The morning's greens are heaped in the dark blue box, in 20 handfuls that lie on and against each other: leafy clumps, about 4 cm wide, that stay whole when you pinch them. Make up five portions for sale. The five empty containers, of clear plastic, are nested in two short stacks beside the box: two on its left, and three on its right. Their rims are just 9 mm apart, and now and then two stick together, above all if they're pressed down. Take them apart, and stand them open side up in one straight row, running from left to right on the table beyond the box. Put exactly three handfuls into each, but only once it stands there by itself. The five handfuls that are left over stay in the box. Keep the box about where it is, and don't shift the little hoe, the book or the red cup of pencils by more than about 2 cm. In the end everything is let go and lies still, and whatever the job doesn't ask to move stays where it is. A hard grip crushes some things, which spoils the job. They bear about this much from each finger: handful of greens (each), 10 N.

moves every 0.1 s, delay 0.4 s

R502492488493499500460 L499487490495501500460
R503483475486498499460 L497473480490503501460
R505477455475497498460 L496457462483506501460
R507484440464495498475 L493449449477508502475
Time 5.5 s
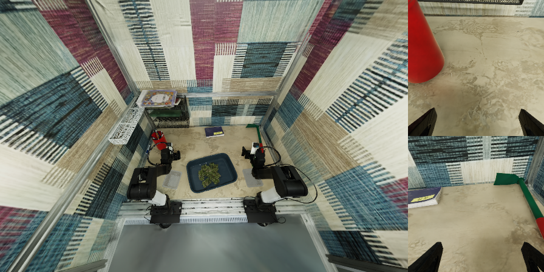C550 R584692380503525597600504496092 L428702378496553585600501504092

R507513425451494497484 L492473428467510502484
R507540411439492497500 L495503411458512502500
R505552398435491498500 L497533400454513501500
R504549391436490499500 L499543397454513501500
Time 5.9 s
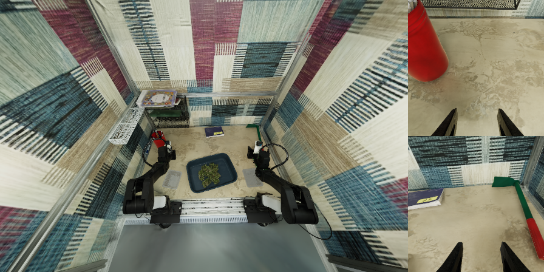C550 R585680374502529596600503496038 L427689373497557582600502502039

R500544395442490500500 L501539405461513500500
R496540404449490501500 L502531415467513500500
R493534424460491502500 L503526433475511499500
R494525441470492502500 L505525446480510498500
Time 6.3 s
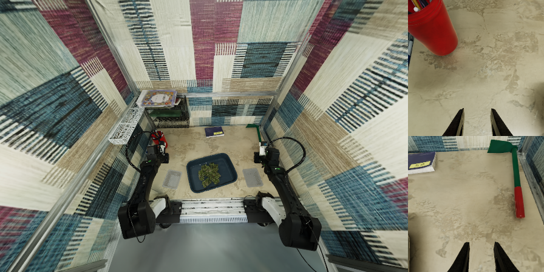C550 R590681356503565576600498498029 L422683353499578562600505495030

R496513463481494501500 L507518464486508498500
R497505478490496500500 L507509478491506498500
R497501488494497500500 L506503487495504498500
R499499492497498500500 L505502490497502498500
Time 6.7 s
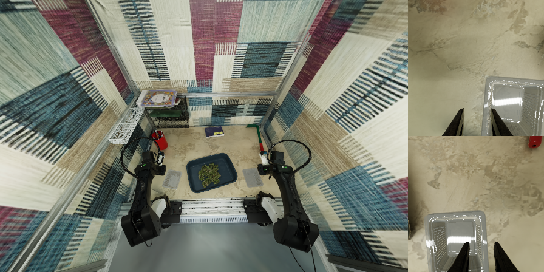C550 R592692332499592539600499505029 L419691332501593537599504486030

R500498494 L504501491497501498500
R500498495 L504501492498501498500
R499498496 L503501493
R500498498 L503501496
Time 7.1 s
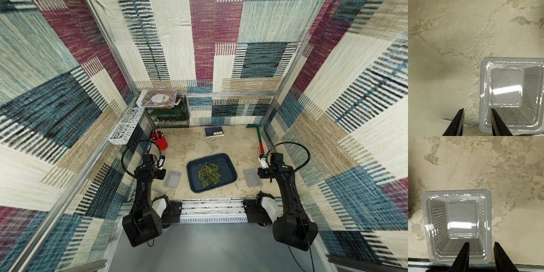C550 R591694326497595530600500508029 L420694326503595530598503481030

R500498499 L502501497
L502501499
L501501500
hold
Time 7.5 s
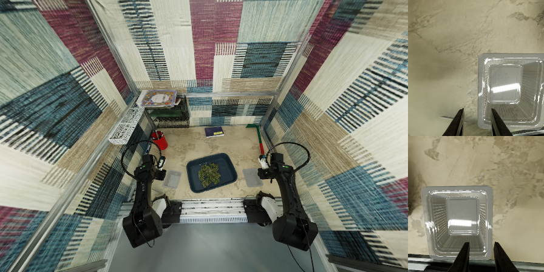C550 R591694324497596528600501509029 L421694325504596528598502480030

hold
hold
hold
R505511501 L500511501
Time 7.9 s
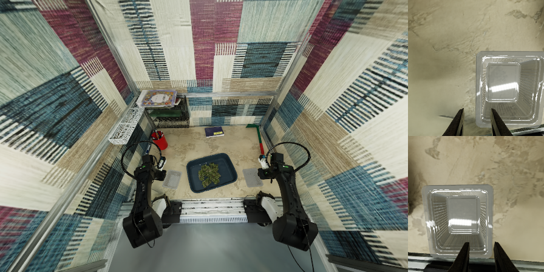C550 R591694324497596527600501509029 L421695324505596528598500480030

R509521503500501500500 L502522501
R510530503 L502528502
R507535504499500500500 L500526506
R504529505 L498518510504500502500
R502524506 L498514510503500502500
R501518505 L497509510503500502500
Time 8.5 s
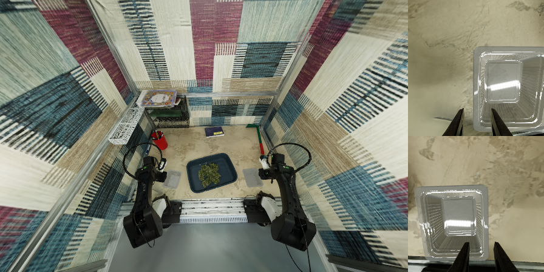C550 R593696324498596528600500507029 L422700322506597525598499480030

R500514504 L498507508503500501500
R499511503 L498504506
R498509501 L498502505
R498509500 L498500505
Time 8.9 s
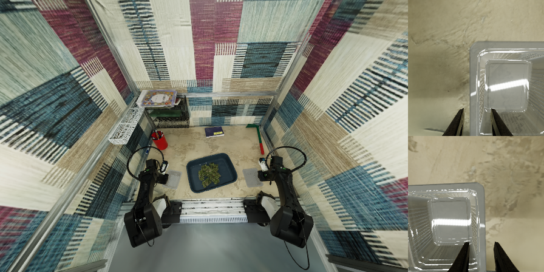C550 R595704324499596526600500507029 L422707322506596525598499480030

R498509498 L499500504
R497509498 L500500504
R497509498 L500501503
R497507498 L500501503
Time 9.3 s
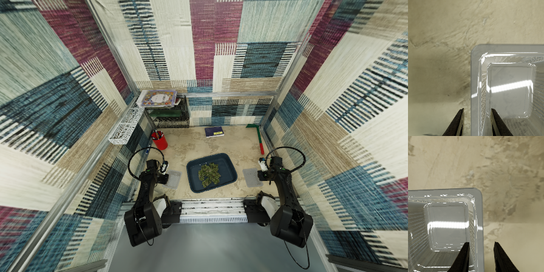C550 R595705326499596528600498507029 L422708323506596527598500480030

R498503500
hold
hold
hold
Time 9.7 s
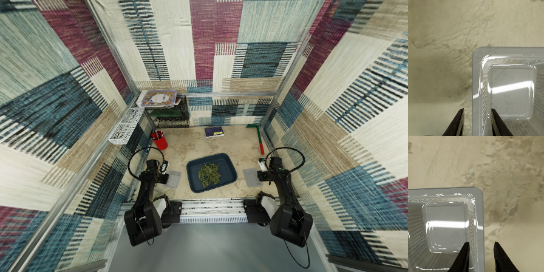C550 R595706325499596527600499507029 L422708324506596528598500480030

hold
hold
R500500499500500501495 L500500499499500500495
R500501499500500501495 L500500499499500500495
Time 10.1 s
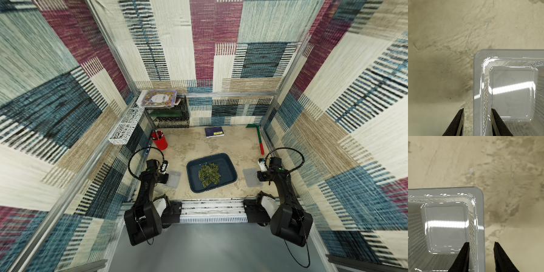C550 R595707325499596527600499507029 L422708324505596528598500480030

R500501499500500500490 L500500499499500500490
R500501499500500500490 L500499500500500501490
R500500499500500500490 L500499500500500501490
R500499500500500500492 L499499500500500501492
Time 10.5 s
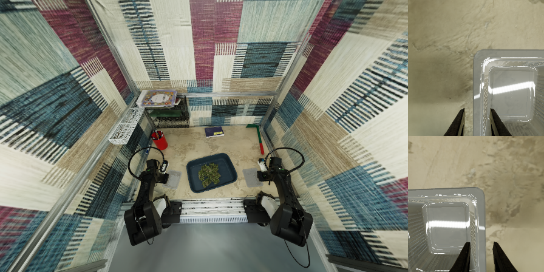C550 R595707325498596528600500507026 L422708324506596528598500480026

R500496500500500500493 L498496500500499501493
R500493500500500500494 L498493500500499501494
R500488502500500500495 L498488501500499501495
R500482503500500500495 L498482504501499501495
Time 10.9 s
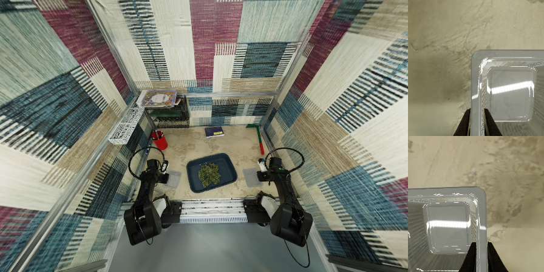C550 R594707325498596528600500507013 L422708324506596527598500480013

R501480504501500499505 L498480505501500501505
R501481504 L499481505
R500487502 L500487502
R500491501 L500492500
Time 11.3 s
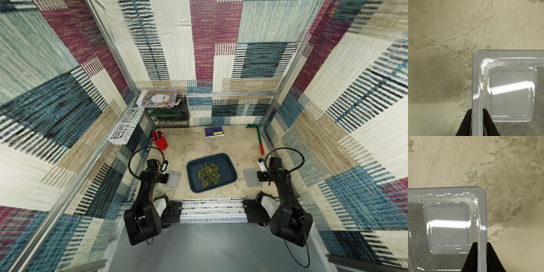C550 R594707325497596527600501507011 L422708324506596527598500480012

R500493501 L499495500
R500493501 L499494501
R501493502 L498494502
R501493502 L498494502
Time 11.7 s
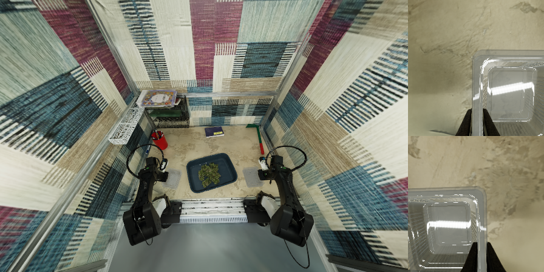C550 R595703326498596528600500507011 L422703325506596527598500480012

R501494502 L498495503
R501497501 L499497502
L499498501
hold
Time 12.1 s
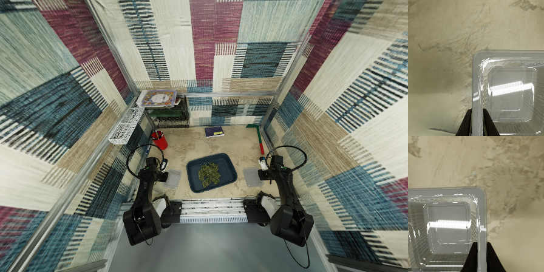C550 R594702326498596528600500507011 L422703325506596526598499480012

hold
hold
hold
hold
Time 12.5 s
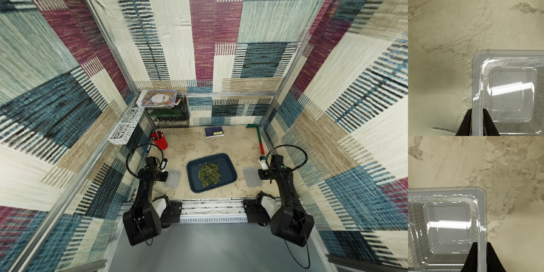C550 R594701326498596528600500507011 L422702325505596527598500480012

hold
R501488501 L499489500
R502476501 L498478500
R493461510 L500460506
R484455516 L503449509499500500500
R463472529498501503500 L516463527498497499500
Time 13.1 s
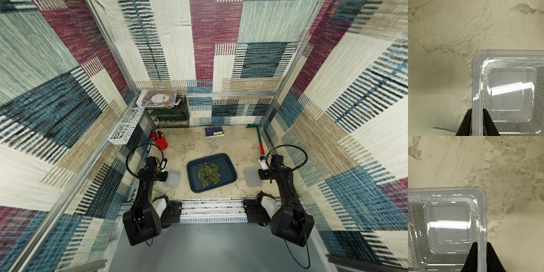C550 R595701326498596528600500507011 L422702325505596527598500480012

R450491537497504504500 L529484542495494498500
R443506543497507504500 L537504553493491497500
R445506552500510502500 L534508561495487499500
R448500561505512501500 L531505569500485500500
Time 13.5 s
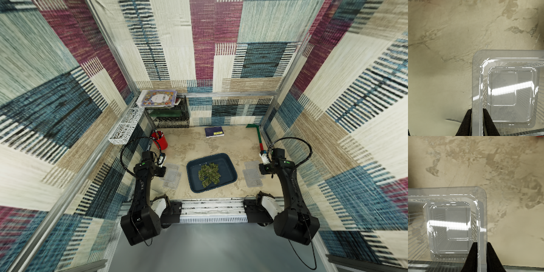C550 R592687333499595533599498511011 L421687331503594533598504479012

R447497566507512502500 L531498574504485501500
R446498566507511502500 L532498576504486500500
R445499565507510502500 L532502575503486500500
R444501563506508502500 L533504572502487500500
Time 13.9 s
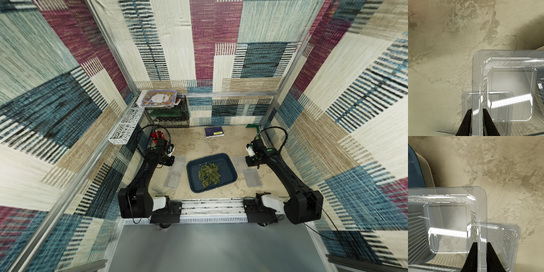C550 R571687345494596526599502515011 L435686347505597524598500480012

R444501562506508502500 L533505570501488501500
R444502561505507501500 L531516563500489501500
R444503560505506501500 L528529556498490502500
R446512556503505500500 L515551532496492502500
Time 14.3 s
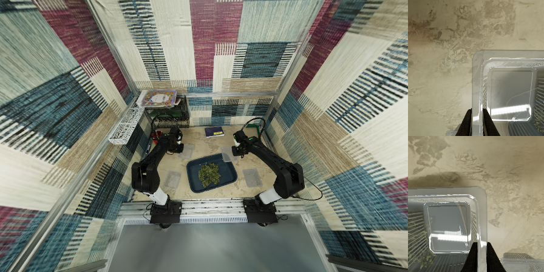C550 R551686364494595530599503510011 L447685371503596527599500489012

R450521551501505499500 L506566515496494502500
R469547533495505495500 L498562502497496502500
R486568516491504492500 L498552504500497501500
R502569502489503491500 L499537508503498501500
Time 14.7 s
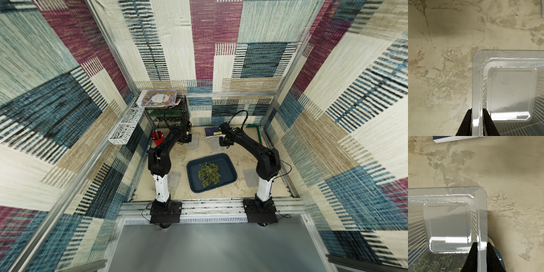C550 R530685385491593536600507507011 L459688393501595530600499497012

R507559499491502492500 L499529508503498501500
R506540500495502495500 L499522506
R505529502497501496500 L499518504
R505524502498501497500 L498517501
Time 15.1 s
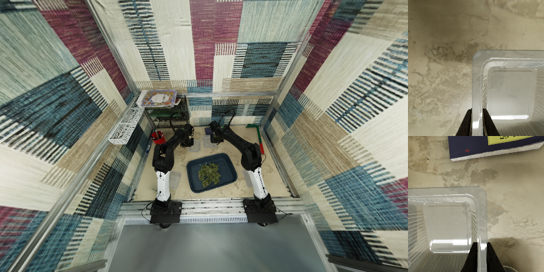C550 R517697396493594534600506504011 L459704393500597525600500500012

R505522502498501497500 L498517499
R505519502499501497500 L497518498498499502500
R505517502499501497500 L497518498497499502500
R506517502499501497500 L498516497497499502500
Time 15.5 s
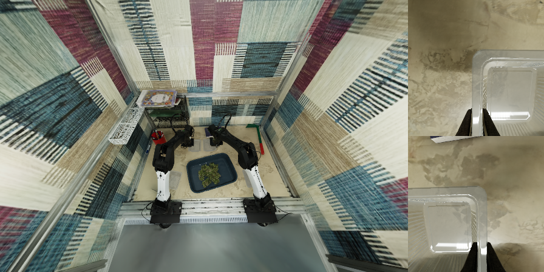C550 R517706396497596529600502503011 L460706395500596529600500500012

R506517501499501497500 L499510498
R506516500499501497500 L499502499
R505511500
R503505501
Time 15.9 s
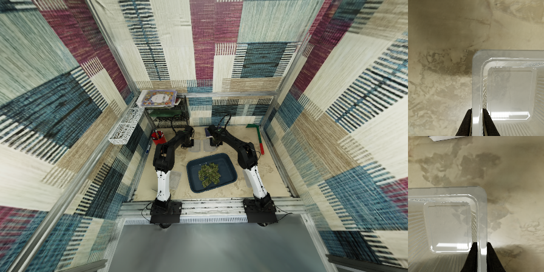C550 R517707396497596528600502503011 L459709395499596528600501501012

R502500502
hold
hold
hold
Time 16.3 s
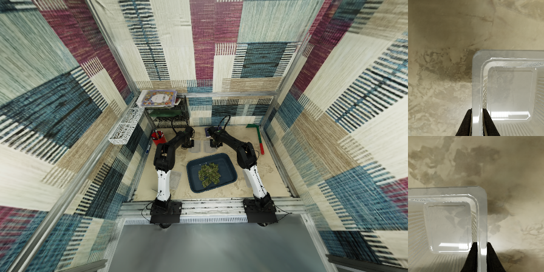C550 R518711395500596527600500503011 L459710395498596527600501502012

hold
R500500499499500500517 L500501499500500500517
R500500499499500500517 L500501499500500500517
R500490499499500500512 L500491499500500500512
R500480499 L501480502
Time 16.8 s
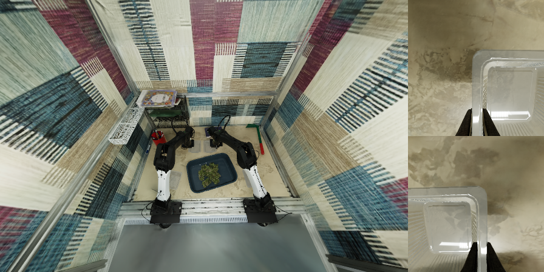C550 R518711396500596528600499503011 L459710395498596527600501502012

R505456495 L500457499
R510436490 L499436498503501498500
R531443469 L487436477503503498500
R550450452500499500500 L476441455503505498500
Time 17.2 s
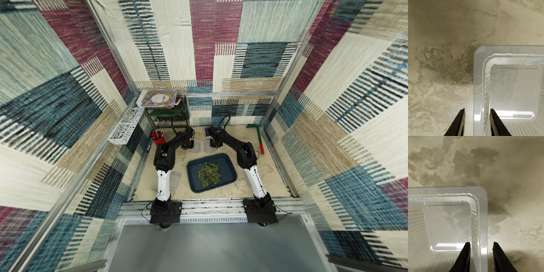C550 R518711396500596527600499503027 L459711394497597525600503502028

R564462440 L467460436502507498500
R562469447505497504500 L462478432502507498500
R555479454507496505500 L462492436502508498500
R551487455506495506500 L466496441504509497500
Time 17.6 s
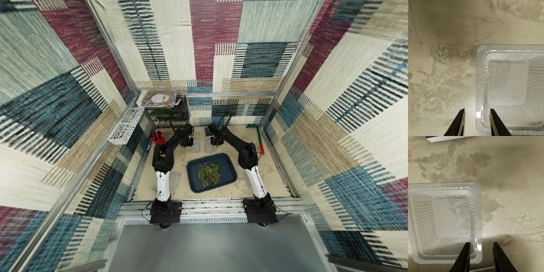C550 R523701391502597525600498502027 L457700391497597526600503501028

R549490454505494506500 L468494446506510496500
R549490453505494505500 L469492447507510496500
R550490452505493505500 L469493447507511496500
R550492451505493504500 L470497445506512496500
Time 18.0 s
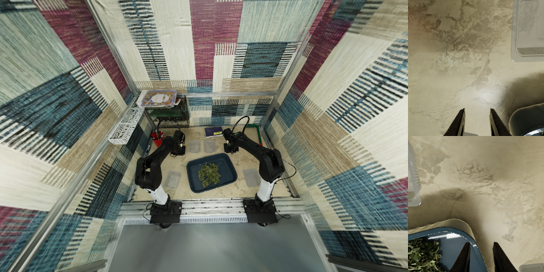C550 R547695370505597523600495501027 L444695365496598522600505496028

R551495449504492504500 L474501447505512497500
R551498447503491503500 L478504449503512497500
R547501448502490503500 L486505461503512497500
R542504449500489503500 L491505471502511497500
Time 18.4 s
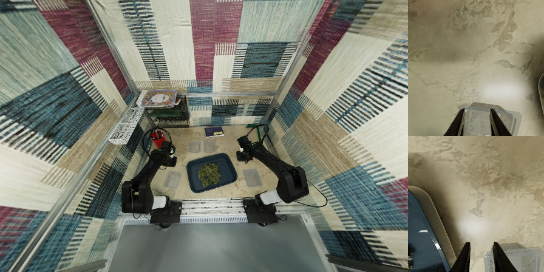C550 R567695352503597524600497500027 L431696344499597524600503492028

R527506459500487503500 L500502486502510497500
R516506468500486503500 L504498496503509497500
R500504482500486503500 L506496501504507497500
R493500492501488504500 L505496502504504497500
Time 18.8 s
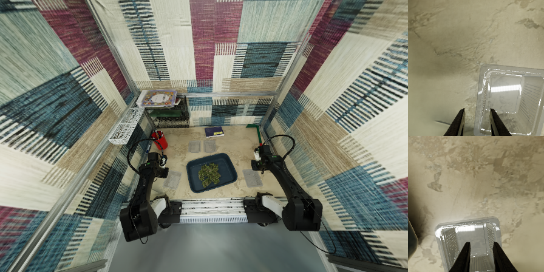C550 R588695336504596528600497496027 L421698328500597525599503488028

R490498498502491504500 L504496502504502497500
R490497499502493504500 L504495503504502497500
R490498499502495503500 L503496502503501497500
R491498499502496503500 L503497502
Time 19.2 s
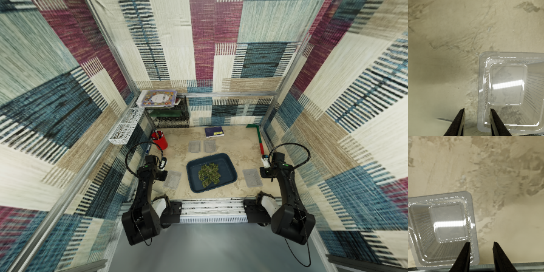C550 R597698327503597526600497499027 L421699325502597524598503482028

R493498499502497503500 L502498501
R495498499501498502500 L501498501
R497499499
hold
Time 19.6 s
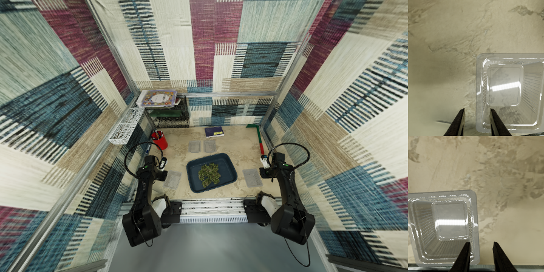C550 R596698326500596526600498505027 L422699325505596527598501480028

L499499501
L499499501
L499499501
L499499501
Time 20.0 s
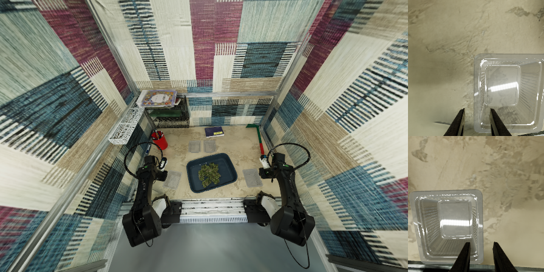C550 R595697326498596527600500508027 L422699325506596527598500480028

L499499501
L499499501
L499499501
L499499501
L499499501
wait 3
R500513499 L499510500
R500526497 L499521498
R500532497 L499529497
R501529501 L499532496
R503518507504500498500 L498526500
R504513508504500498500 L498522502
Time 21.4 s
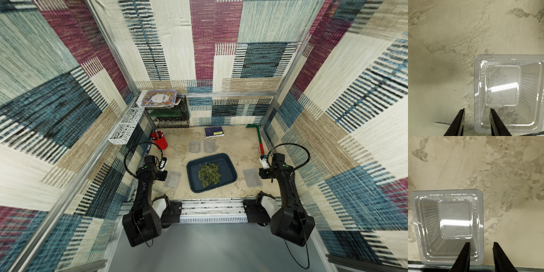C550 R594699326497596527600501508027 L422699325506596528598500480028

R503507507503500499500 L499517502
R503504506 L499514501
R502503504 L500511500
R501503502 L500510498
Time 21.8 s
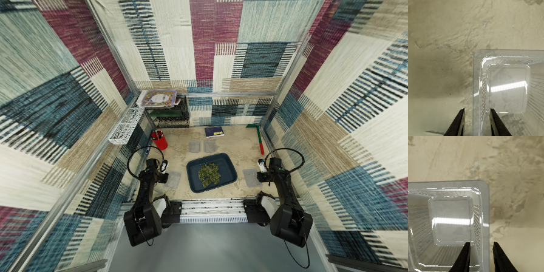C550 R594708324497597526600501508027 L422707324506596527598500481028

R500503501 L501509497
R500503501 L501509496
R500503501 L501509496
R500502500 L502509495
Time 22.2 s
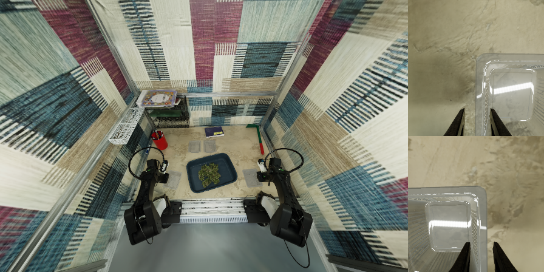C550 R594708325498596528600500508027 L422709325505596529598501481028

L501507496
L501503498
hold
hold
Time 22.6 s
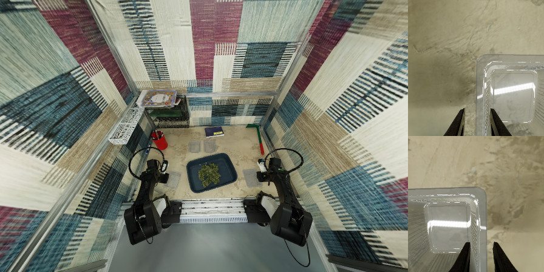C550 R594709325498596528600500508027 L422710325505596528598501481028

hold
R499500500500500500495 L500500500500500501495
R499500500500500500495 L500500500500500501495
R499500500500500500490 L500500500500500500490
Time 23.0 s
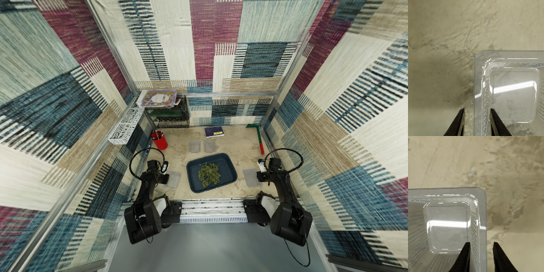C550 R594709325498596528600500508027 L422711324505596527598500480028

R500500500500500500490 L500500500500500500490
R500500500500500500490 L500500500500500500490
R500500500500500500492 L500500500500500500492
R499497500500500500494 L500497500500500500494
R500494501500500500495 L500494500500500500494
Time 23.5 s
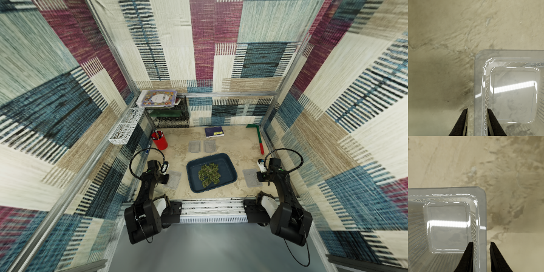C550 R594709325498596528600500508018 L422711324505596527598500480019

R500488502500500500495 L501488502500500500495
R500483503500500500495 L501483503500500500495
R500480504500500500505 L500480505501500500505
R500480505 L500480505
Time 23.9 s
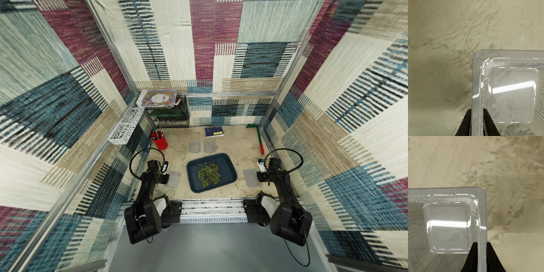C550 R594709325498596528600500508011 L422711324505596527598500480012

R499486502 L501486502
R499491501 L502491500
R499495500 L502493500
R499495501 L501493501
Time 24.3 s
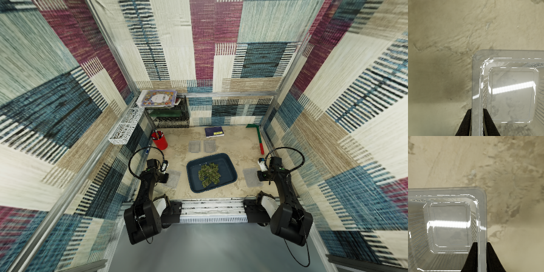C550 R595706326498596528600500508011 L421708325505596528598501480012

R499494502 L501493502
R500494502 L501493503
R500495502 L500494503
R500497501 L500496502
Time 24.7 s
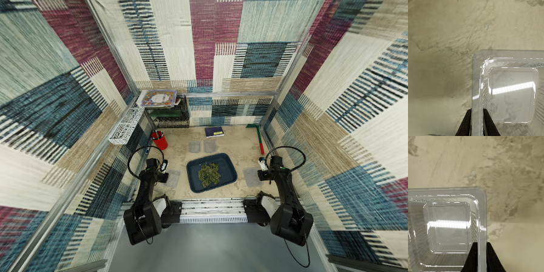C550 R595704326497596528600500508011 L422707325505596527598500480012

hold
hold
hold
hold
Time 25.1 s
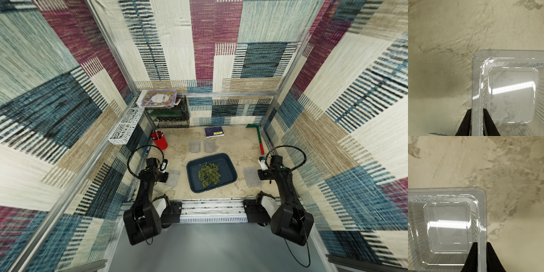C550 R594703326497596528600500508011 L422705325505596528598501480012

hold
R502489501 L498494514500499500500
R503478501 L496489527500497500500
R500459507 L499491552500495500500
R497448510 L501498569500493501500
R482463528498501500500 L503503581500491501500
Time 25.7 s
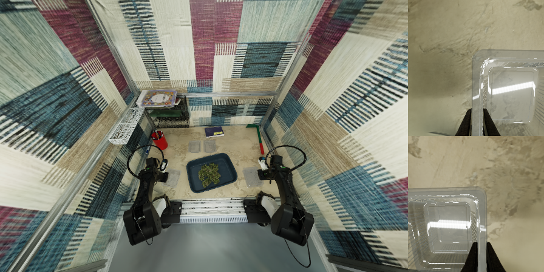C550 R594703326497596527600501508011 L422705325505596528598500480012

R469483542496503500500 L501502586503488502500
R460503552495505501500 L500499589504487502500
R464505561498509500500 L501500587504487502500
R468500569503511498500 L502503585502488501500
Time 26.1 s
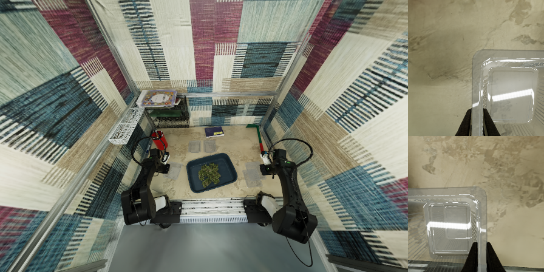C550 R595691330498595531600499509011 L423702338506597525598499481012

R468495575506510498500 L502505582501489501500
R467496576506509498500 L501516566499490501500
R466498574505509498500 L501528547498491501500
R465499572504508498500 L500533520496494501500
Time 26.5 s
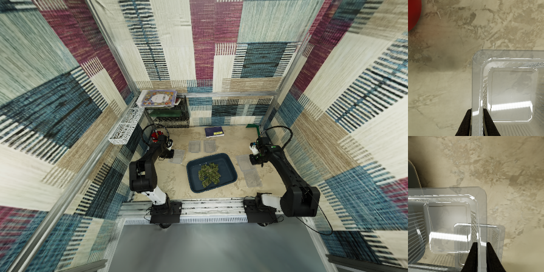C550 R579688348495597522599502514011 L425701370503596527600500490012

R465500570503507498500 L498531506496496501500
R468510565502506498500 L497519503498498502500
R471521558500506498500 L497512504
R484544535498505497500 L497511503
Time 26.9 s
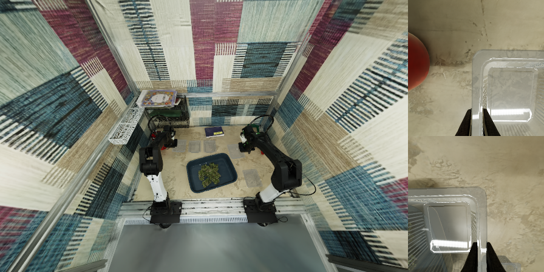C550 R565687372496597525600502509011 L427704393501595530600500498012

R495561518498504497500 L497511503
R504558504499503497500 L498511502
R505549506501503498500 L498511502
R504533510504502498500 L498509501
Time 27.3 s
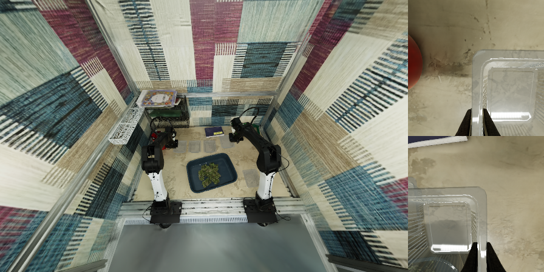C550 R552690394496596529600502506011 L427708394500596528600500500012

R503524511504501499500 L499506501
R504517508503501498500 L499503500
R505513505502501498500
R506512502 L500501499
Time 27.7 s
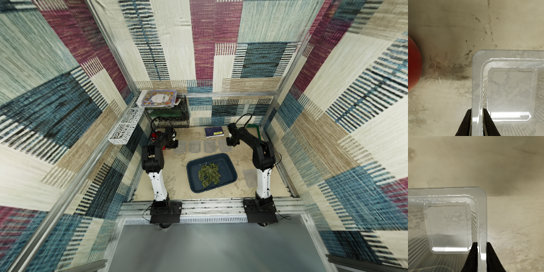C550 R551706394498597524600501504011 L426710394499596527600501501012

R506512500 L500502498
R506511500 L500502498
R506511500500501497500 L500502498
R506510500 L500502498
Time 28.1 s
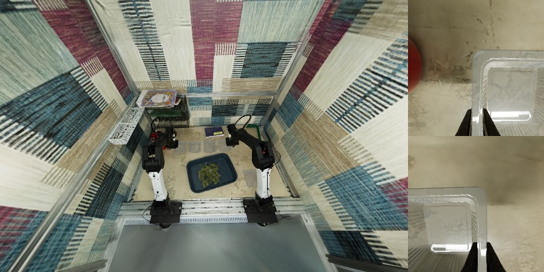C550 R550708397497596527600502503011 L426710395498596528600501501012

R505507500 L501502498
R503503501 L501501498
R502500501 L500501498
L500502498
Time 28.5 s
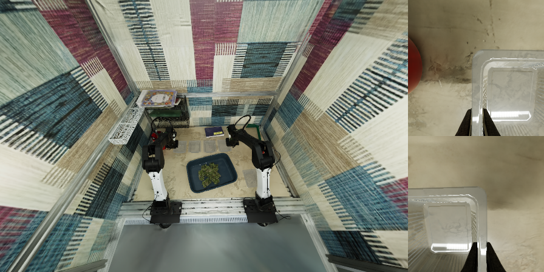C550 R551710397498596528600501503011 L426710395498596528600501501012

L501501498
L501501498
L500501498
L500502498
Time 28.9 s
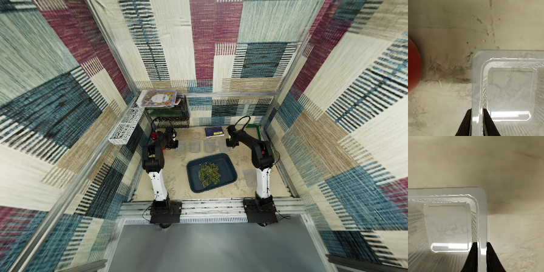C550 R552711397500596528600499503011 L426710395498596528600501501012

L500501498
L500501498
L500501498
L500501498
R500500500500500500518 L500501498499500500540
R500500500500500500518 L500501498499500500540
R500491500500500500512 L500490500500500500527
R500482500 L500480502
R502459496 L503457500
R505438492 L506435500
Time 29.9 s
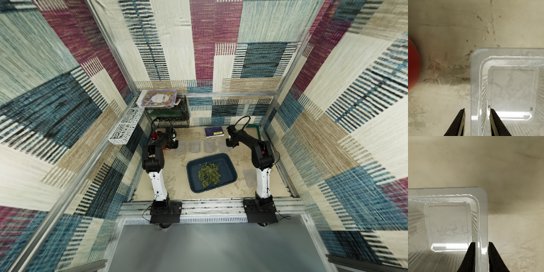C550 R552711397500596528600499503022 L426711394498596527600501501039

R518440469 L524433484503506500500
R530446447501499501500 L540439465503513500500
R541465430 L553457448501518500500
R543482428500497501500 L557476442499520501500
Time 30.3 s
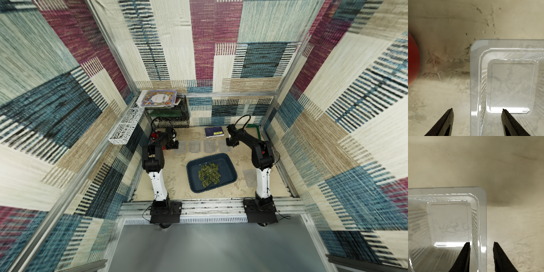C550 R552707397500596526600499503028 L426708393499597524600501501054

R539495431501496501500 L556489444499520501500
R535499436502495502500 L554494446500519501500
R534497439504495503500 L554491449501519500500
R534496441505494503500 L553488453503518499500
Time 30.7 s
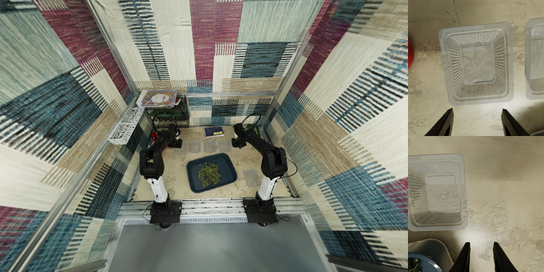C550 R562694381501596526600498502028 L440694383502597525599501487054

R534498439504494503500 L554488455504517499500
R533501438503493503500 L554491453503516499500
R529505440502492502500 L552492455503515499500
R524508442500491502500 L550492457503514498500
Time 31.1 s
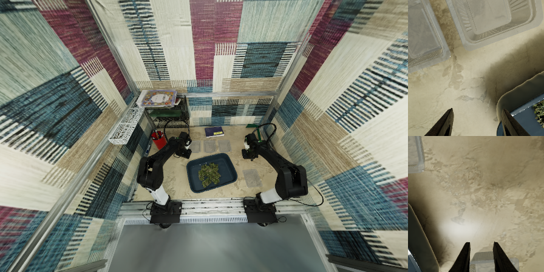C550 R577696357502597524600497502028 L459696362506598517593501464054

R515509454500491503500 L538491467503509498500
R508510464499491503500 L530489476503506498500
R498507479499490503500 L515488491504501498500
R493504489500491503500 L506488500504499498500
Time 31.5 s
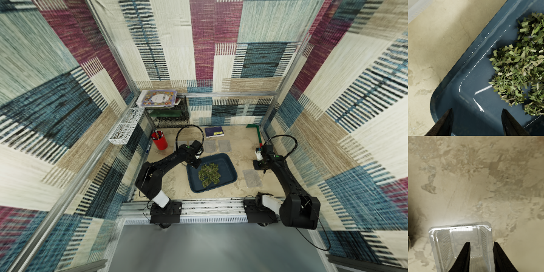C550 R589696340502596528600498500028 L476697346509599514583501445054

R491500496501493503500 L501488505504497498500
R492500497501495503500 L500488505504498497500
R492500497501497503500 L501488505504498497500
R492500497501497503500 L501488505504499497500
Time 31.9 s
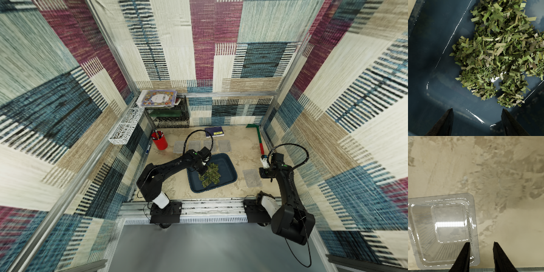C550 R597699327502596527600497503028 L487697335510599512576501435054

R493500497501498503500 L500489504503499498500
R496500498 L501492504
R498500499 L501495503
L501496503
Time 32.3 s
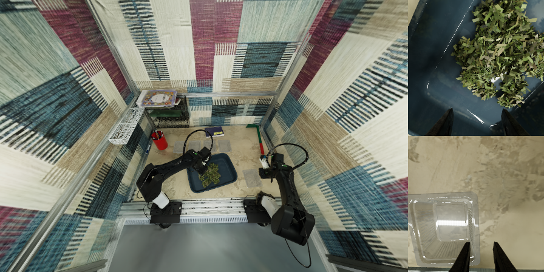C550 R596699327501596527600497506028 L487697335510599513576501436054

L501497502
L501498501
hold
hold
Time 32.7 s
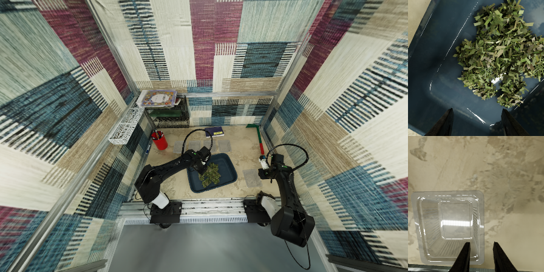C550 R594699326498596528600500509028 L487695335511598515577501436054

hold
hold
hold
R501511498 L508502493
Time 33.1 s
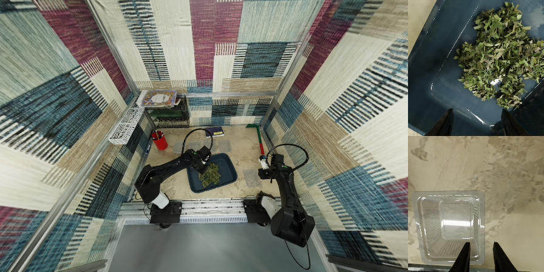C550 R594699326497596528600500509028 L488694336512598516577501436054

R501521497 L515504486
R502527498 L522506479
R503524502502501499500 L525508475
R504517508504500498500 L521510479
R504512510504500498500 L517511484499497501500
R504508510504500498500 L510511493499497501500
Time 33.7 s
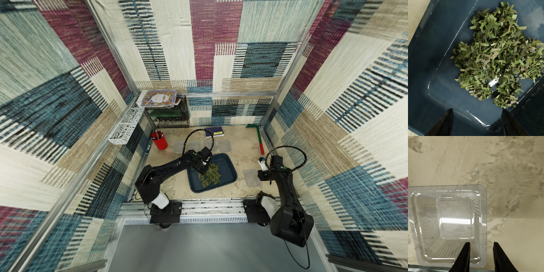C550 R594703324497597526600501508028 L489694335512598516577501436054

R503506509504500498500 L505509498500497501500
R503504507503500499500 L503507501
R503501506 L502507501
R502500506 L502507500
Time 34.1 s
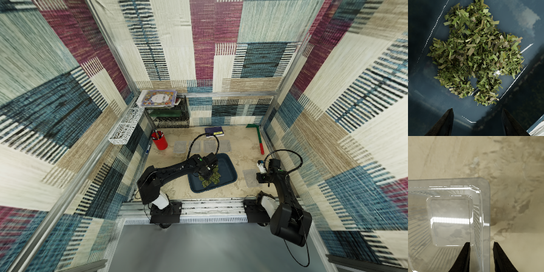C550 R594711323497597525600502508028 L496695326512598516576501435054

R501499505 L502507500
R501499504 L502507499
R501500504 L501506499
R501500504 L499504499
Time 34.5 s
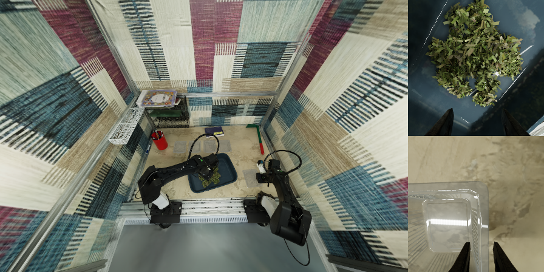C550 R594712324497596526600501508028 L497695326512598516577501437054

R501500503 L499503499
L498502499
L498502499
L498502499
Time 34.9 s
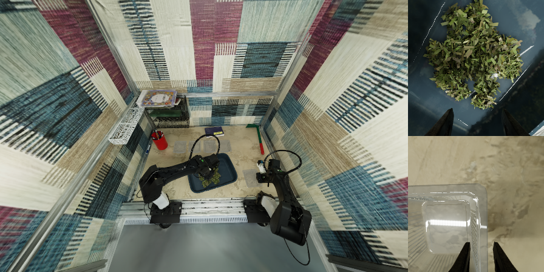C550 R594712324497596527600501508028 L498696326512598516577501437054

L498501499
hold
hold
hold
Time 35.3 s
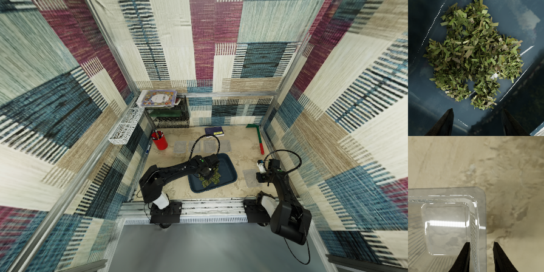C550 R595712325498596528600500508028 L498696326512598517577501437054

hold
R500500500500500500495
R500500500500500500495
R500500500500500500490
R500500500500500500490
R500500500500500500490
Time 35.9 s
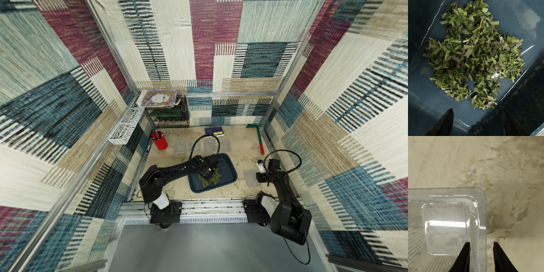C550 R595712325497596528600500508028 L498697326511598516577502437054

R500500500500500500492
R500497500500500500494
R500493500500500500494
R500488501500500500495
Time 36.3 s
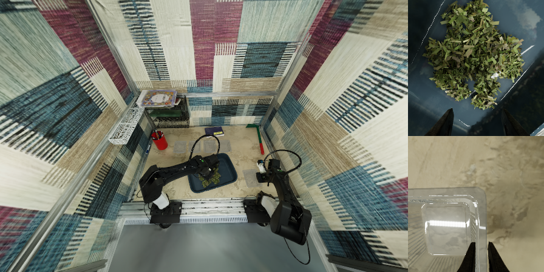C550 R595712325497596528600500508014 L498697326511598516577502437054

R500483503500500500495
R500480504500500499505
R500482504
R499488501
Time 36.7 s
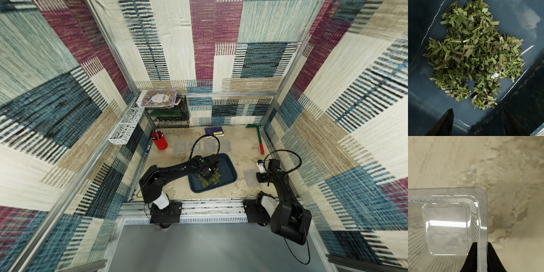C550 R594712325497596527600501508012 L498697326511598516577502437054

R499493499
R499495499
R500495500
R500494501
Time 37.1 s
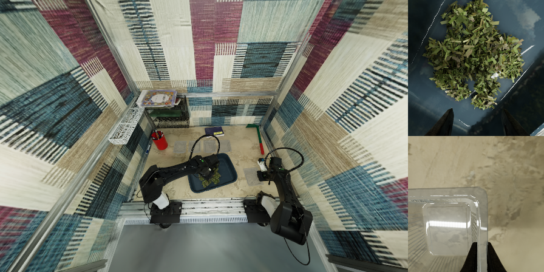C550 R595708326498596528600500508012 L498697326511598516577502437054

R500494501
R501495501
R502497500
hold
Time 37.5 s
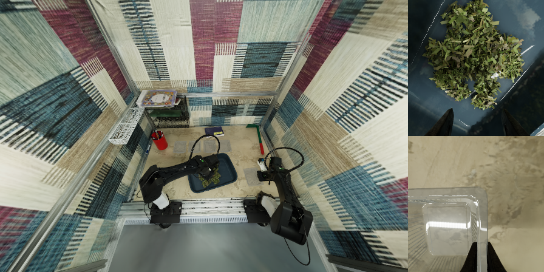C550 R595707326497596527600501508012 L498697326511598516577502437054

hold
hold
hold
hold
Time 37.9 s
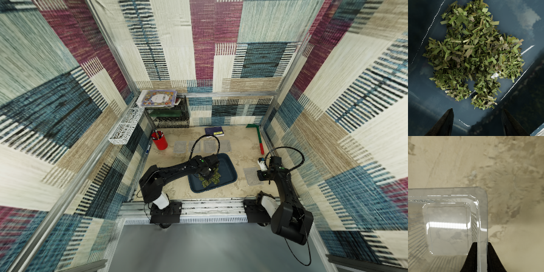C550 R594706326497596527600500508012 L498697326511598516577502437054

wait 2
R501495511 L486509503498494501500
R502489522501501500500 L471517507495487503500
R498491544 L466527508495484503500
R494496560 L471528510496484501500
R492501572501503500500 L487527506498491498500
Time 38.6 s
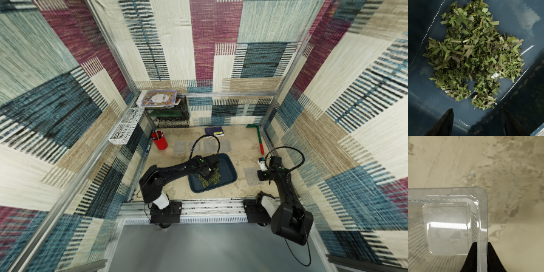C550 R595706326498596527600500508012 L497697326511598516577502437054

R493501579503505500500 L499524505500495496500
R494500581504507499500 L506522505501498496500
R493500580504506499500 L507523505501498496500
R492501578503506499500 L507523505500498497500
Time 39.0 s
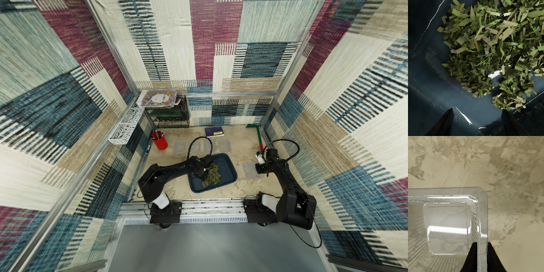C550 R593703339496597525599501510012 L486706327502599511585504448054

R492503576502505499500 L506522504
R492506574501505499500 L506518504
R491509571500504500500 L505515504
R493520551498504500500 L504510504
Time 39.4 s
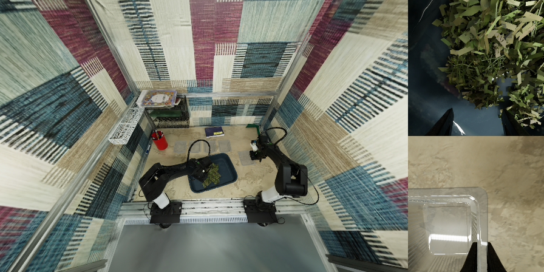C550 R589703365497596526600501508012 L485713327503599512586503449054

R495530533496503500500 L504507503
R499533511495503499500 L502505502
R500529504496502499500 L502505501
R501519502 L501505501
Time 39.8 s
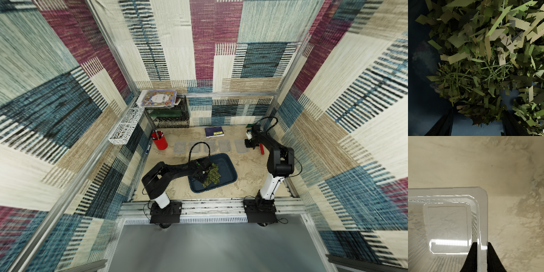C550 R586702392498595531600500505012 L486718328504599512586503450054

R501513503 L501504500
R500512501 L500504500
R500513500 L500503500
R500513500 L500503500
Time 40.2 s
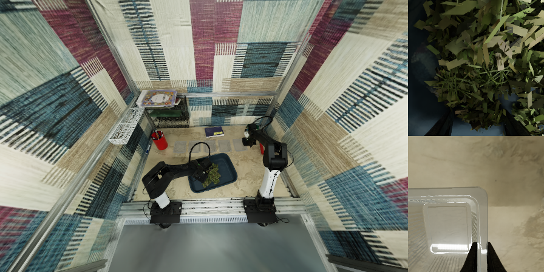C550 R585708397499596528600501503012 L486718328505599513586502450054

R500513500 L500503500
R500512499 L500503500
R500510498 L500503501
R500506497 L500503500
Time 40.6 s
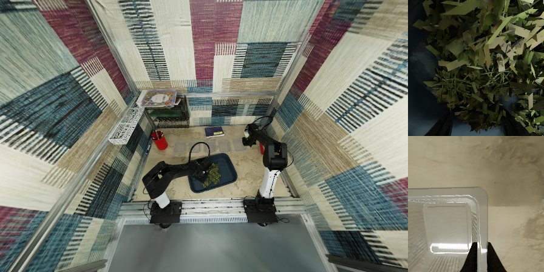C550 R585708397499596529600501502012 L486718328505599512587501450054

R501503498 L500503500
L500503501
L500503501
L500503501
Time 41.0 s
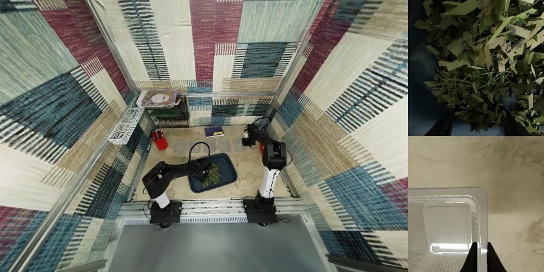C550 R585711398499596528600500502012 L486718328505599512587501451054

R500500500500500500517 L500502501500500501495
R500500500500500500517 L500502501500500501495
R500500500500500500511 L500502500500500500495
L500502500500500500495
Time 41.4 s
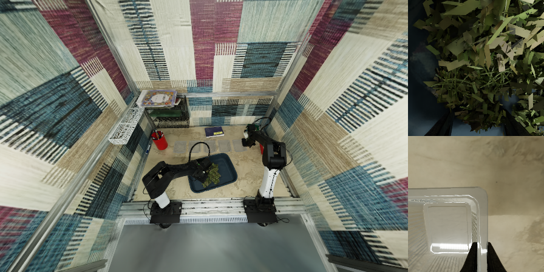C550 R585712397499596527600500502012 L486718328505599512587501451054

R500492499 L500502500499500500495
R500483499 L499502499499500501495
R500468499 L499502499499501501495
R500453501 L499502499500501501495
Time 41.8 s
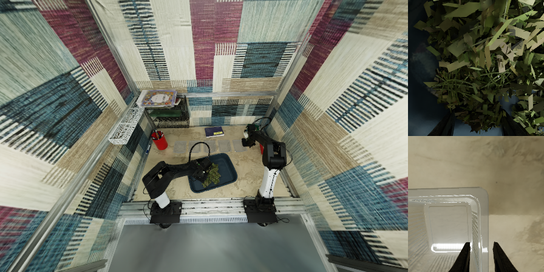C550 R585712397499596528600500502028 L486718329505599512587501451049

R500446502 L499502499499501501495
R500446498 L499502498499501501495
R500460494 L499496498499501501495
R500470492 L499491498499501501495
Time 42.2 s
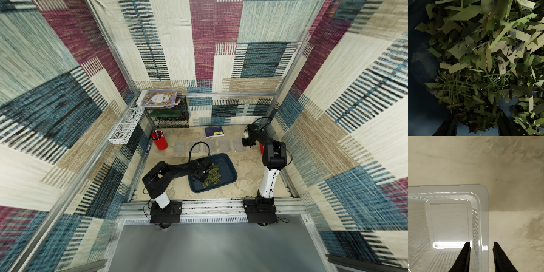C550 R585711397499597526600500502028 L486718329505599513587501451043

R500477493 L499478499499501501495
R500479496 L501464501500501500495
R500478499503500500500 L503446509501500499509
R500478500504500500500 L504432515
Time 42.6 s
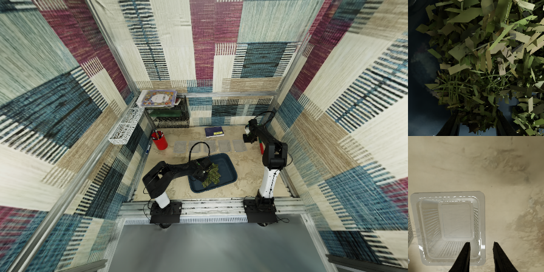C550 R585700399499597526600500502028 L486718329505599513587501451038

R500479501504500500500 L502433516
R500485501503500500500 L499442511
R500493501 L493464500498503503500
L491479494498503503500
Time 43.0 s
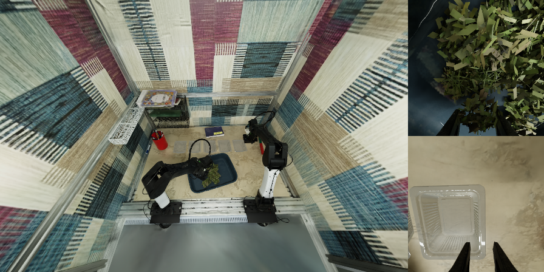C550 R585699397499597524600500502028 L488711331505599511587501452038

R500505499 L492489492498503503500
R500505500 L494491494
R500504500 L497490497
R500504500 L498490498
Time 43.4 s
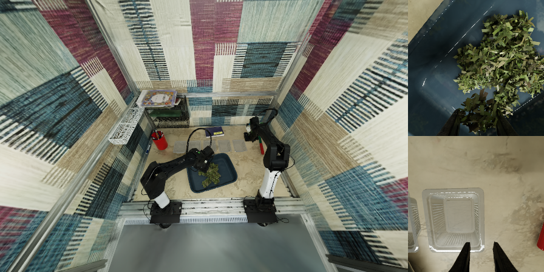C550 R585693398499596528600500502028 L490696337507599513588500453038

R500504500 L499490500
R500504500 L501490501
R500504500 L501491501
R500504500 L501494501
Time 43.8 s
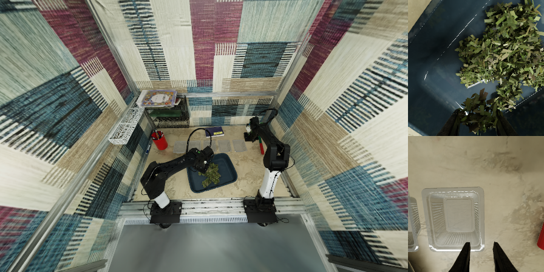C550 R585693397499596528600500502028 L489696335504599511588501452038

R500504500 L501497500
R500504500 L501500500
R500504500
R500504500
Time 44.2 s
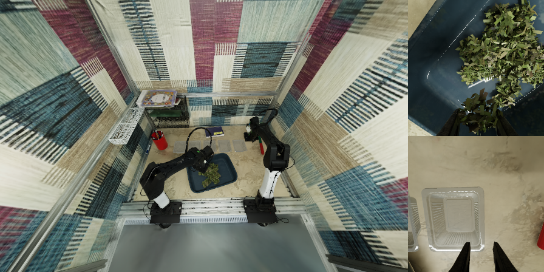C550 R585693397499596528600500502028 L488694335505599511587501451038

R500504500
R500504500
R500503500
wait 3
R500500500501500500526 L504500515502498499500
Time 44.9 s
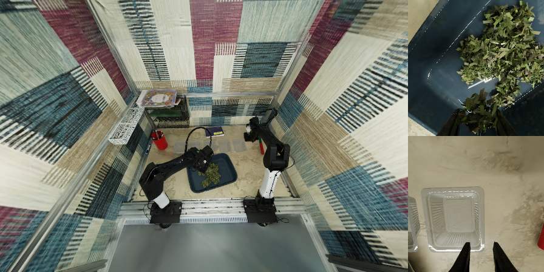C550 R585694397499596527600500502028 L488693335505599512587501451038

R500500500501500500526 L507500528504496498500
R489496488500499500515 L513501550506493496500
R478491477500497500500 L514505565507491496500
R461487459500496500500 L517505575509490496500
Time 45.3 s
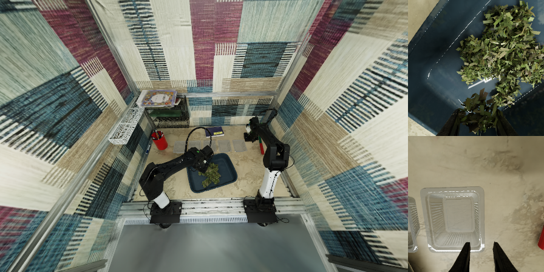C550 R585694397499596527600500502033 L489693335506599512587501451038

R449478449503495500500 L519504578511490495500
R444476445505495500500 L520506578511490495500
R444480445505496500500 L519509578511489495500
R447488446503497500500 L518514578511489495500
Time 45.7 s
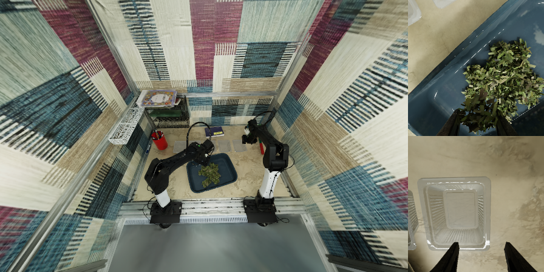C550 R581698392499597522600500504054 L492692349509598517591499458038

R448492445502498500500 L517517577511488495500
R449494444502499500500 L515520569510488495500
R449494443502500501500 L513522563510489495500
R450496444502501501500 L508530547505491498500
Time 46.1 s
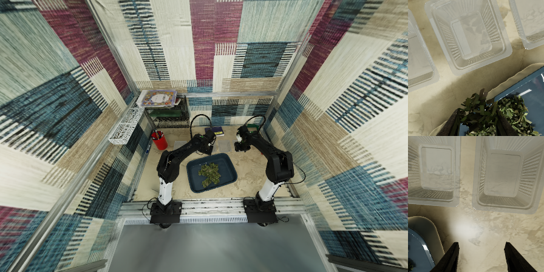C550 R562695373497598522599500514054 L500692374512595529594498467038

R451499444502501501500 L505536535502494500500
R452501443501501500500 L502543521498496502500
R452501443501502500500 L499548512497497503500
R455499448501503500500 L497544507497498503500
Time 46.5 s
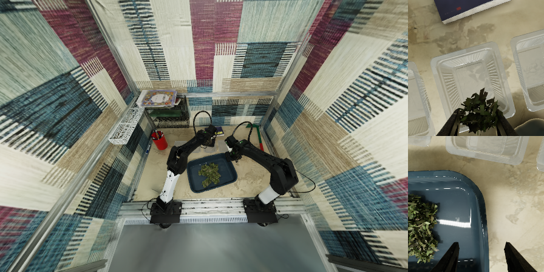C550 R542696353496598520597500523054 L505697394514591539597495476038

R460501452501503499500 L497538507498498502500
R470500466501504499500 L497527507
R478497477501505500500 L496520506
R490494492502506500500 L496516505
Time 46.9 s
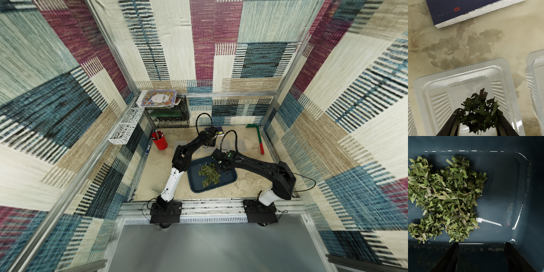C550 R523697333493598519595500531054 L507708399512592537598496479038

R497493500502505500500 L496514505
R501494503502503499500 L496514504
R502494503502502499500 L496515504
R502494503 L495514503
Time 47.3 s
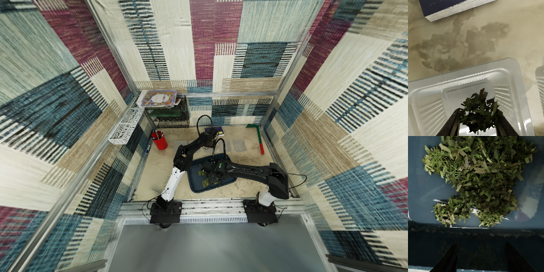C550 R512699320493598518595501532054 L507713400511592537598497479038

R502494503 L496511501
R502494503 L497506500
R502496502 L499503499
R501498501
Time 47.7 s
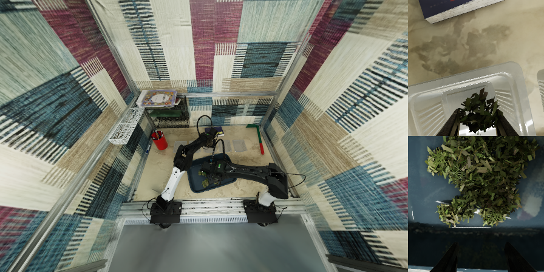C550 R511699319493598518596501529054 L507714401511592537598497480038

L500501498
hold
hold
hold
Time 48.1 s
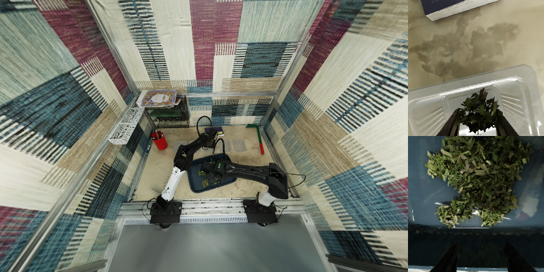C550 R511698320494598519596500528054 L506716401510592537598497481038

hold
R506506500494495498500 L501500499500500500514
R512512501487490495500 L501500499500500500508
R514521500484488494500
R514527498482487494500
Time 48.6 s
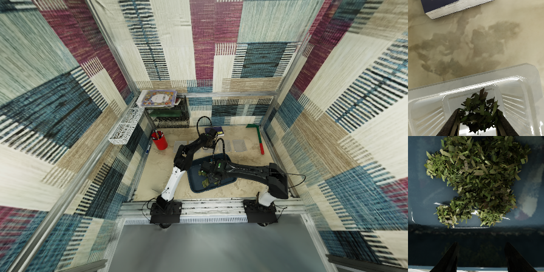C550 R512698320495598520596500528054 L506716401510592537598498481038

R508527493486489497500 L501489500
R505526491490492499500 L501479500502500499500
R503519490493494500500 L500460501503500498500
R501514493495497501500 L501441502505500497500
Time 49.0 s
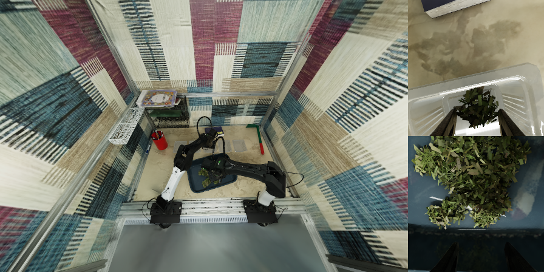C550 R514700322497599514595498532054 L506717401509593537598498481047

R500509494496498501500 L494423499507500496500
R501508495496498501500 L486411494508500495500
R502508495496498500500 L466425482504500497500
R502508494496498500500 L448448472500500500500
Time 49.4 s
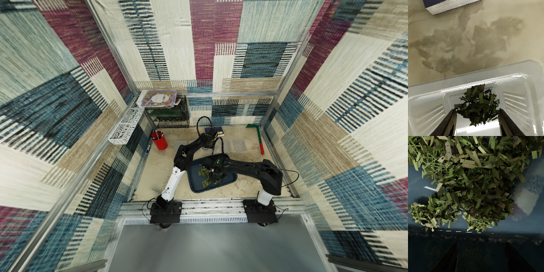C550 R517706322501600505592498539054 L505716400509593536598498481047

R502507495497499500500 L444479470496501502500
R501505496 L452495475496502502500
R500502499 L476496487499503500500
L495489496502504498500
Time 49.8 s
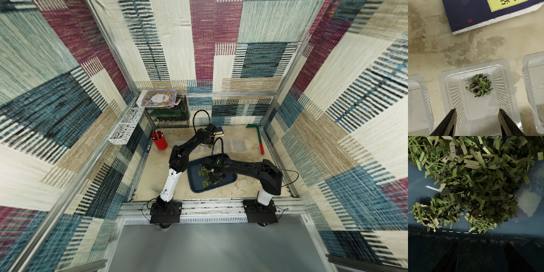C550 R516707322499600504592499540054 L501697398511591540598496482047

L505481503505504496500
L506479503505504495500
L506480502504503496500
L505480501504503496500
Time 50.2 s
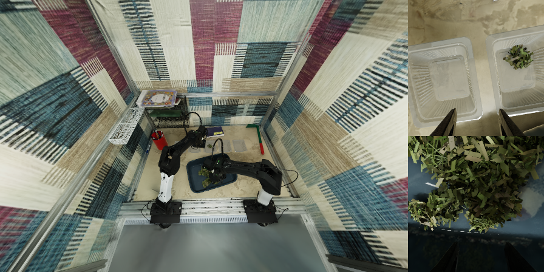C550 R516708320499600502591500541054 L484699389505594533599501484047

L504482501503502497500
L503486501503502498500
L502494501
hold
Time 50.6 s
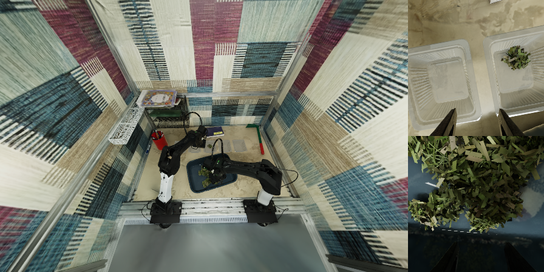C550 R516708320499600502591500541054 L485698390507594534598499483047

hold
hold
R502502501
R503505501
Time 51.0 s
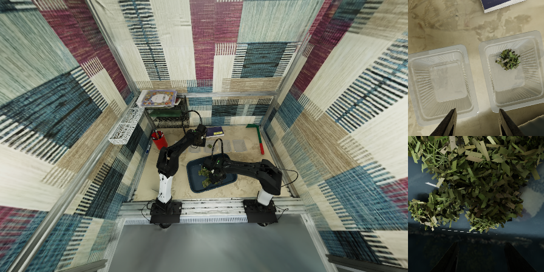C550 R516708320499600502591500541054 L486693390509593537598498481047

R503506501
R503508501
R502508502
R501508502
R501508502
R500509501
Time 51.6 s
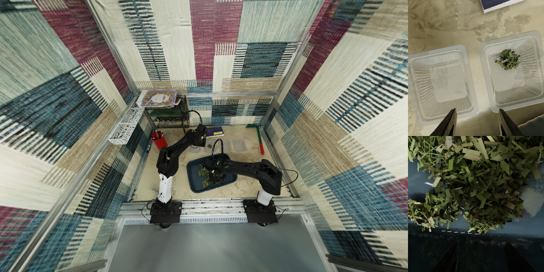C550 R517709320499600502591500541054 L486693390510593537598498481047

R501508501
R500509501 L499502500
R500509501 L499502500
R500508502 L500502500
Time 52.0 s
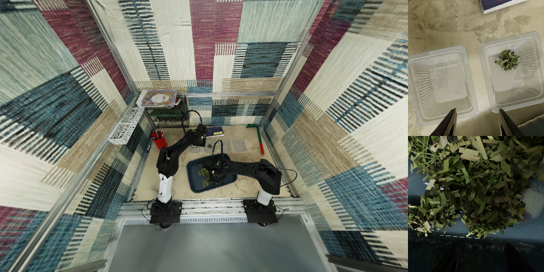C550 R517711320499600502591500540054 L486693390510592537598498481047

R501508501 L500502500
R500508501 L500502500
R500507501 L499502500
R500508501
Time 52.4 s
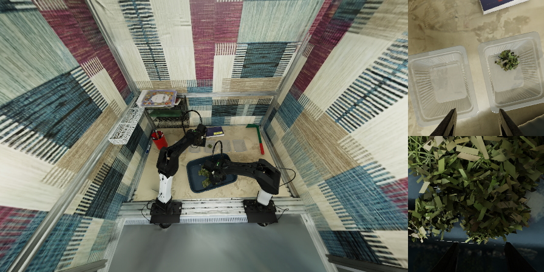C550 R517714320499600502591500540054 L486693390510592537598498481047

R500509501
R501508501
R501509501
R500509501
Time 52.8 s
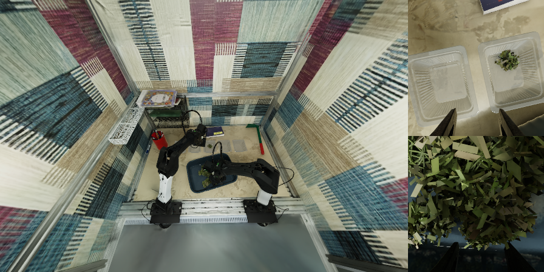C550 R517716320499600502591500540054 L486693390510592537598497481047

R500508501
R501506501
R501503502
R501502501
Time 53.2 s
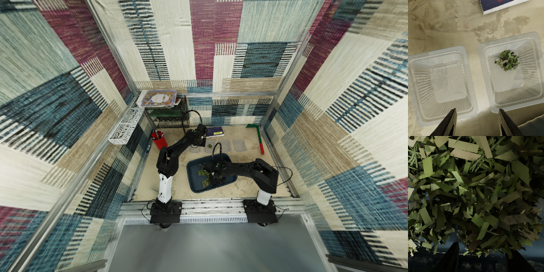C550 R517718320499600501591500540054 L486693390510592537598497481047

R501502501
R502502501
R502502501
R502502501
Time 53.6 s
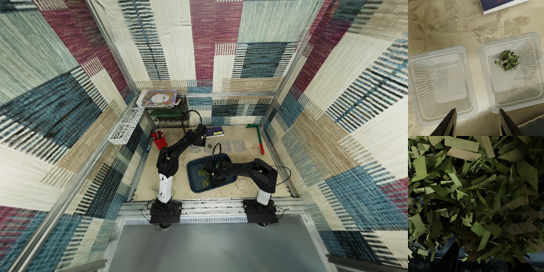C550 R517720320499600501591500541054 L486693390510592537598497481047

R502501501
R502501500
R502501500
R502501500
R502501501500500499495
R502502501500500499495
R502502500500500499495
R502501500500500499495
R501502500500500499495
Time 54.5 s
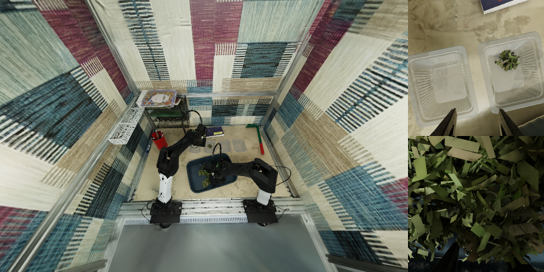C550 R517720320499600501591500541053 L486693390510592537598498481047

R501501500500500499495
R501501500500500499495
R501501500500500499495
R501502500500500499495
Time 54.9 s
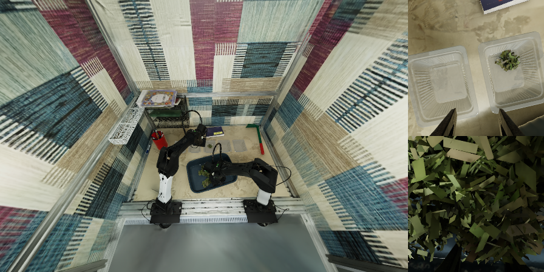C550 R517720320499600501591500541047 L486693390510592537598498481047

R501501500500500499495
R501495500500500499495
R501488500500500499495
R502473502500500500495
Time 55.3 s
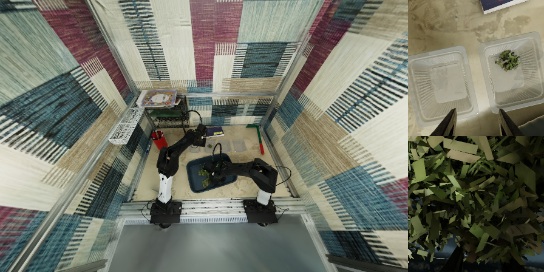C550 R517720321499600501591500541040 L486693390510592537598498481047

R502458503500500500495
R508440516501500501495
R513427527502499503509
R519431529502499503500
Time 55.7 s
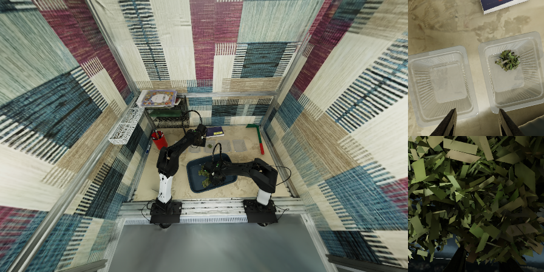C550 R517720320500600501591500541036 L486693390510592537598498481047

R521442523
R516462508499496499500
R509475499499496499500
R504482495500497500500
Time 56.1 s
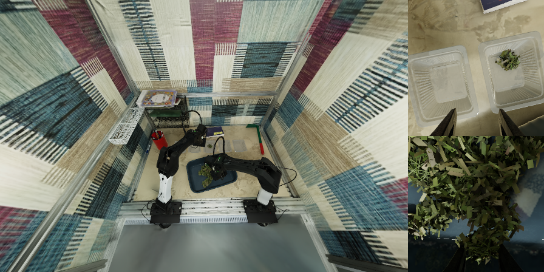C550 R519709325500600501592499539036 L486693390509592537598498481047

R501484497
R499484499502499503500
R497484500502499503500
R497485500503499504500
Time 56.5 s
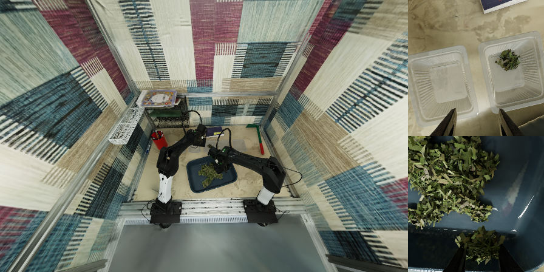C550 R524698332501600501592499539036 L486693390509592537598498481047

R497488501502499503500
R498493499
R498498499
R499501499
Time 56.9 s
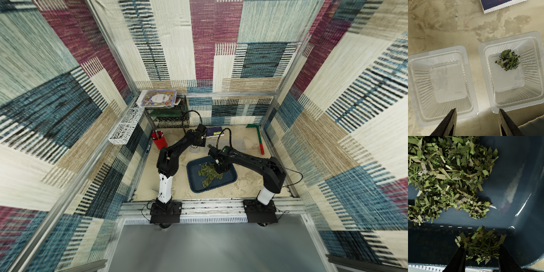C550 R525697331502600500592498540036 L486693390509592537598498481047

R499502499
R499502499
R499502499
R499502500
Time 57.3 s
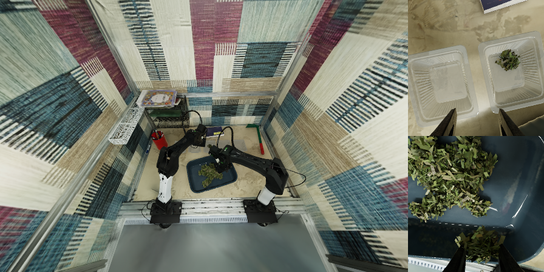C550 R525694332499600502592500540036 L486693390509592537598498481047

R499502500
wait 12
R508500512501502501500 L500496487499505501508
R517499524503504501500 L501492475498511502508
R530499543505506501500 L501489454496521503505
R541498558506508501500 L504477440497529502500
R546497566508508501500 L507473429498535501500
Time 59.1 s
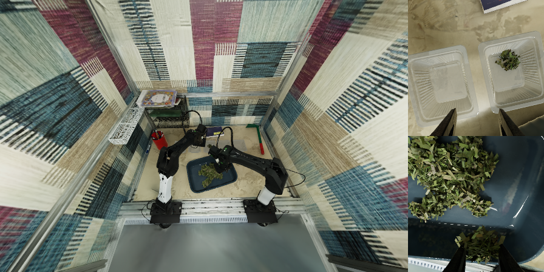C550 R524694332500600502591500541036 L486694390509593537598498481048

R545497569509506501500 L509476426497538501500
R543498570510505501500 L507488424496539503500
R543499570510505501500 L506498424494540504500
R544501570510505500500 L504505430494536504500
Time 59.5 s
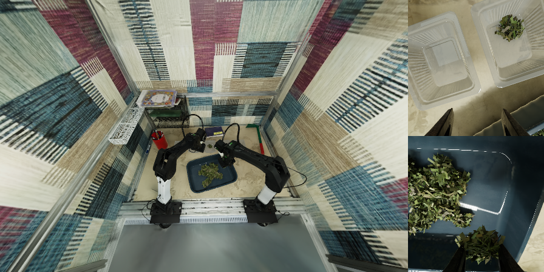C550 R534694344498600504595500532036 L484696377509595529593502465054

R545503570510505500500 L503505438495532502500
R545504571510505501500 L503503453497525501500
R545505570510506501500 L503500464498520499500
R541506565510506501500 L504496479499513498500
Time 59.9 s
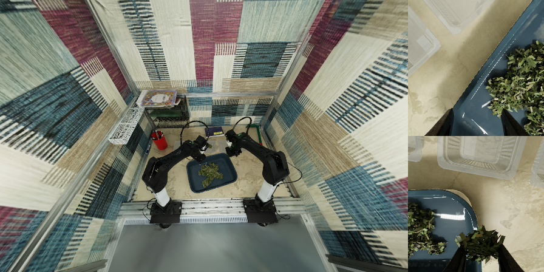C550 R548695365497599511598501521036 L485695354514597520574503433054

R536508559510506501500 L504493488499508497500
R527516545507504501500 L504491493500505497500
R520524534506502501500 L504490494500504497500
R512532521504501501500 L504490494500503497500
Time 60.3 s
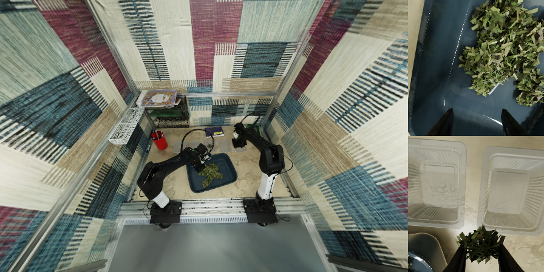C550 R563698387498598520599499512036 L484699340513598512556502417054

R506537514504500501500 L504490494500503497500
R504536508 L503491495500502497500
R503533506 L502494497
R503520506 L501497498
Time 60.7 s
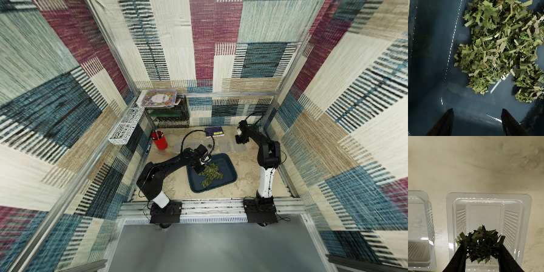C550 R571704400499597525600499507036 L484699339514598511553502415054

R503509506503500501500
R503503505
R504503503
R504503502
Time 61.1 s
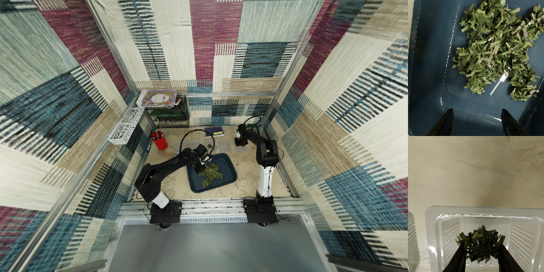C550 R571715401499597525600499507036 L486697338517598512552501414054

R504503501
R504504500
R504504499
R502503499
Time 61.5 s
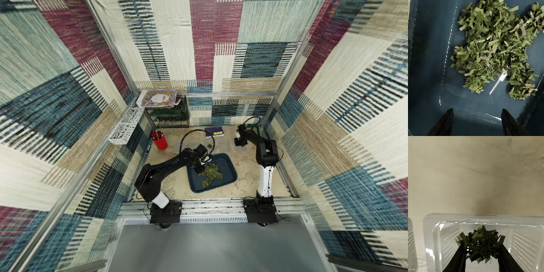C550 R571716402499596527600499507036 L485697338517598511552501414054

hold
hold
hold
hold
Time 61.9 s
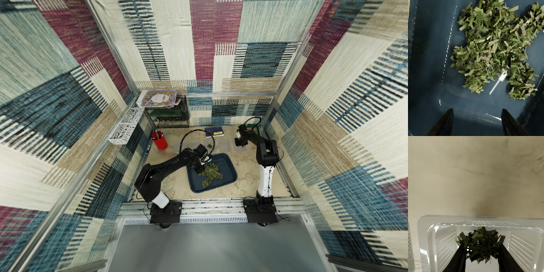C550 R572716403498596528600500507036 L485697338517598511552501414054

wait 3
R500500500500500500514 L500507501499505502500
R500500500500500500510 L500514502498510505500
L499523502497512506500
L498531501496512506500
R500489500 L497531500497509505500
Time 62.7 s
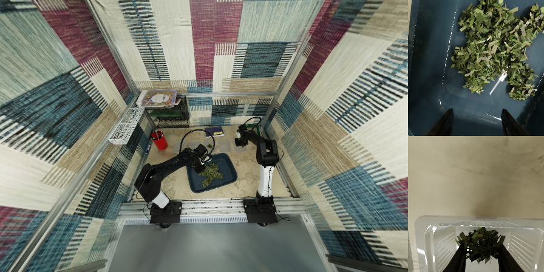C550 R572717402498596528600500507038 L486696338517598511551501414054

R500478500 L497530500498505503500
R500459500 L496532499499503502500
R500441501 L496534499
R500434500 L497536500
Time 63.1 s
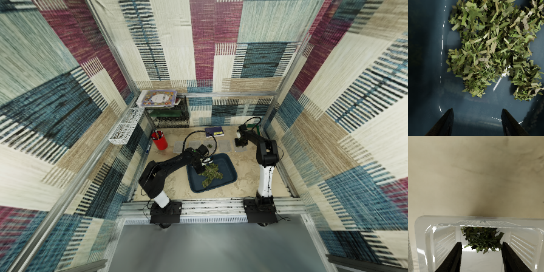C550 R572717402498596527600500507047 L486701338514599507543501410054

R500434496 L498536501
R500449492 L498532501
R501464491 L497528501
R501476490 L497520501
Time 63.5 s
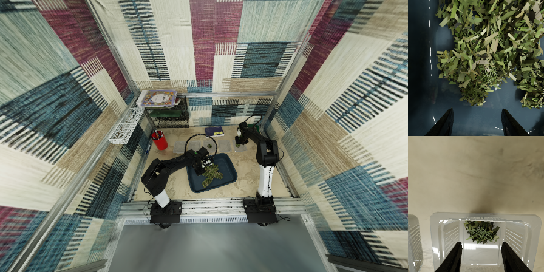C550 R572709404498596527600500507047 L486708338513599506540500408054

R500480493 L497515500
R500479497 L496512499
R500478498503500500500 L494511498
R500479500504500500500 L493512497498500502500
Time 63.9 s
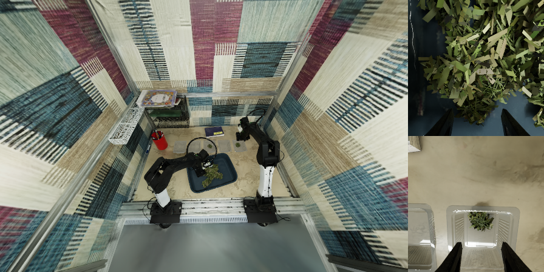C550 R572700404498597526600500507047 L486715338513599506539501408054

R500482501504500500500 L493512496498500502500
R500490502 L494510496498500502500
R500498501 L497506498
R500504501
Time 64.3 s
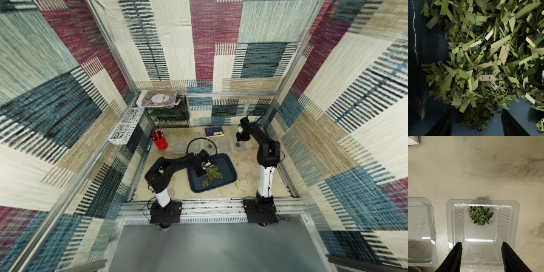C550 R572698402499597525600500507047 L487716339514599507539501408054

R500505500
R500504500
R501504500
R500504500
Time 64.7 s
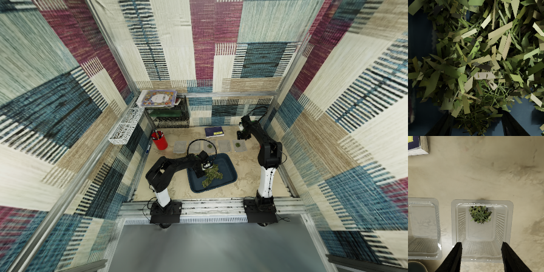C550 R572694403498596528600500507047 L486718337512599505539500408054

R500504500
R500504500
R500504500
R500504500
R500504500
R500504500
R500504500
R500504500
R500504500
R500503500
R500503500
R500503500
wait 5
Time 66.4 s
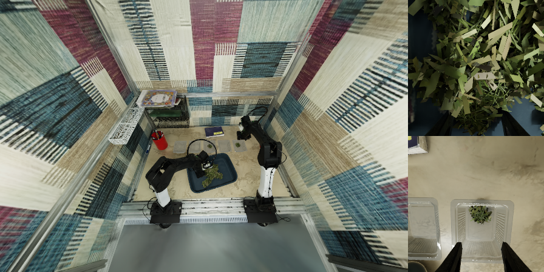C550 R572694403498596528600500507047 L486718338512599506539500408054

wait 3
L499501500500500500495
L499501500500499500495
L499501500500500500495
L500501498499500500495
L500501498499500500495
L500501497499500500495
L501500497498500500495
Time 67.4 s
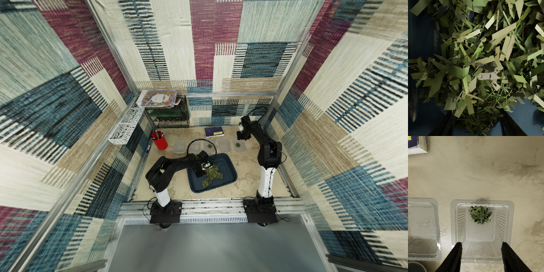C550 R572694403498596528600500507047 L485718338512599506539501408049

L500500497498500500495
L500500496498500500495
L500500496498500500495
L500494496498500501495
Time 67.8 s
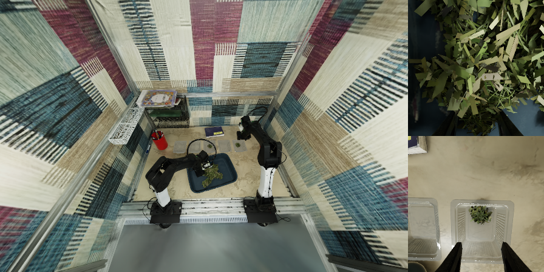C550 R572694403498596528600500507047 L485718339512599507539501408043

L500488496498500501495
L501475498499500500495
L502463499499500500495
L506444508501500499509
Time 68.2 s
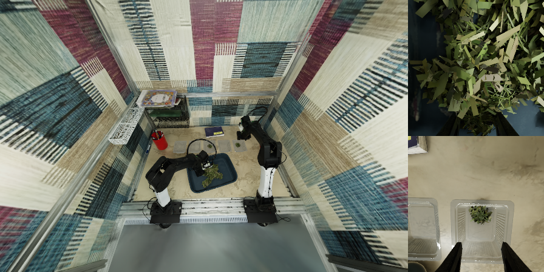C550 R572694403498596528600500507047 L485718339513599507539501408038

L508430515
L507430516502500497500
L502438512
L496459502
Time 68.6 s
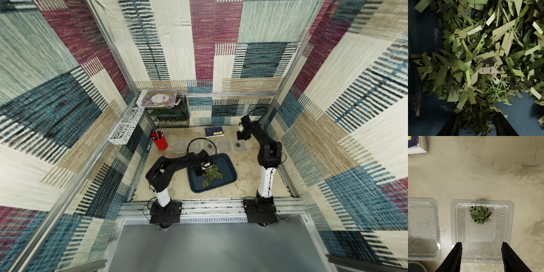C550 R572694403498596528600500507047 L485715338510599504539500408038

L494474496
L495484494
L497485496
L499485499
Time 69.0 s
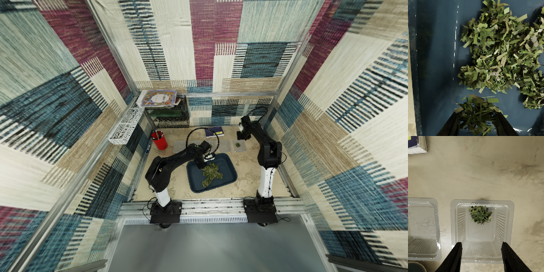C550 R572694403498596528600500507047 L489699345513599507540501408038

L500485500
L501485501502500498500
L501487502503500498500
L501490501
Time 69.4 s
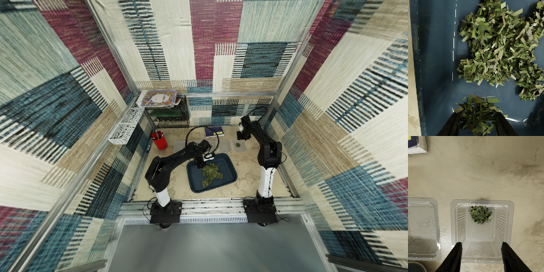C550 R572694403498596528600500507047 L488697344511599504539499408038

L500495501
hold
hold
hold
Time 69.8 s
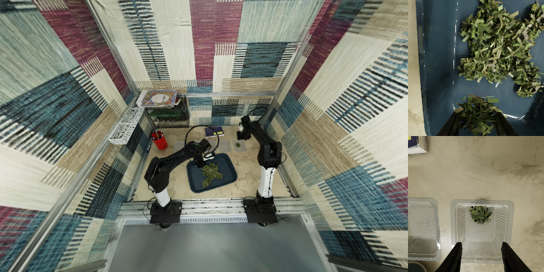C550 R572694403498596528600500507047 L488695344512599505539500408038

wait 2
R500500500500500500508 L505501515501492499500
R500500500500500500508 L510500529502484498500
R500500500500500500505 L518500553505471496500
L521505567505460495500
R491496487499496500500 L524511576506453494500
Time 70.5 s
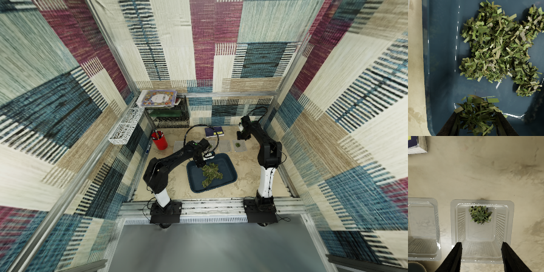C550 R572694403498596528600500507048 L488693344513599506539500408038

R482492474499492500500 L524513580506450493500
R469489454499485500500 L524516578507450493500
R456476443503479500500 L522518575507450493500
R448470440506475501500 L516527560506456495500
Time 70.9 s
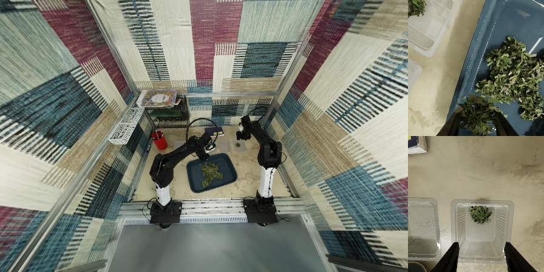C550 R572695402498596527600500507054 L494691359515598514561501421038

R447473440506474502500 L510534548504462496500
R449482440505474502500 L502543529501473499500
R451489438503475501500 L500547521500483501500
R451493437502475501500 L499544513499490502500
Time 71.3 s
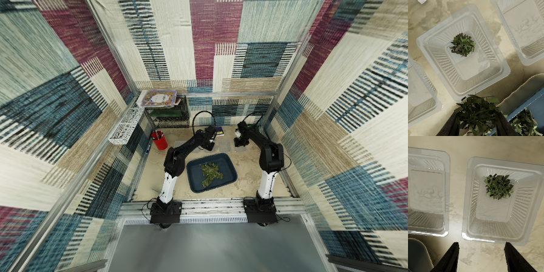C550 R567699389498598518599499517054 L502694380514596526587500451038

R451493438502476502500 L499540510500494502500
R452496437502476502500 L499529508501495502500
R453498436502477502500 L499520507501496502500
R456499441502480502500 L498517505501497502500
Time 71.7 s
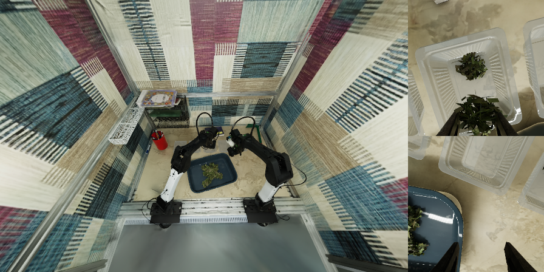C550 R548696364492598517589499546054 L505705391508595530598498478038

R460499446502482503500 L497517504500497503500
R470497461502488503500 L497516504500497502500
R477495471502492503500 L497517503500497503500
R487492486502497504500 L497514503500498502500
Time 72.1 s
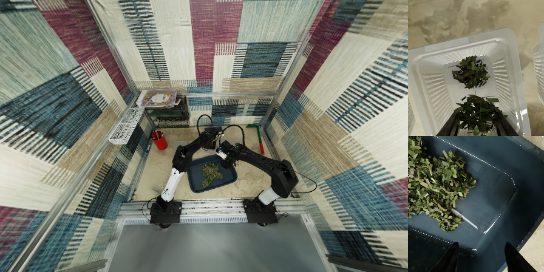C550 R533698342488599512571500570054 L506709392508595530598498480038

R494491495503500503500 L498509502
R498491499503501503500 L499503501
R499490500502501503500
R499490500503500503500 L499501499
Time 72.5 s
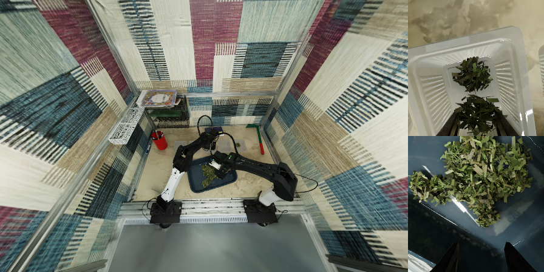C550 R523700329486599509559501581054 L506712393506595530598499482038

R499490500502500502500 L499501498
R499492500 L499501498
R499495500 L499501498
R500497500
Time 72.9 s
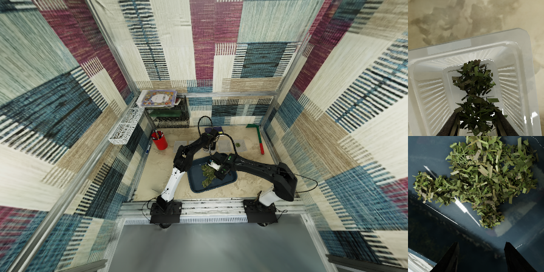C550 R522700328486599509559501581054 L506713394505595531599500483038

R500498500
R500498501 L500498500
R500498501 L501498500
R500498501 L500498500
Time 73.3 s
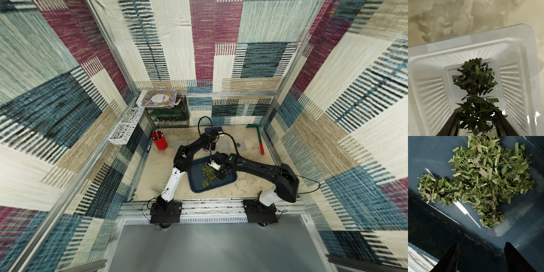C550 R522698328484598510559501581054 L505714393505595530599500483038

R499498501 L501498500
R499498501
R499498501
hold
L500498500
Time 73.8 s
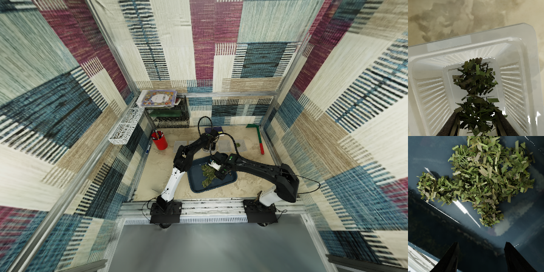C550 R522698328484598510559501581054 L505714393505595530599500483038

hold
hold
hold
hold
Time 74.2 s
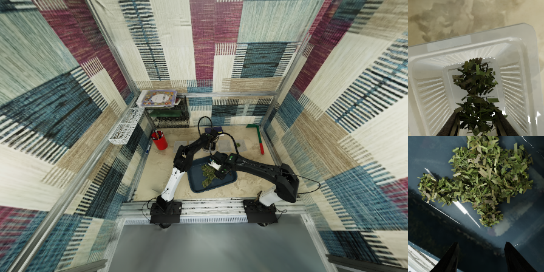C550 R522698328484598511559501581054 L505714393505595530599500483038

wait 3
R504508504499500498500 L500498500500500500514
R509515509498500496500 L500498500500500500508
R511525512497501495500
R511535512496500494500
R508539507496499495500 L501487501502500499500
R506539502497499497500 L501474501503500498500
R503536500 L500452501505500497500
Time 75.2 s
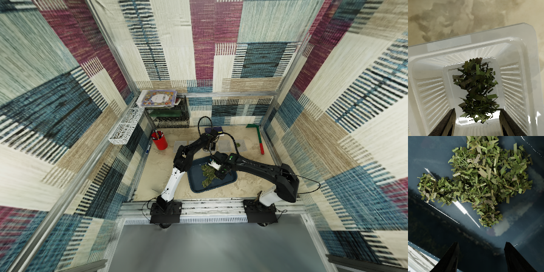C550 R522698328484598511558501581054 L505714393505595530599500483049

R502535501 L500430502508500495500
R501536502 L478428499506500496500
R502536501 L456438494502500499500
R502532501 L443468490498500502500
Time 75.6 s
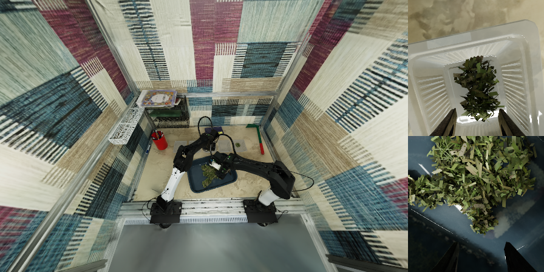C550 R524705331488599509559500581054 L505714393504596529599501483047

R502529501 L442496487494501504500
R503522501 L466511487494503504500
R504518500 L490510491496504502500
R505515499498499498500 L504502496499504500500
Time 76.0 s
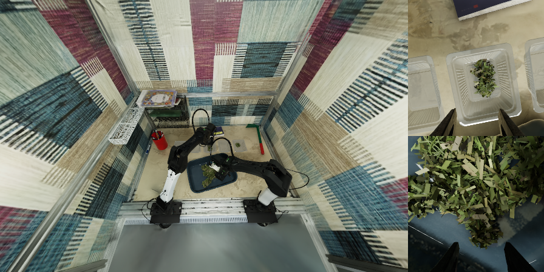C550 R524713331488599509559500581054 L498693393508593535599498485047

R506514498497499498500 L507498497500504499500
R507514497497499497500 L507498497500504499500
R507514496497500497500 L507498497500503499500
R506512496497500498500 L506498497
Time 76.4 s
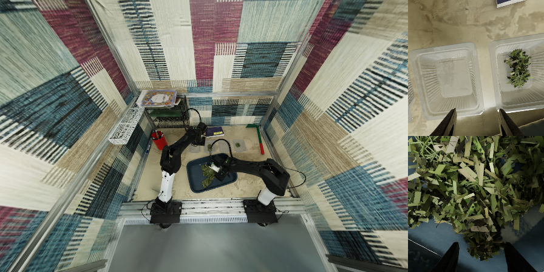C550 R523716332487599510559500581054 L484694391503595530599501487047

R504508497 L505498498
R501503499 L503498499
hold
hold
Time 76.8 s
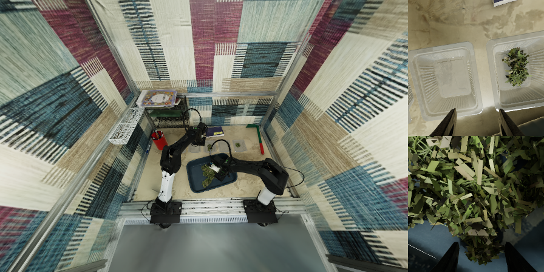C550 R524718332488599509559500581054 L484694391504595530599500485047

hold
hold
hold
hold
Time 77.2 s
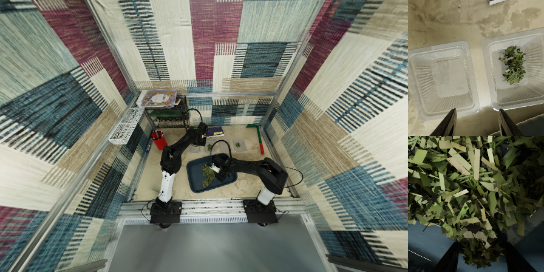C550 R525720332489599508559500581054 L486694390505595529599500484047

hold
R500500499499500500495
R500500500499500500495
R500500500500500500495
R500500500500500499495
R500499500500500499495
R500499500500500499495
R500499501500500499495
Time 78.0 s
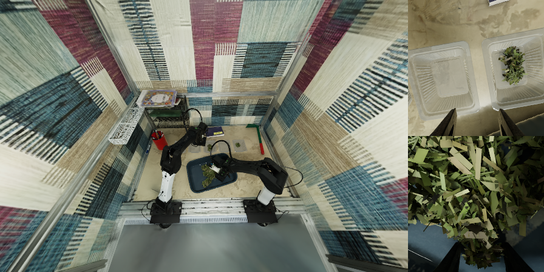C550 R525720331489599508559500581049 L486693390505595530599500484047

R500499502500500500495
R499499502501500500495
R499499501501500500495
R499492501501500500495
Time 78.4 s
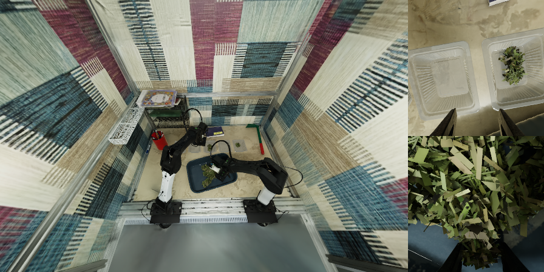C550 R525720331489599508559500581044 L486693390505595530599500484047

R500486501500500500495
R500471503500500500495
R501459505501500501495
R510446515501500502509
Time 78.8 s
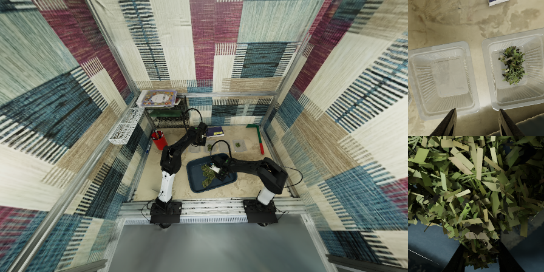C550 R525720331489599507559501581037 L486693390505595530599500484047

R520437524
R525443525
R525454518
R517473503498496499500
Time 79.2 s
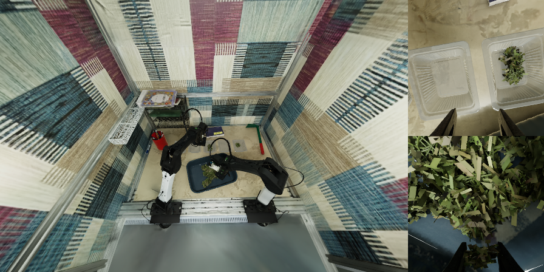C550 R525713332490599507559500581036 L486693390505595530599500484047

R509485494498496499500
R503491491499496501500
R500491494500498502500
R498491496501498503500
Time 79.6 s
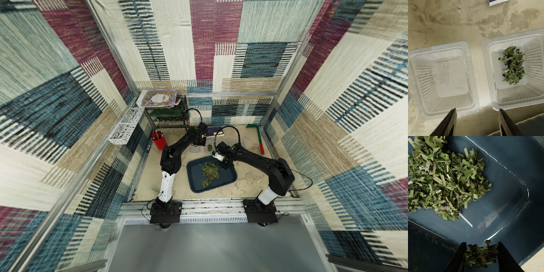C550 R530698343489599510562499578036 L486693390505595530599500484047

R498491497501499503500
R497492498502499503500
R498494499
R498498499
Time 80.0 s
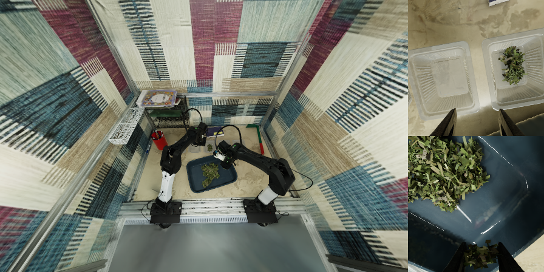C550 R533697343492599507560499580036 L486693390505595530599500484047

hold
hold
hold
hold
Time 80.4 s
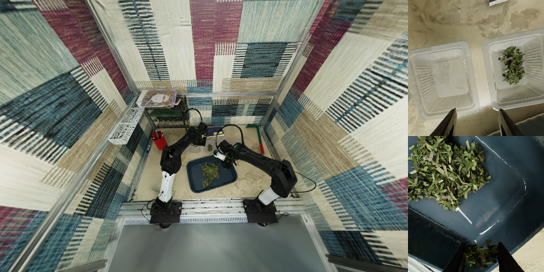C550 R533694342489599508560500580036 L486693390505595530599500484047

hold
R501502499
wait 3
R510501512500506500500 L500500500500500501508
R519500525501511501500 L500500500500500501508
R533499544503520501500 L503498485500510501505
R544498560504527502500 L505496471499520502500
R546499570506530503500 L510496451498534503500
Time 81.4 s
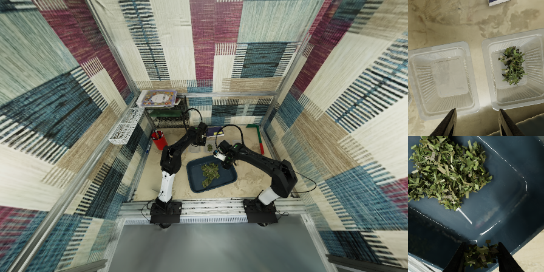C550 R533694342489599508559500581036 L486693390505595530599499484048

R545501575507531503500 L518494443498543503500
R545504575507531503500 L521499437498549502500
R546506575507532503500 L522504436497552503500
R546508573508532502500 L520512436496552503500
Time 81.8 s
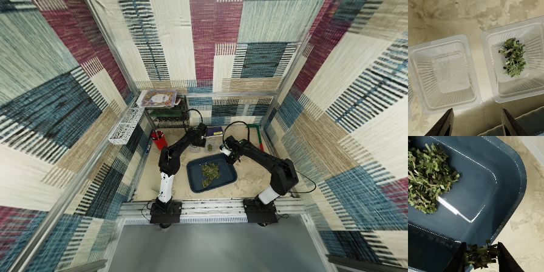C550 R544694353490599511574500567036 L485692386506596528597501475054

R546508571508532502500 L519515436496553503500
R538514561507528502500 L517518437496551503500
R533521552507525501500 L516519440496549502500
R524531536505517500500 L514517452497541501500
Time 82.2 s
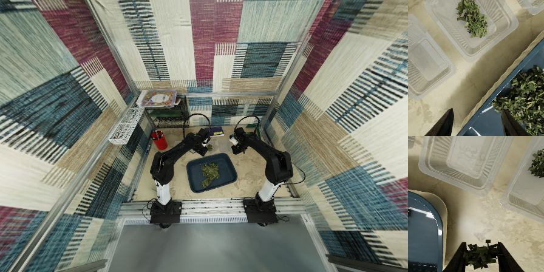C550 R559696373492598518592500540036 L489690366514597522576503435054

R517537527504511499500 L511516461497533500500
R511536520504506499500 L507513476497521499500
R509536514503505498500 L505509486498512499500
R509525511503504498500 L503506492498507499500
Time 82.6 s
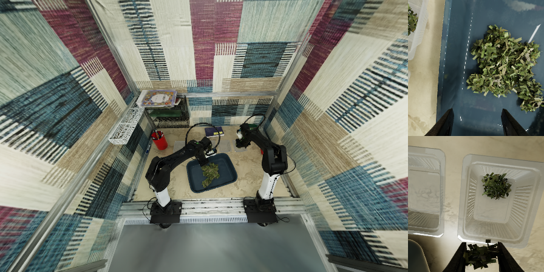C550 R569702388495597523599502515036 L493693347518598510537503407054

R509514511503504498500 L503506493498504499500
R509507511503504498500 L502506492497504499500
R509506510503504498500 L502506492497503499500
R509507508502504498500 L502505493497502499500
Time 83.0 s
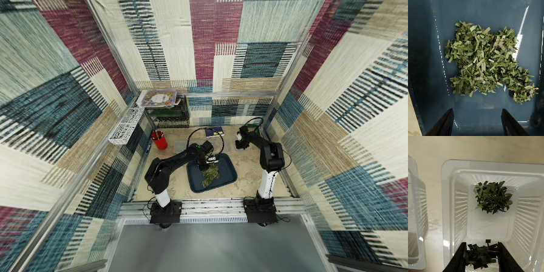C550 R570711391496597524599502511036 L495695342518598506518503402054

R510507507501504498500 L501504495
R509507505500503498500 L501502497
R507506503 L500502499
R503501502
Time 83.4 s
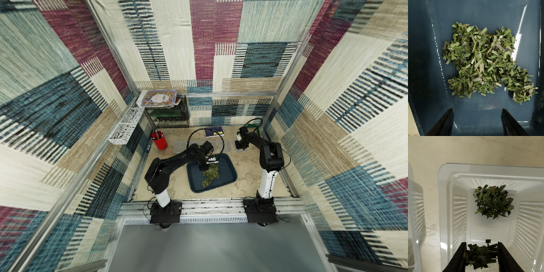C550 R570712393496596526599502510036 L495696341519598505515502401054

R500498502
R499497502
R499498501
R499498501
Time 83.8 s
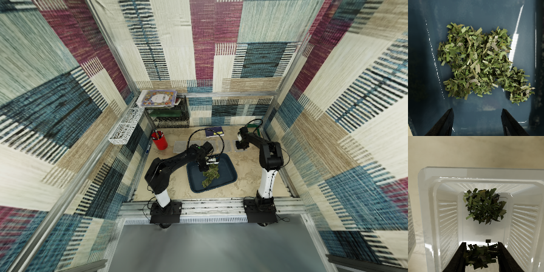C550 R572715394498597526600500507036 L495697340520598503515500401054

R499498501
R499498501
R499498501
R499498501
R499498501
R499498501
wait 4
R500499500500500501514 L503504488498484504500
R500500500500500501510 L505508476496469507500
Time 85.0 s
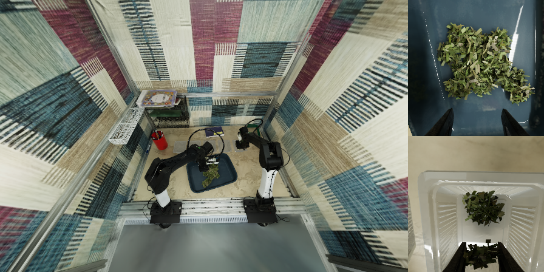C550 R573714394498596527600500507036 L495697340520598503515500401054

L507513469495458509500
L506515470496453510500
R500490499 L502516477497452510500
R500480499 L501518480497454510500
R500464499 L499522485497460509500
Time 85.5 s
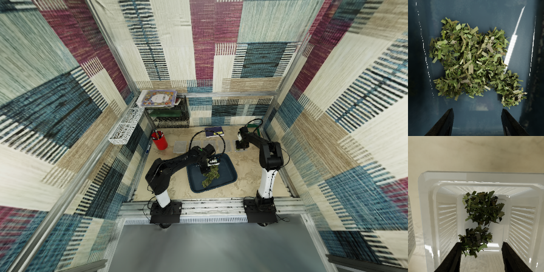C550 R573714394498596527600500507047 L497699335516599502527498404054

R501450498 L497524487497467509500
R501445496 L496521493499477506500
R501446493 L497518499501486504500
R502464490 L498519502502492503500
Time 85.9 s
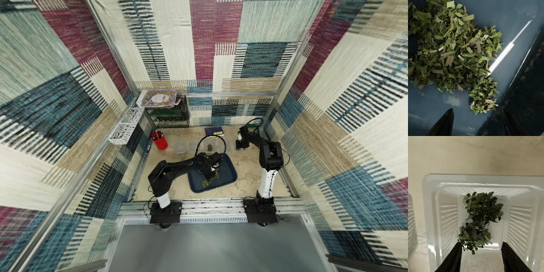C550 R572712395498596527600500507047 L501702325508600502563497422054

R502482488 L499522503502495503500
R502494487496500499500 L499525503502497503500
R501496490 L499525503502498502500
R501495494 L500521503502499502500
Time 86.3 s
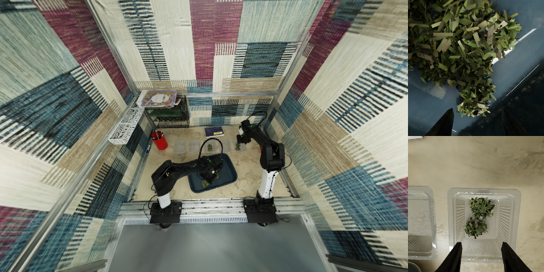C550 R572697397498596530600500507047 L500708322502600500578498437054

R500494496 L501518504502499502500
R500494497 L501512504502499502500
R500494498 L499508503502499502500
R500495499 L498505502502499502500
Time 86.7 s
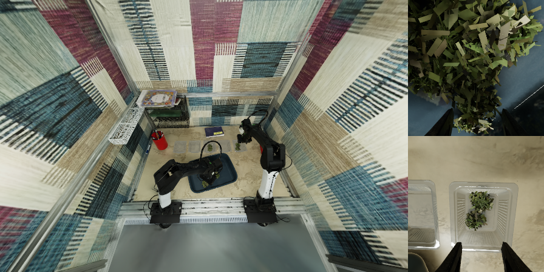C550 R572696395498596527600500507047 L500714322501600500579499439054

R500497500 L497504502502499502500
L497504502502499503500
R500503499 L497503502502499503500
R500502500 L497503501
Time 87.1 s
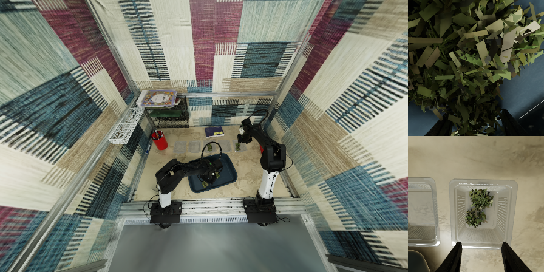C550 R572695394498596526600500507047 L501717322502600500580498439054

R500502500 L498503501
R500502500 L499502500
R500502500
R500502500
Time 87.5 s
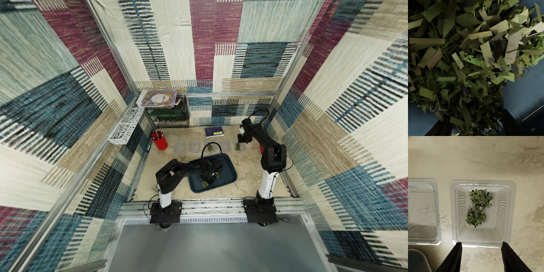C550 R572694394498596527600500507047 L500718323501600502580500440054

R500502500
R500502500
R500502500
R500502500
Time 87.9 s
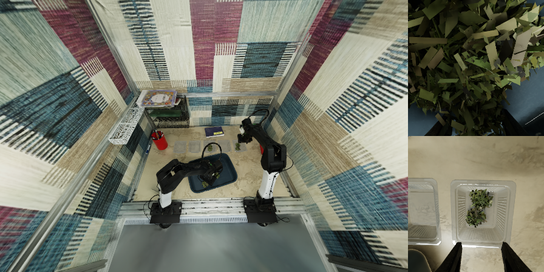C550 R572694394498596527600500507047 L500719323500600502580502440054

R500502500
R500502500
R500502500
R500502500
hold
R500502500
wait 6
L500500501499500500495
L500500501499500500495
L500500501500500499495
L499500500500500499495
L500500500500500499495
L500500500500500499495
L500500500500500499495
L500500500500500499495
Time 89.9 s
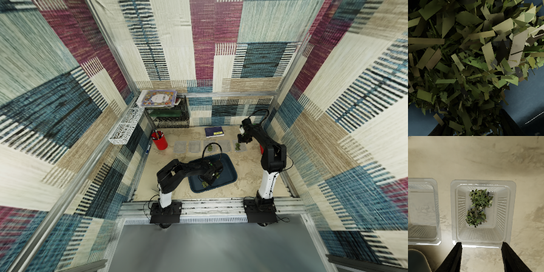C550 R572694394498596527600500507047 L500719323499600502580502440048

L500500500500500500495
L499500499500500500495
L499493499500500500495
L499486500500500500495
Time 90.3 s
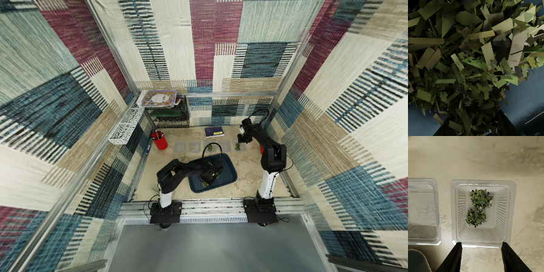C550 R572694394498596527600500507047 L500719323499600502580502440042

L498472501500500500495
L498458503500500500495
L491442516501500498495
L481435525501500499509
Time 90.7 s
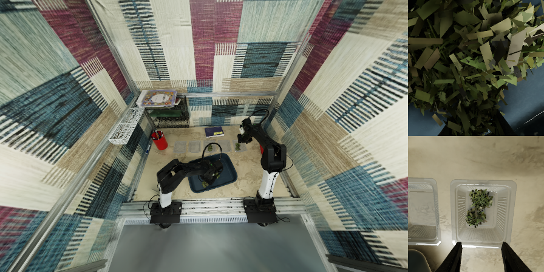C550 R572694394498596527600500507047 L500719323500600502580501440035

L473443527
L472453522499502503500
L480473508498504503500
L487485500498504503500
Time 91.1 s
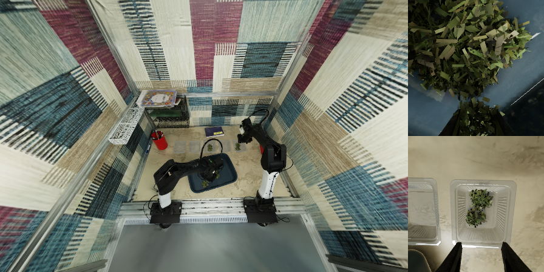C550 R572694394498596527600500507047 L500708325501600502580500440035

L492490497499503502500
L496491499
L498490500
L499490501
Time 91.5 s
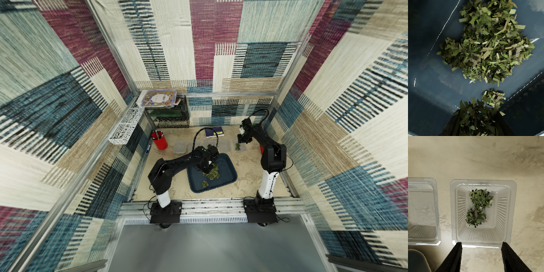C550 R572694394498596527600500507047 L494696333501600503581501441035

L500491502
L500493502
L500496502
hold
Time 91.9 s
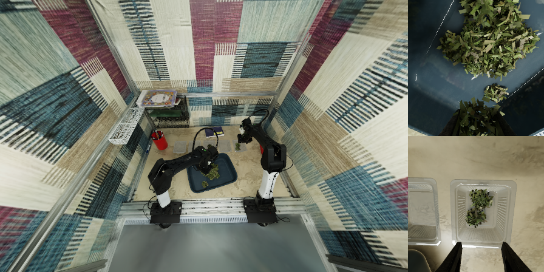C550 R572694394498596527600500507047 L493696332499600501580501440035

hold
hold
L499502501
hold
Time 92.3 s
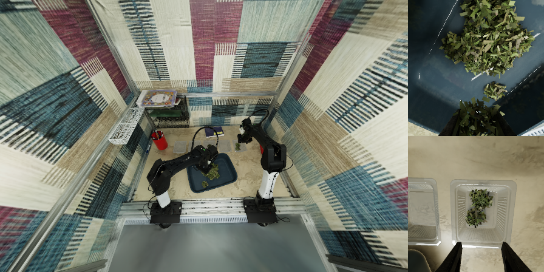C550 R572694394498596527600500507047 L493693332500600502579501439035

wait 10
R489497489500501500508 L491501511501497500500
R478494477500501500508 L482501523502494499500
R463491460500503500505 L468500541504489499500
R449481451503504500500 L459499552506487498500
R444475447505506501500 L455498558507487498500
R446479447505508501500 L455498561508488497500
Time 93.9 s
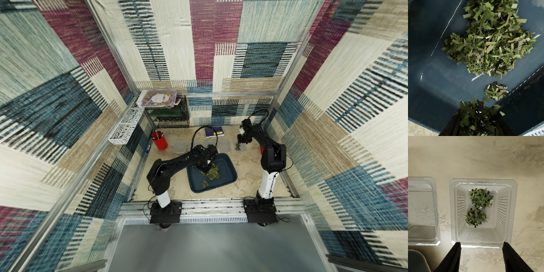C550 R572696393498597525600500507051 L491693334501600503581501441035

R450486447504510500500 L458499563509488497500
R451492446503511500500 L460502565509488497500
R451494446503511500500 L461506566509488497500
R452494445503512500500 L460507567509488497500
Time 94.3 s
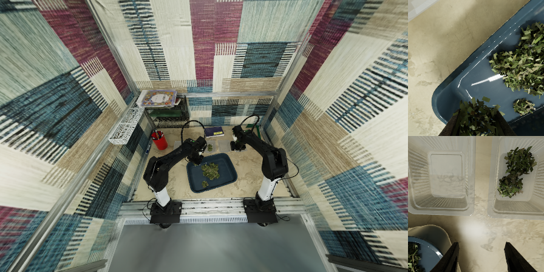C550 R555696375498598521600500508054 L476693350501600507590502457035

R453494445503513500500 L460507568509488497500
R454494444502513499500 L460506569509488497500
R456495444502513499500 L464508563509488497500
R456496445502513499500 L468511557508489496500
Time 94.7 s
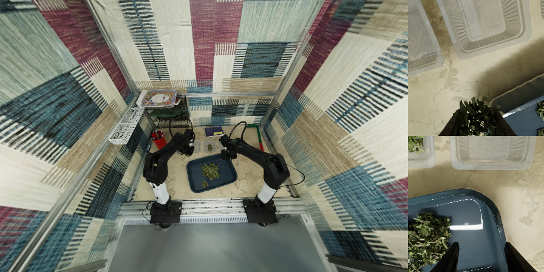C550 R535697356499598520600500506054 L460694370501599514596503473035

R458497452502513498500 L478520543506492496500
R460497457502513498500 L487528534505495497500
R472496468502512498500 L497536522504498497500
R482494477502511498500 L503541515503500497500
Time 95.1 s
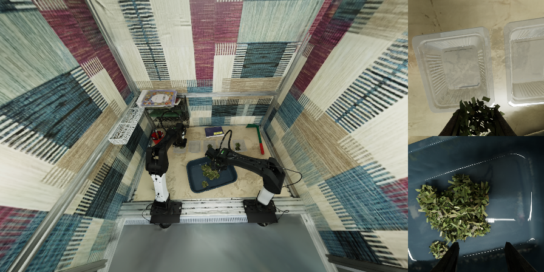C550 R516698336498598519600501502054 L445697390499597522599504490035

R495493490503508498500 L505540510502500497500
R501492498503506498500 L505536508502500498500
R505492502503504497500 L505524509502500498500
R505493503503502497500 L504513508503500498500
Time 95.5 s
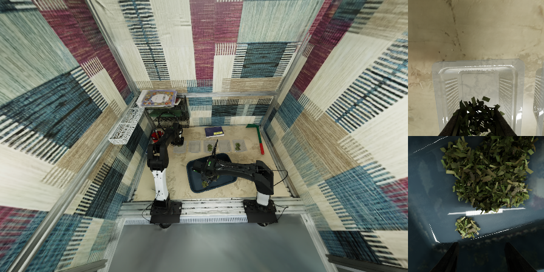C550 R501700321499598518600501496054 L438705398498597526600504496035

R504492503503501497500 L504507507502500498500
R504493503504501497500 L504506505
R503494503503501498500 L504507503
R503497501 L504507503
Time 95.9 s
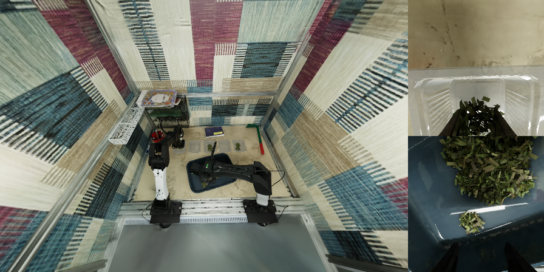C550 R500700319500599517600502490054 L438714398498597526600503496035

R502498500 L504506502
L504505501
L503502501
L502500501
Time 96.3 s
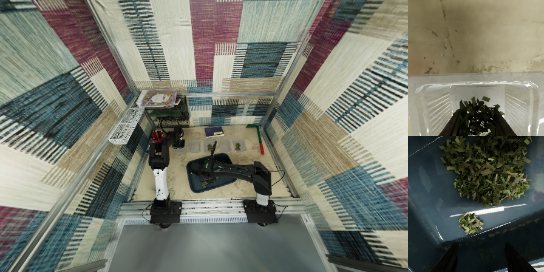C550 R500698320502598520599500489054 L438714399498596527600503496035

hold
hold
hold
R491509495493495501500 L501500500500500500514
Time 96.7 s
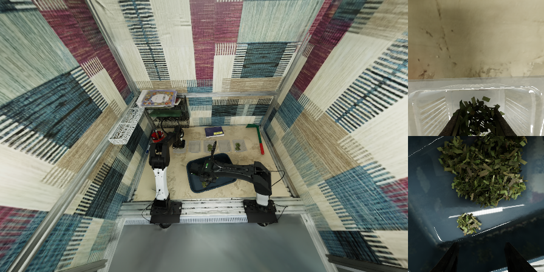C550 R501698320503598520599499489054 L439716400499596527600502496035

R483518490486490501500 L501500500500500500511
R480530488482488501500 L500500500501500500506
R482539487481488502500
R489537490486491503500 L500489500
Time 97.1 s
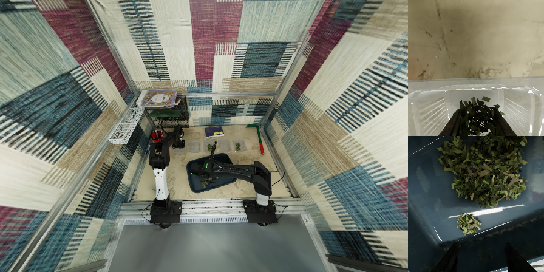C550 R501698320503598520599499489054 L439716400499596527600502496037

R493533494491495504500 L500479498
R497532496494497503500 L500460498
R497534497496498502500 L500441500
R498531499496498502500 L500433499
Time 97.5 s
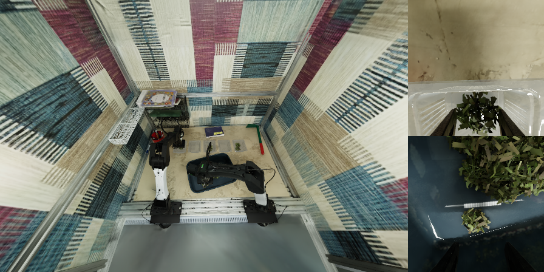C550 R496706316503600508600497499054 L439716400500596528600502496047

R499527499497499502500 L499433495
R499518499497499502500 L499451489
R499512499497499502500 L499468488
R500509499497499501500 L499481488
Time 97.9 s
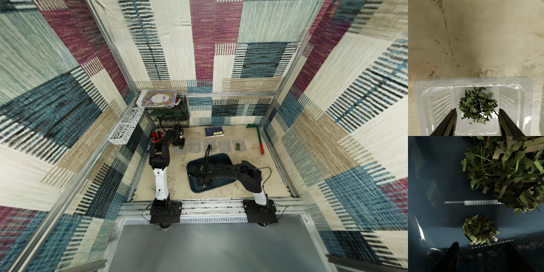C550 R495714315502600505600498502054 L439708402499596527600502496047

R502508499496499500500 L499484491
R503508498496499500500 L499483495
R503508498496500500500 L500483498
R503507498497500500500 L500484500
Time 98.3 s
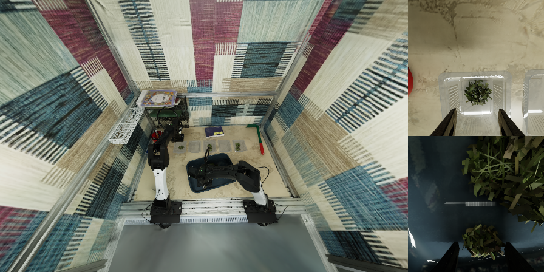C550 R494717316500600505600500502054 L439698402499596527600502496047

R502505498 L500490502
R501503499 L500497501
L500503501
L500504500
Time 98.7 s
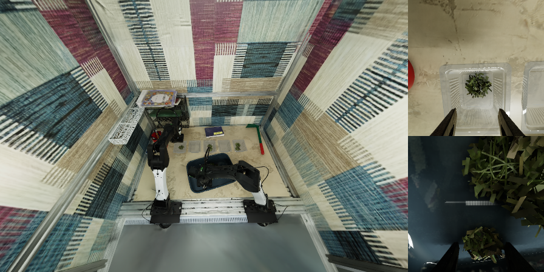C550 R494719316500600503600500503054 L439695400499597526600502496047

L500504500
L500504500
L500504500
L500504500
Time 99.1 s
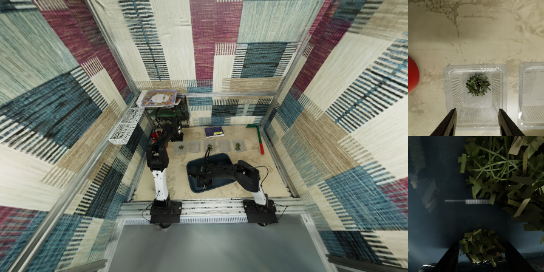C550 R494720315500600502600500503054 L439693400500596528600502496047

L500504500
L500504500
L500504500
L500504500
L500504500
L500504500
L500504500
L499504500
L500504500
L500503500
R501500500500500500495 L500503500
R501500500500500500495 L499503500
R500500500500500500495 L500503500
R501499500500500500495
R501499500500500500495
R501500500500500499495
R501500500500500500495
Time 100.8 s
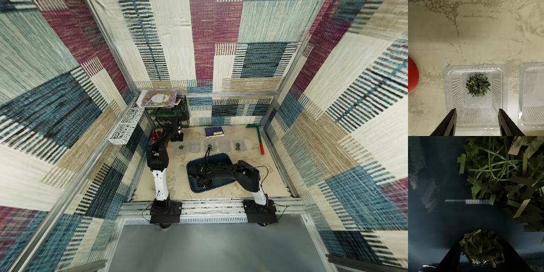C550 R494720315500600501600500503050 L439693400499596528600502496047

R501499500500500500495
R501500500500500499495
R500499500500500500495
R500493500500500500495
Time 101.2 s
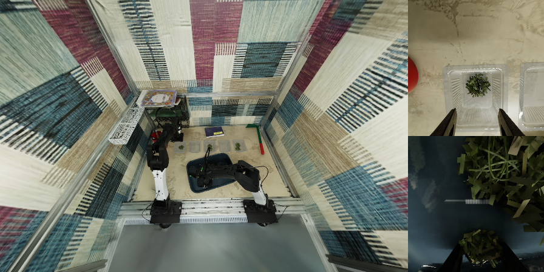C550 R495720315500600501600500503043 L439693400499596528600502496047

R500486500500500500495
R502471502500500500495
R502457503500500500495
R508440515501500502495
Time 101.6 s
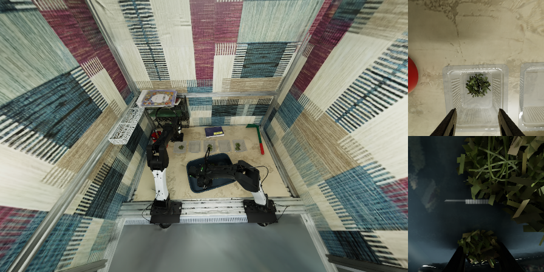C550 R495720315500600501600500503037 L439693400499596528600502496047

R516429524502499504509
R522433526502499503500
R523443523
R515464511500497501500
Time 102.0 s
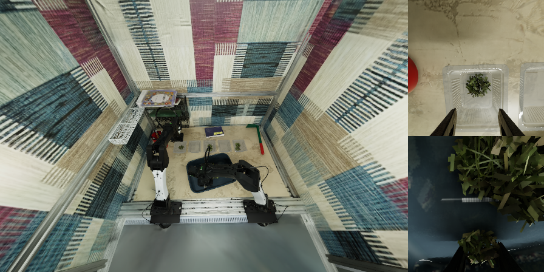C550 R496716316503600500600497502036 L439693400499596528600502496047

R508478502500496500500
R502485498501497501500
R497485499501497503500
R495485500502498504500
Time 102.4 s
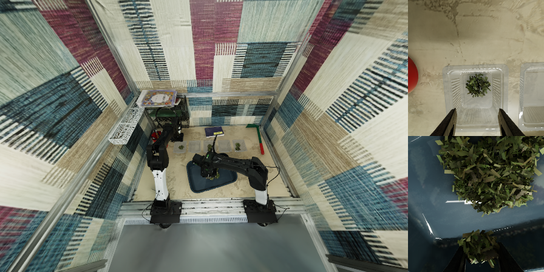C550 R502699325501600501600499499036 L439693400499596528600502496047

R494485500502498504500
R495486500502499504500
R496489500502499503500
R497494499
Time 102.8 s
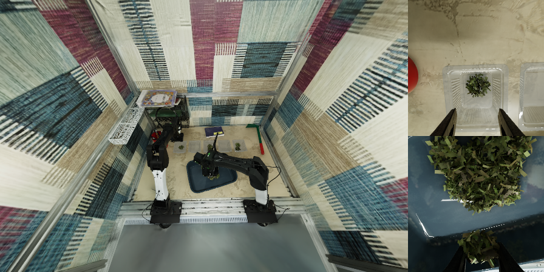C550 R505698325504600500600496501036 L439693400499596528600502496047

R498499498
R499502499
hold
hold
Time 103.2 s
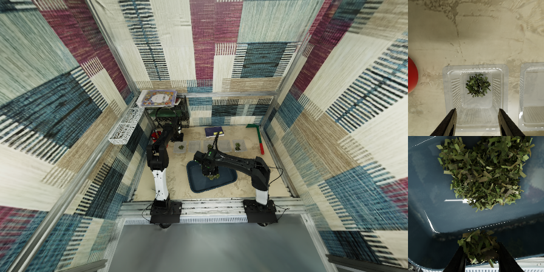C550 R504695325500600501600500502036 L439693400499596528600502496047

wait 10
R511501512501500500500 L510497489499502500508
R522501523502500500500 L519494478499504500508
R539500540504499500500 L535492461499507500505
R551495555506499502500 L548481452502510500500
R555491563509497503500 L554475449505511499500
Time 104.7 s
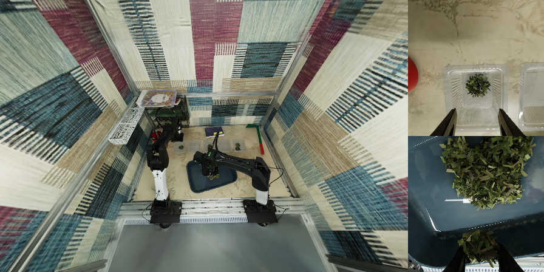C550 R503694325500600502600500503036 L439694400499596527600502496048

R555491564509495503500 L554476450506510499500
R553493562509493502500 L550484450504509499500
R553495561509493501500 L549490449503508500500
R553496561509492501500 L548493448502508500500
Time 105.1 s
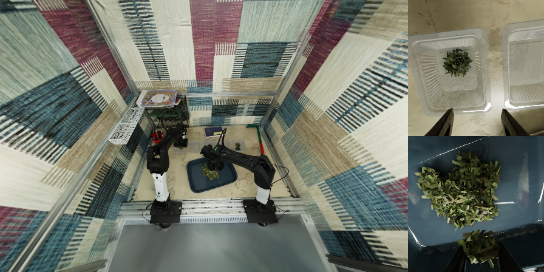C550 R516696337502600503600498500036 L450697386501598520599501487053

R552497562509492501500 L548493447502508500500
R552500563509492501500 L548494448503507500500
R550503566510492501500 L547496448503507500500
R548508567509492502500 L547498447502507500500
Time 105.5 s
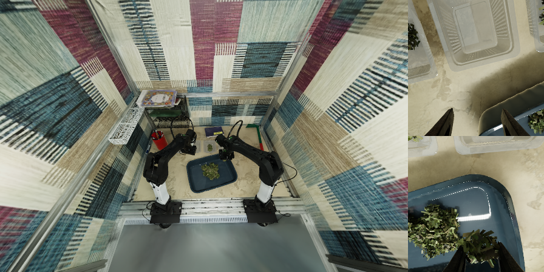C550 R536695357501599510600499499036 L468695368505598520596501473053

R547509567509492502500 L546498448502506499500
R539512561509492503500 L541497453502505499500
R532515555509492503500 L537497457502504499500
R519525540506493504500 L527496469502502499500
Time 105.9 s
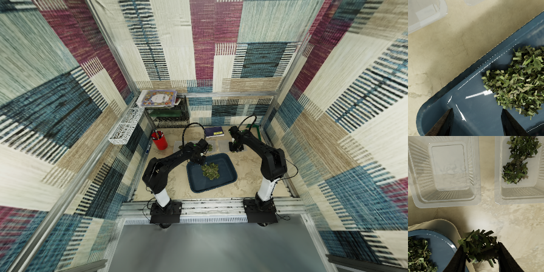C550 R556696376502598518600498500036 L486697348506598517592501460053

R510532531505494504500 L519497478
R500533520504495504500 L509497491
R496532513503496504500 L503497498502498501500
R495523509502497504500 L500497502
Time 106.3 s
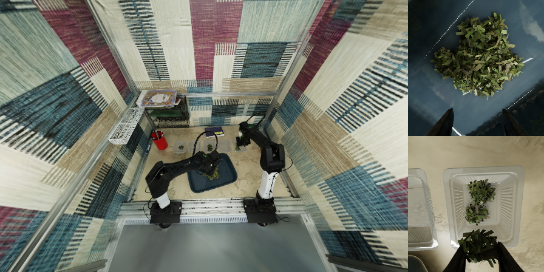C550 R572701392503597524600496502036 L501698331509598516587500450053

R495514508502498504500 L500496503
R495508507502499504500 L500496503
R495506505502499504500 L500496502
R496507503501499504500 L500496502
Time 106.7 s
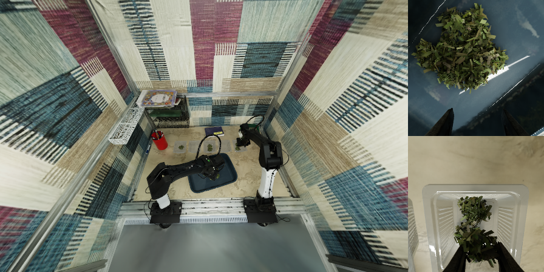C550 R575709396502597525600496505036 L504698327509598516587500451053

R496507502500499504500 L501497501
R496505502500499503500 L500498500
R497504502
R499503501
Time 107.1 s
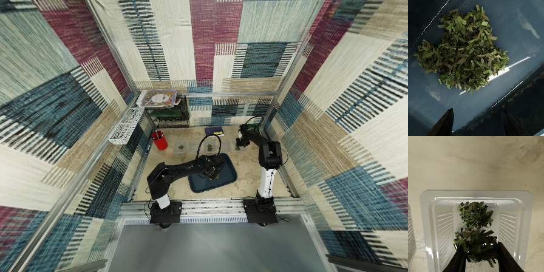C550 R574711398502596527600497506036 L504698327509598517587501451053

hold
hold
hold
hold
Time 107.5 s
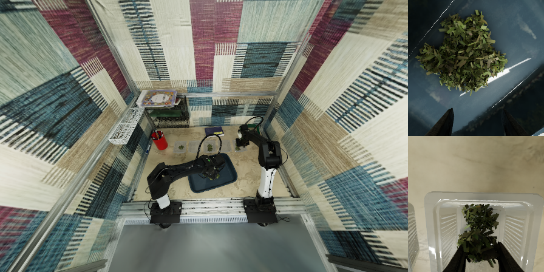C550 R573712398499596527600499507036 L505697328509598518587501451053

R501500500500500500514 L493503513499518501500
R501500500500500500510 L486507527498537502500
L482512535497549503500
L481516538497555503500
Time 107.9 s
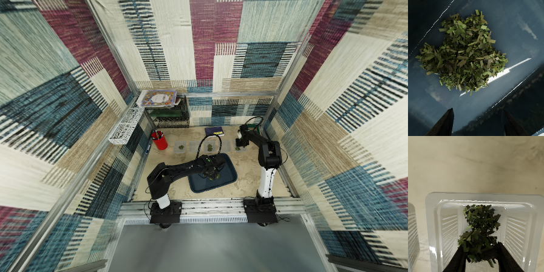C550 R573712398498596527600500507036 L505697328509598518587501451053

R500492500 L489517530497556501500
R500483500 L493516526497555499500
R500467500 L496515520498547498500
R500452501 L498514517498539497500
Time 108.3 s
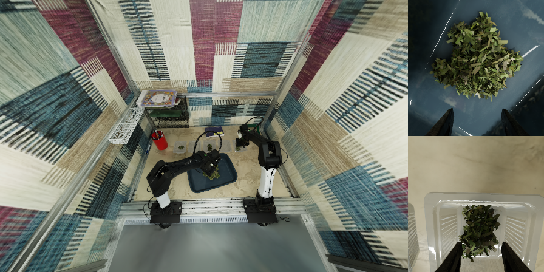C550 R573712398498596527600500507046 L499700336509599513571503430053

R500447500 L501512509499527497500
R500448497 L504510505499517496500
R501461493 L505513502499510496500
R501470492 L505519502499505496500
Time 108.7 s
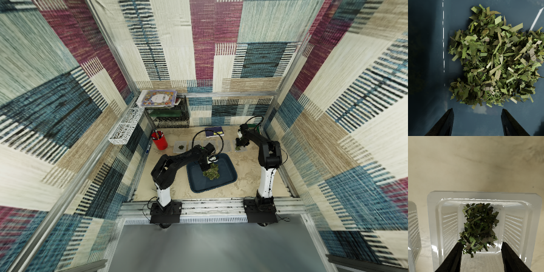C550 R573709399498596526600500507046 L494705345509599505532502405053

R501478492 L503522501498503496500
R500479495 L501522499498502497500
R500478498503500500500 L501514499498501496500
R500478499504500500500 L502508500499501496500
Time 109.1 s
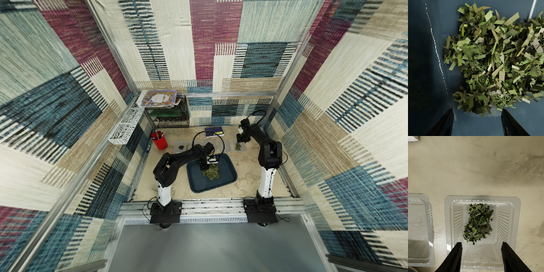C550 R573700400498597526600500507046 L494708347510599504516502401053

R500479501504500500500 L501505500498501496500
R500484502504500500500 L500505499498501497500
R500492502 L500505498497501497500
L500505498497501497500
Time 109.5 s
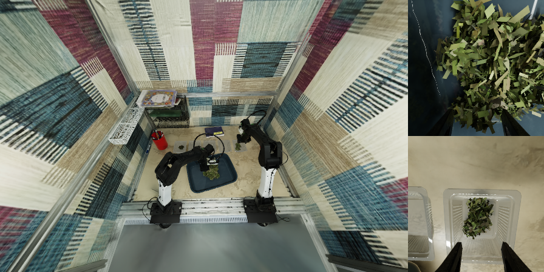C550 R573700398499597524600500507046 L494713347510599503515502401053

R500504499 L499505498498501498500
R500504499 L499504498
R500504499 L500503498
R500504500
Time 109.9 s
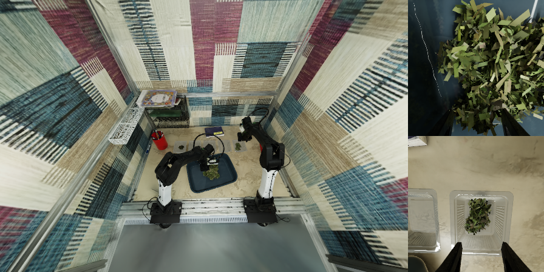C550 R573694399498596528600500507046 L495713347512599504514502401053

R500504499
R500504499
R499504499
R499504499
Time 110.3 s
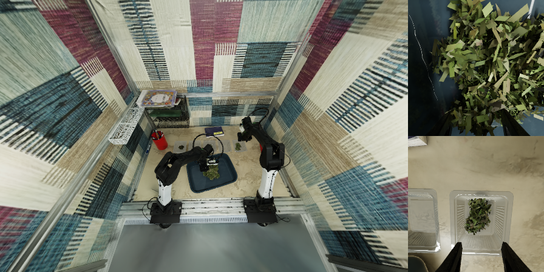C550 R573694399498596528600500507046 L494714347513599502514500401054

R500504500
R500503500
R500502501
R499502501
hold
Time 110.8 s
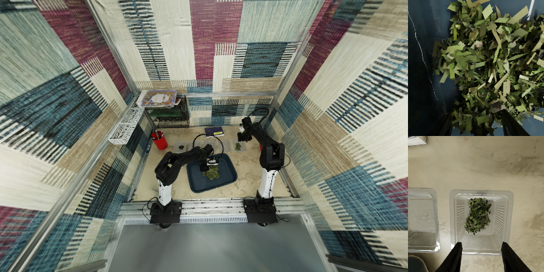C550 R573694398498596528600500507046 L495714347514599502513500401054

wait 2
L500500500500499500495
L500500500500499500495
L500500500500499500495
L500500501500500500495
L500500501500500500495
L500500501500500500495
L500499501500500500495
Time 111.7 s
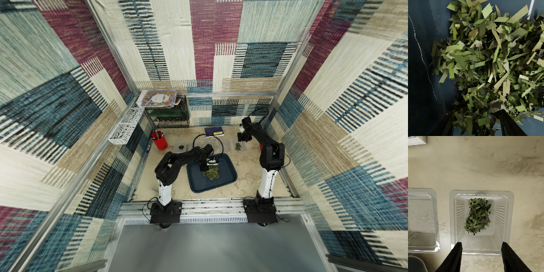C550 R573694399498596528600500507046 L495714347514599502513500401049

L500499501500500500495
L500499501500500500495
L500499501500500500495
L500491501500500500495
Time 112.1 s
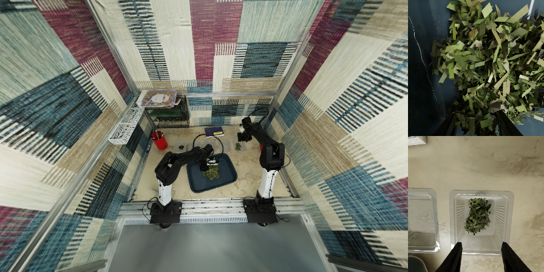C550 R573694399498596528600500507046 L494715347514599502513500401043

L500483501500500500495
L497464503500500500495
L495447506501500499495
L487440509501500499495
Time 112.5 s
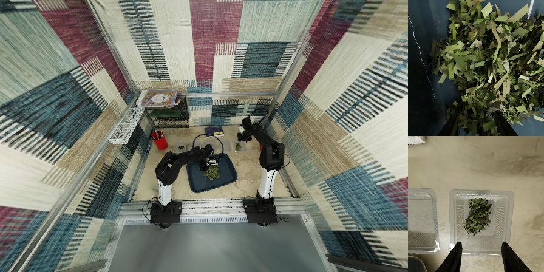C550 R573695399498596527600500507046 L494715347514599502513500401037

L480439510501500499509
L482456503
L488473496
L494486490498503501500
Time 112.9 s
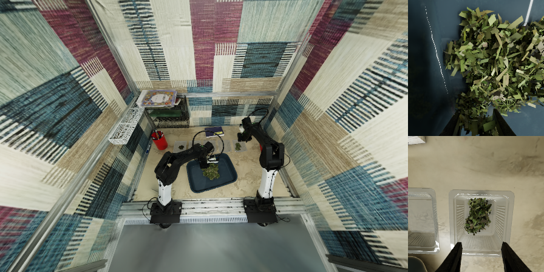C550 R573695399498596527600500507046 L494707349513599502514500401034

L498488492499503500500
L501488495500503499500
L502488497501502498500
L502488498502502498500
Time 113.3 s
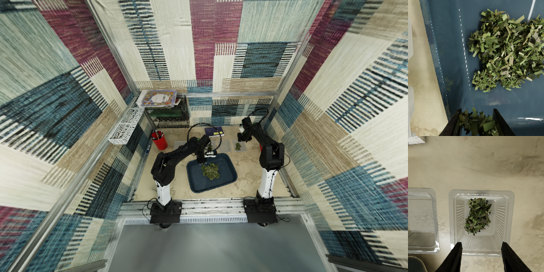C550 R573695399498596527600500507046 L490697353513599502517500401034

L502490499
L502493499
L502497500
hold
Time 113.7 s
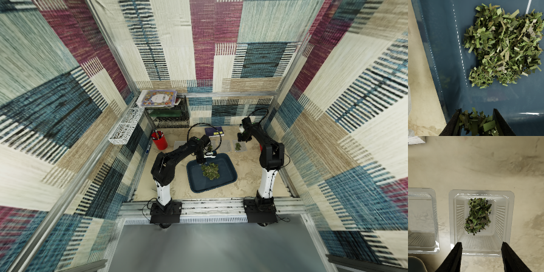C550 R573695399498596527600500507046 L489696351512599501515499401034

hold
hold
R489496489499504500508 L489500510500491499500
R478493477499508501508 L477500519501482499500
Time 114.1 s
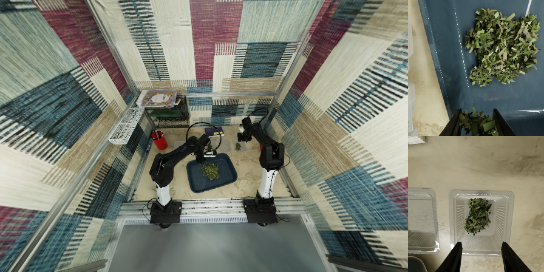C550 R573695399498596527600500507046 L489694351514599502514500401034

R460493458498513501505 L459499534503467497500
R447490443499517500500 L444499546504456497500
R442486439501521500500 L436503551505450497500
R444486439502524500500 L436507553505448497500
R450492440502527499500 L437511552505447497500
R454497438500529499500 L437514553505447497500
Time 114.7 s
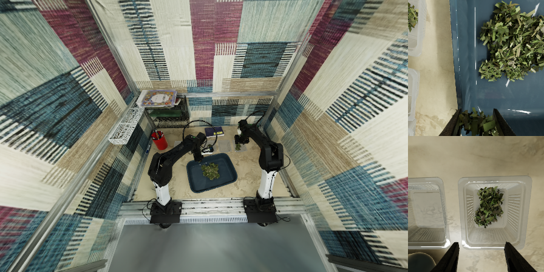C550 R565697391499597523600501501053 L482693357514599505532500405034

R455500436500530498500 L437517554505447498500
R456501436500530498500 L438519556504447498500
R457500436500530498500 L446525550504453499500
R459501437500531498500 L454530542504458499500
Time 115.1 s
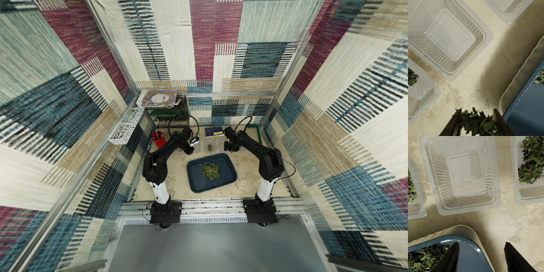C550 R544694375501597523599502489053 L465692370514598515570501428034

R460503439499531497500 L468540528503471500500
R458504441499531496500 L478547521502482501500
R462505444499529495500 L485547514502489502500
R467504447499528494500 L488546508501493502500
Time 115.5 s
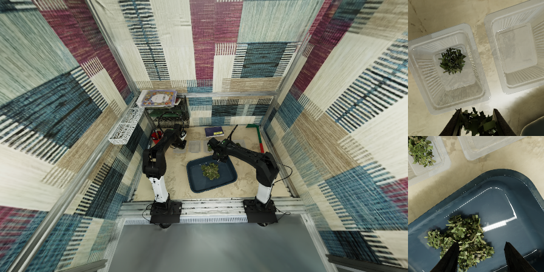C550 R520696352504598521594503467053 L446696386507597524597500475034

R480502459499523494500 L489534506501494502500
R490501469499519494500 L489523507501495502500
R505500481499514494500 L489516506501495503500
R511500489499509494500 L488516504500496503500
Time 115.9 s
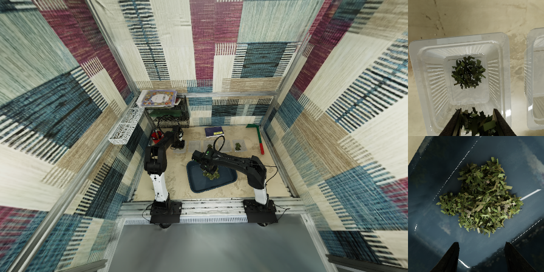C550 R500697333507598517584504446053 L442706391504596526600499491034

R514500493499505494500 L488516502499496503500
R513500494499503494500 L489516501499496503500
R512500494499502494500 L490515500499496502500
R512500494499501494500 L493511499499497502500
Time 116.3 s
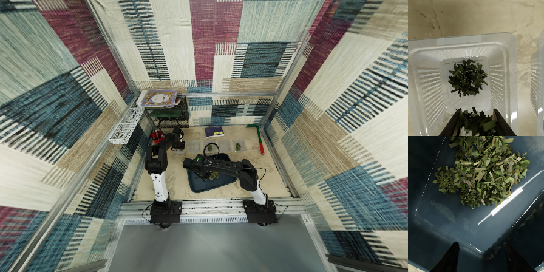C550 R492698325509598516575504434053 L442709392504596528600498492034

R510500495499500495500 L497504500
R507500497500500496500
R504500498
R502501500
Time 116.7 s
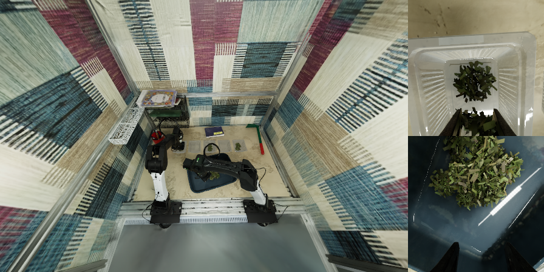C550 R493698324511598515572502431053 L440713392501596527600500494034

hold
R500500502
R500499502
R500499502
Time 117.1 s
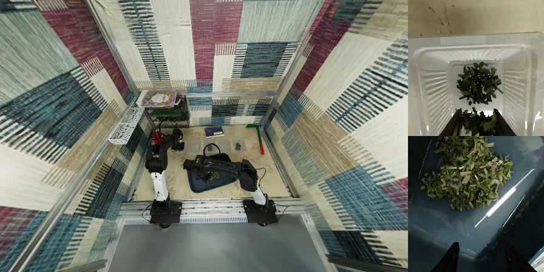C550 R495698323515598513572499430053 L439713392500596527600501496034

R500500502
hold
hold
hold
hold
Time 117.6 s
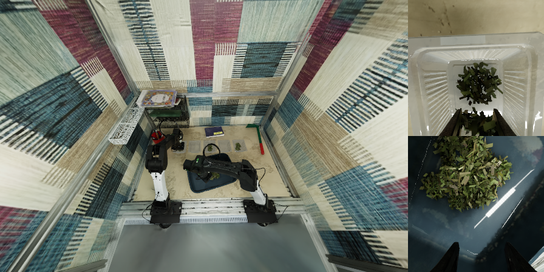C550 R495698323515598514572499431053 L439713392500596527600501496034

R497502510503482501500 L500500499500501499514
R496504520507464501500 L500500499500500499512
R494506528510451502500 L501499500500501500506
R491499533512445504500 L500498501
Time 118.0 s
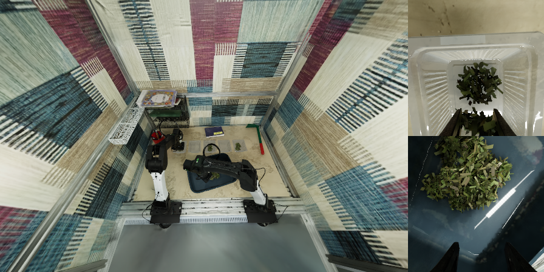C550 R495698323515598514572499431053 L439713392500596527600501496034

R484493537513443508500 L500488502
R482491539513444509500 L501479502
R481494538513445508500 L501461502
R479496535513446508500 L500445504
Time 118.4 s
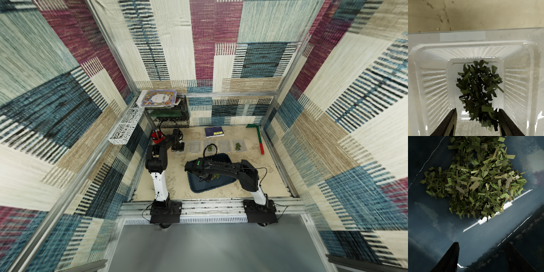C550 R497704326514597521590497456053 L439714392500596527600501496046

R478496532513448508500 L500439503
R476495528511450509500 L500440500
R475493525510453510500 L500460495
R476492523510456511500 L500478493
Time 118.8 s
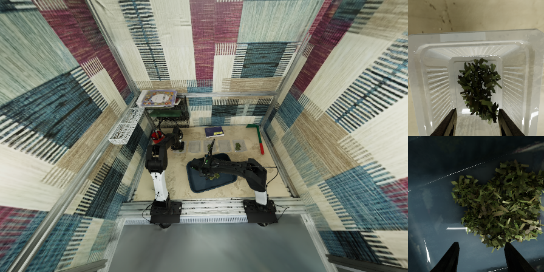C550 R498706335499595531600500506053 L439710392500597525600501496046

R477491520509459511500 L500490493
R478490518509462511500 L500491496
R477488515508468511500 L500490500
R479490511507473511500 L500489501
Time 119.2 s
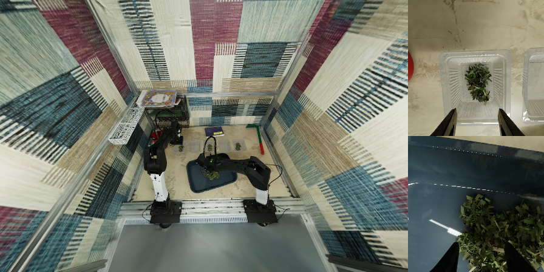C550 R498711343485593532588498548053 L439696394500596528600501496046

R482492507505481510500 L500489502
R486495504503487509500 L500490503
R488494502502492508500 L500492502
R489494502501495507500 L500496501
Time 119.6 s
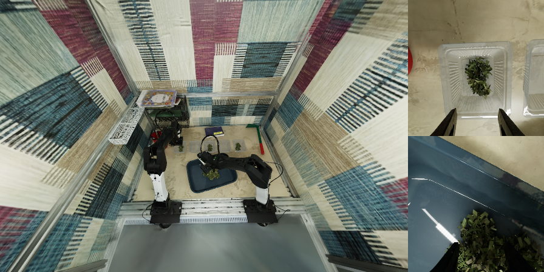C550 R496713348473591530569497572053 L439696392500597525600501496046

R490494502501496507500
R490494502501496507500
R490494502501497507500
R491494502500497507500
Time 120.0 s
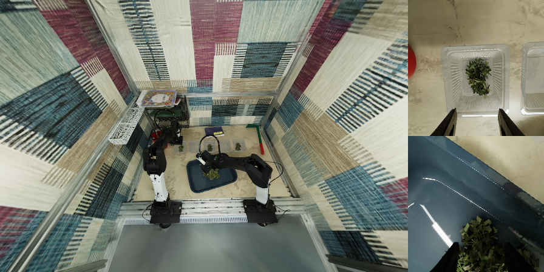C550 R495713349468590529561497579053 L439694392500596527600501495046

R493494502500498506500
R495494502500498504500
R497495501501499503500
R498496501
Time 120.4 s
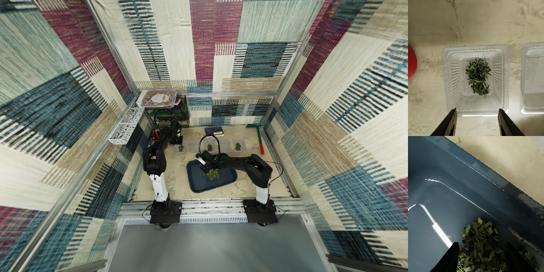C550 R494713349466590529560497580053 L439693393500596527600501495046

R499496500
R500496501
R500496501
R500496501
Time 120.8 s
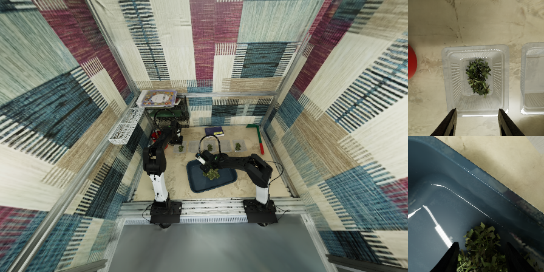C550 R492713350462588528559500581053 L439693393500596527600501495046

R500496501
R500497500
hold
hold
hold
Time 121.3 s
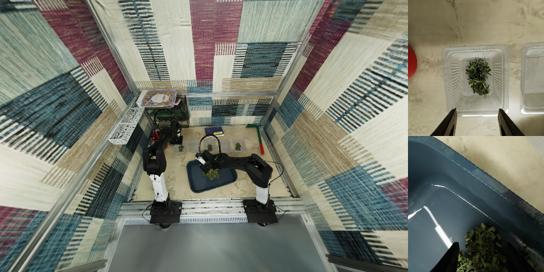C550 R492712350461588528559500581053 L439693393500596527600501495046

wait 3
R501504500
R501507500
R501508500
R500510500
R499511500
R499512501
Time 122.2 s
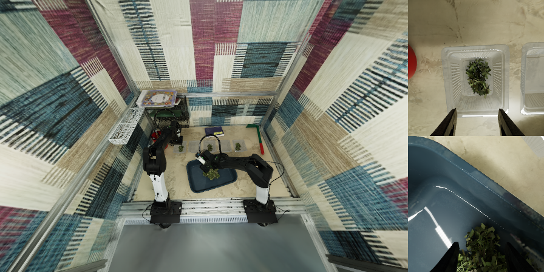C550 R492712350461588528559500581053 L439693392500596527600501495046

R499514500
R499516500
R500518500
R500520500
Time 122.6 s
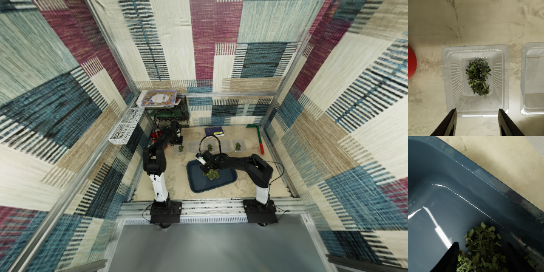C550 R492713350461587528559500581053 L439693392500596527600501495046

R500522499498500498500
R501523499498500497500
R501524499498500497500
R501524499498500497500
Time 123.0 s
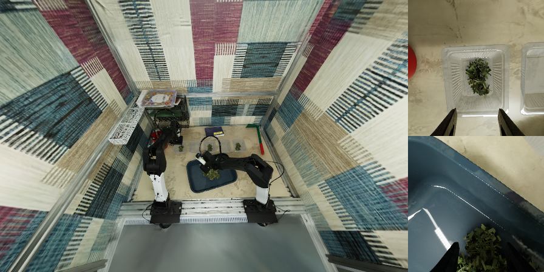C550 R492713350459587529559500581053 L439693392500596527600501495046

R501523498498500498500
R502521498498500498500
R502518498498500498500
R501516499
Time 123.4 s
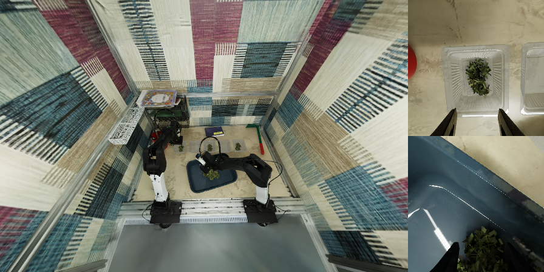C550 R492716350459587529559500581053 L439693392500596527600501495046

R501516499498500498500
R501516499498500497500
R502516499498500497500
R502514499498500497500
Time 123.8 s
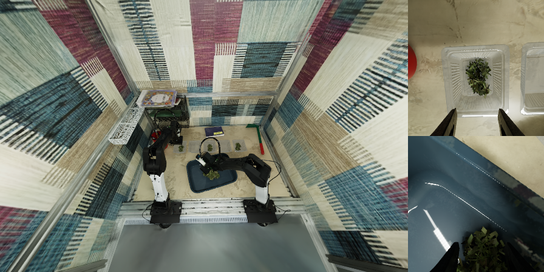C550 R492717350459587529559500581053 L439693392500596527600501495046

R500506500
R501505499
R501505499
R501505499
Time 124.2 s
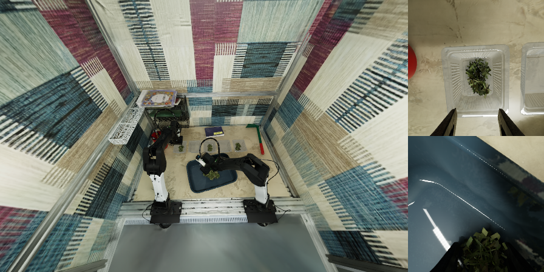C550 R492720350461587528559500581053 L439693392500596527600501495046

R501504499
R502503498499500499495
R503501498499500499495
R503501498499500498495
R504502498499500498495
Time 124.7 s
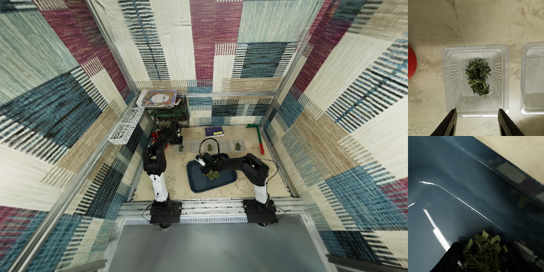C550 R492720350460587529558500581053 L439693392500596527600501495046

R504502498499500498495
R504502498499500498495
R504501498499500498495
R504501498499500498495
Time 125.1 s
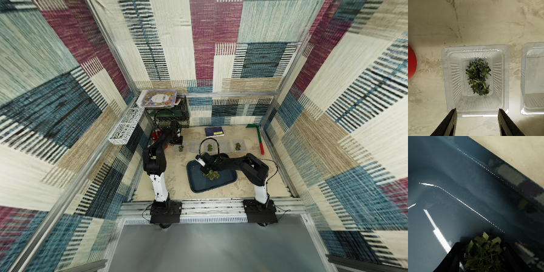C550 R491720350460587528558501581048 L439693392500596527600501495046

R504501498499500498495
R504502498499500498495
R503497498499500499495
R503492498499500499495
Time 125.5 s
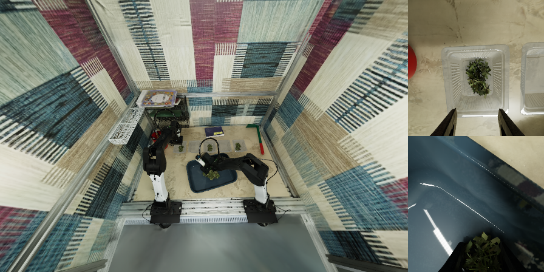C550 R491720350460587528558501581041 L439693392500596527600501495046

R503480499499500499495
R502467499500500500495
R501448500501500501495
R497427503503500503509
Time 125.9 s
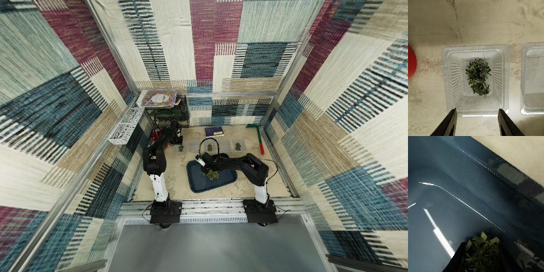C550 R491720350460587528558501581036 L439693392500596527600501495046

R492420507505500506500
R492425507505500507500
R497451503504500505500
R499471501502500503500
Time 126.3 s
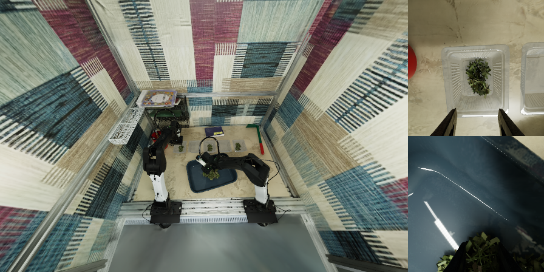C550 R494719348466591524558501581036 L439693392500596527600501495046

R498480501503500503500
R495478504504500505500
R491476506505500507500
R490476507506500507500
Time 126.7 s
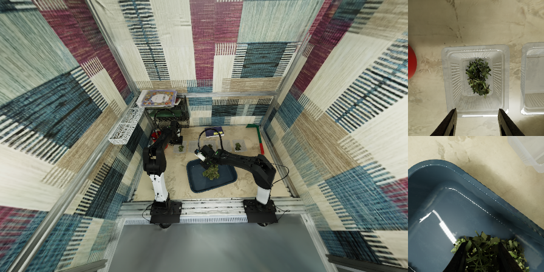C550 R492700349464590525558501581036 L439693392500596527600501495046

R490476507506500507500
R491479507505501507500
R494486506504501505500
R496495504502501502500
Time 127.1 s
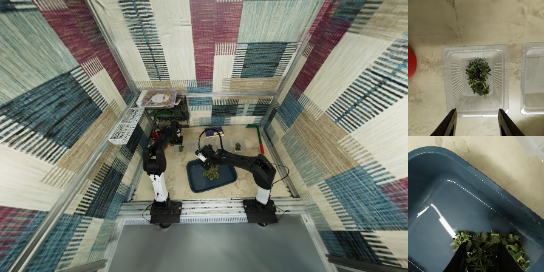C550 R494701348467591523558501581036 L439693392500596527600501495046

R499501501
R500503500
R500503500
R500503500
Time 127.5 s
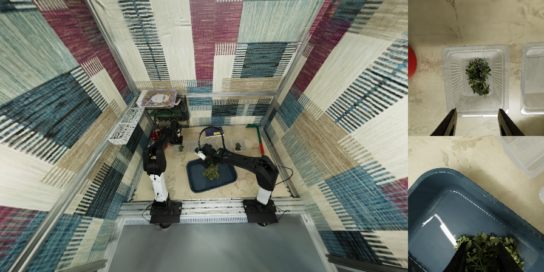C550 R492695350461588527558500581036 L439693392500596527600501495046

R501504500
R500503500
R500503500
R500503499
R500504500
R501504500
R501504500
R500504499
R500503499
R500503499
R501502500
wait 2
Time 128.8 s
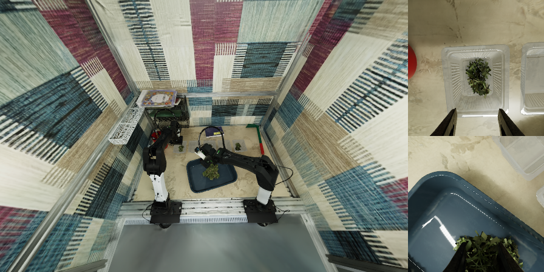C550 R492695350461588528559500581036 L439693392500596527600501495046

R504500512499505500500 L500500500500500500509
R508499525498510500500 L500500500500500500509
R514499546497519499500 L500500500500500500505
R521499560495525498500
R524504567494529498500
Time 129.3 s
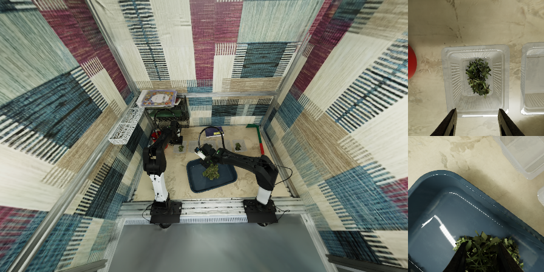C550 R492695350462588528559500581036 L439693392500596527600501495048

R527509566493531497500
R527514560492531497500 L510497490499507500500
R527517556491530496500 L519494480499515500500
R524522543491527496500 L533492464499528501500
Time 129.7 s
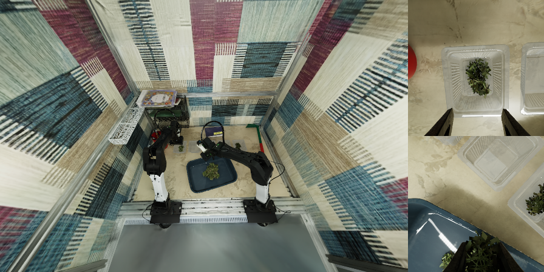C550 R494694366466588534573502568036 L439693392500596527600501495054

R522527533491524496500 L548485454500538500500
R518535516491516495500 L556483449502545500500
R514540507492509495500 L557486448502548499500
R510537499494504495500 L555492445500549500500
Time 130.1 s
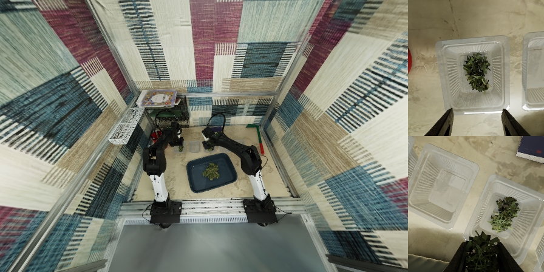C550 R500697390477589538591505542036 L440696388501597524599502489054

R506531497496502496500 L554496446500549500500
R504520497497501497500 L554500444499550500500
R504514498498501498500 L554502442499550500500
R504511497 L548505447499546499500
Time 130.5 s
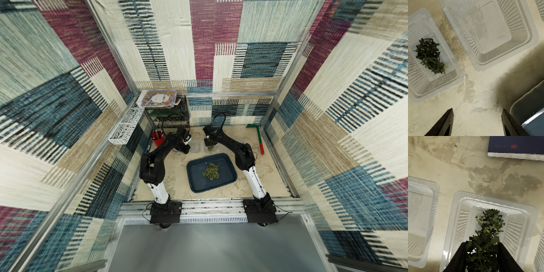C550 R504706398486593535597505525036 L457693371510597520586502448054

R503508498 L543507452499541499500
R503508497 L531505464499532499500
R503508497 L524502473499525498500
R503508497 L514498485500515498500
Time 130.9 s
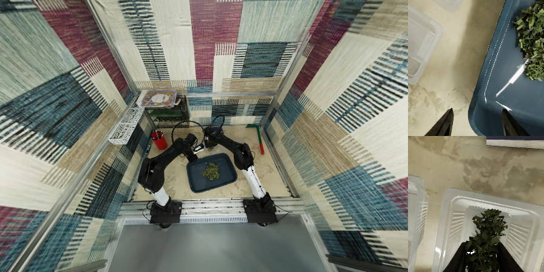C550 R505711398488593533597504524036 L474694354517598512550502413054

R503506498 L507497491500508498500
R502504499 L504497494500504498500
R501503499 L503497495499503498500
R501502499 L503496496499503498500
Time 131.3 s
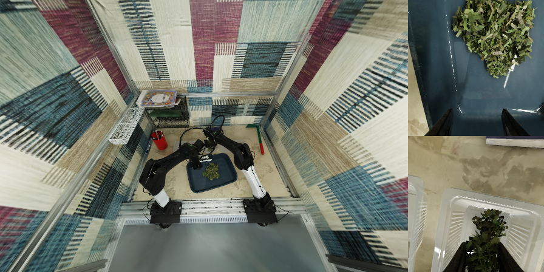C550 R505711397488594533597504524036 L484697343519598504520500402054

L504496496500503498500
L504496497
L503496498
L501497499
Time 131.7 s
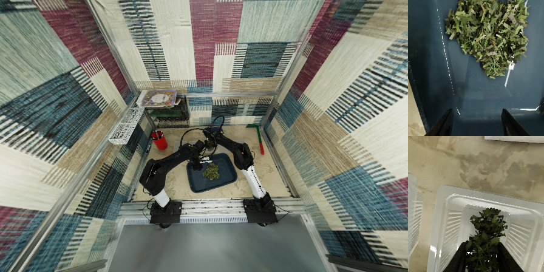C550 R505713397489594533597503524036 L484697342519598503517500401054

hold
hold
hold
hold
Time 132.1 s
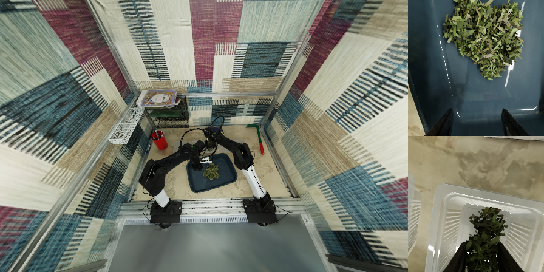C550 R506713397489594532597503524036 L485697342520598503514500401054

R500499500500499500514
R500499500500499500510
R499499500500499500505
hold
R499487500502500501500
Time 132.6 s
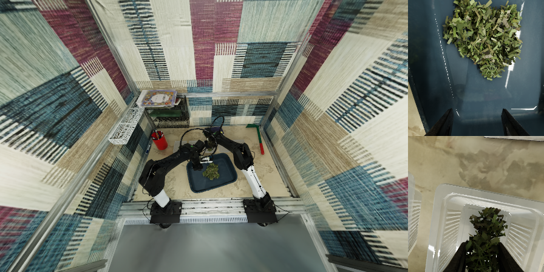C550 R506713397489594532597503524038 L485696342521598503514500401054

R500476500503500501500
R503453500505500503500
R506431499507500505500
R528427493505500504500
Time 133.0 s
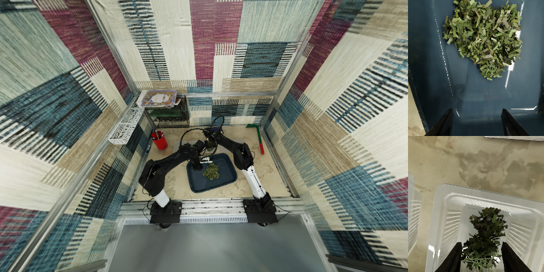C550 R506713397489594532597503524047 L485696342521598503514500401054

R547430488503499502500
R557455484500499500500 L509501498496480501500
R557482482496499498500 L518502495493460502500
R532497485496497499500 L525504494491445503500
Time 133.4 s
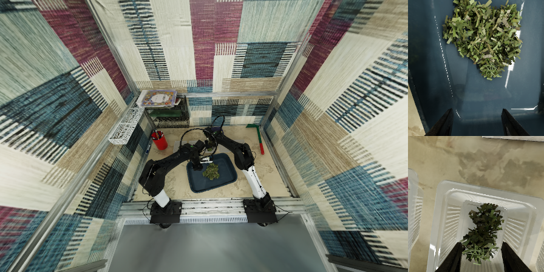C550 R507708396489594533597503524047 L485696342521598503514500401054

R510497490498496501500 L528505496490437504500
R495488495501496503500 L525508500489434504500
R492483497503496504500 L523510500489433505500
R492483497503497504500 L521511499489434505500
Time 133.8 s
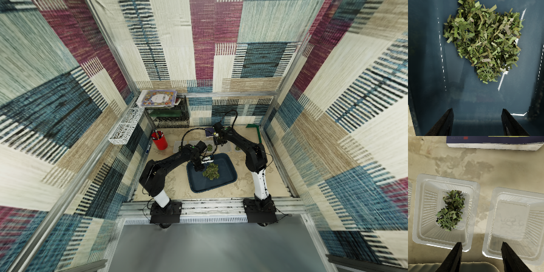C550 R525697393492594533598501520047 L488696339520598503532496405054

R493483497503497504500 L520511498489435506500
R493484497502497503500 L519511498490438506500
R495488498502498502500 L518511498490440507500
R497495499 L516512497491443507500
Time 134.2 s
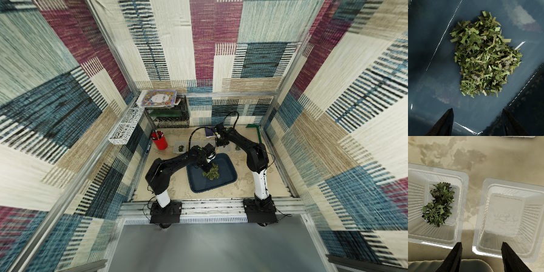C550 R528699392493595531598500521047 L498698337516599503578489439054

L515513496491445507500
L513513496491448507500
L512513496491451507500
L511513496492455507500
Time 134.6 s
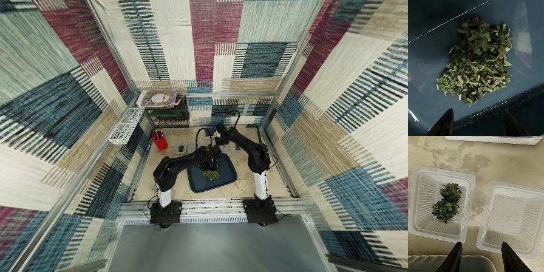C550 R526695391489594533597503524047 L506699336513599500599487492054

L511513495492458507500
L510513494492462506500
L509514494492466506500
L506513494493471506500
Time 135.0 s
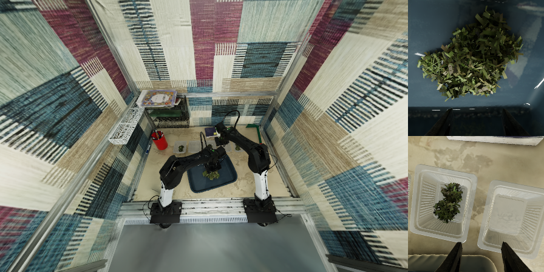C550 R526695391489594533597503524047 L511702335511599497592491539054

L505513495494476506500
L502512495496484505500
L499512496497490505500
L498511497498495505500
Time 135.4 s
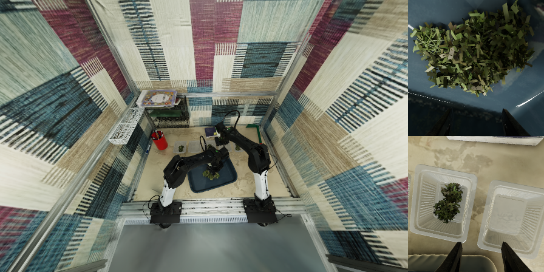C550 R526695391489594533597503524047 L515704335511599494573496568054

L498511498498497505500
L498511498498498505500
L498511498498498505500
L498511498498499504500
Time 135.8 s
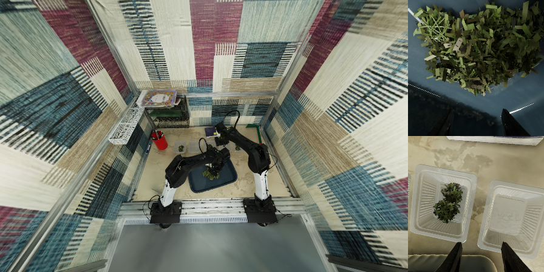C550 R526695391489594533597503524047 L517704334511599493562498579054

L498510498498499504500
L498508498499499504500
L498504498
hold
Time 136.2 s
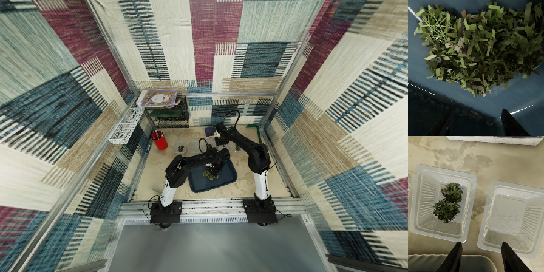C550 R526695391489594533597503524047 L517705334510599493561499580054

L498499500
L498499501
L498499501
hold
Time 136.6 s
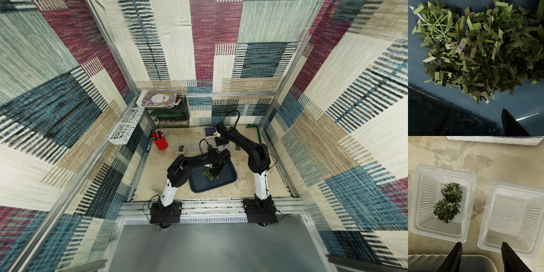C550 R526695391489594533597503524047 L517708333508599491560502580054

hold
hold
hold
hold
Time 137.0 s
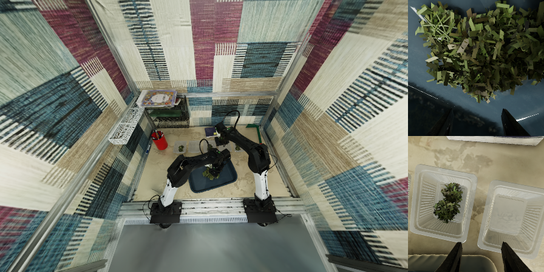C550 R526695391489594533597503524047 L517707333507599492560502580054

L487500509503500505500
L474501517507500510500
L465502522510500513500
L461502524511501515500
L463502522509501513500
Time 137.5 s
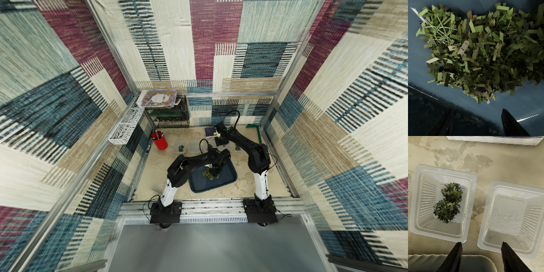C550 R526695391489594533597503524047 L516707333506599492560502580054

L467500519508501512500
L477499512505501508500
L484499507503501505500
L489499503502501503500
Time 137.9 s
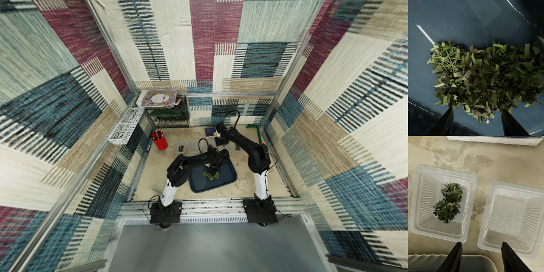C550 R526695391489594533597503524047 L509708338495600500559502580054

L490500502
L491499502
L493498502
L495497503
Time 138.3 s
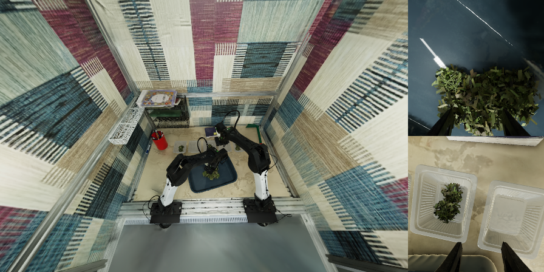C550 R526694391489594533597503524047 L505709342488599506559502580054

L497496503
L499496502
L500496501
hold
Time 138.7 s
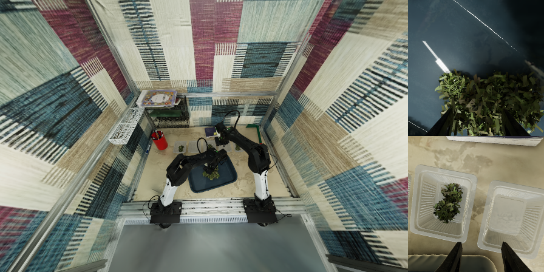C550 R526694391489594533597503524047 L503710341486599506560504580054

hold
hold
hold
L501504500
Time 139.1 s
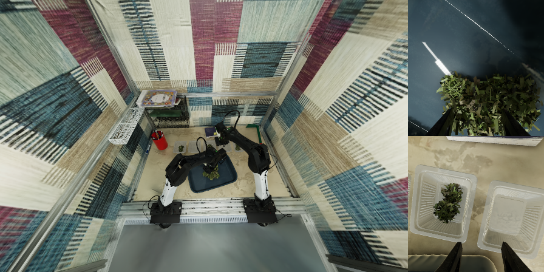C550 R526694391489594533597503524047 L502709342487599507560503580054

L501507500
L501508500
L502509501
L502510502
L502510502
L502512502
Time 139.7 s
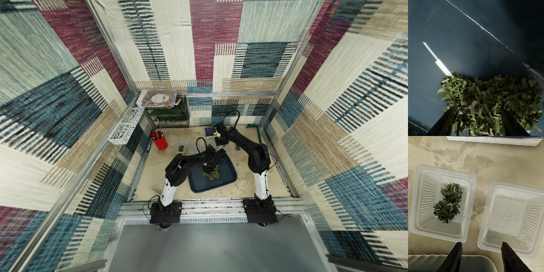C550 R526694391489594533597503524047 L502709342486599506560503580054

L502513502
L502513502
L502514502
L502515502
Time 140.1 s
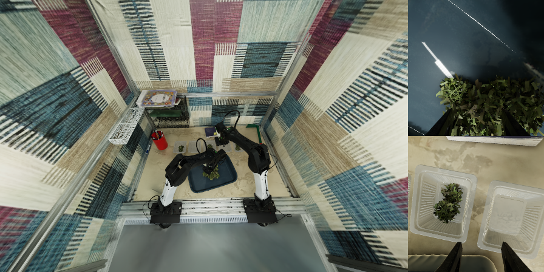C550 R526694391489594533597503524047 L502711342487599507560503580054

L502515501
L501514501
L501513501
L500512500
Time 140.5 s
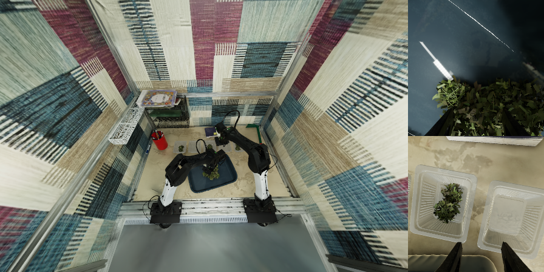C550 R526694391489594533597503524047 L502712342488599507560502580054

L500512500
L500512500
L500511500
L500508500
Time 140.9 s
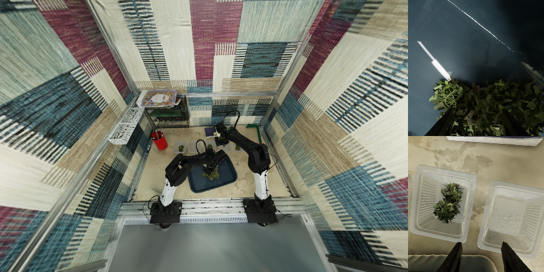C550 R526694391489594533597503524046 L502713342488599508560501580054

L500503500
hold
hold
L500501500500500500495
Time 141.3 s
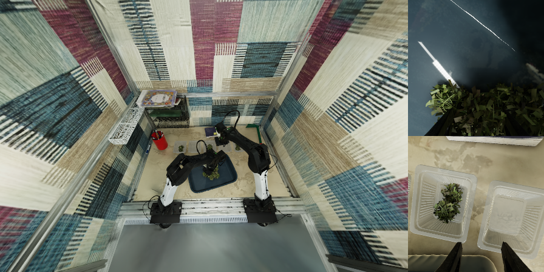C550 R526694391489594533597503524046 L502715342487599507560502580054

L500501500500500500495
L500501500499500500495
L499501499499500500495
L499501499499500500495
L499500498499500500495
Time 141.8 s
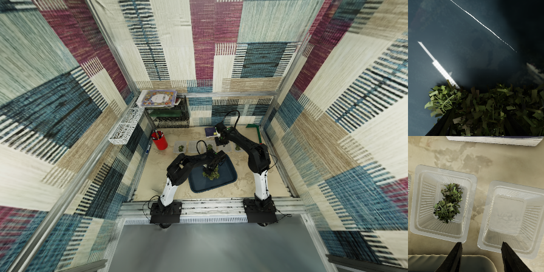C550 R526694391489594533597503524046 L502716342487599507560502580052

L499500498499500500495
L499500498499500501495
L499500498499500501495
L499500497499500501495
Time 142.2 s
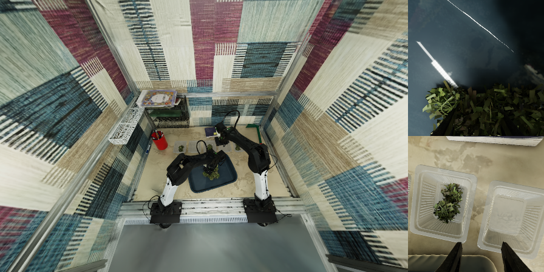C550 R526694391489594533597503524046 L502716343488599507560502580046

L499492498499500501495
L499484498499500501495
L499464498499500500495
L501447499500500499495
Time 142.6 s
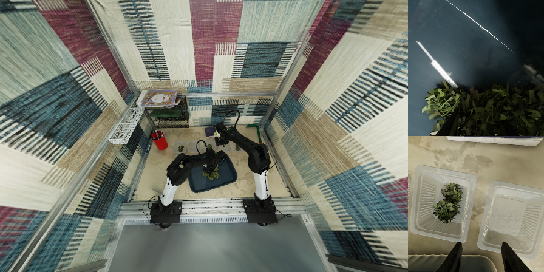C550 R526694391489594533597503524046 L502716343488599507560501580039

L502436501501500498495
L501431500501500498495
L499445497501500498509
L496463495
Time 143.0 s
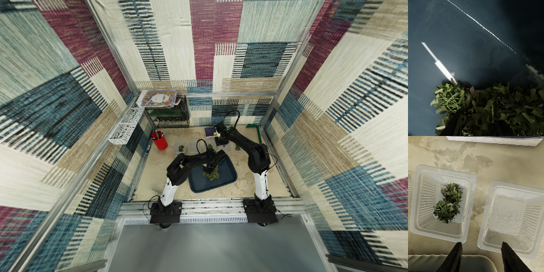C550 R526694391489594533597503524046 L501714342485599506560504580034

L495478494
L498482496
L501483499502500497500
L502483500503500496500
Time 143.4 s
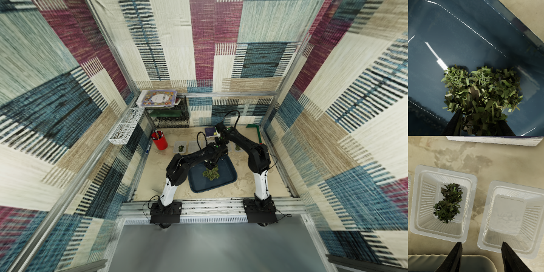C550 R526694391489594533597503524046 L503699344486599506560504580033

L503484501503500496500
L504487501503500496500
L503493501
L502499500
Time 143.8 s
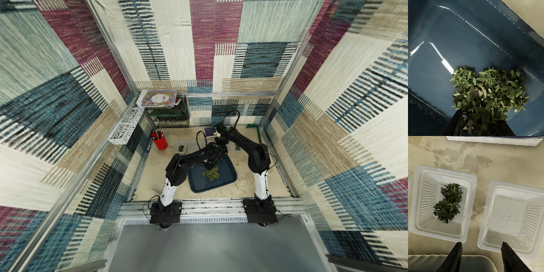C550 R526694391489594533597503524046 L501698342484599504560507580033

L502501500
L502502501
L501502501
L501501501
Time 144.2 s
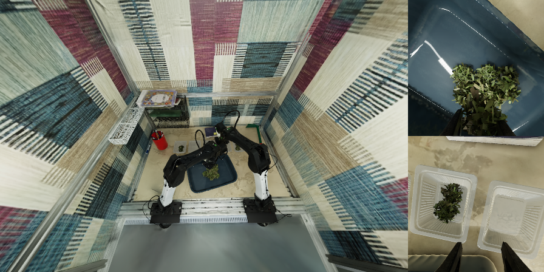C550 R526694391489594533597503524046 L502694343487599507560503580033

L501501501
L501501501
L501501501
L501501501
L501501501
L501501501
L501501501
L501501501
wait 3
R500500500500500500508 L489501510500505501500
R500500500500500500508 L477501519501510501500
R500500500500500500505 L458500535502518502500
L443498545503524503500
L437494553506530502500
L437492555507534502500
R496497486499491499500 L438497555507537503500
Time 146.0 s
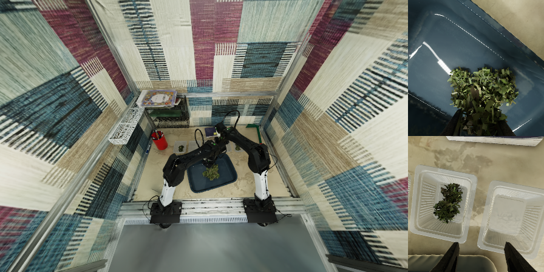C550 R526694391489594533597503524053 L501694345488599507562502578033

R493493472498482498500 L440500555507538504500
R487493450497469496500 L440504554507539504500
R481488432497458497500 L442505554507539503500
R477484424498451498500 L444506554507539503500
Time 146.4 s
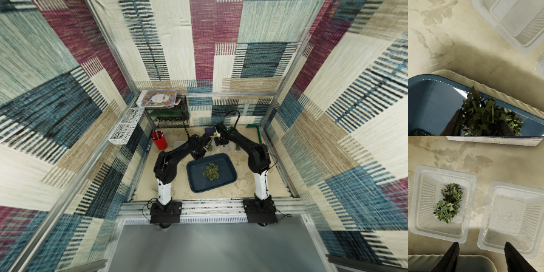C550 R526694391489594533597503524054 L479694362490599511578501563033

R476486423499448499500 L447509554506539503500
R478494424498448499500 L456516550505537503500
R480501423496448498500 L464520546505535502500
R481503427496450498500 L478529533504527501500
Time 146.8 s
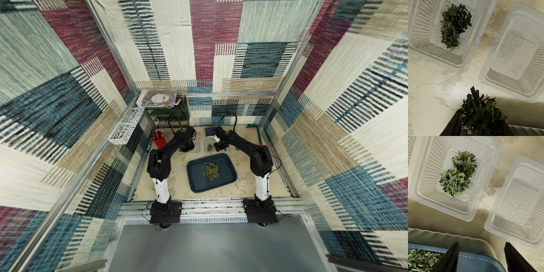C550 R524697378488596525587498549054 L457694378492598520593500537033

R483503431496453498500 L488535525504519500500
R488501443497462500500 L497534516504512500500
R492500454497470501500 L501534510503507500500
R497497471498481502500 L501525506502504499500
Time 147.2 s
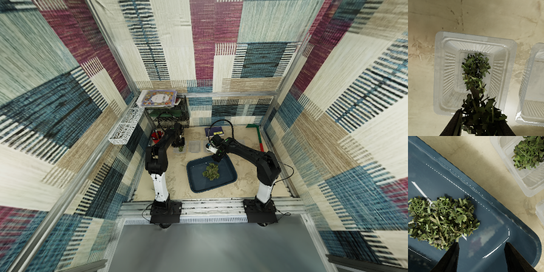C550 R518697356483597514552497585054 L440699391496597523600502509033

R499494482498489502500 L500516507502502499500
R501493487498493503500 L500510506502502499500
R501493488498495503500 L500508504
R501493488498496503500 L499509502
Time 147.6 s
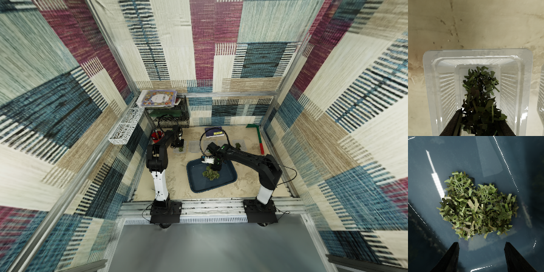C550 R513699342483598505519499598054 L438708395499597525600502498033

R501493488498497503500 L499509502
R501493490498498502500 L499508501
R500496493 L499506500
R500500495 L499503499
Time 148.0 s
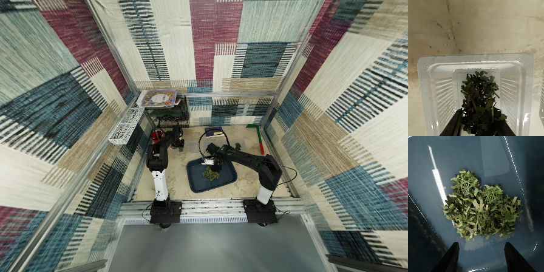C550 R513700341483598504513498599054 L439709396499596527600502496033

R500501497
hold
hold
hold
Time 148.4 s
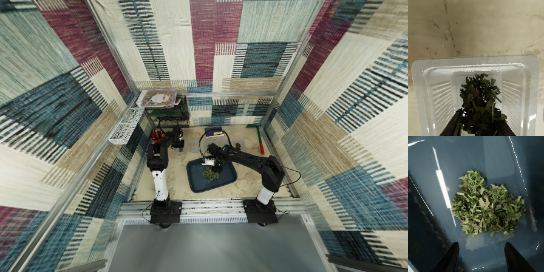C550 R513697339480598502511500599054 L438711396500596527600501496033

hold
R484505501500497498500 L500499500500500500514
R468509500500494496500 L500499500500500500513
R458516502500492495500 L500499500500500500507
R458523504500492494500
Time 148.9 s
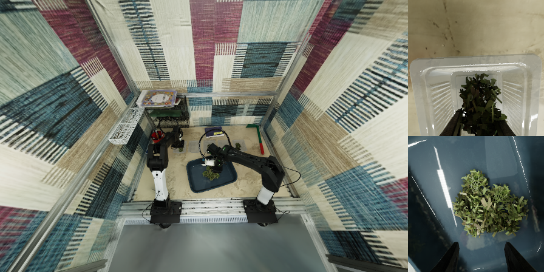C550 R513698338480598502511501599054 L438712396500596527600501495033

R471526505501495494500 L500490500
R477524507502496495500 L500481500
R487521507502498496500 L500466500
R492519508503499497500 L500451502
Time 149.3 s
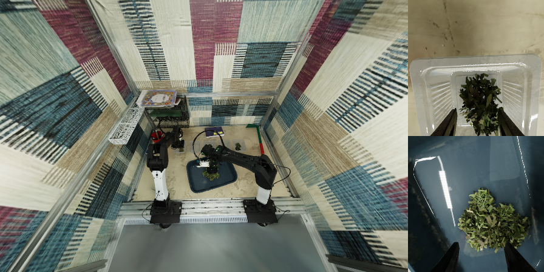C550 R503699337481598499503501600054 L438712396500596527600501495046

R496523508503500498500 L500446501
R497528508 L500446498
R498536506 L500460494
R499539506 L500472493
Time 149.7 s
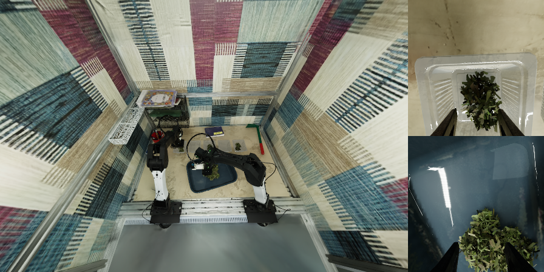C550 R497705336485599497498503600054 L438710396500597525600501495046

R498534507 L500482492
R497529507 L500484495
R497521507 L500483498
R498516507 L500483499
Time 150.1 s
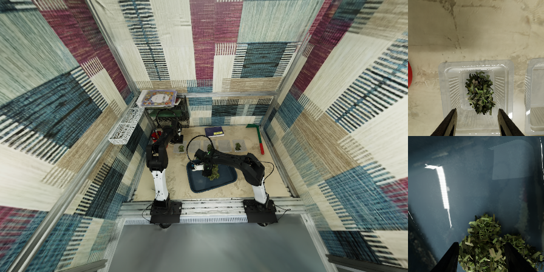C550 R496711336486599497498502600054 L438698398500596526600501495046

R500513506 L500484501504500500500
R501513505 L500487502503500500500
R502513504 L500493502
R502513504501500497500
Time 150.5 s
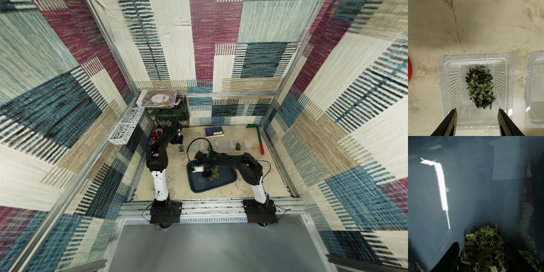C550 R496716337485599498498502600054 L438697396500597524600501495046

R502512503 L500504499
R502507502 L500504499
R501502502 L500504499
L500504499
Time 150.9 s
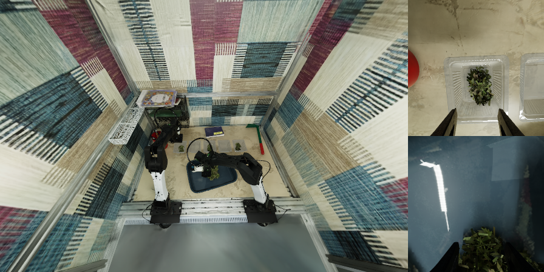C550 R495717337485599499498501600054 L438692397500596527600501495046

L500504500
L500504500
L500504500
L500504500
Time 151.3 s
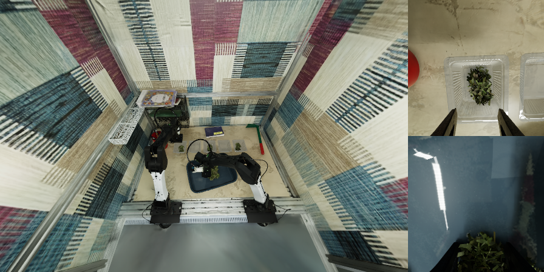C550 R496720338487599499498501600054 L438692397500596527600501495046

L500504500
L500503500
L500503500
L500503500
L500503500
L500503500
L500503500
L500502500
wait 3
R499499500500500500495
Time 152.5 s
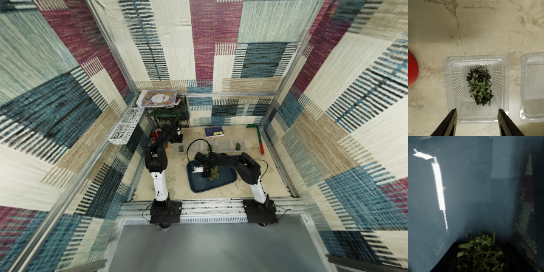C550 R496720338487599499498501600054 L438693397500596527600501495046

R499500500500500500495
R499500500500500501495
R499499501500500501495
R499500500500500500495
R499500500500500500495
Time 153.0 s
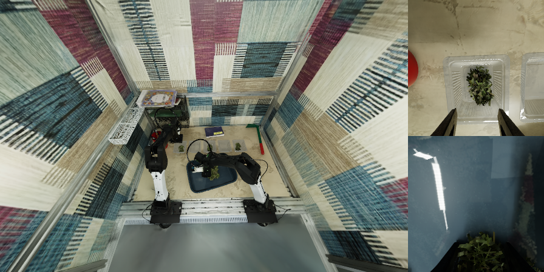C550 R496720338487599499498501600051 L438693397500596527600501495046

R499500500500500500495
R500499501500500500495
R500499500500500500495
R499500500500500500495
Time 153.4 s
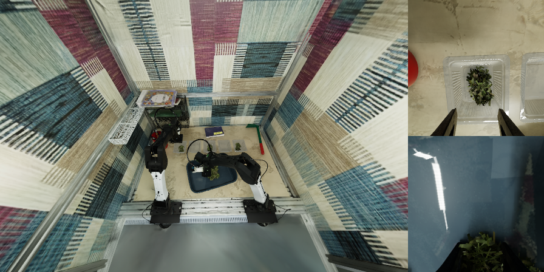C550 R496720338487599499498501600044 L438693397500596527600501495046

R499493500500500501495
R499486501500500501495
R500472502500500501495
R500458504500500501495
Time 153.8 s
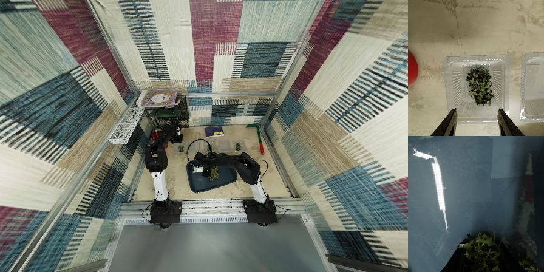C550 R496720338487599499498501600038 L438693397500596526600501495046

R508443515501500501509
R516434524
R523439527
R525450523
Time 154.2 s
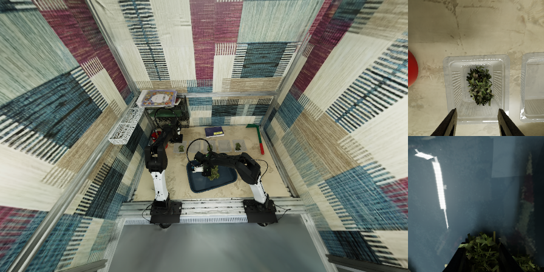C550 R496718338488599499498501600036 L438693397500596526600501495046

R519470508498497499500
R512483497497497499500
R505490491497497499500
R501490493
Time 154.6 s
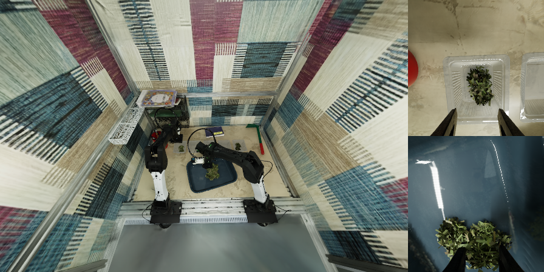C550 R498701348486599502500498600036 L438693397500596526600501495046

R499489495
R498490496
R498491497
R498493498
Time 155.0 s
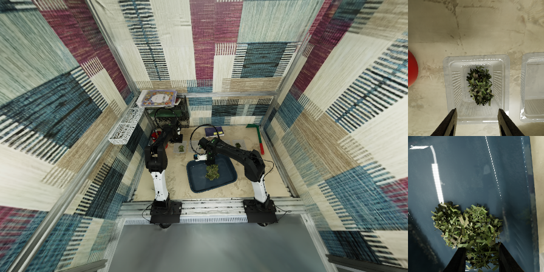C550 R503698350489599500499500600036 L438693397500596526600501495046

R498493499
R498495499
R499498499
hold
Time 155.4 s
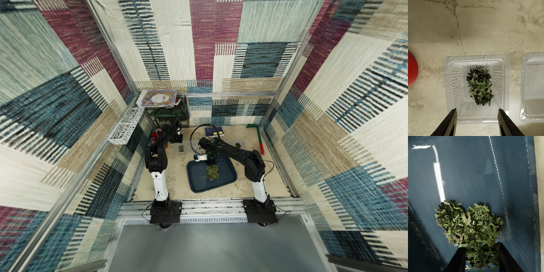C550 R503697349489599498499502600036 L438693397500596526600501495046

hold
hold
R508501513501509501500 L500500500501500500509
R516501525502518502500 L501500500501500500509
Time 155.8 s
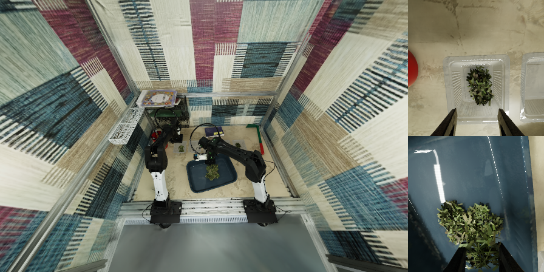C550 R503695349487599499498501600036 L438693397500596526600501495046

R528500543503532503500 L500500500501500500505
R538501557503542503500
R543502564504549503500 L511498491500496500500
R543504565504551503500 L522495482500493500500
R541506565505551503500 L539492467500487499500
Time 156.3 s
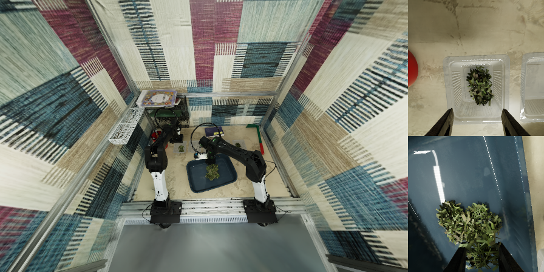C550 R504694351486599500505500600036 L438693397500596526600501495054

R540508567505552503500 L553485460502483499500
R539513570505552503500 L559483456503479499500
R541521570504553502500 L557486456503475500500
R540530564502552501500 L552492455502472500500
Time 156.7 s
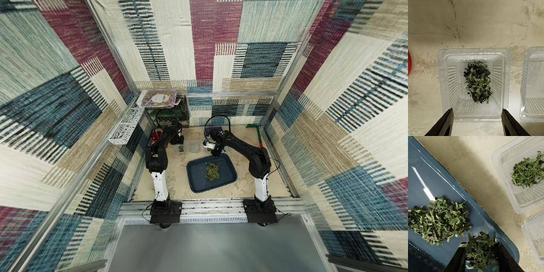C550 R517693368484598509548500588036 L441696393499597523600501499054

R539532560502552501500 L550496452501471501500
R531538548503540500500 L548497450500470501500
R525544537503529500500 L547497449500470501500
R517551524502518498500 L546498447500469501500
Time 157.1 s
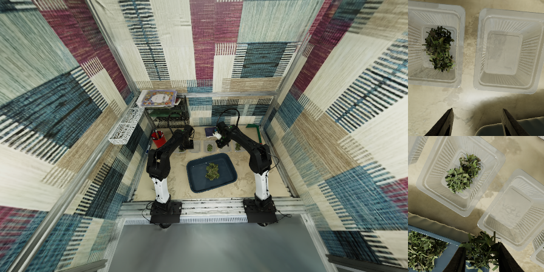C550 R528693386486597521584500554036 L463693379497597523599500512054

R513557517501512498500 L545500447499469502500
R510557512500508497500 L545502449499469502500
R510552510500506497500 L546506451498469503500
R508538510501505497500 L540509454498471504500
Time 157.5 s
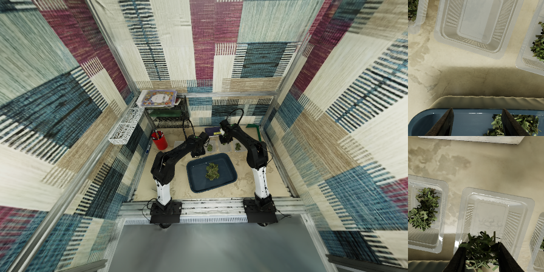C550 R536699398492596526598503521036 L483694364493598521595500532054

R508527509502504497500 L534509457498473505500
R509522508501504497500 L521506466498477505500
R510522506500504496500 L512504474498481505500
R511521505500504496500 L500502484498487505500
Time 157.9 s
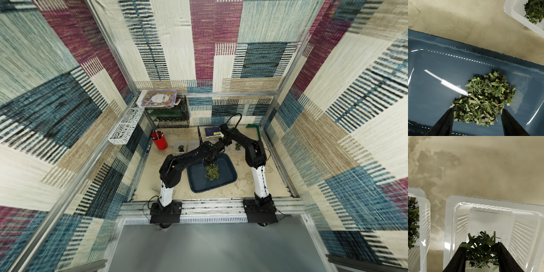C550 R536711399493596525598503517036 L503695348491598518585498553054

R511522504499504496500 L494501490498491505500
R510520503499504496500 L491501492498495505500
R508515502499503497500 L492501493498497505500
R506506501 L493501493498498505500
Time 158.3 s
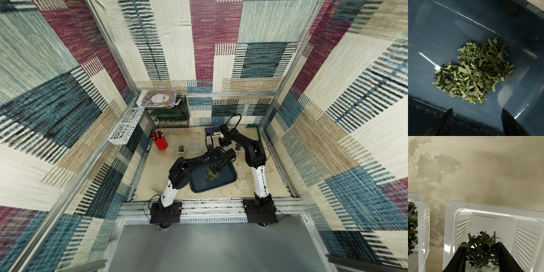C550 R536712400492596527598503517036 L514697339489598515574498567054

R502500501 L493501493498499505500
R500498501 L494501494499500505500
R499498500 L496502496499500504500
R499498499 L497501498
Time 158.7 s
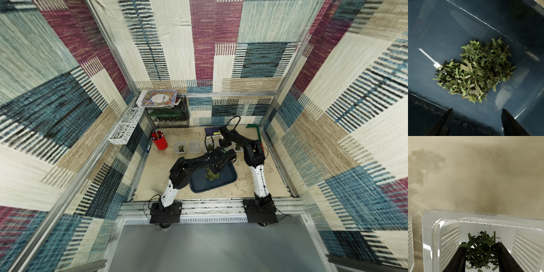C550 R538717401496596526599500514036 L514697338487598515570498571054

R499498499
R499498499 L499499501
R499498499 L500499502
R499498499 L500499502
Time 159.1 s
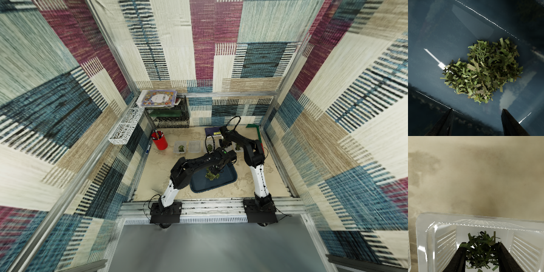C550 R538717401497596527599499513036 L512697336484598513570502572054

R499498499
R499498499
R500498500
hold
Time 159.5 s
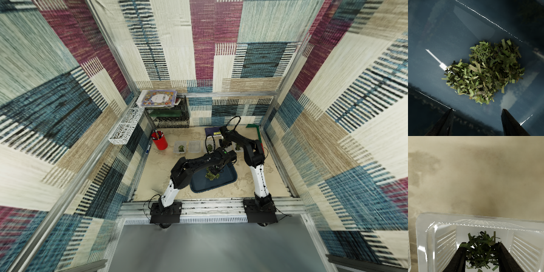C550 R538717401497596527599499513036 L512697336483598513569503572054

R500498500
R499498499
R499498500
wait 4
R500498500
R499498500500500501514 L502503500497518499500
R499498501500500501510 L503505499495536499500
L504509498492549498500
R499498501 L506506497491555496500
R499487501 L510501499491555493500
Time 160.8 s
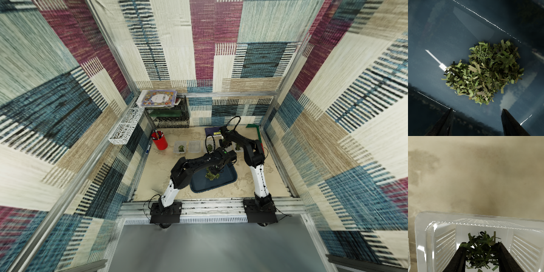C550 R538718401497596527599499513039 L512697336483598513570503571054

R499476501 L510500501492554492500
R499457502 L510502501492551492500
R500442502 L509504500493548492500
R501438500 L509504500493543492500
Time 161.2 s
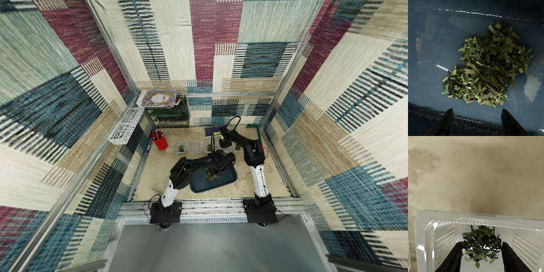C550 R538718401497597526599500513047 L512703334484598511593511535054

R502441496 L509504500494540493500
R504464492 L509503501495533493500
R505485490497500498500 L508505500496527493500
R505499489496500498500 L505507500497518495500
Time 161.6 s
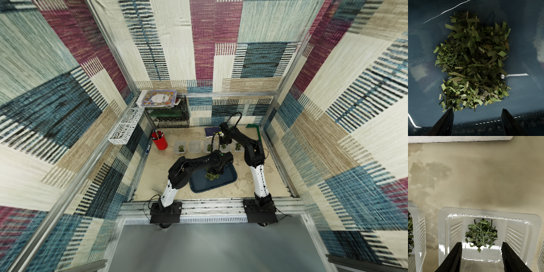C550 R537707403496596527599500514047 L512706334491599506599510487054

R503501493 L504508500498511495500
R502500496 L505505501499506495500
R502500497 L504503501499503496500
L504501502499501496500
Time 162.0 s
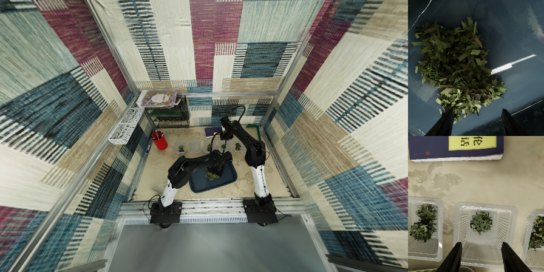C550 R537694403496596529599501514047 L513708334496600503590505457054

L504500501499500496500
L504500501499500496500
R500498501 L503500501499500496500
L502500501499500497500
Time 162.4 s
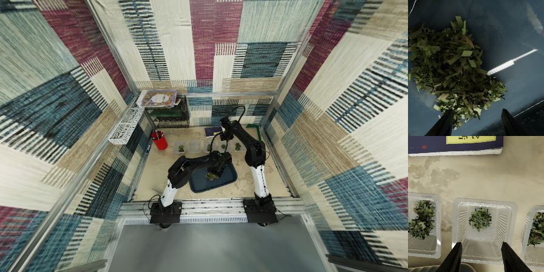C550 R538695402496596527599500514047 L513710333496600503587504451054

L501499501
L502497501
L502497500
L501497500
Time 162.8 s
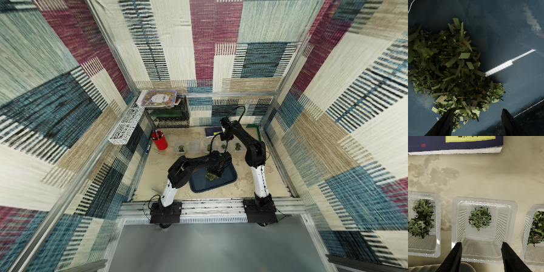C550 R538695401496596526599500514047 L514710334498600502587503451054

L500497500
L500497500
L500498500
L500498500
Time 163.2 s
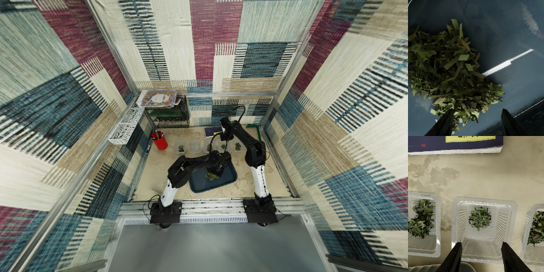C550 R538695401496596526599500514047 L514710334499600501587501451054

L500498500
L500498500
L500498500
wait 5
L500503500
L500506500
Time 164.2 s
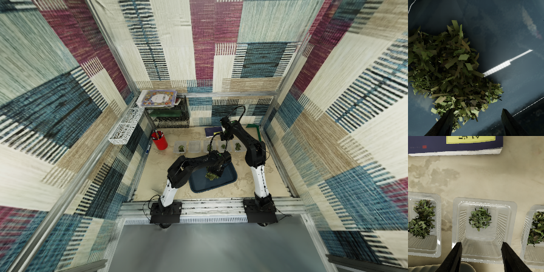C550 R538694402496596527599500514047 L514710334500600502587501451054

L500507500
L500509500
L501510501
L501510501
L502511501
L501513501
L501513501
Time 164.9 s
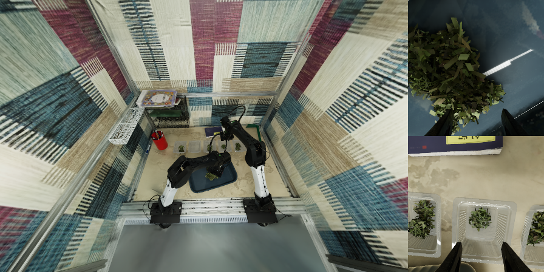C550 R538694402496596527599500514047 L514711333500600502587501451054

L500511501
L501509501
L500509500
L500509500
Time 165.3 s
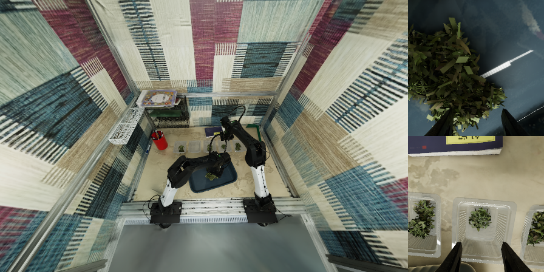C550 R538694402496596527599500513047 L514713334501600502587500451054

L499509500
L499509500
L499508500
L498507499
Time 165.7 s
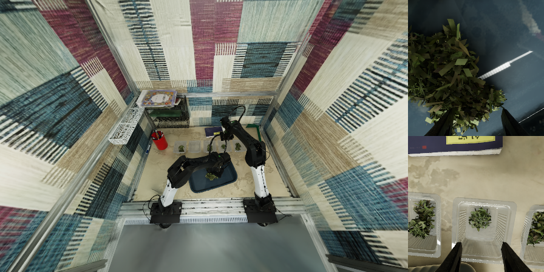C550 R538694402496596527599500513047 L514713334501600503587500451054

L499504500
hold
hold
hold
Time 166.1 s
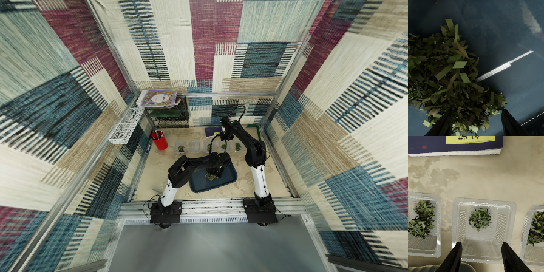C550 R538694402496596527599500513047 L514714334501600502587501451054

L500500500500500500495
L500500500500500500495
L500500500500500500495
L500500500500500500495
L500500500500500500495
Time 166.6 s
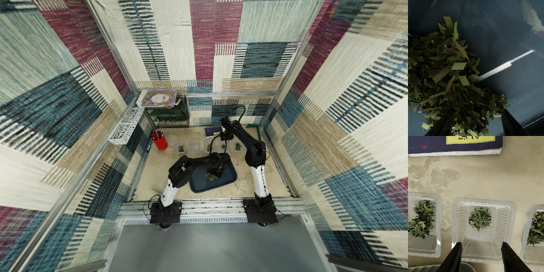C550 R538694402496596527599500513047 L514715334500600502587501451053

L500500500500500500495
L500500500500500500495
L500500500500500500495
L500500500500500500495
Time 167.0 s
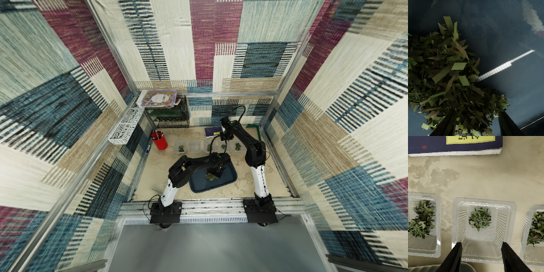C550 R538694402496596527599500513047 L514715334500600502587501451046

L500500500500500500495
L500492500500500500495
L500484500500500500495
L500465500500500500495
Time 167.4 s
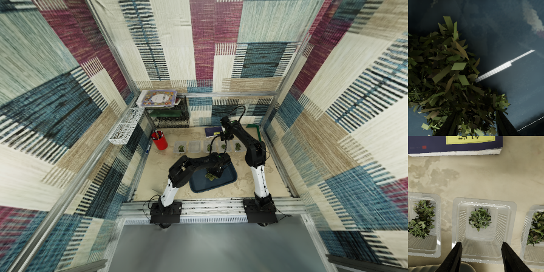C550 R538694402496596527599500513047 L514715334500600502587501451040

L500448501500500500495
L500438500501500500495
L496435497
L492451494
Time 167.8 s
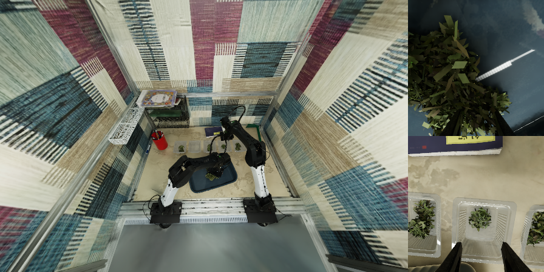C550 R538694402496596527599500513047 L514714334499600501587501451033

L490466493
L490479493
L494484495
L498484498
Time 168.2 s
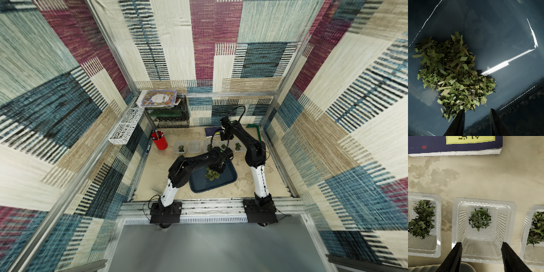C550 R538694402496596527599500513047 L517701336500600502587501451028

L501487501502500497500
L502493502
L502499501
L502503501
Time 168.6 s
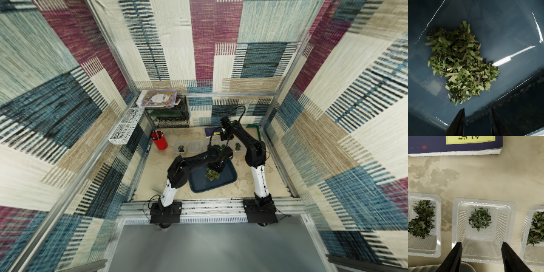C550 R538694402496596527599500513047 L514697334497600500587503451028

L502503501
L502503501
L502503501
L502503501
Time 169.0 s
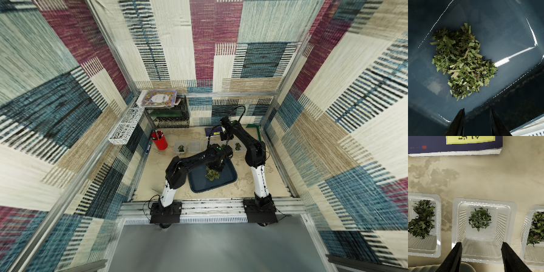C550 R538694402496596527599500513047 L514693334499600502587502451028

L502503501
L502503501
L501503500
L501503500
L500502500
L500503500
L500502500
L500502499
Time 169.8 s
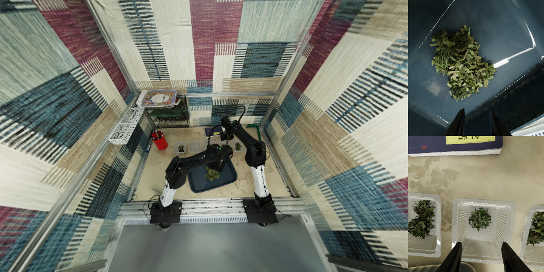C550 R538694402496596527599500513047 L514693334500600503587501451028

L500502499
L500502500
hold
hold
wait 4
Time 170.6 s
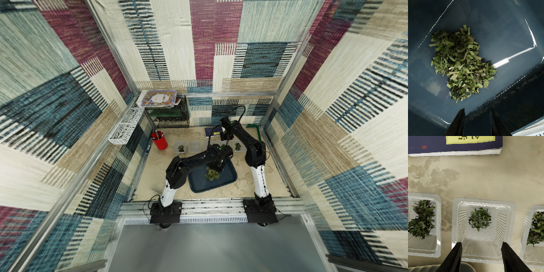C550 R538694402496596527599500513047 L514694334500600502587501451028

hold
L490500497503503498526
L480500496506507496526
L471501494510511493515
L472495498514514489500
L480493505515513487500
L487496509514511488500
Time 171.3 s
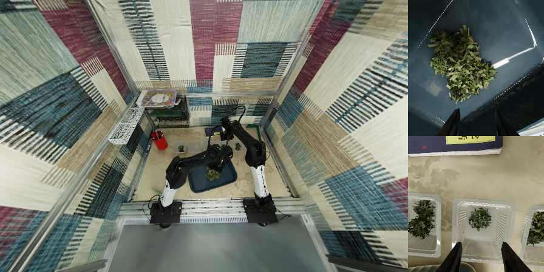C550 R538694402496596527599500513047 L513696333499600502586502450046

L496498510511507491500
L501498509508505494500
L504496508506503495500
L502495507505502496500
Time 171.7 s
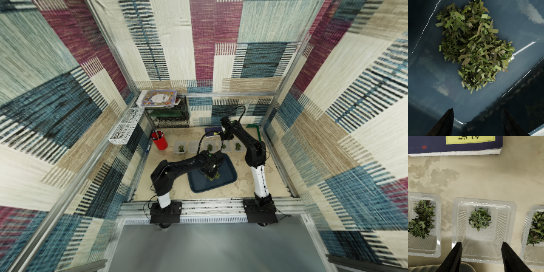C550 R538694402496596527599500513047 L501697329505600508580501440053

L500495505504501498500
L498496504503500498500
L498495503
L498496502
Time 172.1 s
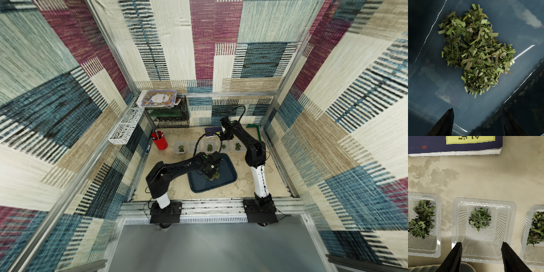C550 R538694402496596527599500513047 L501698330509599513577501437053

L500498501
hold
hold
hold
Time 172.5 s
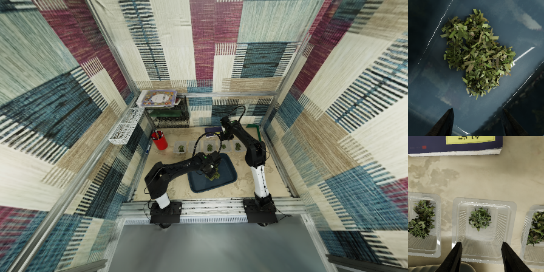C550 R538694402496596527599500513047 L501697331511598515577501436053

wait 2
L511507511498492501500
L523512522496484502500
L531519530495479503500
L530525530495477504500
L520526523495479504500
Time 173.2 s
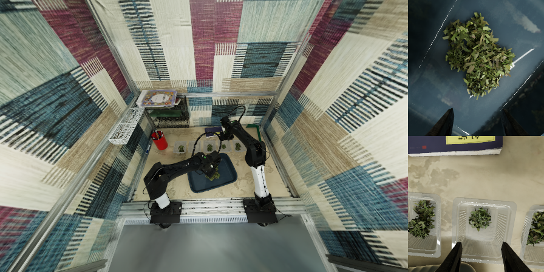C550 R538694402496596527599500513047 L501696331512598516577501437053

L514525517496482503500
L506522509497487503500
L501520504498491502500
L501513503499495501500
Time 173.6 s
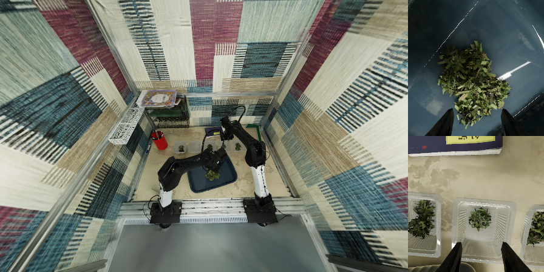C550 R538694402496596527599500513047 L512702340508599515587500450053

L500509502499497501500
L499509501499497502500
L498510500498498502500
L498509500498498502500
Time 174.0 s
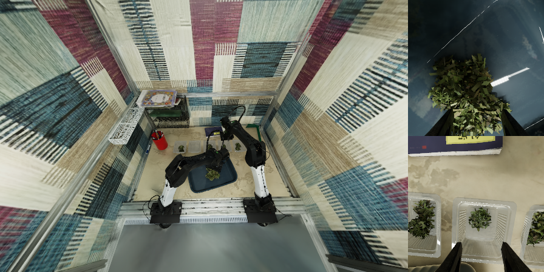C550 R538694402496596527599500513047 L514708343505599513592501460053

L498510500498498502500
L498508500499498502500
L499505500
hold
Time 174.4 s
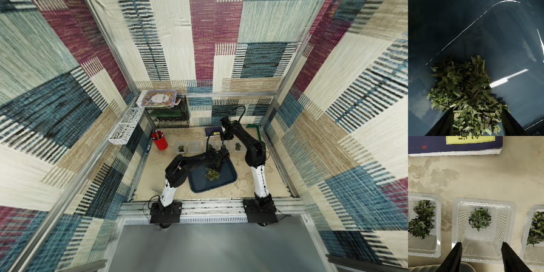C550 R538694402496596527599500513047 L514708343505599513592501461053

hold
hold
hold
hold
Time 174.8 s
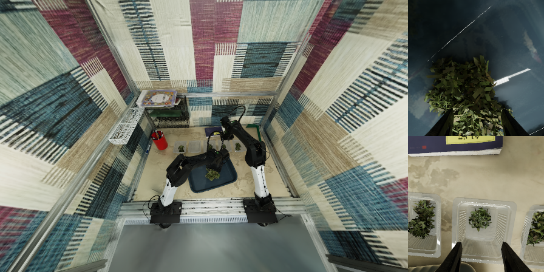C550 R538694402496596527599500513047 L514710343503599512593502462053

hold
L501502500
L501505500
L500507500
L500510499
L499512499
L499511499
L499511499
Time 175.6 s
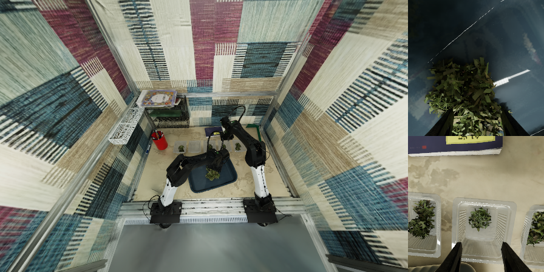C550 R538694402496596527599500513047 L514711344503599513593502463053

L499511499
L499510499
L499508499
L499505499
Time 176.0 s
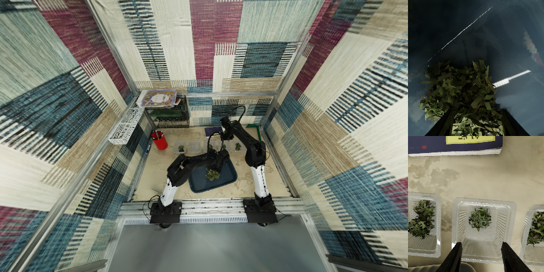C550 R538694402496596527599500513047 L514713344503599513593502463053

L499503499
L498503499
L498503498
L498503498
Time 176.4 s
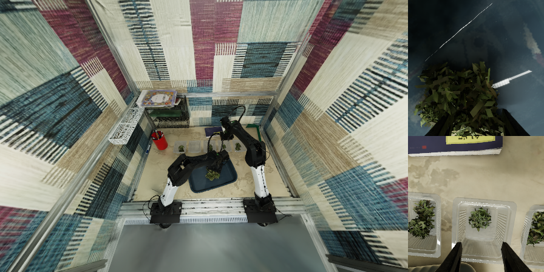C550 R538694402496596527599500513047 L514715344504599513593502463053

L499502499
hold
hold
hold
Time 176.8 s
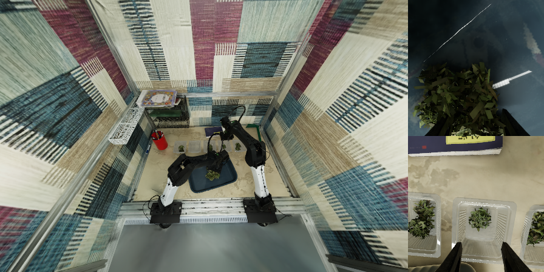C550 R538694402496596527599500513047 L514716344504599513593502463053

hold
L500500500500500500495
L500500500500500500495
L500500500500500500495
L500500500500500500495
L500500500500500500495
L500500500500500500495
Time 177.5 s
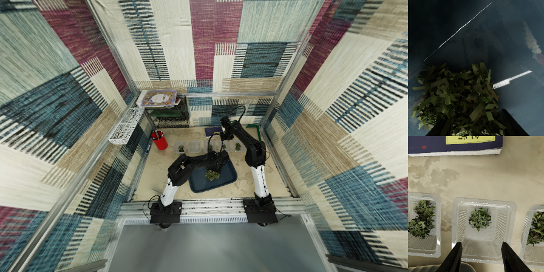C550 R538694402496596527599500513047 L514716344504599513593502463051

L500500500500500500495
L500500500500500500495
L500500500500500500495
L500500500500500500495
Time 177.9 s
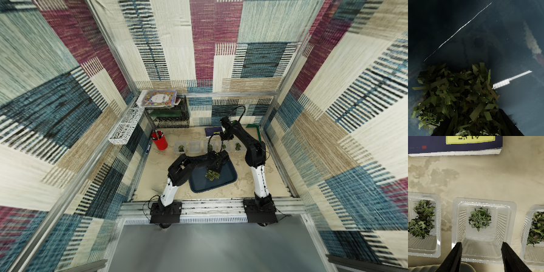C550 R538694402496596527599500513047 L514716344504599513593502463045

L500494500500500500495
L500487500500500500495
L499474501500500500495
L498461503500500500495
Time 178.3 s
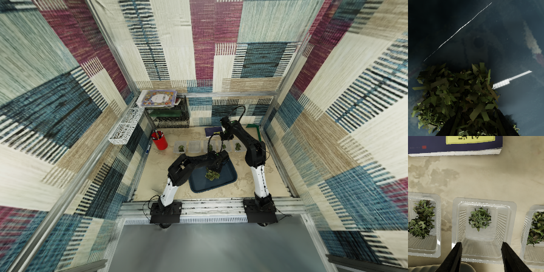C550 R538694402496596527599500513047 L514716344504599513593502463038

L491447515500500499495
L482439525501500499509
L476442527
L475447523
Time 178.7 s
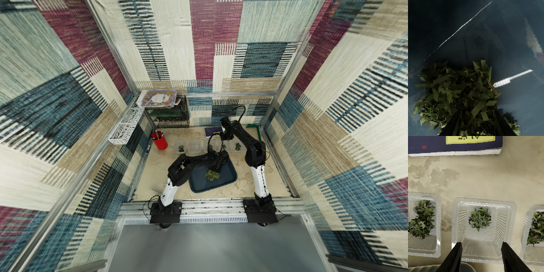C550 R538694402496596527599500513047 L514715344502599512593502463035

L484462509499503499500
L492473499499504499500
L497480494499504498500
L501481494500503497500
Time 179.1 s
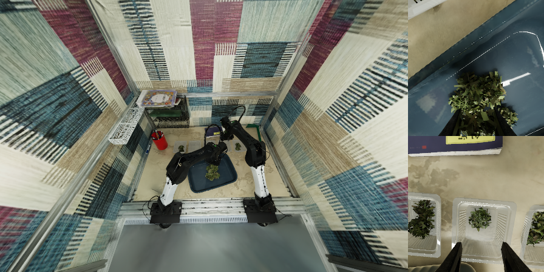C550 R538694402496596527599500513047 L511704352502599513594502465035

L502481495501503497500
L503481496501502496500
L503482497501502496500
L503486499501501497500
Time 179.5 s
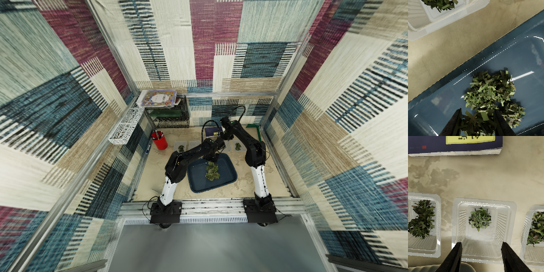C550 R538694402496596527599500513047 L506699355500599512593504464035

L503493500
hold
L500502500
L500503500
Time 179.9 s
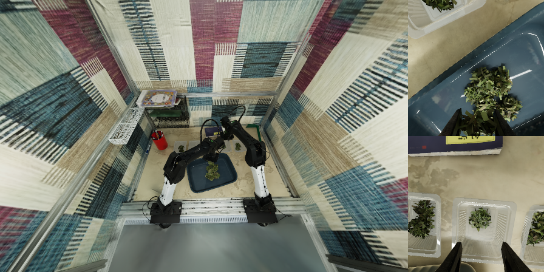C550 R538694402496596527599500513047 L506695354503599512593502463035

L500502501
L500502501
L500502501
L500502500
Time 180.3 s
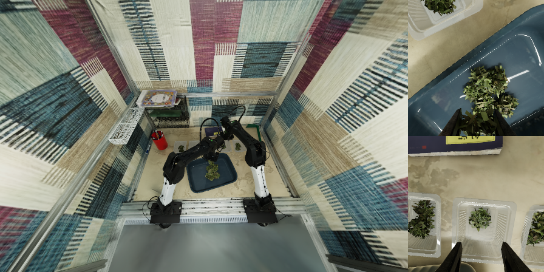C550 R538694402496596527599500513047 L507694354504599513593501463035

L500502500
L500502500
L500502501
L500502501
L500502501
L500502500
L500502500
L500502500
L500502501
R500500500500500500508 L492501512501498500500
R500500500500500500508 L483501524502496500500
R500500500500500500505 L470501542504493499500
L459501557505490499500
L454504565506489499500
L455506567507490499500
R495497487 L457509565508491499500
R490494475499498500500 L458510564508492499500
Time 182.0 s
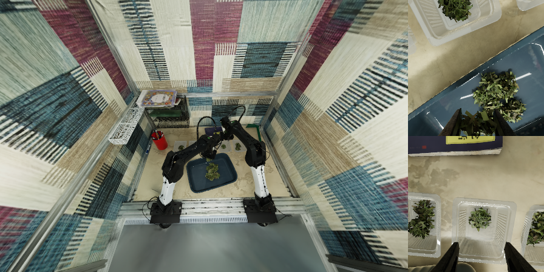C550 R538694402496596527599500513054 L501693361503599514595501468035

R484492455499497500500 L462511560508492500500
R473480443502496501500 L465513556508492500500
R466474436504495502500 L474522542506495500500
R465474438506496503500 L482529530504497500500
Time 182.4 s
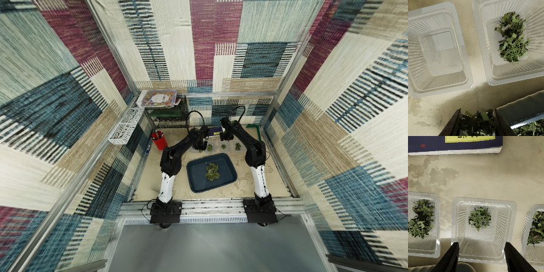C550 R538696400497597525599499513054 L485695382503598519598501481035

R469484439505497503500 L491536519503499500500
R473493438503498502500 L496542511
R473498438502499502500 L498541506
R472499438502499502500 L499536506
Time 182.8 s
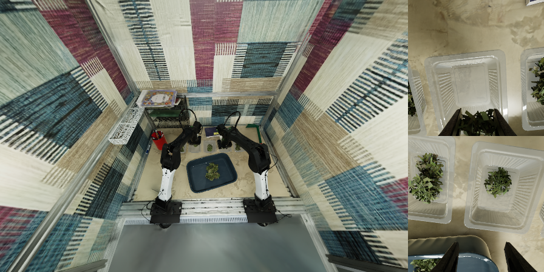C550 R531696380498598519598498520054 L474701397501597525600501490035

R474499444503500503500 L499522508
R478499449503500503500 L499512507503500500500
R485497464503502503500 L498507505
R489496474503503503500 L497506503
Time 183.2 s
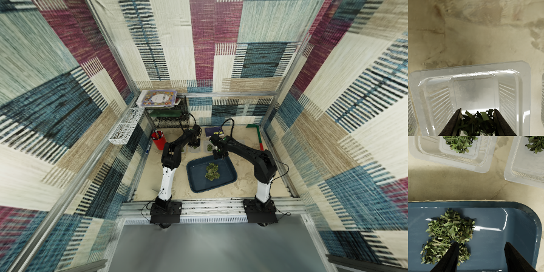C550 R522697358497598517596498527054 L473712399501597524600502491035

R494494488504503503500 L497507501
R499493495504503503500 L496507500
R501491499504502503500 L497506500
R501490500504502502500 L497504501
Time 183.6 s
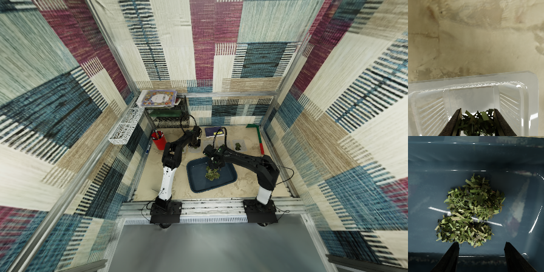C550 R514699341497599516595498531054 L473714401502596527600501490035

R501490500504501502500 L498502501
R501491500503501502500 L498502501
R501492500503500502500 L499502500
R500495500
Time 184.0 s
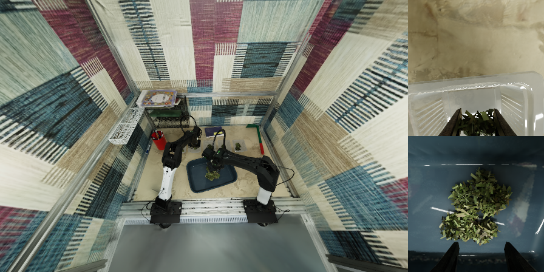C550 R513700339496599516596499529054 L473715400501596527600501490035

hold
hold
hold
hold
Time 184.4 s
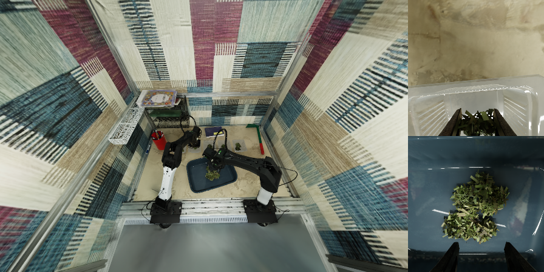C550 R513698339495598519596500528054 L472716401501596527600502491035

hold
R496506513501483500500 L500499499500500500514
R492511527502466501500 L500499499500500499511
R489518536503456502500 L500499499500500499506
R488525538502452502500
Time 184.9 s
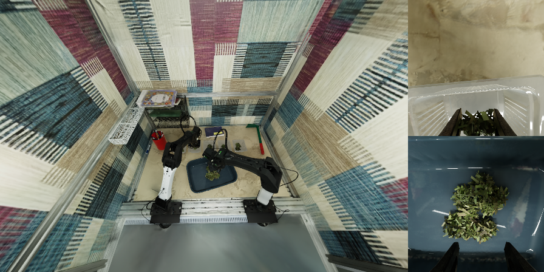C550 R513698339494598520596500529054 L472716401501596527600502491035

R485529529501455502500 L500488500
R484529522500460502500 L501476501
R485524513500472503500 L501457501
R488521507499482503500 L502438502
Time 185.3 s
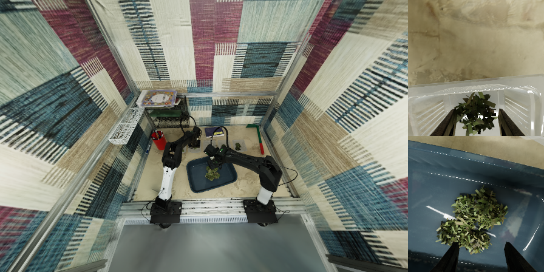C550 R513699347489597521586499552054 L472716401501596527600502491046

R490514503499489503500 L501433500
R494512501498493503500 L499436496
R496511499497495502500 L498456491
R497510499496497501500 L498473489
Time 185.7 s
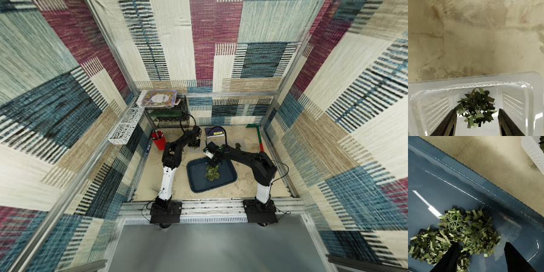C550 R511707354483597518565497576054 L472712401501596526600502491046

R497509498496497501500 L497487489497500501500
R497509499496498501500 L498488492
R497507499497498501500 L500487496
R498503500 L501486498
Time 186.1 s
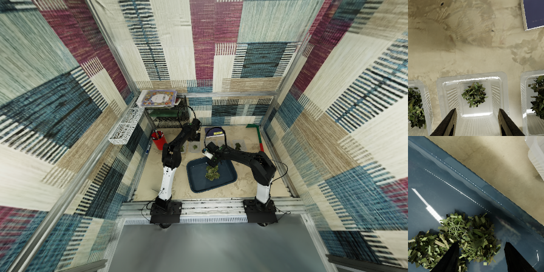C550 R510708355481596519561497580054 L473697404502596529600501491046

R498500502 L501486500
R499499502 L501488500
R499499502 L501489500
R499499501 L501491500
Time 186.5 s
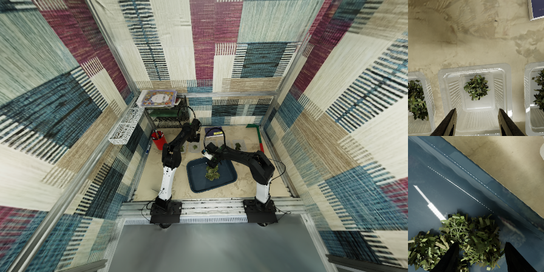C550 R510710354481597515559499581054 L472697401500597525600502491046

L501494500
L501498500
hold
hold
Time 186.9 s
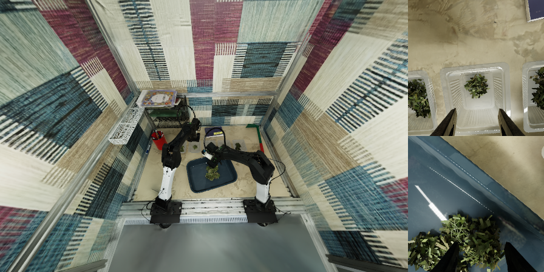C550 R509710354480597515558500581054 L472695401500597526600502491046

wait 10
R500503501
R500506501
R500506500
R500508500
R501509499
R502510498
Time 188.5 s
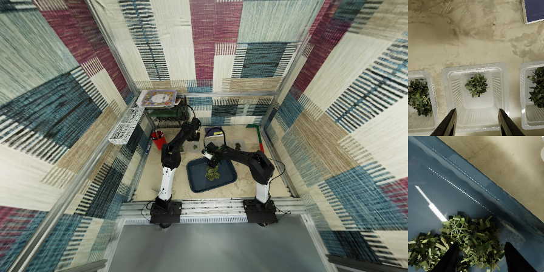C550 R509710354479597515558500581054 L472693401501596527600502491046

R503512497
R504514496
R505514495
R505515495
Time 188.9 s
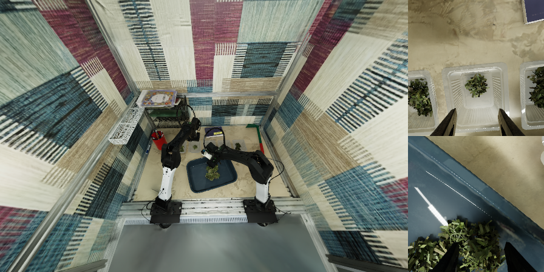C550 R508711355479596516558500581054 L472693401501596527600502491046

R505514496
R505513496
R505511496
R505509495
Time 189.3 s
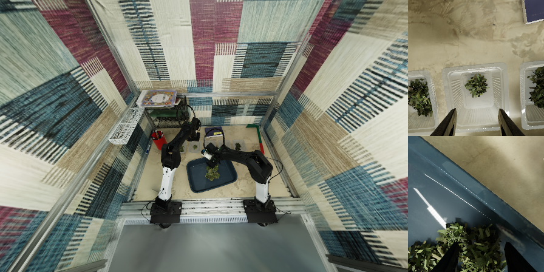C550 R508713355478596516558500581054 L472693401501596527600502491046

R505508495
R506508495
R506508495
R505506496
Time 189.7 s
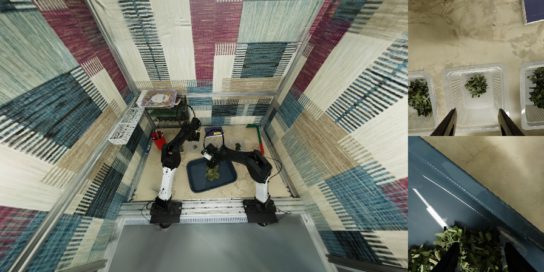C550 R508715356478596516558500581054 L472693401501596527600502491046

R503503498
R502501499
hold
hold
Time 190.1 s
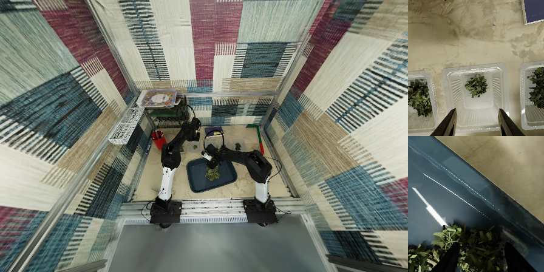C550 R508716355479597515558500581054 L472693401501596527600502491046

hold
hold
R500500500500500500495
R500501500500500500495
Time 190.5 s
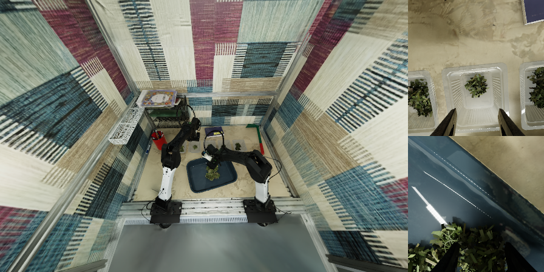C550 R509717354479597515558500581054 L472693401501596527600502491046

R500501500500500500495
R500501500500500500495
R500501500500500500495
R500501500500500500495
R499501500500500500495
R500501500500500500495
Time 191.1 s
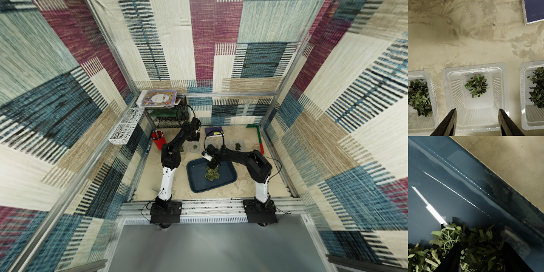C550 R509717354480597515558500581048 L472693401501596527600502491046

R500500500500500500495
R500501500500500500495
R500492500500500500495
R500483500500500500495
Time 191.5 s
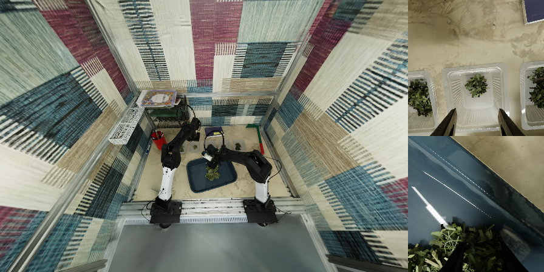C550 R509717354479597515558500581041 L472693401501596527600502491046

R500464500500500500495
R499445501500500501495
R498433502501500502495
R500428500502500502509
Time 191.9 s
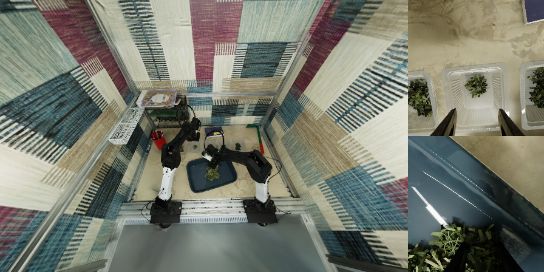C550 R509717354480597515558500581035 L472693401501596527600502491046

R503447497
R506467494
R507483493
R505486495
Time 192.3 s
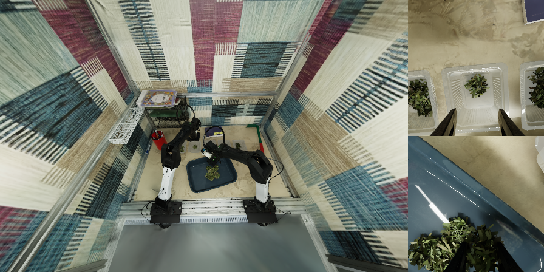C550 R508706356480597515559500581035 L472693401501596527600502491046

R502485497
R501485499
R499485500
R498486501502500503500
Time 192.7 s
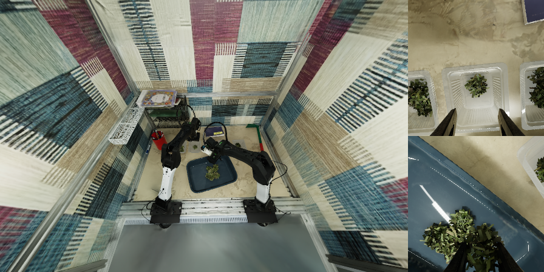C550 R509699355480597514559500581035 L472693401501596527600502491046

R498490501
R499496501
hold
hold
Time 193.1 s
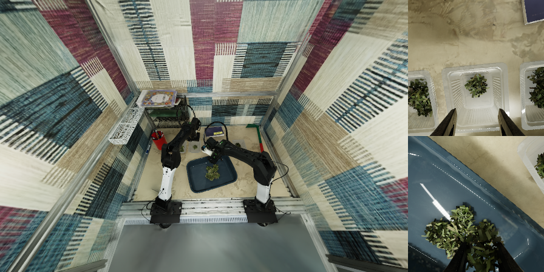C550 R509697354481597514559500581035 L472693401501596527600502491046

hold
hold
hold
R499502500
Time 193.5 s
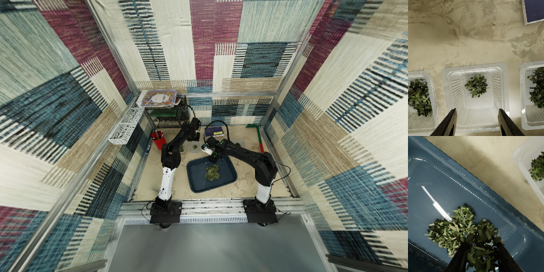C550 R509695355479597515559500581035 L472693401501596527600502491046

R499502500
R499502500
R499502500
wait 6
R508501512500507499500 L500500500500500500508
R517500524500514500500 L500500500500500500508
R532500542500524500500 L500500500500500500505
R543501554500532499500 L500500500
R548505560500537498500
R550508560500539498500
R549513555499538497500 L506498488500514500500
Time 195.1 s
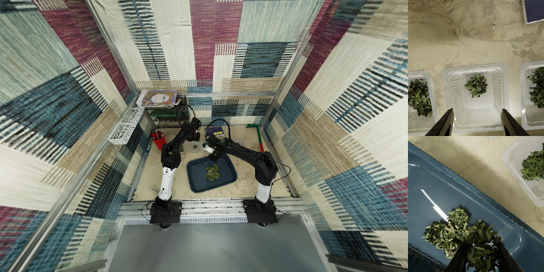C550 R512694359479596517564501577035 L472693401501596527600502491053

R547518551498537497500 L512496476499528501500
R539525540498531497500 L517491465500541501500
R531532529498526497500 L524480465503549499500
R520539516499517497500 L529477464505553497500
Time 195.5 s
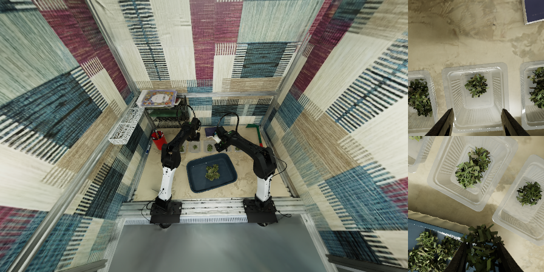C550 R524694377483596524585502552035 L472694401501596527600502491053

R512542512501510497500 L530481464504556497500
R506540506501505497500 L529487462503556498500
R505538503501503497500 L528490460502557498500
R503526502501502497500 L527491458502557498500
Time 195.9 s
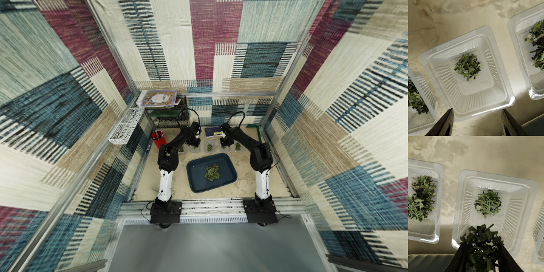C550 R538701392492596526598503519035 L474696389506598519591503458053

R503516501501502497500 L527489456501557498500
R504509501501502497500 L525490455501557498500
R505509499500502496500 L524492452500557499500
R506510498499502496500 L521497450498557499500
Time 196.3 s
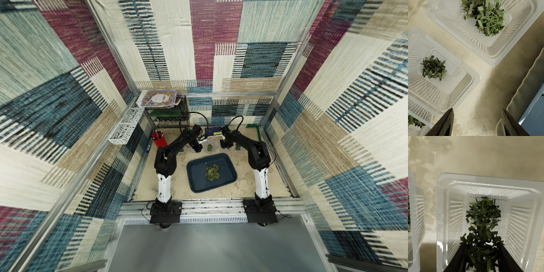C550 R538711394494596526599503514035 L480695377516598513558502418053

R506510497499502496500 L520501450498556499500
R505510497499501497500 L516503455497550499500
R504508497 L513504460497544499500
R502504498 L508499473498530498500
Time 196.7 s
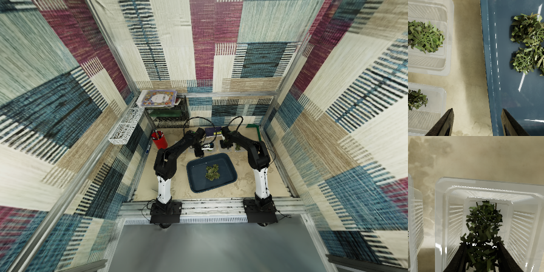C550 R538712395493596528599503514035 L488695366520598504508502400053

R501501500 L504497482498518498500
L501495488498510498500
L501494490497506498500
L501493490497504498500
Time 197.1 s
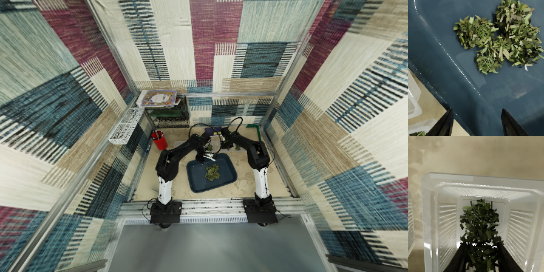C550 R540714394496596527599500513035 L493698355518598494462501407053

L501493490497503498500
L501494491497503498500
L501494493
L501496496
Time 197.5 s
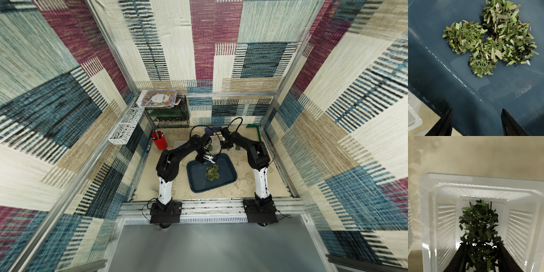C550 R540714394497596527599500513035 L493699354518598492453501411053

L501497498
hold
hold
hold
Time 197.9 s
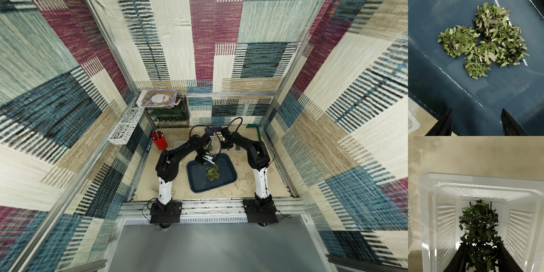C550 R540714394497596527599500513035 L493697352519598489451500413053

L500499502
L500499502
hold
hold
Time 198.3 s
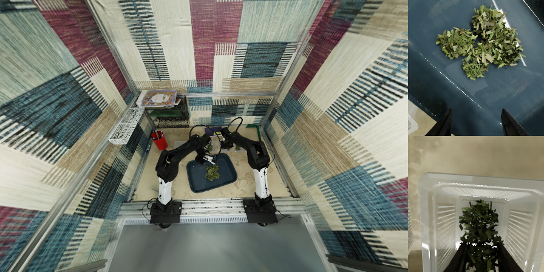C550 R540714394497596527599500513035 L493697351519598488451499413053

L500499502
L501499502
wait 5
R499500500500500500514 L509508496504499507500
R499500500500500500511 L518516492508499513500
R500500500500500500505 L522525492509499515500
L518534496509498515500
R500490500 L506540505506495512500
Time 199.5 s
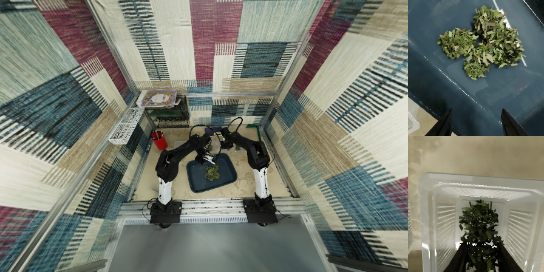C550 R540714394497596527599500513038 L493697351519598489451500413053

R500481500 L497542509503494509500
R500463500 L493541507501495507500
R499446503 L494541504500497505500
R498439503 L495541504500498504500
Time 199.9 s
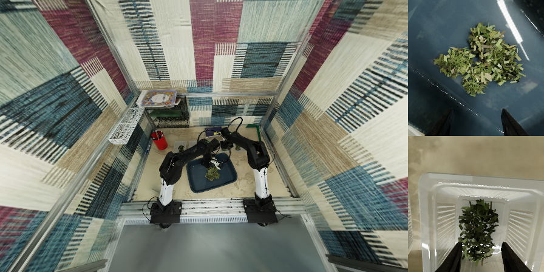C550 R540714394497596527599500513046 L502700346509600496447502415053

R500440500 L494542503500498504500
R502456496 L495538503500498504500
R502469494 L495534503500498504500
R502479494 L495527503500498504500
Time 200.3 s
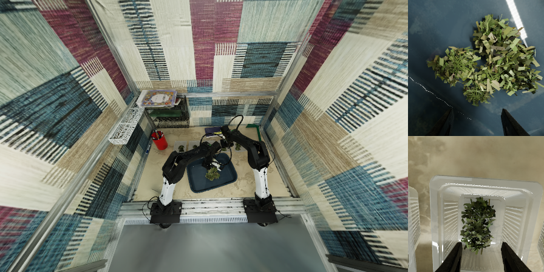C550 R540710394497597526599499513046 L502706347506600499449502414053

R501481497 L493523502499498504500
R500480500 L492521500498498504500
R499480501503500501500 L492520499498498504500
R499480502504500501500 L492520498498498505500
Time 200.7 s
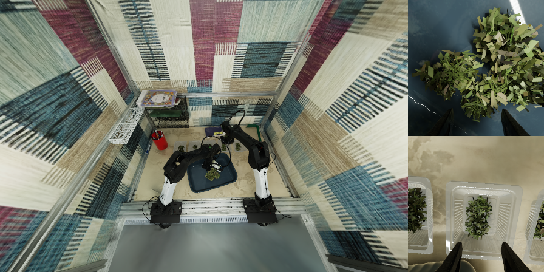C550 R540700395497597525599499513046 L502713347506600500449503414053

R499484503504500501500 L491520498498498505500
R499492501 L492517498498498504500
L494510500499499503500
R500504501 L498503502
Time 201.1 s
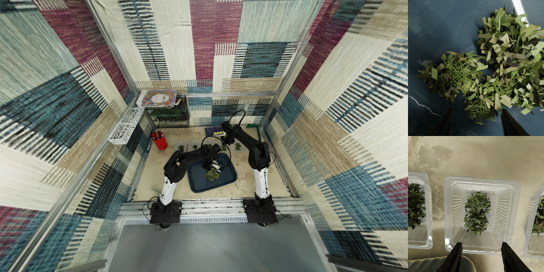C550 R540699394498597524599499513046 L503714348506600501449504414053

R500504501 L499501503
R500504500 L499501503
R500504500 L499501503
R500504500 L499501503
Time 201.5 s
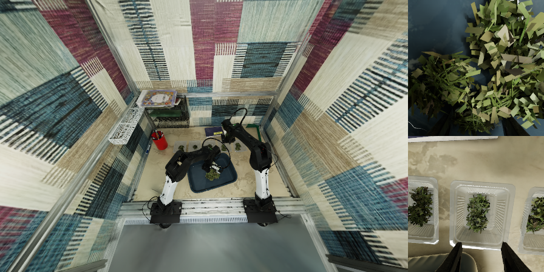C550 R540694394496596527599500513046 L501718347502600498450500413053

R500504500 L499501503
R500504500 L499501503
R499503500 L499501503
R499503500 L499501503
R499503500 L499501503
R500503500 L499501503
R500503501 L499501503
R500503500 L499501503
R500503500 L499501503
R500503500 L499501503
R500503500 L499501503
R500503500 L499501503
R500503500 L499501503501499500495
R500503500 L499501503501499500495
L499501502500499500495
L499501501500500500495
L499500500499500500495
L499501499499500501495
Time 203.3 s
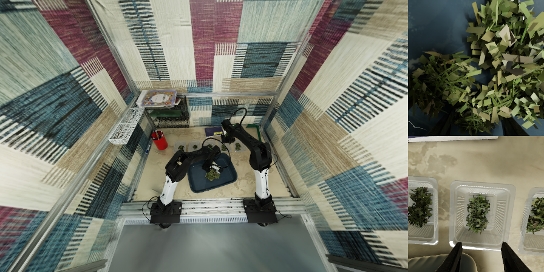C550 R540694394497596528599500513046 L501718347502600499450500413051

L499500498499500501495
L499500498499500501495
L499500498499500501495
L499500498499500501495
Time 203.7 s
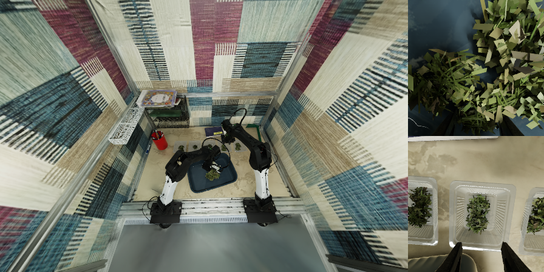C550 R540694394497596527599499513046 L501719348503600500451501413045

L499494498499500501495
L499488498499500501495
L498476498499500500495
L500464501500500499495
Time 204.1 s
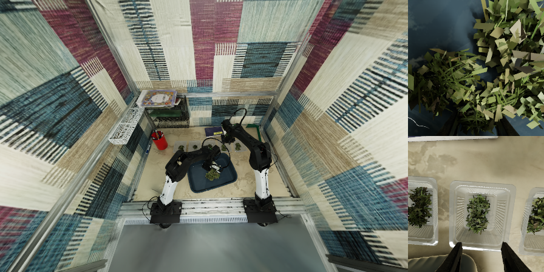C550 R540694394497596527599499513046 L501719348503600500451501413038

L497447508501500498495
L494433513502500498509
L491433514502501498500
L489438510502502498500
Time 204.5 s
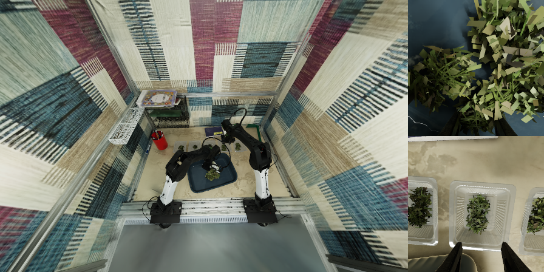C550 R540694394497596527599500513046 L500717347500600497451498413036

L490457502501503499500
L492470496500503499500
L496479495501503498500
L499480497502503497500
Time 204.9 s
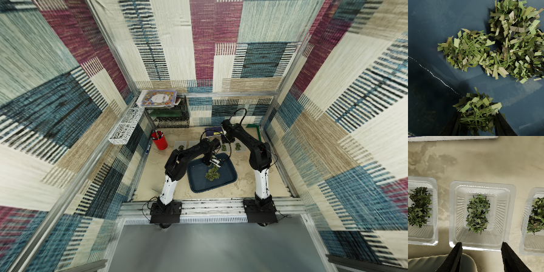C550 R540694394497596527599499513046 L500703353501600498453499412036

L502480500504502496500
L502480501504502496500
L502482501504502496500
L502487501503501497500
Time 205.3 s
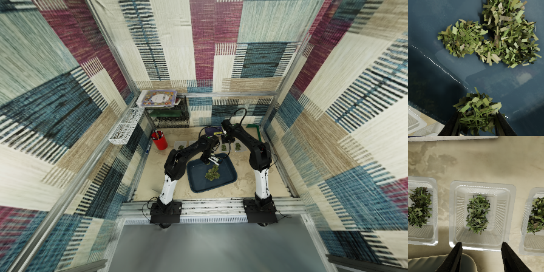C550 R540694394497596527599499513046 L497699353499600495453495412036

L502494501
L502500500
L502502500
L502502500
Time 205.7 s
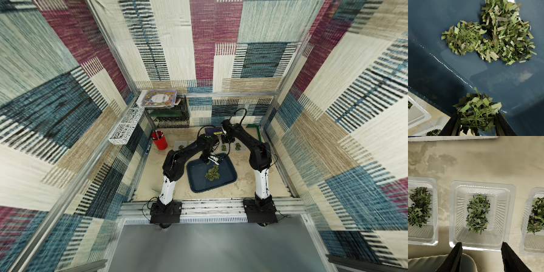C550 R540694394497596527599499513046 L497695353501600498451499413036

L502502500
L501502500
L501503499
L501503499
L501503500
L501503500
L501503500
L501502500
L501502500
L500502500
L500502500
L500502500
L500502500
R500500500500500500508 L494502510500486498500
R500500500500500500508 L487501521502472496500
R500500500500500500505 L481501530503459494500
L477501535504452494500
L478499535504449493500
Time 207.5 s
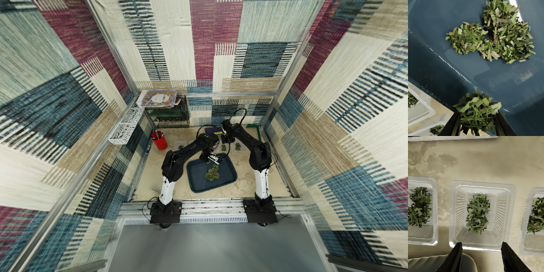C550 R540694394497596527599499513047 L497693353502600499452501412036

L480497535505448492500
L480498535506448492500
L479499535506447492500
L480499536506447492500
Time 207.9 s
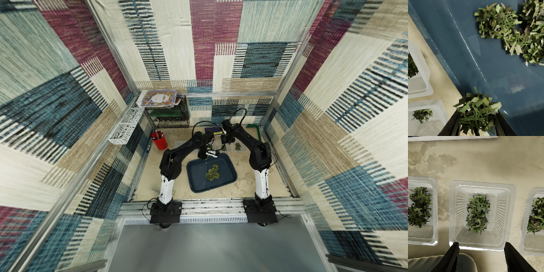C550 R540694394497596527599499513053 L491695361506600503487503401036

L479499538507446492500
R495496485499494500500 L477501539507446493500
R489493471499487500500 L476503540507446494500
R480490448498476500500 L476507539507446494500
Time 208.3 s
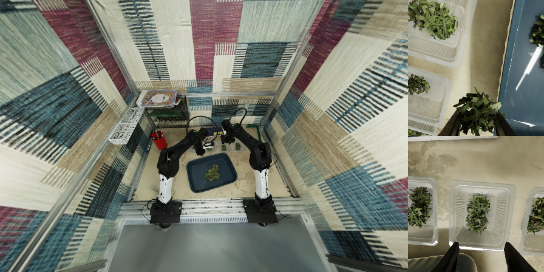C550 R540694394497596527599499513053 L485696371509599509537505407036

R471477436501468502500 L477509539507445494500
R465473430503463504500 L479512538507450495500
R463477430503461505500 L480516536508455496500
R464488429501460504500 L484524529507469498500
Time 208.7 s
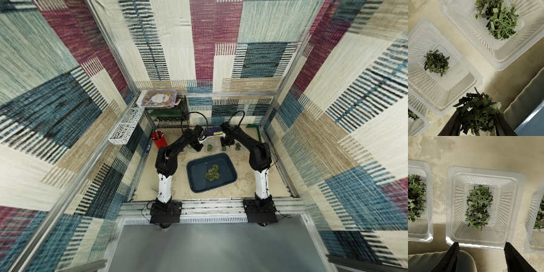C550 R539699388499598522598497518053 L479696380509598517578504438036

R466495428500460504500 L487531523506481499500
R469498433500463504500 L490533515505489501500
R471496438500465505500 L492532511504494502500
R475493454501473505500 L493519511505496502500
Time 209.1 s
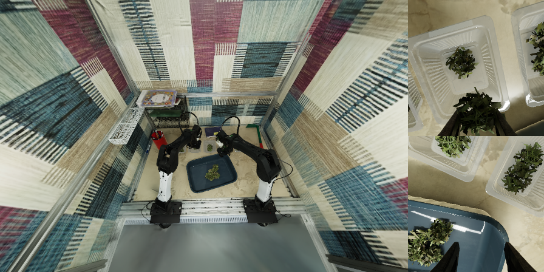C550 R530697365493598518586497551053 L475702388504597522598500479036

R480492466501479505500 L494508511505497502500
R488491482501487505500 L494501511505497502500
R494489492501493505500 L493500509504497503500
R497487497501496505500 L492501507504497503500
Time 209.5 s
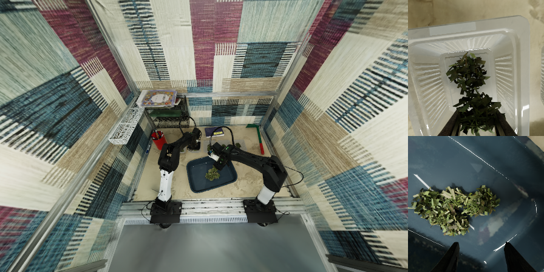C550 R522700342489599511561498579053 L473712390503597523599499489036

R497487498501497505500 L492501507503498503500
R497487497500497505500 L493501505503498503500
R497487497500498505500 L494501503
R498489498500498504500 L496502501
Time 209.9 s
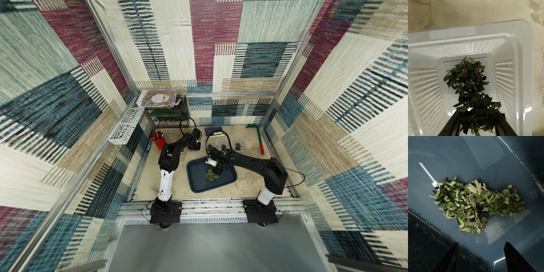C550 R518701337488599509550498586053 L474713392504597524599499490036

R499493498 L498501499
R500498499
hold
hold
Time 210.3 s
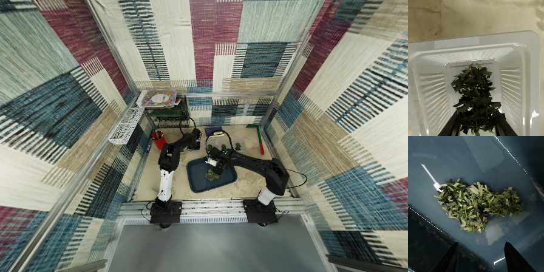C550 R518699336484598510549499587053 L472713393501596527600501491036

hold
hold
hold
hold
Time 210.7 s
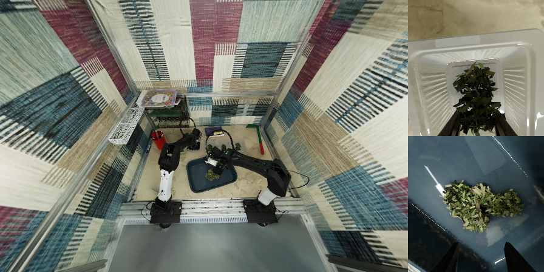C550 R517698336483598509548500588053 L472714393500596527600502492036

hold
R498505498500484499500 L501499500500500499514
R497510496500467497500 L501499500500500499510
R496518493499456496500 L501499500500500499505
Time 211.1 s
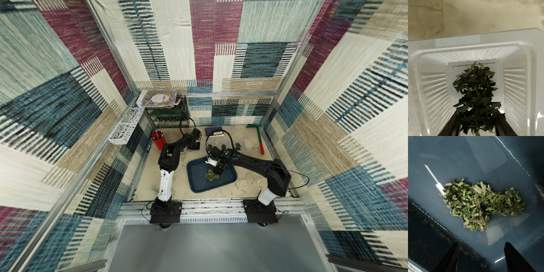C550 R518698336483598509548500588053 L472714393500596527600502492036

R495525492498452494500
R497528493498458495500 L501489500
R497527494499464496500 L501479500
R498524496499476499500 L501462500
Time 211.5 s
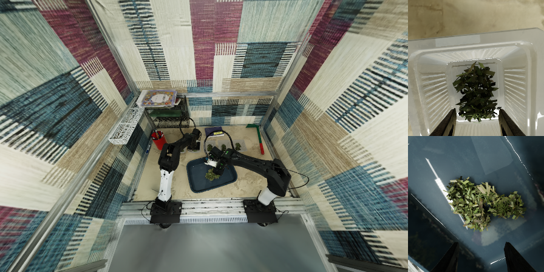C550 R517699335483598507532499595053 L472714393500596527600502492047

R498523497499486500500 L502444502
R500520497499493499500 L501438502
R501516496498496499500 L500439498
R501512497498498499500 L498457493
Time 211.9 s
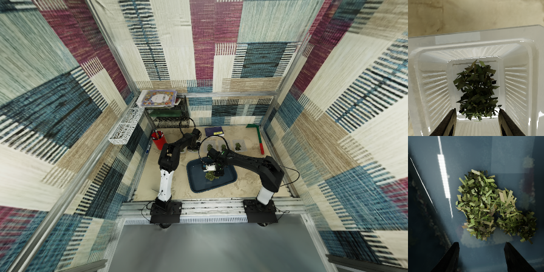C550 R516705334487599499494500600053 L472713393500597526600502492047

R502511497498499499500 L498474491
R503511495497499498500 L498487491
R503511495497499498500 L499489494
R503510495497499498500 L500488498
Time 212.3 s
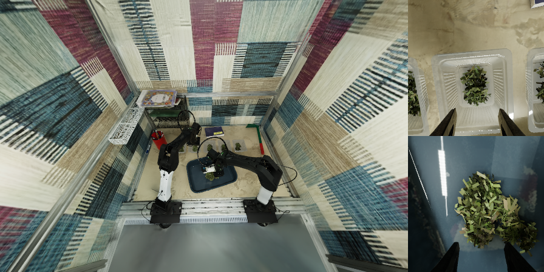C550 R515708335486599499486499599053 L473698396501596529600501492047

R502506497 L501487499
R500502499 L501488500
R500500500 L501489501
L501492501
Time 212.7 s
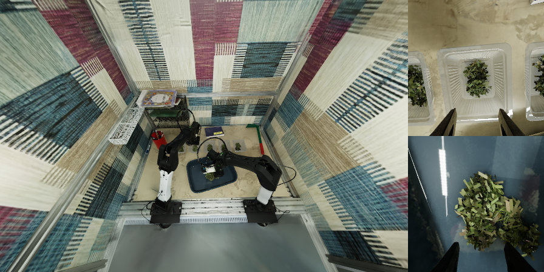C550 R516710334487599498485500599053 L472696393500597526600502492047

L501496501
hold
hold
hold
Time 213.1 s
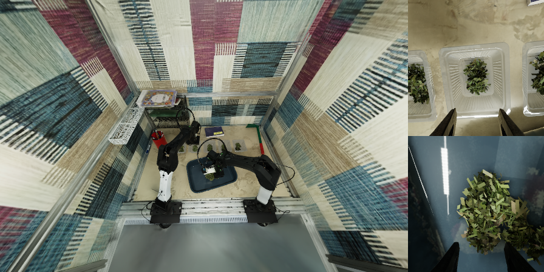C550 R516711333487599497485501599053 L472694393501596527600502492047

R500503500
R499506500
R500507499
R500509499
R500509500
R499507501
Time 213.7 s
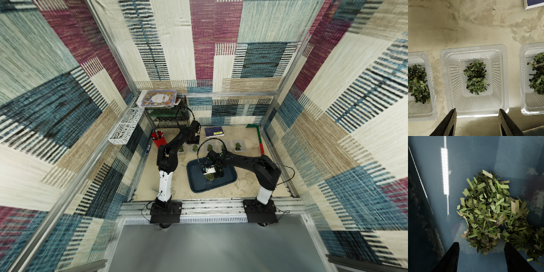C550 R516711334487599497484501599053 L472693393501596527600501492047

R499508501
R499508500
R499508500
R499505500
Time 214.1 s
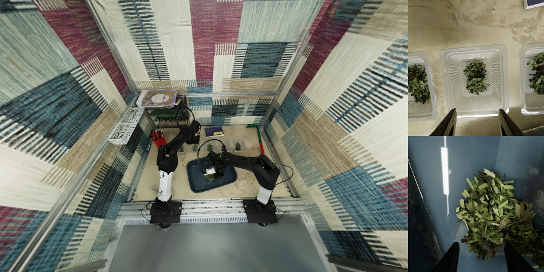C550 R516714333488599496484502599053 L472693393501596527600501492047

R499502501
hold
hold
hold
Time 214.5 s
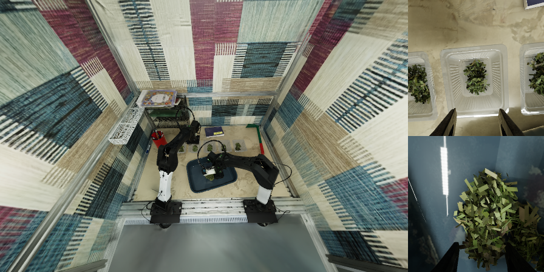C550 R516716333488599496484502599053 L472693393501596527600501492047

R500501500501501500495
R501502500501501500495
R501502500501501500495
R500500501501500500495
R499499501501500500495
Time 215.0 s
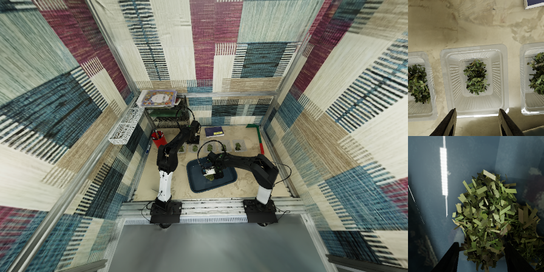C550 R516716334487599497484501599053 L472693393501596527600501492047

R500499501501500500495
R500499501501501500495
R500499501500500500495
R500499501500500500495
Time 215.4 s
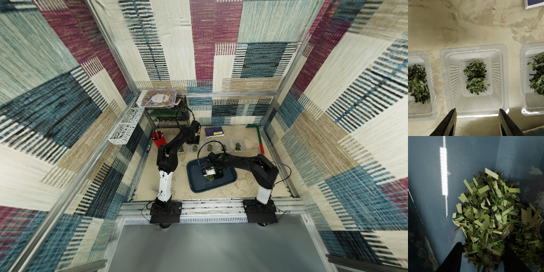C550 R516717333487599497484501599045 L472693393501596527600501492047

R500499501500500500495
R500492501501500500495
R500485501501500500495
R500472503501500500495
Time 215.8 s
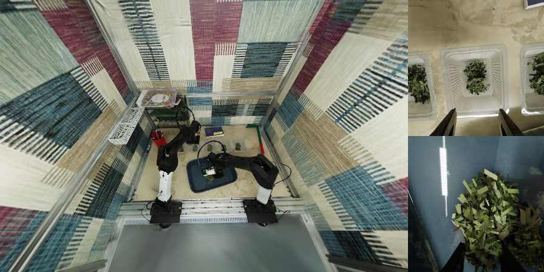C550 R516717333487599497485501599039 L472693393501596527600501492047

R500460505501500500495
R504447518502500501495
R511441529501500501509
R516448532
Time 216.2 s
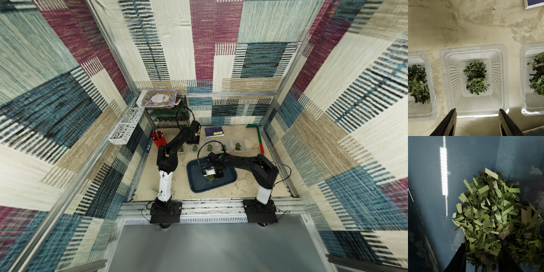C550 R516717333488599496485502599035 L472693393501596527600501492047

R519458527
R515477509498497498500
R510490497497496497500
R506498492496496497500
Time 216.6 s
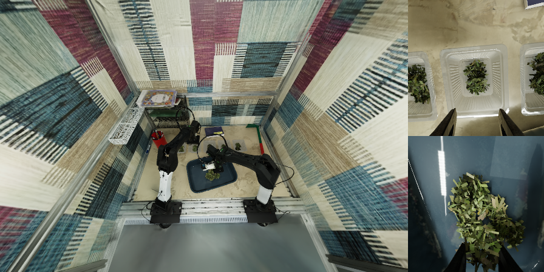C550 R515703341485599499486499599035 L472693393501596527600501492047

R503498494497497499500
R501498497
R500497498
R499497499
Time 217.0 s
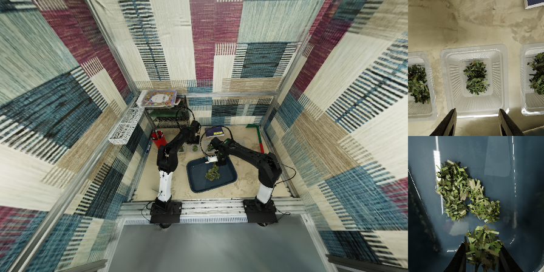C550 R519695347486599500487499599035 L472693393501596527600501492047

R499498499
hold
hold
hold
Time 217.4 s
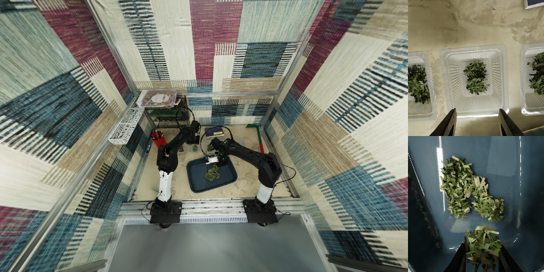C550 R520695346487599498486500599035 L472693393501596527600501492047

hold
hold
R505500515501513501500 L500500500500500500508
R510499530502525502500 L500500500500500500508
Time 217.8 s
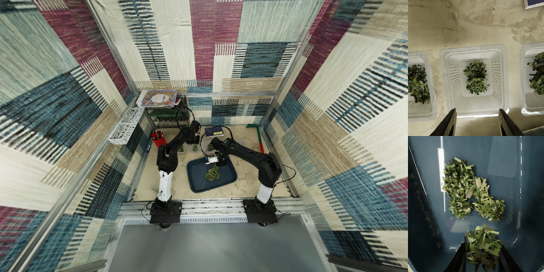C550 R520695345487599497485501599035 L472693393501596527600501492047

R515499548503539503500 L500500500500500500505
R518497559505548504500
R518497564506552504500
R518497564506554504500
R518498565506555503500 L505497487499510501500
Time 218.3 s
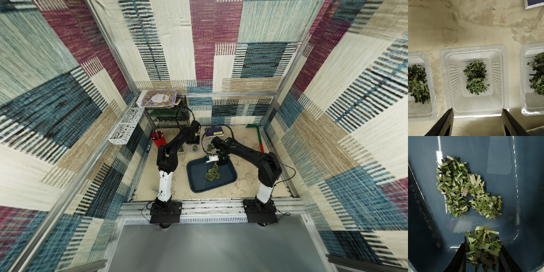C550 R522695349486599498497502600035 L472693393501596527600501492054

R520500566507556503500 L511494474499519501500
R521503566507557503500 L518491456499532501500
R523506565507558503500 L528483447501542500500
R522512562507558503500 L534481443503548498500
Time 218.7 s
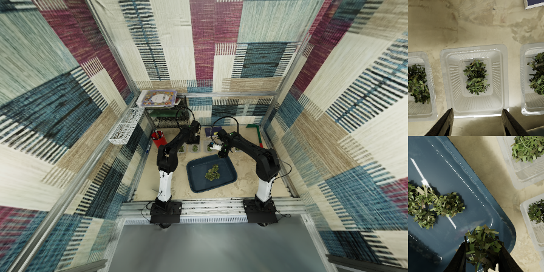C550 R529695366484598507544500590035 L472694393501596527600501491054

R521517557508558503500 L535485444503551498500
R516526544507543502500 L533492443501552499500
R512531534507528500500 L532496443500552499500
R508530524506515500500 L531501441500553499500
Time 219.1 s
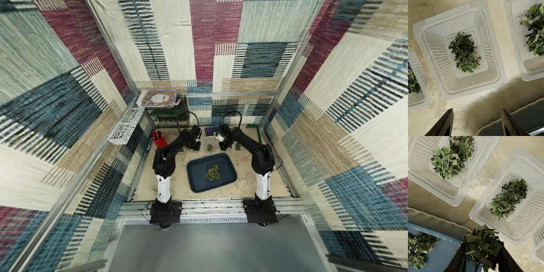C550 R534697383488598517584501554035 L475695378505598521594503465054

R506528518506509499500 L531502440500553499500
R506519513506506498500 L529503443500550498500
R505511511506505498500 L528503446500547498500
R505504510505504498500 L522503457500538498500
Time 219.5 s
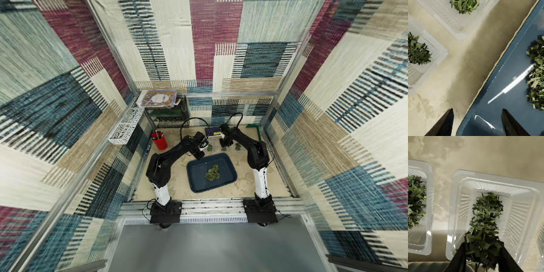C550 R537706393494597522598502520035 L484694359514598514566502425054

R505502509505504498500 L517502466500531498500
R506502508504504498500 L511498481500520497500
R506502508504504498500 L507496490500512497500
R506502506503503498500 L505494496500506497500
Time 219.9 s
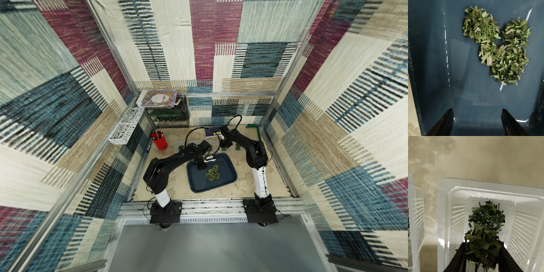C550 R537712395494597523599502516035 L490696343517598505528500404054

R505502503502502498500 L504494496500504497500
R503501502 L504494496500503497500
L504494496500503497500
L503495496500503497500
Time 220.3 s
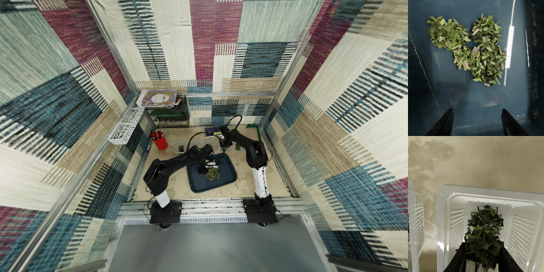C550 R538712397495596526599502515035 L494698335517598501505500400054

L503497497
L501499498
hold
hold
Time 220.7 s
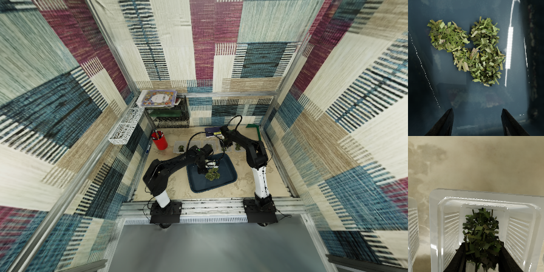C550 R539712397497596527599500513035 L494697335519598501503500400054

hold
R499500500500500500514 L520507499500510503500
R499500499500500500511 L540514499500520504500
R499500499500500500505 L552523500500526506500
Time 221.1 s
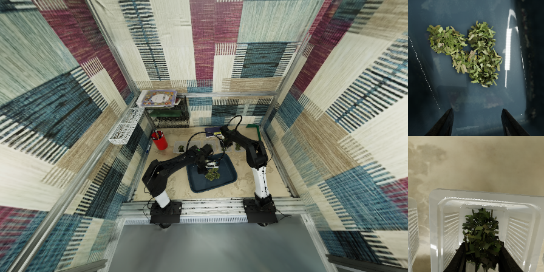C550 R539712397497596527599500513035 L495697334521598500501500400054

L549532501500526507500
R500491500 L535534501501521506500
R500483500 L527532503502518506500
R500468500 L514528504502511504500
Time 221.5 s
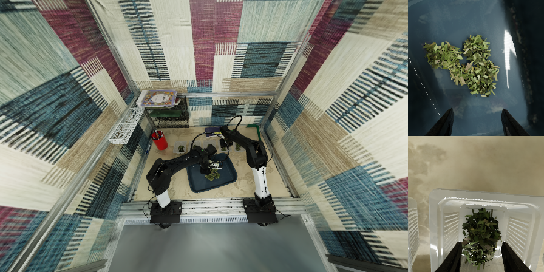C550 R539712397497596527599500513046 L503698334520598498489501401054

R499454500 L508526507502506503500
R500450499 L501526507502502502500
R501452495 L499529506502501503500
R503467492 L496531504501500504500
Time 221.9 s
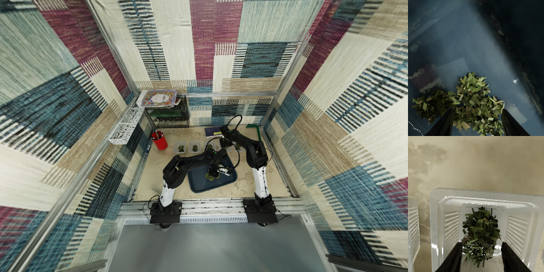C550 R539712397497596527599500513046 L514707332515599493468499405054

R504480491 L497529504501500504500
R504488491 L497521504501499503500
R502488494 L497516504501499503500
R501487497 L497513504500499503500
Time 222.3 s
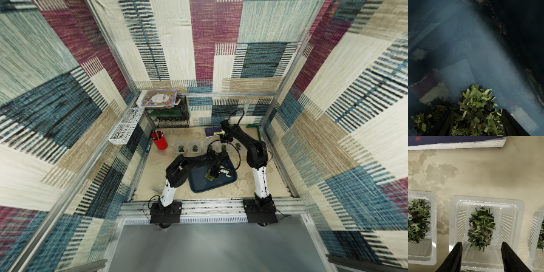C550 R538699400496596529599500513046 L517713333516599494463500407054

R500487498 L496512503500499504500
R500487499 L495512503500499504500
R500487500 L495512503500499504500
R500488501 L496510502500499504500
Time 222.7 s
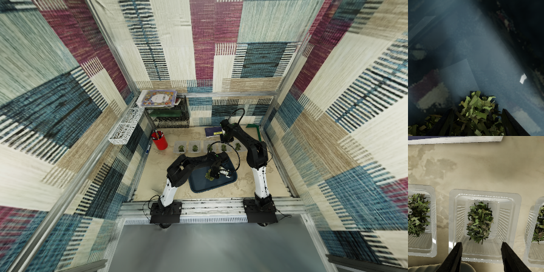C550 R539698398497597526599499513046 L517716333516599495463501407054

R499490501 L497506502
R499495501 L498502502
L498502502
R501503500 L499502502
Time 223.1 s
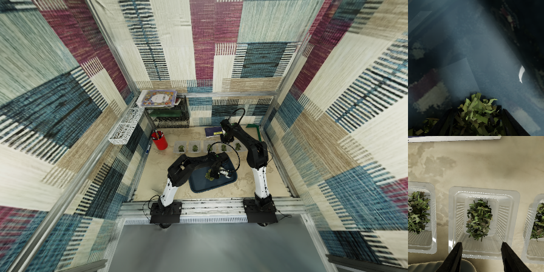C550 R539697397497597526599499513046 L517718333514599494463500407054

R501503500 L499501501
R500503500
R500503500
R500503500
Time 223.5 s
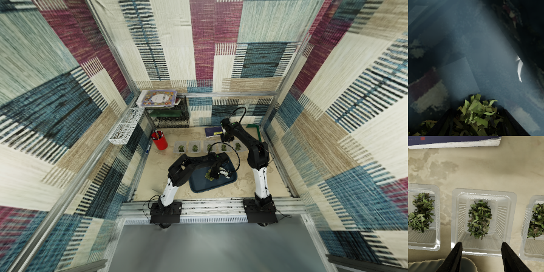C550 R539694398497596527599500513046 L517718333514599494463500407054

R500503500 L499501499
R500503500
R500503500
R500503500
R500502500
R500502500
R500502500
R500502500
R500502500
R500502500
R500502500 L499501499499500500495
R500502500 L499501500499500500495
R500502500 L499501499499500500495
R500502500 L499501497499501500495
R500502500 L499501497499501500495
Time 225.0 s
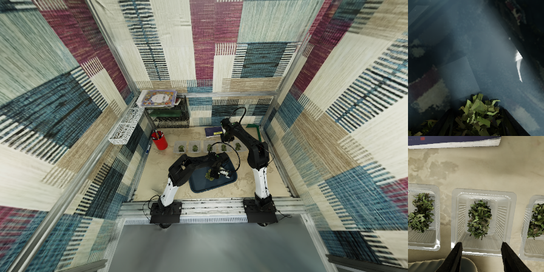C550 R539694398497596528599500513046 L517718334513599495463500407053

L498501496498501500495
R500502500 L498501497498500500495
L498501496498501500495
L499501496498501500495
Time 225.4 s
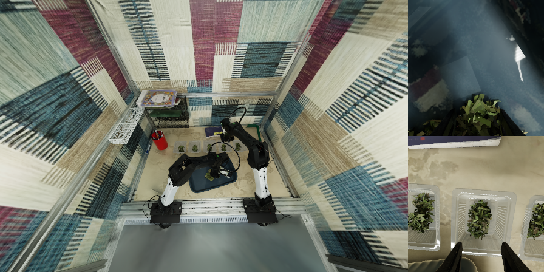C550 R539694398497596528599500513046 L517718334513599496463501407047

L499501496498501500495
L499494496498501500495
L498488496498500500495
L497473498498500500495
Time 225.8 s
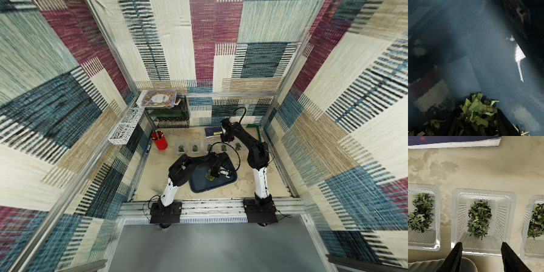C550 R539694398497596528599500513046 L517718335513599496463501407041

L497459500499500500495
L493442515501501498495
L489429529502500495495
L484430534503500494509
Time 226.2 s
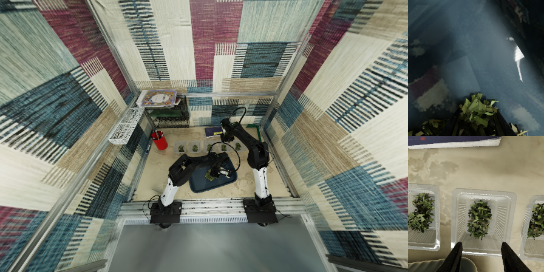C550 R539694398497596528599500513046 L516718334512599495463500407035

L482435530503501494500
L488451515503503495500
L496464504503504495500
L501472500503504495500
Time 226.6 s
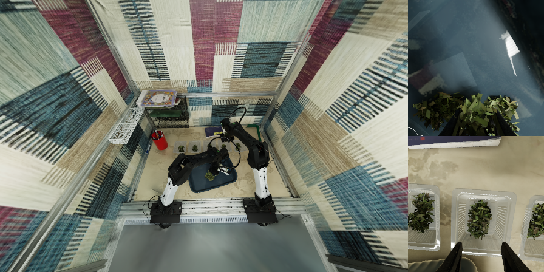C550 R539694398497596527599500513046 L513708338508599492464496407035

L505473502504503494500
L507473504505502493500
L508473505505502492500
L507476505505501493500
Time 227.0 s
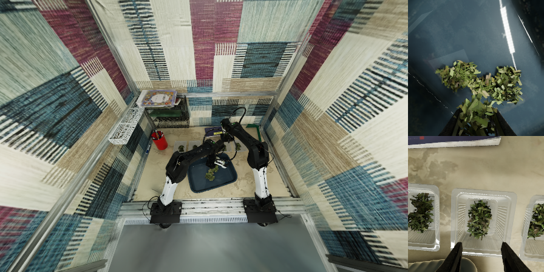C550 R539694398497596527599500513046 L508701344507599491465494406035

L506482503504501494500
L503492502502500497500
hold
L501504501
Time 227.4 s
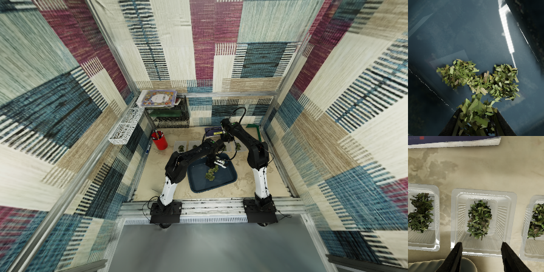C550 R539694398497596527599500513046 L508697344509599492464496407035

L501504501
L501504501
L501504501
L501504501
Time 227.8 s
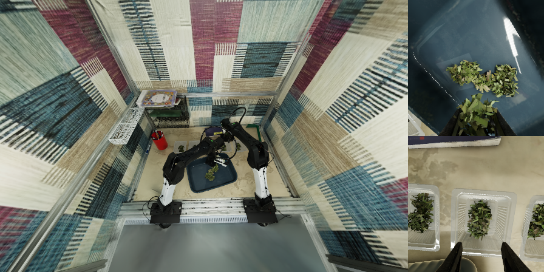C550 R539694398497596527599500513046 L509693344513599495463500407035

L501504501
L500504501
L500504500
L500504500
L500504499
L499504499
L499503500
L499502500
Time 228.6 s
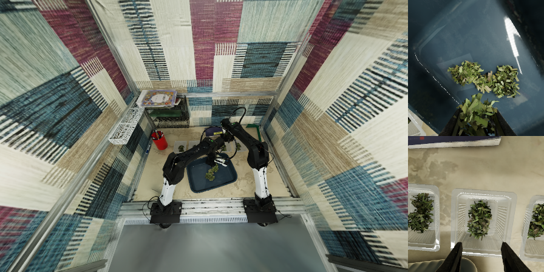C550 R539694398497596527599500513046 L510693344514599495463501407035

hold
hold
hold
hold
L490500512500488499500
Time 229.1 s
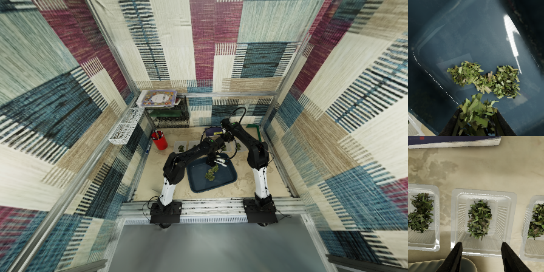C550 R539694398497596527599500513046 L510694344513599495463500407035

L481499524501476498500
L471498538502462497500
L466493549504453496500
L467487553506449495500
L467484554508447495500
L467485553508447495500
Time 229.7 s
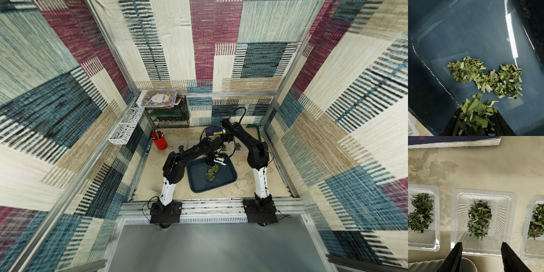C550 R539694398497596527599500513046 L506696347513599495475498403035

L465487554509446495500
L464489555509446496500
L464492556509445496500
L465495557508445496500
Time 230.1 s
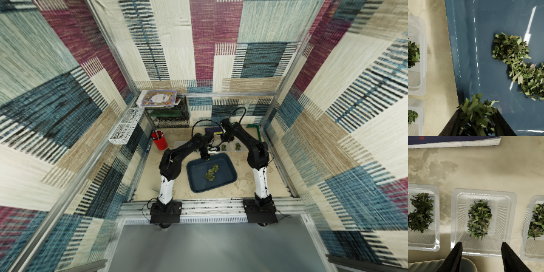C550 R539694398497596527599500513046 L497697360515599501518499402035

L465498559508444497500
L466505556507444497500
L467509551507444498500
L474519539506459499500
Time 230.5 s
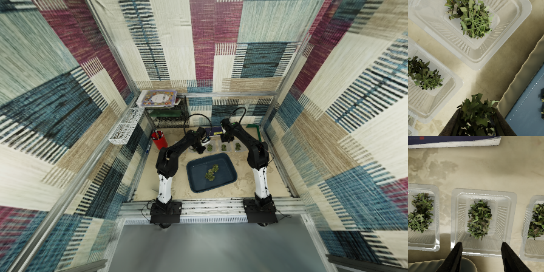C550 R539695398497596527599500513046 L484697376513598514571501429035

L480526530506474500500
L487526521506487500500
L491525515505493501500
L494515512505496502500
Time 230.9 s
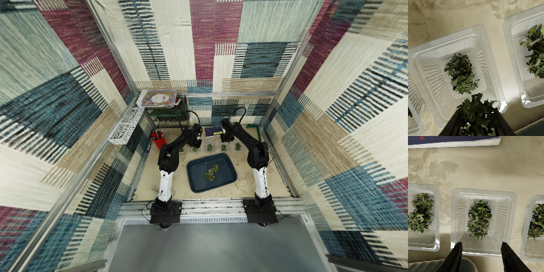C550 R539695398497596527599500513046 L475701391505598521597500475035

L495506511505497502500
L495499510505498502500
L494498509505498502500
L494498507504498502500
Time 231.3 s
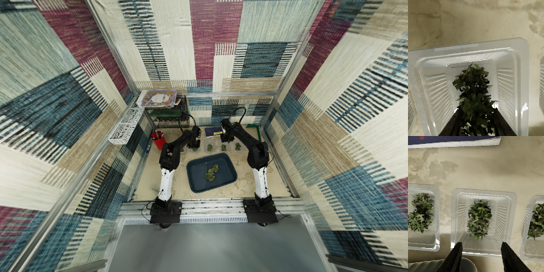C550 R539695398497596527599500513046 L473710394503597522599500490035

L493498506503498503500
L494496506503499502500
L496496505
L497497504
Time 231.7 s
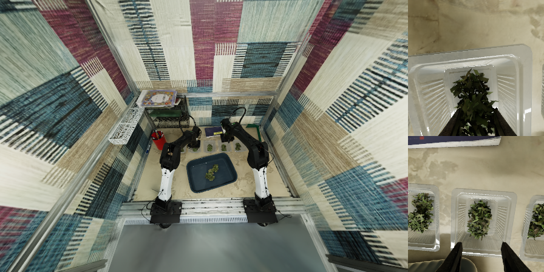C550 R539695398497596527599500513046 L473712395503597524600499490035

L499497502
L500498500
L501498500
L501498499
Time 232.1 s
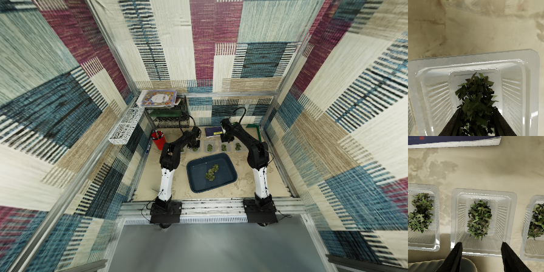C550 R539695398497596527599500513046 L472712397501597526600501492035

L501498499
L501498499
L501498499
L501498499
L500498499
L501498500
L501497500
L501497500
L501497500
L501497500
L501497500
L500497500
L501498500500500500514
L501498500500500500511
L500499500500500500506
hold
L500490500
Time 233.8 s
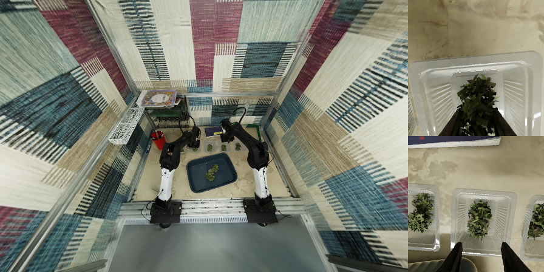C550 R539695398497596527599500513046 L471712397501596527600502492038

L501481500
L501466501
L501453502
L500452499
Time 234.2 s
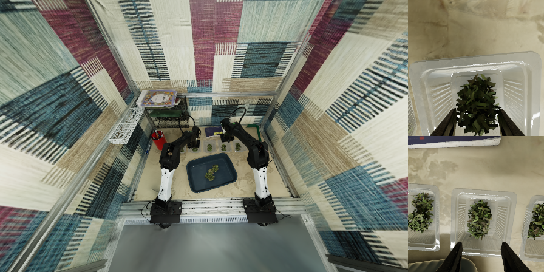C550 R539695398497596527599500513046 L471712397501596527600502492047

L499457496
L498476492497500501500
L498493492496500501500
L498504491495500502500
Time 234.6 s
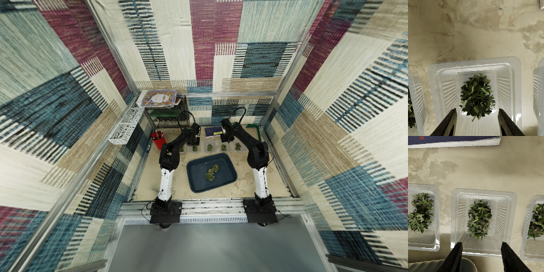C550 R539695398497596527599500513046 L472704398501596528600501492047

L499505495496500501500
L500504497
L501503500
L501504500
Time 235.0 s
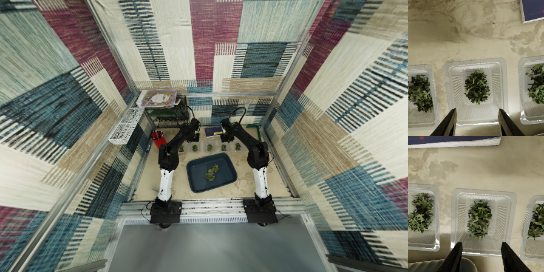C550 R539695398497596527599500513046 L472692398502596529600501492047

L501505501
L501506500
L501506500
L501506500
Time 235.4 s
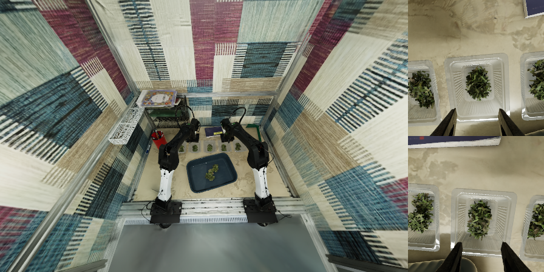C550 R539695398497596527599500513046 L471692397501596528600501492047

L500506500
L500506500
L500504500
hold
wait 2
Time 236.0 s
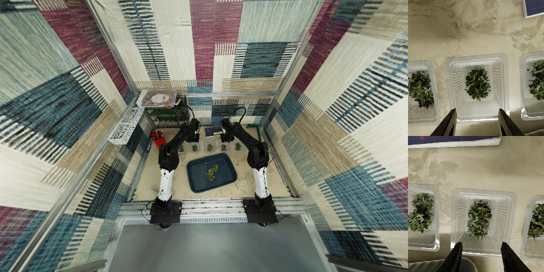C550 R539695398497596527599500513046 L471692397501596527600501492047

hold
hold
hold
hold
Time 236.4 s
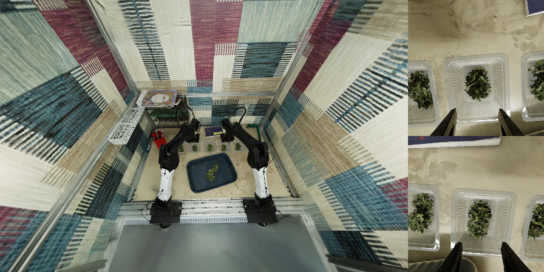C550 R539695398497596527599500513046 L471693397501596527600501492047

hold
hold
hold
hold
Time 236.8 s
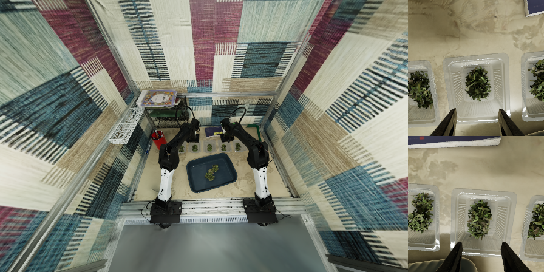C550 R539695398497596527599500513046 L471693397501596527600501492047

hold
hold
hold
hold
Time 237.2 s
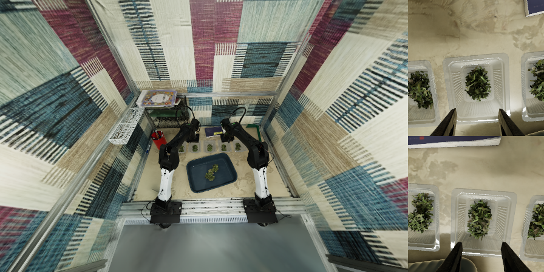C550 R539695398497596527599500513046 L471693397501596527600501492047

done
